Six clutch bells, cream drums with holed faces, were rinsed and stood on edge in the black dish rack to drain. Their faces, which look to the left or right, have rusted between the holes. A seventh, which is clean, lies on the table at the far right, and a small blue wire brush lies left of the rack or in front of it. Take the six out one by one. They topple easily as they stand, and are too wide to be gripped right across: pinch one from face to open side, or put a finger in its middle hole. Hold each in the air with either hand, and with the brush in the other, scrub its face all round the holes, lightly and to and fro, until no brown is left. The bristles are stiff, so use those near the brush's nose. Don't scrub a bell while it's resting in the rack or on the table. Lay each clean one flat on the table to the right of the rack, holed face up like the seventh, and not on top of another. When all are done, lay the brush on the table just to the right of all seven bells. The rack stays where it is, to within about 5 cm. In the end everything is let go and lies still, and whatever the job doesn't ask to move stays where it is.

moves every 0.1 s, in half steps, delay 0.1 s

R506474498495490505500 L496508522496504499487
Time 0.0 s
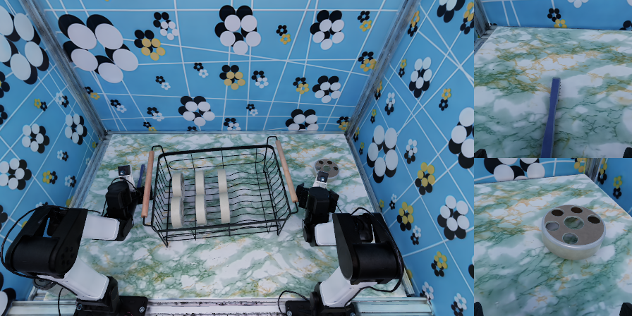C550 R572696380532538587595495468093 L405695386484537592599504515093

R511446495489482511500 L489518544491506498487
R513414496488476516500 L487520558489508497481
R504398501490472515500 L491516557491510496487
R494418493481468514500 L497514549491512496494
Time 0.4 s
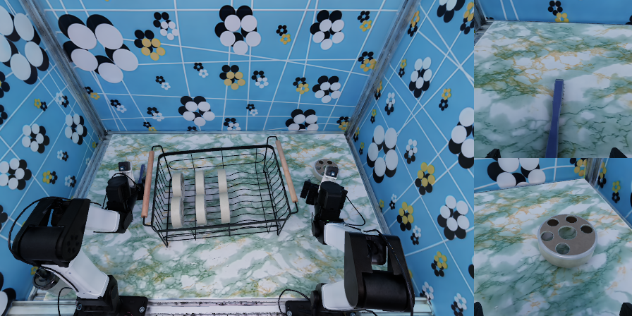C550 R576683381524539589596501473093 L402698393486541590599503514068

R486466487476474511500 L501514535493510498500
R483468482472474512500 L499514534493510498488
R480454481473472514500 L497514534491510498487
R484422480477472515500 L495514541491512498493
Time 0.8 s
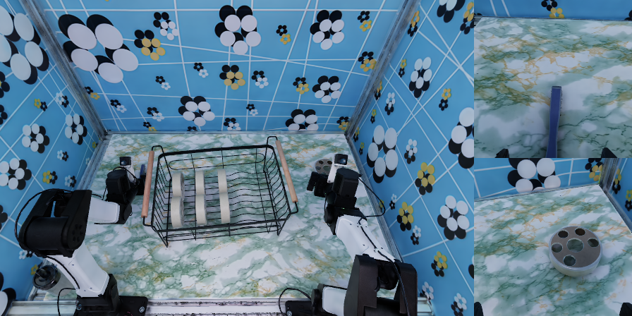C550 R576676380513549586598505482093 L402701397490545589599502510060

R485428483486476510500 L496508532493510498500
R466438476482474511492 L499510525493510498487
R454450469477472513492 L500512523491510498487
R452436468477472513500 L499512527491510498494
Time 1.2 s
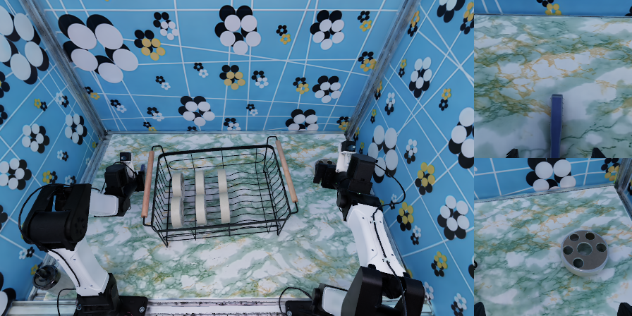C550 R575665379501555584599510492088 L401702401493548587600501507047

R437436468478472512494 L500508521493508498500
R424454465475472513494 L501504512496506499500
R413470462470472512500 L502504506
R429486468475478509500 L502502506
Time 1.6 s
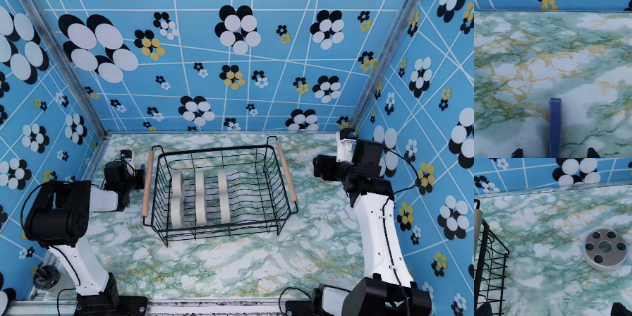C550 R565652375487562577599516504080 L401703403496551586600501504043

R429490470477482508493 L500498508
R425494469477482508493 L498498509
R412484473475480509500 L498498507
R434484479481488507500 L499498504
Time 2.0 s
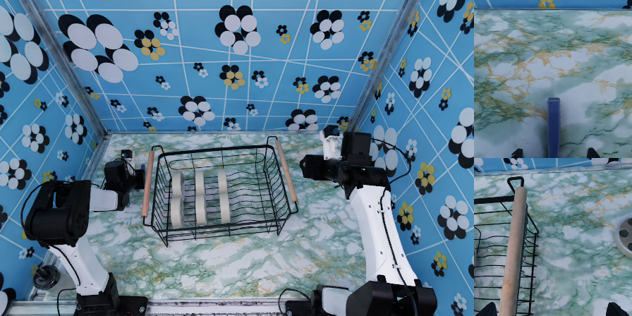C550 R552651372475569568597520515074 L401703404497552586600501503043

R438488478481490505494
R435496474480492503494
R425494477480490503500
R443492482484494502500
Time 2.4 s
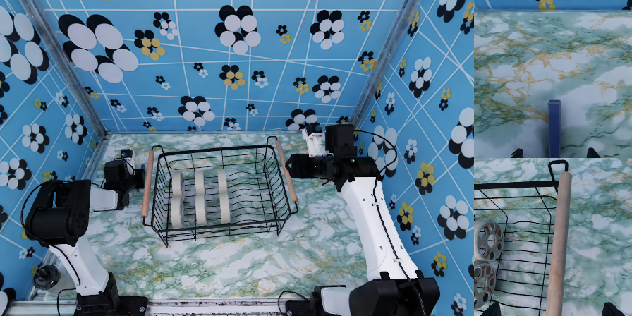C550 R542650370469574560595523521069 L400703404497551586600501503043

R459494486484496502493
R466494489486498502493
R466494489488496501500
R470494488490496501500
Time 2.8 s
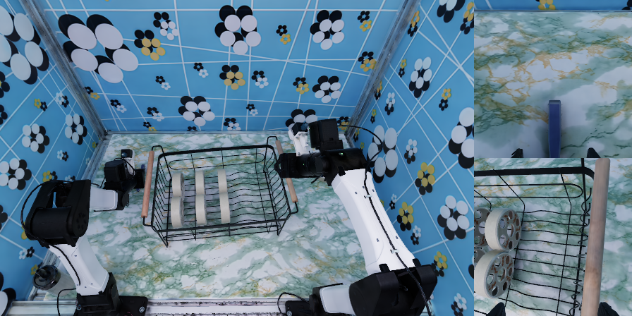C550 R532650368465578552593527524062 L400703404497551586600501503043

R476494490490498501500
R484492494492498500500
R486492495494498500494
R486492494494496502494
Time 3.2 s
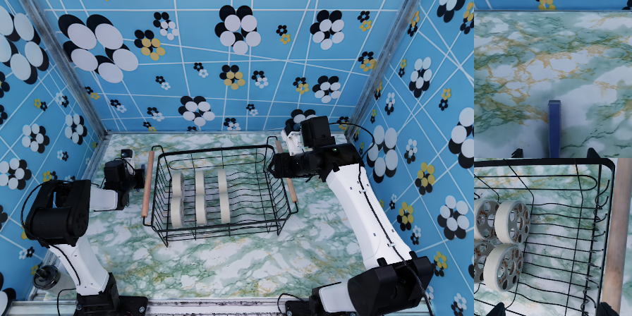C550 R529650367463580548593528525061 L400703404497551586600501503043

R481494493492496502500
R479492493492494502500
R481492493492496502500
R488490493495496504500
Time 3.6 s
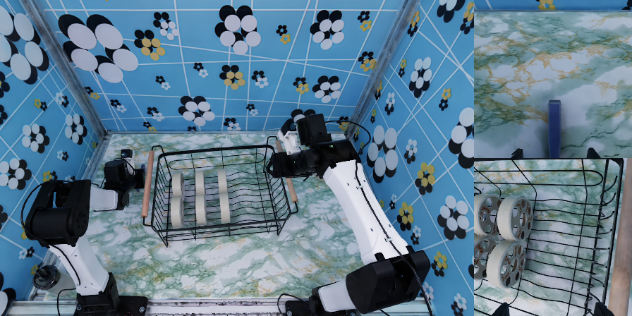C550 R527651367463581545592528526057 L400703404497551586600501503043

R492490492
R492490494
R493490496
R495490497
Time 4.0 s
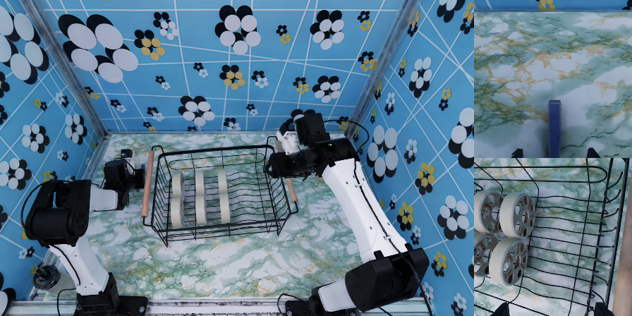C550 R527651366462582543592529526057 L400703404497551586600501503043

R495490497
R496494499
hold
hold
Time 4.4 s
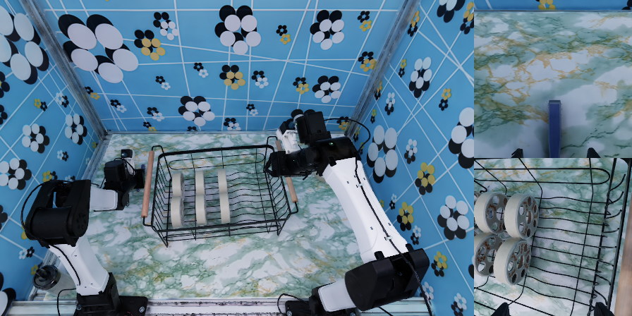C550 R526649366461581543592530527057 L400703404497551586600501503043

hold
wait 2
R478514494495502491500 L498508509
R455528486491504484500 L498518517
R437540482488508478500 L498522523
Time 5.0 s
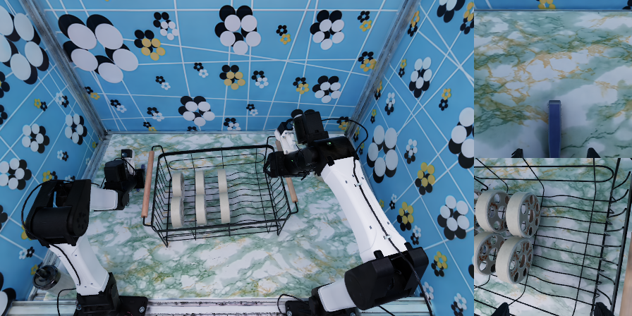C550 R523650365461583541591530528057 L400704405497552585600501503043

R442548485487514475500 L499518525
R456544491491518475500 L499508525
R459542493493520475500 L499502525508500500500
R459542493493520475500 L498502523506500500500
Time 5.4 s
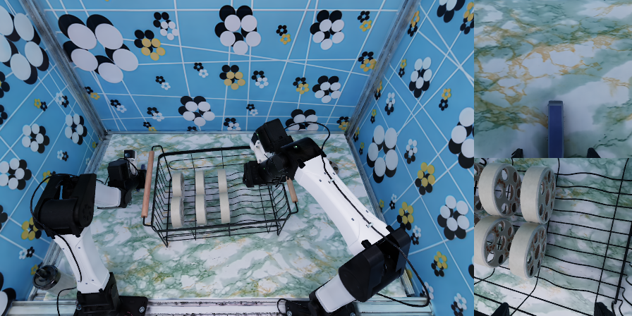C550 R508658360470590533594522526057 L400710408497554584600501503043

R454542492493518473500 L500504523506500500500
R477532498496516478500 L501500518506500500500
R478534496496516478500 L500498515506500500500
R476534494496516478500 L498498515
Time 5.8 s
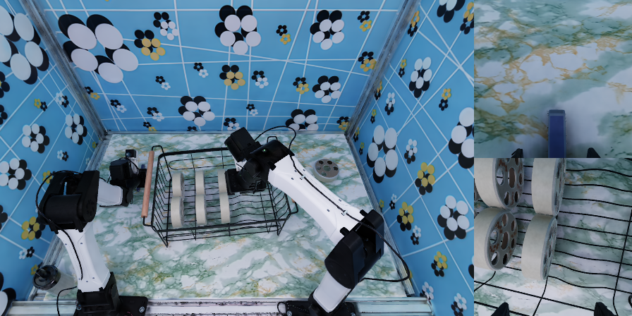C550 R499665357479594529596514523057 L400712410497554584600501503043

R465536495496516476500 L498498517
R478530494497512480500 L499498513
R491528496497512480500 L500496508
R498522499497512480500 L500496508
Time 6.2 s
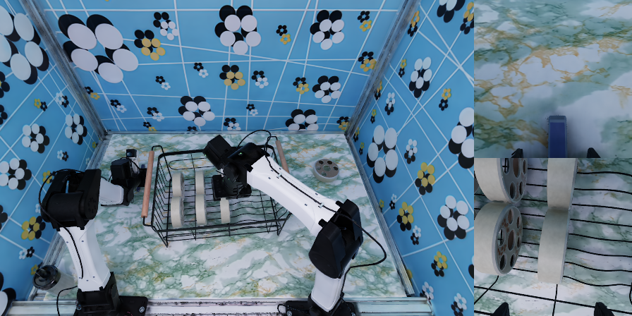C550 R491670355487596525598508520057 L400713412497553585600501503043

R494520502497512480500 L498496509
R493524498497508480500 L498496509
R505520496497508482500 L498494507
R515518502498506484500 L500494506
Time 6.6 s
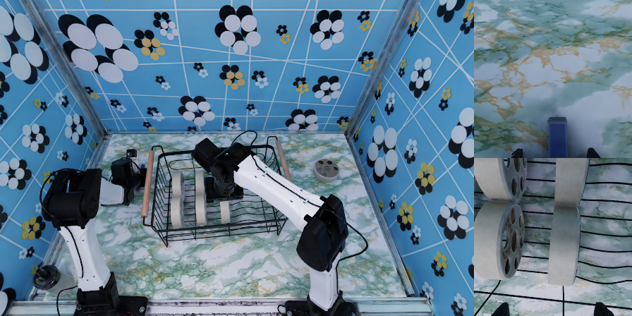C550 R487672354493597522598504517057 L400713412497553585600501503043

R520518505498506486500 L500492506
R519520507497504488500 L500494506
R519524507495504489500 L500494506
R519526507495504489500 L499496504
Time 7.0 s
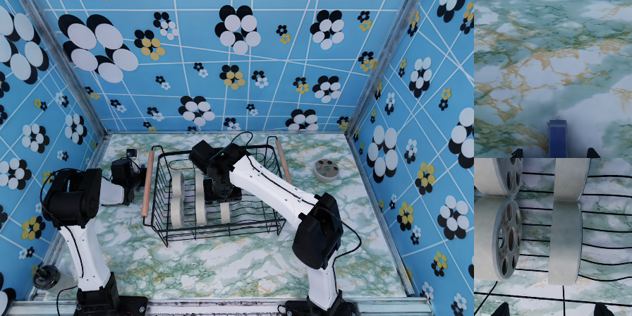C550 R487674354495598520599502516057 L400713413497552585600501503043

R516522506495502491500
R516514504498502492500
R516510504498502494500
R516510504498502494500
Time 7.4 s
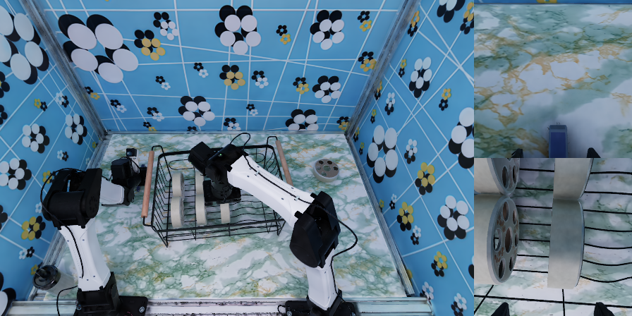C550 R487676354496598519599501516057 L400712413497551586600501503043

R516510504498502494500
R518510505498502492500
R516510504498502492500
R513508501498500494500
R508506500
R506502500
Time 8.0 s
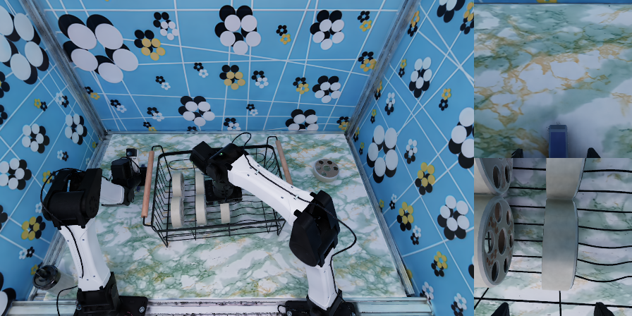C550 R488677355497598518599500515057 L400712413497551586600501503043

R506502500
R506518507501502496500 L502502499500500500460
R504532513 L502502499500500500460
R499542519502504499500 L500500500500500500479
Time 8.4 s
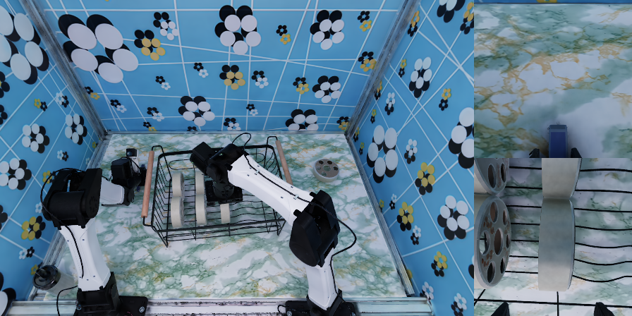C550 R489679355500599517599498514057 L400712413497551586600501503012

R494542522 L499500498500500500489
R490536524503504503500 L499500498500500500489
R487526522505504505500 L500500500500500500489
R485522521505502505500
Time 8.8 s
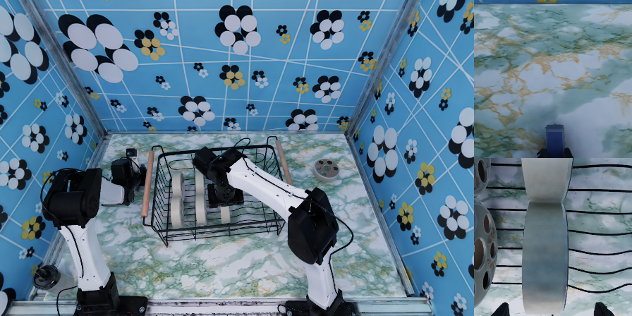C550 R490685357501599517599497513057 L400712413497551586600501503012

R488520518503502503500
R490518517
R492518517503504503500
R492518515503504503500
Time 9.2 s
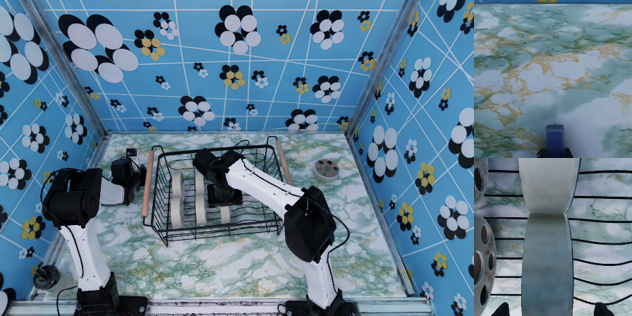C550 R489687358501599517599497512057 L400712413497551586600501503012

R491514511
R491510511
R492508508
R494506508
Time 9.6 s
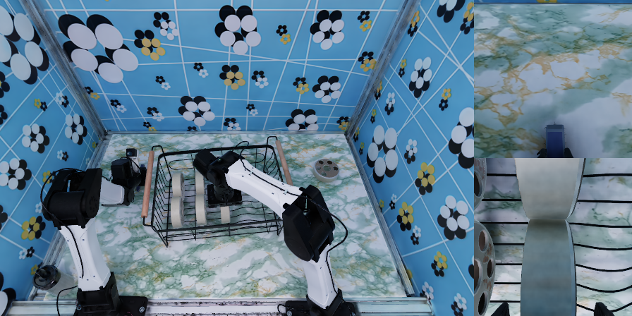C550 R489689359501599517599497512057 L400712413497551586600501503012

R495504505
R495504505
R495504505
R497502503
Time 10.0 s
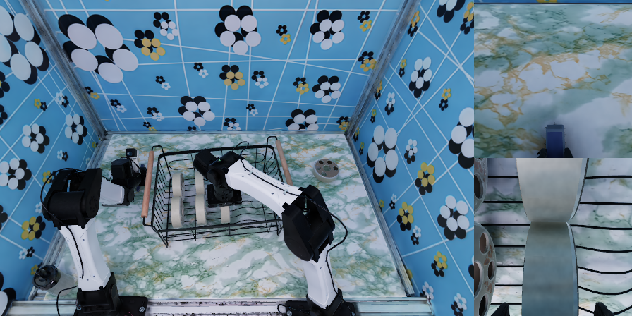C550 R489689359500598518599497511057 L400712413497551586600501503012

hold
hold
hold
hold
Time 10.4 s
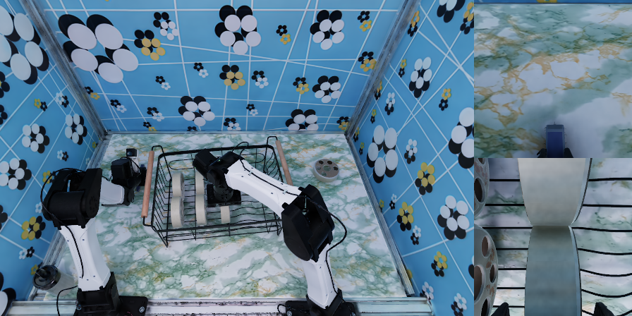C550 R488690360500598518599498511057 L400712413497551586600501503012

R500500500500500500460
R500500500500500500460
R500500500500500500462
R500500500500500500471
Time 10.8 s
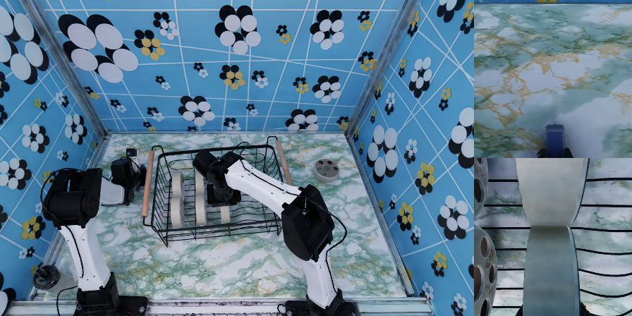C550 R488690360500598518599498510030 L400712413497551586600501503012

R500500500500500500471
R500500500500500500471
R500486500
R500472500
R502452493510488497490
R501434489520478497490
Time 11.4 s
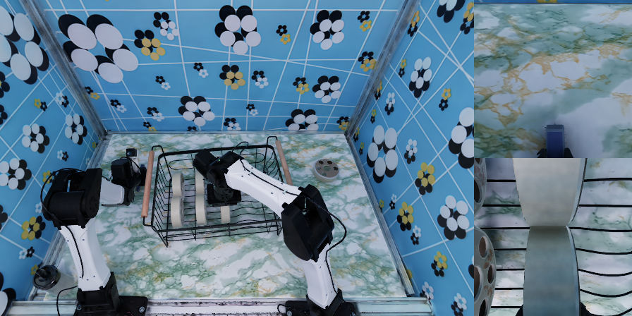C550 R489689360501598518599497510030 L400712413497551586600501503012

R505420486530468496490
R508404483538460496490
R507392488545454498490
R501388498549454499490
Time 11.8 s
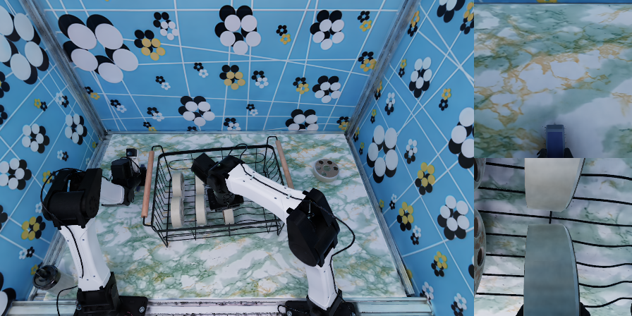C550 R491685355505597526596489525029 L400712413497551586600501503012

R499396504552452500490
R498406507553452498490
R498412507553452498490
R496408509554454500490
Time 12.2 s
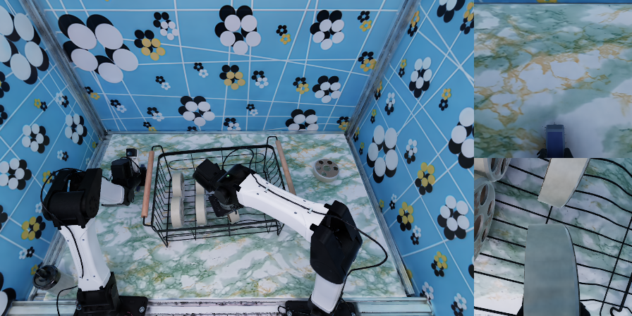C550 R494679352501591541587479544029 L400712413497551586600501503012

R492404515557454503490 L499486498
R490402517557454505490 L500472500
R487404520555458505490 L503446487498504501490
R484406523552462506490 L504418478498508499490
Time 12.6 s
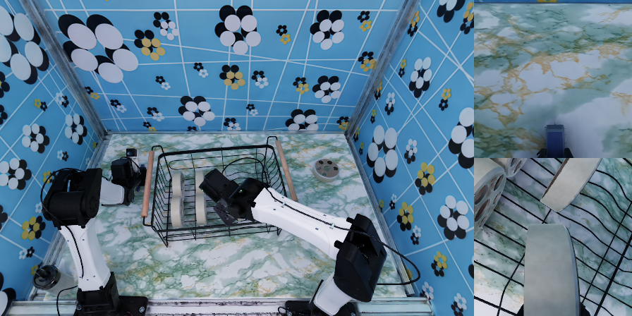C550 R496675350494584554574467559029 L400712413497552585600501503012

R480408524550466507490 L506394469500512500490
R479416522542476511490 L505420474500512500490
R479414520541476514490 L504438463496512499490
R481412520543474513490 L508452454489516499490
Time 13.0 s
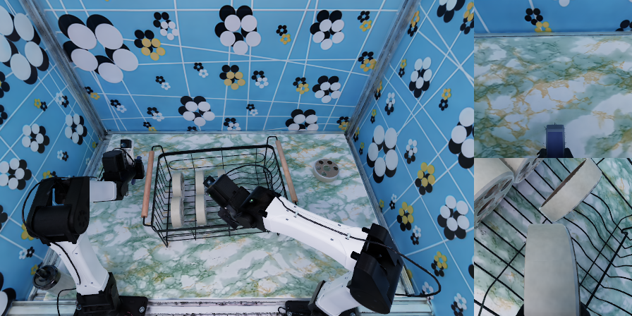C550 R496673350489579561564459565029 L400696411501548587600500499012

R483410519545472514490 L510436447489518499490
R481410520542478515490 L509440458494516500490
R479406522542478517490 L511436458494516500490
R477404523544476517490 L514440455491518498490
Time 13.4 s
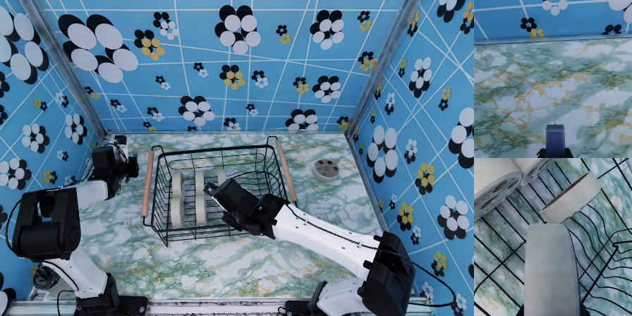C550 R497672350484575564555453569029 L401687406506550586600500493012

R479404522546474516490 L515422450491522498490
R479406520540478518490 L513422463498518501490
R475402521541476520490 L517418462498520501490
R475402521543474521490 L523426454494522500490
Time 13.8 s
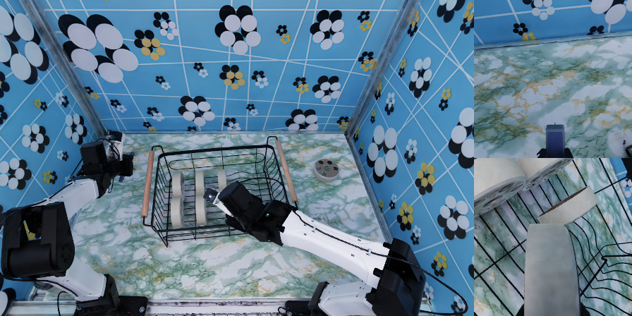C550 R498671349478569569544444570029 L402677401513552585599500485012

R476402519543470521490 L523420448492524500490
R476402517539476522490 L519430455496520499490
R472396518542474524490 L526430451496522499490
R469394517544472523490 L532436443493526498490
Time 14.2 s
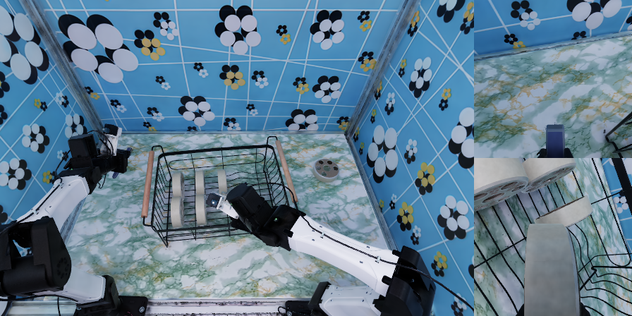C550 R499670349473565570535439571029 L404667396519553583597499478012

R473394516546468523490 L537426438493528498490
R471394516542474524490 L529432448496524499490
R469390517542472526490 L538434444496526499490
R469388515544470525490 L547442437493528498490
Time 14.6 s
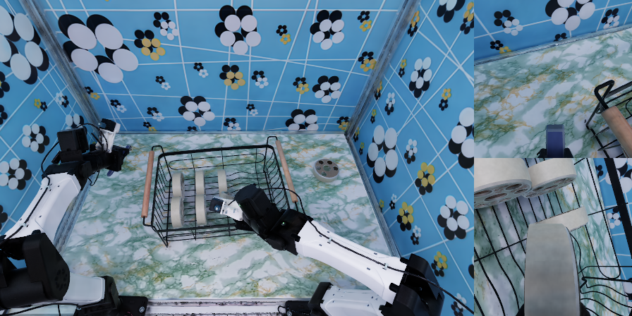C550 R499669350465561571525433570029 L408657390529555579594499466012

R473388514547466527490 L557438428491530498490
R473388514545472527490 L548444439496524499490
R468384513547470527490 L557448436496526499490
R466380512549468526490 L569458433493530498490
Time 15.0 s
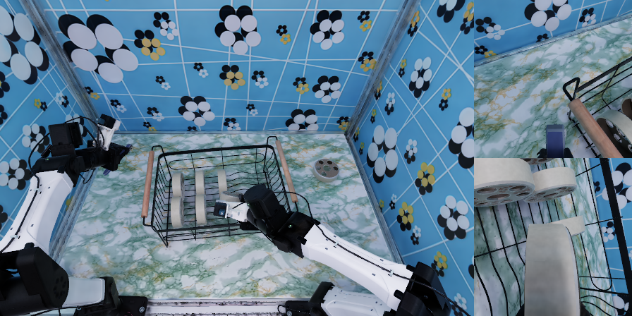C550 R500669350458557571516428568029 L413649384536556574591498458012

R470378510551464525490 L580456428491534498490
R472378510547470527490 L564460439495528497490
R470376510549468526490 L566462438495528497490
R469376509551466525490 L573468434493530498490
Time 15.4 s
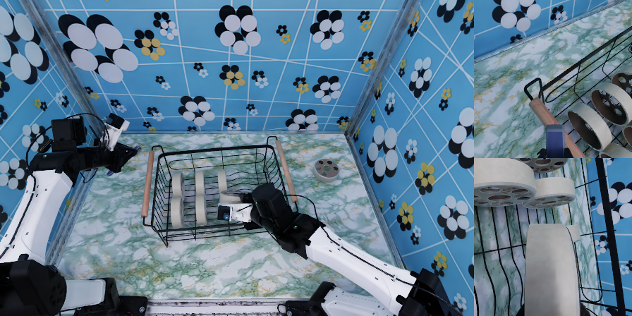C550 R501668350452554569509424565029 L421645378545559568585496447012

R471376508553462525490 L585466431493534498490
R472376506551468525490 L566468440496526499490
R470372504553466525490 L565470441496526499490
R469370500555464526490 L571472441495526497490
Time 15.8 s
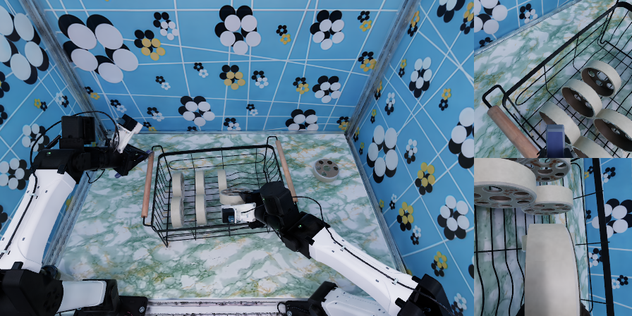C550 R501668351445550567501421561029 L432643372553561559577494436012

R473372501557462526490 L582470438493532498490
R473374501554466524490 L562476448495524497490
R473372499554464524490 L561478450493522498490
R470370498558462523490 L567486448491524498490
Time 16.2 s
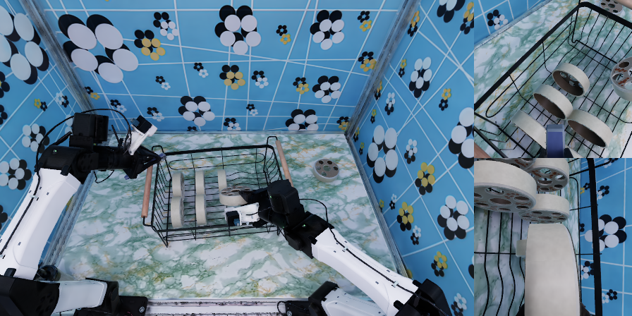C550 R501667351438546563494417555029 L444639366561561550567494426012

R474370497560458523490 L582486444489528499490
R474374495556464522490 L559488457491520498490
R473374493557462519490 L555492460490518501490
R473378491557460519490 L557492459490518501490
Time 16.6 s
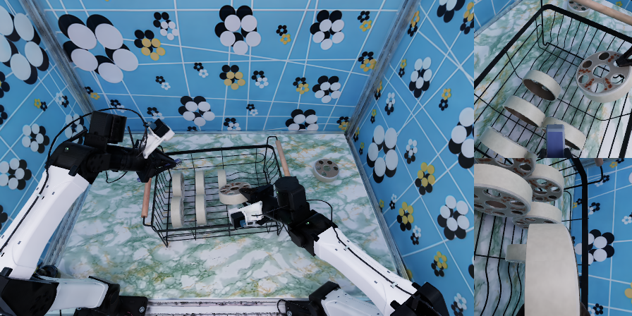C550 R502665352431541559489413548029 L456638360568562540556492417012

R475378492559460519490 L565490457490522501490
R476384494555466518490 L544492465490516501490
R475388490553466519490 L533494470490512501490
R476390490550466517490 L529494471492510500490
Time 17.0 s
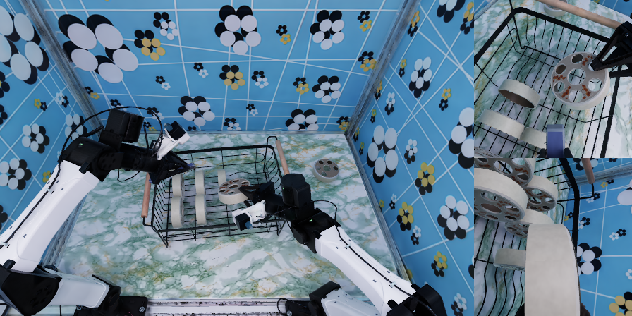C550 R502662352425536555485409539029 L465637356571563530546490412012

R479390491550468517490 L531492469492512500490
R479392493550470517490 L527492470492512500490
R477390492550472517490 L520492476494510500490
R477390492548474518490 L514494475494508500490
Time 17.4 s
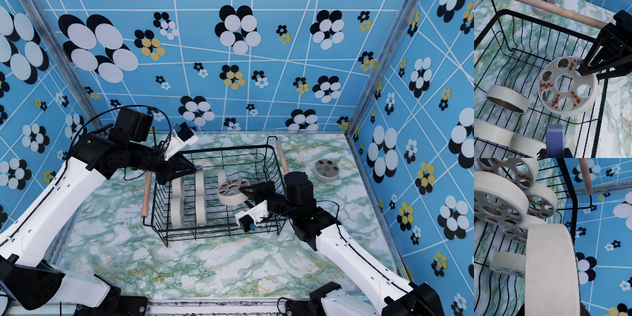C550 R502662352420534550481408533029 L471636354573564525541488410012

R479388493547476518490 L512494476494508500490
R479388493547476518490 L514492475494510500490
R482388495547476518490 L516492475494512500490
R482386495548476518490 L518492474492514500490
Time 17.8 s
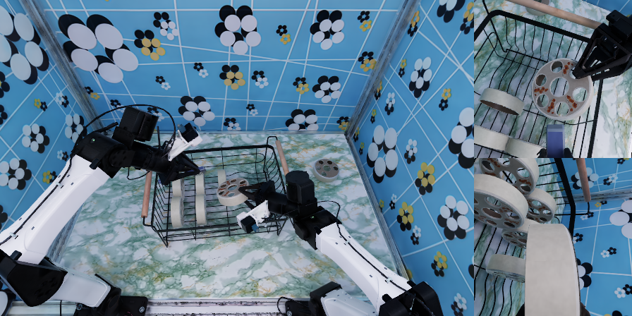C550 R502662351418533547480407530029 L473636354573565522539487409012

R482386495547478518490 L512494476494512500490
R480386495547480518490 L506494476496510499490
R480386495545482519490 L501494475496508499490
R481386497542482517490 L500492477496506499490
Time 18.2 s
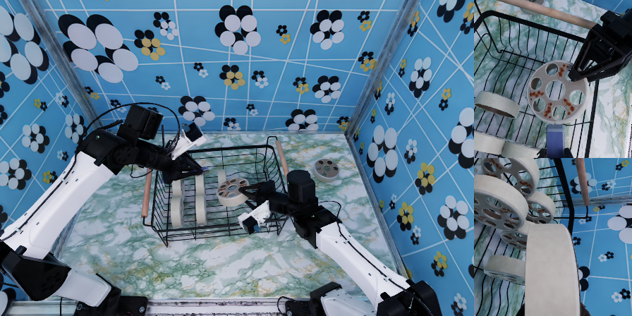C550 R502662351417532546479406528029 L474636353573565520537487408012

R482388497542484517490 L500492477495506497490
R482394497540486518490 L502492477495506497490
R488418495533490514490 L501492481498506499490
R493444496524494510490 L500492485
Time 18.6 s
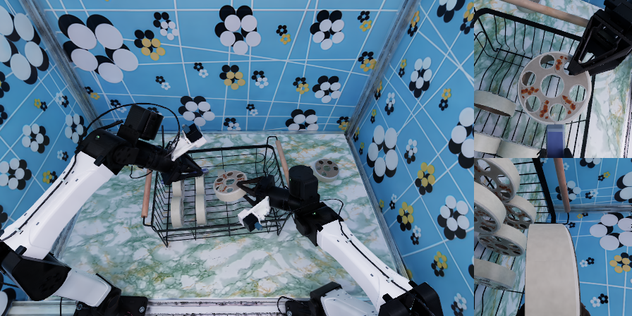C550 R500652351413522544483403516029 L475637351574566517535484408012

R496464499516496506490 L500492492
R499480502509500504490 L499494496
R501492504 L497496497
L498496499
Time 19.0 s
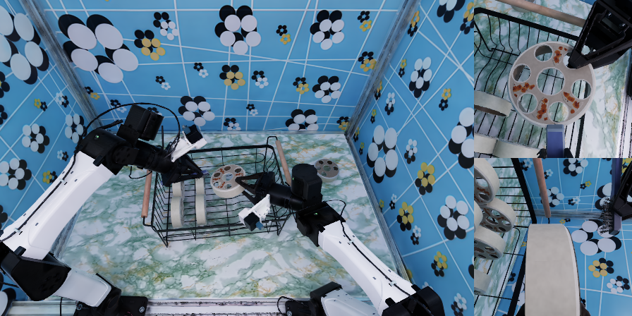C550 R499648351411517543486401509029 L475636351574566515534484407012

L498496501
R502502501 L498496501
R502502501
R503504503
R503506503
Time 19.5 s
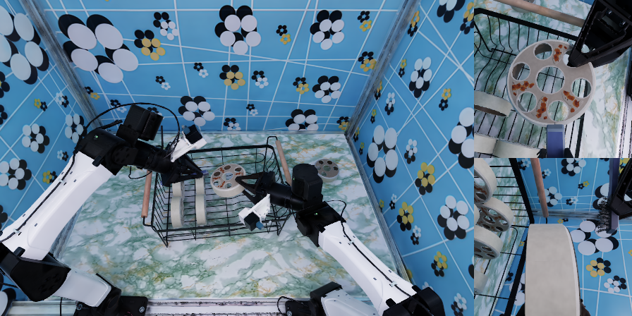C550 R499647351411516543486401508029 L474636350574565516534484407012

R501506504
R501506502
R501506502
R500506500
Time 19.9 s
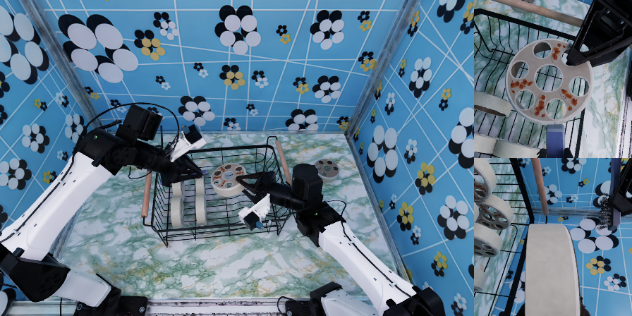C550 R499647351412516545486401508029 L474636350574565516534484407012

R500506500
R500506500
R500504500 L529506508499500498490
R500504500 L557510518
R499504498 L569514525499498496490
R500504500 L579526538497494497490
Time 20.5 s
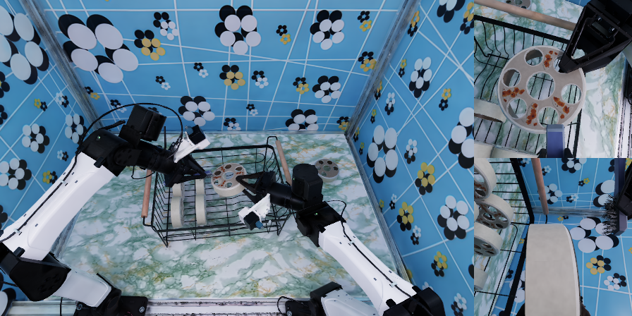C550 R499647351412516545486401508029 L480635349576564514530485406012

R499504498 L581534546497492497490
R500504500 L574530542498492499490
L557538534499492498490
L540546526502490499490
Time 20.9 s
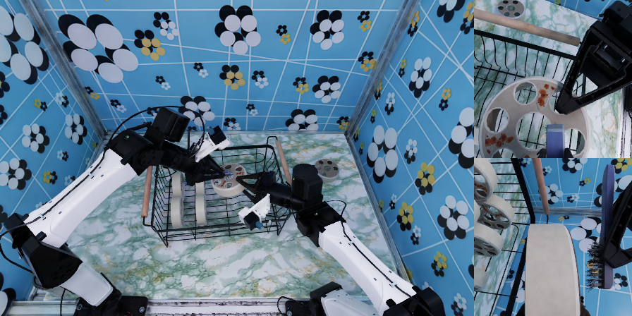C550 R499647351412517545486401508029 L491639353577563512530482406012

L549538526502490499490
L565530526499492502490
L526520520500492500490
R495498497 L488524508
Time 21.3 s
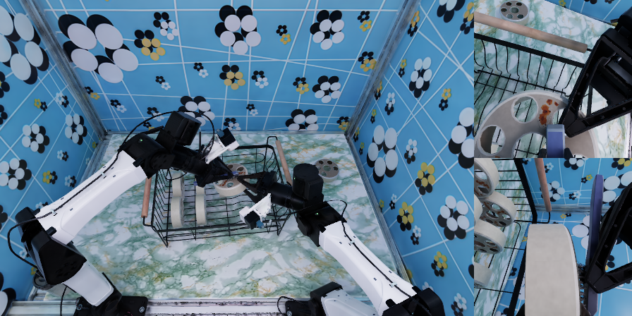C550 R501648353414518548485402510029 L495642355575564515533483407012

R489496489502492501490 L472522495
R489494491503492503490 L506514500
R497492497505496503490 L547506512
R503494503 L552508517
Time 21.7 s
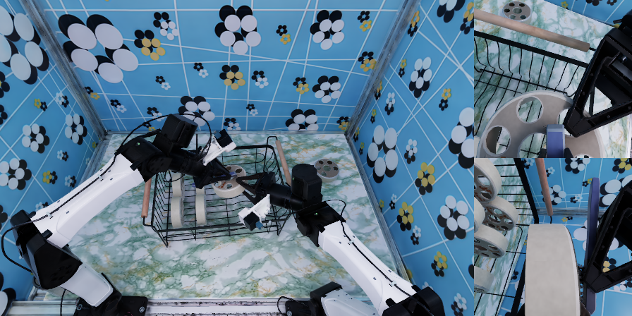C550 R499648351412518544485402510029 L494642354577562516533483407012

R504496505 L515518510
R504500505 L468530503495496505490
R503500503 L449536518495496505490
R503500503 L442538531493498506490
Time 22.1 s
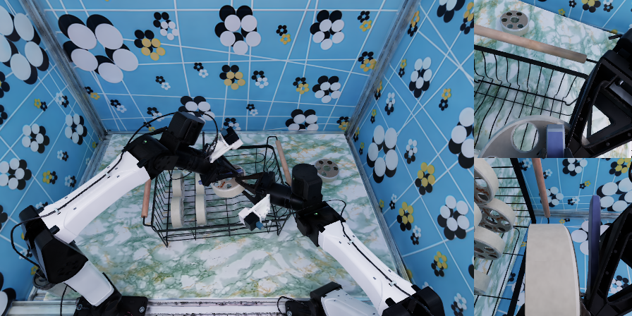C550 R499648351411517543486401509029 L495641356578561516532484407012

L479536551493500506490
R502504501 L516536558493502506490
R502506501 L506536528493504506490
R502506501 L472534489493504504490
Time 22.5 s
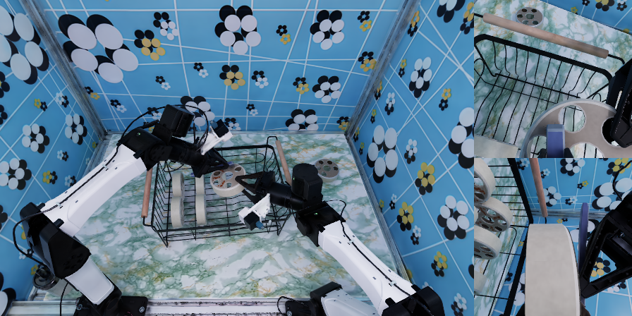C550 R499647351411516543486401508029 L492643364577561518534484407012

R500504500 L440532456493502504490
L438536478493502504490
L452540513495502504490
L481530505495502504490
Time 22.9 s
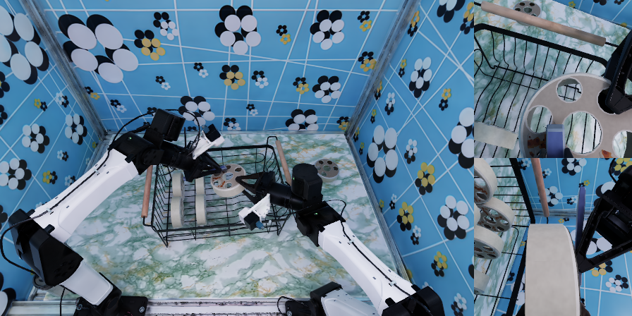C550 R499647351411516543486401509029 L485644361577561518533484407012

L503522474493502504490
R502504501 L502532485491504505490
R502504501 L489536511493502504490
L490526494493498504490
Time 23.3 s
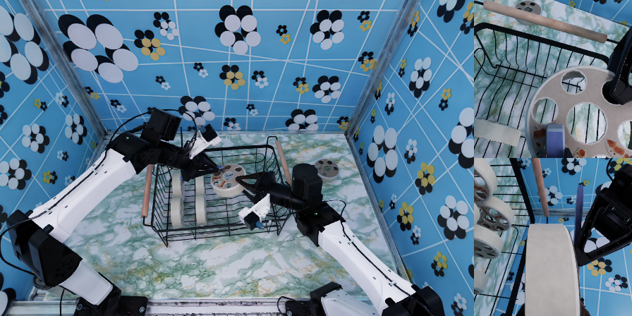C550 R499647351411516544486401508029 L484644361578561517532485407012

L502516462491498505490
L511514443491500505490
L481518445493500504490
L444534464493496506490
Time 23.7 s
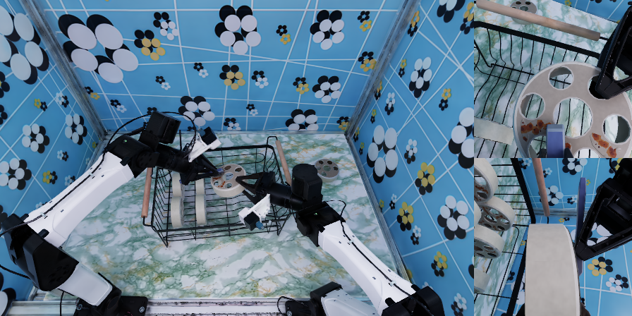C550 R499648351412517544486401509029 L484643355579560515530485406012

L443540482493494506490
L489524499493496506490
L541504507493500504490
L519514501493502504490
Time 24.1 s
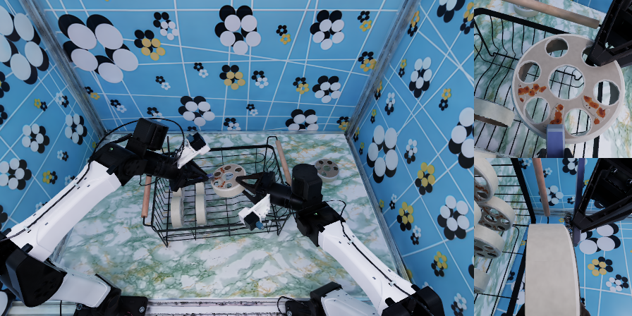C550 R499648351412517544486401509029 L478645354577561517533484407012

L474530497493498504490
L455540494493494506490
L484500500493496504490
L522458506495500504490
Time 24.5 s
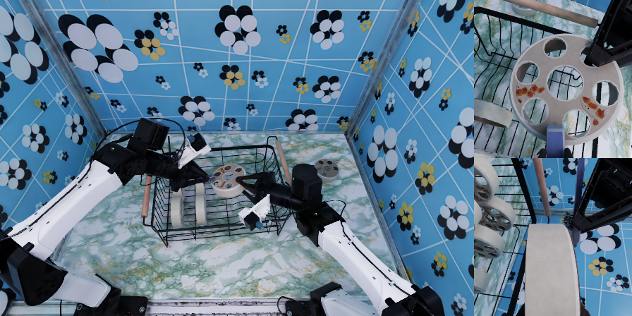C550 R499648351412517544486401509029 L476645354577562517534484407012

L554458493
L570484475493500504490
L564524462488496510490
L550550478488492510490
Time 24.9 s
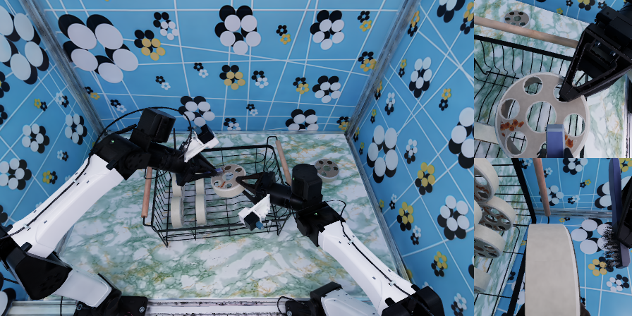C550 R499648351412517544486401509029 L487636349579560514528485405012

L537564498492488508490
L531558500493486506490
L531538491495488505490
L511518509499490502490
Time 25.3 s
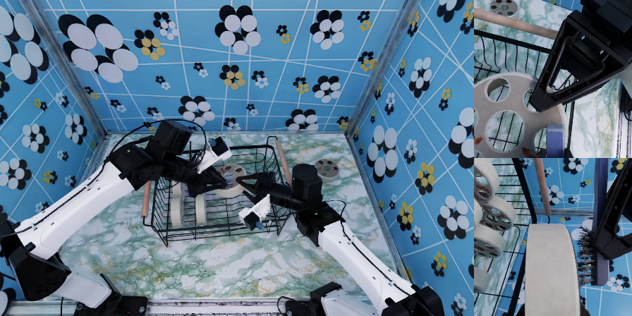C550 R499648351412517544485401509029 L491641346577562513530483406012

R498494499 L487524528499492502490
R498496499 L490522515497492505490
R498496499 L506520492497494505490
L492524502
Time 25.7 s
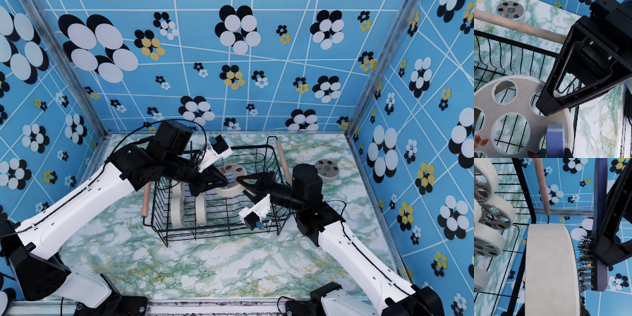C550 R500648351412517544486401508029 L491641347577561516532483407012

L466530526
L454534538495496505490
L451534501495498505490
L458534452495504504490
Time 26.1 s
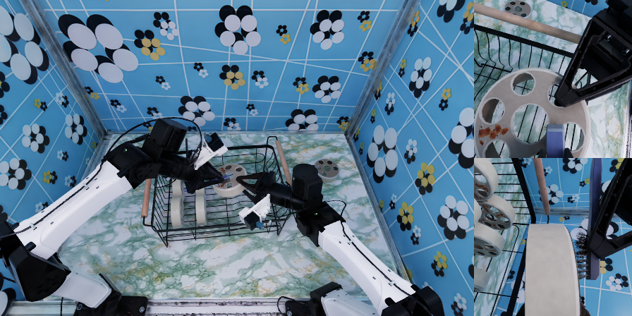C550 R500648351412517544486401508029 L486642352576562519536484408012

L469530440495506504490
L495516483495504504490
L524514535495502504490
L513524517493502504490
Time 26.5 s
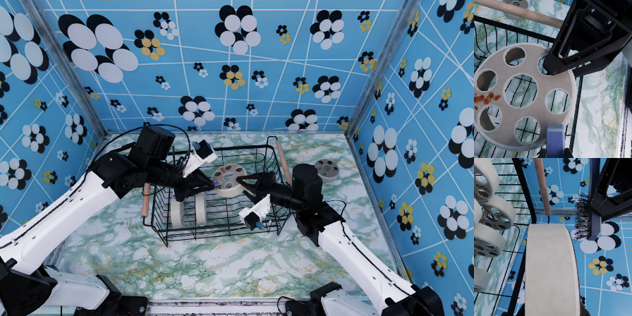C550 R499648351412517544486401509029 L484642347577561517533484407012

L488528478495500504490
L476522459
L477486477
L490450509495500504490
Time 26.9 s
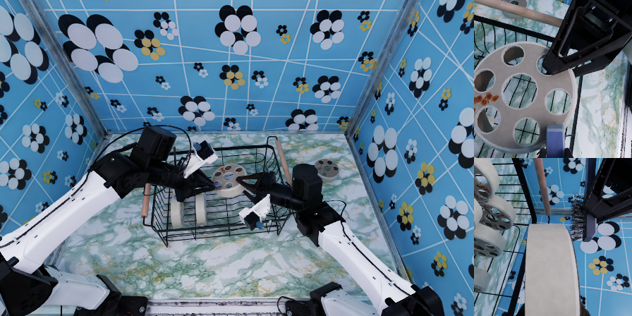C550 R499648351412517544486401509029 L482643345577561517533484407012

L487458527493500506490
L476486527493500506490
L467528517488500510490
L474540511486502510490
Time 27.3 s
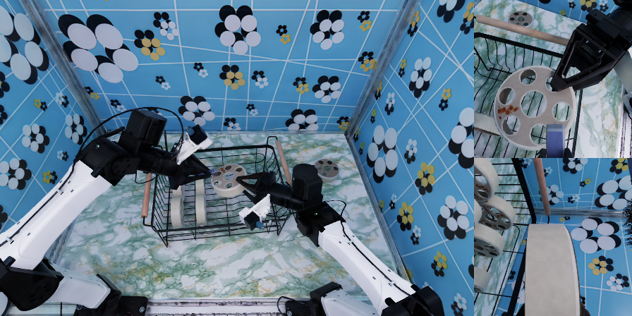C550 R499648351412517544486401509029 L480632348578559519533486407012

L482532511489504507490
L487526512491504505490
L487520512493502504490
L489516511494502502490
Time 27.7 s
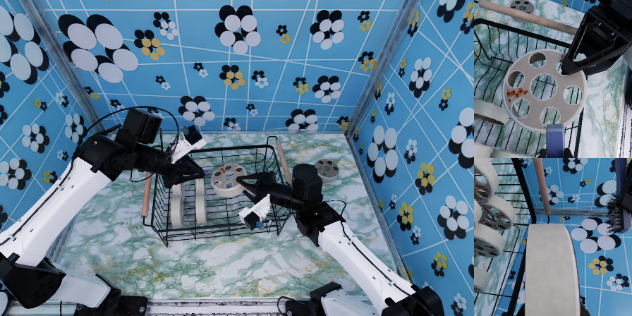C550 R499648351412517544486401509029 L476635350577562517534484407012

L489516511494502502490
L492516510494502502490
L498516507495502504490
L502516506493502504490
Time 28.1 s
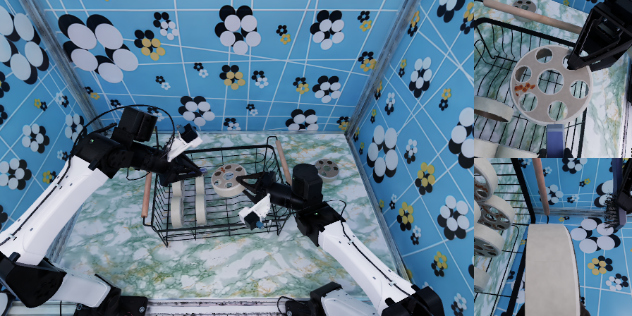C550 R499648351412516544486401509029 L474635351577561518533485407012

L504516505493502504490
L504518505492502502490
L504520505492500502490
L501518504494500502490
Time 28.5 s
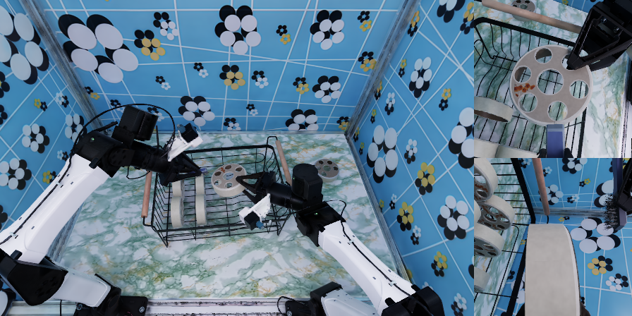C550 R499648351412516544486401509029 L474635351577562516532484407012

L501512502
L500510500
L500510500
L500510500
L500508500
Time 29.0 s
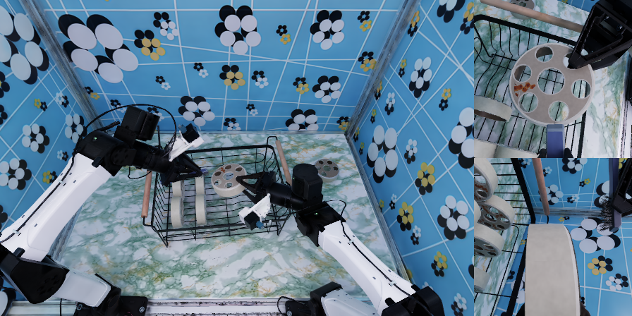C550 R499648351412516544486401509029 L474636351577562515533483407012

L501504502
hold
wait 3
L518510520
L538522541498500501490
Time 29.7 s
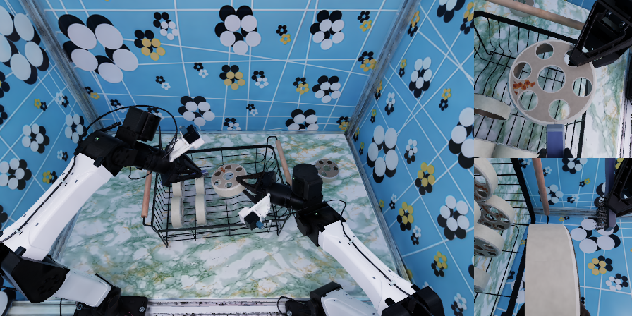C550 R499648351412516544486401509029 L474637352576563515533482407012

L538520541
L543520544
L548508539507500496490
L543510528511500495490
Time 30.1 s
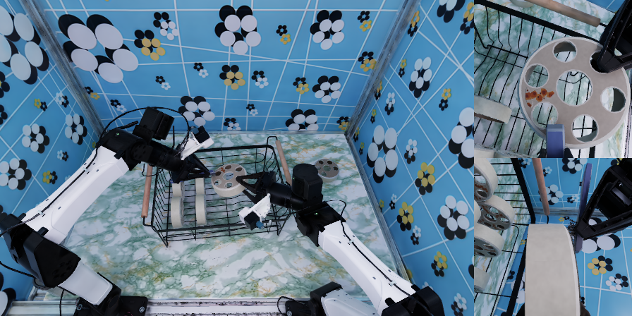C550 R499648351412516544486401509029 L479645357575565511533478408012

L534522520511498495490
L512526528508496498490
R498496499 L494532537504496501490
R495488495505496503490 L497512511
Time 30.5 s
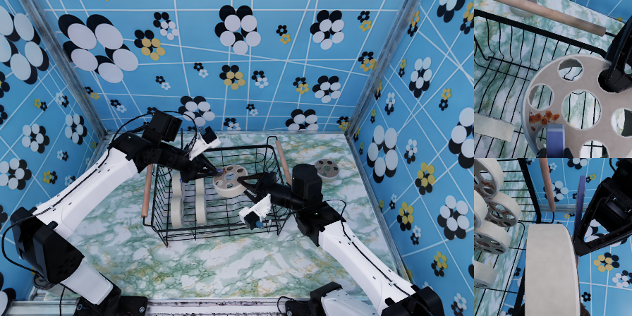C550 R500649352413519546484402512029 L483647361577562513532479407012

R495488495505496503490 L508500483
R495488495505496503490 L499508496
R495488495505496503490 L486518518
R495488495505496503490 L481478520
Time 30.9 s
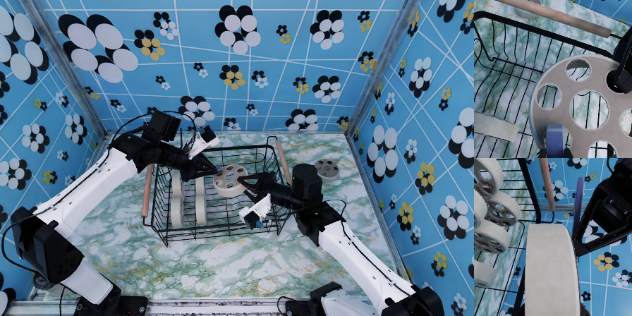C550 R500649352413519546485402512029 L483648362578562514533480408012

R495488495505496503490 L482434517
R496492495 L475434490
R499504498 L472450460
R505516503493504496490 L466484439497504505490
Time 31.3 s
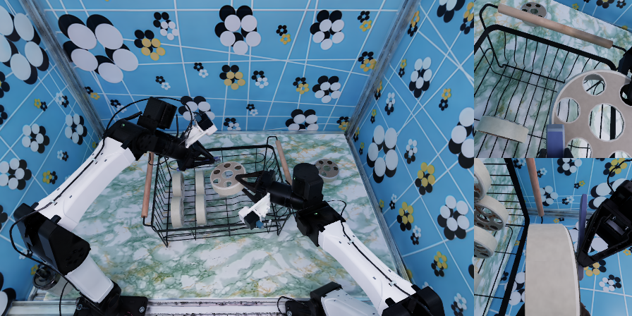C550 R499645351411513543488401505029 L480640365577562515534481408012

R507522504490506494490 L474490451
R507522504490506494490 L478484458
R507520504491506496490 L482482464
R505516505493506496490 L482484464
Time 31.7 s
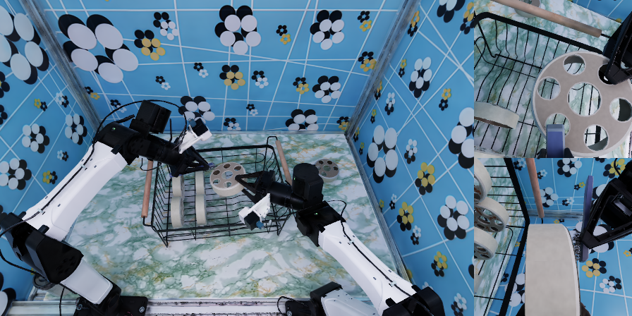C550 R499646351411515543487401507029 L477640359576564513533479408012

R505512505495504497490 L482482466
R503508503 L483482469
R502504501 L484482471
L484484473
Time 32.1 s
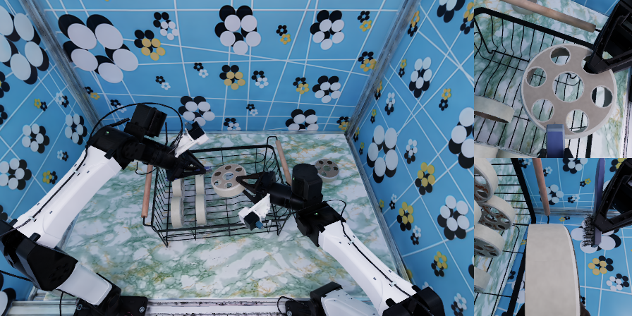C550 R499648351412517544486401509029 L475639356576564513533479408012

L486484473
L489486476
L491486482
L494486485
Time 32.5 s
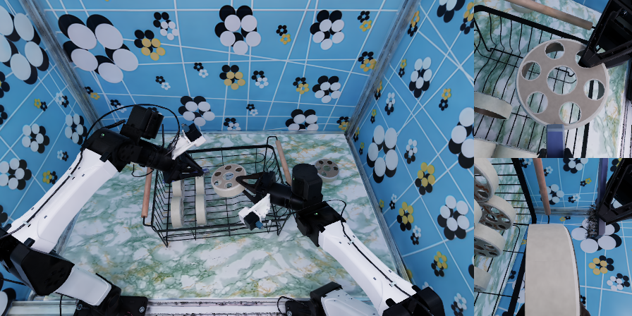C550 R499648351412517544486401509029 L474639354576564513533479408012

L494488485
L494488487
L494488487
L495486489
L498490492
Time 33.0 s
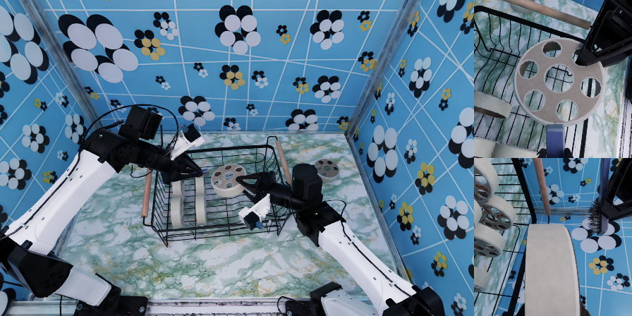C550 R499648351412517544486401509029 L474638353576563514533480408012

L499496496
hold
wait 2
R513496525496510499490 L478496517500492500490
R526492551489518497490 L455490533502482499490
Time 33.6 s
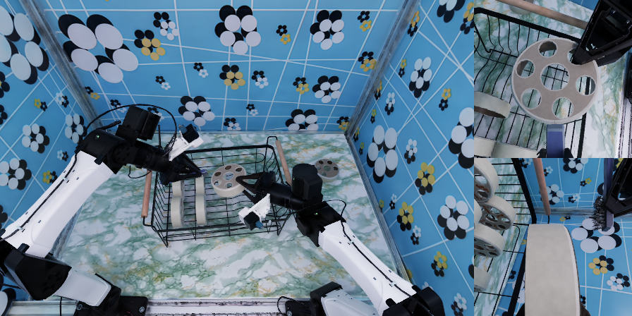C550 R500648351412517544486401509029 L473638352576563514533480408012

R537488575484526494490 L439488544502478499490
R543488590479530493490 L437484542502478499490
R543496588478530494490 L444482536502482499490
R544506585475528492490 L449478533504484499490
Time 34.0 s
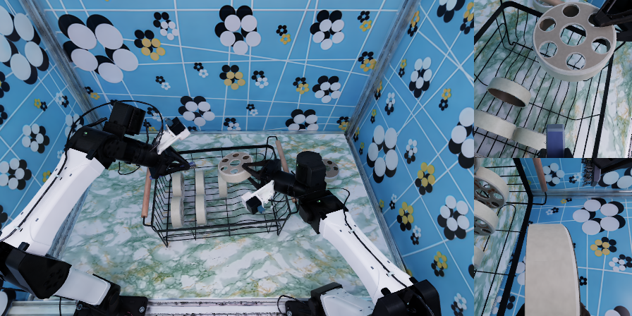C550 R504643362417520553486402514029 L464637359574564523544480412012

R546512583473528493490 L451478534504484499490
R548510584473530493490 L451482534502484499490
R538512562478524496490 L464488529500488500490
R538510562478524496490 L468492527499490498490
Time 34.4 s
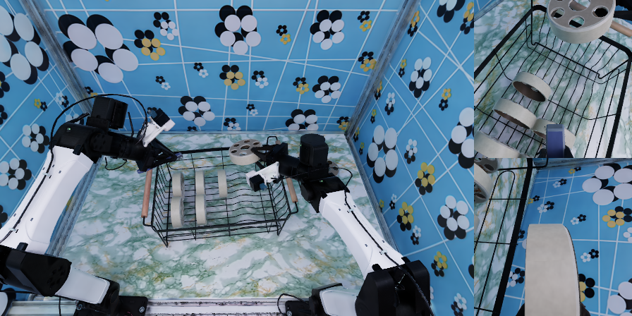C550 R511642375426527562486404524029 L455634364571563531553482417012

R539512566478526494490 L471496529498490499490
R547508580476530494490 L464498535496486499490
R541512565480526495490 L473498530498490501490
R544516562480526495490 L480500524498490501490
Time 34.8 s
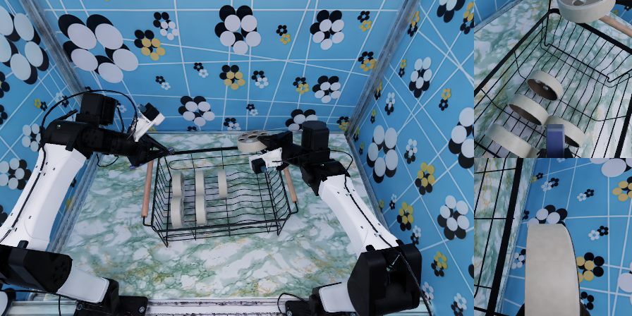C550 R516641385434533568487406533029 L449633368569562536558482421012

R545518564478526494490 L485500521498490501490
R550516577476530494490 L482500524498486501490
R544516562480526495490 L484500523498488501490
R548522559478528496490 L489500522498490501490
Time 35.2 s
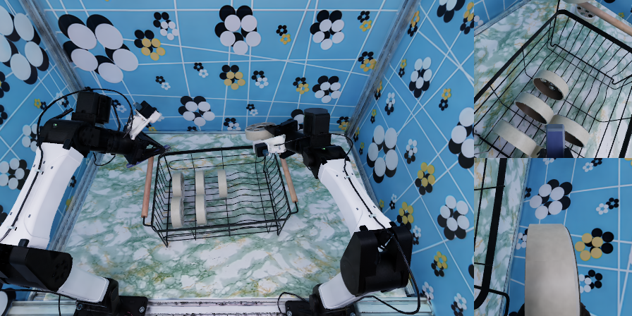C550 R522641396443539572489409540029 L447632369568562538560481423012

R549528559476528496490 L493500519501492502490
R556528574476532494490 L495500518501494502490
R549528557480526495490 L495500518501494502490
R552536554480528495490 L495500518501494502490
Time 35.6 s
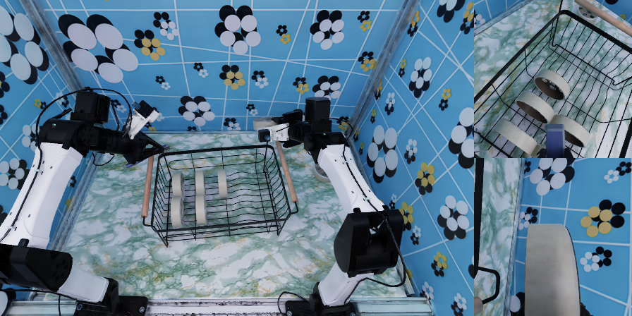C550 R530642408455546576493413548029 L446632369568562539561480423012

R554540553478528496490 L494502516501494502490
R562540566478532494490 L495502514
R552536554482528495490 L496502509
R556544547480530495490 L498500507
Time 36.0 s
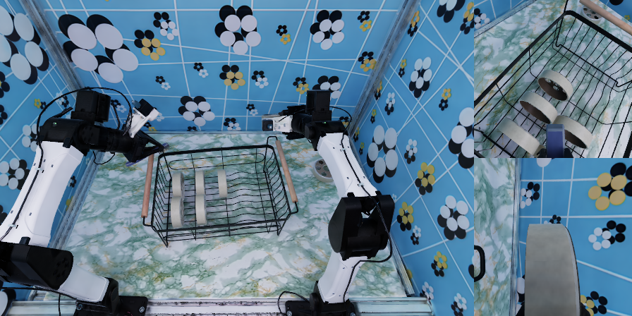C550 R537645417465552578498416554029 L446633371567563540563481425012

R558550544478530496490
R565550555478532496490
R556546545482528495490
R563554539482530495490
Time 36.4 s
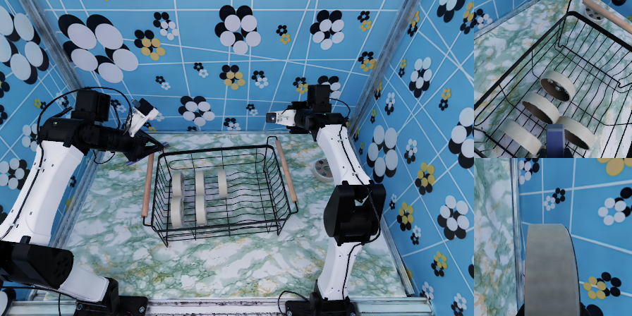C550 R544649425476557578504420560029 L445632371566563541564481425012

R562560535480532495490
R568564543482534495490
R558554536484530494490
R562562530484532494490
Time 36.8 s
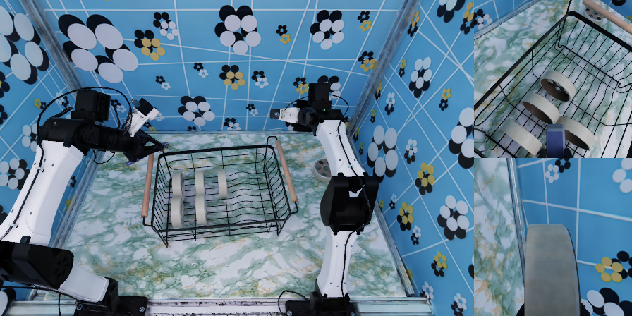C550 R551655431485561578509423563029 L445632371566563541564481425012

R566566527484534494490
R571570532484536494490
R563562524486530494490
R565568519486532494490
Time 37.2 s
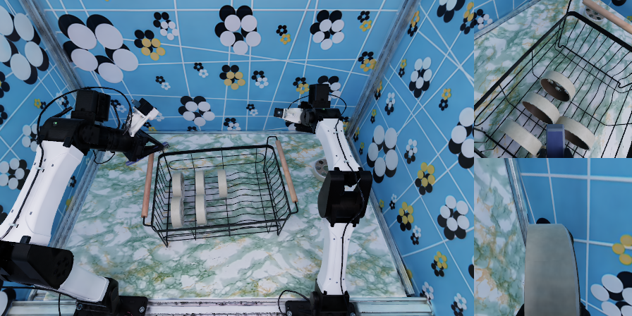C550 R560663437498566576517426565029 L445632371566563541564481425012

R566572515486536494490
R570576520486538494490
R558562515488532493490
R563568510488534493490
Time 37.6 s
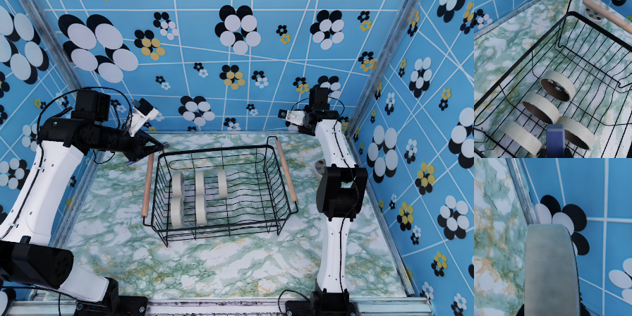C550 R566671440507568573523428565029 L445632371566563541564481425012

R566572505487538491490
R566572507489538491490
R570580506491542490490
R573588501490546488490
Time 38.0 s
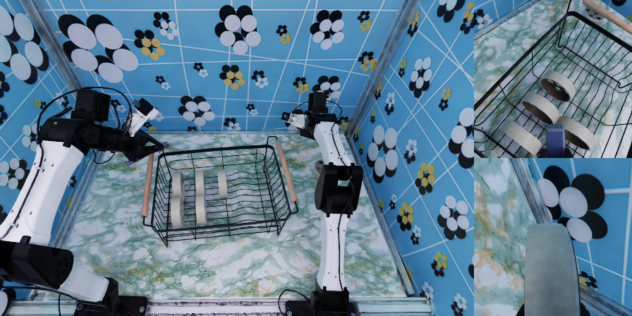C550 R573682443520571567532431564029 L445632371566563541564481425012

R558580501493538489490
R544572500495528491490
R531556498498518492490
R524548497500514492490
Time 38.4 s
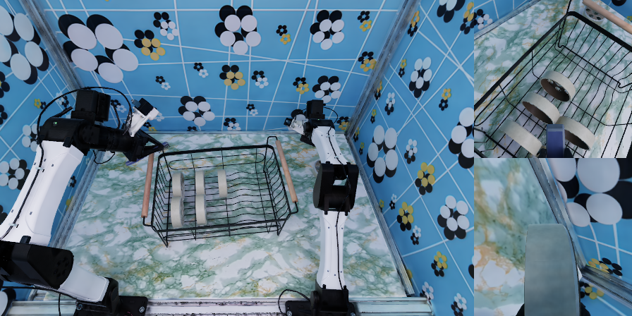C550 R578691443528572563538431562029 L445632371566563541564481425012

R521544494498512492490
R521534492496510493490
R521524492496510493490
R521520492496510493490
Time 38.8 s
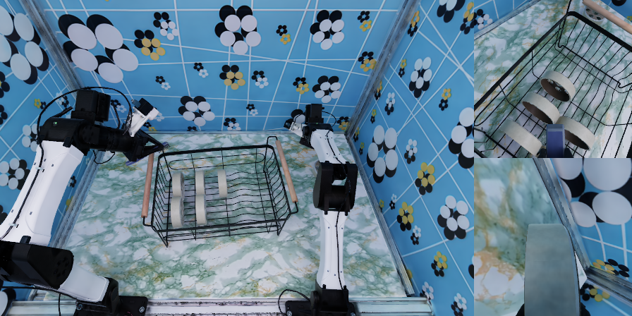C550 R578694444529572563539431561029 L445632371566563541564481425012

R520524488494510493531
R519526486494510493531
R516536481494510493527
R507554465486506495500
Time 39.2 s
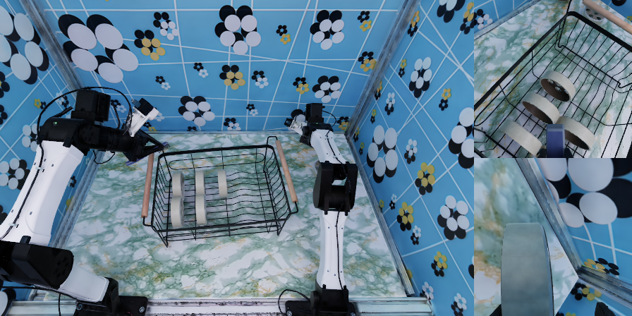C550 R579692446531567567538426556059 L445632371566563541564481425012

R496574449482506497500
R488574443483504498500
R486568442487504497500
R479558448493504498500
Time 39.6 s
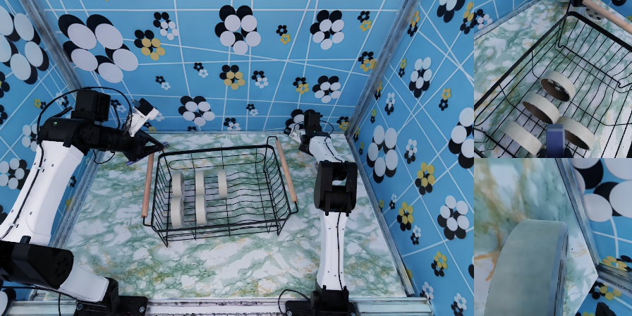C550 R579704440532571563539430560059 L445632371566563541564481425012

R475528449495504497500
R476500451
R484478465
R495464474
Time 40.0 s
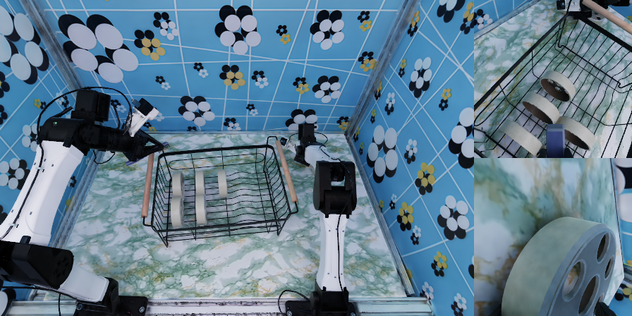C550 R575709434532572562539431561059 L445632371566563541564481425012

R505464482499506496500
R506474478493506496500
R506488476489504497500
R505500472485504498500
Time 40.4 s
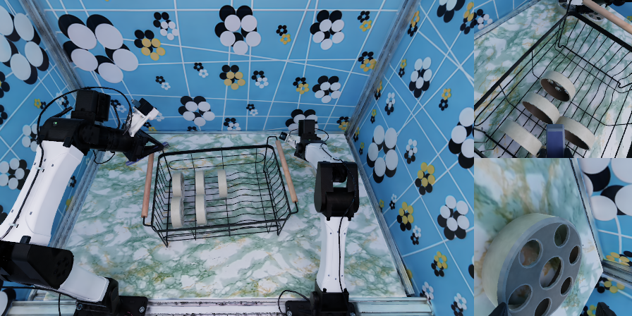C550 R574700436533567567539426555059 L445632371566563541564481425012

R504506468481504499500
R503506466481504499500
R503504466479502498500
R503508464479502498500
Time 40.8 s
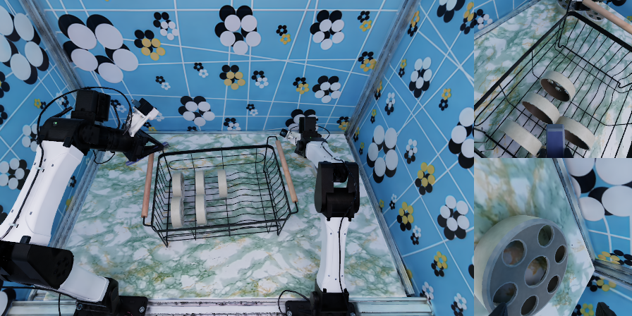C550 R575697436533566568539425554059 L445632371566563541564481425012

R503514464479502498500
R502522462479502498500
R504528462477502498500
R502528462477502498500
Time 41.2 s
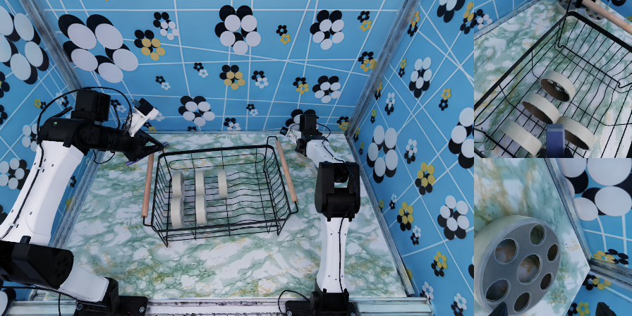C550 R575695437533566568539425554059 L445632371566563541564481425012

R502528462479502498500
R503524466481502497500
R502520470483502498500
R499520475485502500500
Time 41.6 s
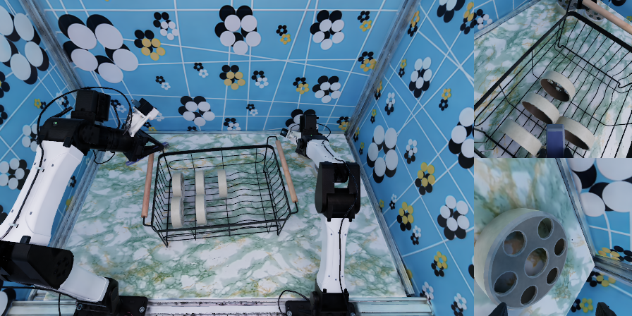C550 R575696434534569564539427557059 L445632371566563541564481425012

R499520482487500499500
R499516488492500500500
R496510495
R498506499
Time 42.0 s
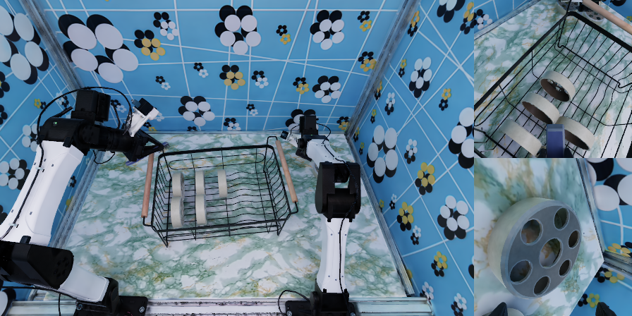C550 R575698432534572561539430560059 L445632371566563541564481425012

R498504501
R499504502
R499504502
R499502502
R499502502
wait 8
R496458499499508511500
R490412494498516521500
R481376484498522532500
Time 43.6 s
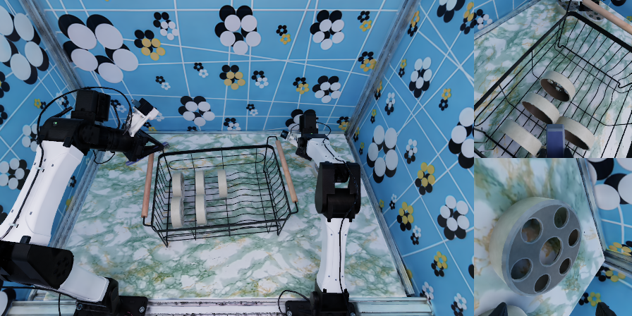C550 R575691433534572561543431558059 L445632371566563541564481425012

R473378464494522537500
R459404433486518539500
R447416415483514538500
R434420404483510536500
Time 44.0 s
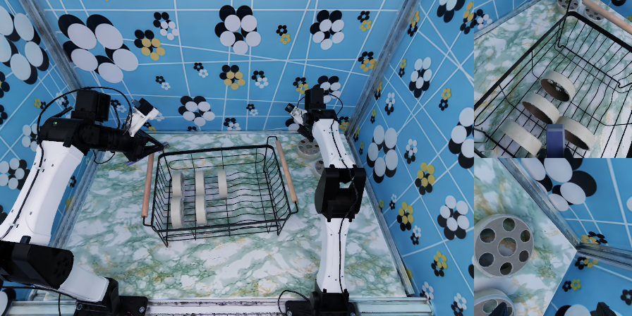C550 R572670432530572562557434549059 L445632371566563541564481425012

R427406400489508534500
R426412404494506531500
R429430410493506527500
R433452417492506523500
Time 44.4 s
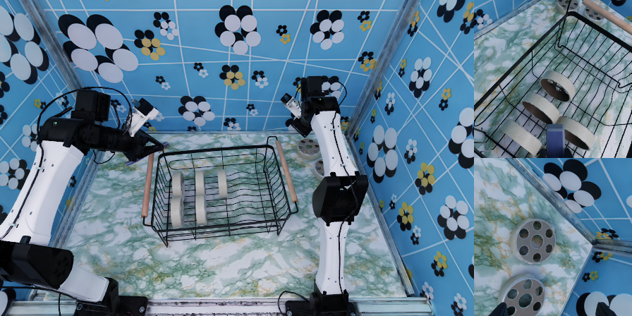C550 R559653420520577560569445547059 L445632371566563541564481425012

R452478439490506517500
R447496444490506515500
R441504444490508517500
R429504439490508517500
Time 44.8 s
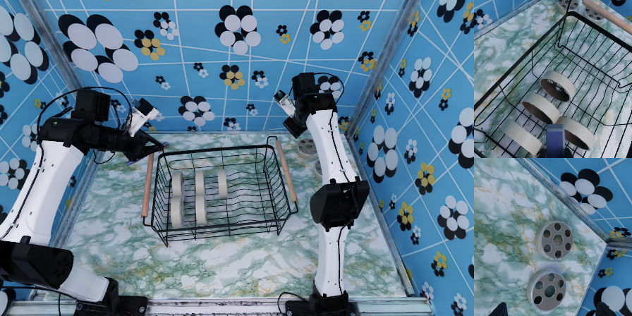C550 R550651413515580558574452547059 L445632371566563541564481425012

R444502449492506515500
R444508453492510515500
R444520453490512515500
R434528448486514516500
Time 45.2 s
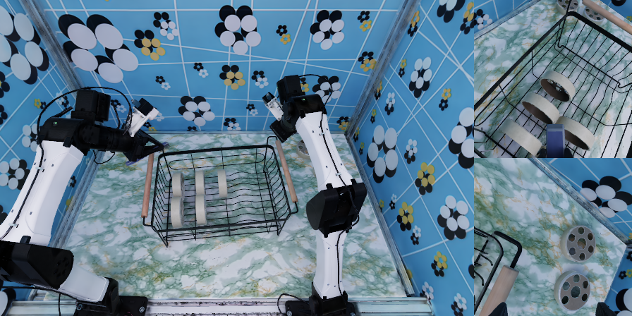C550 R539651407511582556579459546059 L445632371566563541564481425012

R447522457489512511500
R449520458491514511500
R451526458489516511500
R444532453487520512500
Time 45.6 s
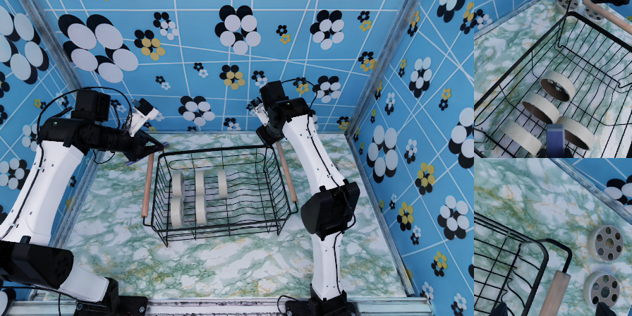C550 R527654403507585552583467544059 L445632371566563541564481425012

R453524459490516509500
R454530461488516510500
R456538460486520510500
R445542457486522510500
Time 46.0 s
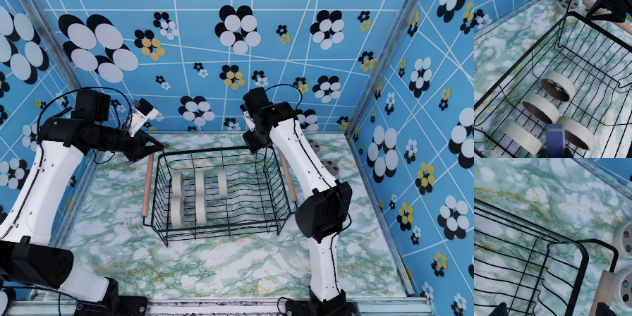C550 R518656398504587550587473540059 L445632371566563541564481425012

R454542463485516506500
R453548465485518506500
R454558467483520507500
R442566464482522509500
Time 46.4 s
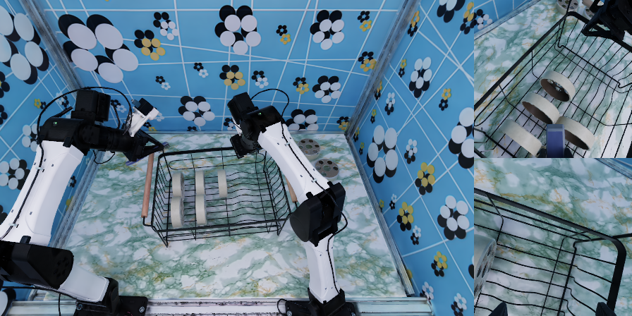C550 R507657393500588548592482533059 L445632371566563541564481425012

R454564469483518505500
R450568470481518505500
R451566472481520507500
R446568469482520509500
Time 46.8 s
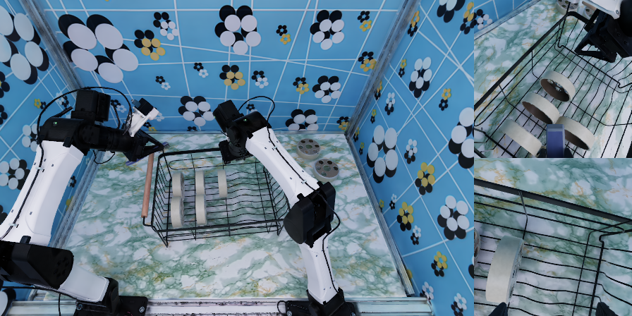C550 R498662389498589545595488528059 L445632371566563541564481425012

R455554473485516506500
R463548477488516508500
R470548483488516508500
R472550487487514506500
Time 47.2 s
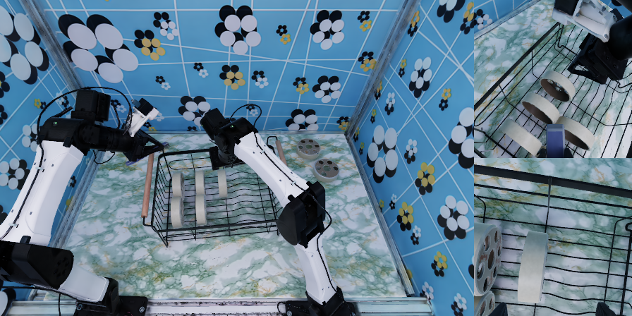C550 R490666385496591542598494521059 L445632371566563541564481425012

R473554487487512504500
R480552489488508501500
R488546493487506499500
R497546497487504497500
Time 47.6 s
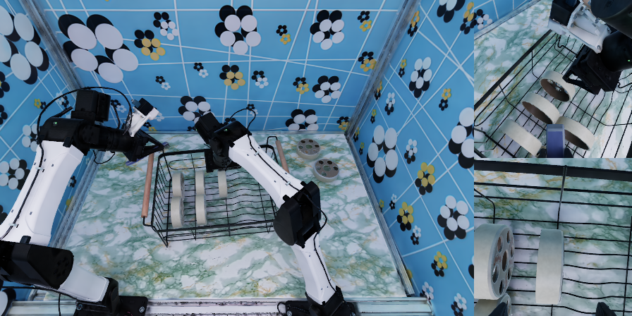C550 R486669384495592540599499515059 L445632371566563541564481425012

R499550498484502496500
R502550499484500496500
R504544499486500495500
R505536496488500495500
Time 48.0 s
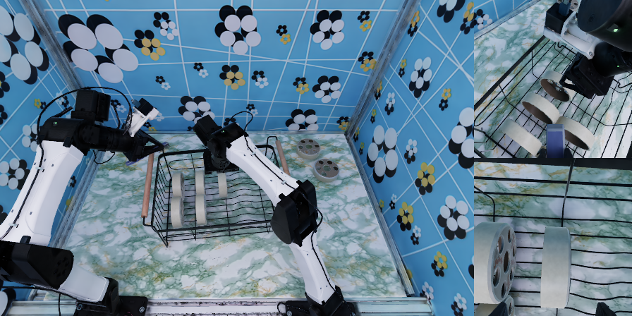C550 R485674384495593536599500515059 L445632371566563541564481425012

R505530496488500495500
R508528498490500494500
R507526496490500494500
R511526495490500494500
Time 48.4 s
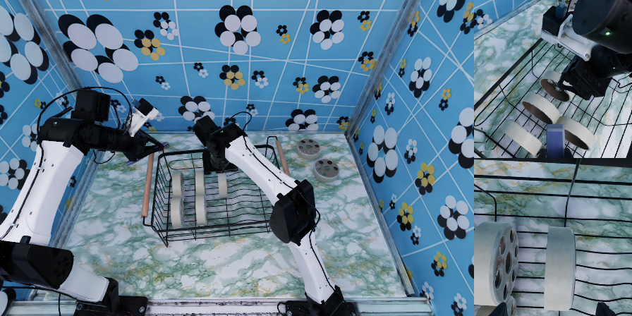C550 R484674384494593535599500515059 L445632371566563541564481425012

R511526495490500494500
R509524495492500494500
R508516498495500495500
R505508496
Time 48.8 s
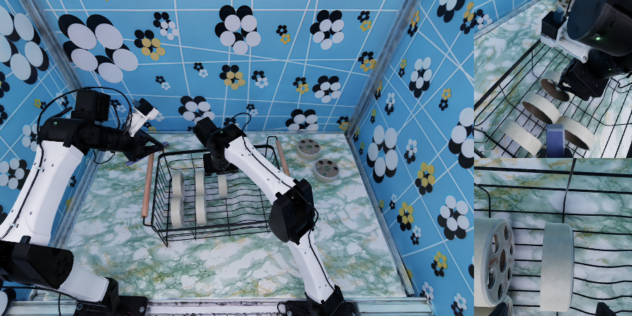C550 R485677383497595532599499514059 L445632371566563541564481425012

hold
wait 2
R500514506
R499528513500502500500
R499542519
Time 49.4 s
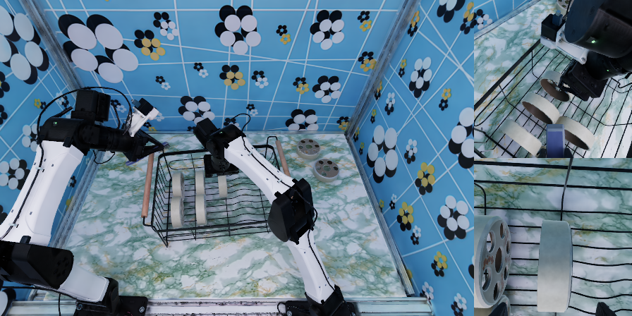C550 R486679383497595531599498514059 L445632371566563541564481425012

R496544522502504499500
R493544521
R491540519502504501500
R492532517
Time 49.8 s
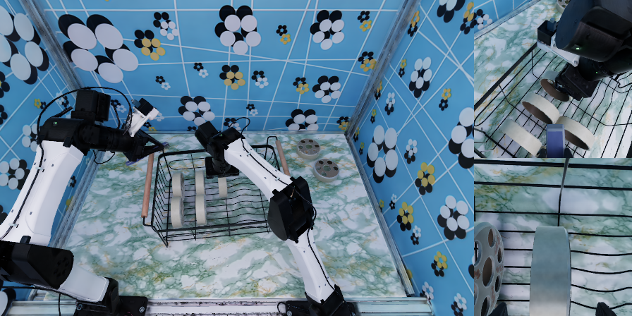C550 R486684385498595530599498513059 L445632371566563541564481425012

R495528518
R496526516
R498528515
R495530514500504500500
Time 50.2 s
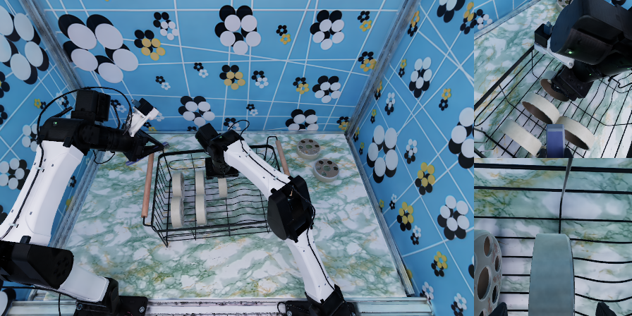C550 R486686387498595531599498512059 L445632371566563541564481425012

R495524512
R496520509
R496510507
R496504507
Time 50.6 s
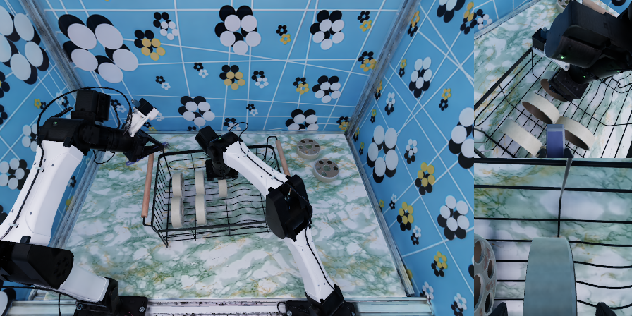C550 R486689387499595530599497512059 L445632371566563541564481425012

R496504507
R496504507
R498504507
R498504507
R497504505
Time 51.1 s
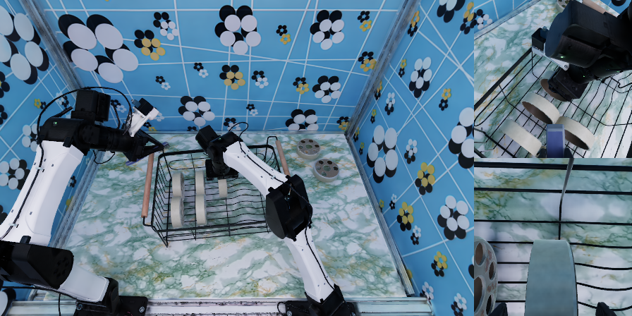C550 R485689388498595531599498511059 L445632371566563541564481425012

R499504502
R500506500
R500506500
R502506499
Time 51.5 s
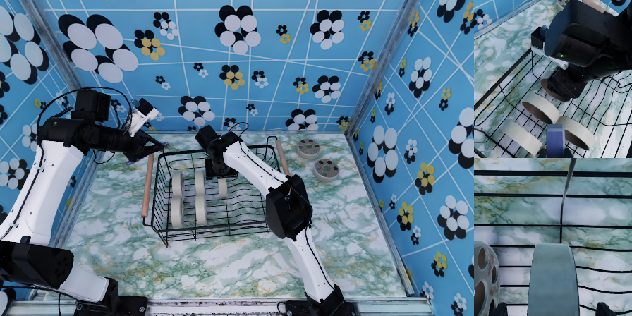C550 R485689388498595531599499511059 L445632371566563541564481425012

R500502500
hold
hold
hold
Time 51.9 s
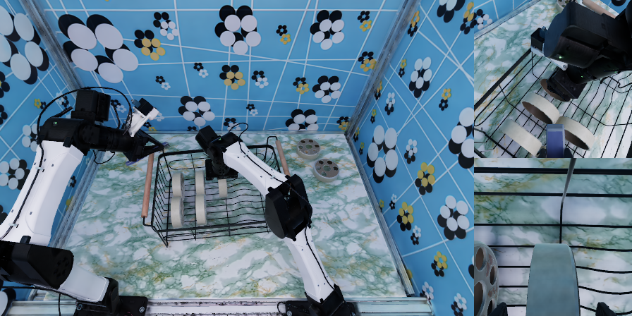C550 R485690388498595531599499511059 L445632371566563541564481425012

hold
hold
R500498500502500499460
R500498500502500499460
R502498499502500499460
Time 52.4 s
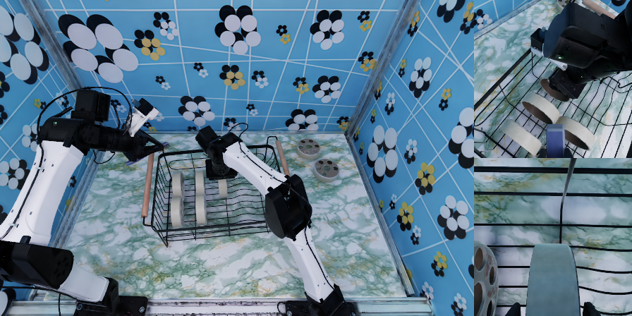C550 R485690389499595532599498510030 L445632371566563541564481425012

R499498498501500502471
R499498498501500502471
R499498498501500502471
R499484498
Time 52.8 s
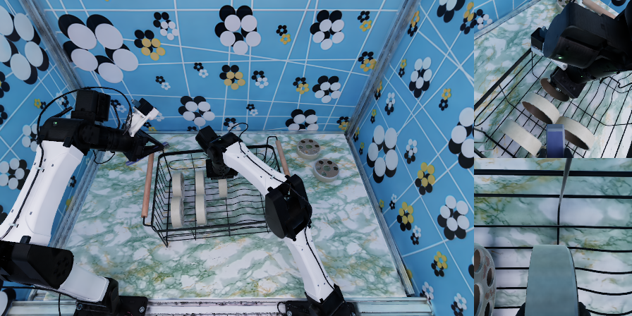C550 R486690389499595532599498510030 L445632371566563541564481425012

R499472498
R499446498506492498490
R499420498511484495490
R501400502521476492490
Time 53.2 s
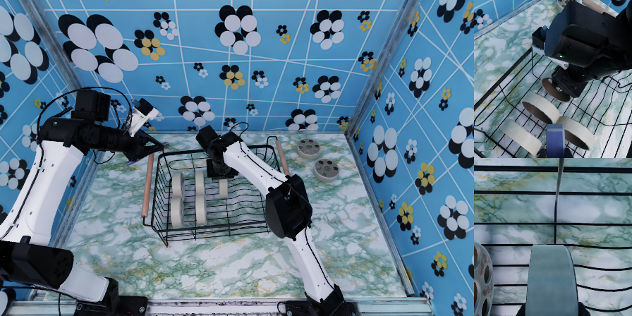C550 R487688388500595530599496511029 L445632371566563541564481425012

R499386502528470490490
R502380499534464488490
R505362496540460489490
R509350493548458493490
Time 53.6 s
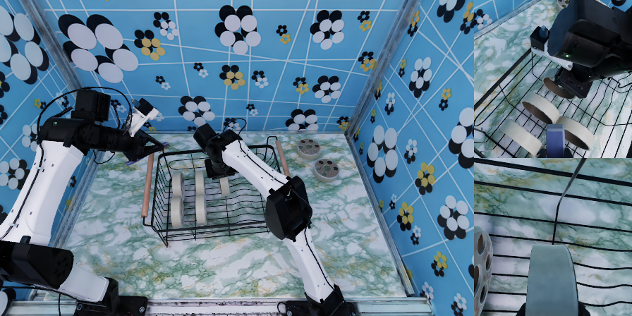C550 R486685387502594534597489524029 L445632371566563541564481425012

R510348497554458493490
R508360500557456495490
R503370503559456494490
R501378504560456494490
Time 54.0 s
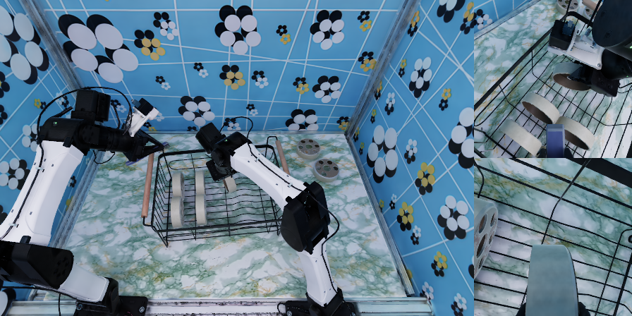C550 R489674382499589546589480541029 L445632371566563541564481425012

R499378504562456498490
R497378503564454499490
R495376504566454500490
R493374504567456502490
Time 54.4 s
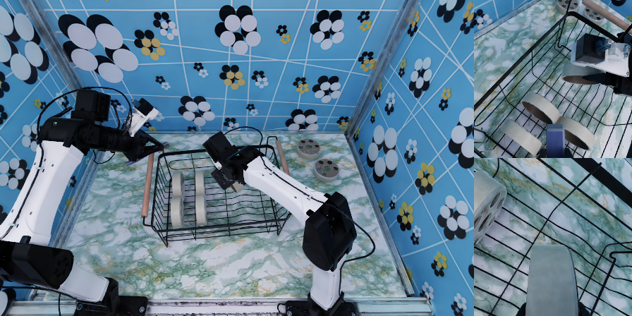C550 R492670377492582557575467557029 L445632371566563541564481425012

R489374505568456504490
R488376503568456506490
R486378502568454506490
R483378498567452509490
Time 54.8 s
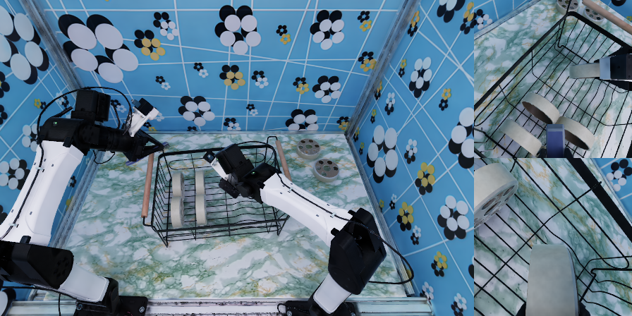C550 R495668372483572567559453566029 L445632371566563541564481425012

R479376498567452510490
R478376496567452510490
R478374494567450510490
R478372496568450512490
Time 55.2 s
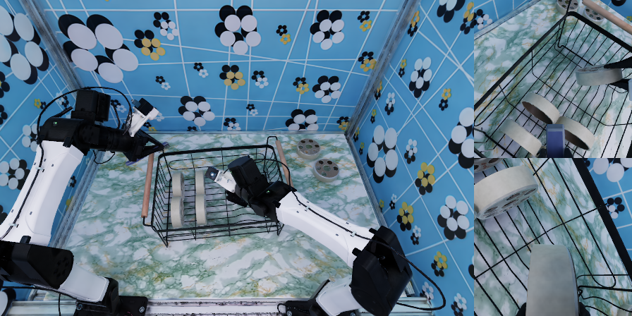C550 R496667367469563571540441570029 L445632371566563541564481425012

R480372495570452512490
R479372491570450514490
R478370487570450512490
R477368486570448514490
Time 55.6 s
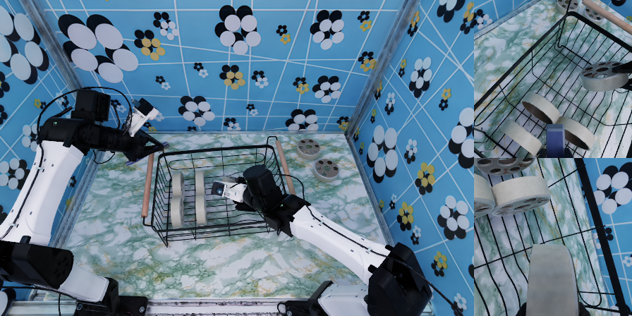C550 R498667362454554571519428567029 L445632371566563541564481425012

R477366484572448513490
R476366480574446513490 L524502483500508500490
R477368477574446513490 L547504466501516502490
R475368478572448513490 L565508451501522502490
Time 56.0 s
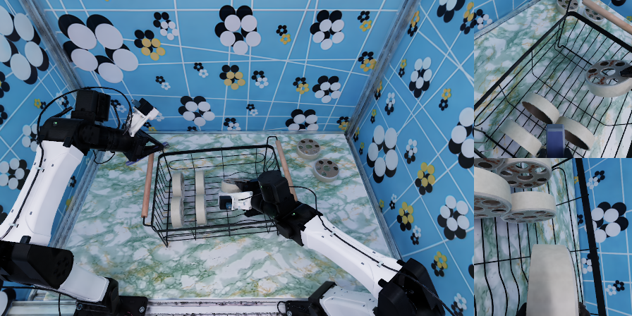C550 R498665358440545566503419558029 L448633371567563539562481424012

R477370475570450514490 L575510440501524504490
R476372480566456513490 L558504449505518503490
R479374477566458513490 L555498452507516502490
R482378478564458513490 L553498458509514504490
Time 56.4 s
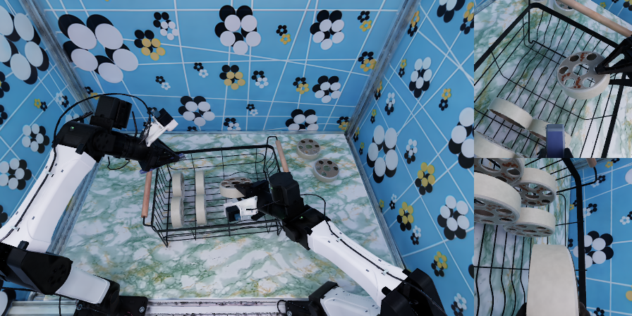C550 R498663355429539558491412547029 L459635361572564528550480416012

R483382478562460514490 L553500460507514504490
R484384480560464515490 L545500467507512502490
R483386478558468515490 L535500476507508502490
R484388480554470514490 L528498480509506502490
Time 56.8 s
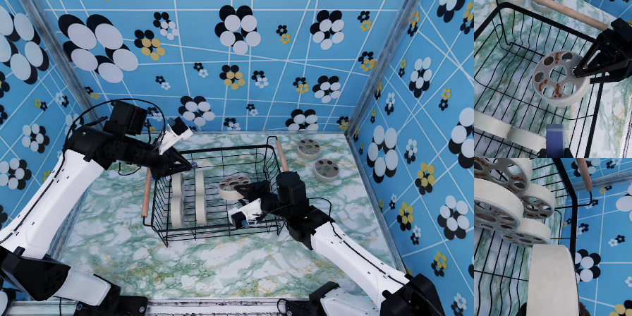C550 R498662353422535553485409538029 L467635355573565521543480412012

R487390483552474515490 L522496483509506502490
R488392487548478516490 L517496487508504500490
R489396489546480516490 L512496492508502500490
R488396487546482516490 L512496492506504500490
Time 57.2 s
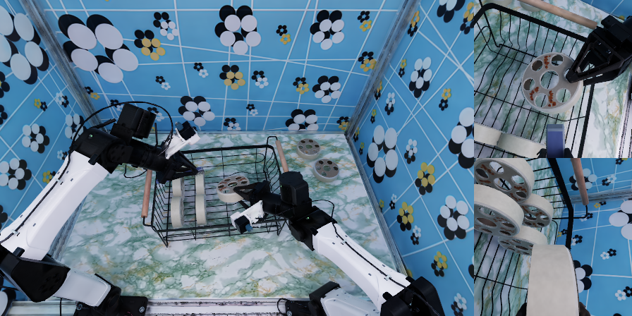C550 R498661351419532548482407532029 L471636353574565518539481410012

R490398486546482516490 L512494490506506500490
R489398484545482514490 L514494490507508502490
R491398484545480514490 L516496489507508502490
R492400486542482515490 L512494492507508502490
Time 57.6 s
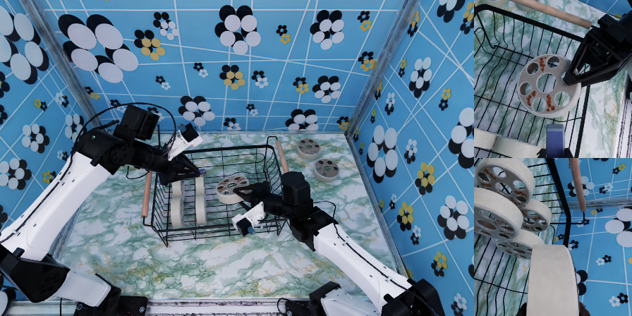C550 R498660349417531546480406527029 L473636351574565516536481409012

R491402490540486516490 L508496498506504500490
R491406490538488517490 L502496501506502500490
R490408492535488515490 L502498501506502500490
R490408492535490515490 L502498501506502500490
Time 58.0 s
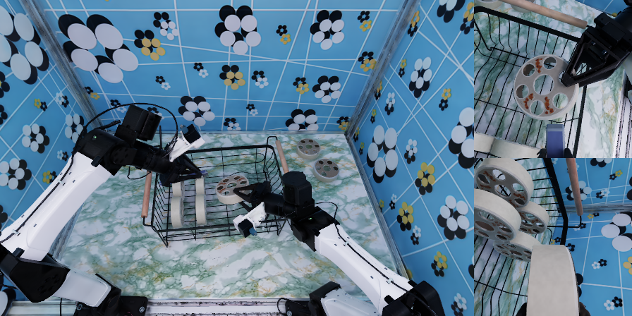C550 R498659349416530544479405525029 L474636350574565515535482408012

R490408492535490515490
R493412496533492516490
R492422502529494515490
R493438506522496511490
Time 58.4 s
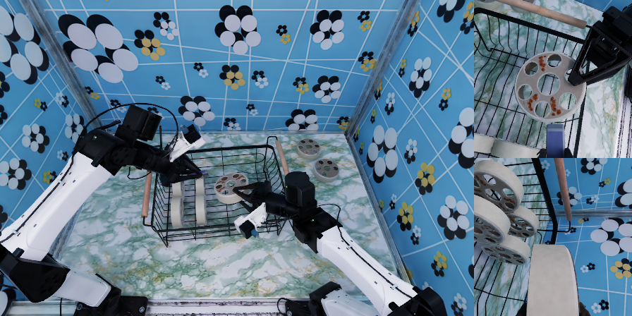C550 R497654347413524543482403517029 L474636350575565515534483407012

R496456507517500508490
R500478506509502504490
R502496506
R501504504
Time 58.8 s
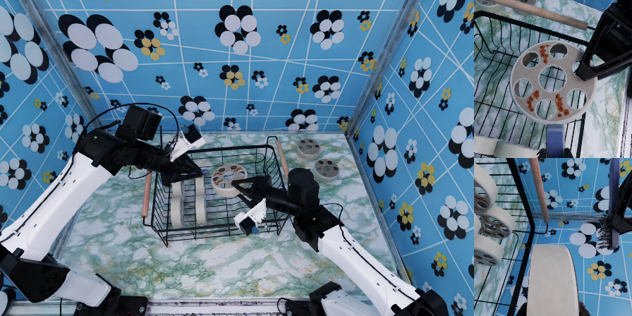C550 R496647348411516543486401508029 L474636351574565516534485407012

R501506504
R501506504
R503506503
R503506503
R501506504
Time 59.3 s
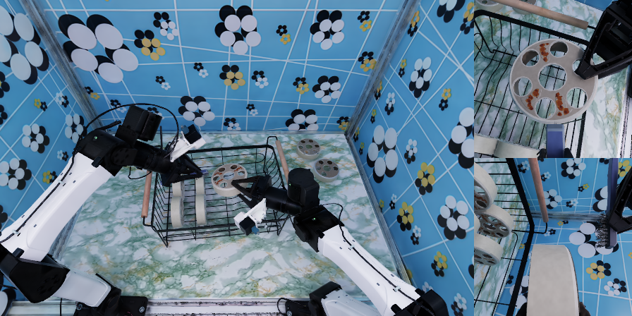C550 R496647348412516544486401508029 L474636351574565516534485407012

R501506502
R500506500
R500506500
R500506500
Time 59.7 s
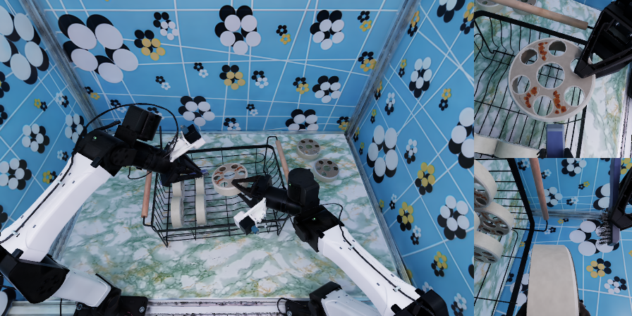C550 R497647348412516545486401508029 L474635350575565517534485407012

R500506500
R500506500
R499504498 L530504504496500501490
R499504498 L558508509
R499504498 L570510514494500502490
R500504500 L578514528494496502490
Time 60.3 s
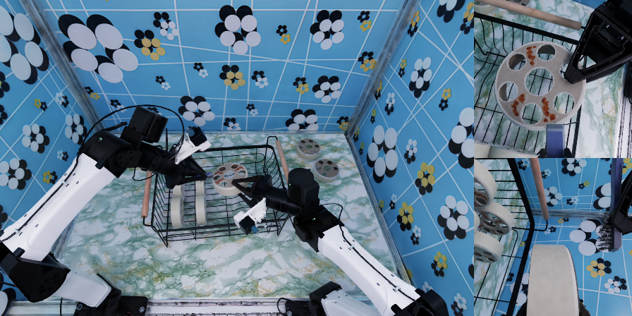C550 R497647348412516545486401508029 L481637348574566513530484406012

R500504500 L580514536494494502490
R500504500 L571510532496494499490
L553522525498494499490
L532536518499492498490
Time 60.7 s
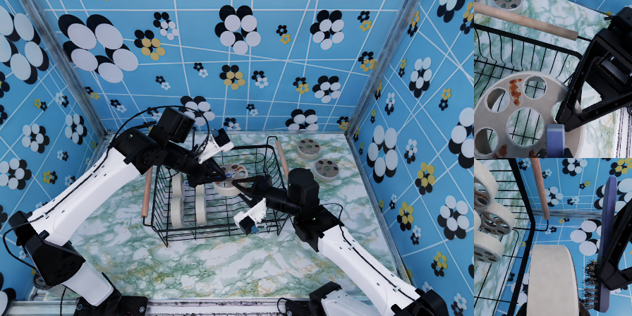C550 R497648348412517545485401509029 L491640351574567511530482407012

L542530509499492498490
L556520501498494501490
R498490501 L524508504
R498490501505498503490 L490512509
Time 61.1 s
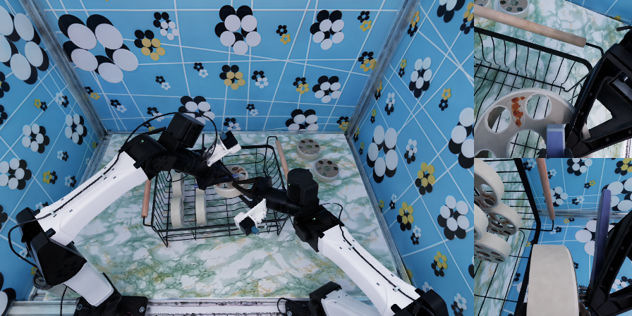C550 R497649348412519544484402511029 L496642353573566516534485407012

R499490502505498503490 L478518525491502498490
R499490502505498503490 L480520539492504500490
R498490499 L511518553492502502490
R499496496 L546520556492504502490
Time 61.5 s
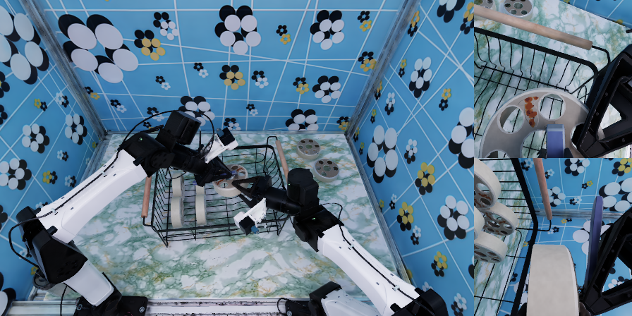C550 R497648348412517545485402509029 L493642357574565516534483408012

L545520542495504504490
L501522502493502504490
R498498494 L460520468493502504490
R499498496 L450520460493502504490
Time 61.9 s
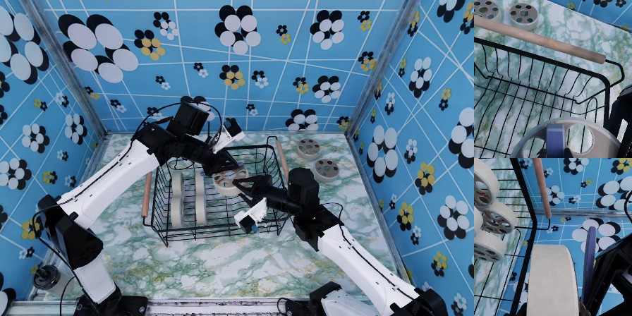C550 R497648348412517544486402510029 L497643362575564516534483407012

L483518484491502507490
R504496505 L528518517491502505490
R504500505 L539520529491502505490
R503502503 L498524517491500505490
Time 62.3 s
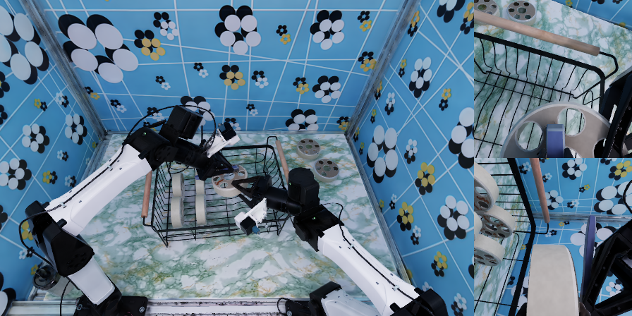C550 R497648348411517543486401509029 L496642360575564516533484407012

L453528494491500505490
L425530483491500505490
L438534509489502507490
L469534540491502507490
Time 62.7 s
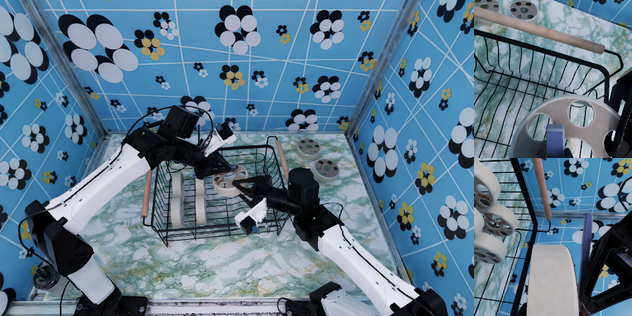C550 R497648348412517544485402510029 L491644361575564516533483407012

L484522511493504504490
L481514470493504504490
L472510445491502505490
L446518455491502505490
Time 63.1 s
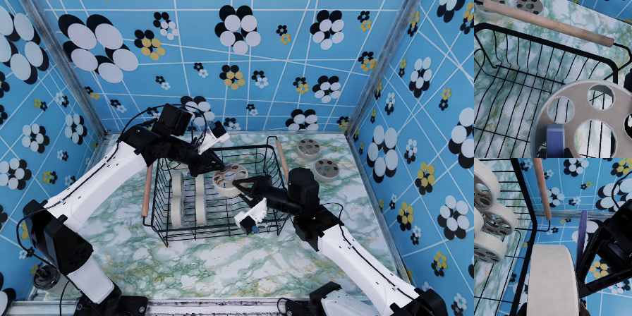C550 R497648348412517544485402509029 L487645362575564516533484407012

L429528476491502505490
L470520488491502505490
L513508488491502505490
L505512488491504505490
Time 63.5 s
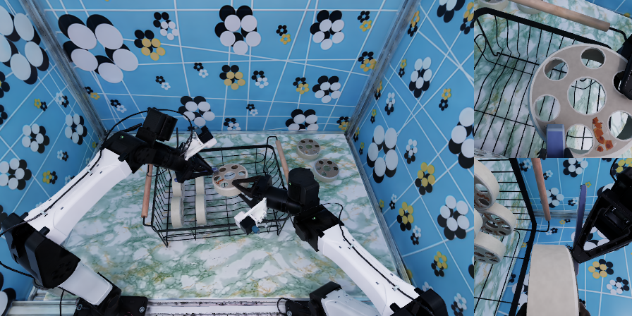C550 R497648348412517544485401509029 L481645359575564516534484407012

L471524493491502505490
L476496504491498505490
L500460500491498505490
L526456468493500504490
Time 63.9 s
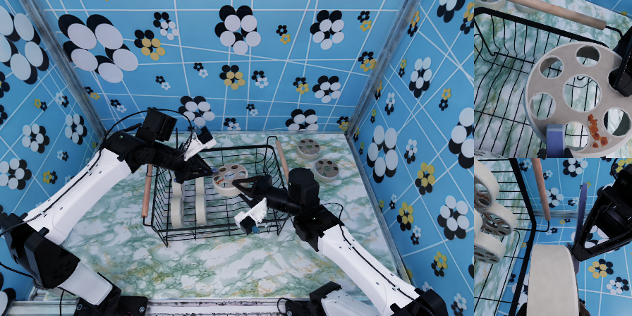C550 R497648348412517544486401509029 L480644359575565515533483407012

R500504500 L538470444494500502490
R501510502 L532506427487498506490
R501510502 L521530442489494505490
R500510500 L515540465495492504490
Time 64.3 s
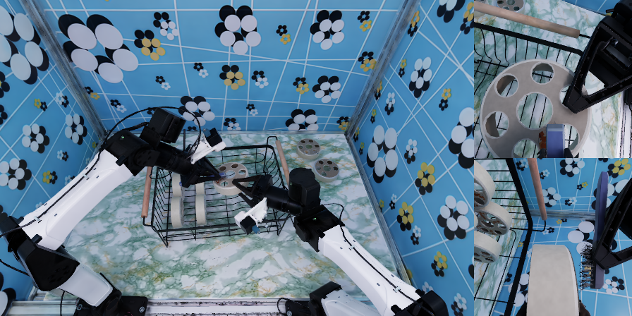C550 R497647348412515544486401507029 L486639349575565511529482406012

R498510501 L513532478496490501490
R499504502 L516518477496492501490
L509514493494496502490
R499498504 L498514509492500502490
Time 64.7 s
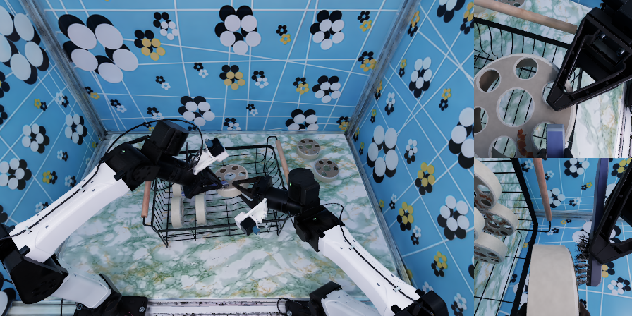C550 R497648348412518544485402510029 L488642346574565516533485407012

R499496502 L499516496490500503490
R499496502 L506514478490502503490
L498518507490502503490
L486522539490500503490
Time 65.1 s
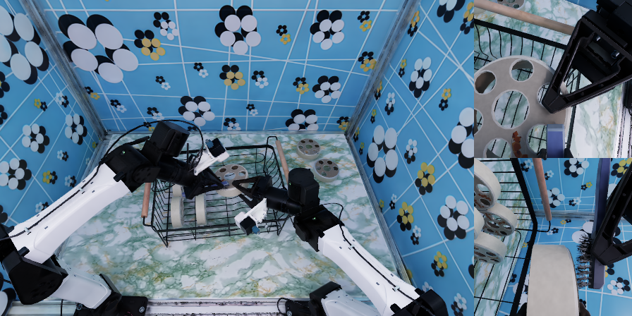C550 R497648348412518544485402509029 L488642345575565515533484407012

L479524560490500503490
L461528532493500504490
L448528485493504504490
L453524465493504504490
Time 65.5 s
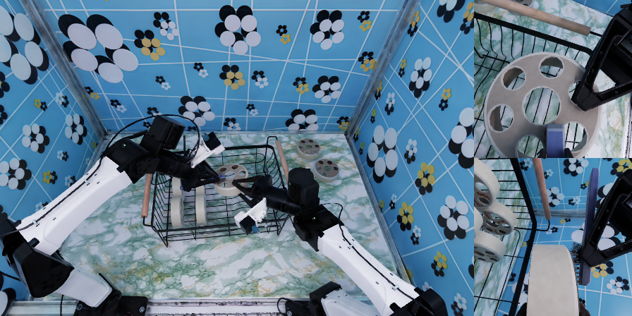C550 R497648349412517544485402509029 L485643352575564516534483408012

L488516487493504506490
L529508521491504505490
L511514509491502505490
L477520484493502504490
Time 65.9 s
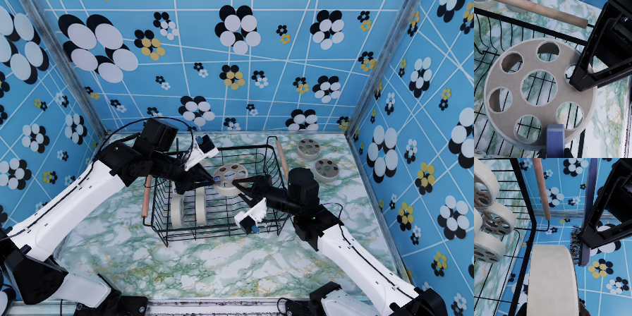C550 R497648349412517544485401509029 L482644351575565515533483407012

R499498496 L462520467493500504490
L469482479491502505490
L487444506489502505490
L488446518490502503490
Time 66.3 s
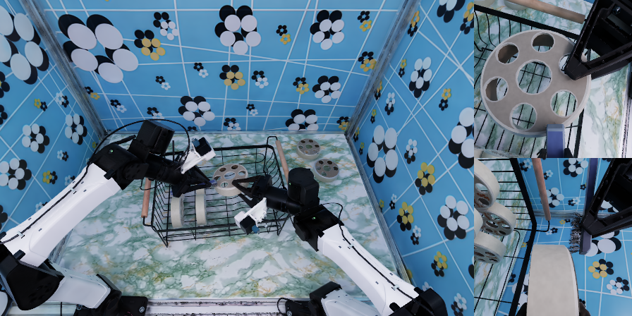C550 R497648349412517544486401508029 L480640349574565515533484407012

L485468514492502502490
L477506500487502506490
L482514501487504506490
L483504507492504502490
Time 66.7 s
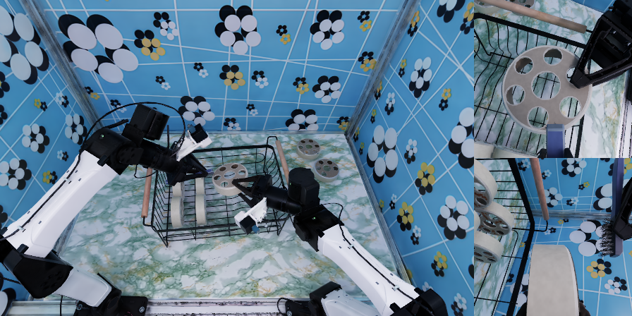C550 R497647348412516544486401508029 L477636351574566515534483407012

R500504500 L484498511494502500490
R500504500 L489498507496502499490
R500504500 L497498505495504497490
R500504500 L501500502493504498490
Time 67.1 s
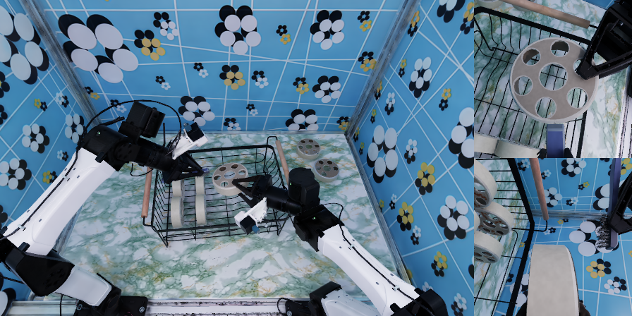C550 R497647348412516544486401508029 L475636352573566515534483407012

R500504500 L501500504494504500490
R500504500 L501500504494502500490
L501500504
hold
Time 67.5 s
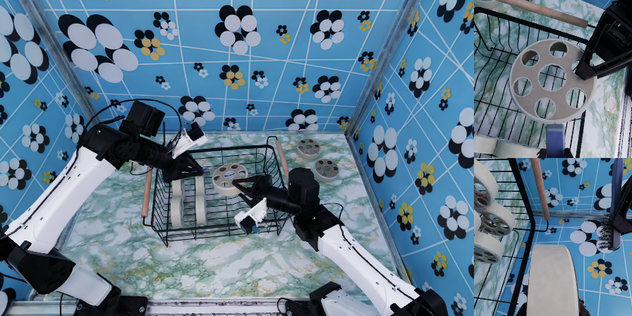C550 R497648348412517544486401509029 L475636352573566514533482407012

hold
hold
hold
hold
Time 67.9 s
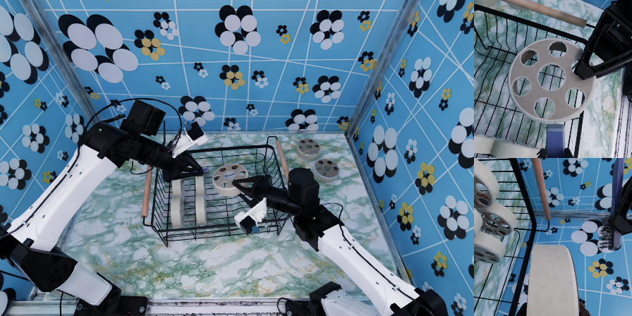C550 R497648348412517544485401509029 L475636352574566512533480407012

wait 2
R523496516499506502490 L478498517502490499490
R548492530499512502490 L453494532502480499490
R568490543497516503490 L436492538502476499490
R576486550497514503490 L433490535502476499490
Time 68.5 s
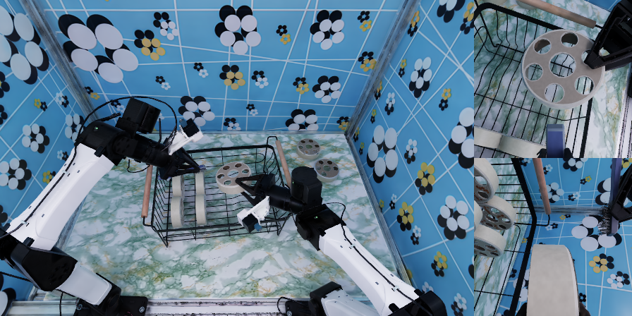C550 R501648351414517548486402510029 L471636356573566516538480410012

R572480542497510503490 L435488526502480499490
R544484525 L456486512502486499490
R542492524497498503490 L455482510502488499490
R548502530494500502490 L450478516504486499490
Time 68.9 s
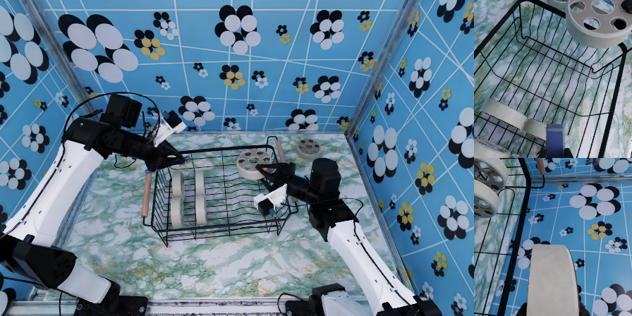C550 R513644360420516558490401512029 L461636363570567525549480415012

R558502538492502500490 L440478523504482499490
R548500532494502500490 L451486518502486499490
R548500530494502500490 L455490517502488499490
R550502530494500500490 L453492519500488500490
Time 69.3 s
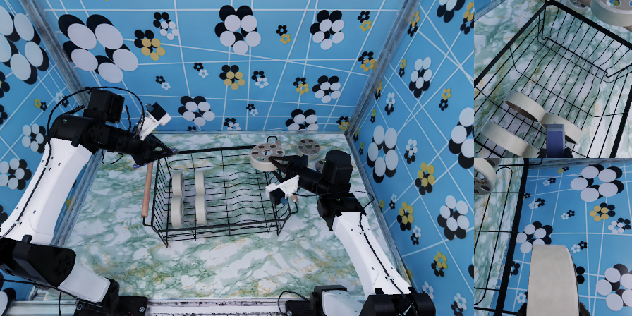C550 R524643367424516563492402516029 L451633367567566533558481421012

R560506537490502501490 L445492528500484500490
R548508530492502500490 L457496524500486500490
R546512531490502501490 L466498518498488501490
R548514532490500501490 L467498517498488499490
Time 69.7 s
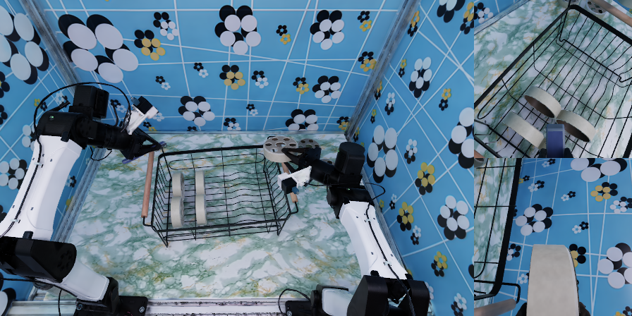C550 R533642373428518567493402519029 L443632371564566539564482426012

R559514542488502501490 L459496524498486499490
R551516534490502501490 L466498518498488501490
R546522533485502500490 L478500512498490501490
R544528533484500500490 L485500506498490501490
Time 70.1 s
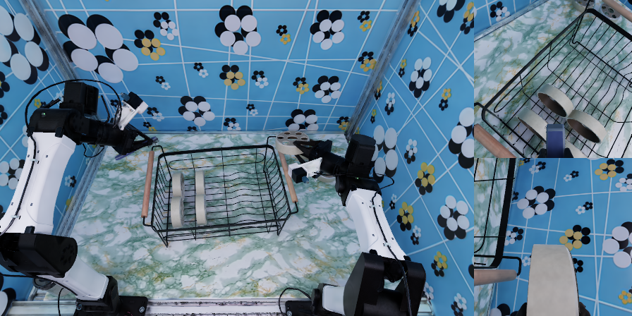C550 R544643381433521571494403523029 L437631375561566543569481431012

R553530543482502501490 L482500509498486501490
R544532531484500502490 L484500509500488500490
R538544533482500501490 L488500508500490500490
R533552537480500501490 L491500507501492502490
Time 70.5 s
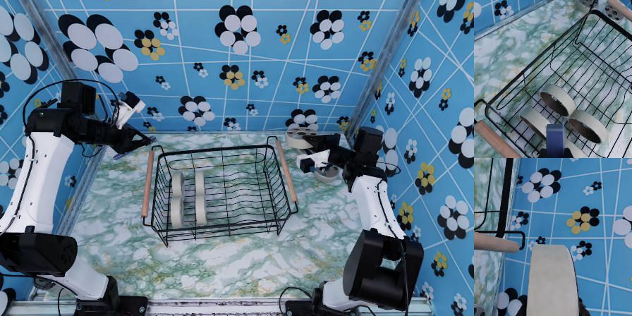C550 R551645388436525572494404528029 L436631376561566544571480433012

R540560547477502500490 L493500506501494502490
R532554533482500501490 L495500505501494502490
R529566531479502500490 L495500504501494502490
R524572533477502498490 L495500504
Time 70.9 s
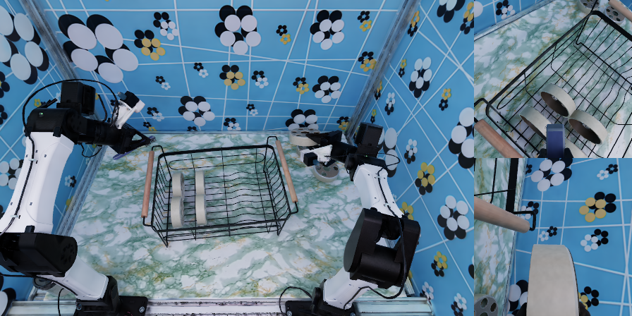C550 R556651396438531572494407535029 L435631376560566545572480433012

R522582544472502497490 L497500503
R517572531477502498490
R513580525475502499490
R506584523473502499490
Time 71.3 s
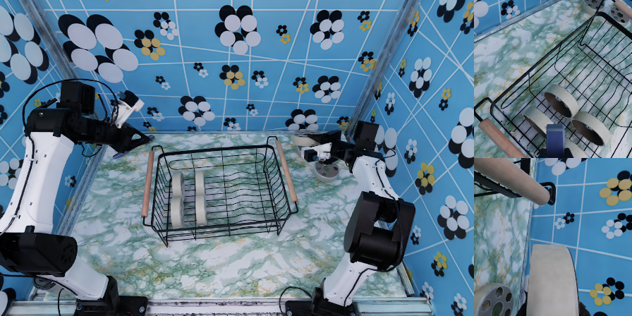C550 R561661404442540571494411545029 L435631377559566546573481435012

R505590534470500498490
R500578523475500499490 L501500496
R495584520473498499490 L501498496
R493588519471498500490 L501498496
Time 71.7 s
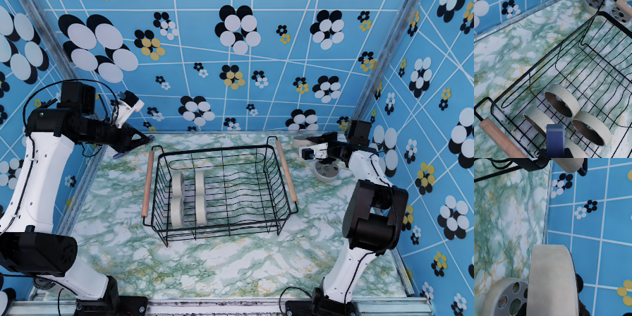C550 R562671410445548568493416554029 L435631377559567546574480435012

R491596527469498500490 L501498496
R491582513473498501490
R489586507469500500490
R488588508465500499490
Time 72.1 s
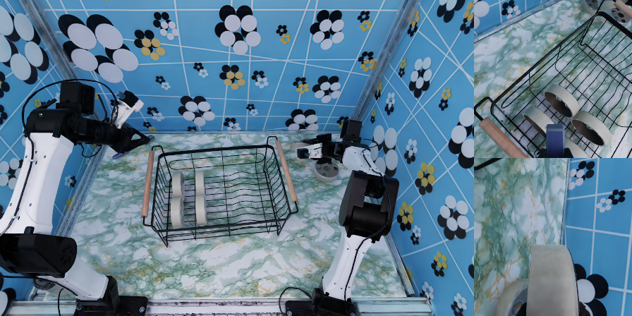C550 R562680415447555565492421561029 L435631376559566547574481435012

R488584508471498500490
R488588493476498503490
R491580475479498506490
R493570473483498507490
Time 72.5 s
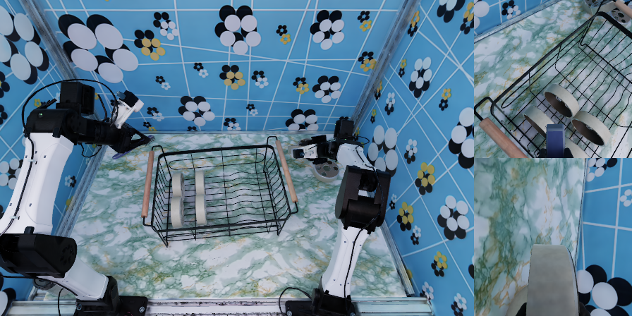C550 R562689419450562561490426567029 L435631376559566547574481435012

R491564475486496508490
R492560477486496508490
R492552477486496508490
R491546475486496508490
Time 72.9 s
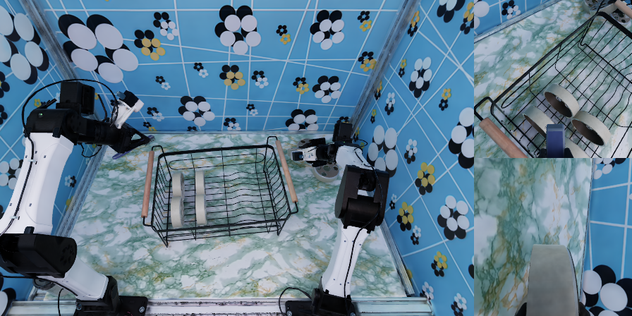C550 R562691419451562561490427567029 L435631376559566547574481435012

R491544474486496508531
R491544474486496508531
R490554465486496508527
R494566454482496509500
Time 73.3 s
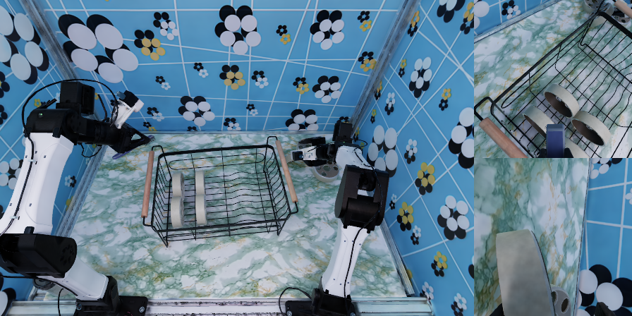C550 R562691420450561562490425565059 L435631376559566547574481435012

R499578442481498507500
R500574440485498506500
R505570436489498505500
R506558438493498504500
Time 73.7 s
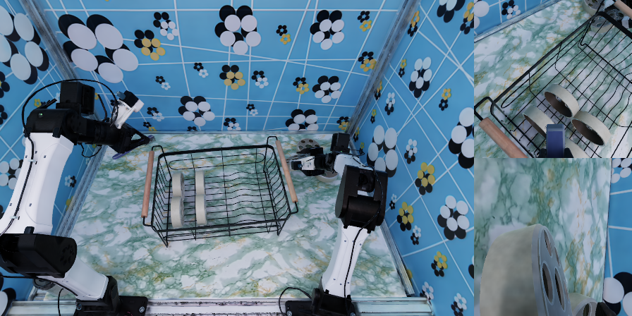C550 R561704412448564557491430571059 L435631376559566546574481435012

R505522445
R504492447
R502474462
R499464473
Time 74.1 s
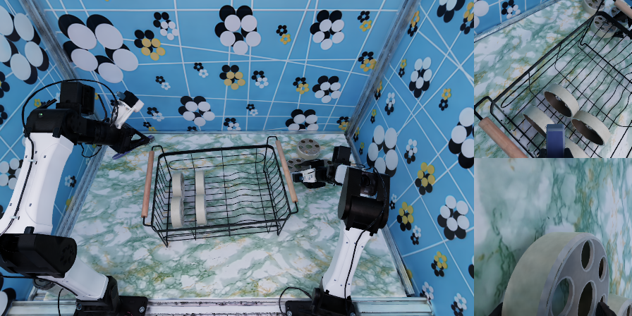C550 R562708405448564557491430571060 L435631376559566546574480435012

R497462482
R495462483
R495464483495498504500
R495464483495498504500
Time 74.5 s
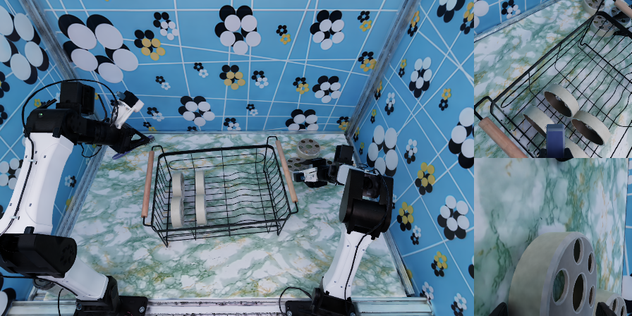C550 R563704405448563558490429570060 L435631376559566546574480435012

R496464487495498504500
R496466487495498504500
R495476481491498505500
R493490475487498506500
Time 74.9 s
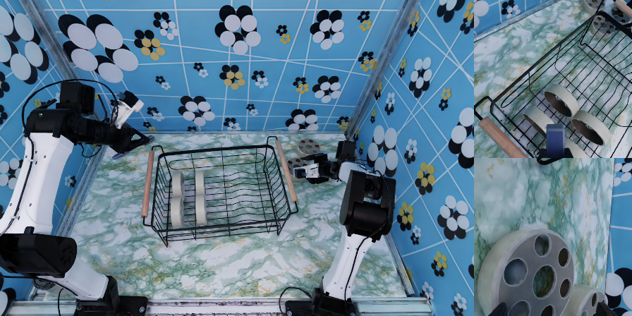C550 R563698406449561560490426566060 L435631376559566546574480435012

R494500472485498506500
R494502472485498504500
R495502474487500504500
R495502474487500504500
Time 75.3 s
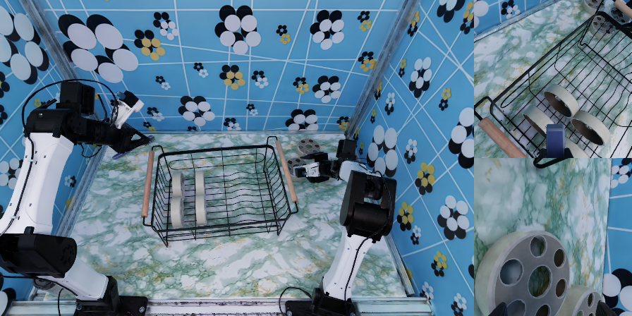C550 R563698406448561559490426567060 L435631376559566546573480435012

R496504476487500504500
R497504476487500504500
R496506478487500504500
R497504482490500503500
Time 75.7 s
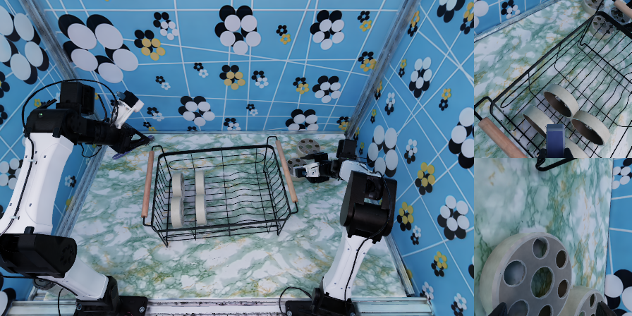C550 R562698405447563558490428569060 L435631376559566546573480435012

R499504488492500502500
R500502492
R501504496
hold
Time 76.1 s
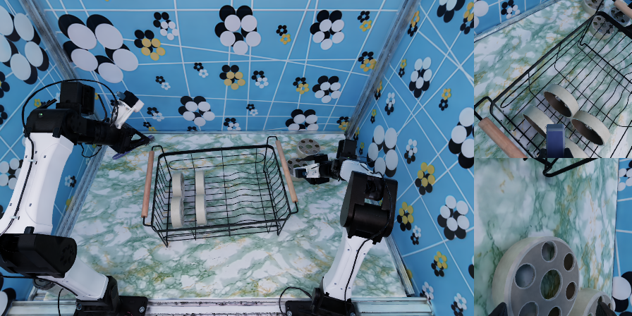C550 R562698403447564555491431571060 L435631376559566546573480435012

hold
hold
R511456495493504504500
R523414487483508507500
R523372477476514511500
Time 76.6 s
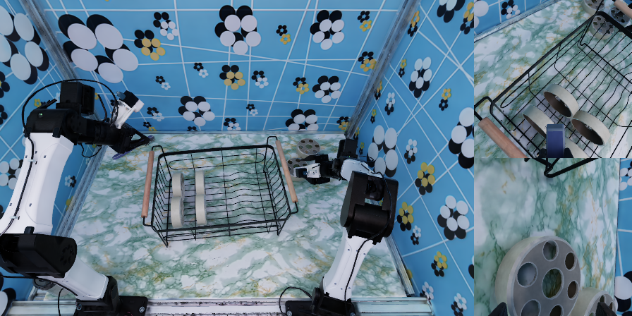C550 R564694403447565555492432573060 L435631376559566546573480435012

R513356463470518512500
R484372442457524516500
R467392432447530517500
R451410426442538516500
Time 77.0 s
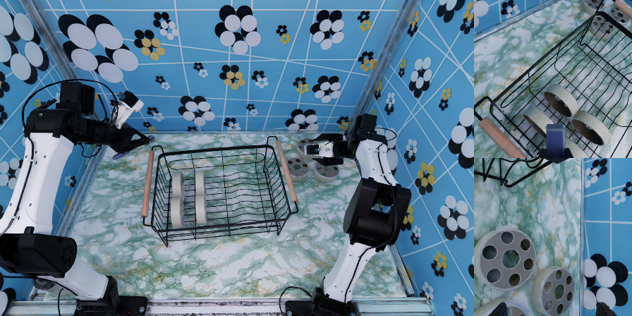C550 R567668402449565556500435576060 L435631376559566546573480435012

R436418424440542515500
R418432421441548512500
R412442423442552510500
R416474428448552508500
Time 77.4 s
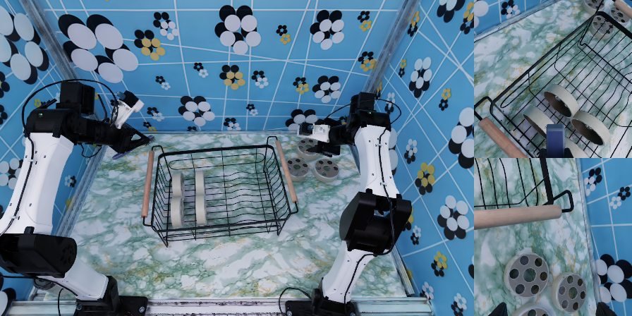C550 R552648392453574549518454587060 L435631376559566546573480435012

R425494440456550506500
R437510451459550503500
R465520470469540500500
R463530477471540500500
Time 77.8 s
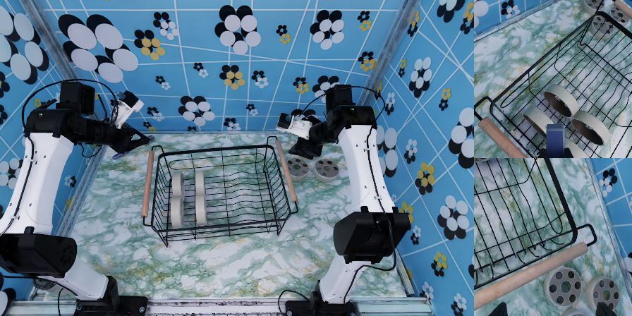C550 R538643383458579544533469589060 L435631376559566546573480435012

R454532477475540499500
R440530471475542499500
R450522478483534498500
R455524486485538498500
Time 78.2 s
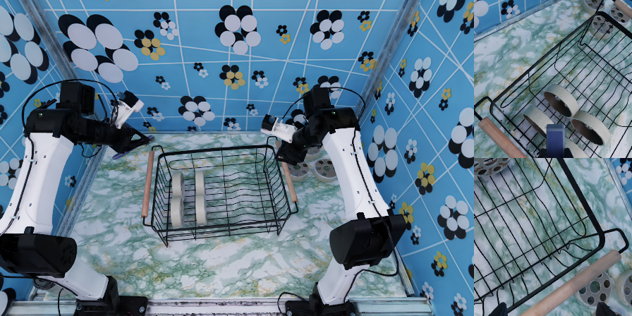C550 R529645379462584540543478587060 L435631376559566546573480435012

R453532486485542498500
R440536485483544498500
R450530493489536499500
R453528496491538498500
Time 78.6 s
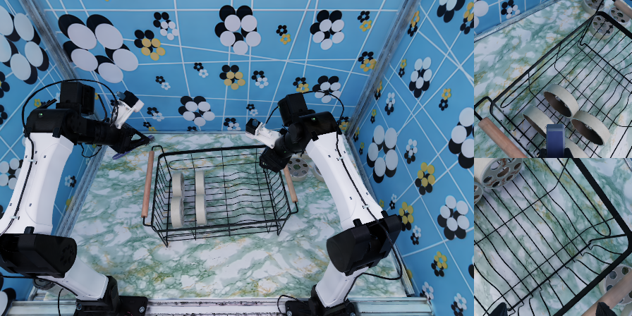C550 R517647372467587537555486582060 L435631376559566546573480435012

R449536497489542499500
R438540492489544499500
R448538498491536498500
R451546503489540497500
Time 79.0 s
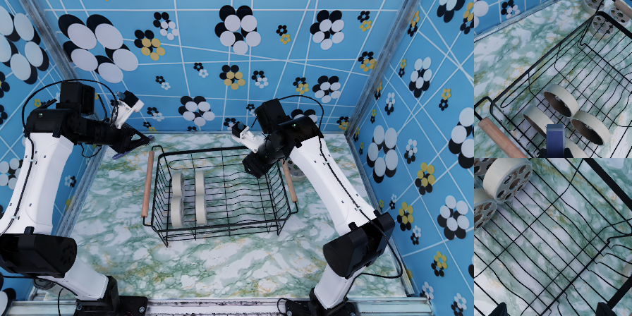C550 R507649367471589536565491575060 L435631376559566546573480435012

R446556507486542495500
R435562504486546495500
R422562497484546496500
R424552496487550497500
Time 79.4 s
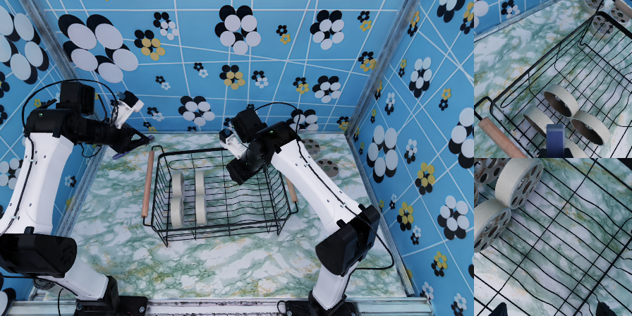C550 R497656364477592532576497565060 L435631376559566546573480435012

R434546502489548499500
R437552497489550497500
R436558495486552495500
R445554496488546493500
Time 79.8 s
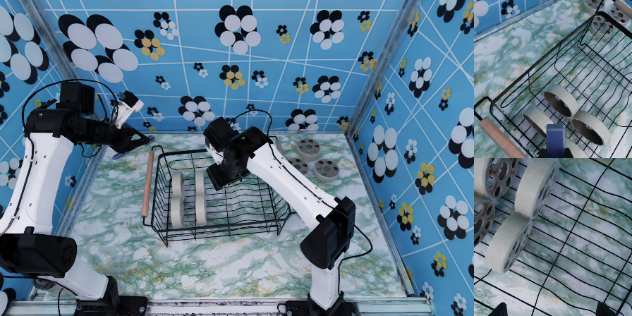C550 R487659362480593529586502552060 L435631376559566546573480435012

R445558495486548494500
R450558493486548494500
R460552497488544493500
R463552496490538492500
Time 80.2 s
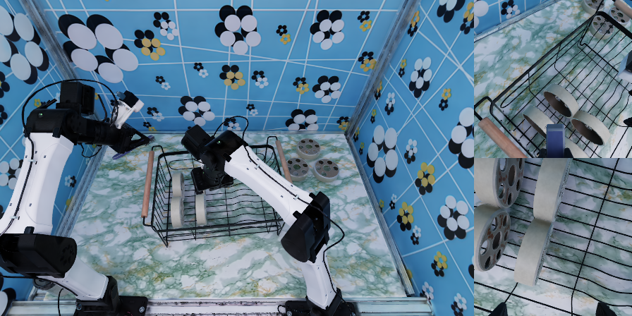C550 R475665359484596524594508533060 L435631376559566546573480435012

R470550498491534490500
R475548499493530489500
R477548500495524489500
R486546502497518488500
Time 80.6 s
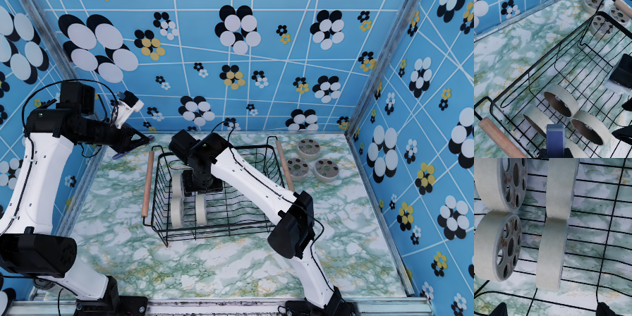C550 R470668357486597521597510520060 L435631376559566546573480435012

R493544506495514489500
R498544509495510489500
R498548509493506489500
R500552508490504488500
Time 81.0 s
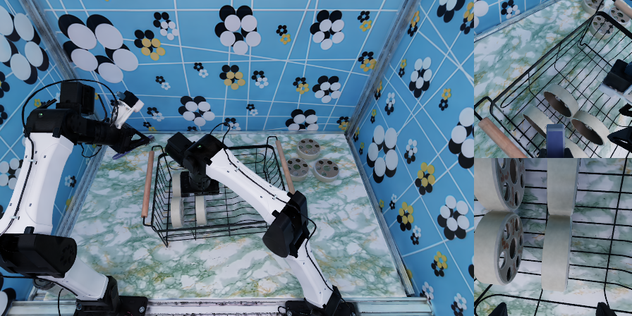C550 R469670357488598518598509516060 L435631376559566546573480435012

R498554509490504488500
R498548509493504489500
R502542508495504489500
R502534508497504490500
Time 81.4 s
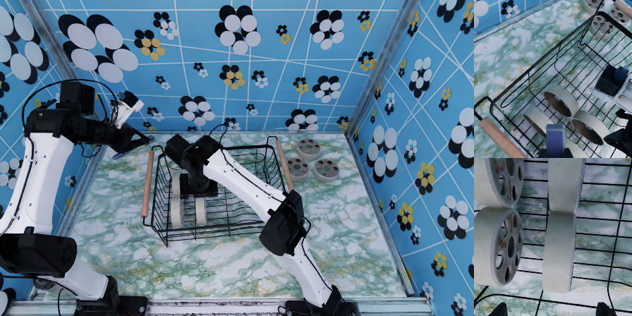C550 R469673356489598514598509516060 L435631376559566546573480435012

R503534510499504490500
R501534510499504490500
R501534510499504490500
R503530510500502492500
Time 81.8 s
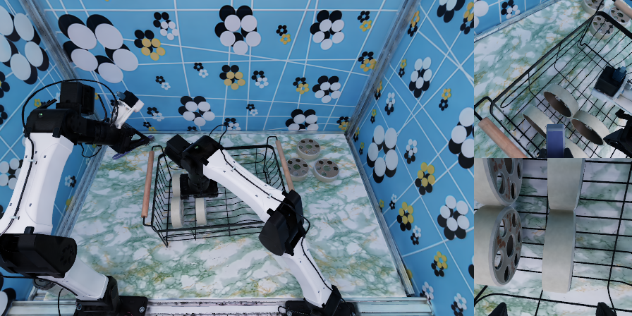C550 R469674356489598514598509516060 L435631376559566546573480435012

R505518509502502493500
R506506507
R504504505
R503504503
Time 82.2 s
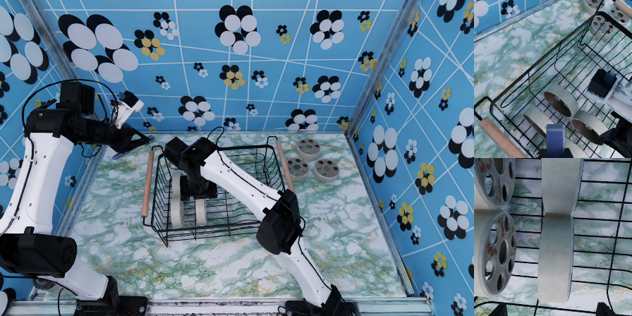C550 R469677357493599514599505515060 L435631376559566546573480435012

hold
hold
hold
R498496501
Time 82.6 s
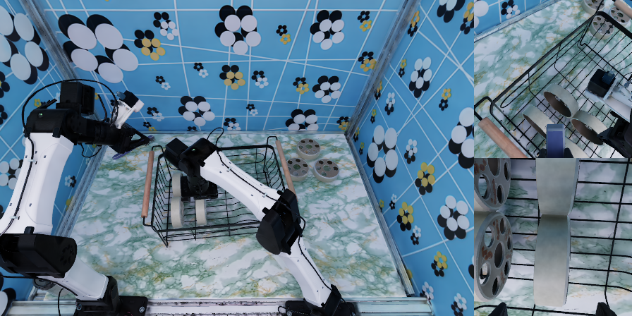C550 R469678358493599514599505515060 L435631376559566546573480435012

R498496499
R499496498
R500516492504502499500
R499534488507504496500
R500542484512504497500
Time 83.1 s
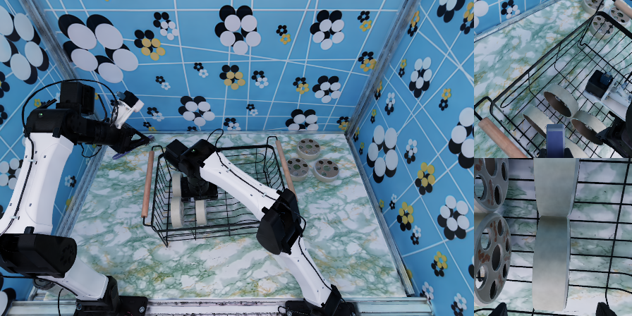C550 R470681357496599513599502514060 L435631376559566546573480435012

R489522489518504503500
R481502493521502509500
R480490501520504511500
R485488504517504510500
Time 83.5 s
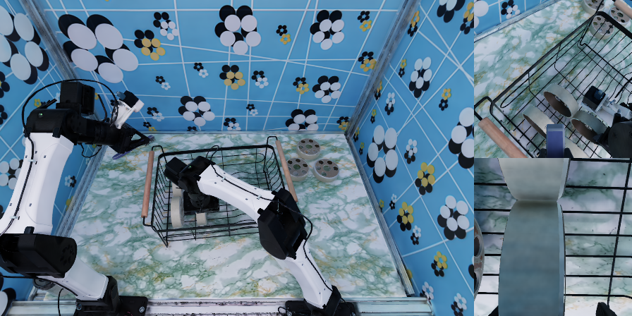C550 R471691354501599517599497513060 L435631376559566546573480435012

R488490501514504506500
R491492498512502505500
R491486496512502505500
R493484496510502506500
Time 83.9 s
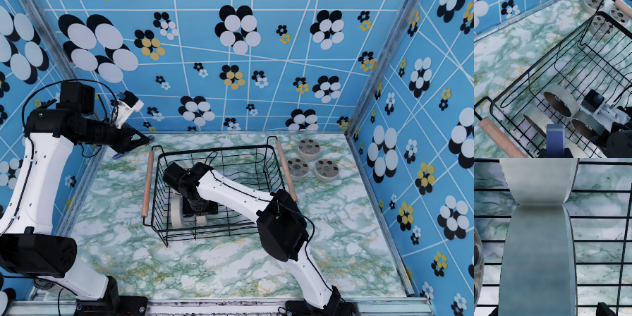C550 R470694354501598520599496511060 L435631376559566546573480435012

R493482496510502506500
R495482495510502506500
R495480495509500504500
R495478497507500504500
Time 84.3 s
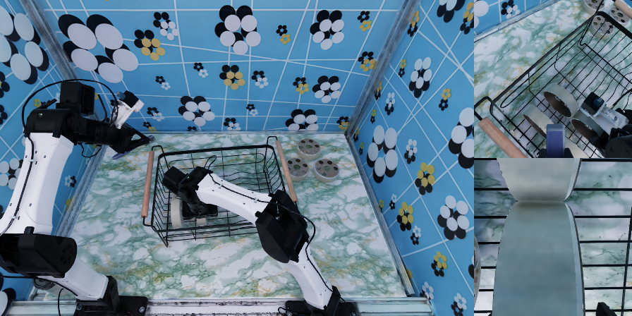C550 R470696353502598522599496510060 L435631376559566546573480435012

R493474498507500504500
R495476497505500505500
R497476497505500505500
R497476497505498505500
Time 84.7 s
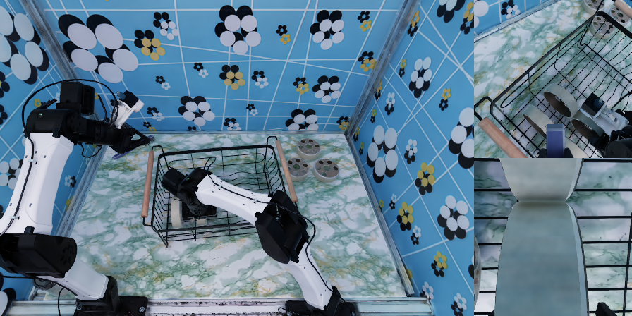C550 R470696353502597524599496510060 L435631376559566546573480435012

R497478497
R498484499
R500494500
hold
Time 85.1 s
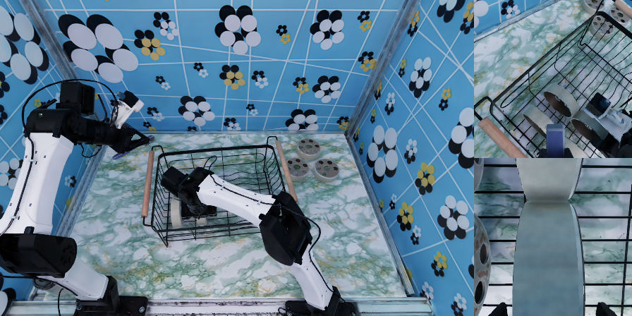C550 R469692353499597526599498510060 L435631376559566546573480435012

R502504499
hold
hold
hold
hold
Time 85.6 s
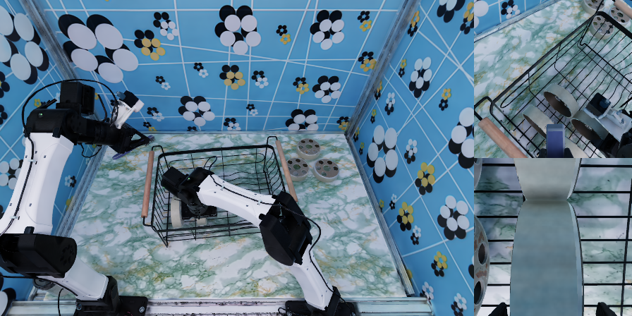C550 R470693353500597526599498510060 L435631376559566546573480435012

R500500500498500501460
R500500500498500501460
R500500500498500501460
R498502501498500501472
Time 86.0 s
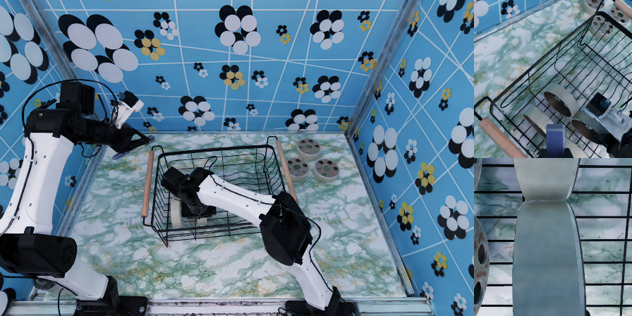C550 R470693353500597526599497510029 L435631376559566546573480435012

R498502501498500501472
R498502501498500501472
R498488501
R498474499
R502444499502492499490
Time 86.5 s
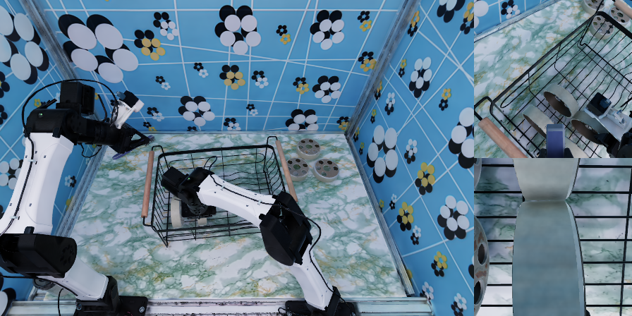C550 R470692353500597525599497510029 L435631376559566546573480435012

R504418505506486498490
R507400509510480497490
R507418509510484497490
R514418506513478494490
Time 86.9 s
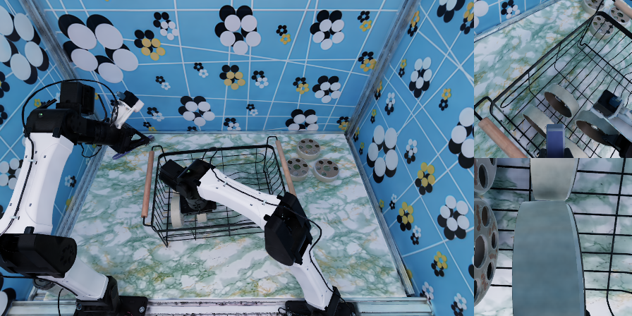C550 R470682352498597525599497517029 L435631376559566546573480435012

R522414506518472489490
R521414509518474491490
R523400514529468492490
R527394513535462492490
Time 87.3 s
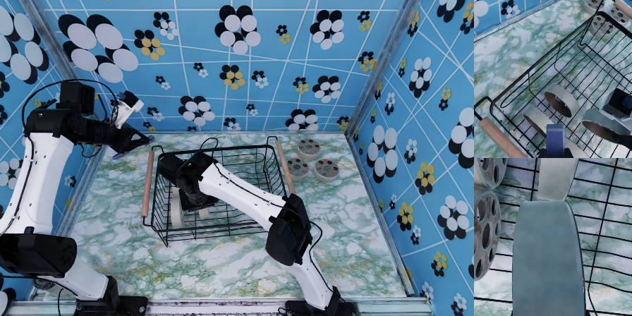C550 R472675352500596527595492529029 L435631376559566546573480435012

R530390512541458491490
R530388512545454492490
R529402515547454491490
R524416520550454492490
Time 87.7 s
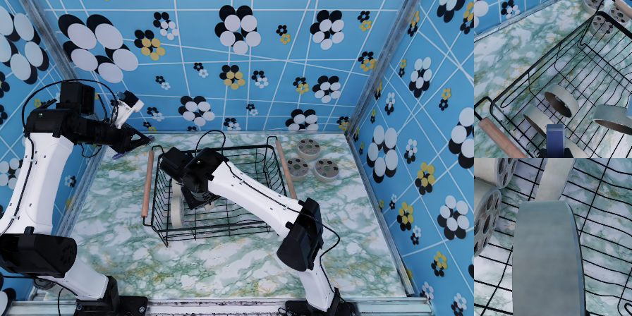C550 R476665351498593537588483545029 L435631376559566546573480435012

R518426526552456494490
R510428530553456496490
R505426534556456499490
R502424537557456503490
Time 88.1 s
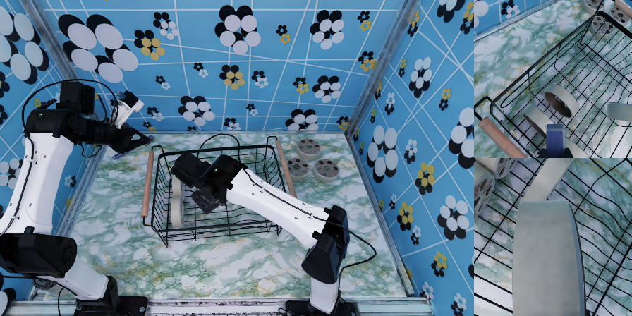C550 R482660350495587549573470561029 L435631376559566546573480435012

R499424535559456504490
R498422538560458506490
R497422540560460508490
R495420541561460510490
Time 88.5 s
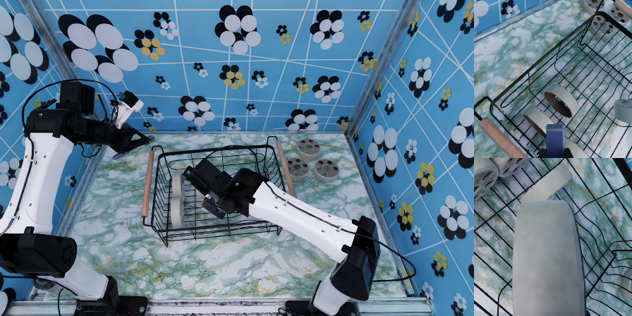C550 R487659350484578560552455573029 L435631376559566546573480435012

R495420543561460510490
R493416541561460512490
R490416538560458515490
R485414535559454517490
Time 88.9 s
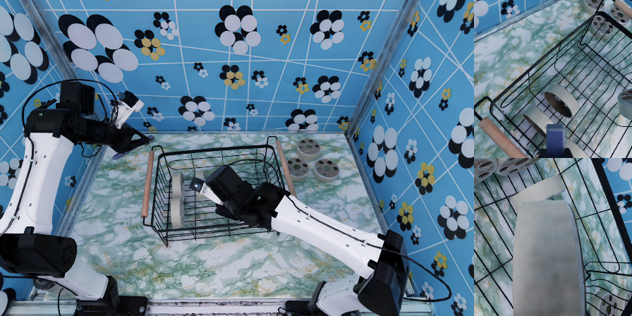C550 R491659352474568568533440573029 L435631376559566546573480435012

R482414532559454519490
R481410530559452519490
R478406527560450521490
R478402525562448520490
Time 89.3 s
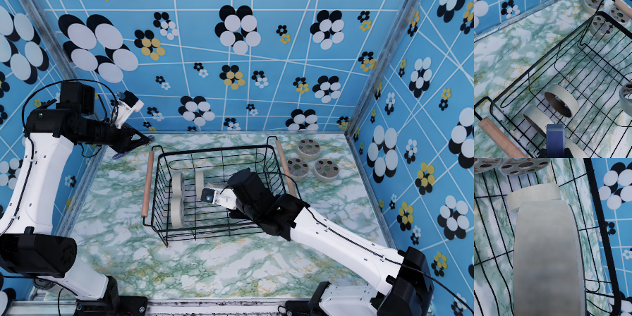C550 R495660353461560570515429569029 L435631376559566546573480435012

R477400523562448522490 L523502485502510499490
R478400518564446522490 L548506470502518501490
R475398515562448522490 L568508454504526501490
R474396511562450522490 L580504445506528500490
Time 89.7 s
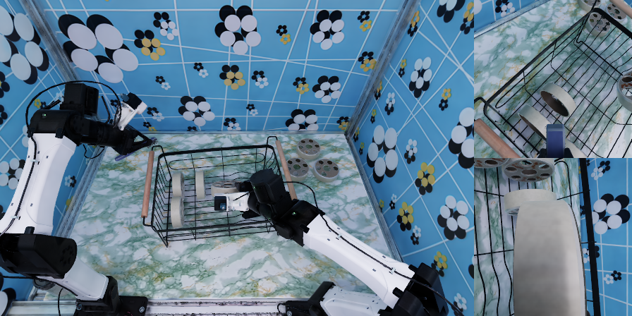C550 R499661355447551568500420561029 L440633373561567541569479431012

R472394510558454523490 L565494451508524500490
R473394507558456523490 L564494455510522499490
R477396506556456522490 L565498457508520500490
R478398504556458522490 L569504456506520500490
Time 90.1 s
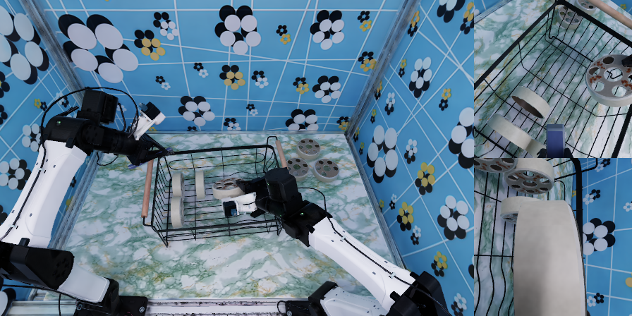C550 R499660356437545563492415552029 L450633366566567534560480422012

R482400501557456519490 L567502457508520500490
R481404499557456519490 L562502460508516500490
R482406497555458518490 L556502464506514500490
R478410496548466518490 L536498480506506500490
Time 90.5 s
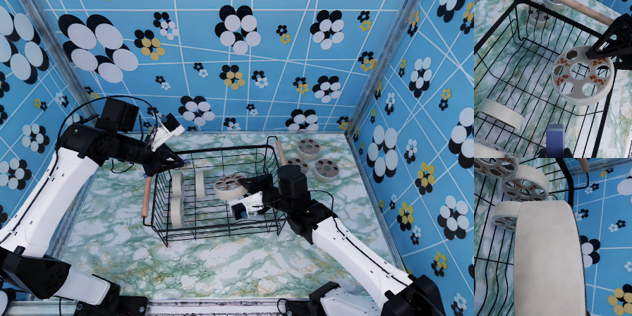C550 R501658357426536557486409539029 L464635357571566524546481413012

R478416496546468516490 L527496486506504500490
R480424495544470515490 L523498487506504500490
R485430500541472514490 L526500482506506500490
R485436500537474515490 L525500485504506501490
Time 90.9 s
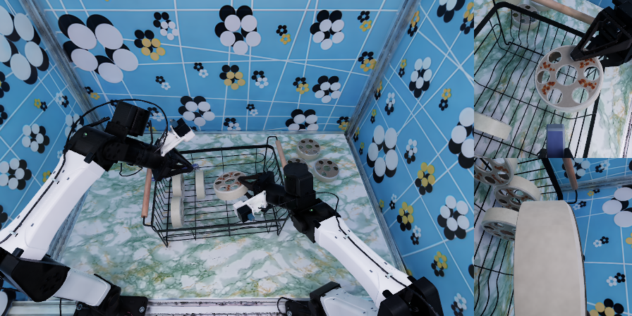C550 R501655356421530553483406529029 L469635354573565520541482410012

R485438500535476513490 L518498489504504501490
R485438498533478514490 L512496492
R487438497533480514490 L511498495504502501490
R489440499532480512490 L512498497504504501490
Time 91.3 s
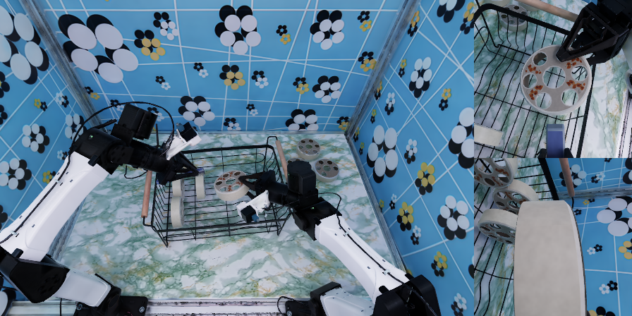C550 R501655356418528549482405525029 L472636351574565518537482409012

R490442501532480512490 L513498494504506501490
R492444500532480512490 L515500494504508501490
R490444501530482512490 L513498496504506501490
R487442499528484513490 L509498502504504499490
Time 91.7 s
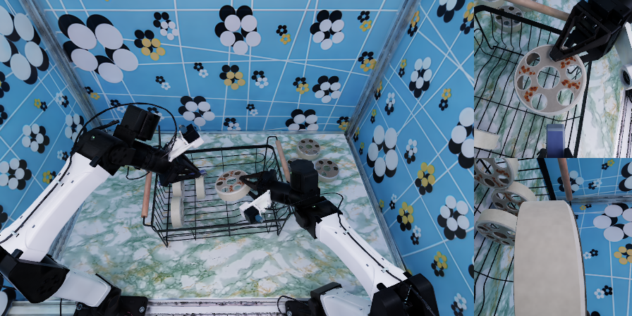C550 R502655357416527547481404521029 L473636350574565516535483408012

R485444498526486511490 L505498505
R485446498524488512490 L505498505
R487446499524488512490 L505498505
R487446499524488512490 L505498505
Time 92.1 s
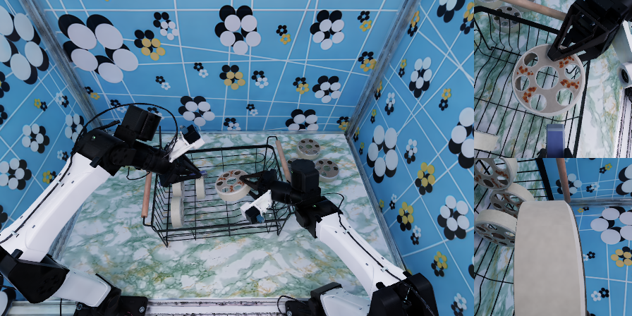C550 R502654356415525545482404519029 L474636350574565516535483408012

R488448501524490510490 L505500505
R493454504521494509490 L505500503
R495460505517498508490
R498468507514500505490
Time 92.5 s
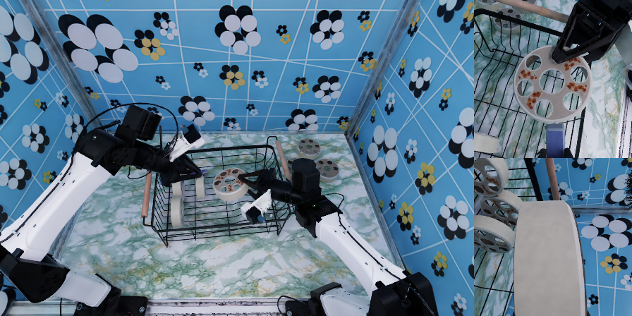C550 R501651356412520543484402513029 L474635350574565516534484407012

R500476506509502504490
R500484506
R501488504
R501494504
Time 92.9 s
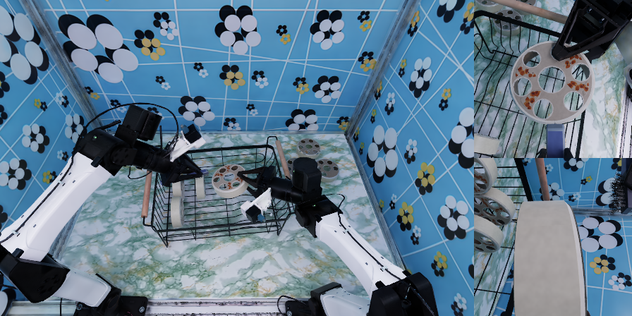C550 R500648356411517543486401509029 L474635350574565516534484407012

hold
hold
hold
L525506514
L551512527501500498490
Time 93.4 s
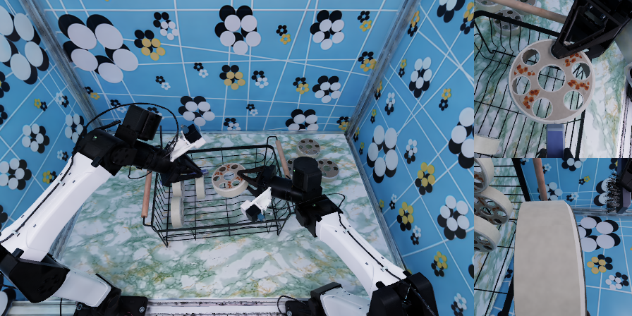C550 R500648356411516543486401508029 L475636350575565516533484407012

L564514536
L569510547505494496490
L569504554509490493490
L564498551511490493490
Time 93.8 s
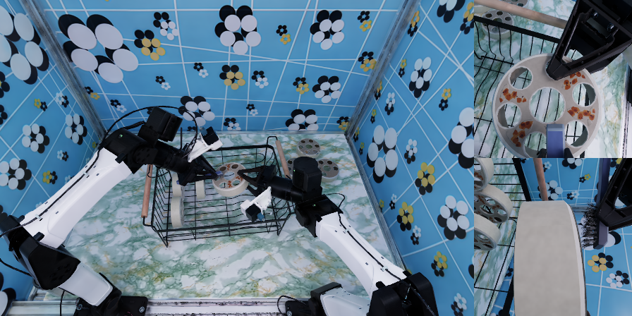C550 R500648357412516544486401508029 L485641354575565512530482406012

L547512541509490493490
L532524533507490496490
L538514531507490496490
R496500495 L550506532505492496490
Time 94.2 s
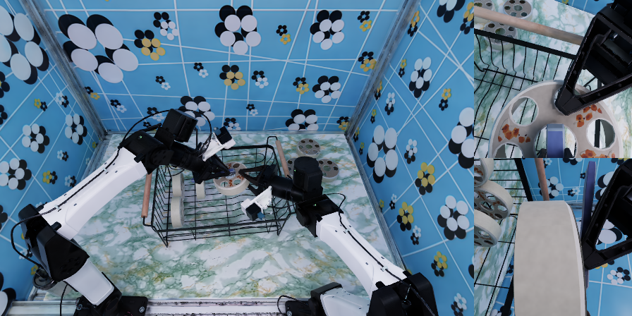C550 R502648358413517546486401509029 L492644358576564514531484406012

R493494491502494501490 L524502518503494497490
R488490487503490503490 L495500505505496496490
R482486480505486505490 L468500496505498495490
R480484481505486505490 L449502497503498495490
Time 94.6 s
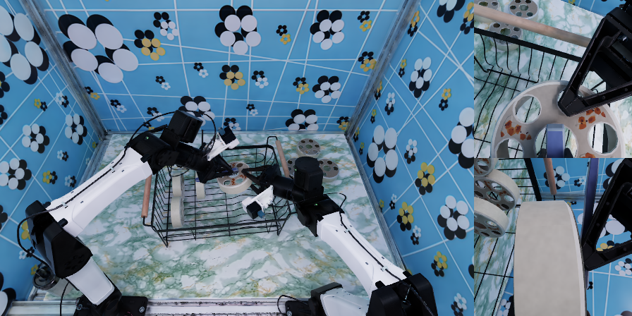C550 R503650359415520549484402513029 L494646360576563517533485407012

R485484483507488504490 L461506525
R493484491507492504490 L479512558
R499490496505496503490 L479510531503496503490
R498492494 L472508497506492507490
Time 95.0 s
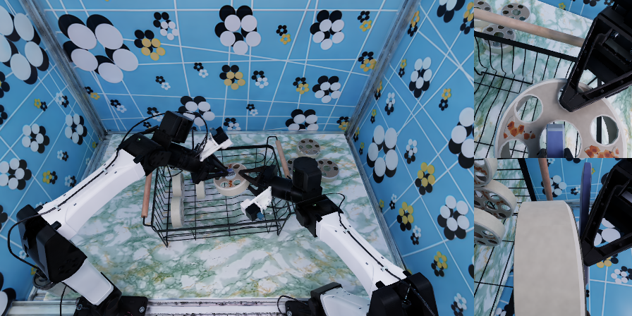C550 R502649358413518547485402511029 L491645359579560512528481406012

R493492491502494501490 L466508489507488509490
R496492493 L475514521505488509490
R503494503 L489520565503488510490
R506498507 L483522538503488510490
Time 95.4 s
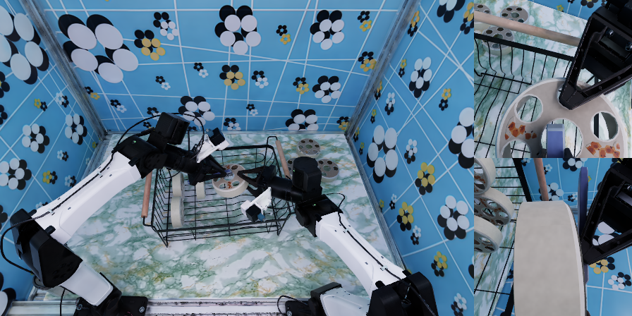C550 R501648357412517544486401509029 L490644358580559512527482405012

L468520503503488510490
R495498495 L455516481505486509490
R497496497 L433526490503486512490
R506496507 L417538506499486511490
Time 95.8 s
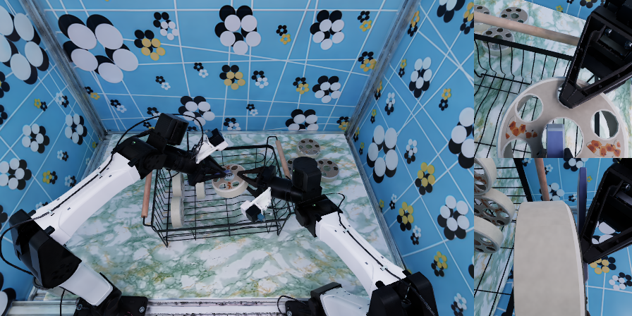C550 R500648356411517542486401510029 L489644357580558513527484405012

R512498513502508499490 L453528509499488511490
R510498514502508499490 L494514502495490512490
R508498512502508499490 L487520497495494512490
R507498511502506499490 L459530501494494510490
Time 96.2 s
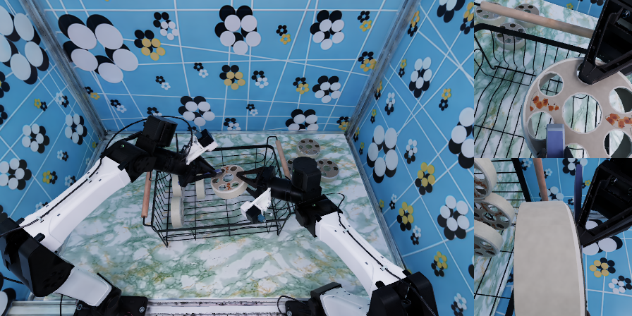C550 R500648355410516541486401509029 L484645357579558517530487406012

R507500509501506498490 L470526488492492510490
R507500509 L500514463492494510490
R504498507 L525500447492494510490
R504498505 L497510437492496508490
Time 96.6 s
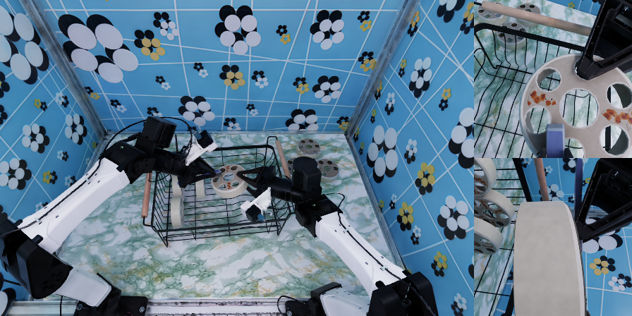C550 R500648356411517543486401509029 L485645355579559518530488405012

L453522442491492507490
L438530455490490509490
L467496484488492510490
L499460519488494510490
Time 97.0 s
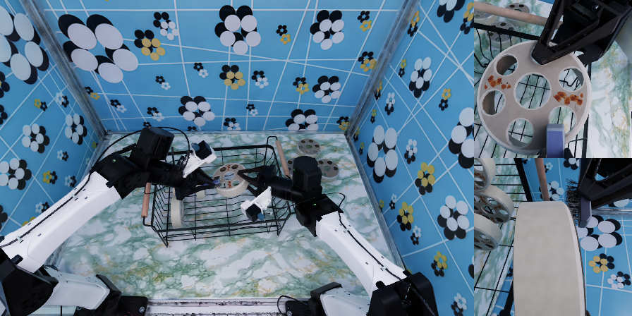C550 R501647357412517544485401508029 L481644348579558518530489405012

R499506498 L536464523490494509490
R499516496494500500490 L558478515493494506490
R499524498489500499490 L562500498491494507490
R499526498489500499490 L549524499493492506490
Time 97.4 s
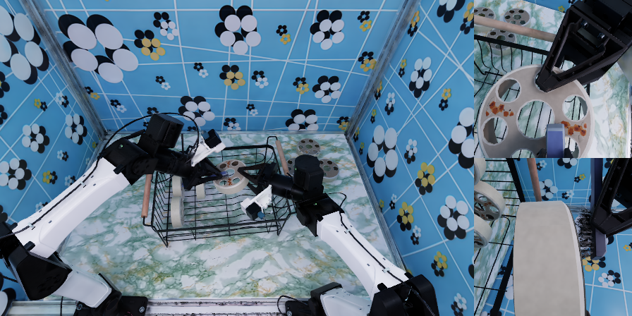C550 R501645357412514545486401505029 L491639350578561515529487405012

R499524498491500498490 L532538510497488505490
R499522496491498498490 L523536500497488505490
R497518497494498500490 L525530487495490505490
R494506493 L501524496493492506490
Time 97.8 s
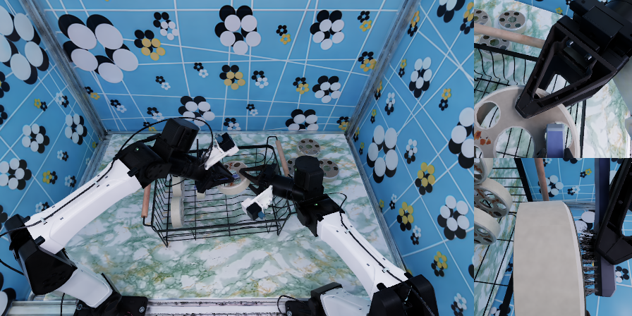C550 R502648358413517546485402509029 L495641350578560518531487406012

R492498494 L477524506495494504490
R490496494502494501490 L495516497494498502490
R492494494502494501490 L515512486495498504490
R495490495505496503490 L487514491495496504490
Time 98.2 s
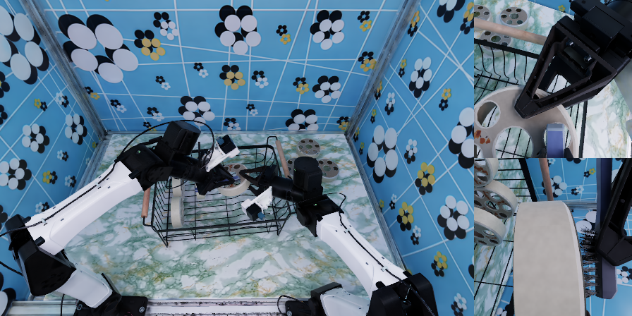C550 R502649358413518546485402511029 L495642350577561518533487406012

R495490495505496503490 L456518500497498503490
R495490495505496503490 L456518498
R497490497 L459520466495500504490
R502494501 L466522439493498506490
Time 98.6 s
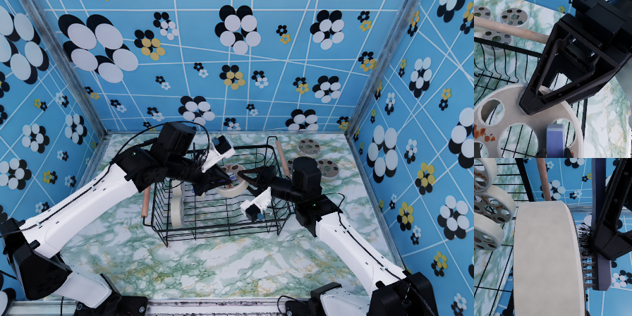C550 R500648356412517544486401509029 L492642350579559519532487406012

R505498505 L474522472494496508490
R508500508 L482522517492496510490
R509502510499506498490 L483526507491494511490
R506504507498506499490 L479530468491494511490
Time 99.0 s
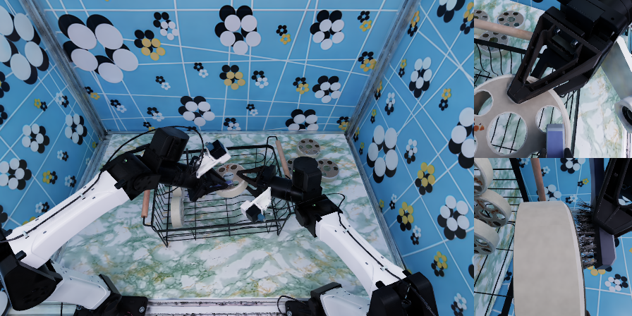C550 R500647356411515543487401508029 L491642348579558519531488406012

R503504503 L472490466491494511490
R503506503 L468456482491494511490
R505504503 L453460509491494511490
R502508501 L444476522493494506490
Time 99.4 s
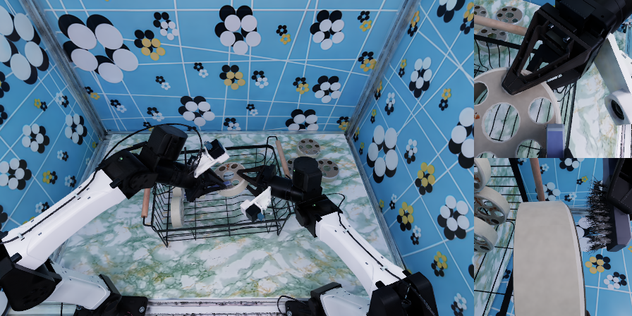C550 R500647357411515544487401507029 L489636345579559518531488406012

R502508499 L435508520492496508490
R502508499 L454514506494500508490
R502508499 L465506499495502504490
R501508498 L469502500
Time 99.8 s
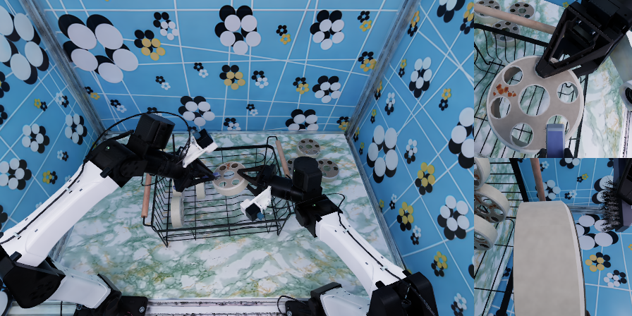C550 R500647357412515544487401507029 L482637349576562519534486407012

R501506498 L469500502
R501504498 L470500504
L473498501
L473498501
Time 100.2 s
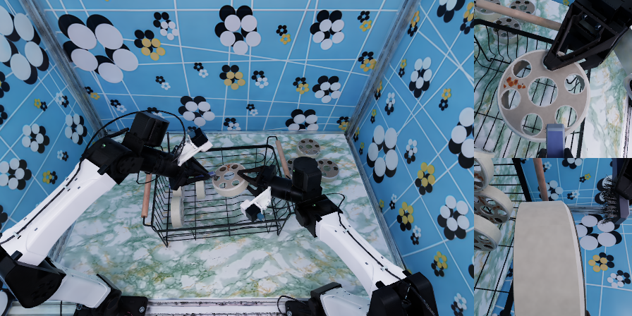C550 R500648357412516544486401509029 L479637350577562518534485407012

L473498501
L475498501
L481498497
L486496495
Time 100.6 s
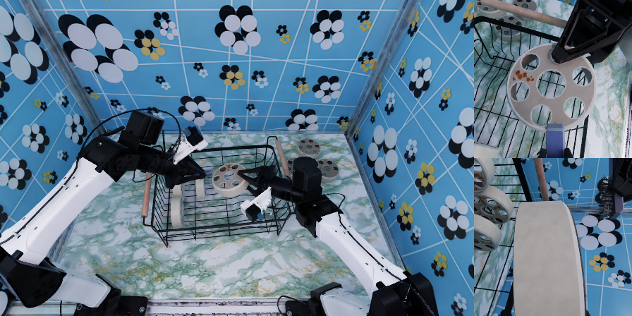C550 R501648357412517544486401509029 L476637351576562518534485407012

L490496494
L490496494
L490496494
L491496496
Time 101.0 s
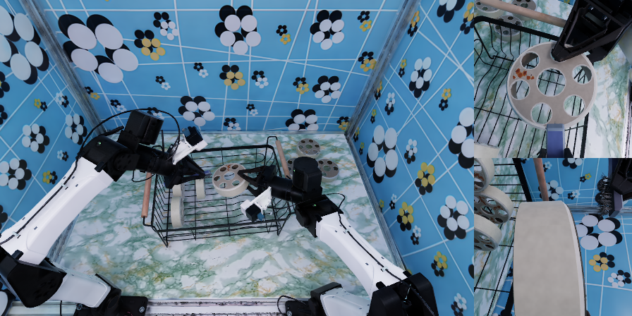C550 R501648357412517544486401509029 L476638351577562517533485407012

L491496496
L493494496
L495492497
L497492497
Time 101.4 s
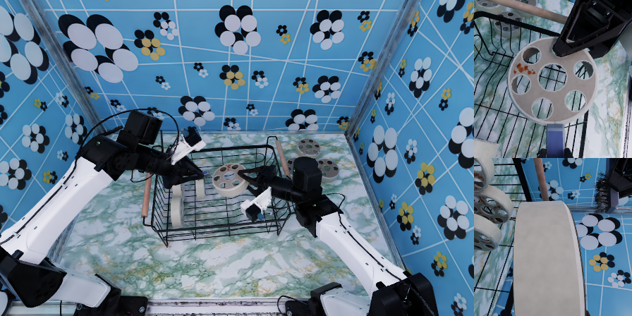C550 R501648357412517544486401509029 L475638351576563517534484407012

L499490498
L499490498
L500494500
hold
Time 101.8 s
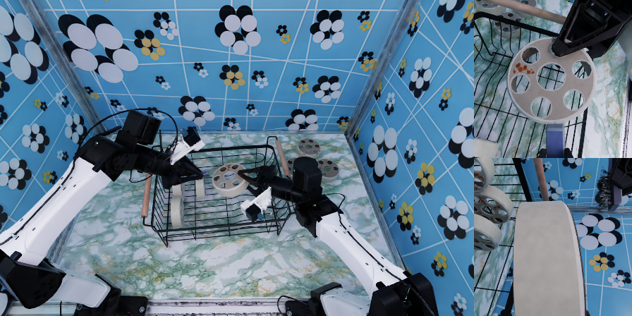C550 R501648357412517544486401509029 L475637351576562517534484407012

hold
hold
L522506521
L542514540498502499490
L551520548
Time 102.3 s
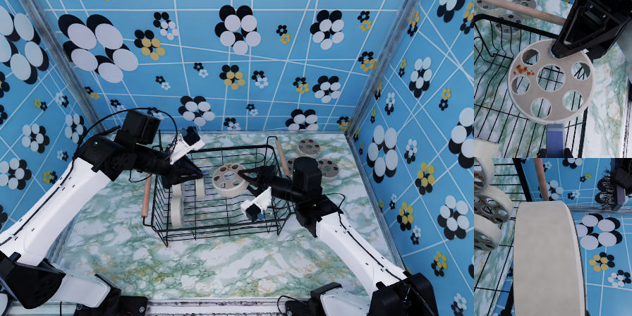C550 R501648357412517544486401509029 L475636351577562518534485407012

L562538558493500498490
L567546556493500496490
L554532545496498495490
L543536530
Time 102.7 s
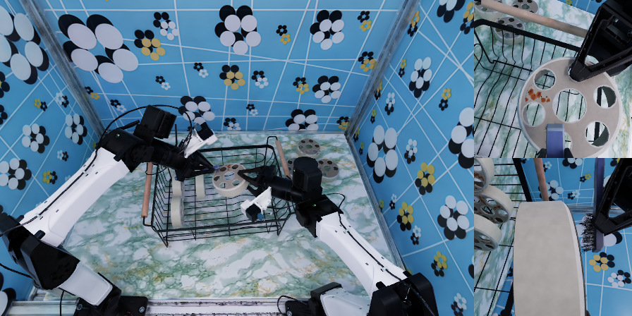C550 R501648357412517544486401509029 L483642360577562515533482407012

L533542514
L529546531
L525544553
L511524524
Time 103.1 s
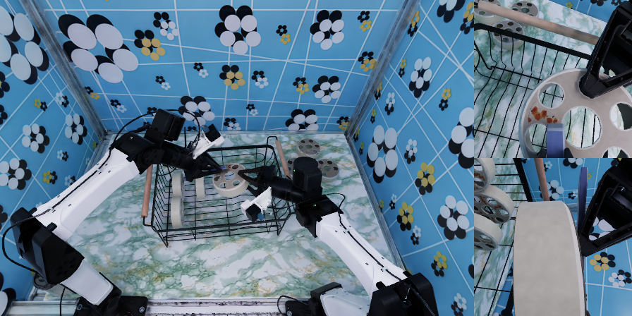C550 R501648357412517545486401510029 L487645362578560515532482407012

R496498499 L499518482
R492496492 L493516469
R492496494 L497522505
R498496501 L513528548495498504490
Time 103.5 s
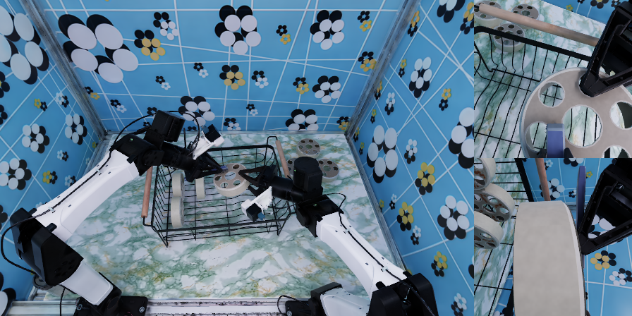C550 R501648357412517544486401510029 L486644360579559516532483407012

L503494549495498504490
L488452532495498504490
L462454483495500504490
L454476453495502504490
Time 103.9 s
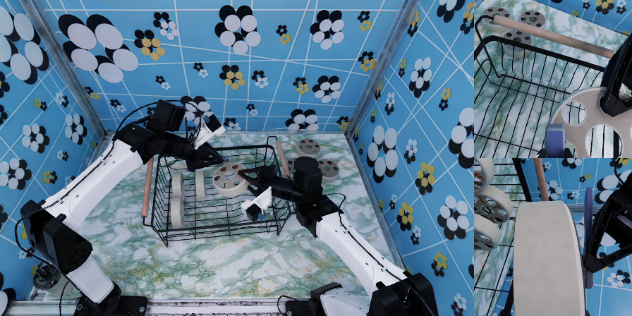C550 R501648357412516544486401509029 L486636367580557519533485407012

L453518436488502508490
L466528451488502508490
L473524464491502507490
L477524471493500504490
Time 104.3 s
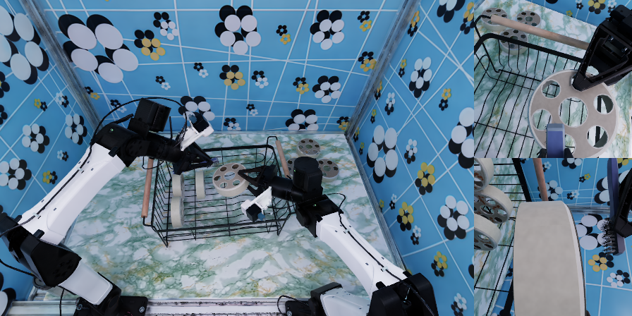C550 R501648357412516544486401509029 L480635360579559517533484407012

L477524471493500504490
L478520473495500504490
L482516478
L485520481495500504490
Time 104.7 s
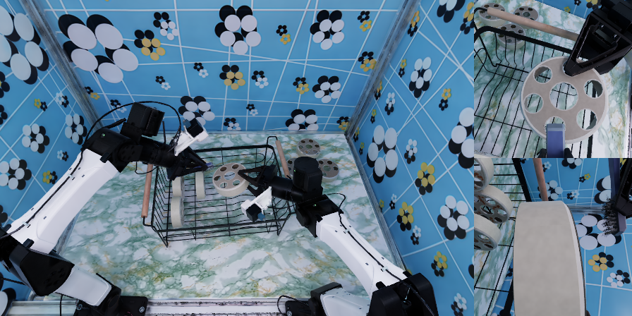C550 R501648357412516544486401509029 L477635356579559517533483407012

L486522481493500504490
L487522483493500504490
L486520481493500504490
L490520486495500504490
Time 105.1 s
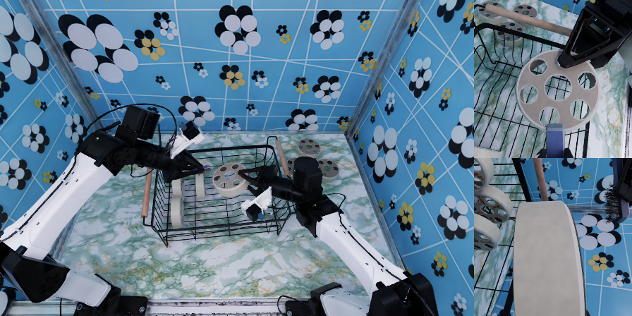C550 R501648357412516544486401509029 L475635353579559517533483407012

L493520489494502502490
L496522495492502502490
L497524497493500504490
L497524497493500504490
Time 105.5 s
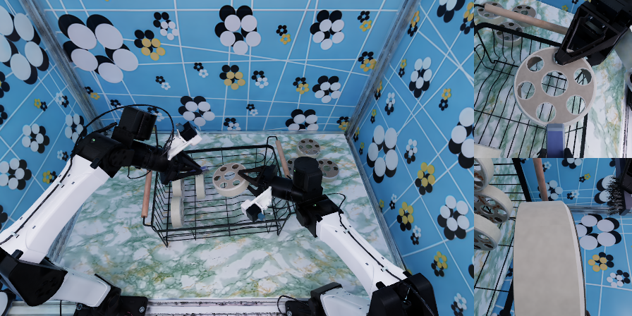C550 R501648357412516544486401509029 L474635352579559517533483407012

L499522498493500504490
L499520498495500504490
L500514500
L500510500
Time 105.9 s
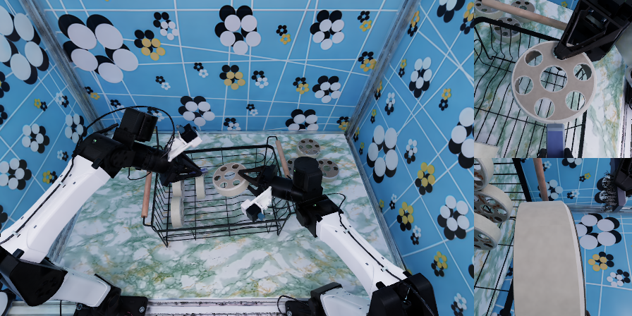C550 R501648357412516544486401509029 L474637352578560516533482407012

L501504502
hold
hold
R526496505497510497490 L476498517500490500490
R555490510494520493490 L452496530500482500490
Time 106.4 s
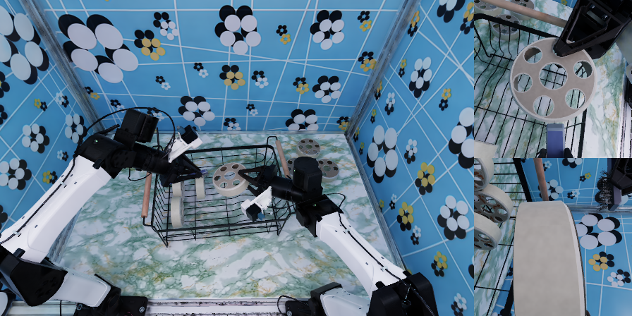C550 R501648357412516545486401509029 L474637352578561516533481407012

R578486514491526490490 L429492543500474500490
R588482511491530490490 L422488540500474500490
R571488503490524492490 L435484528502478499490
R568500500487522491490 L437480526502480499490
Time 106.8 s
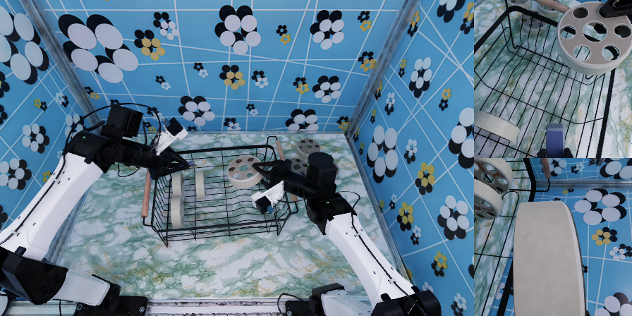C550 R512644361420520557485402513029 L463638360574562526546481413012

R573508501483524490490 L435476528503480497490
R575506502483524490490 L432472531503480497490
R580502503485526492490 L432468533505480496490
R581502500485526492490 L437468534506482498490
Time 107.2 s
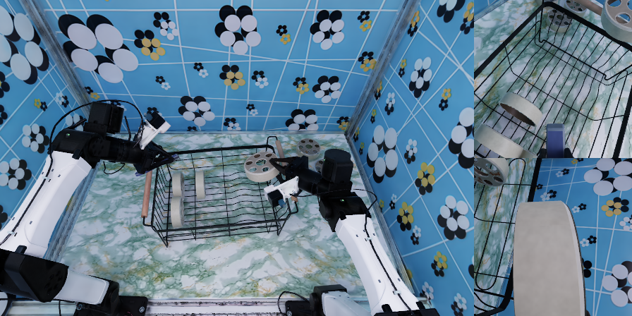C550 R525643364430526566483404520029 L451637366570562535557480420012

R577506500485524492490 L443476534504484499490
R577510500483526492490 L447482533501484498490
R577512500483526492490 L451488532499484498490
R575516500483526492490 L454486529501484498490
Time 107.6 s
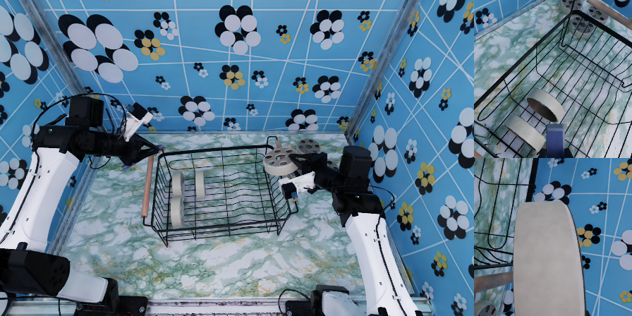C550 R540641367445533577483406528029 L440635372565562544567481428012

R577524501481526493490 L465484524501486498490
R578532505479528491490 L472484520501486498490
R572536505479526493490 L480486518501486498490
R572544505479528493490 L486488516501490498490
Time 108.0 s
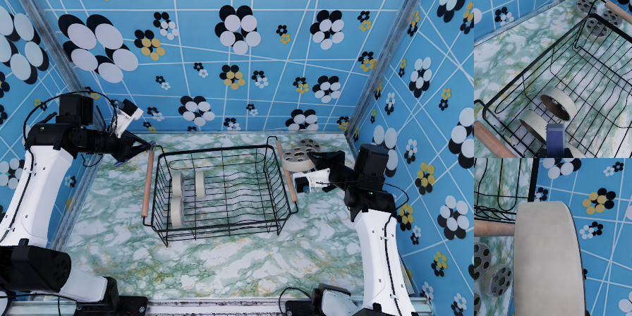C550 R554643369460540583484408537029 L435634374563561548571481432012

R574548504479530493490 L490488515502492499490
R565546503482528495490 L494488514504494501490
R568552504481530493490 L493488512504494501490
R566556505481532493490 L494488514504494501490
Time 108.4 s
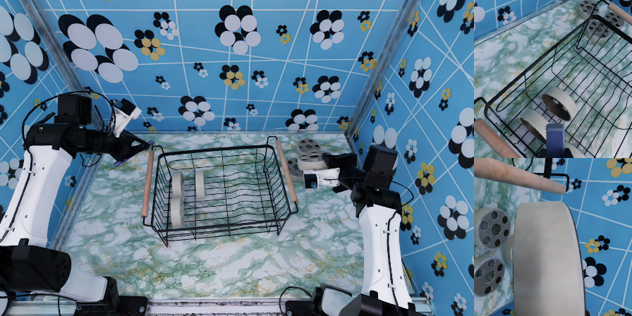C550 R565648371475547585487412545029 L435634374562561549572480433012

R561558504482530495490 L493488512504494501490
R561570504482532495490 L495488512504496501490
R563578503482534495490 L496492509
R559578502482532497490 L498498507
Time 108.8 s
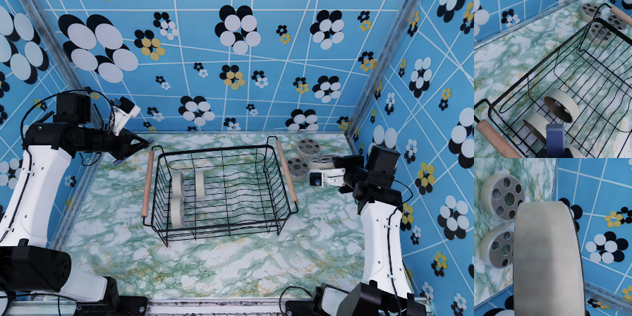C550 R574654373489553584489416552029 L434633375561561550573481434012

R561584504482534497490 L497502505
R561584504484538496490
R555576504487534497490
R554580502486536495490
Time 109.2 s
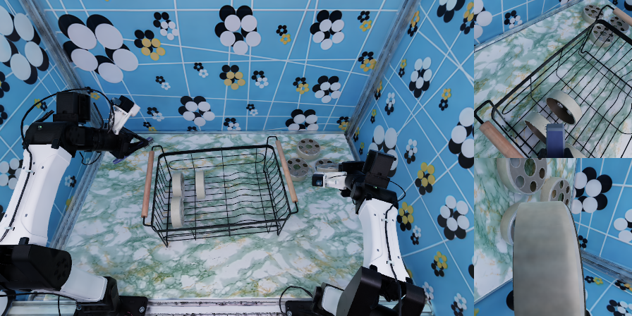C550 R582664374504561579495421561029 L434633376561561551573482435012

R556582501488536495490
R550574501490534494490
R549580499490534494490
R549582499490536494490
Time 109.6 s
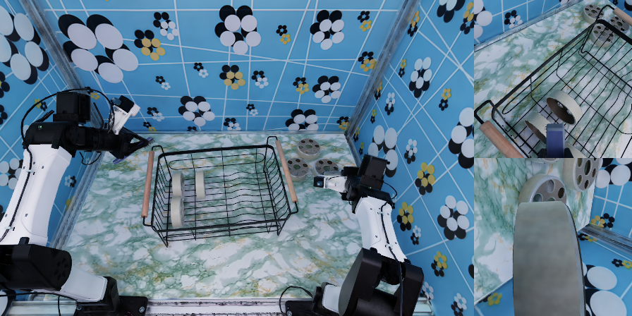C550 R591676375520566572503426567029 L434633376561561551573481435012

R543568497492530494490
R540572495490532494490
R538574496490534494490
R528576496495526495490
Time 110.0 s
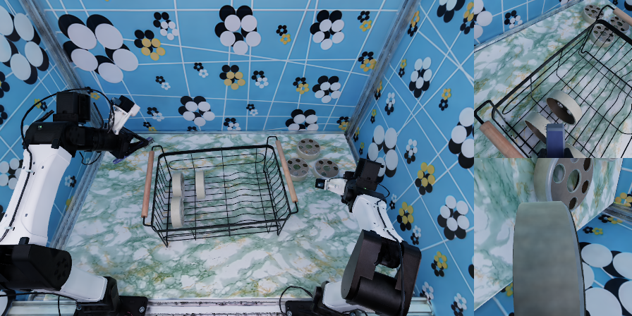C550 R598686376532569565510429570029 L434633376561561551573482435012

R516578489495518497490
R506564484498512499490
R503548489499508498490
R500532494502506499490
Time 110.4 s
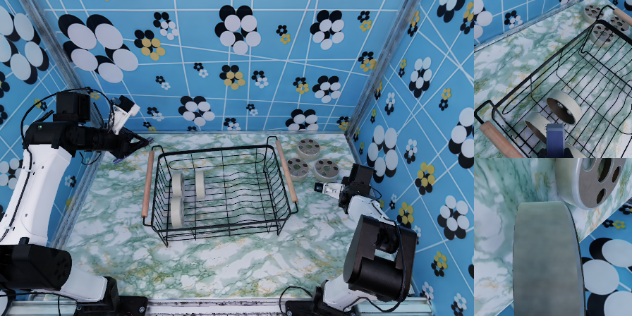C550 R599695376536570561513431571029 L434633376561561551573482435012

R500526492
R497522488
R496522487
R495524483496504501532
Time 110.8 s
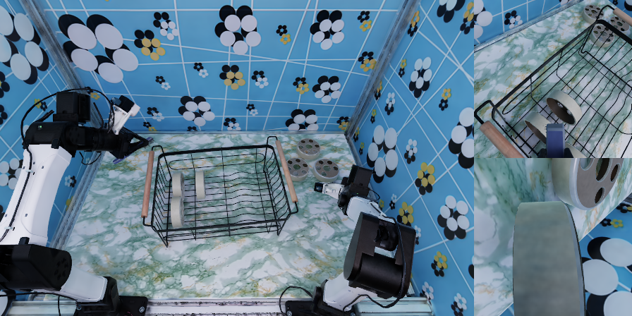C550 R600695377537568563513429569029 L434633376561561551573482435012

R495526481496504501532
R491536474494504502527
R484554457487502504500
R475572440485502504500
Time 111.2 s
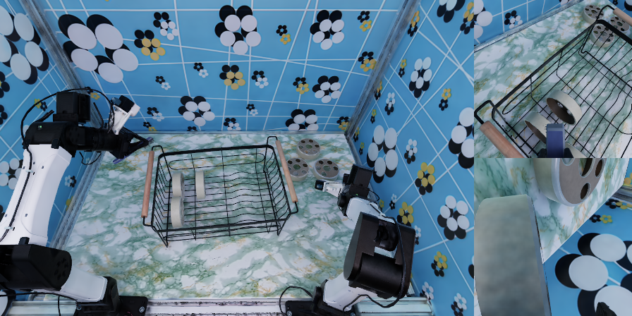C550 R601694379539564566512425565060 L434633376561561551573482435012

R470582429483500507500
R467582426485500506500
R468576430489500505500
R471546433492500502500
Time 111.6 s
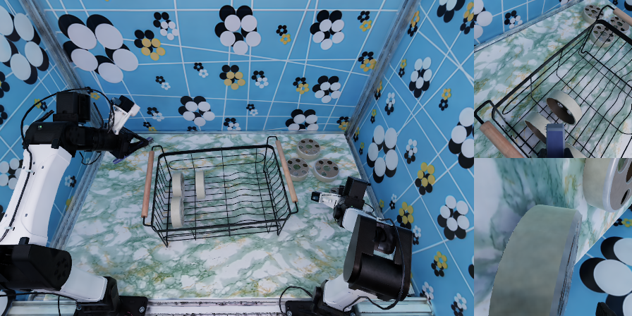C550 R598703371538567563514428568060 L434633376561561551573482435012

R476520436494500502500
R485504454
R491492467
R491508467487502504500
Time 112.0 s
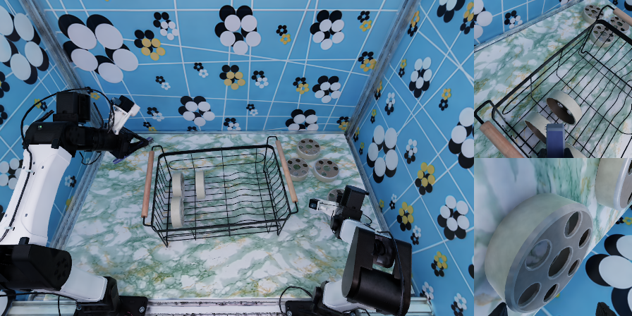C550 R596701367539563567512424564060 L434633376561561551573482435012

R489518461479502508500
R489522460477502508500
R487524460477502508500
R487528460475502509500
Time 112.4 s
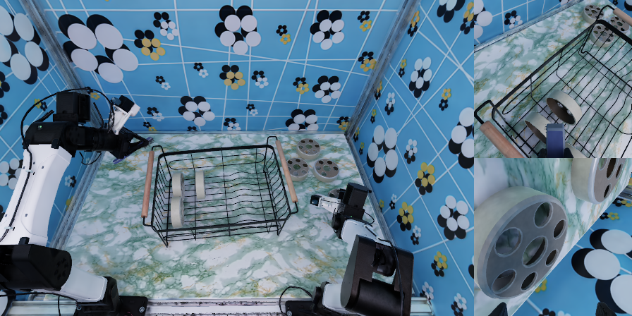C550 R596696367540561569511422562060 L434633376561561551573482435012

R489530460475502509500
R489530460475502509500
R487532460475502509500
R489538460475502509500
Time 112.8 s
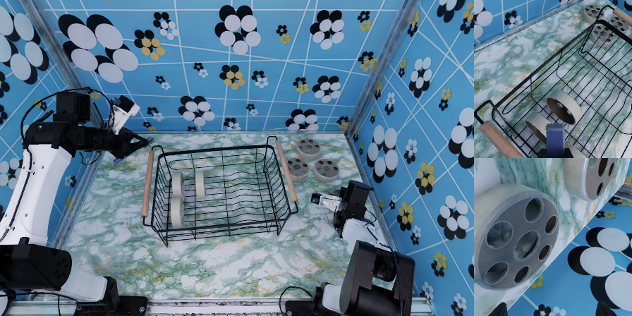C550 R596694367540561568512423563060 L434633376561561551573482435012

R489542461477502508500
R489544461477502506500
R489544461477502506500
R489544461477502508500
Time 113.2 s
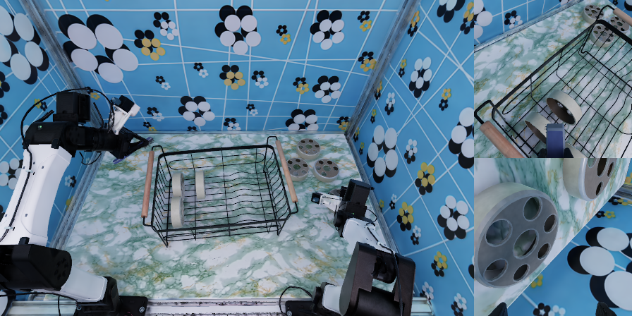C550 R596694367540562568512423563060 L434633376561561551573482435012

R487544462477500508500
R488542466479500508500
R490536470483500505500
R493532475485500504500
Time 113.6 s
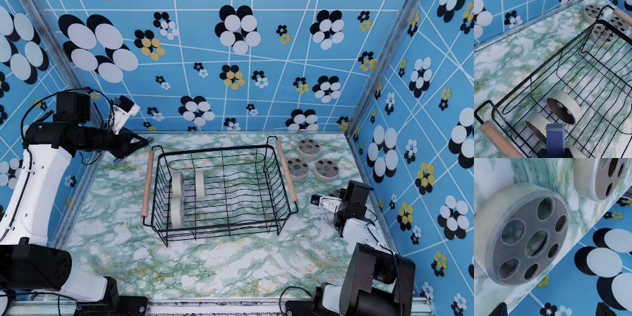C550 R595696365539566565513427567060 L434633376561561551573482435012

R494526479488500503500
R496518485492500502500
R498510492
hold
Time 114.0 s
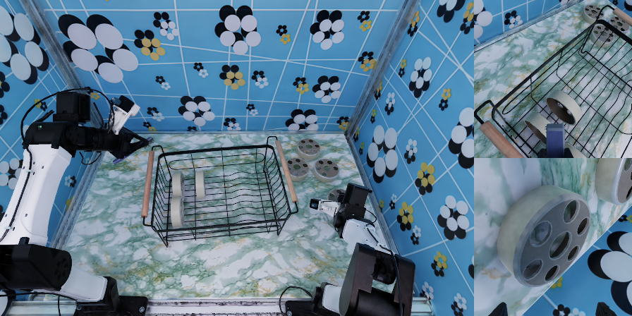C550 R594699362537570561515431570060 L434633376561561551573482435012

hold
hold
R489454507501504512500
R478410512499508525500
R464368520500514539500
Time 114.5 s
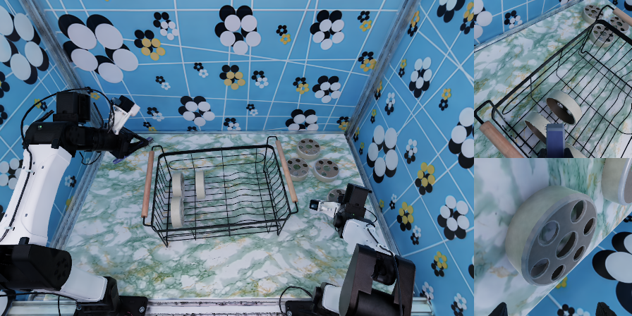C550 R594697361537571560517432571060 L434633376561561551573481435012

R450354522501516548500
R426382504493516556500
R410406490485516560500
R394422486482516561500
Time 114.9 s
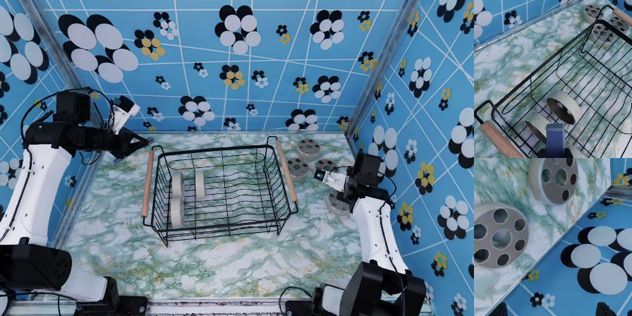C550 R589670368529572563533431564060 L434633376561561551573481435012

R387430488482520561500
R376442488483522559500
R370448488484524556500
R378468488487524549500
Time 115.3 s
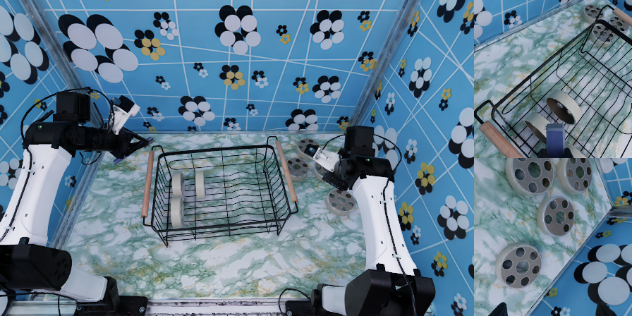C550 R569652369512579560555445563060 L434633376561561551573481435012

R393484490487524543500
R407494493489526536500
R437496499490522525500
R437496505496522522500
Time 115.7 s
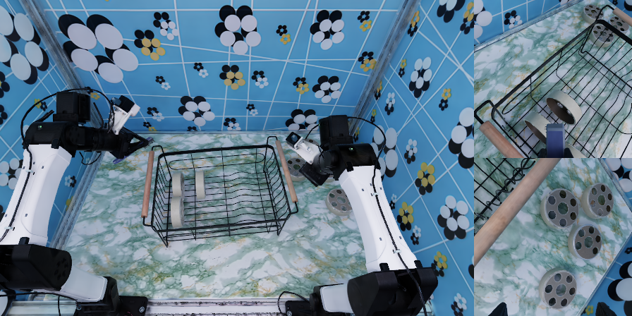C550 R551650368501583555568459561060 L434633376561561551573481435012

R434498508500522521500
R417502508500522523500
R435500512501518520500
R438502515503520520500
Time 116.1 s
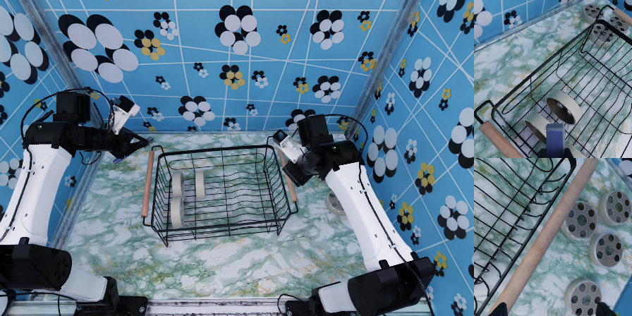C550 R542651367498584554574465557060 L434633376561561551573481435012

R431504519505522519500
R415508522508522521500
R432508523507518517500
R436514524507520517500
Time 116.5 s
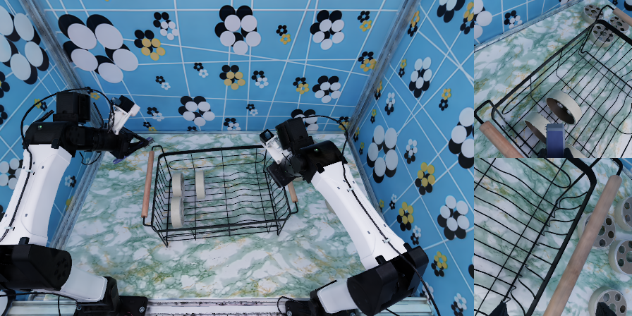C550 R528652367494583555581472552060 L434633376561561551573481435012

R432520523507522517500
R417528521507522519500
R431524521504518515500
R436524522506520515500
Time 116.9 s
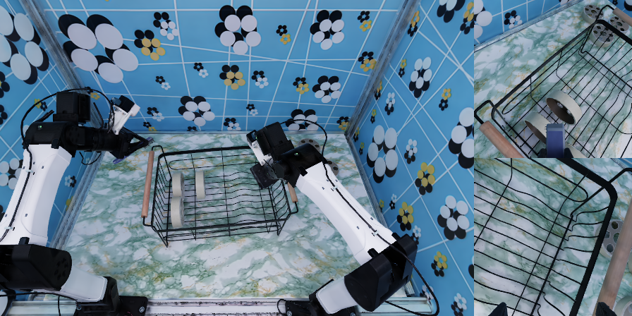C550 R519655368493582556585476547060 L434633376561561551573481435012

R430522524509520516500
R415526522509520518500
R431524519508516514500
R434526522508520514500
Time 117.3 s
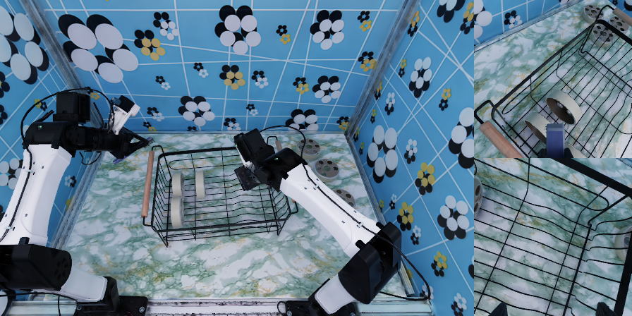C550 R507659368491581558590481540060 L434633376561561551573481435012

R429526522508522514500
R415532522509520516500
R431524521508516512500
R432516523510518514500
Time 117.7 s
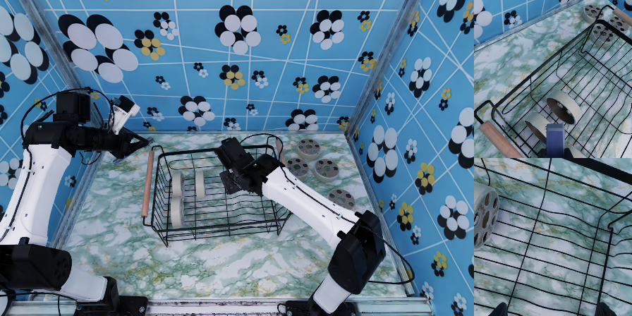C550 R498664368491580559592484535060 L434633376561561551573481435012

R426512525513520517500
R409516525514520519500
R425510523513516515500
R428510524513518515500
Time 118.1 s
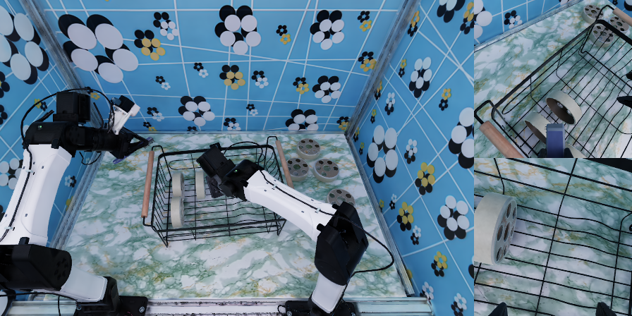C550 R487670369491579561595488529060 L434633376561561551573481435012

R426508525513518517500
R418510525513518517500
R433512521512514513500
R443510520510516512500
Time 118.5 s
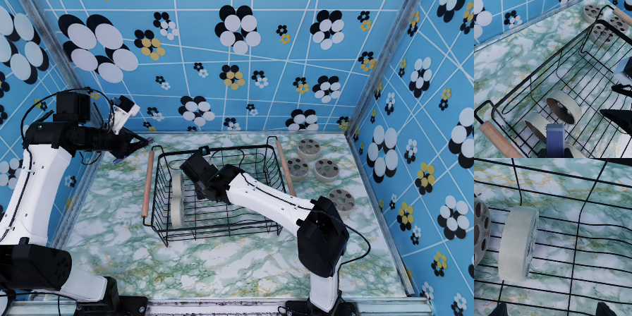C550 R477673370491577563597492523060 L434633376561561551573481435012

R454506521511516511500
R452504522512514513500
R459508516509512510500
R465504516508510508500
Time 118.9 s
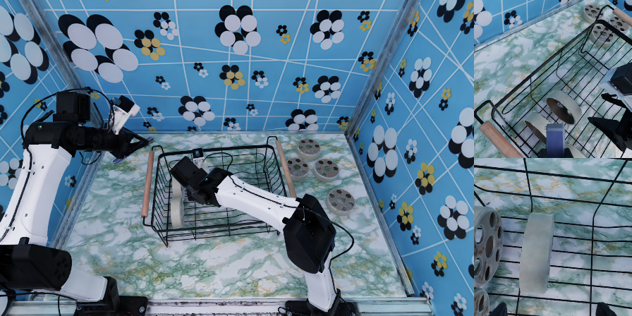C550 R471676371492575565598496518060 L434633376561561551573481435012

R474504518506508507500
R481506520504506505500
R484512519501504504500
R485516521499504502500
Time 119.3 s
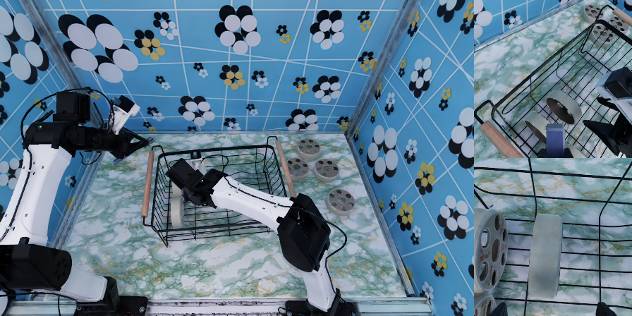C550 R469677371492575566599497516060 L434633376561561551573481435012

R484518519496504501500
R484514517
R489512513
R494510510
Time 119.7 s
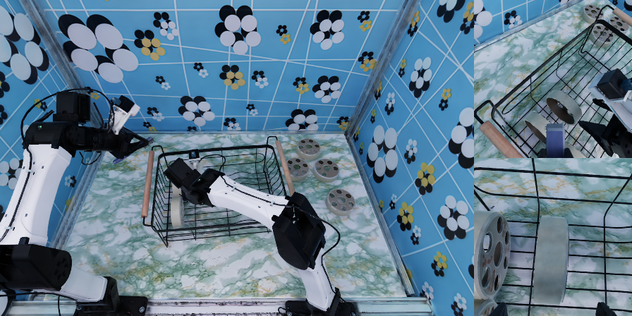C550 R468679372492575565599497515060 L434633376561561551573481435012

R492510508
R492510508
R492508508
R493508506
R497506503
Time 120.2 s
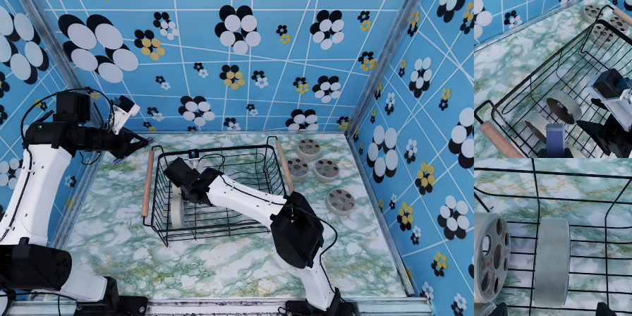C550 R467680373492576565599497515060 L434633376561561551573481435012

hold
hold
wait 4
R499510511
R498522523500502500500
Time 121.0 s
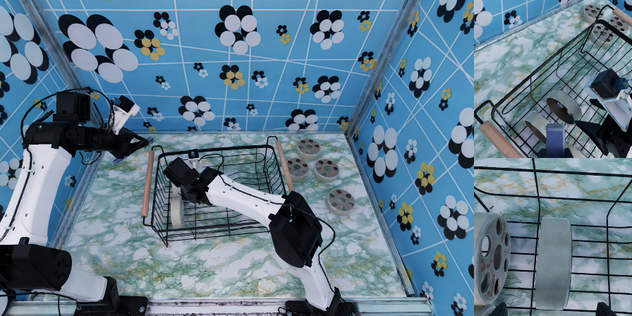C550 R467680373492576564599498514060 L434633376561561551573481435012

R496530532500504500500
R493528533
R489518528503502503500
R488508524505502505500
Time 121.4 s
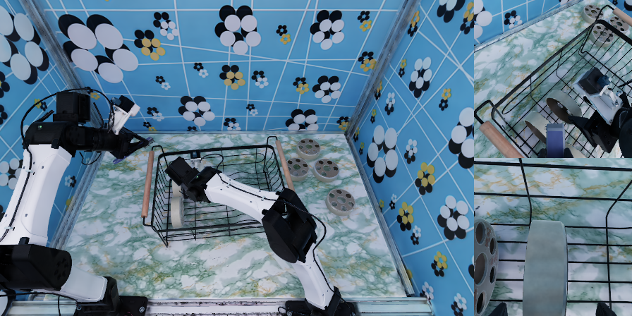C550 R468687378496578563599496512060 L434633376561561551573481435012

R487502520505500505500
R487504520505500505500
R491504519
R491506519503502503500
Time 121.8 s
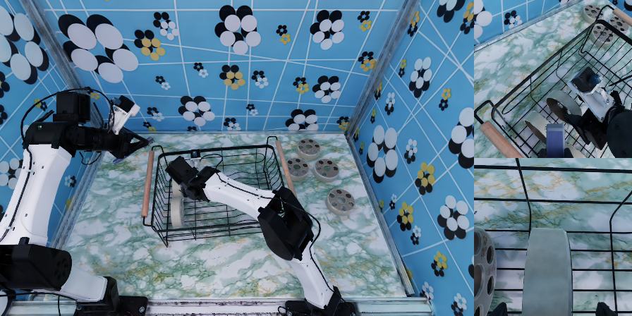C550 R467688380496577564599497511060 L434633376561561551573481435012

R491506519
R492502515
R494500508
R493498506
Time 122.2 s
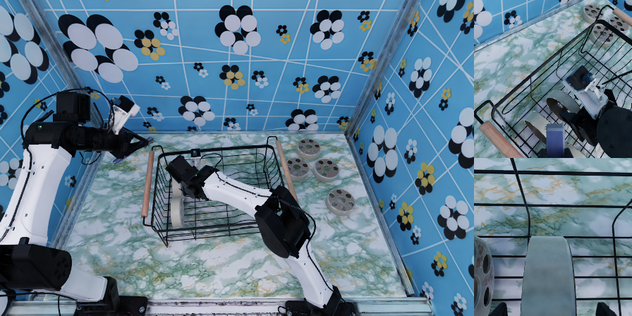C550 R467689382496577564599497509060 L434633376561561551573481435012

R493496504
R493496504
R493496504
R495498504
R497498503
hold
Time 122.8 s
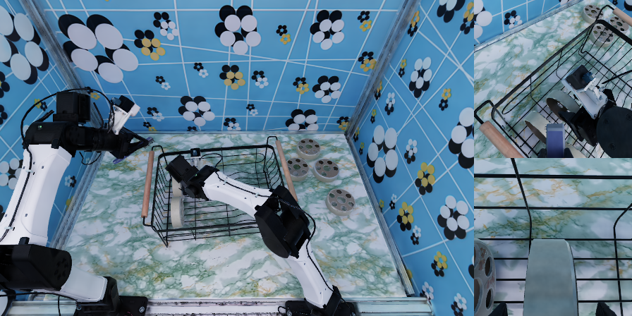C550 R466689383496576564600498509060 L434633376561561551573481435012

hold
hold
hold
R502502499499500498460
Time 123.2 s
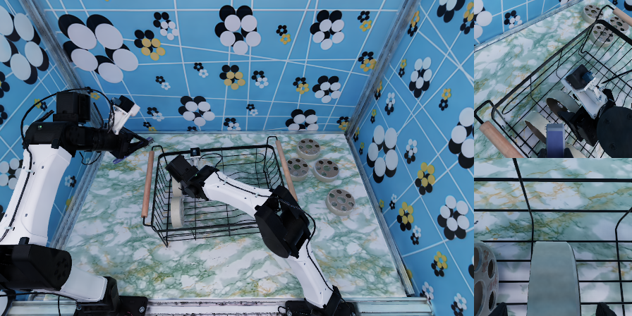C550 R466689383495576565600498509060 L434633376561561551573481435012

R502502499499500498460
R502502499499500498460
R499502498500500500471
R499502498500500500471
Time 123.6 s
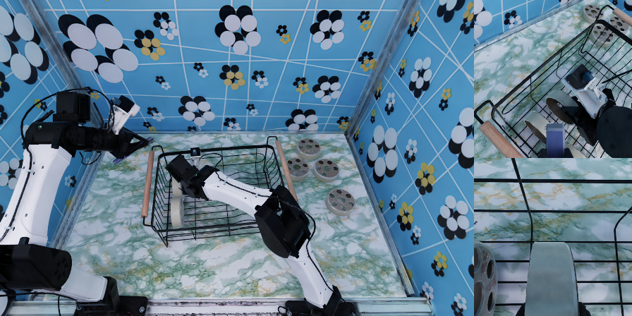C550 R466689383495576565600498509030 L434633376561561551573481435012

R499504498500500500471
R499490498
R499474498
R507456494507490494490
R510440491516482489490
R517424487525474485490
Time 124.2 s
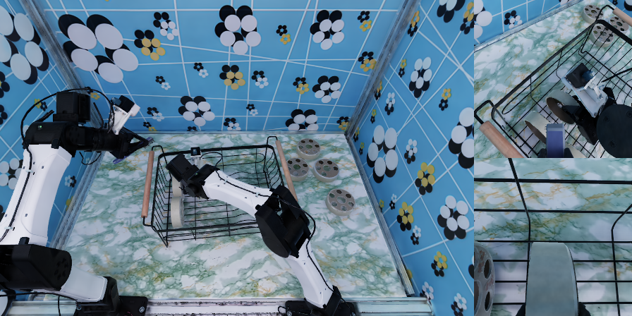C550 R466689383496576565599496511029 L434633376561561551573481435012

R524408483533468483490
R528394482538466481490
R523380487547464483490
R515366496555464489490
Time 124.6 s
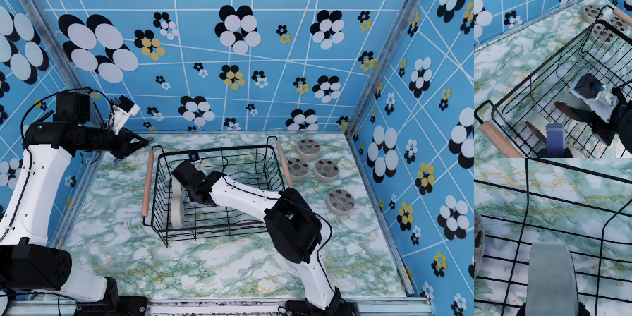C550 R471688378494575566595483528029 L434633376561561551573481435012

R511352503560462494490
R501356512553476504490
R501356512555476505490
R503360510557474503490
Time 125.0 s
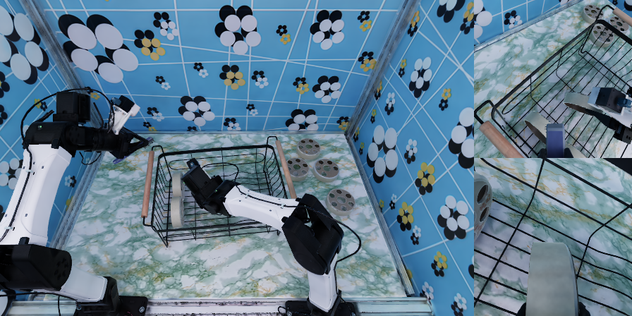C550 R474682375486566573584469545029 L434633376561561551573481435012

R514366498558468499490
R515362496560464498490
R511354495561462502490
R507352496561460504490
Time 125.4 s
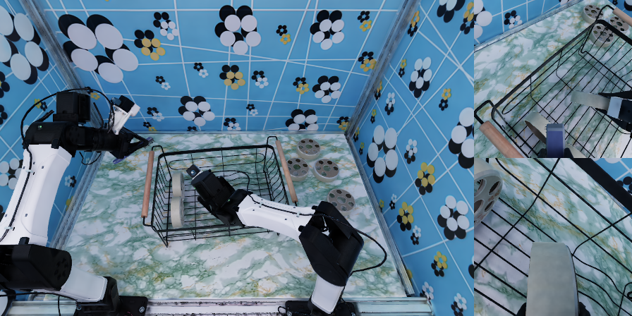C550 R479678370477558578569453555029 L434633376561561551573481435012

R505354495561460504490
R509358493561460504490
R509362489559458504490
R508364485559458504490
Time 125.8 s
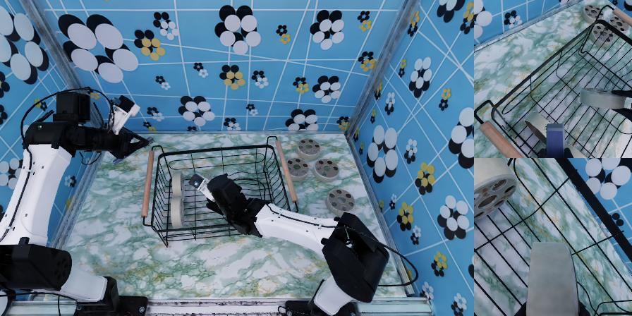C550 R482674367466550580554441560029 L434633376561561551573481435012

R508364483562456506490
R505364482562456506490
R505366480562454506490
R504366478562454506490
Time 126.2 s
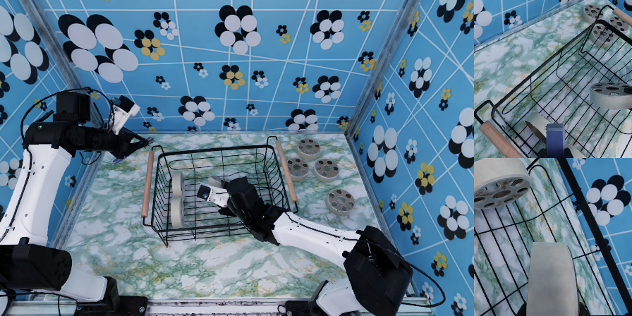C550 R486670364454544577534429561029 L434633376561561551573481435012

R505366474564452507490 L524502483500508500490
R506368469564452505490 L550504470499518502490
R504372470564454507490 L568506454499524502490
R500374471562454508490 L580506445499528504490
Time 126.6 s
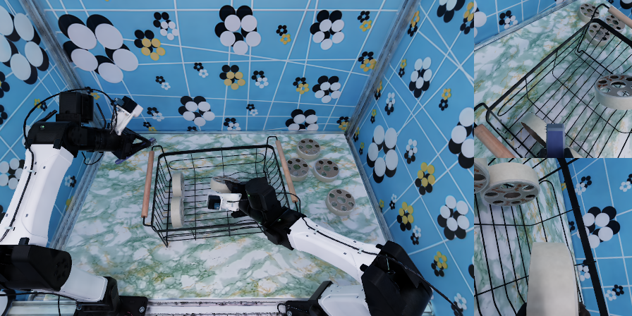C550 R490667360441538571516419556029 L438633374563561548570481431012

R497380474557460509490 L566506446501524504490
R496384472557462509490 L565506449501522504490
R498386469554462508490 L565510449500520506490
R502392468554464508490 L567512450500520506490
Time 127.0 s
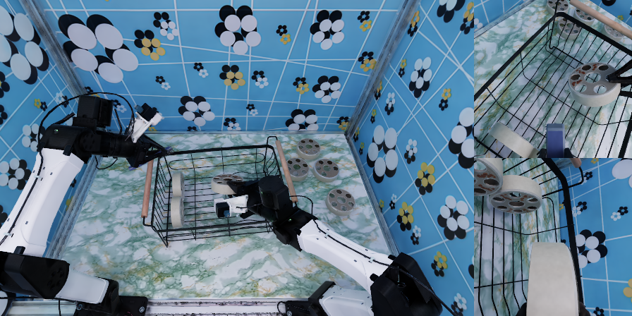C550 R492663358431533564503412548029 L450633366570561538559482421012

R504394468554462506490 L568512452500518506490
R503402466553462504490 L561512456500516506490
R503408466551464503490 L556510462502514506490
R498414469543472507490 L533506478501506504490
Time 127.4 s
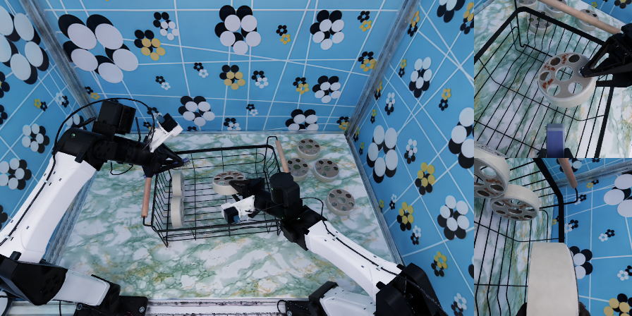C550 R494660355423529557493408537029 L463634358573563527547483413012

R498416469541474507490 L529506484501504504490
R498416471541476507490 L525504487503504503490
R503414472541476507490 L529504486503506503490
R501414475540478510490 L526504489503506503490
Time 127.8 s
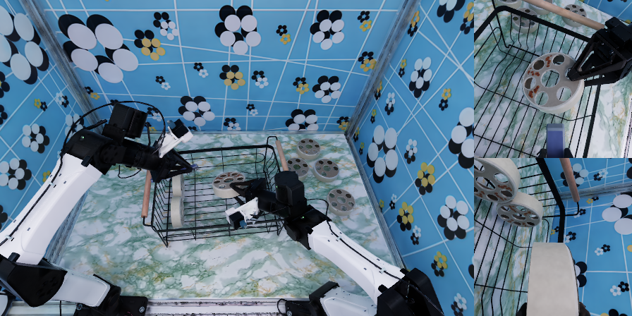C550 R495659353419529551486406531029 L468635353574564522541483411012

R500414477538480510490 L521504494502504501490
R497414480537482513490 L516504500
R498412478537484513490 L517504502502502501490
R500410477537484513490 L516504500501504504490
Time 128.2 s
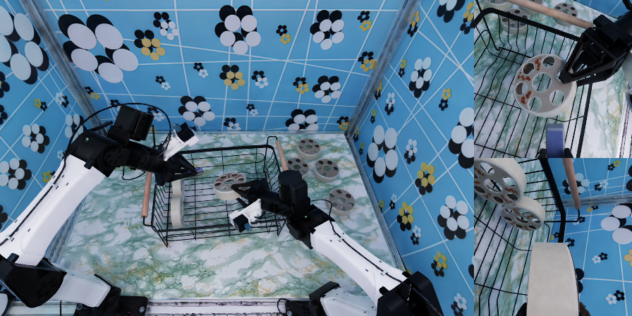C550 R496659352417529547483405527029 L471635351575564519537483409012

R504408476536484511490 L518506499501506504490
R504410476536484511490 L518504499501508504490
R500412479534486511490 L513504501501506504490
R498412484535486513490 L508502500
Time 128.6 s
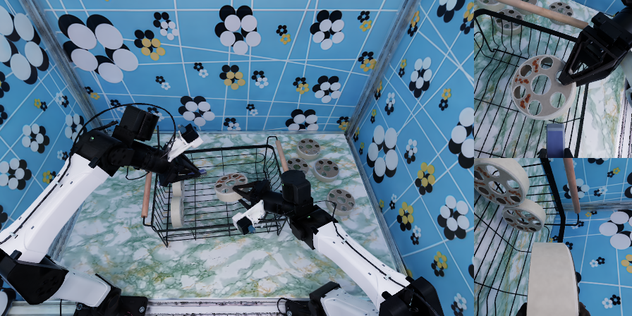C550 R498659350416529545480405524029 L474635350575564516534484408012

R494410487533488516490 L506502498
R495410489533490516490 L504502499
R495410489533492516490 L504502499
R495410489533492516490 L504502501
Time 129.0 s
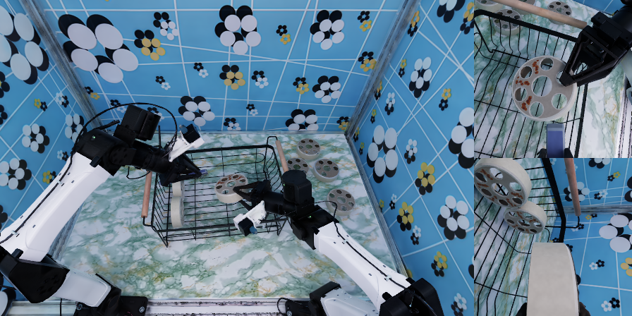C550 R498658349415528544480405522029 L474635350575565516534484407012

R493416491531492514490 L504502501
R493430498526494511490
R495452504519498509490
R497476505510500506490
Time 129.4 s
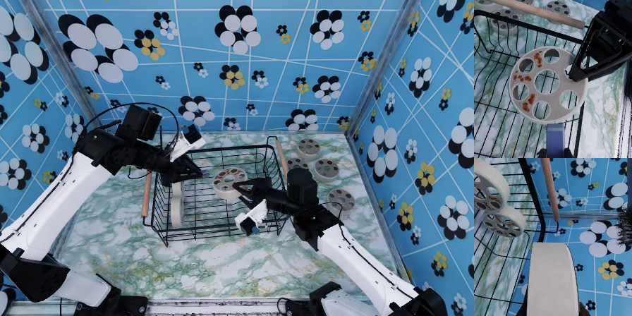C550 R497650348412520543484402512029 L474635350575565515533484407012

R499492504
hold
R501504502
R501504502
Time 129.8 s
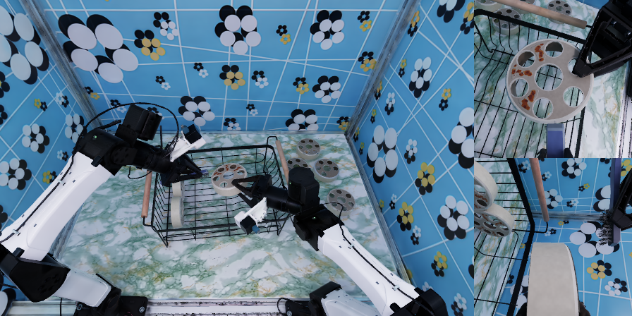C550 R497647348411516543486401508029 L474636350574565516534484407012

R501504502
R503504503 L528504505
R503504503 L559510511498500499490
R502504501 L568512514496500499490
R501504502 L575514523495496497490
R501504502 L576512529497492497490
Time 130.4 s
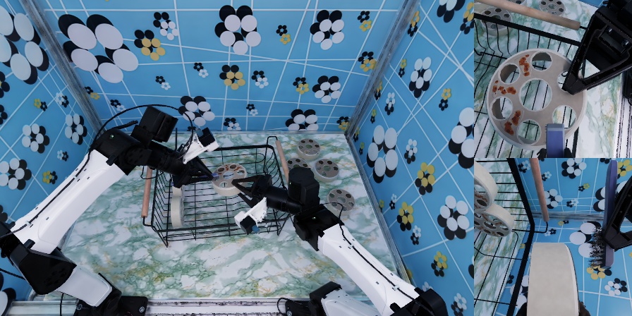C550 R497647348411516543486401508029 L482638350573567511530483406012

R501504502 L567504525499492496490
R501504502 L547518520501492496490
R501504502 L527530515503492495490
L537524506501494496490
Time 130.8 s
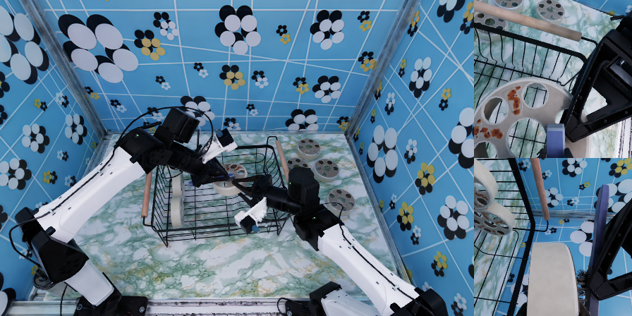C550 R497648349412517544485402509029 L493642353574567512531482407012

L551516496
R498492499 L518512499
R498492499505498503490 L484520502494498500490
R498492499505498503490 L470524519491500498490
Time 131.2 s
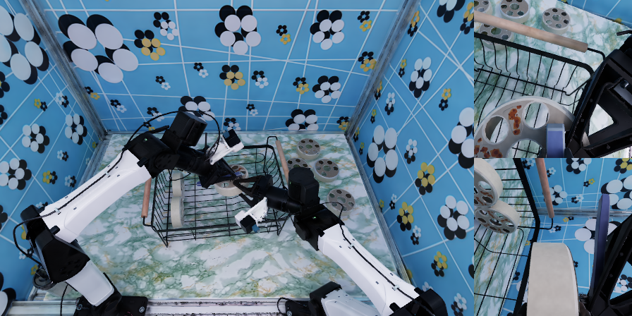C550 R498649349413519545485402511029 L496642354574566515533485407012

R498492499505498503490 L468526534492500500490
R498492499 L499526548492500502490
L535526551493502504490
R499502496 L537526535493502504490
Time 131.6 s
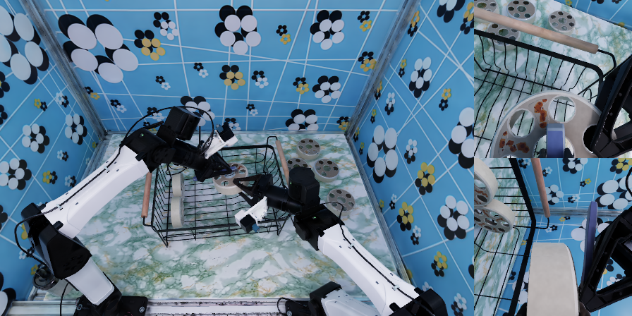C550 R497648349412517545486401509029 L494642360575564516534483407012

R499502496 L495526495493502504490
R499502496 L453524459493502504490
R497500497 L445522451493502504490
L477520475491502507490
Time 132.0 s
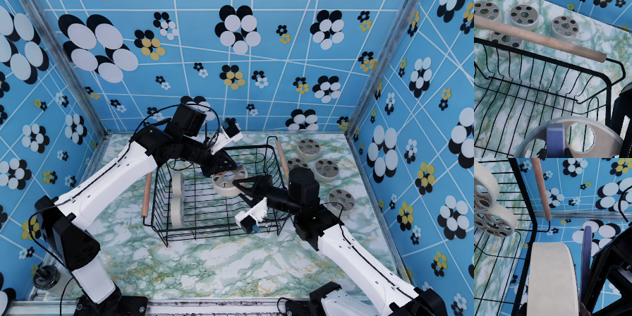C550 R497648348411517543486401511029 L495643361576564516533484407012

R504498507503504497490 L520520511489502505490
R504500507 L531524523489500505490
R503502503 L492528510491500505490
L448530483491500505490
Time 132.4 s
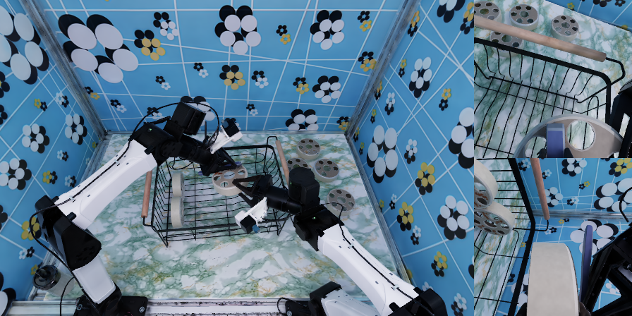C550 R497648349412517544486401509029 L497643363575564515533484407012

L422530472491500505490
R500494500 L435532497491500505490
R500492500 L462532529491502505490
R500492500 L482520501492504502490
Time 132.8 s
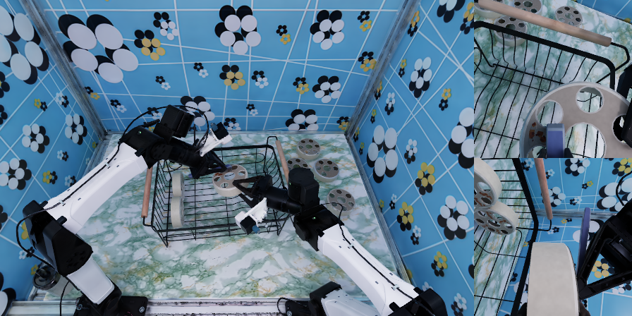C550 R497649349412518544485402509029 L488645364575565515534483407012

R500494500 L483510461492504502490
R500492500 L482504449494502502490
R501492502 L485512483492500502490
R501492502 L497520528492500502490
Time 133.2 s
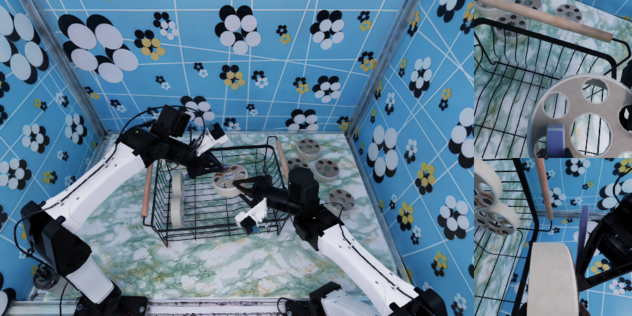C550 R497648349412518544485402510029 L487645363575565515533483407012

L491520505492500502490
L483514467492500502490
L473508441493500504490
L444516449491498505490
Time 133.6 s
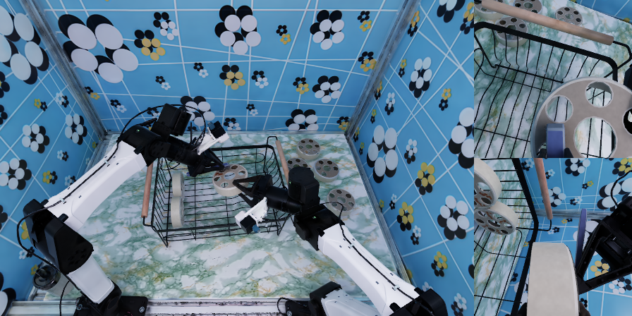C550 R497648349412518544485402510029 L486645362575564515532484407012

L425528469491498505490
L463520479491498505490
L507508481491500505490
L499514482492502502490
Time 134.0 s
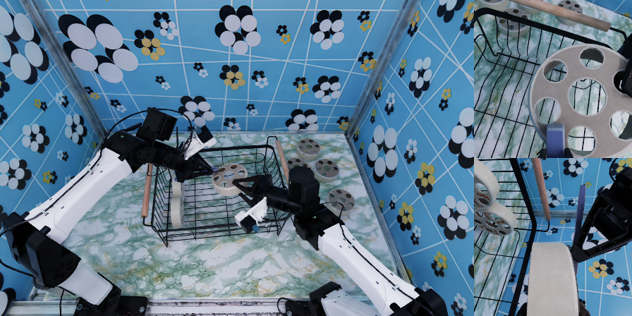C550 R497648349412517544485402509029 L480645360575564516534484407012

L465526485492502502490
L469498494490498503490
L496462493491498505490
L527458463493500504490
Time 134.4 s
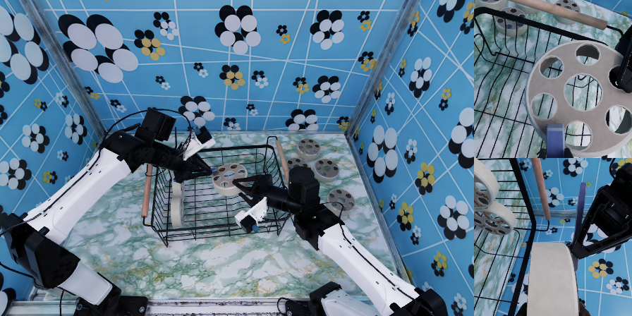C550 R497647349412516544486401508029 L479643359574565515533483407012

R500508500 L541472439
R501512498 L534504420488498503490
R501514498 L520526436490494503490
R501514498 L510538460496490499490
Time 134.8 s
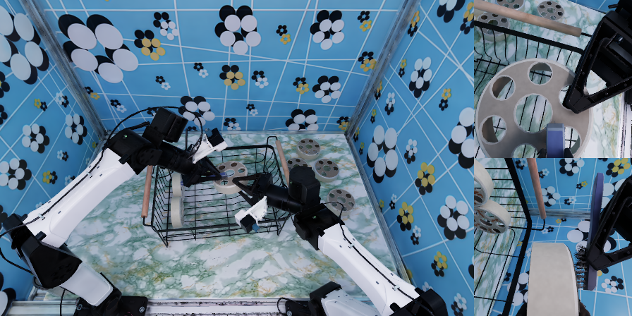C550 R497646349412516544486401507029 L487641349574566510529482406012

R501512498 L508530471498490499490
R500506500 L513522465496492501490
L504516484494496502490
R498494501 L494516502492500500490
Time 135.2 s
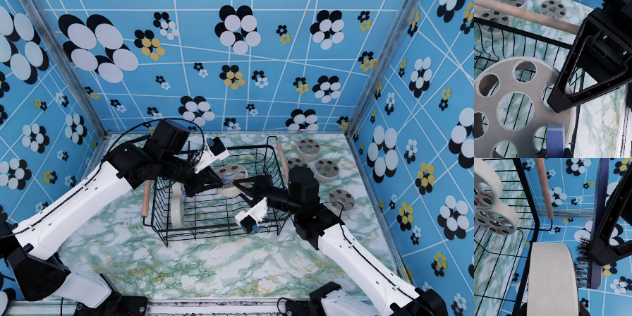C550 R497649349412519544484402511029 L489642346574565516533485407012

R498494501 L493518489492500500490
R498496501 L502516470490502501490
L489522497492500502490
L475526530492500502490
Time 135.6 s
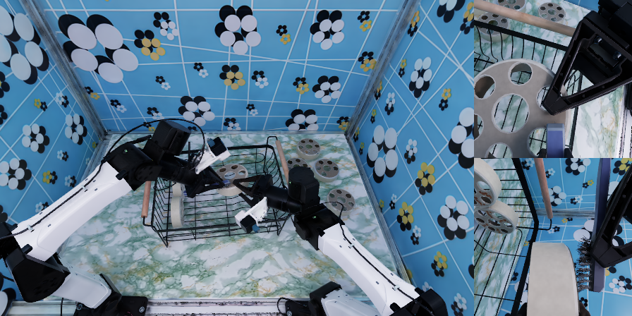C550 R497648349412518545485402510029 L489642347575565516533484407012

L467528546490500503490
L451534518490500503490
R499504496 L441536475493502504490
R499504496 L448532454493504504490
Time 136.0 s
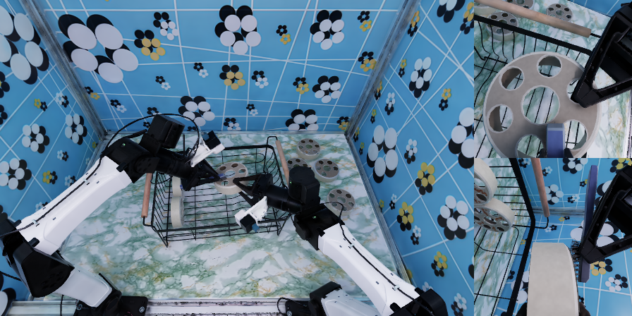C550 R497647349412517545485401509029 L484643352575564516534483407012

L460488469491504505490
L480448495491504505490
L482450509490504503490
R502508499 L479470506494502500490
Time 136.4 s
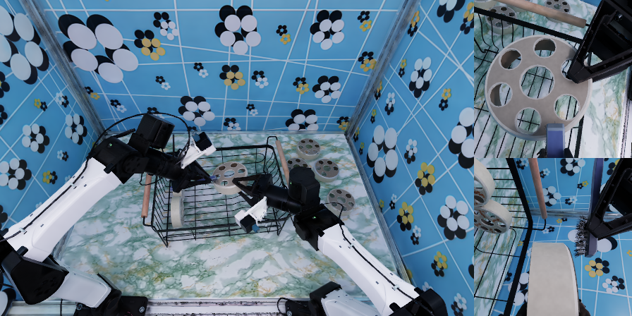C550 R497646349412515545486401507029 L480636351575564516533485407012

R501510498 L474502495490502503490
R501512498 L478510494490504503490
R501510498 L481504499492504500490
R501510498 L482498503495504497490
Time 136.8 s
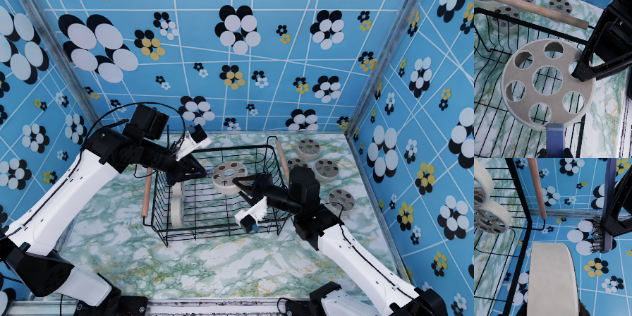C550 R497647349412516545486401507029 L476637352573567515534483407012

R499508498 L486496502495502497490
R499504498 L491496498497504497490
L497496497496504495490
L499496496496502495490
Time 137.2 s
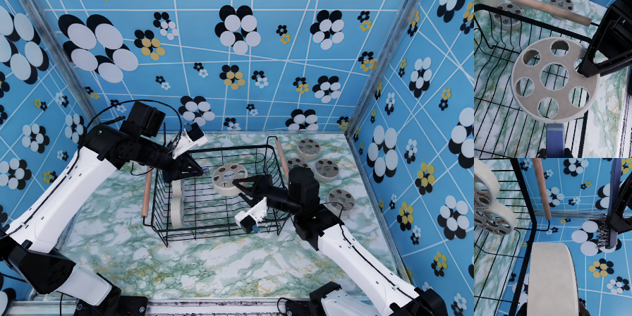C550 R497648349412518544485402510029 L475636352573567514534483407012

hold
hold
hold
hold
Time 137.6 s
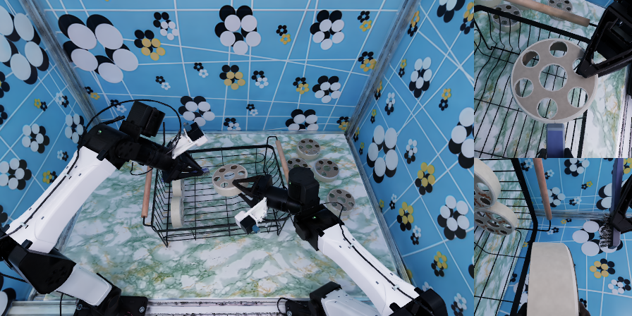C550 R497648349412518544485402510029 L475636352573566514533482407012

hold
hold
hold
hold
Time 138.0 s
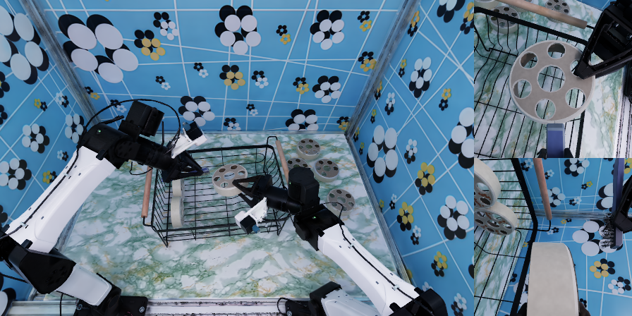C550 R497648349412518544485402510029 L475636352575565513532481407012

hold
R526494511501510504490 L475500513501488502490
R553490521499518504490 L449498526501478502490
R574488527498524507490 L428494539501472502490
R582496527493522506490 L418486539502472501490
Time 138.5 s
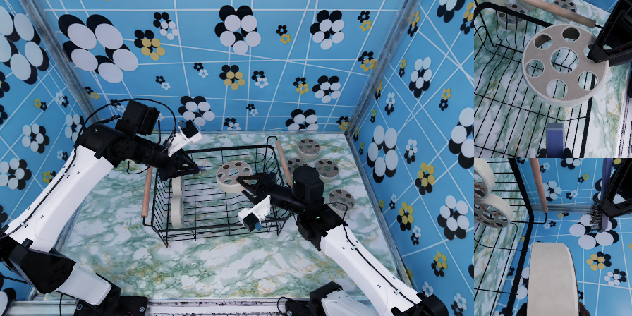C550 R504644352415514552489401508029 L469636356573566518540480411012

R577508524489518505490 L416484536502474501490
R551520513486510502490 L441486520502482501490
R549522513486508502490 L445482517504486499490
R558518513487510504490 L441476520506484500490
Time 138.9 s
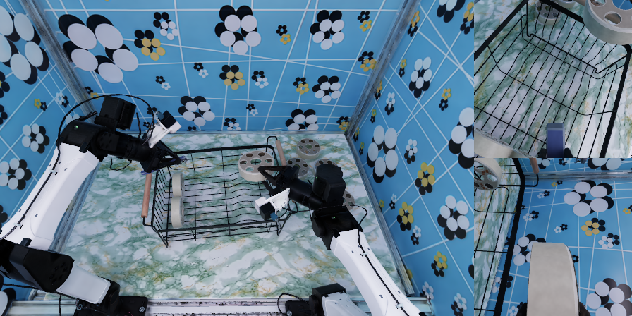C550 R515643356421513561492401511029 L457637363569567527553479418012

R571510518487512504490 L429472528506482500490
R556506516488512503490 L444472524508486500490
R552506515488510503490 L448478523506488500490
R555508518487508506490 L445486528502486501490
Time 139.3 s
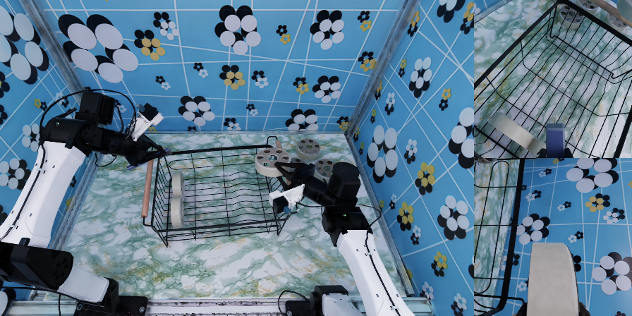C550 R527642361428514568495401515029 L446634368566566537563480425012

R568514523483512507490 L435486535502484501490
R558518523485510504490 L446490531502488501490
R554528522481508505490 L459494524501490502490
R556534522478508504490 L464494520501490502490
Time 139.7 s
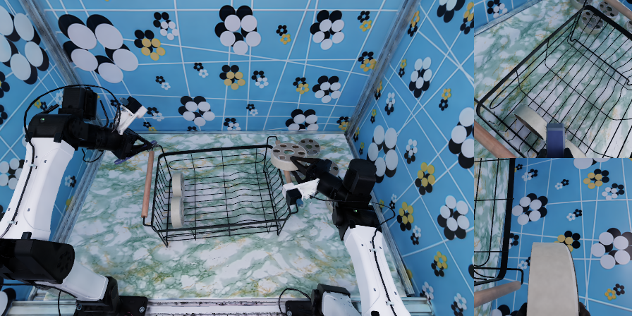C550 R538641365435514574499402518029 L436633373561566543570480432012

R566536527476510504490 L459490524502486501490
R553534521480508503490 L466490520502488501490
R549546520480506501490 L475492515502490501490
R547558520478504502490 L483494515502490501490
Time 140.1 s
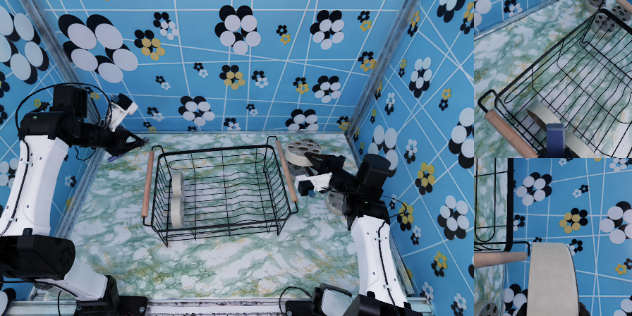C550 R549642369441518579502403524029 L431632375559566547574480435012

R557566526474506503490 L480494516501488502490
R545558521478504502490 L481494515502488501490
R536568517475502501490 L485494514503490503490
R530576517475502501490 L489494513503494503490
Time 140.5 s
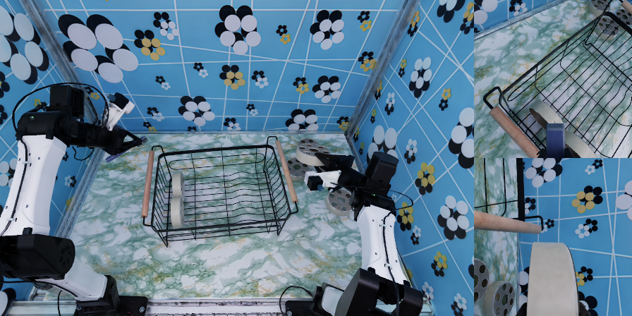C550 R559649374446525581504406533029 L429632376558566549576478439012

R537590521471504500490 L491496513504496505490
R529582515473504501490 L493494512504496505490
R527588513471504500490 L493494512504496505490
R520594513470504498490 L494496510503496503490
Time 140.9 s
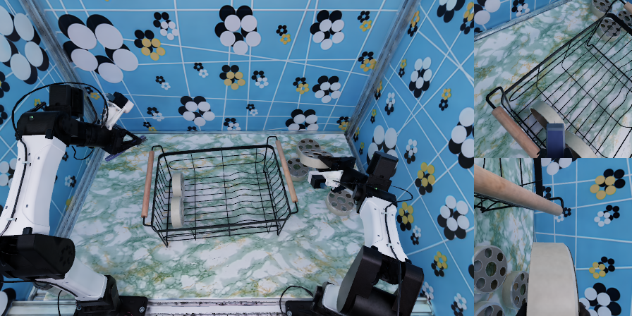C550 R564658378449534579505409542029 L428631377557566550577479439012

R519604517466504497490 L496500507
R515594510471504500490 L497500505
R508598506468502498490
R504600505466502499490
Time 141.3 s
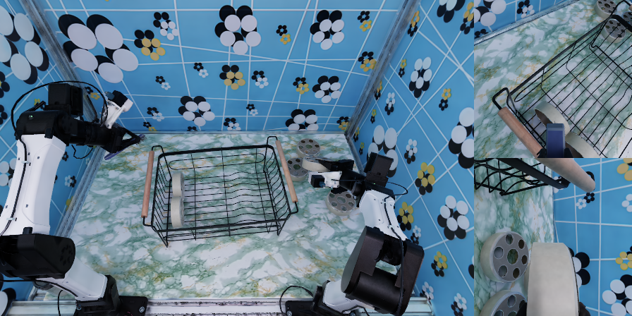C550 R567668382453542577505414550029 L428631378556566551578480440012

R502610508462502498490
R495620505458502497490
R488622501453502496490
R485608492462500498490
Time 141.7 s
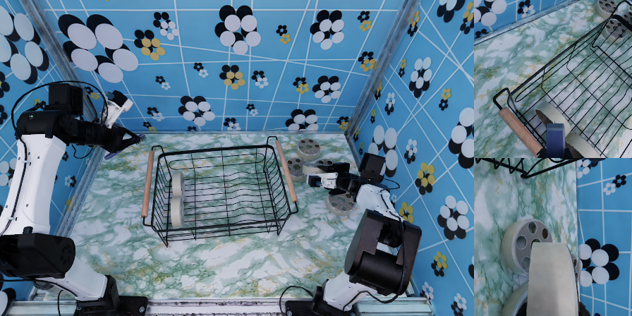C550 R569682386457556571504422563029 L428631378555566551578481440012

R487596485473500499490
R490580478480498503490
R487574477485496504490
R484570473485496506490
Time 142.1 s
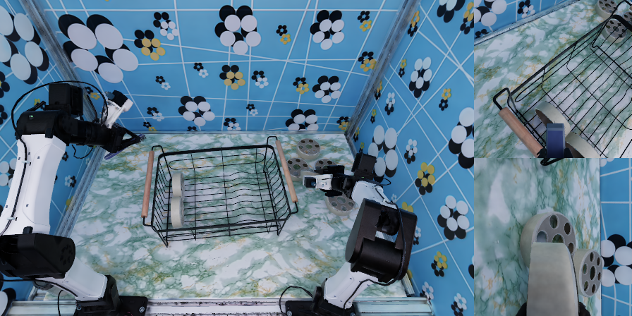C550 R570689387460560569503426567029 L428631378555566551578481440012

R481568470485496506490
R481558470485496506490
R482550472485494506490
R482550472485494506531
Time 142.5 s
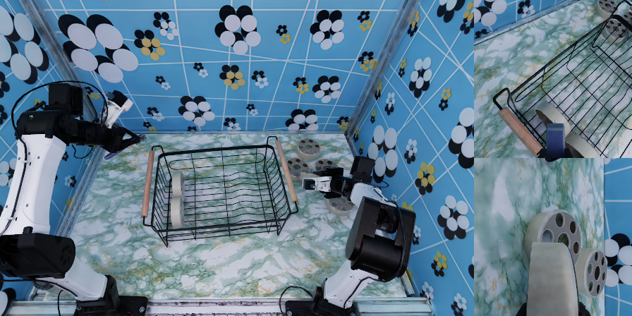C550 R570691387460560569503425567029 L428631378555566551578481440012

R481550470483494507531
R481560462483496507526
R478570452480496510500
R481584439478498510500
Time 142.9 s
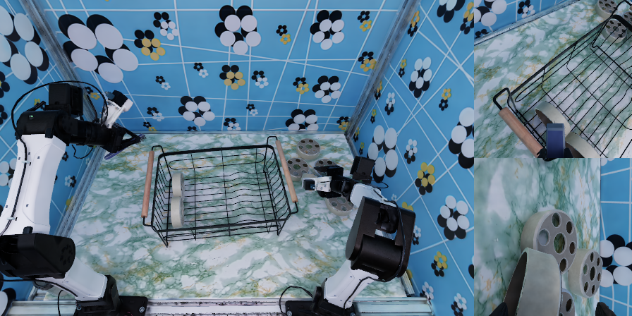C550 R569691387460559570501424565059 L428631378555566551578481440012

R486586435481498507500
R488588433483498507500
R490582434487498506500
R493554436489500505500
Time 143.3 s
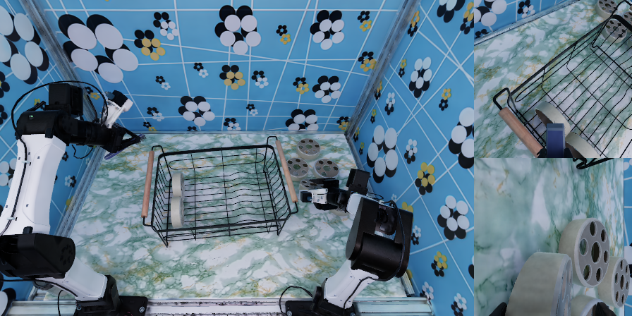C550 R567702379458562566502427569059 L428631378555566551578481440012

R493530436491498505500
R491514451493498504500
R491488467495498504500
R488490470491498505500
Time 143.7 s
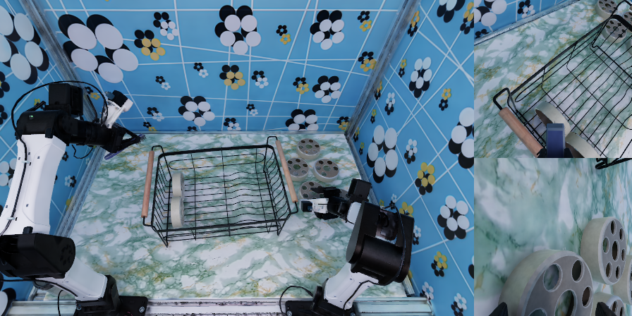C550 R568704375458561567501427568059 L428631378555566551578481440012

R489496468486500508500
R488500466482500509500
R489502468482500509500
R490502470481500507500
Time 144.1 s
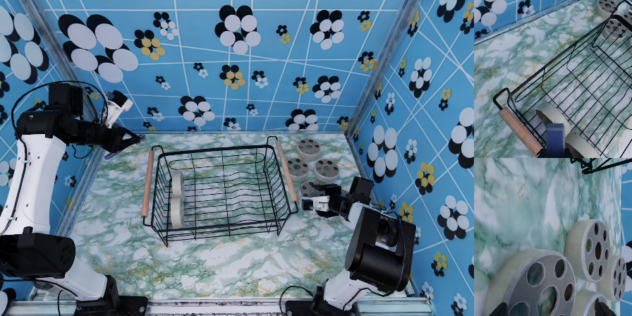C550 R567699375458559569500424566059 L428631378555566551578481440012

R491504469481500507500
R491504469481500507500
R491508469481500507500
R491514467482502509500
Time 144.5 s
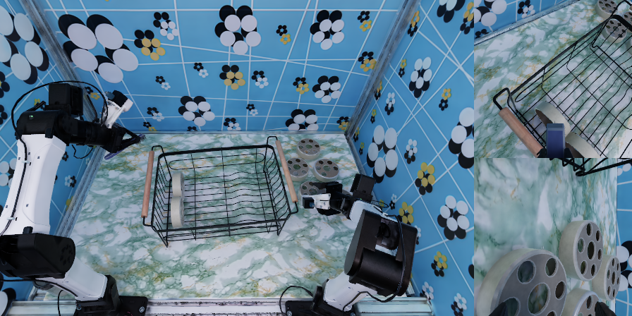C550 R567696375458559569500424565059 L428631378555566551578481440012

R491518469482502509500
R491520469482502509500
R491522469480502510500
R491522469480502510500
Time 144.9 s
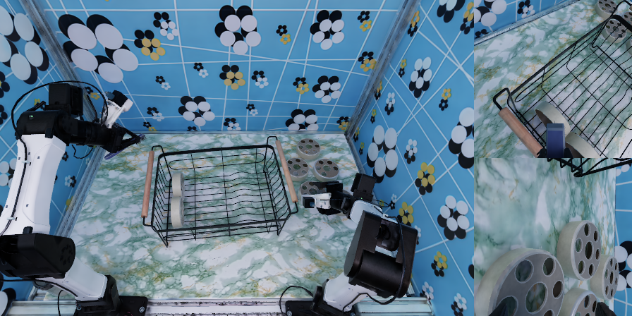C550 R567696375458560569500425566059 L428631378555566551578481440012

R490520472481500507500
R492514477487500506500
R494510485491500505500
R495506491
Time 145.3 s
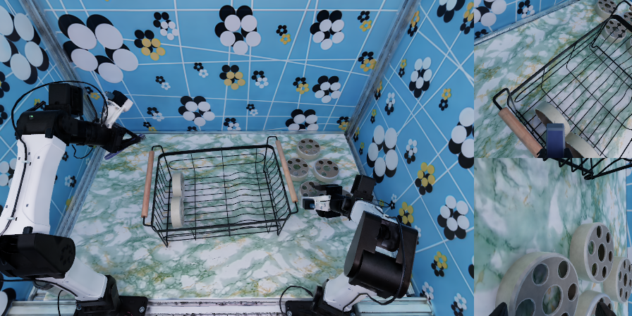C550 R567697372457563565502429570059 L428631378556566551578481440012

R496504495
R499502498
R500502500
hold
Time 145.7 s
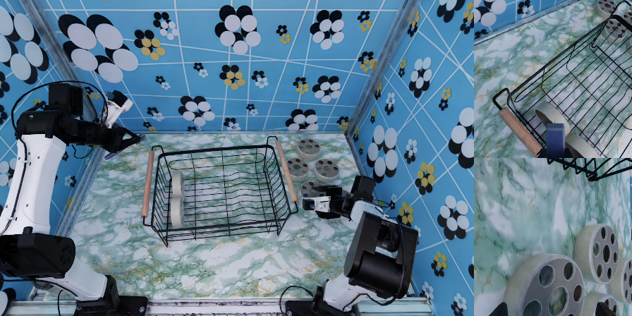C550 R566698371456563564503430572059 L428631378556566551578481440012

hold
R506456500492502508500
R513412501481502515500
R508368500475504521500
R492356488468504527500
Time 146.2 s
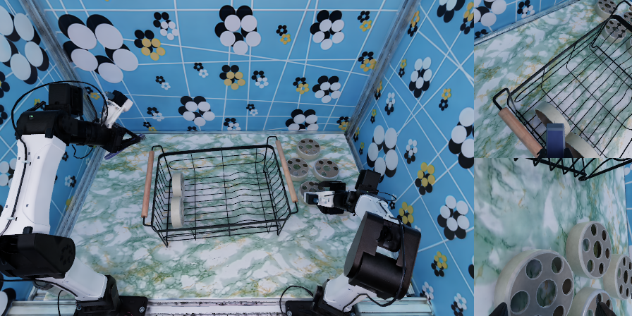C550 R570685374455563563507432573059 L428631378556566551578481440012

R465372464455506533500
R451386451446510538500
R436398447444514538500
R424408449442516537500
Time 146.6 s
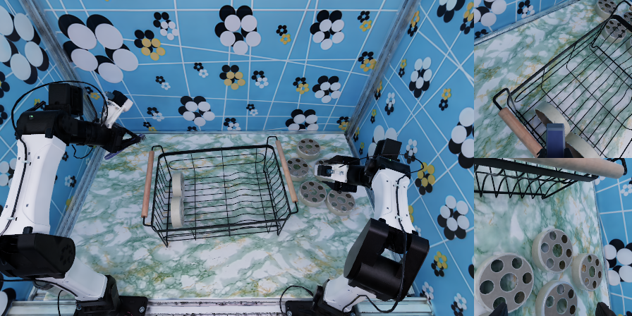C550 R568663374451565559514440579059 L428631378556566551578481440012

R409434448441520535500
R406450453444526532500
R407484457447532525500
R415498461455536517500
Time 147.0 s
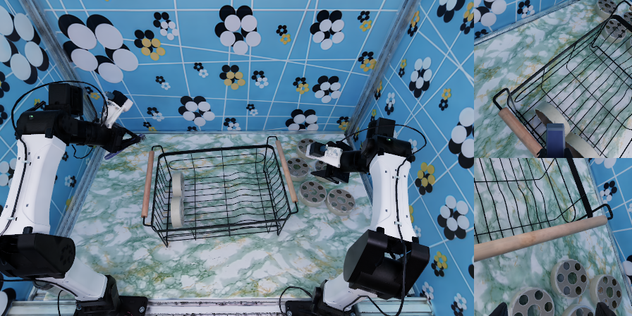C550 R554648369443567548526460588059 L428631378556566551578481440012

R432500473465534510500
R438516480471538506500
R440528492474540505500
R432534496476540503500
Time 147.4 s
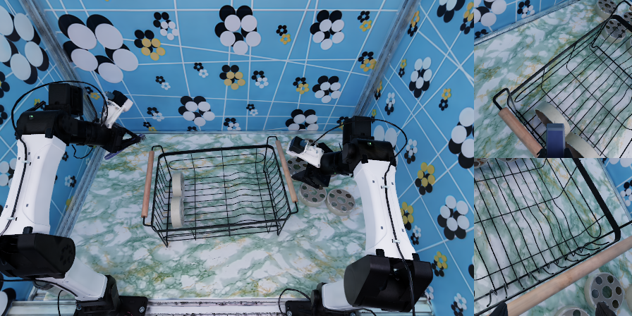C550 R539647363444571542538476590059 L428631378556566551578481440012

R458522507485534500500
R461518515489536499500
R454524513491540498500
R436530507489540499500
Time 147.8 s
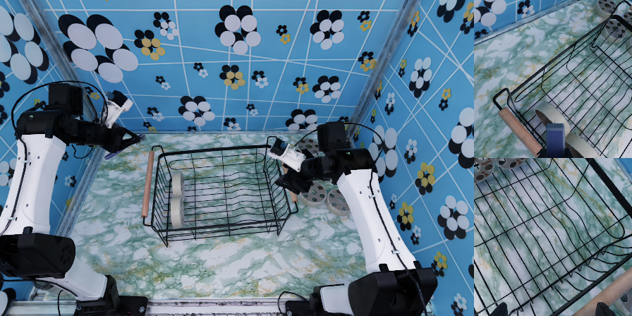C550 R527651360448575541549487586059 L428631378556566551578481440012

R453522511494536500500
R457518518496540499500
R451520518496542499500
R435524512496544499500
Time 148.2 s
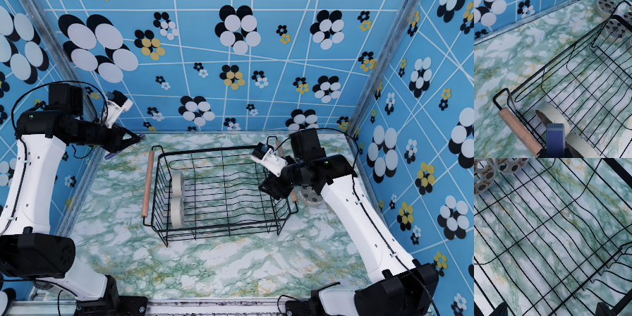C550 R518654358452578541557491582059 L428631378556566551578481440012

R452520515498538499500
R454524523496542499500
R446530523493544498500
R429534520493544498500
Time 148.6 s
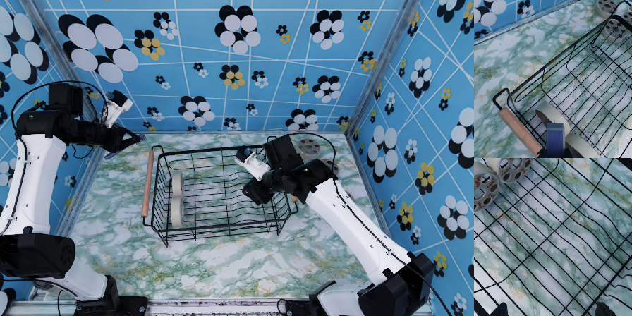C550 R507657355458580543566495575059 L428631378556566551578481440012

R443520520498538501500
R445506526501540502500
R439500525503542503500
R423504523501544504500
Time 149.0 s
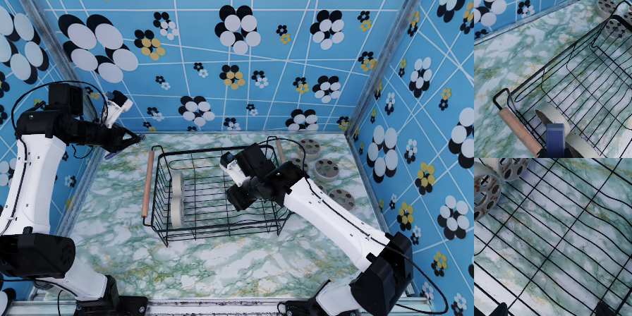C550 R497662353465584541575499566059 L428631378556566551578481440012

R438510517501536502500
R443512518498538501500
R440510515496540501500
R424512511496540501500
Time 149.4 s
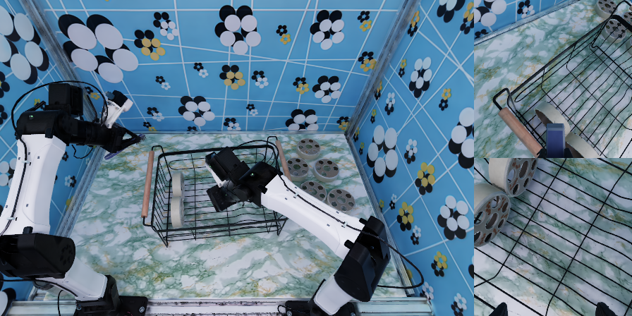C550 R484664353470586542584503554059 L428631378556566551578481440012

R443516505498532499500
R448520506495534497500
R446520507493536498500
R429518505494538500500
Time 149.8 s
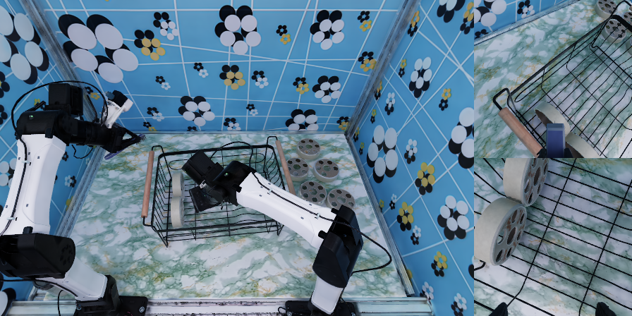C550 R474666352474588540589506545059 L428631378556566551578481440012

R422528497491538498500
R431532496489538497500
R442530499491536496500
R457530502493534496500
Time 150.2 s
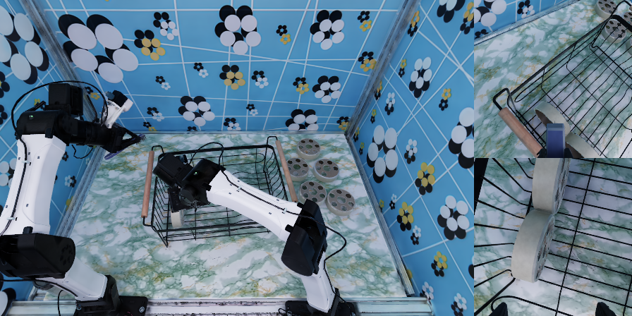C550 R459668350476590536594512532059 L428631378556566551578481440012

R469528500495530495500
R473526501496526495500
R478526504496522495500
R485524504500518494500
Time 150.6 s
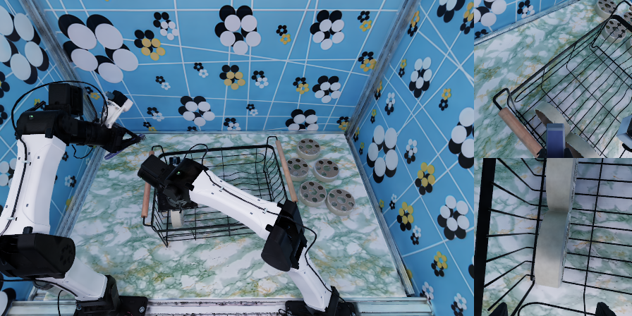C550 R452670349479592533597515519059 L428631378556566551578481440012

R493530506500512492500
R498532507497508490500
R498534509498506492500
R496536509498504492500
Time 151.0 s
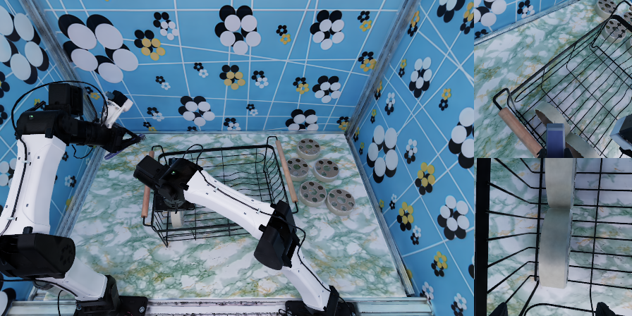C550 R451672349481593532598515516059 L428631378556566551578481440012

R498540509498504492500
R498540509498504492500
R499536511500504492500
R499534513502504491500
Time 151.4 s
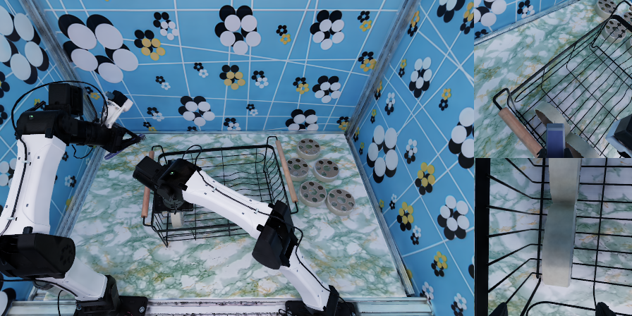C550 R451673348480594529597515516059 L428631378556566551578481440012

R501530512502504491500
R501528512502504491500
R501526512502504493500
R501520512505504495500
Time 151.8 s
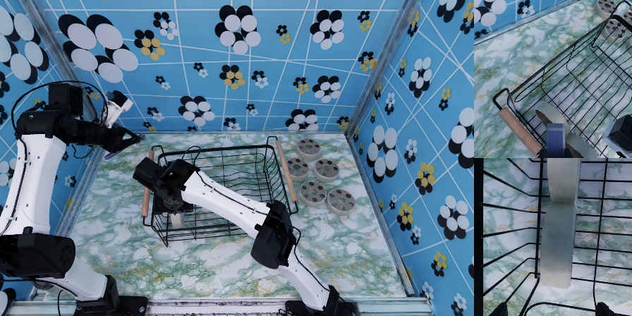C550 R450676348482595527598514516059 L428631378556566551578481440012

R501508512505504496500
R501502510506504498500
R500502508
R499500504
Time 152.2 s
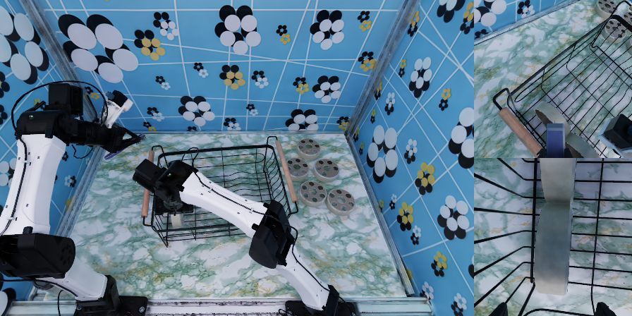C550 R451677349484594529598512515059 L428631378556566551578481440012

hold
hold
hold
hold
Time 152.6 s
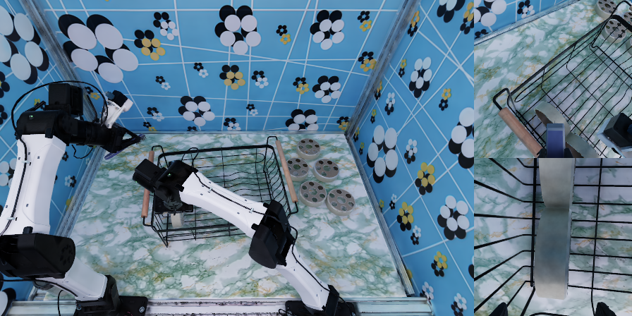C550 R451677350484594530598512514059 L428631378556566551578481440012

hold
hold
hold
hold
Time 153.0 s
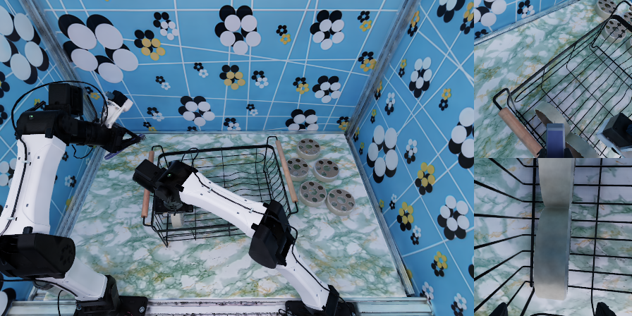C550 R451678350485594530598512514059 L428631378556566551578481440012

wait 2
R496512507
R494526514496502501500
R491538519
R487544520495502504500
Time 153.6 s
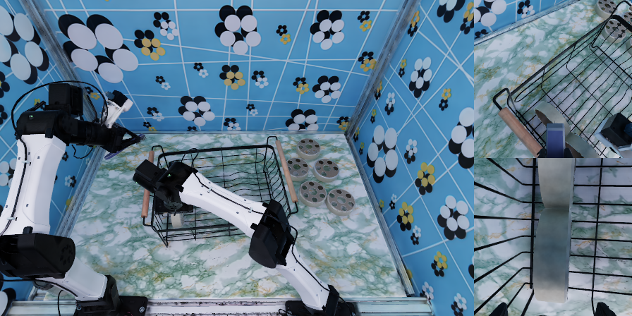C550 R451679351484594531598512513059 L428631378556566551578481440012

R488544516493502504500
R484538511493500504500
R484530509495500505500
R485528506495500504500
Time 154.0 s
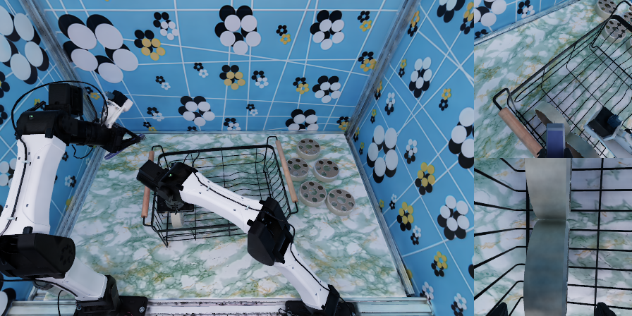C550 R450684354485594530599512512059 L428631378556566551578481440012

R487528504495500504500
R487526506493500504500
R489528505493500504500
R491524505494500502500
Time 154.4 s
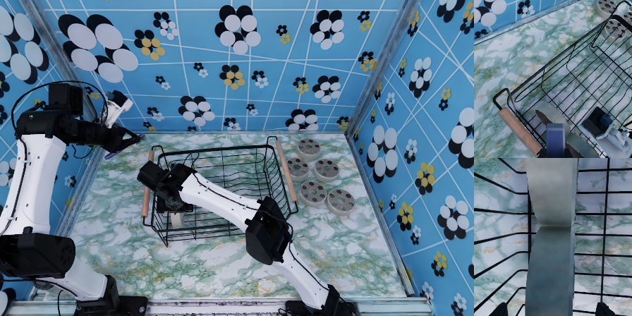C550 R449686355483594529598514511059 L428631378556566551578481440012

R492520500
R493516498
R493512498
R493508498
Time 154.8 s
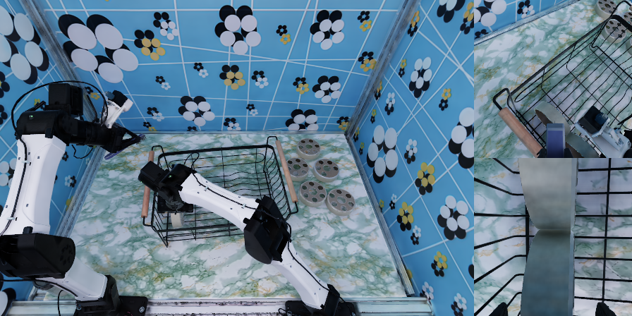C550 R449688356484594529599514511059 L428631378556566551578481440012

R493508498
R496508499
hold
R498494501
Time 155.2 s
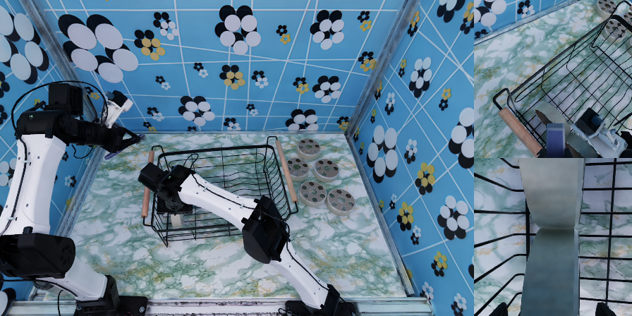C550 R448690355484595527598514511059 L428631378556566551578481440012

R499490502
R499490502
R499492502501500504460
R498492501501500502460
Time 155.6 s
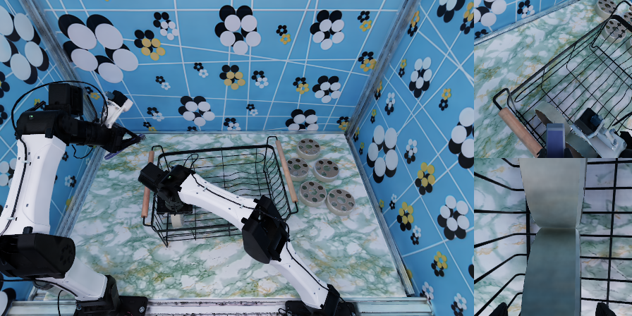C550 R448690355484595527598514511050 L428631378556566551578481440012

R500494500501500502460
R493494498501498504472
R494494500501500504472
R496494499501500504472
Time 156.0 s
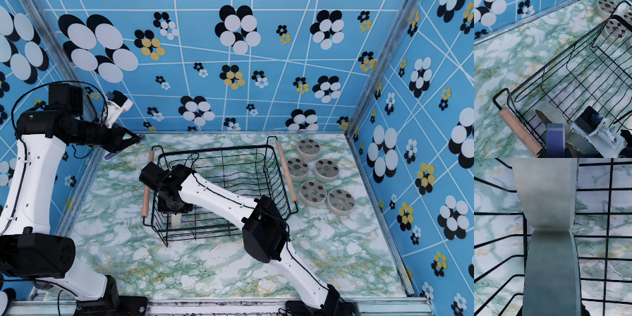C550 R449690356484595527599513510029 L428631378556566551578481440012

R496480501
R496466501
R505452496510490499490
R515438494522482496490
R531434491532474489490
R537414490542466488490
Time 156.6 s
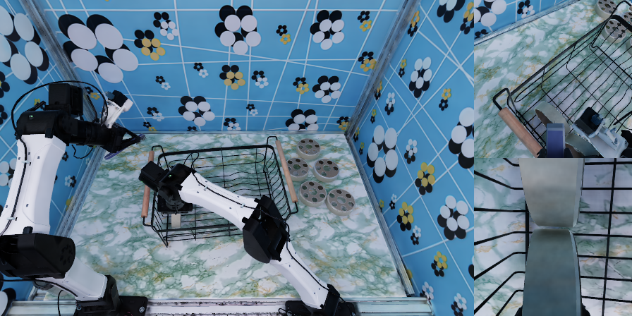C550 R449689355485595526598512514029 L428631378556566551578481440012

R537400492549462491490
R532394502555460495490
R530398510559460496490
R529404515559460494490
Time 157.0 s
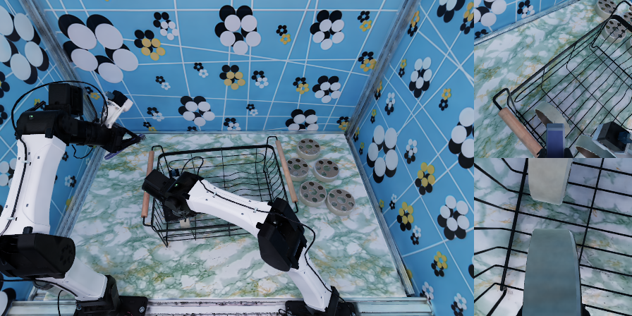C550 R457683349485591538593501536029 L428631378556566551578481440012

R528408519560462494490
R527410522560462494490
R525408524561462496490
R524404527563462495490
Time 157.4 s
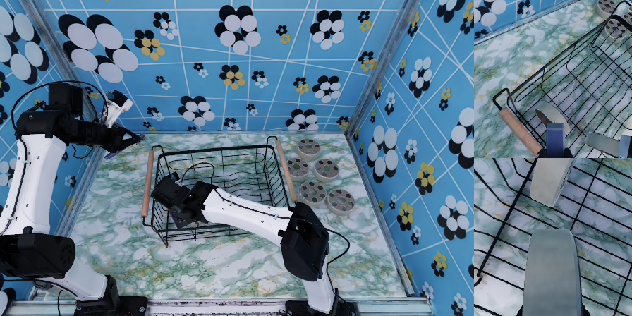C550 R463679348481585550583487554029 L428631378556566551578481440012

R523402529563462497490
R523400531563462497490
R521400532564462499490
R522398535564464499490
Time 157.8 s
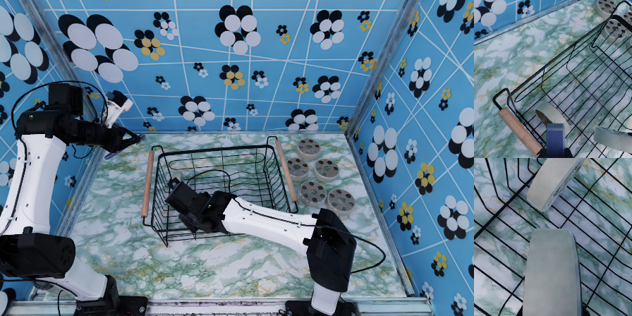C550 R468675348473576560568471567029 L428631378556566551578481440012

R522398535564464499490
R525396537563466501490
R525396537563466501490
R524394533563464503490
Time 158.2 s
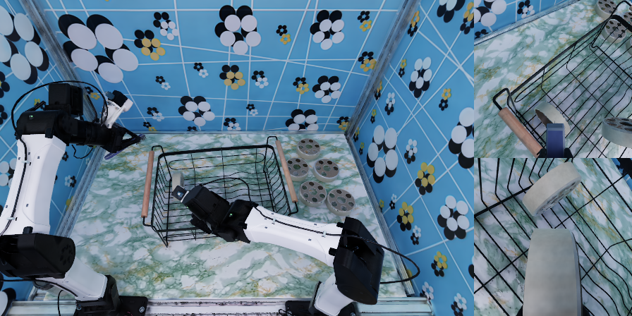C550 R474671349465566567551453573029 L428631378556566551578481440012

R518396526561462504490
R517396522562460506490
R514396519562458506490
R513394517562458506490
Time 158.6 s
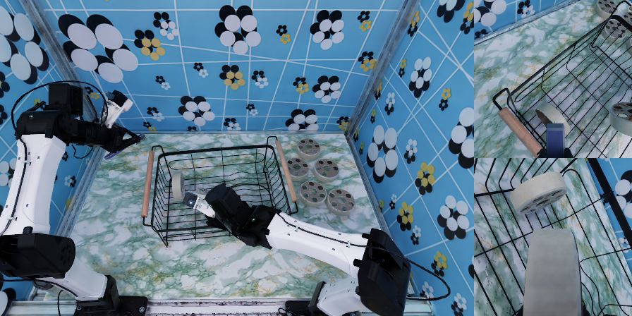C550 R481668351455556570533438571029 L428631378556566551578481440012

R512392513562456508490
R511392509562456508490
R512392505562454508490 L527502484502512501490
R511394503564454507490 L552504471502522501490
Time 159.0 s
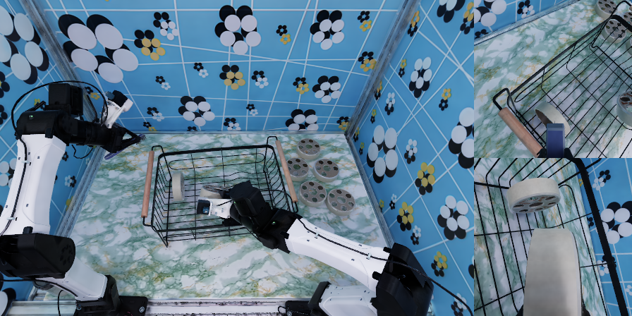C550 R486665352445548568517427566029 L428631378556566551578481440012

R506396500560458508490 L573508457502528501490
R501400498557460509490 L585506446504530501490
R497402497555462512490 L584502444506530500490
R495406497547470514490 L560496461508522500490
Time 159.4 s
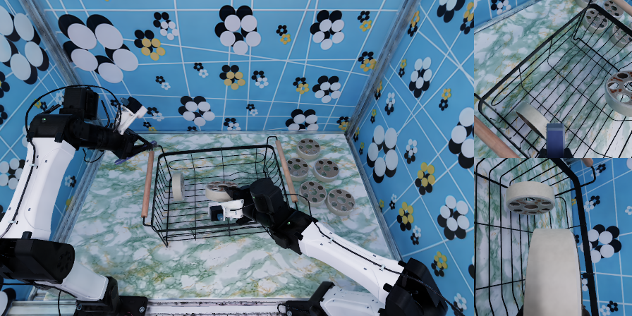C550 R491662352434540563501416555029 L440633371562567541568480430012

R497408497547472514490 L559498465508520500490
R498406494549472511490 L565502463506520500490
R503406495551470511490 L579506455506524500490
R501410496547474512490 L559500465506518500490
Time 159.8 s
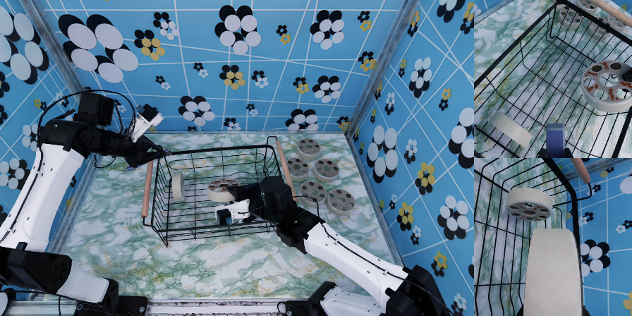C550 R492661352428537559495413548029 L449634365567566535560481422012

R500412494547474512490 L554500469506514500490
R502416491549472511490 L556502468507514502490
R504416491548470509490 L565506463505516503490
R502416491546474510490 L552504471505512503490
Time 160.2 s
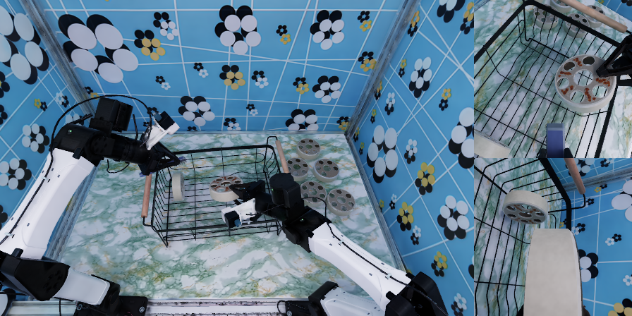C550 R495659352423533555489409540029 L460634359571565527550481415012

R499416490546474510490 L540504479506510500490
R499418488544476511490 L533504485506508500490
R501418489542478511490 L533504483506510500490
R499422490542480511490 L529500486506508500490
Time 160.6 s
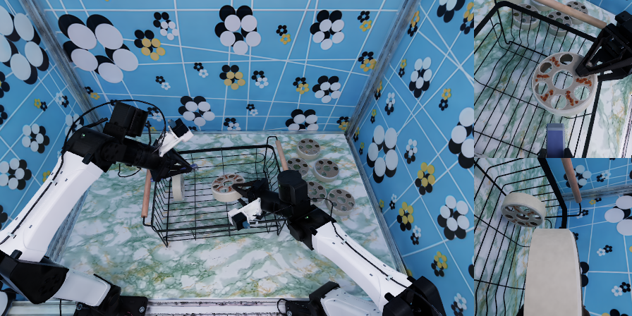C550 R497658352419531550485407532029 L468635354573565521542482411012

R497424490541480512490 L522502490505506503490
R495426491536484511490 L515504494
R498428492536486511490 L513504496505504503490
R500430492536486509490 L514504498504506501490
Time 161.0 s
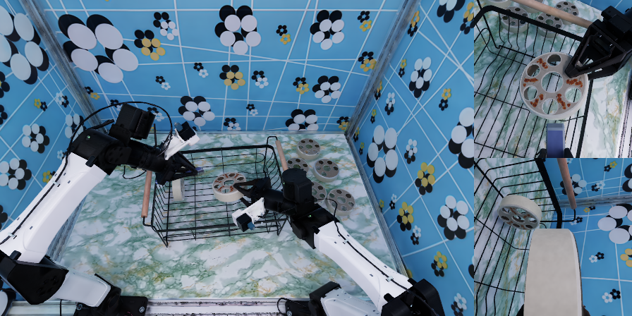C550 R498657351416528547483405527029 L471635351574565519538482409012

R504430493536486509490 L516504498504506501490
R506428492536486509490 L519504495504508501490
R502430491534486509490 L520504497504508501490
R497432490530488510490 L515504500504506501490
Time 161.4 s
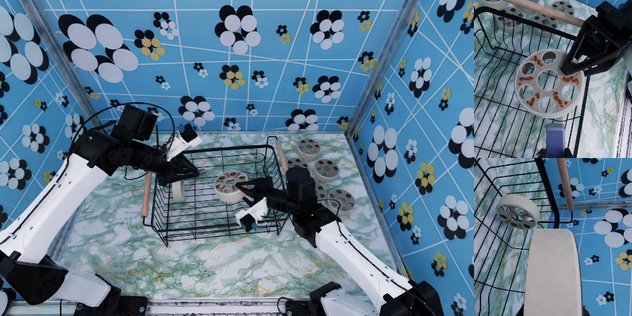C550 R500656351415526546482404522029 L473635350574565517536483408012

R495434491528488511490 L510504506504504501490
R493436491527490509490 L508504506
R496436493527492509490 L508504506
R494436493525494510490 L508504506
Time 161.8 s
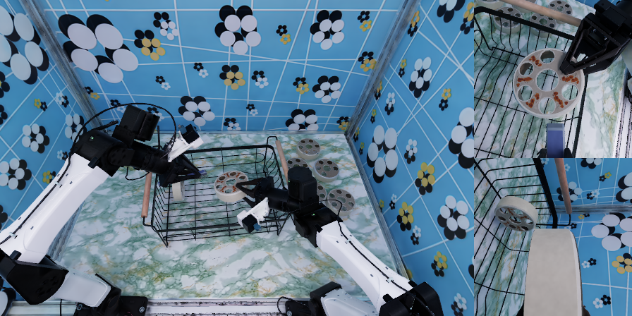C550 R499655351414525544482404520029 L473635350574565516535483408012

R495440495524494510490 L507504504
R496448499521496509490 L505504503
R497460503516498506490
R499474504509500504490
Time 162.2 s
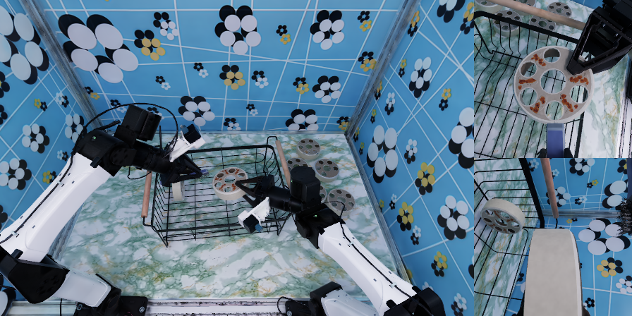C550 R499649350412518543485402511029 L474635350575564516534484407012

R499488504 L498504501
L498504501
R501506502 L498504501
R501506502 L498504501
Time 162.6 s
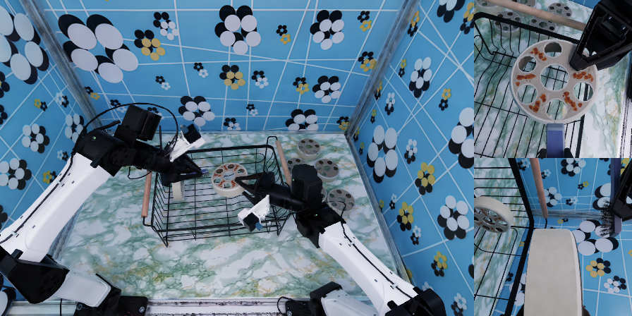C550 R499647350411516543486401508029 L474635350575565517534485407012

R501506502
R503506503
R503506503
R501506502
R501506502
R501506502 L528504505499500502490
R502506501 L558508509
R501506502 L572506513499500504490
R500506500 L577496522
R500504500 L576486529506494500490
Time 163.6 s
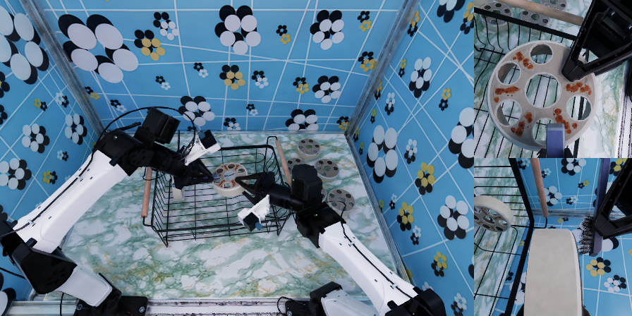C550 R499647350412516544486401508029 L484641350572569511531483406012

R500506500 L569484525508492498490
R500504500 L549502520507492496490
L530524512505492496490
L538518508503494497490
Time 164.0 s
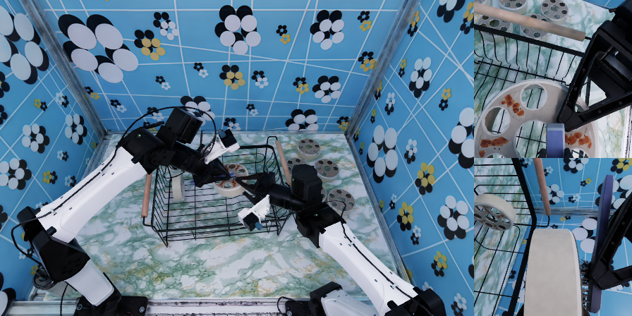C550 R499648351413518545485402510029 L493642353571569514531486406012

R495492497 L554508502
R492482494507494504490 L525502499
R492482492510492506490 L494502500
R486480487510490506490 L480504510496504493490
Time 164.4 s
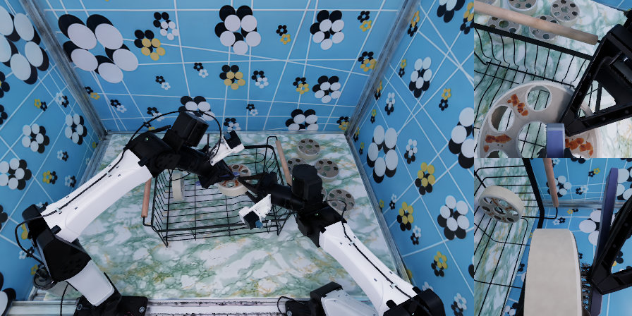C550 R501650352415521548484402514029 L495644355570569519536489407012

R486480485510490506490 L471506524495504495490
R489480489510490506490 L497508542
R494486493507494504490 L524512558
R499492498 L531516543
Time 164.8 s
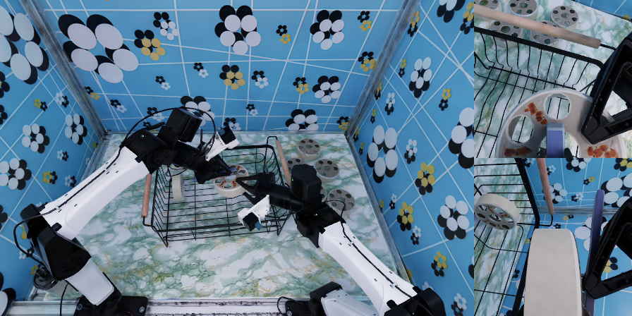C550 R499648351412518545485402510029 L495642360573566517533488406012

L494518502495500504490
R502496499 L455516458493498506490
R502492501 L446514448493498506490
R505492509506504498490 L474512480491498507490
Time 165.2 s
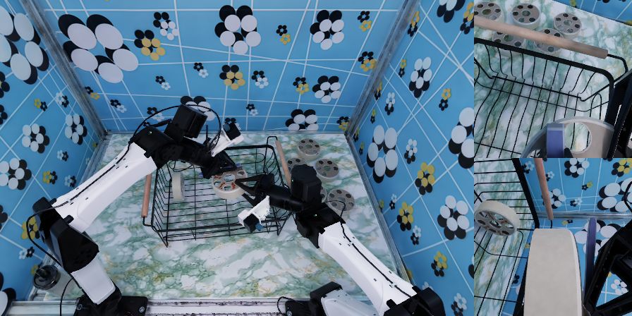C550 R498648349410517541486402511029 L495643360574565518533489406012

R508494514504508499490 L512518520490500509490
R508498512501508498490 L521522530490500509490
R504500507499506498490 L486524510491500507490
L442526477490498509490
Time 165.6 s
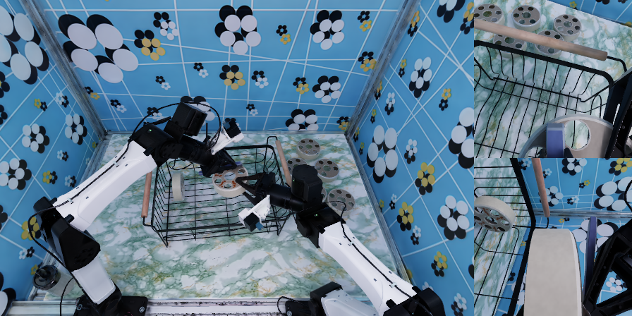C550 R499648351412517545486401509029 L497642363574564518532489406012

L416524459490498509490
R502496501 L422528486491496511490
R503494503 L443532520490498509490
R503496503 L472520497491502507490
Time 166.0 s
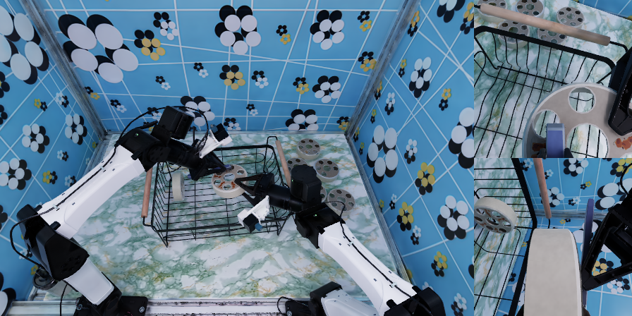C550 R499648350411517543485401509029 L487644362574565519534489407012

R502496501 L487510460491502507490
R501496502 L486514479491500507490
R501496502 L478520510491500507490
R501496502 L480514487489500507490
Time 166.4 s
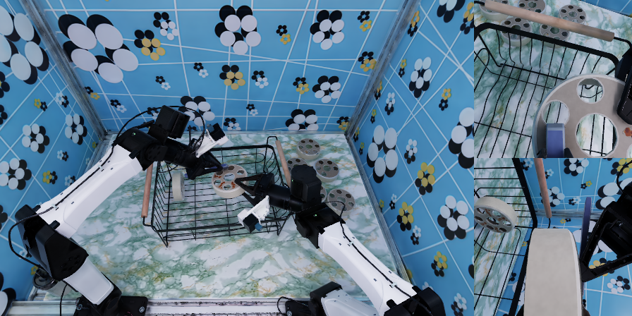C550 R499648350412517543485402509029 L487644362574565519533489406012

R501496502 L484506450489500507490
L486502433489498507490
L456510438489498507490
R501496502 L428520451489498505490
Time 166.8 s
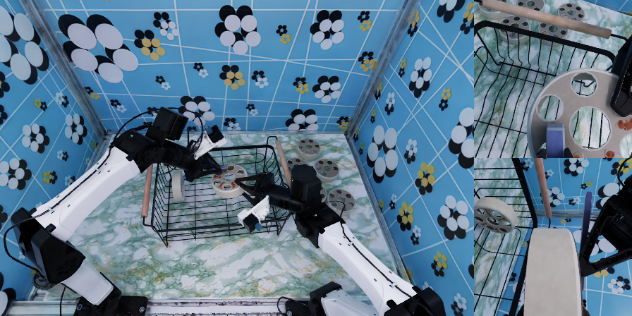C550 R499648350412517543485401509029 L485643358574565519533490406012

L435526468489498505490
L482516480487500506490
L533500483489502507490
L507508481489502507490
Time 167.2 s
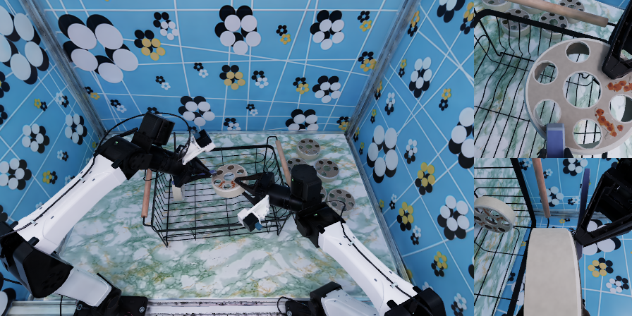C550 R499648350412517544485401509029 L480644357573565519534490406012

L467520480489500505490
R499502496 L448524483489498505490
R499502496 L475488484489498505490
R499502496 L515452487489500507490
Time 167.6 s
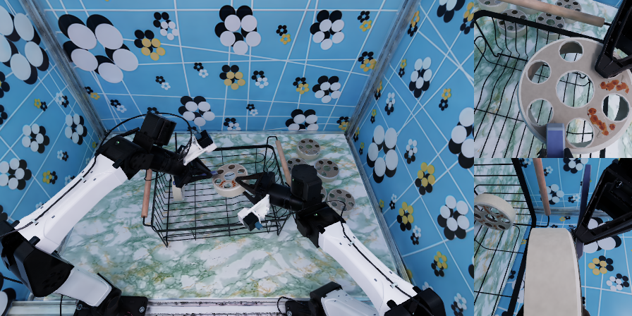C550 R499648351412517545485401509029 L479644356573565519534489406012

R499502496 L544452471491500505490
R499510496 L559466452494500502490
R499522496491498496490 L553494438493496504490
R499526496491498496490 L536514457494492502490
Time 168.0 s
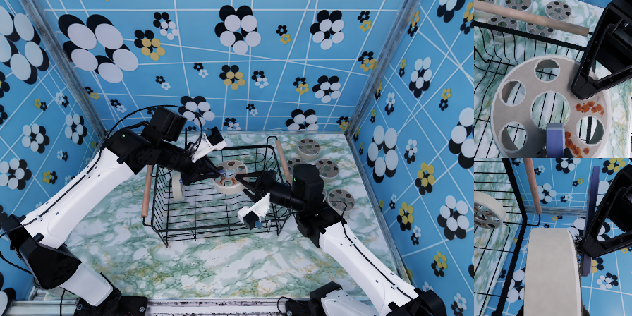C550 R499645351412514545487401506029 L488639350573567514530488405012

R499520498493498496490 L522534473496490501490
R498514499 L517528464496494499490
R498506499 L520516451494498500490
R496496501 L510508470492502500490
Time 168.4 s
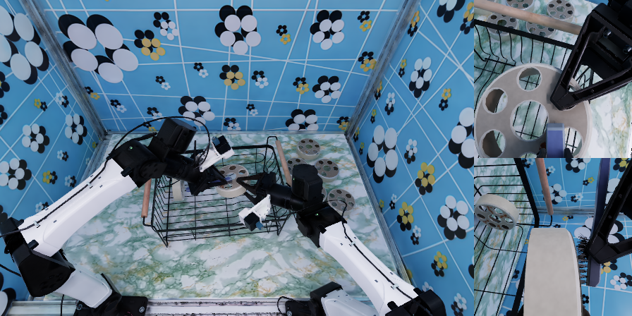C550 R500649350413519544485402512029 L490643349570568522537492407012

R496492501507498502490 L504506491489506497490
R497492503507500502490 L509506473487508497490
R496492501507500502490 L514506453487508497490
R498494501 L497510476489508499490
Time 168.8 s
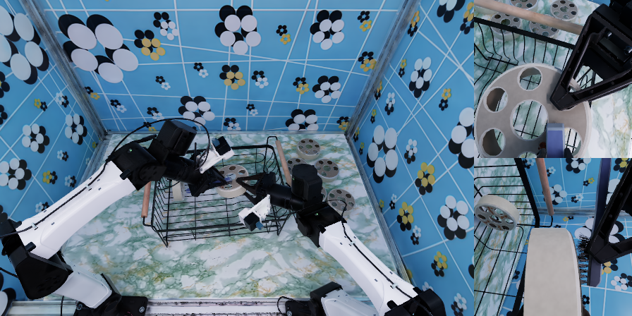C550 R500648351412519544485402511029 L490642349570568522538491408012

R498494501 L480512501489508499490
R498494501 L473514514487510497490
L460520482487510499490
L448526454491506505490
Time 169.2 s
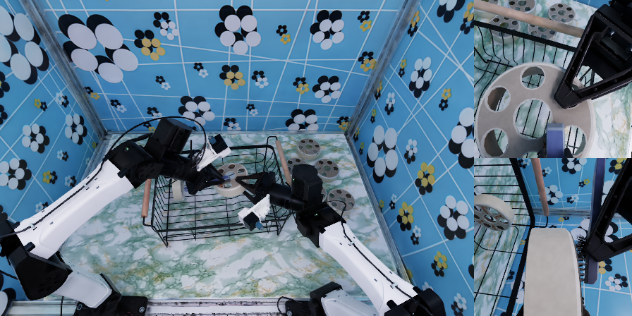C550 R499647351412516544486401508029 L488641351574565520535489407012

R502508501 L452528445491504507490
R505502503 L478518479490502509490
R505500505 L512512520489502507490
R505502503 L499516502488502508490
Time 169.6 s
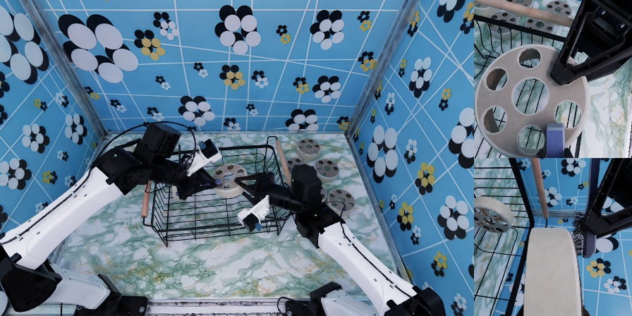C550 R499647350412516544486401508029 L485642348573565519534489406012

L473520468491502507490
L457520450491500507490
L463482465489500507490
L479442493489500507490
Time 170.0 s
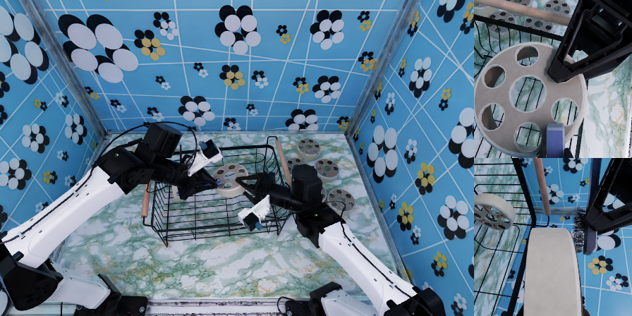C550 R499648351412517545485401508029 L483643345573566518533489406012

L480442510491500505490
L475456513
R499506498 L465486499492502502490
R499506498 L472494497494504502490
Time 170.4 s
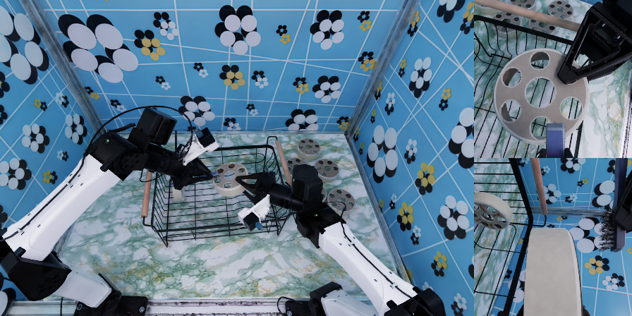C550 R499647351412515545486401507029 L480636349571568518535488407012

R500506500 L481488499
R500506500 L484482500
R500506500 L486478502499504496490
R500508500 L487476504498504494490
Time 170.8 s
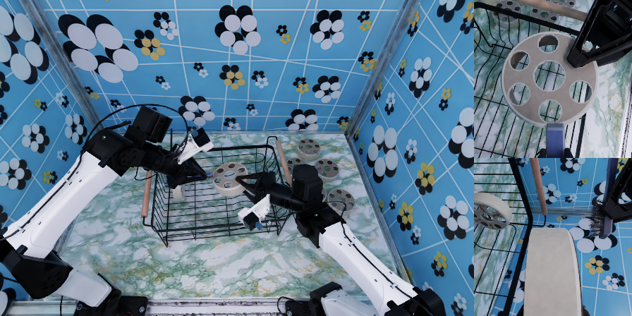C550 R499647351412516545486401507029 L477637350570569517535487407012

R500508500 L490478501498504494490
R500506500 L495482495498504494490
L498482492
L500482492
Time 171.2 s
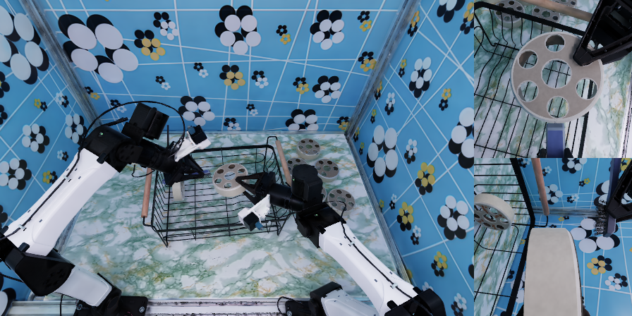C550 R499647351412517545486401509029 L475637351570569516535486407012

L500482494
L500482494
L499484496
L499490498
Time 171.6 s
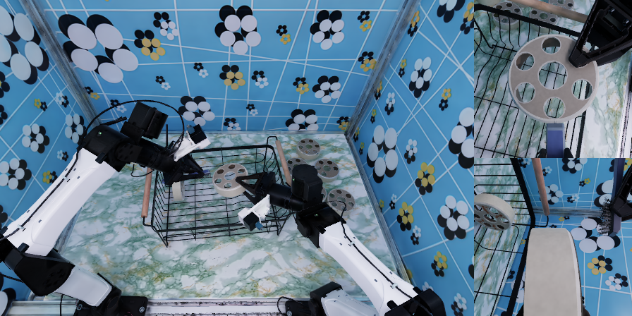C550 R499647351412517545486401509029 L476635350572568515533486407012

L499494498
hold
hold
hold
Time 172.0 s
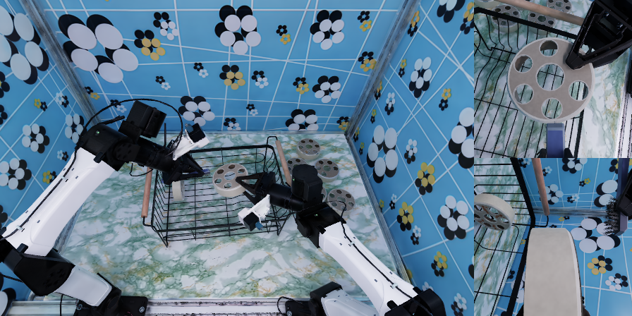C550 R499647351412517545486401509029 L475635350572568515533485407012

hold
R529498500496512499490 L475498513502488501490
R557496503494524500490 L450494528502478501490
R582492502491530498490 L431494536502472501490
R596496502491534498490 L424492533502472501490
R596510502487532497490 L424492527501474502490
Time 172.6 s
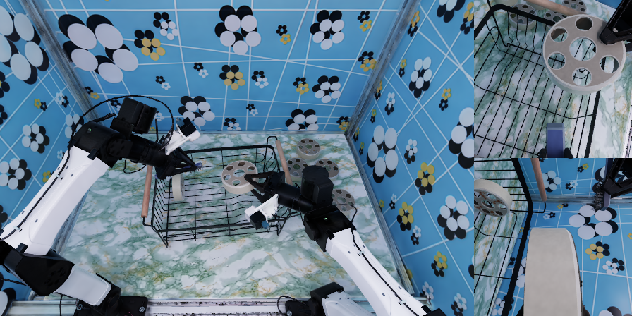C550 R507644351417516553487401510029 L469634356571567522542486410012

R565520501485520498490 L448498514499482502490
R562524498485518498490 L448500514499482502490
R565522495485518498490 L443496518500482500490
R578512491485522498490 L430492525500478500490
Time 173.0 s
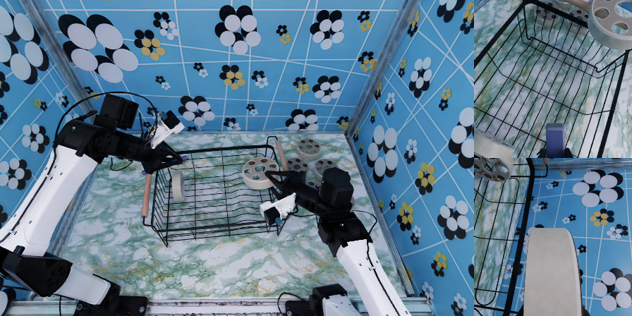C550 R522644353427519566489402517029 L458633361567568530553485417012

R562508491489518499490 L443490518502482499490
R558506490491516498490 L446488515502484499490
R562504491491516498490 L445486517504484499490
R576502489491520498490 L434484524504482499490
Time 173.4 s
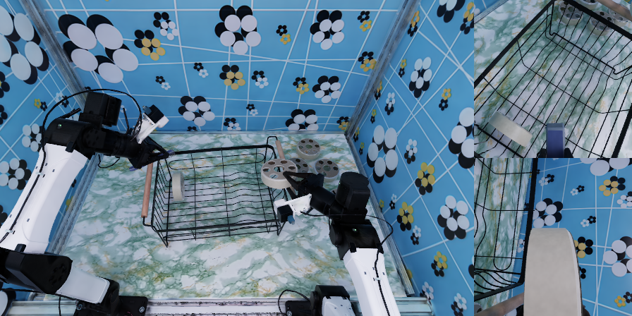C550 R534645353438523575493403524029 L448633366563568538563485424012

R558498490495514497490 L448488521502486501490
R553506488493512498490 L453490519502486501490
R555514487491512498490 L453498523498486501490
R569518485489516499490 L442500529498482501490
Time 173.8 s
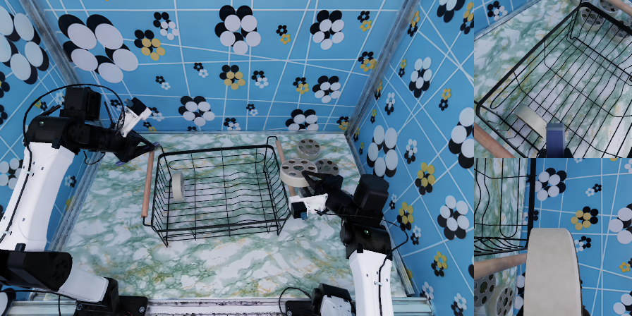C550 R547645354450526582496404528029 L439630370558567545570487430012

R553514488491512498490 L451502526498486501490
R544526486489510497490 L460502521498486501490
R543540484485512498490 L462500519498486501490
R552552484483516498490 L454498523498484499490
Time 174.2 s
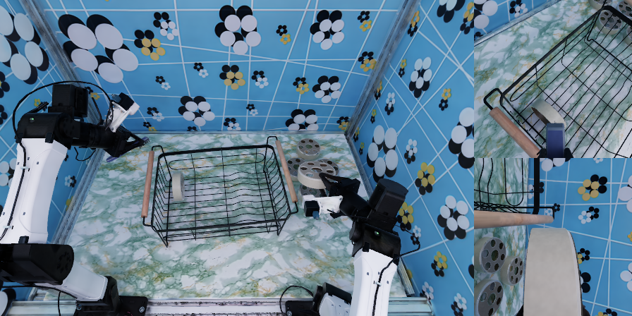C550 R557646353461530587497405531029 L431630374554568550575487436012

R544572480479518498490 L456500522498482499490
R529592476476516496490 L467502517498484499490
R517608472472516495490 L478504512498486499490
R504618468469516494490 L484502511498488501490
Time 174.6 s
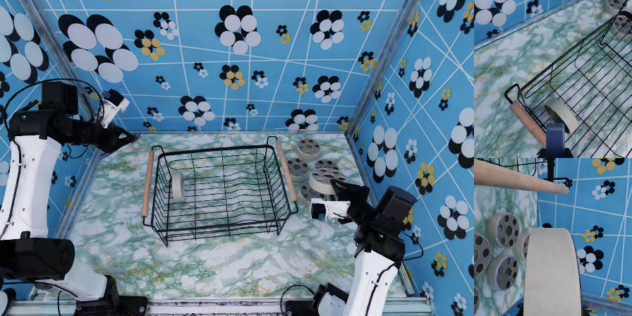C550 R565655351473537589499408538029 L425629377551567554580486442012

R493618467469512492490 L488502510498490501490
R486618464468510490490 L492502508501492502490
R490596472472508495490 L492502508501492502490
R487596477471508493490 L492504508501494502490
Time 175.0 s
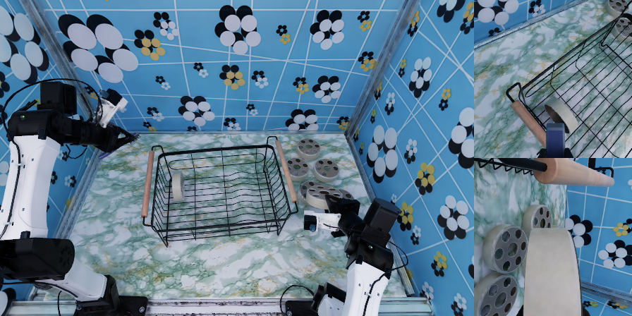C550 R564667347480547586497412547029 L424629377550567554581485443012

R484600480469508492490 L492502508501494502490
R475614478466508491490 L494502508
R488590480473510493490 L495504505
R494586487470512490490 L497504505
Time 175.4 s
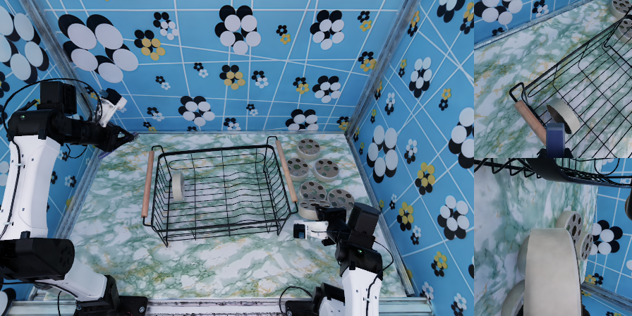C550 R559681344482561578492421560029 L424629378549567556582486445012

R493584496469514486490 L499504502
R493588498474512489490 L500504500
R503590495479512493490 L500506500
R519574493488514495490 L499504498
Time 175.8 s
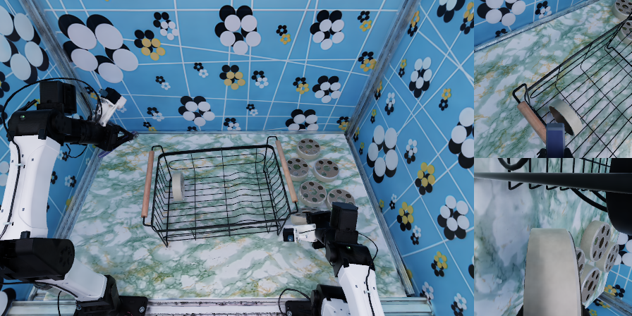C550 R555692343486571569489429570029 L423629378548567556583486446012

R518550497497510497490 L499504498
R511534501501506498490
R508530500
R505524496
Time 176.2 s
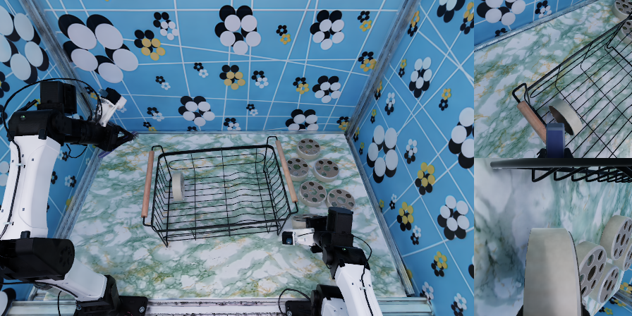C550 R557696344489571570491429570029 L423629378548567556583486446012

R505522495
R506522492496502499532
R506524490496502499532
R506532484494502500527
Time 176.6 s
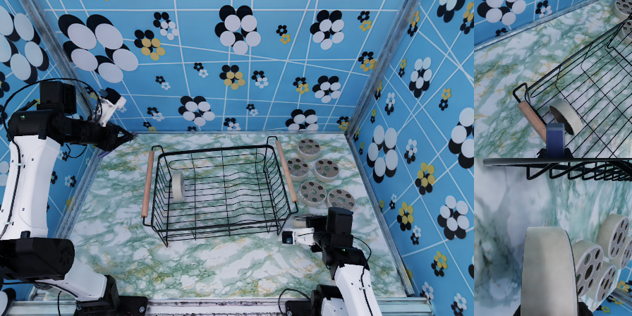C550 R558694346490567574491426566059 L423629378548567556583486446012

R504552468485500500500
R505570451484500500500
R505576443484498500500
R503580437485496500500
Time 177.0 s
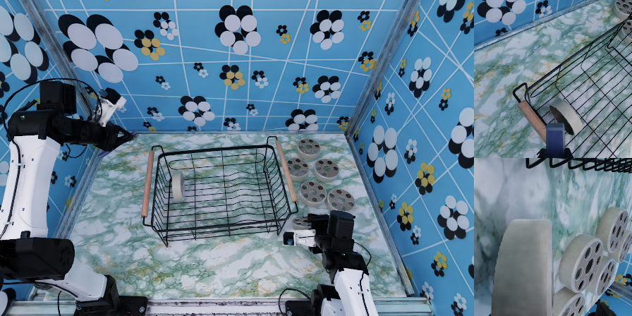C550 R560699343493567574492425566059 L423629378548568556583486446012

R499580436486494502500
R495562431484492502500
R490542428482492503500
R484530442480490503500
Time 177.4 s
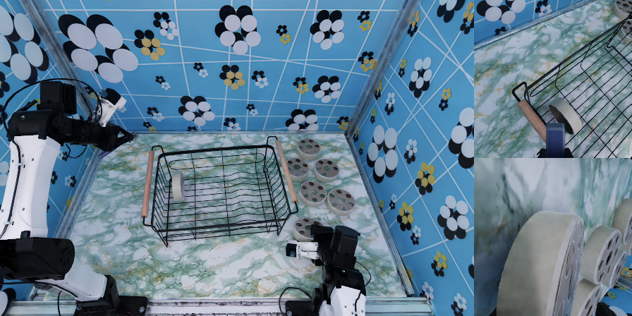C550 R563702337496564577492423563059 L423629378548568556583486446012

R478524452477488506500
R479516462477490508500
R484498471483492507500
R485496475483494507500
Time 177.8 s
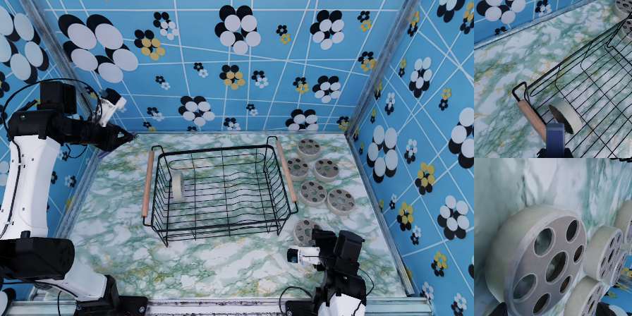C550 R562702334494565576491424564059 L423629378548568556583486446012

R484510471479494506500
R485518469477496506500
R485520467477496506500
R487518466477496506500
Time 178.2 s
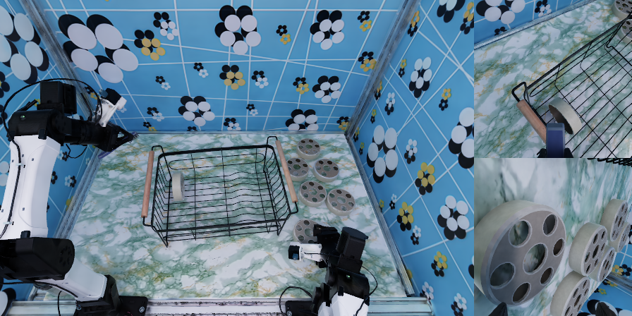C550 R562697335494564577490423563059 L423629378548568556583486446012

R487520468477496506500
R487526468479496506500
R485532469477496506500
R485534469477496506500
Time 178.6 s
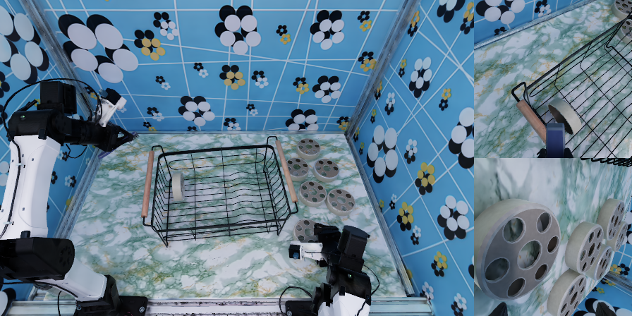C550 R562695335494564577490423563059 L423629378548568556583486446012

R486534471479496506500
R488532470479496506500
R489530474481496505500
R490524478485498504500
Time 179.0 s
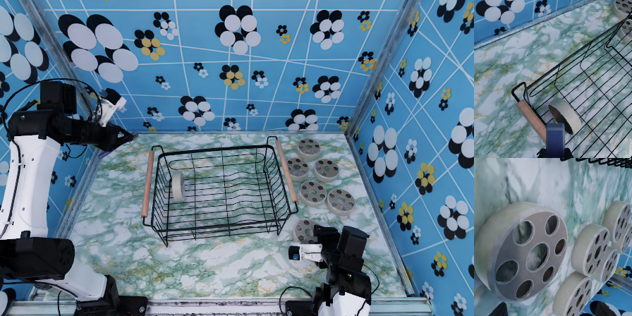C550 R562697333493567574491425566059 L423629378548568556583486446012

R491516484488498503500
R495508489494500502500
R498504494
hold
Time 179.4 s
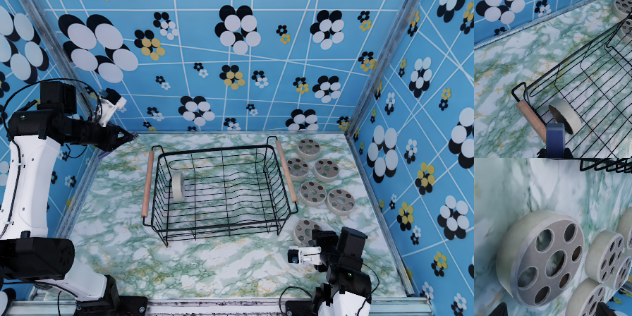C550 R560699331491571570491429570059 L423629378548568556583486446012

hold
hold
hold
hold
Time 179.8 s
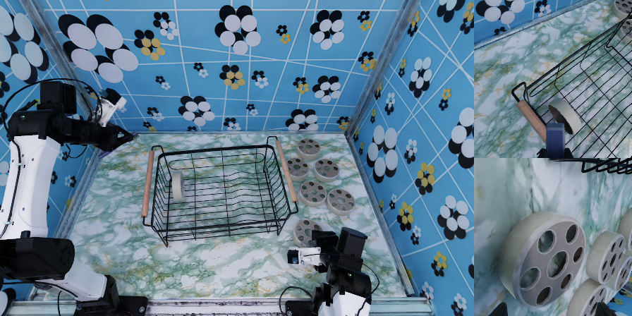C550 R560699331491571570491429570059 L423629378548568556583486446012

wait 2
R482462486498510509500
R461424471498518515500
R441394460496528524500
R444396449490542530500
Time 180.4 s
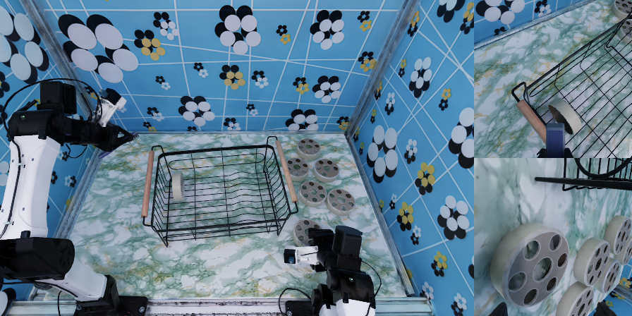C550 R554690329486568572491427568059 L423629378548568556583486446012

R453420449478558533500
R466430460476574532500
R466436482477588529500
R451426497484590531500
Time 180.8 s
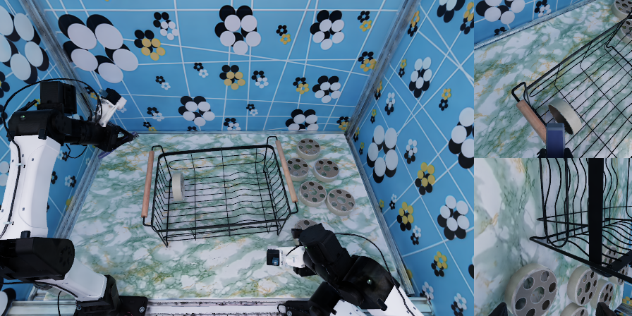C550 R536674320479574564505436576059 L423629378548568556583486446012

R440430515493584533500
R437442526495578535500
R449460533496566532500
R448472537496554530500
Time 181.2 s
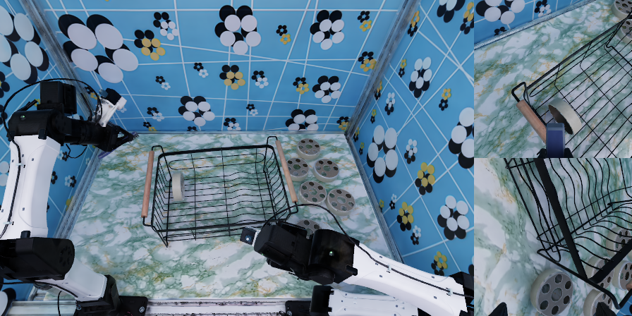C550 R524665321490577563533443576059 L423629378548568556583486446012

R443474541495544528500
R432480546495538526500
R447488535496528522500
R442494537496524524500
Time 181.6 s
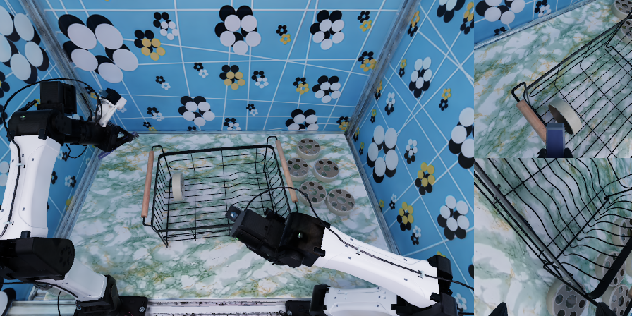C550 R515662326494579562553450568059 L423629378548568556583486446012

R439496542494524524500
R423496552491526527500
R435498543494520522500
R435502543494520524500
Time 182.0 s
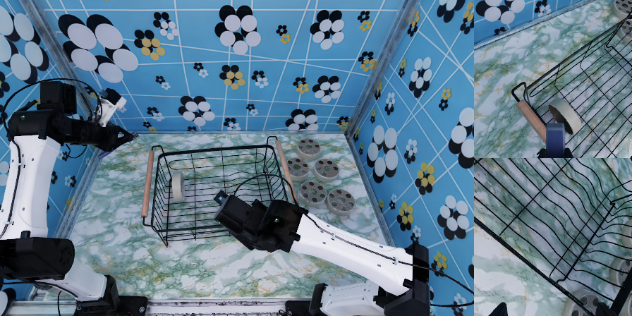C550 R505661332493580559565458564059 L423629378548568556583486446012

R434504545492522525500
R422508557491526527500
R438508546492522523500
R437512542492520523500
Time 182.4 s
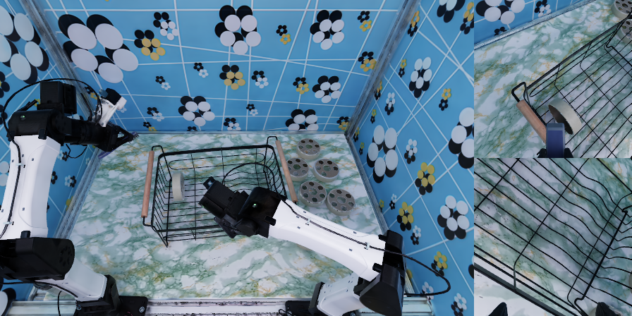C550 R495662339491582556575468558059 L423629378548568556583486446012

R436512545492522525500
R422514555491526527500
R440516546493522521500
R440518546491522521500
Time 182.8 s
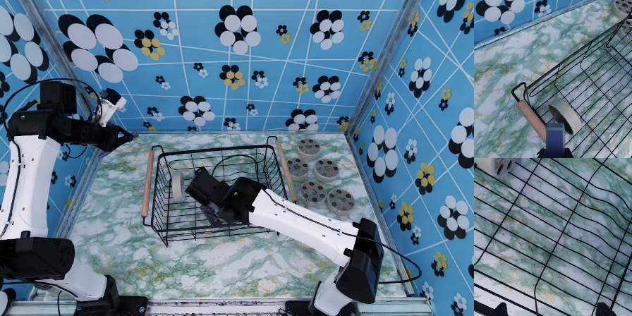C550 R486664345488584554583478552059 L423629378548568556583486446012

R436518547492522523500
R424520556490526525500
R439522544493522521500
R441526543491522521500
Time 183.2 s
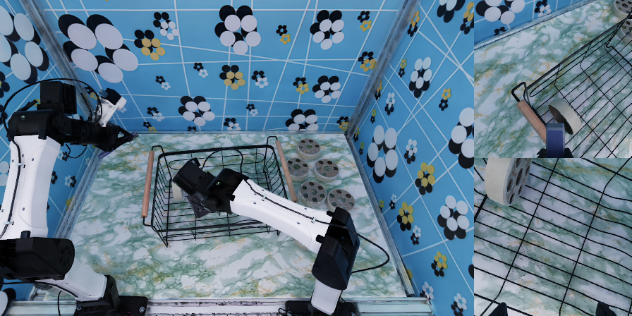C550 R474667352485585551590490543059 L423629378548568556583486446012

R439526544491524521500
R426526554490526524500
R442526545493522519500
R445532542491522519500
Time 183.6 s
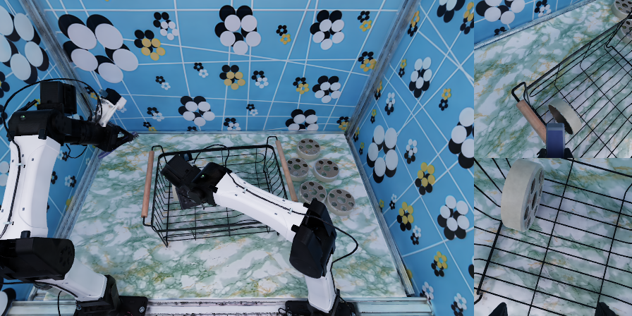C550 R466669357482585549593499536059 L423629378548568556583486446012

R445532542491524519500
R436530547491524521500
R458530535493518512500
R469532529492518510500
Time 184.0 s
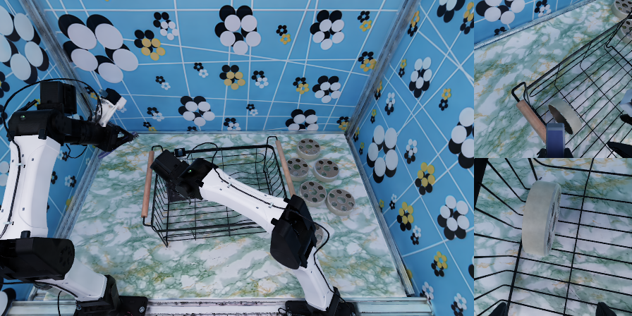C550 R456672362478585548596510527059 L423629378548568556583486446012

R473528528492518510500
R471528529493518512500
R478534527492516508500
R487534520493514504500
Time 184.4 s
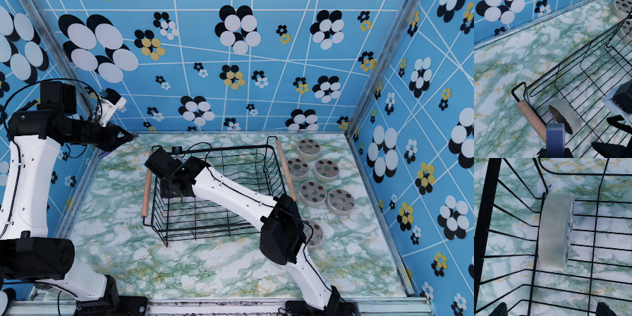C550 R450674366475585547597517519059 L423629378548568556583486446012

R493532519492510502500
R500534515491506498500
R504538513491504496500
R504542515490502494500
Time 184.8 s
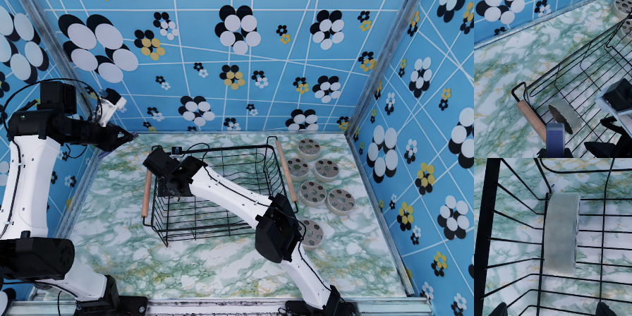C550 R449675367475585546597520516059 L423629378548568556583486446012

R504544513490502494500
R503540512490502494500
R505534509493502496500
R505528509495502495500
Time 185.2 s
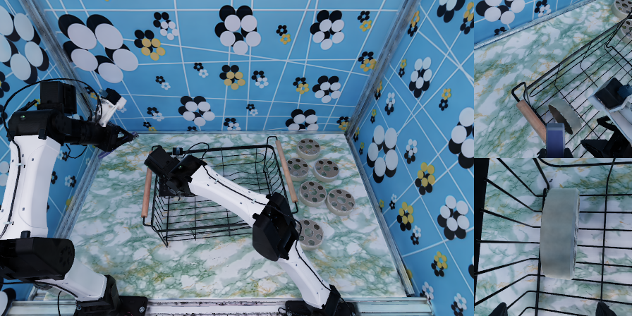C550 R448678367475587543597520516059 L423629378548568556583486446012

R505524509496502495500
R507524511496502495500
R507524511496502495500
R507524509496502495500
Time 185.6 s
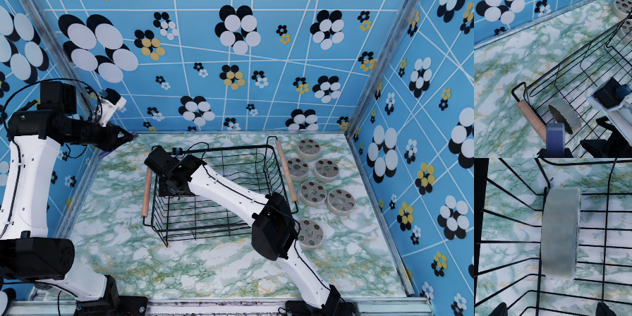C550 R449679368475587542597520515059 L423629378548568556583486446012

R504516505
R501506502
hold
R498494501
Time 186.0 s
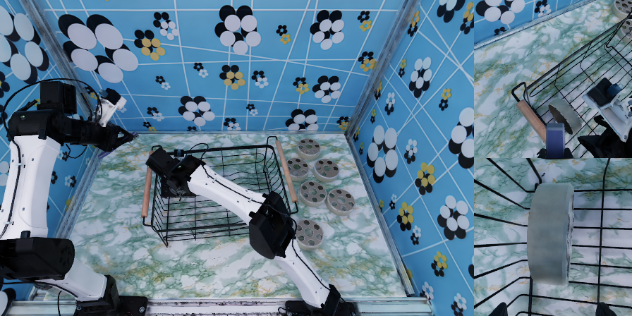C550 R449682369478588541597518514059 L423629378548568556583486446012

R498494501
R498494501
hold
hold
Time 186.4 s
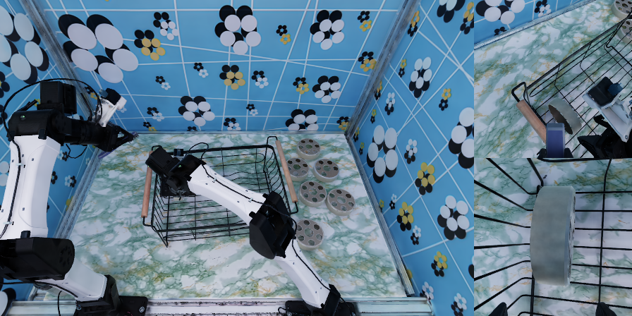C550 R449681369477588541597519514059 L423629378548568556583486446012

hold
R496514507501502502500
R492526517499504502500
R488538524497506503500
R487546527497506503500
R486538525497506505500
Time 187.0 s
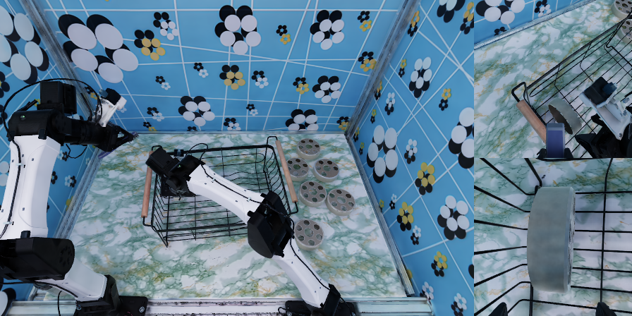C550 R449685370478589541597518513059 L423629378548568556583486446012

R485524521498506507500
R483514519500504508500
R484512519500504508500
R488514516500504506500
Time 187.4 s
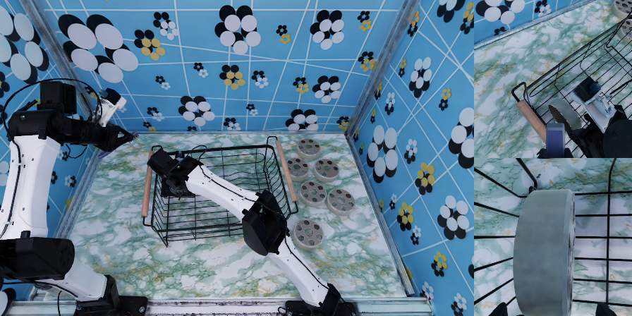C550 R447690373478589539598519511059 L423629378548568556583486446012

R488516516500504506500
R488516518500504506500
R489512513
R491508513
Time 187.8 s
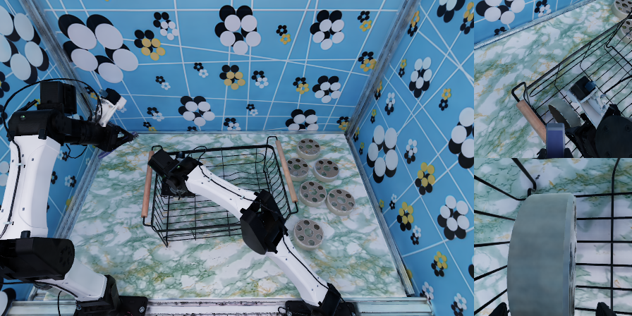C550 R447692374478589539598520509059 L423629378548568556583486446012

R491504511
R492502508
R492502508
R493504506
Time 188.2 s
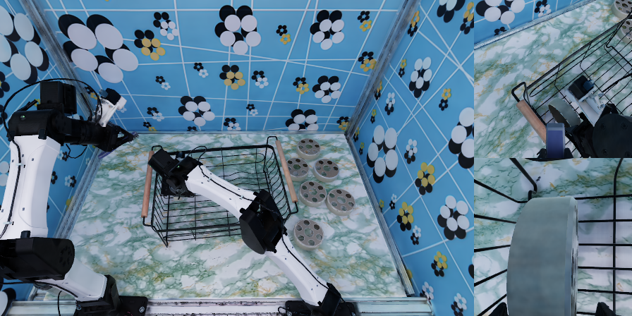C550 R446692375477589539597521509059 L423629378548568556583486446012

R493504506
R495504505
R497504505
hold
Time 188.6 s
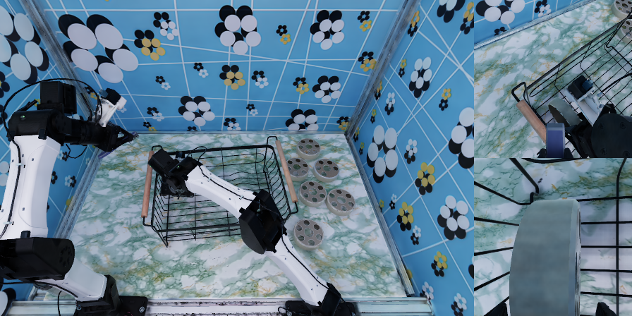C550 R446692375476589540597522509060 L423629378548568556583486446012

hold
hold
hold
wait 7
R501502498499500498460
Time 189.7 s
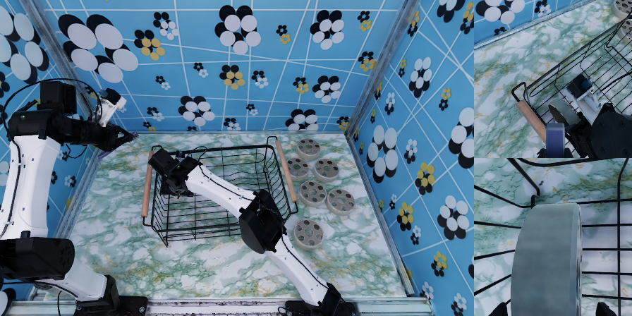C550 R446692376476589540597523508060 L423629378548568556583486446012

R501502498499500498460
R502502499499500498460
R496502499498498501471
R495502497499498502472
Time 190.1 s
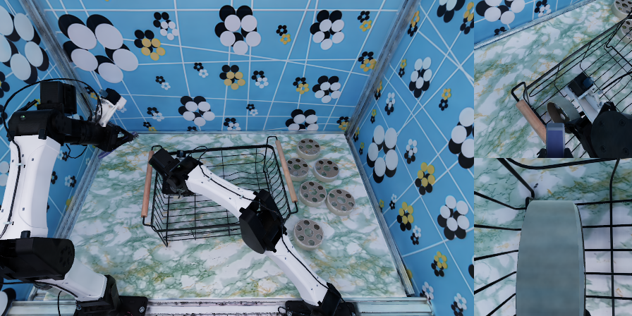C550 R447692376478589541597521507029 L423629378548568556583486446012

R495502497499498502472
R495488497
R496474499
R503448497508492498490
R513420496517484493490
R521396494526476491490
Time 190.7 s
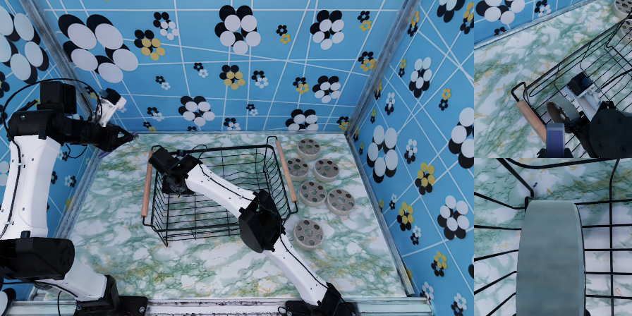C550 R447692376478589539598520509029 L423629378548568556583486446012

R529372494534470488490
R538348494544468488490
R528350503543476497490
R512358513539486506490
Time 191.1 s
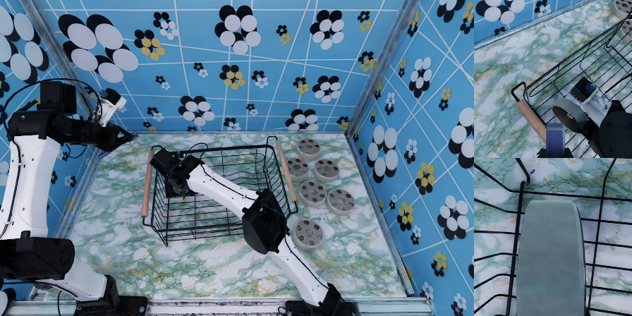C550 R452689373483590540597508525029 L423629378548568556583486446012

R509350518545484506490
R519350516552476502490
R518358514549480505490
R519340516554476506490
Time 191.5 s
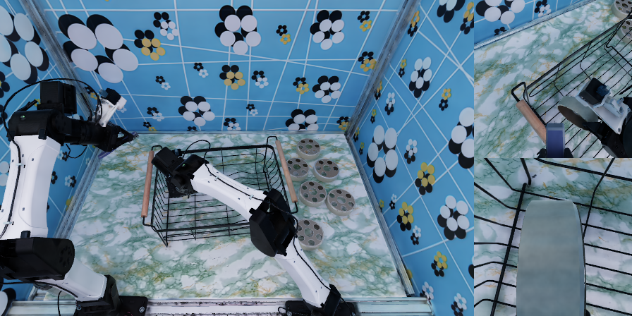C550 R455684371483588544593500536029 L423629378548568556583486446012

R503346524549484513490
R510348522555480512490
R519348516560474508490
R530348510563468503490
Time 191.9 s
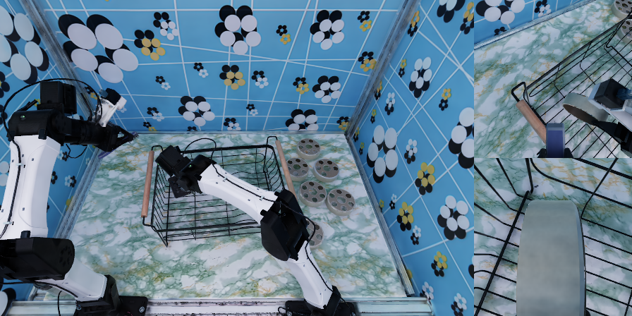C550 R457679371480584550589494545029 L423629378548568556583486446012

R515350517557478509490
R499354525550488517490
R501358525555484518490
R516366514557478511490
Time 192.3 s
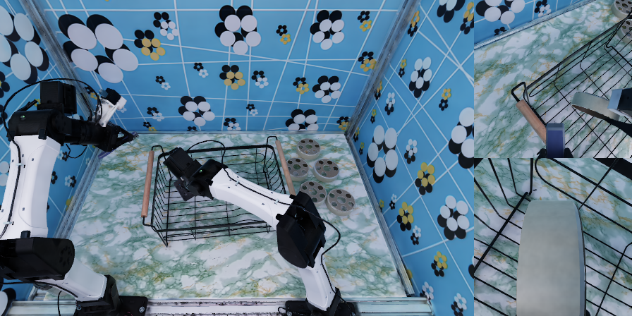C550 R461673371475578557581484557029 L423629378548568556583486446012

R531364506562472506490
R517356516558480513490
R501354527551490521490
R504356528554486522490
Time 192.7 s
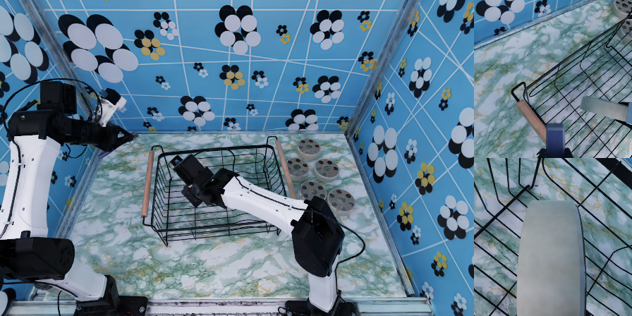C550 R465672368472574561570472566029 L423629378548568556583486446012

R518366520559480517490
R534368509563472512490
R532360510568468512490
R513354517560476521490
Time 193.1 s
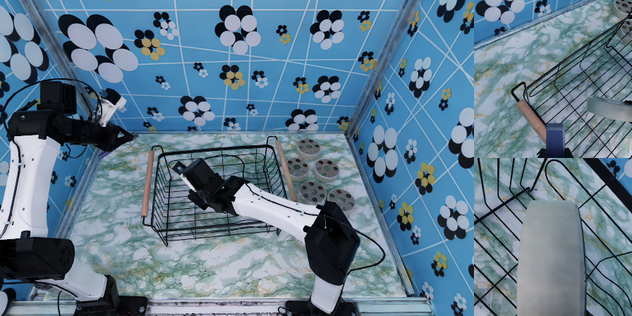C550 R471672366467568565557459571029 L423629378548568556583486446012

R493356521549486526490
R493358519553480525490
R507368511556474522490
R523370502562466516490
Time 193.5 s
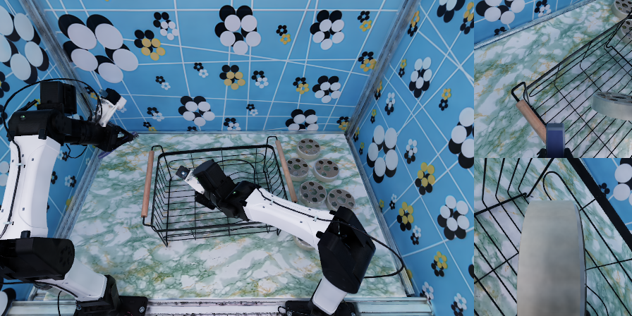C550 R473669366461562568549452573029 L423629378548568556583486446012

R528364503566464515490
R519354503571462516490
R502354508562470522490
R501356504562468522490
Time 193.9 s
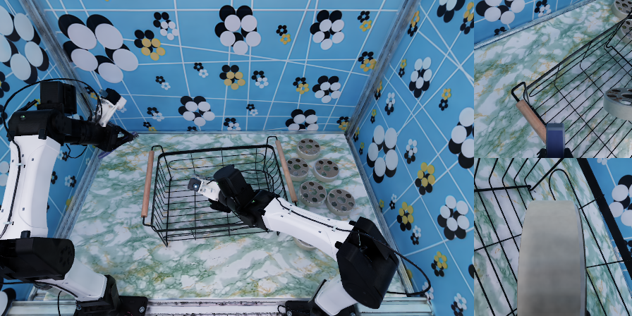C550 R481669364452556568530438572029 L423629378548568556583486446012

R507358502564466522490
R519364495567462517490
R523360492571460516490 L525504487500510500490
R518356491573456515490 L551506474500520500490
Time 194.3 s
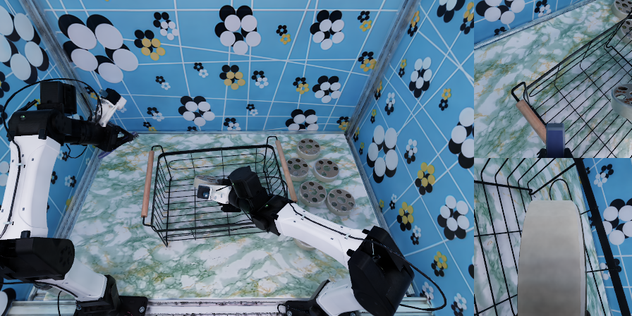C550 R486669363443550566516428568029 L423629378548568556583486446012

R513356488573456515490 L572510461502528499490
R511360487573456515490 L588502451504532499490
R505366486567462517490 L576492452508528498490
R504370484564464515490 L574486453509526495490
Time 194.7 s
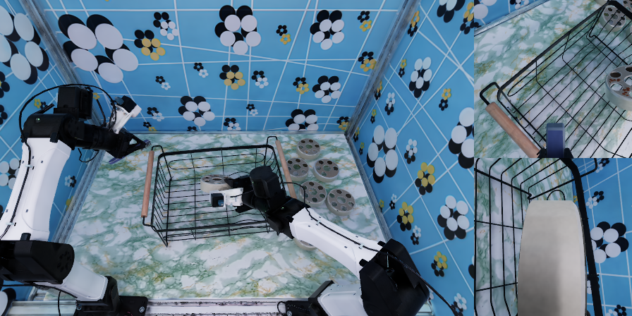C550 R491666362433542561502418558029 L435633372555569546574484435012

R503372482564464515490 L575492454507526496490
R507374481564464513490 L578496453505528496490
R511376480564464513490 L582496452505528496490
R513378478563464512490 L580496453505526495490
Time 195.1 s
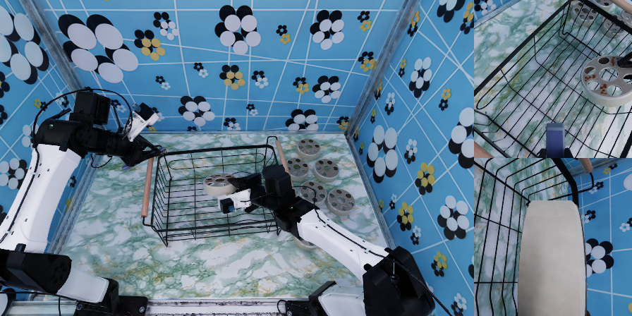C550 R493664361427538557493413549029 L445634367561568539565484426012

R512382476561464512490 L578496452505524495490
R511388472561466510490 L578494452505524495490
R510394470559466511490 L575494454505522495490
R510400470557468509490 L566494461505520496490
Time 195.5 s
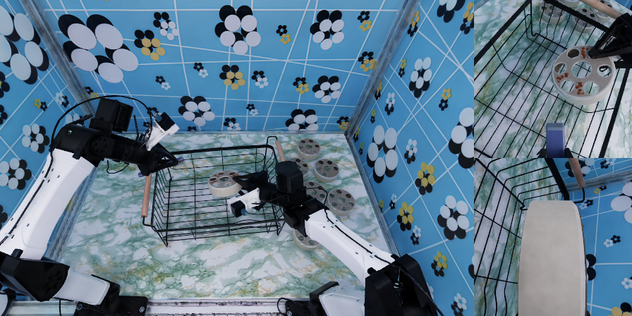C550 R498660360420532551486408535029 L460635358568567528551484415012

R503404474549474511490 L541492474505510496490
R503406474546478510490 L532492481505508496490
R503408474542480511490 L528494482503508497490
R506410476541482512490 L530494479504510499490
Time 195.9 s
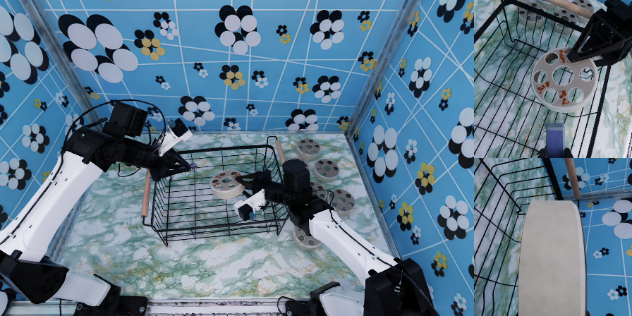C550 R499658359416528546482405527029 L467636355571566523544484412012

R506414478538486510490 L528496482504508499490
R504418476536486511490 L523496485504508499490
R502420477534488509490 L518498491
R500424479530490510490 L514500492502506499490
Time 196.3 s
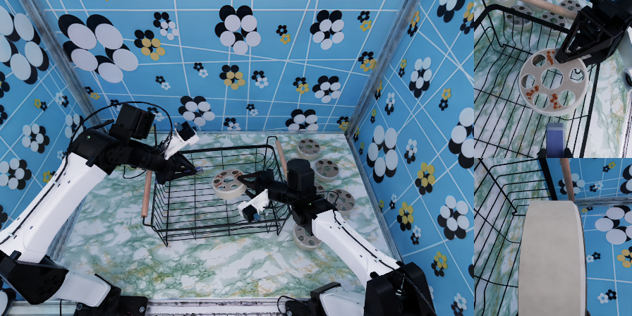C550 R501657358415527545482404522029 L471635352573566520540484410012

R499426480528490511490 L516502491502506499490
R499426482528492511490 L518502491502508499490
R500426484528492511490 L522502490500512500490
R500426484528492511490 L517504493500510500490
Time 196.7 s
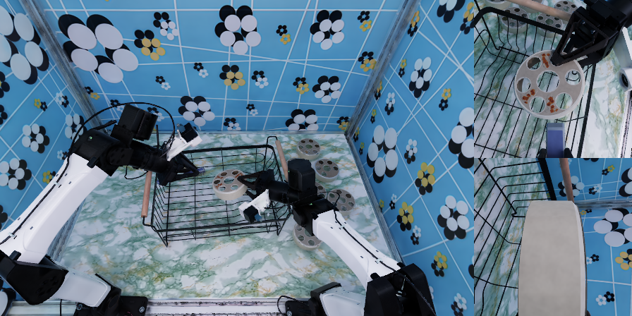C550 R501656357414526544482404520029 L473635351573565518537485408012

R498432486526494511490 L513502496499508498490
R498446492521496509490 L509494493
R498464501516498506490 L508490492
R497482505507500502490 L507492494
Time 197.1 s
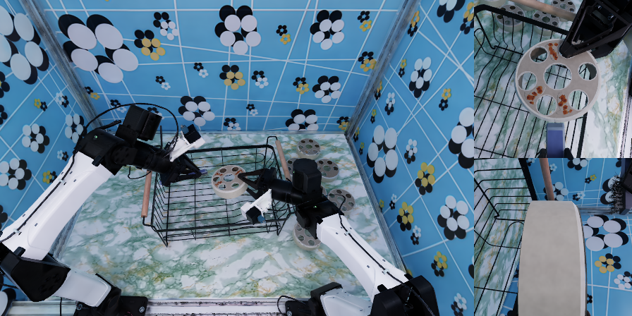C550 R501649355412518543485402510029 L474637351573566517535484408012

R500492506 L507492494
R500496506 L507492494
R500496506 L505492495
R500496506 L501494498
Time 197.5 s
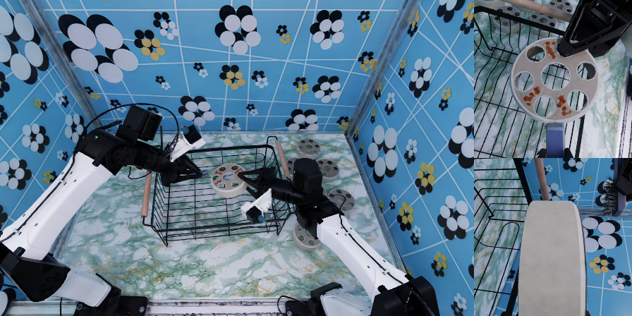C550 R501648355411517543486401509029 L474636350574565515534483407012

R500498506 L500494500
R501502504 L500494500
R501504504 L500496500
R501506504 L500498500
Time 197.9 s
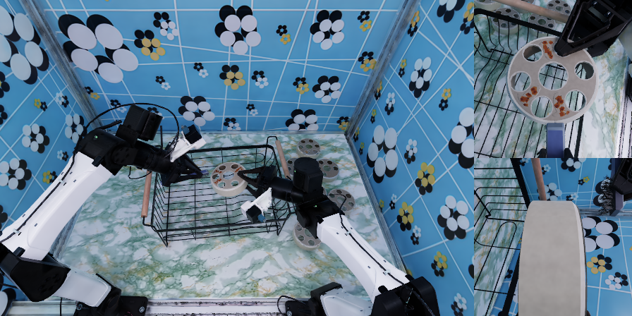C550 R500647355411516543486401508029 L474636350574565515533484407012

R501506504
R501504504
hold
hold
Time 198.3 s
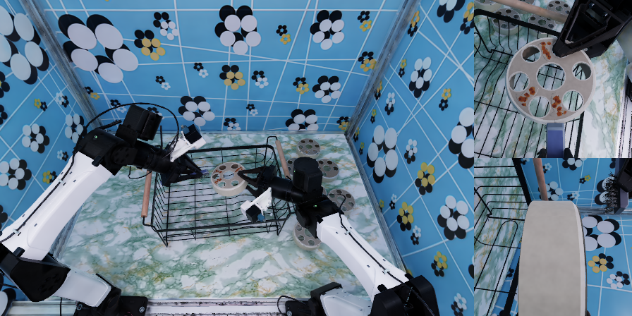C550 R501647356412517544486401509029 L474636350574565515533484407012

hold
hold
L525502514502498501490
L551508527504498505490
L565512538504498505490
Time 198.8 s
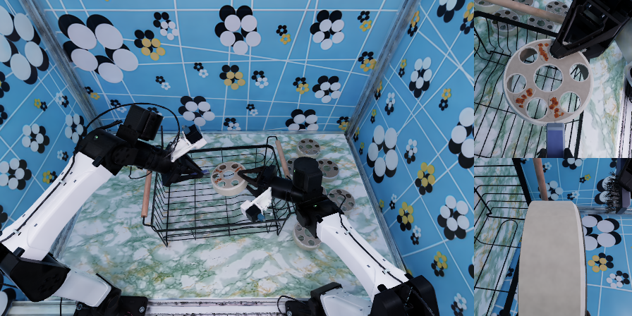C550 R501647356412517544486401509029 L478635350575564515531485406012

L571522553502494508490
L567528556501490510490
L562524553503490510490
L544538540502490508490
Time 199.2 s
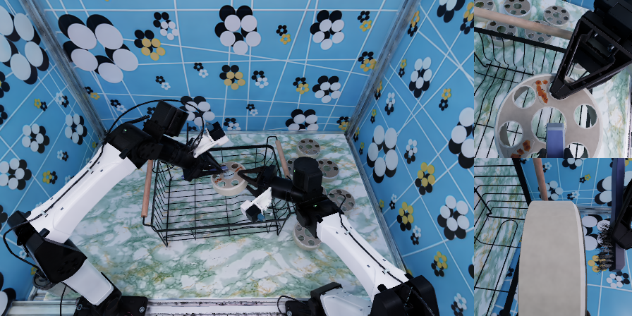C550 R501647356412517544486401509029 L490638356573566514530487405012

L524554529502490506490
L530546527499490504490
L545534529499492504490
R499494498 L510520520499492504490
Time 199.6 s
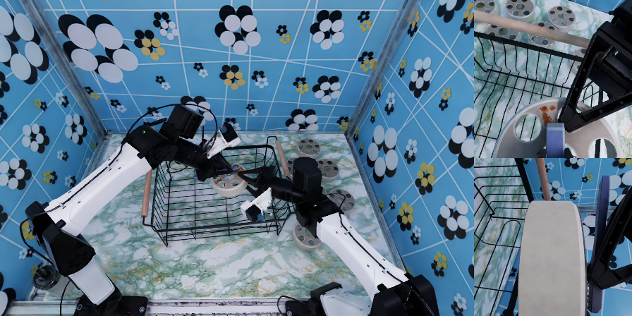C550 R501649356413518545485402511029 L495642359572567516532488406012

R497492497 L471520508
R495492495505496503490 L487518504
R495490495505496503490 L518516503495496504490
R499492496 L504516501495498505490
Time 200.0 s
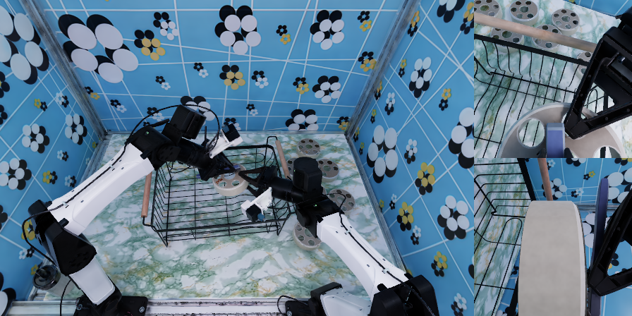C550 R501648357413518545485402511029 L496642360573566518533489406012

R499494496 L477520500495496505490
R499496498 L446526498496496507490
R499496498 L426528496494496508490
L442532524494496508490
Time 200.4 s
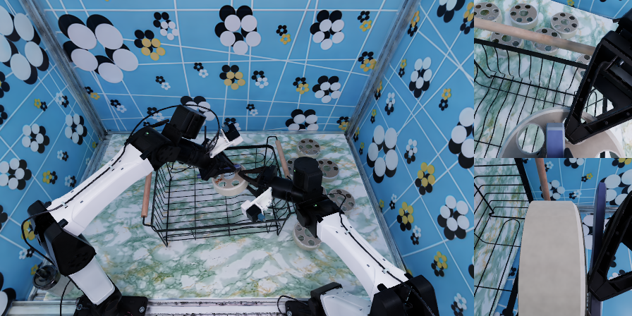C550 R501648356412517544486402510029 L495642360574565518532489406012

L470536550494498508490
L477532513494500508490
R502504499 L470528473492502508490
R502504499 L459526443492500508490
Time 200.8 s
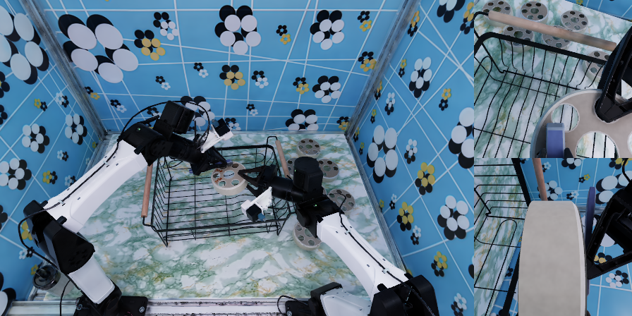C550 R501647356412516544486401509029 L489642364574564520534490406012

L436534457490500509490
L421540484490498509490
L462532492492500508490
R500504500 L504520484490498509490
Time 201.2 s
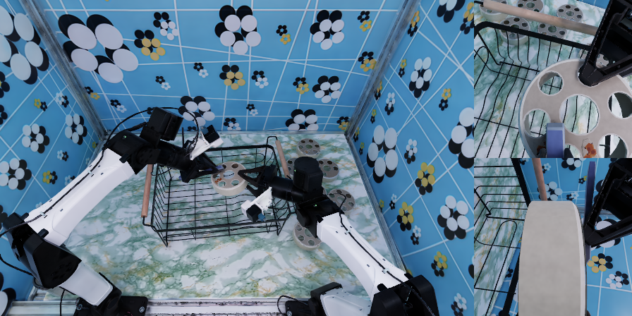C550 R501647356411516544486401508029 L481643361574565520535490407012

R500504500 L493526483492500508490
L463534494492500508490
R502504501 L473528487490496509490
L501518465490496509490
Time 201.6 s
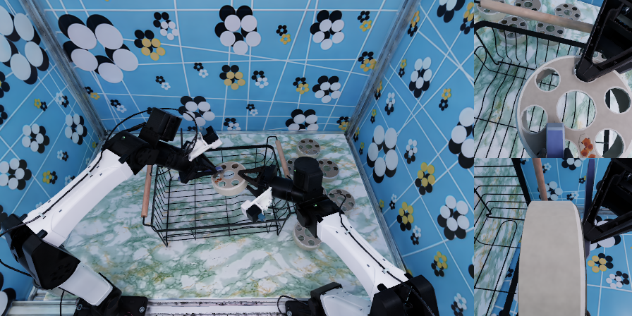C550 R501647356412516544486401509029 L482643359574564519532490406012

L528510444492498508490
L497516437492498508490
L450526445492492508490
L438530463492490508490
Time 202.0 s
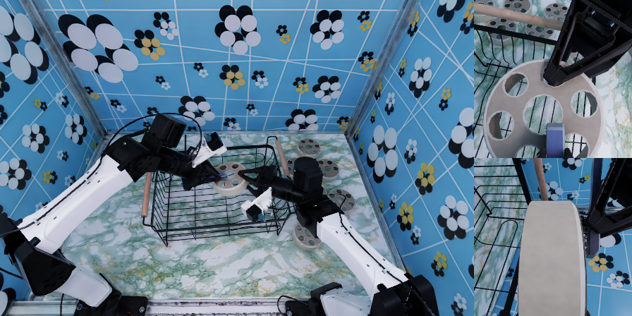C550 R501648356412517544486401509029 L484642350575565516529490405012

L477522498492490508490
L523514531492494508490
L503520518492494508490
R499504498 L467528493494494508490
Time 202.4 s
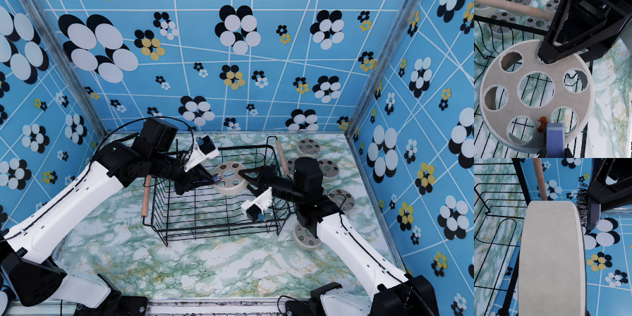C550 R501647356412516545486401508029 L484642351574565517531490405012

L449530475494492508490
L475494492494494508490
L510460522494496508490
L547466527494496508490
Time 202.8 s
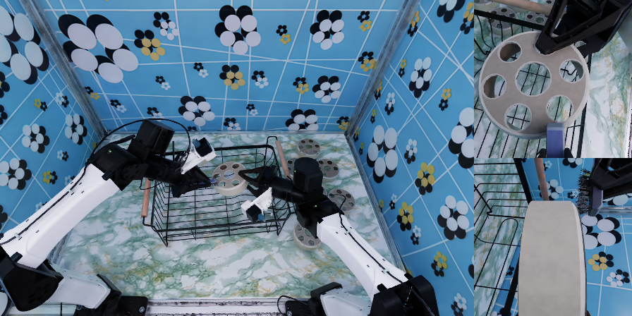C550 R501648356412516545486401508029 L481639349574565518532490406012

L565494517494494508490
L567530496489494511490
L548554499489492511490
L530562512494488508490
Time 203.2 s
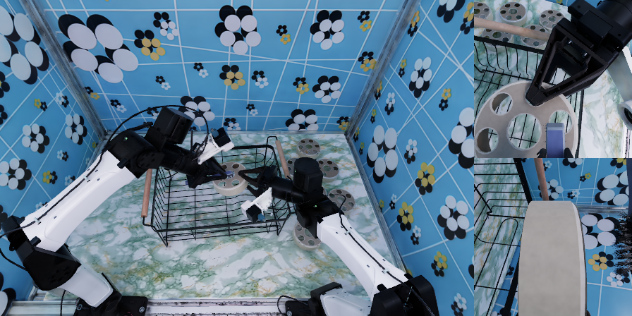C550 R501648356412516545486401509029 L493637349573566514529488405012

L522546506497488505490
L528532494499490504490
R498494499 L502516501501492504490
R495492497 L480516512
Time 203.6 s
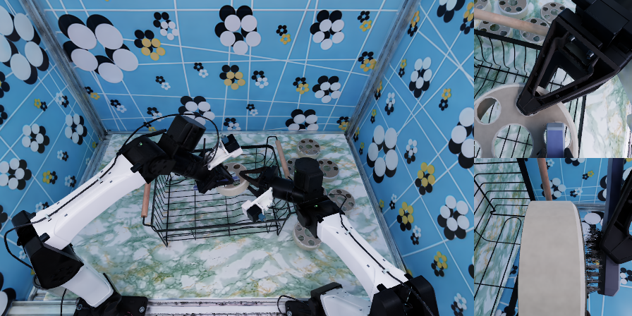C550 R502649357413518545485402511029 L495642349571568518534489406012

R493492498 L499514502
R493492498 L518512491
R496492499 L491514496
R496492499 L458518505
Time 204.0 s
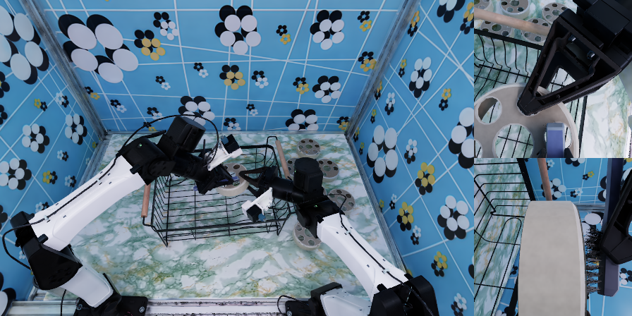C550 R502649356413518545485402511029 L495642349571568518534489406012

R496492499 L452518505
R498492501 L455520473
R504496505 L465520441495500505490
R506500507 L474522445495500505490
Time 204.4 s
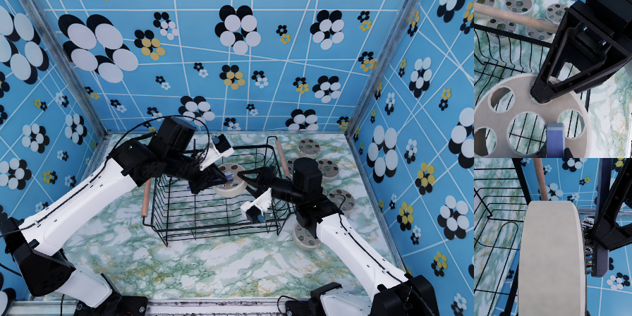C550 R500648355411516543486401509029 L489641347573566519533490406012

R506500507 L480486474494498508490
R506502507 L483452513494494508490
R505506505 L467456530494494508490
R503506503 L450482530494494508490
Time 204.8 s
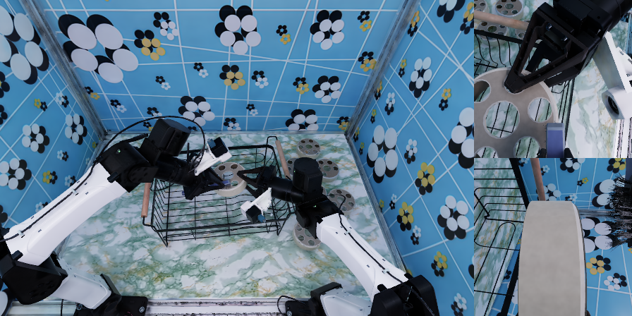C550 R500647355411515543487401507029 L489634344574564518531490406012

R503506503 L439524521489496511490
R503506503 L457532508489500511490
R503506503 L468524505492504508490
R503508503 L472520504493504506490
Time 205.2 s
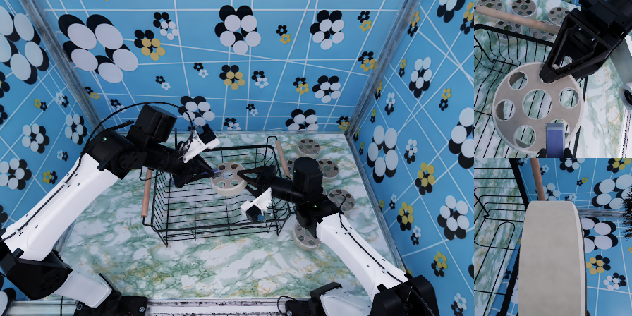C550 R500647355411515543487401507029 L482632348573566520535490407012

R502508501 L471518508495502505490
R502506501 L473516507495500504490
R502504499 L476514504495502504490
L476514504495502504490
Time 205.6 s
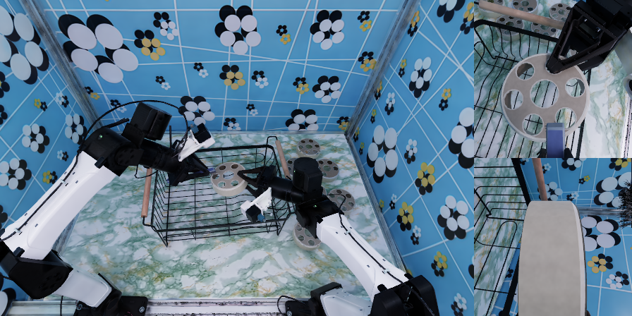C550 R501648356412516544486401509029 L479633350573566519534490407012

L476516504495502504490
L478514504495500504490
L484514500495500504490
L487514497493500504490
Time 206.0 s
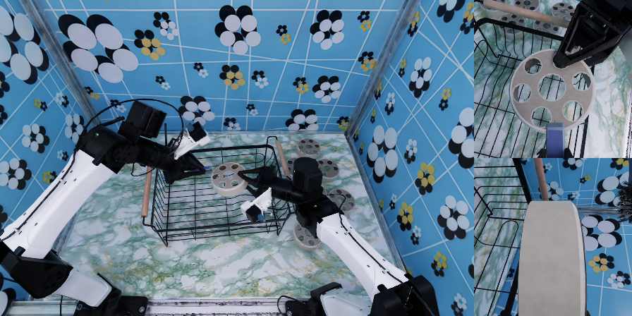C550 R501648356412517544486401509029 L476633351573566519534490406012

L491514496493500504490
L491512496493500504490
L491512498495500504490
L492512500495500504490
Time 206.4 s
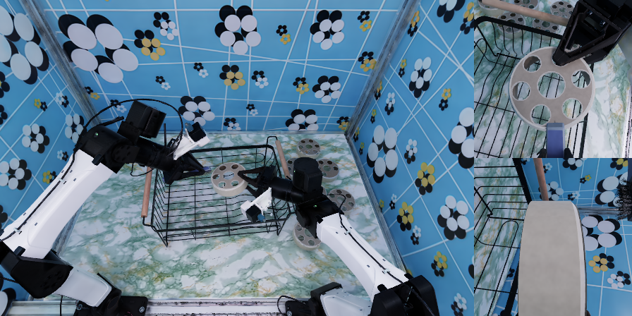C550 R501648356412517544486401509029 L476633351572567518533489406012

L494510500
L496508499
L498506501
L501504502
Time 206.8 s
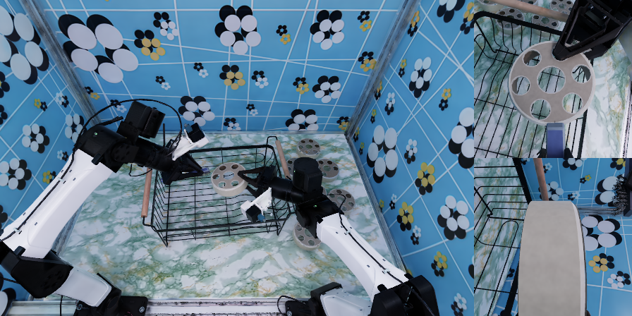C550 R501648356412517544486401509029 L475634350572567517534488407012

L501504502
hold
hold
hold
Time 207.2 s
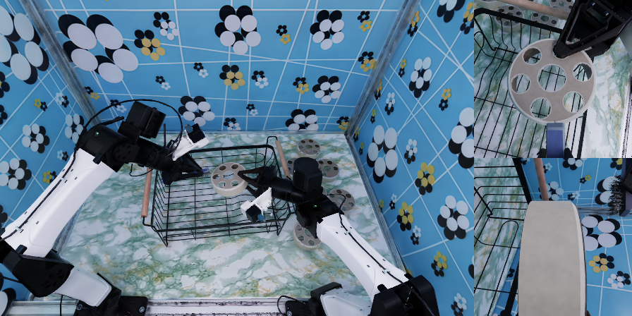C550 R501648356412517544486401509029 L475635351571568517534488407012

R527496499497510497490
R555490497494520493490
R580488497492528492490
R588490496489530491490
R570500499487524489490
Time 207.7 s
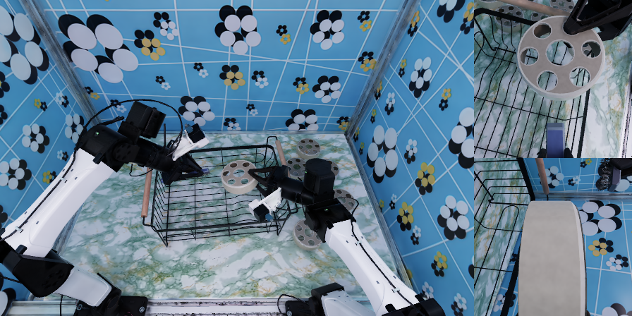C550 R510644355417518553486402511029 L475635351571568517534488407012

R570508499485524490490
R574512496482526488490
R576512496483526490490
R579508493483528490490
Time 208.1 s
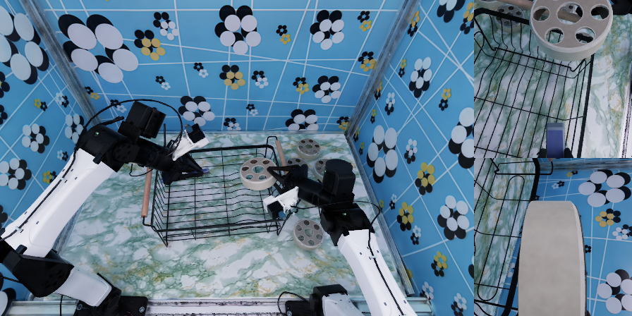C550 R523642356427523564485403518029 L475635351571568517534488407012

R581508492483526492490
R576512491483526492490
R576518491481526493490 L509504502505506495490
R575520487480526495490 L516508504510514491490
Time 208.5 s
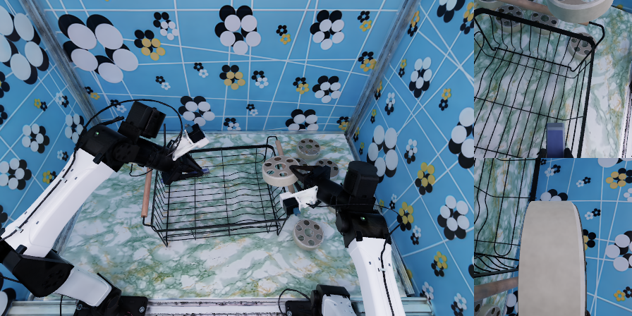C550 R537641356441529575486404526029 L475635351572568516533488407012

R570522489482524495490 L520510505511516489490
R572526489482526497490 L522504506514520484490
R569532487481528497490 L526498505517524481490
R561532487482524497490 L524496504517522481490
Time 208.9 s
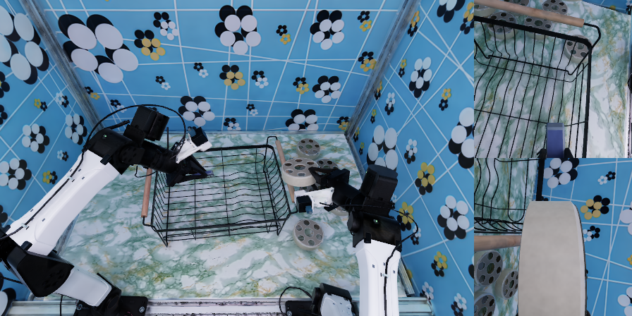C550 R552643354458536583490407535029 L478638352576564512525489404012

R563540487481526497490 L528498503517522481490
R563548487481528497490 L530498504517522481490
R557550488482526497490 L526498503516520483490
R556564486481526497490 L526498505517518485490
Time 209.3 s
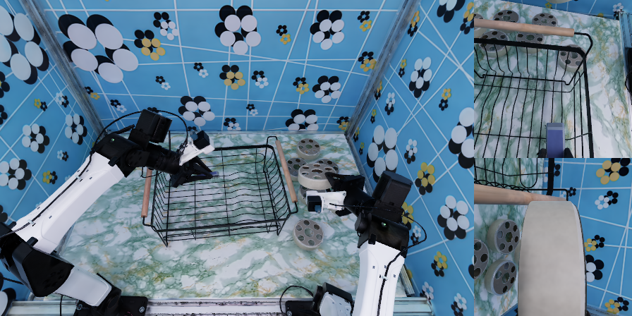C550 R562646353472541587494409541029 L481640352581558509516493401012

R554584485477526500490 L524502506513516486490
R556596485475526501490 L524508506509514489490
R553602483475526501490 L520508505506510492490
R553598483477526498490 L514508505503508495490
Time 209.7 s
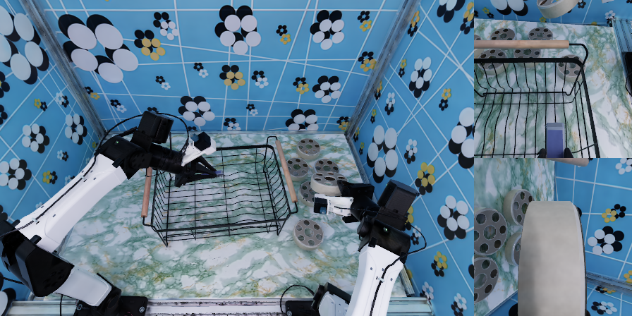C550 R573655351488549586501413550029 L484639353585551506508499400012

R553596483478526496490 L509508502
R539570489484518496490 L506508500
R539570489486516495490 L506508500
R542574488486518495490 L506510500
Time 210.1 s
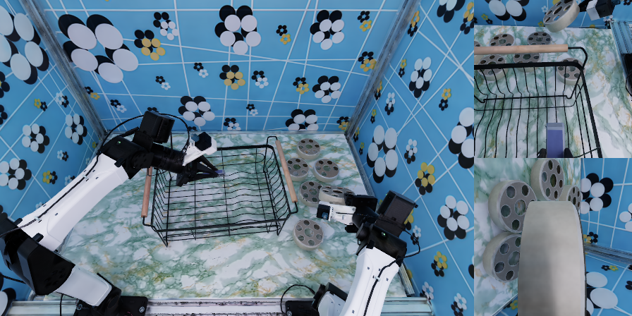C550 R580666348500557582507418557029 L485639353586550505506500400012

R550590484482522495490 L504510501
R538576487484516496490 L502508499
R538576487484516496490
R544578488484518496490
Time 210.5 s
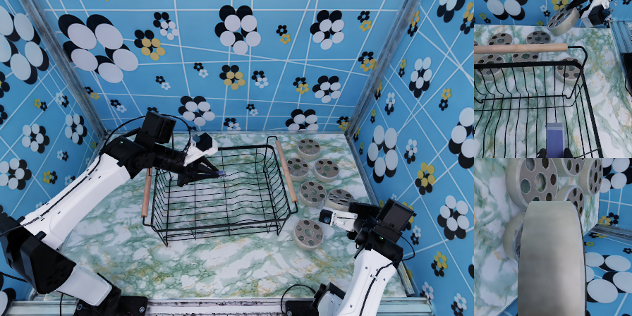C550 R586675345510562578511421561029 L485640353586550505506499400012

R546586485482520495490
R547594481476522496490
R546594479476524494490
R535586484482518495490
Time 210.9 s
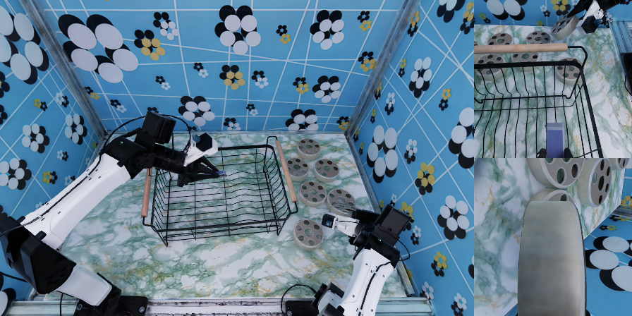C550 R593687343520568570516427566029 L485640353586550505506499400012

R522580488489512497490
R509566493494506500490
R506554498
R502540499
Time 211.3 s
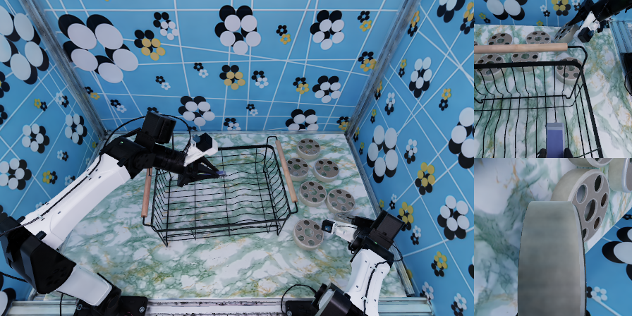C550 R595695342524571567518429569029 L485640353586550505506499400012

R500534500
R499528496
R496528495
R493528491495502505531
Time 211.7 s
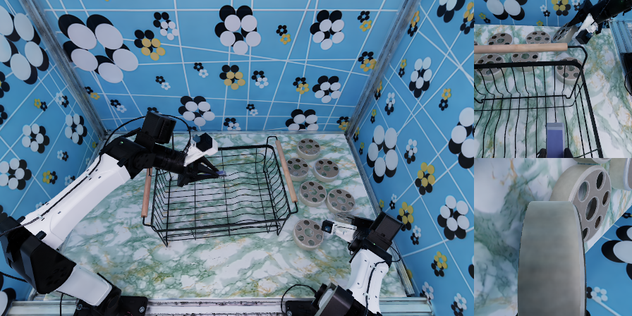C550 R596696343526569568517428567029 L485640353586550505506499400012

R491530490493502506531
R487540485493502506526
R476556473488500510500
R467568462486500510500
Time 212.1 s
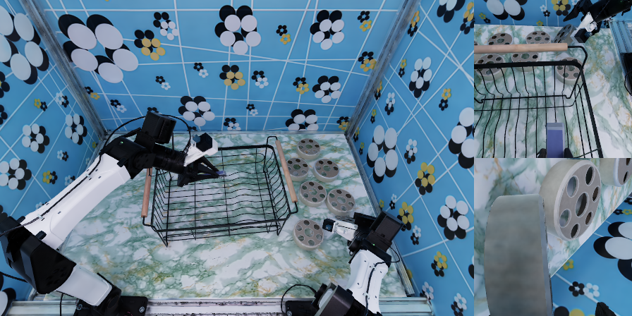C550 R597697343527567569516426565059 L485640353586550505506499400012

R464566458488500510500
R461566457491500507500
R461568457491500507500
R466548453491500507500
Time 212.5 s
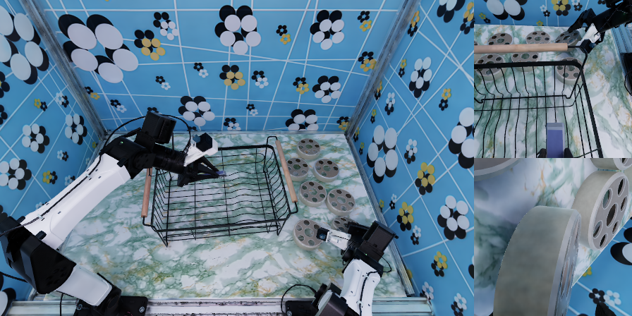C550 R593703338526568568517427566059 L485640353586550505506499400012

R474526449491500507500
R481512462491500505500
R477510471488496508500
R471514479485492513500
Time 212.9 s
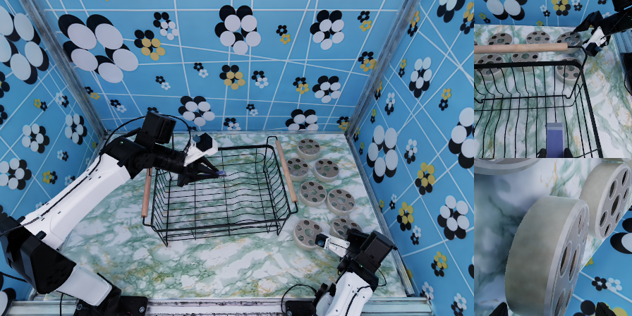C550 R592702334531564570517424563059 L485640353586550505506499400012

R473512478483492515500
R476506480485494513500
R476508480485494513500
R474514480483494513500
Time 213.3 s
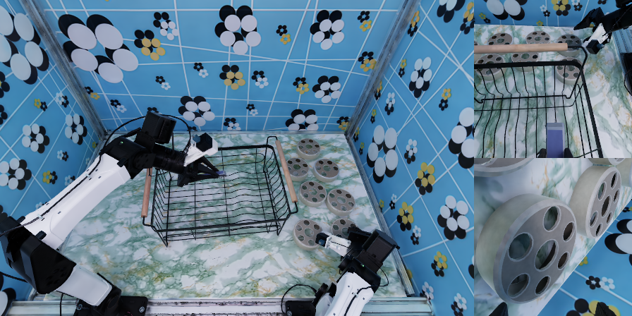C550 R592699334530564571516424563059 L485640353586550505506499400012

R476514480483494513500
R476514480483496513500
R476516480483496513500
R476522480483496513500
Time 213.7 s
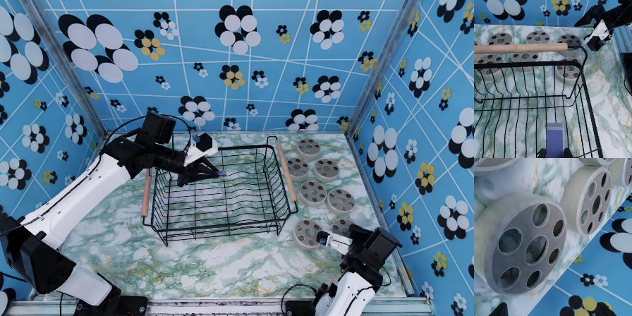C550 R592696334530564571516424562059 L485640353586550505506499400012

R478528479483496513500
R480530479482496511500
R480530481484496511500
R479528483484496511500
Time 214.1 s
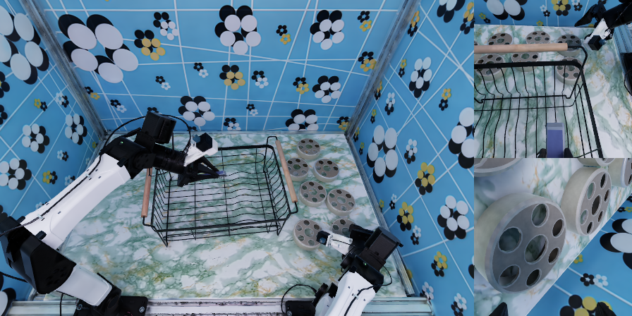C550 R591696334529565570516424564059 L485640353586550505506499400012

R481526484486496510500
R486522485488498510500
R489516489491498507500
R494510493495500504500
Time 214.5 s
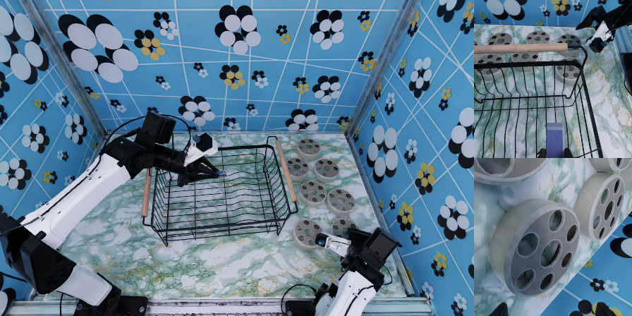C550 R589698332526570567518429568059 L485640353586550505506499400012

R497504497
hold
hold
hold
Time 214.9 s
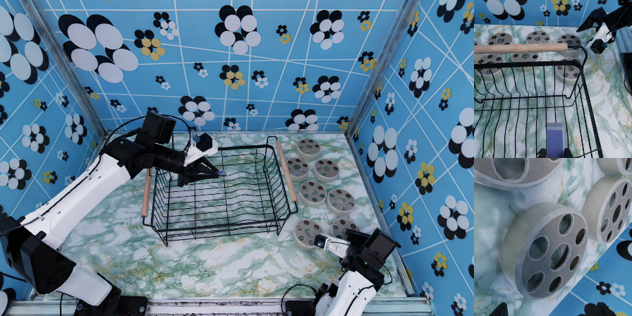C550 R589699331525571566519430569059 L485640353586550505506499400012

hold
R487462506494494510500
R470428510489486522500
R452396515484480531500
R430398511478476541500
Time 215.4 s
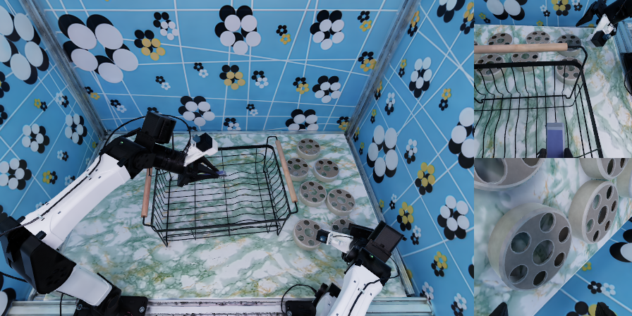C550 R588690334521573566519431570059 L485640353586550505506499400012

R409410500470474550500
R396416493467474555500
R387418490467476559500
R380420485465476560500
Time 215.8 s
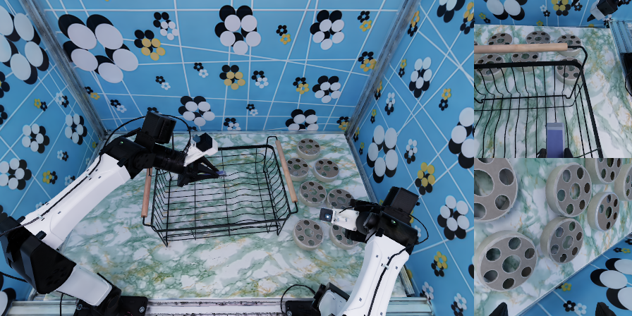C550 R579669339499580560517441579059 L485640353586550505506499400012

R369428484465478560500
R365432485465480560500
R373452485465484555500
R387464488468488550500
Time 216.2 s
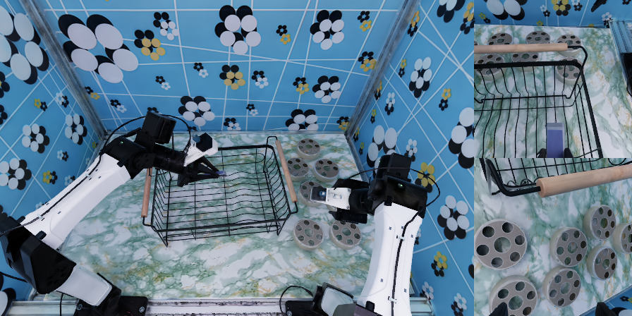C550 R562654342471583548515454587059 L485640353586550505506499400012

R398472491471492545500
R426482489477496536500
R429482497478496533494
R422482503478494533494
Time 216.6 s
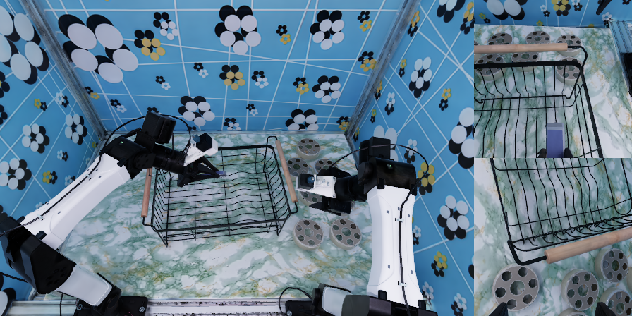C550 R548648342455581538515465593058 L485640353586550505506499400012

R405476510477490536500
R427482506481494530500
R429484507481496530500
R424482511482494532500
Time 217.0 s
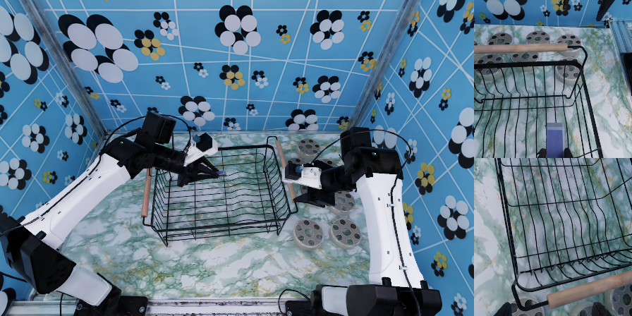C550 R537645344443577529512474596054 L485640353586550505506499400012

R407478517481490536500
R428482516483494530500
R428484516484494531492
R422482517484494531492
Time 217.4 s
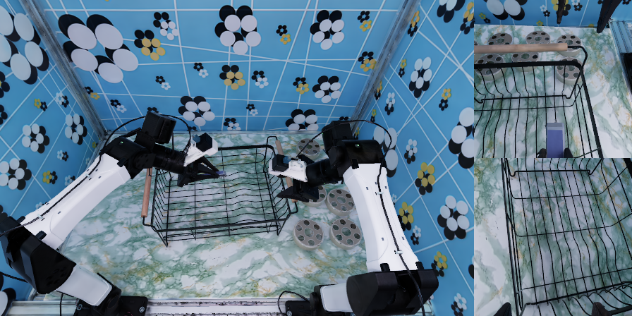C550 R525643346433572520509481598052 L485640353586550505506499400012

R406480522483490536500
R428484518485492529500
R429482520486492531500
R426482518486492533500
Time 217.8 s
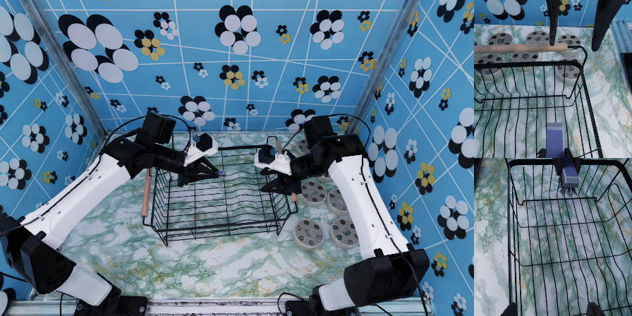C550 R514642349424564512506488599046 L485640353586550505506499400012

R418480519485488535500
R438486515487492528500
R448488514487492527493
R453486511488492524493
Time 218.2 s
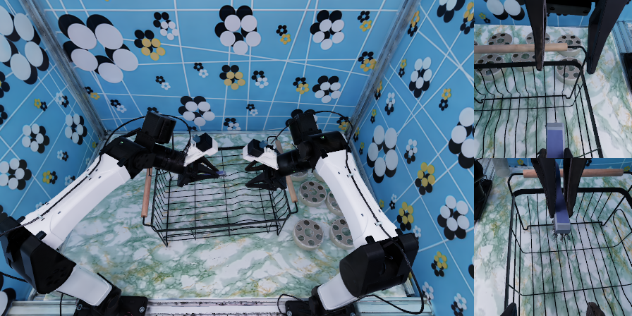C550 R504641352416555505502494600043 L485640353586550505506499400012

R453490509488492524500
R457492508489492522500
R465492508491494519500
R472496504490494515500
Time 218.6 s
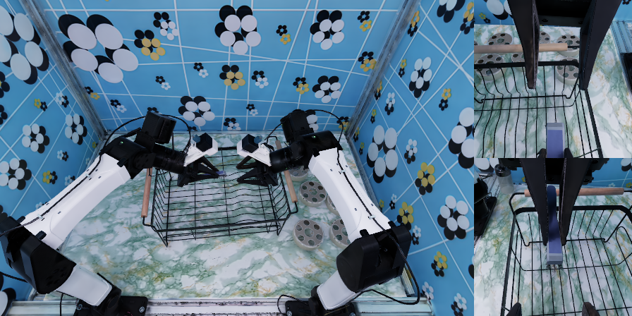C550 R498639353412548502499495600040 L485640353586550505506499400012

R476502504489494513500
R476502503487494514500
R476502503488494516500
R473502501488494516500
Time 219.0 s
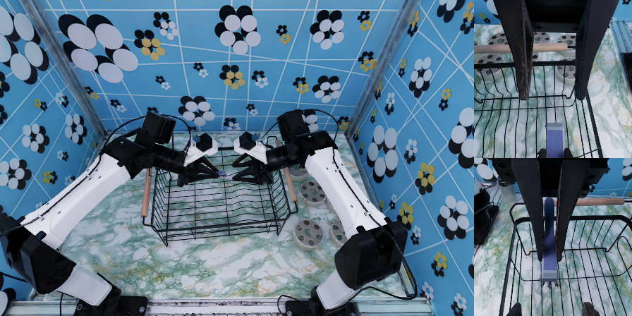C550 R496638354410544500498497600040 L485640353586550505506499400012

R479506500489494511500
R485512498488494510500
R491514498489496505500
R493514498489496505500
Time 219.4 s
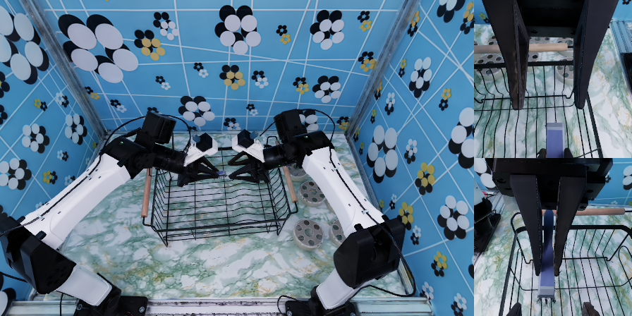C550 R493637355409540498496497600040 L485640353586550505506499400012

R495514497491498505500
R495514497491498505500
R495512497490498503500
R498506499494498502500
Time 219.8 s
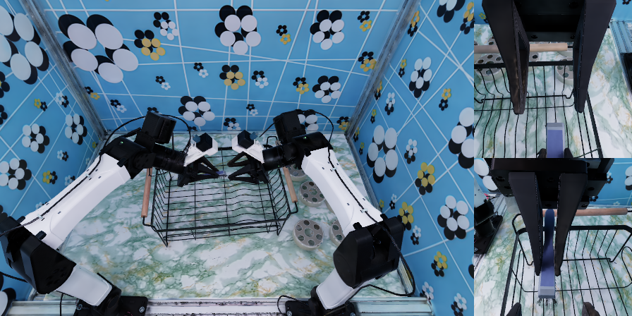C550 R493639354408539496496500600040 L485640353586550505506499400012

hold
hold
hold
hold
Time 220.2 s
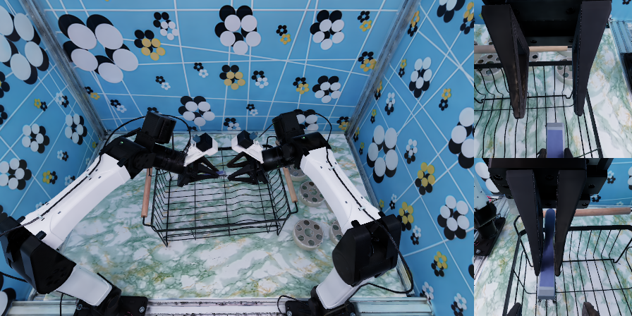C550 R493639355408538495495502600040 L485640353586550505506499400012

hold
R493500498
R484500496
R480500495
R481500499
R490500503
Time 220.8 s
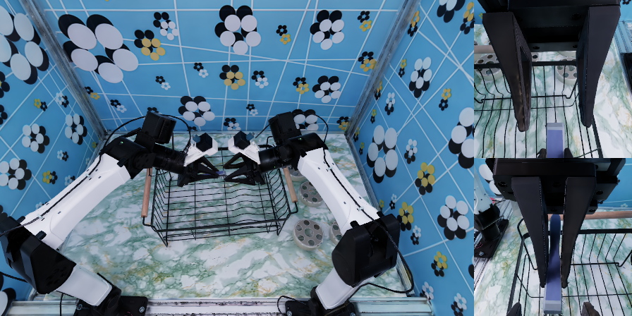C550 R490639353408538493493503600040 L485640353586550505506499400012

R495500505504504499500
R500502506503506497460
R501502504503504497460
R501500504505504496483
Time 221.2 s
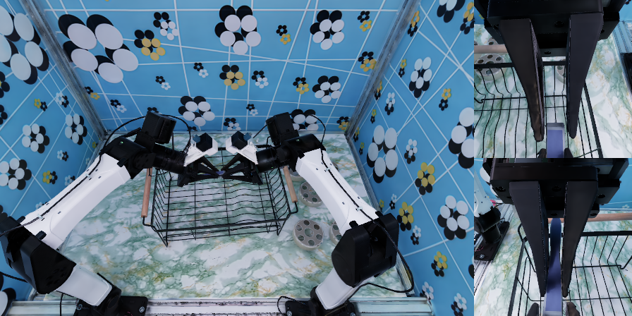C550 R489639353407537493493503600012 L485640353586550504506499400012

R503500503503504497489
R503500503503504497489
R503500503503504497489
L501500502500500500540
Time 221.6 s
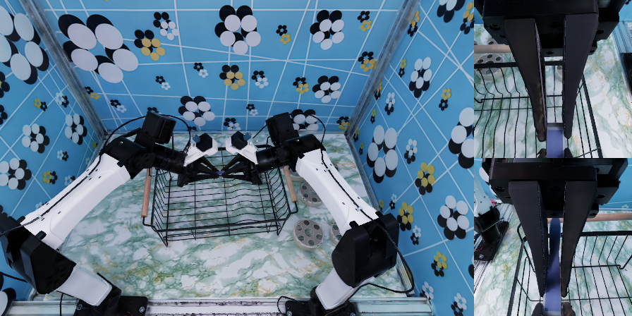C550 R489639353408537493494503600012 L485640353586550504506499400012

L501500502500500500540
L500500500500500500536
R501496498 L500500500500500500510
R501494496 L500500500500500500505
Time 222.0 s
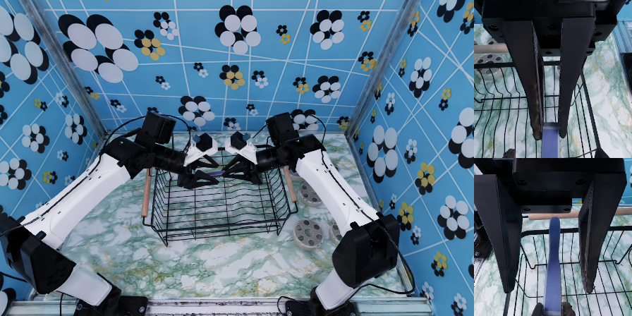C550 R489640354408540495496502600012 L485640353586550504506499400056

R499494496
R499494498
R499496498
R512498499 L490488501
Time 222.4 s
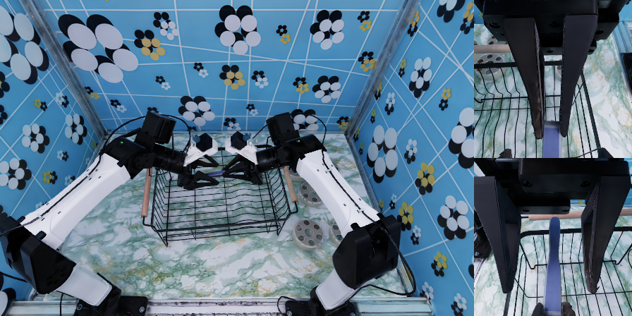C550 R489639354408540496496502600012 L485640353586550504506499400059

R527496501 L481476499
R554498502498504501490 L463472510502494499500
R576498504496510499490 L448468523504490499500
R588498503494512500490 L440472529503486497500
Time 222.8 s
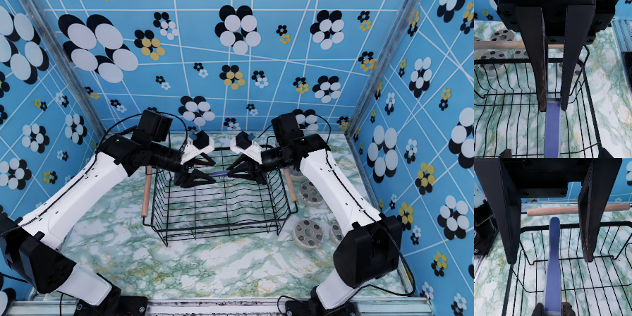C550 R496640356409540499500503600012 L481639356585552508510498401059

R564496493494508502490 L455474519501492498500
R562498491494508502490 L455474519503492497500
R566500492492512500490 L453474523503490497500
R579502495490516501490 L442474531503488497500
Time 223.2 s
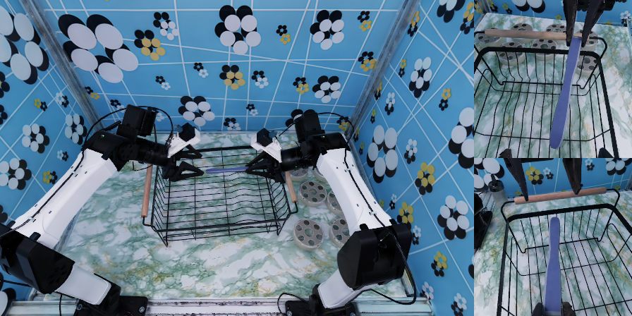C550 R506640358409541506508503600012 L473638360584552514517498402059

R565504495490512501490 L454476523503490497500
R562506491490512503490 L458476522503492497500
R564506493490514503490 L455480525501490498500
R576506496490520503490 L447478533501486496500
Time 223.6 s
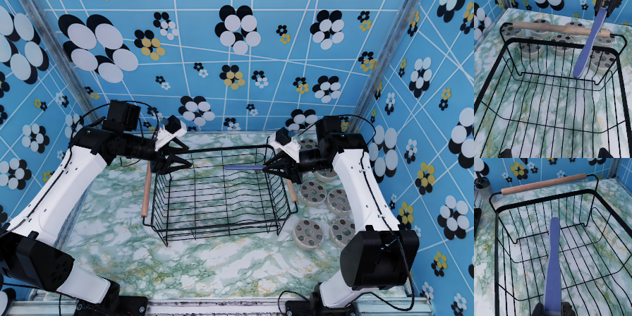C550 R520641359411543516520506598012 L463636366582552523527499404059

R561502496493516504490 L458484528501490498500
R558504492493516504490 L462490527499490498500
R563506495495518504490 L462492529499490498500
R576508498495524505490 L454492538499486496500
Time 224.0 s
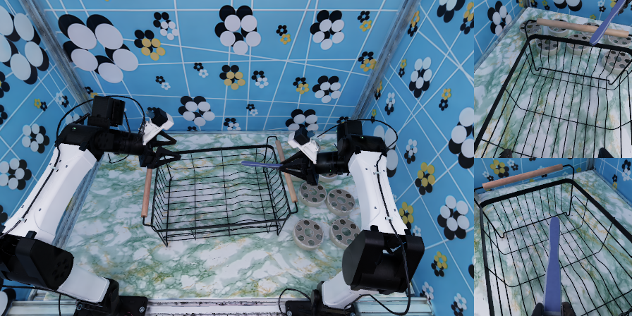C550 R532642361414544527533507594012 L455633370580551531535501406059

R562504498495520505490 L463496533499490496500
R557506497495518505490 L469496531497490497500
R562506498497520505490 L473494530499490498500
R573512501498524507490 L466494534499488498500
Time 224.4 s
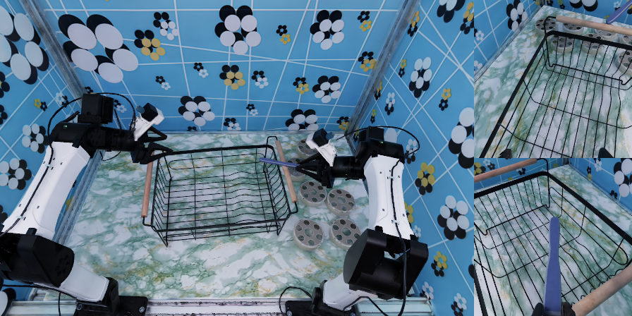C550 R543643362418545537544507589012 L449633375578551536542501409059

R558508499498520507490 L473496528499490498500
R554510502502520506490 L478498527497490497500
R561512502504522505490 L484498523497488497500
R574518504504526505490 L482496526498486499500
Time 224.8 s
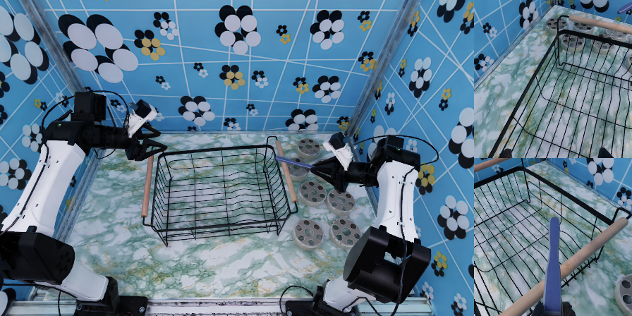C550 R555646363425545549557508581012 L445633377576551541547500412059

R560512506504520505490 L484498525499488498500
R554520508504520505490 L489498522500492500500
R557528509503522503490 L493498519502494499500
R569538510503528503490 L494500516
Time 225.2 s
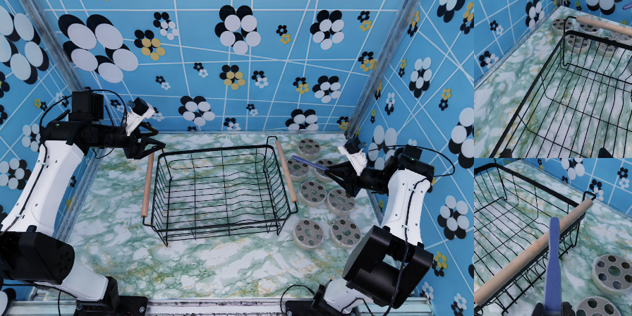C550 R566650364432544559568506573012 L444632378575550543550499413059

R558526509503522503490 L494500516
R555532510504522501490 L495502514
R555540510504524499490 L495502512
R562556508502530499490 L496502509
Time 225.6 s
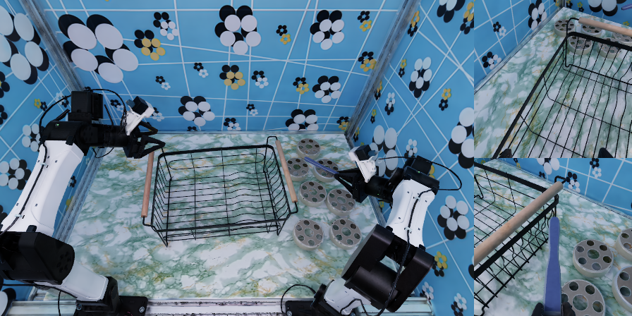C550 R575657364441544568577506564012 L443632379575550544551500414059

R555542510501526498490 L498504507
R557544511500526494490 L499502504
R561548512502528491490
R569562508500534492490
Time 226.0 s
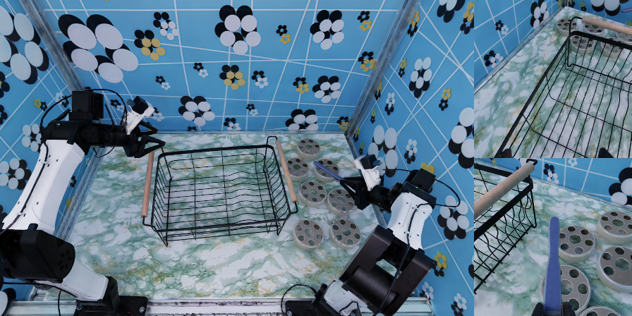C550 R581664365449544574584505555012 L443633380574550545552499414059

R558550509500528494490
R561548512500528492490
R568548512502530491490
R575564508500534492490
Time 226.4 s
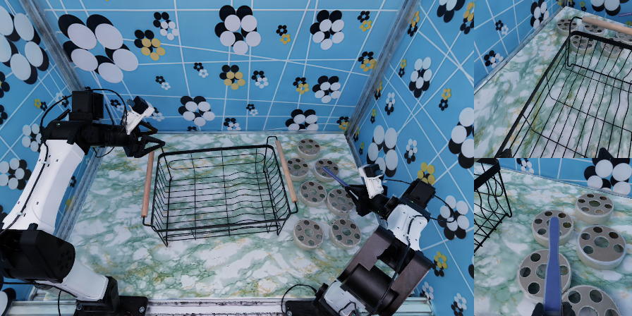C550 R589673365460545580590504543012 L443632380574550545552499415059

R562552508498528494490
R567554509498530494490
R571558509498532494490
R578574503495536495490
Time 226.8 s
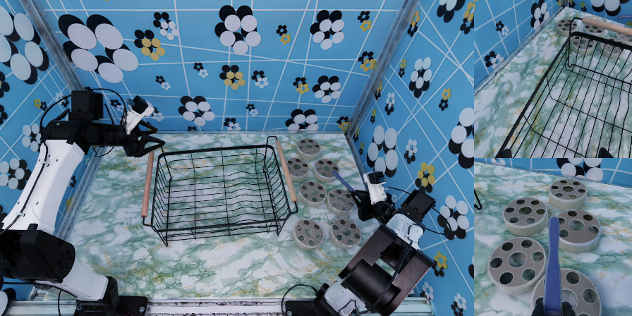C550 R596681365473546585595501530012 L443632380574550545552500415059

R566560505495528495490
R568556504496530495490
R568554504496530495490
R566560500495530497490
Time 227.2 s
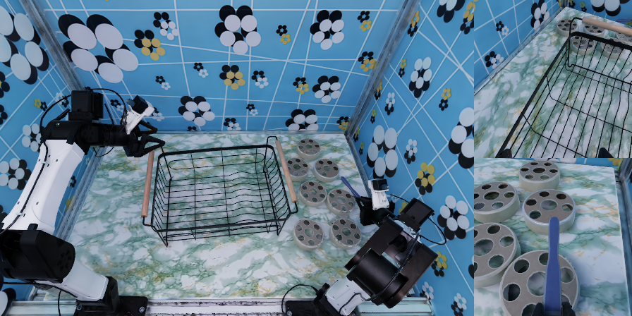C550 R604690364485548586599501517012 L443632380574550545552500415059

R556550501495524497490
R548540499495522497490
R541536499495520497490
R536540496494520500490
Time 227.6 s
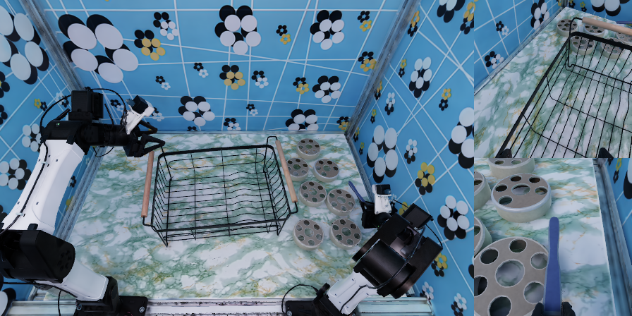C550 R610696364494550586600501506012 L443632380574550545552500415059

R534540495494518502490
R529534494494516502490
R524530496496512499490
R518532497496508499490
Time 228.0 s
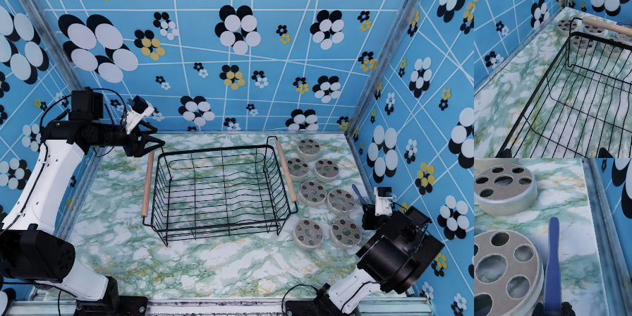C550 R613700364500552586600501500012 L443632380574550545552500415059

R513536496496506501490
R513536496496506501490
R512530497498506501490
R512522497498506499490
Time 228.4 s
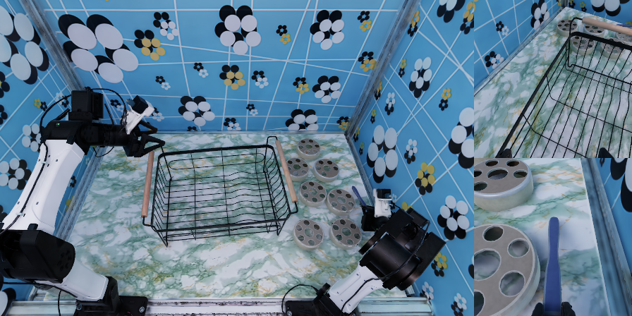C550 R613703364500552585600502499012 L443632380574550545552500415059

R512516497
R512514499
R512516497
R510516497
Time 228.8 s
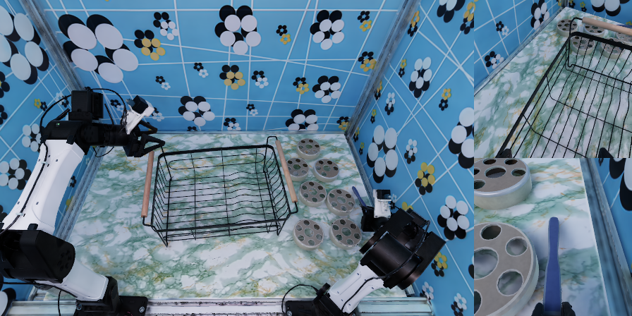C550 R614704364501552585600501499012 L443632380574550545552500415059

R510514497
R508510498
R504504499
hold
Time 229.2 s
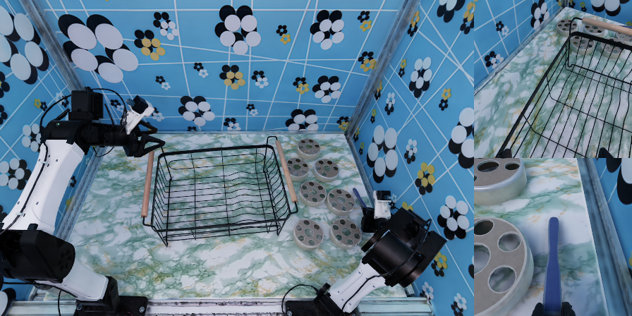C550 R615705364502553585600501497012 L443632380574550545552500415059

hold
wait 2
R501508502
R501514504
R501518504
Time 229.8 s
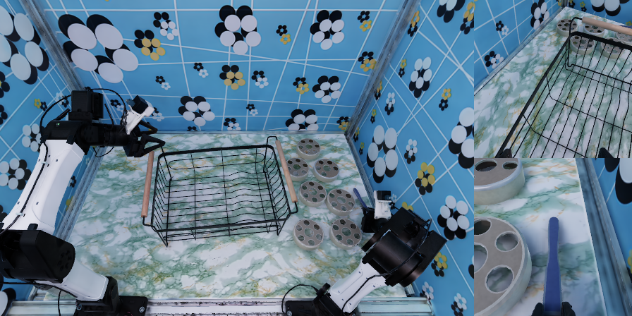C550 R615706364503553585600500497012 L443632380574550545552500415059

R499518502
R496518499497500505517
R493516498495500505517
R493514498495500505514
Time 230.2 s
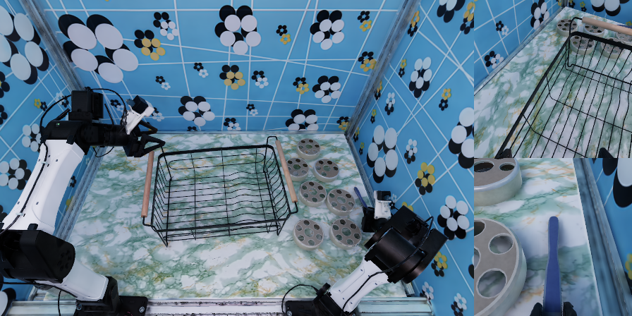C550 R616707365503552586600499497020 L443632380574550545552500415059

R493508498
R493508498
R493508498
R493478489
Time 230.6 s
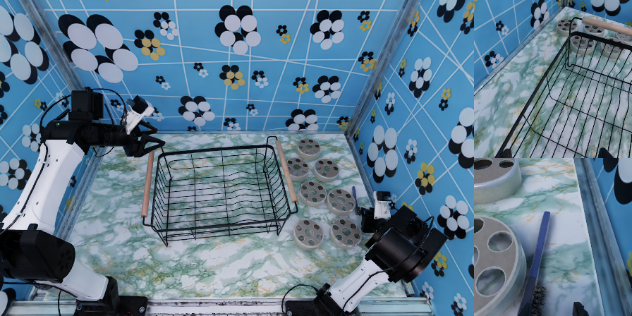C550 R616707364503552585600500496027 L443632380574550545552500415059

R491448484
R490412480
R494384479
R496386478
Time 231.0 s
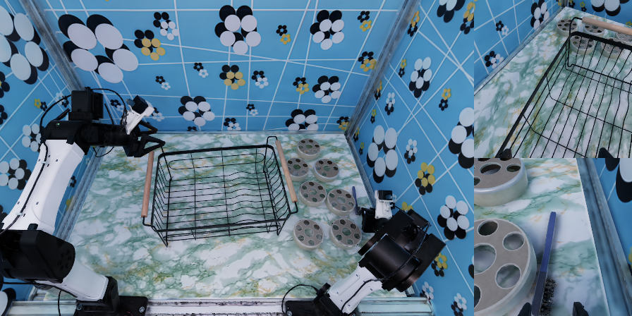C550 R614701362503554584600503495027 L443632380574550545552500415059

R492396477
R486416479
R483426482499494502500
R482440486501492502500
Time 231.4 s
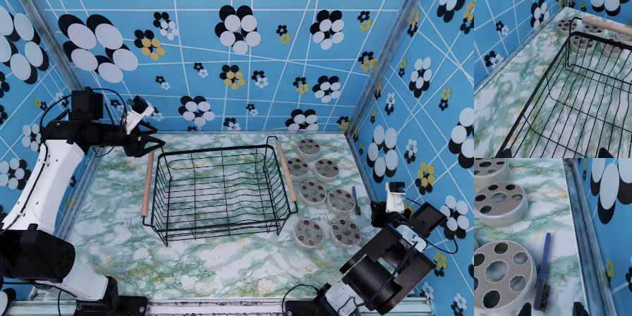C550 R615685359505554584600501493027 L443632380574550545552500415059

R485448490502492499500
R488460495504492499500
R491464498505494496500
R494466502507494494500
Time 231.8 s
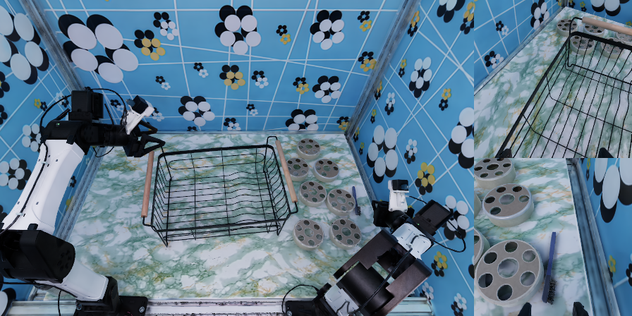C550 R613683357503556583600505494027 L443632380574550545552500415059

R497464503508494492500
R499462504508494492500
R499464504508494492500
R499468504508494492500
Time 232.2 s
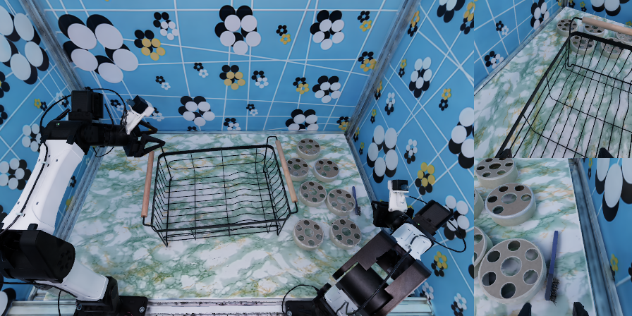C550 R613681357502555583600504495027 L443632380574550545552500415059

R499478504505496495500
R499492502
hold
hold
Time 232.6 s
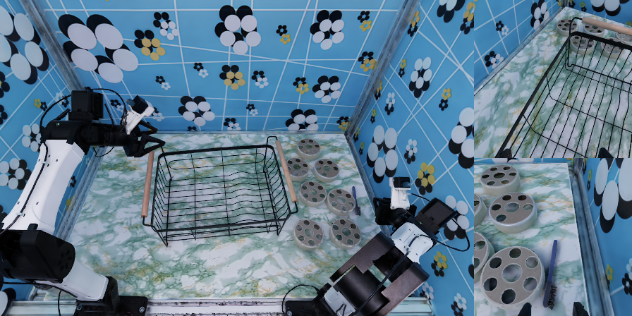C550 R613678357502553585600501497027 L443632380574550545552500415059

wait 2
R501510510492500500500
R501516518482500501500
R506532529467502501500
R508550537455502502500
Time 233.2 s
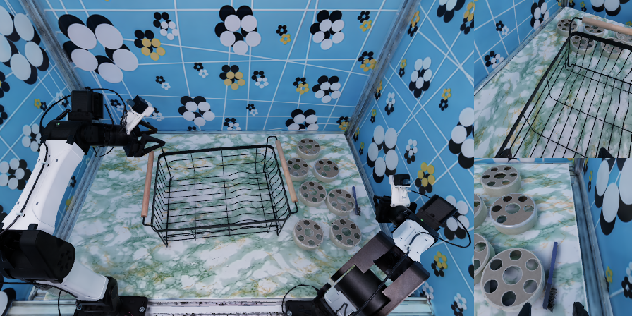C550 R613677359502555583600500498027 L443632380574550545552500415059

R508566535447506502500
R508572529441508504500
R509572525438508502500
R510572522438510502500
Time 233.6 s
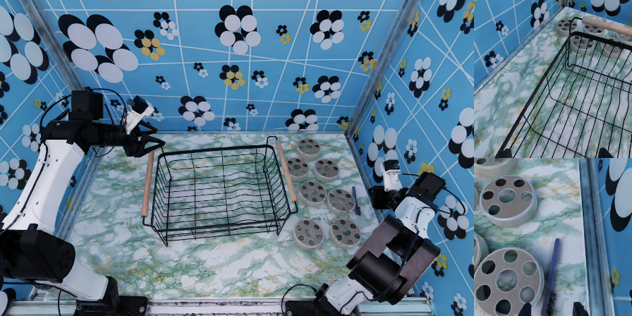C550 R614682369499571570600500500027 L443632380574550545552500415059

R509572518436510501500
R504574515436510501500
R504572515435510504500
R503572512435512504500
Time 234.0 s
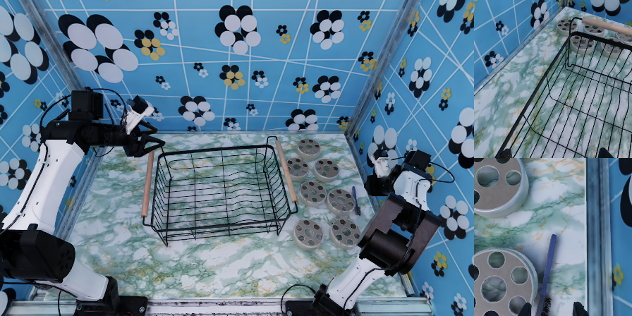C550 R615689378500588548600499501027 L443632380574550545552500415059

R503572510434512502500
R499572504432510502500
R497578503432510502500
R497580497437510503500
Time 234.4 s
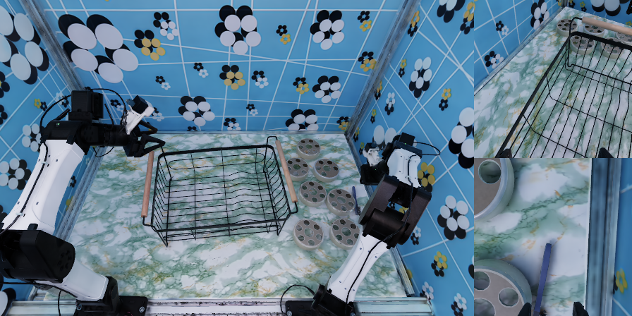C550 R617695388501597525600499501027 L443632380574550545552500415059

R494570479447508502500
R491568467457508503500
R493560467469508502500
R496558476477506500500
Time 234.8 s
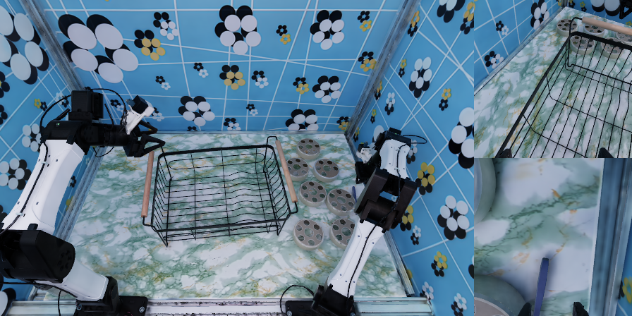C550 R617702389500599511600500499027 L443632380574550545552500415059

R496558485481504499500
R497556488483504498500
R497548488485504498500
R499548488485504500500
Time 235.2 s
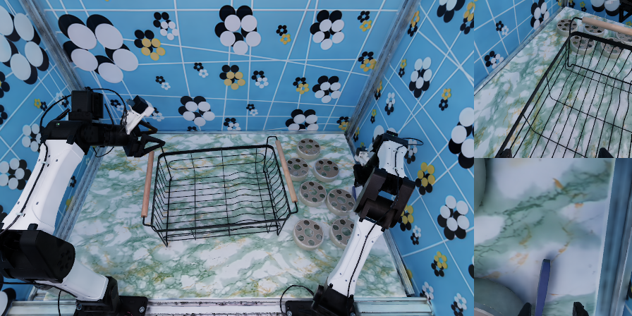C550 R616706388499600507600501499027 L443632380574550545552500415059

R499546488487504499500
R499552488487504499500
R498550486487504499500
R498552484487504499500
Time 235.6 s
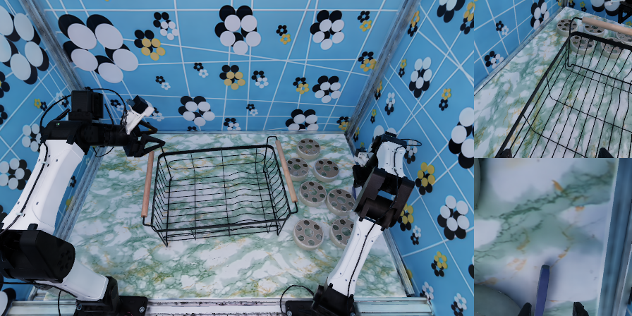C550 R617708389500600507600500499027 L443632380574550545552500415059

R495550481485504500500
R495548481485504500500
R495544481485504500500
R495544481485502500500
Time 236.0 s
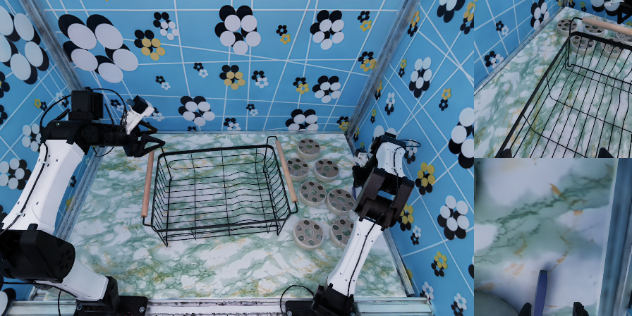C550 R617708389500600508600500498027 L443632380574550545552500415059

R494544479485502500500
R494544479484502500500
R495538481486502502500
R496524487490502501500
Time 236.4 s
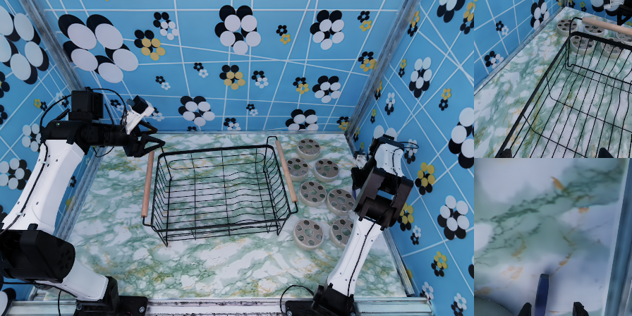C550 R616712388499600505600501498027 L443632380574550545552500415059

R498506492
R501496498
R500494500
R500494500
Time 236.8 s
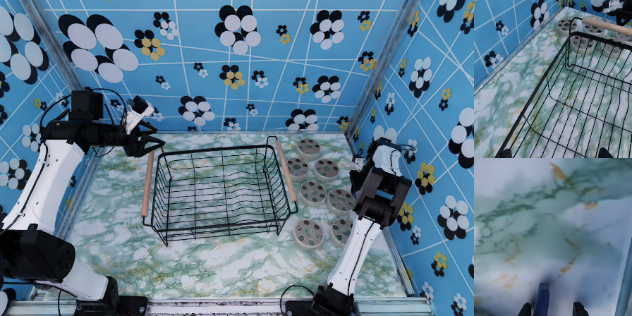C550 R616715387500600502600500497027 L443632380574550545552500415059

R500494500500500500473
R500494500500500500473
R500494500502500499490
R501494502502500499493
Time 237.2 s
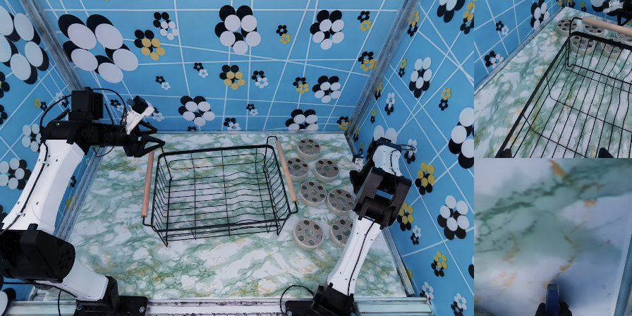C550 R616715387500600501600500497008 L443632380574550545552500415059

R500496500502500499493
R501494502502500499493
R502496501
R504496501
R504496501502500499517
R504496501502500499517
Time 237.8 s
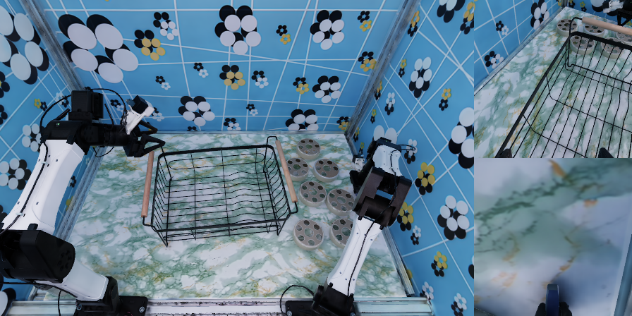C550 R616715387500600501600500497009 L443632380574550545552500415059

R504496501502500499514
R504496501
R502496501
R502496501
R501478502
R501460502
R497434490510500499500
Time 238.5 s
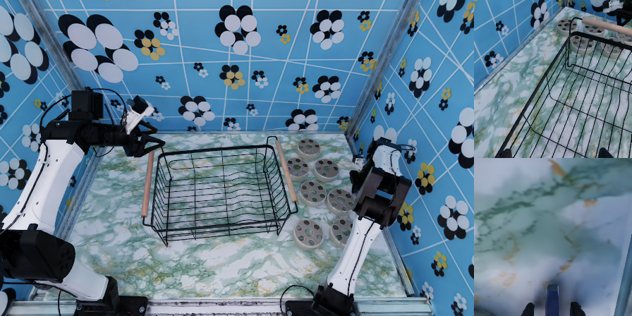C550 R616714387500600500600500497023 L443632380574550545552500415059

R497414482518500499500
R491398469525498499500
R496392470533498499500
R499402473535498499500
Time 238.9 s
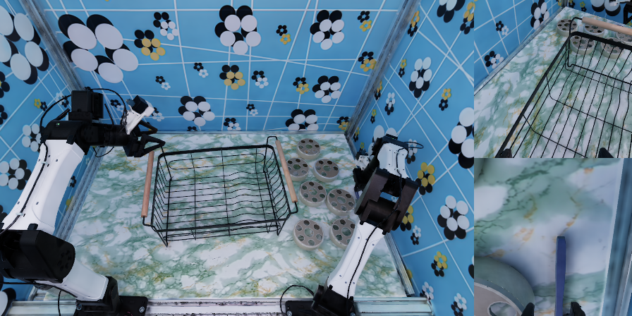C550 R615701381500600508600500496023 L443632380574550545552500415059

R496414478533496499500
R496430487529496500500
R495440491525496501500
R495456497521496500500
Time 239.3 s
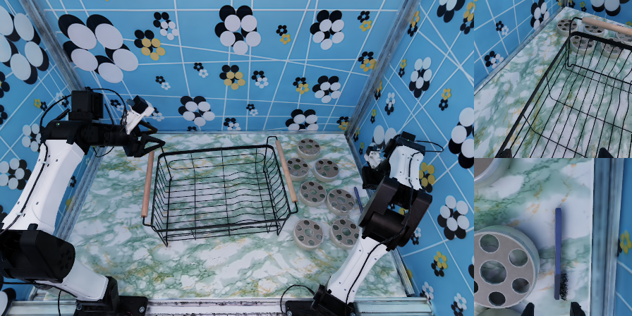C550 R614688376501598521600500495023 L443632380574550545552500415059

R496466499517496502500
R497478503513496501500
R499484504511496501500
R500488506508496500500
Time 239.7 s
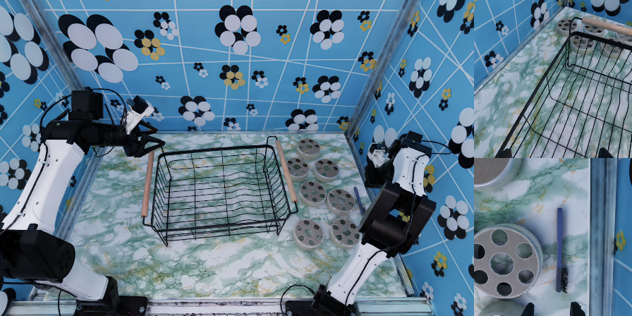C550 R614685375501597525600500496023 L443632380574550545552500415059

R500490506508496500500
R500488506508496500500
R500488506508496500500
R500488508508498500500
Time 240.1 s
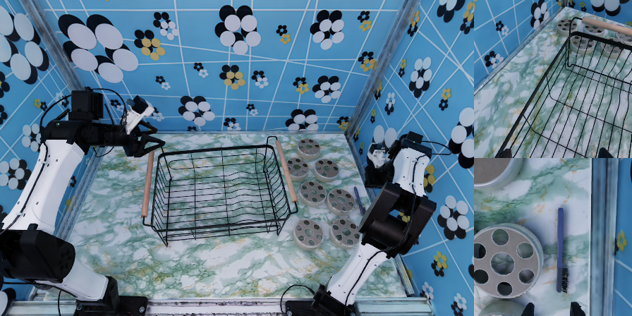C550 R614685375500597526600501496023 L443632380574550545552500415059

R502490506506498500500
R501494504
hold
hold
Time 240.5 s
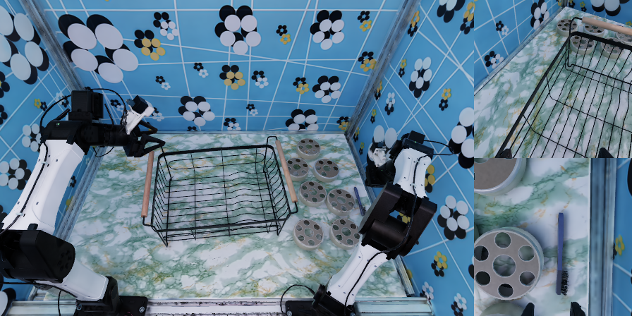C550 R614684376500596529600501497023 L443632380574550545552500415059

hold
hold
hold
hold
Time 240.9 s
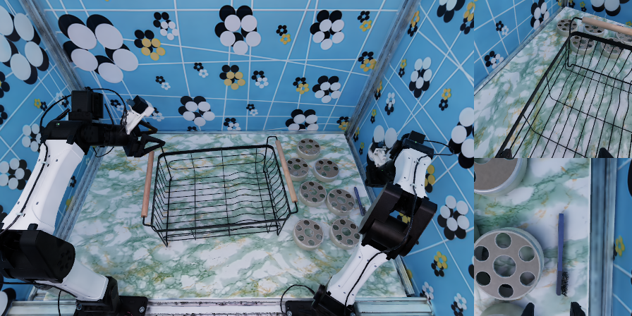C550 R614684376500596529600501497023 L443632380574550545552500415059

hold
hold
hold
hold
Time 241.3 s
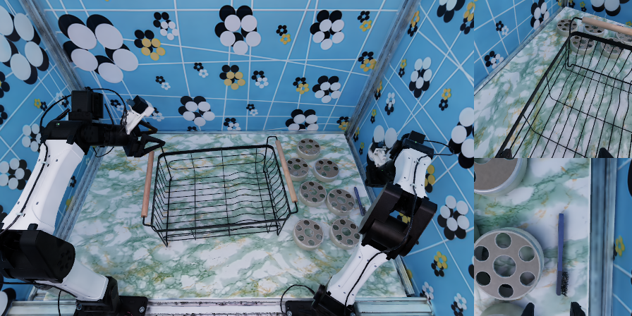C550 R614684376500596529600501497023 L443632380574550545552500415059

hold
hold
hold
hold
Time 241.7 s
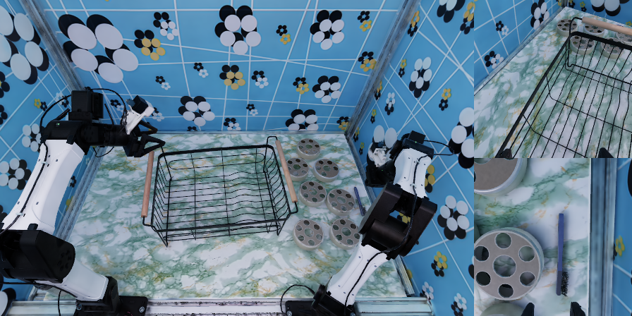C550 R614684376500596529600501497023 L443632380574550545552500415059

done
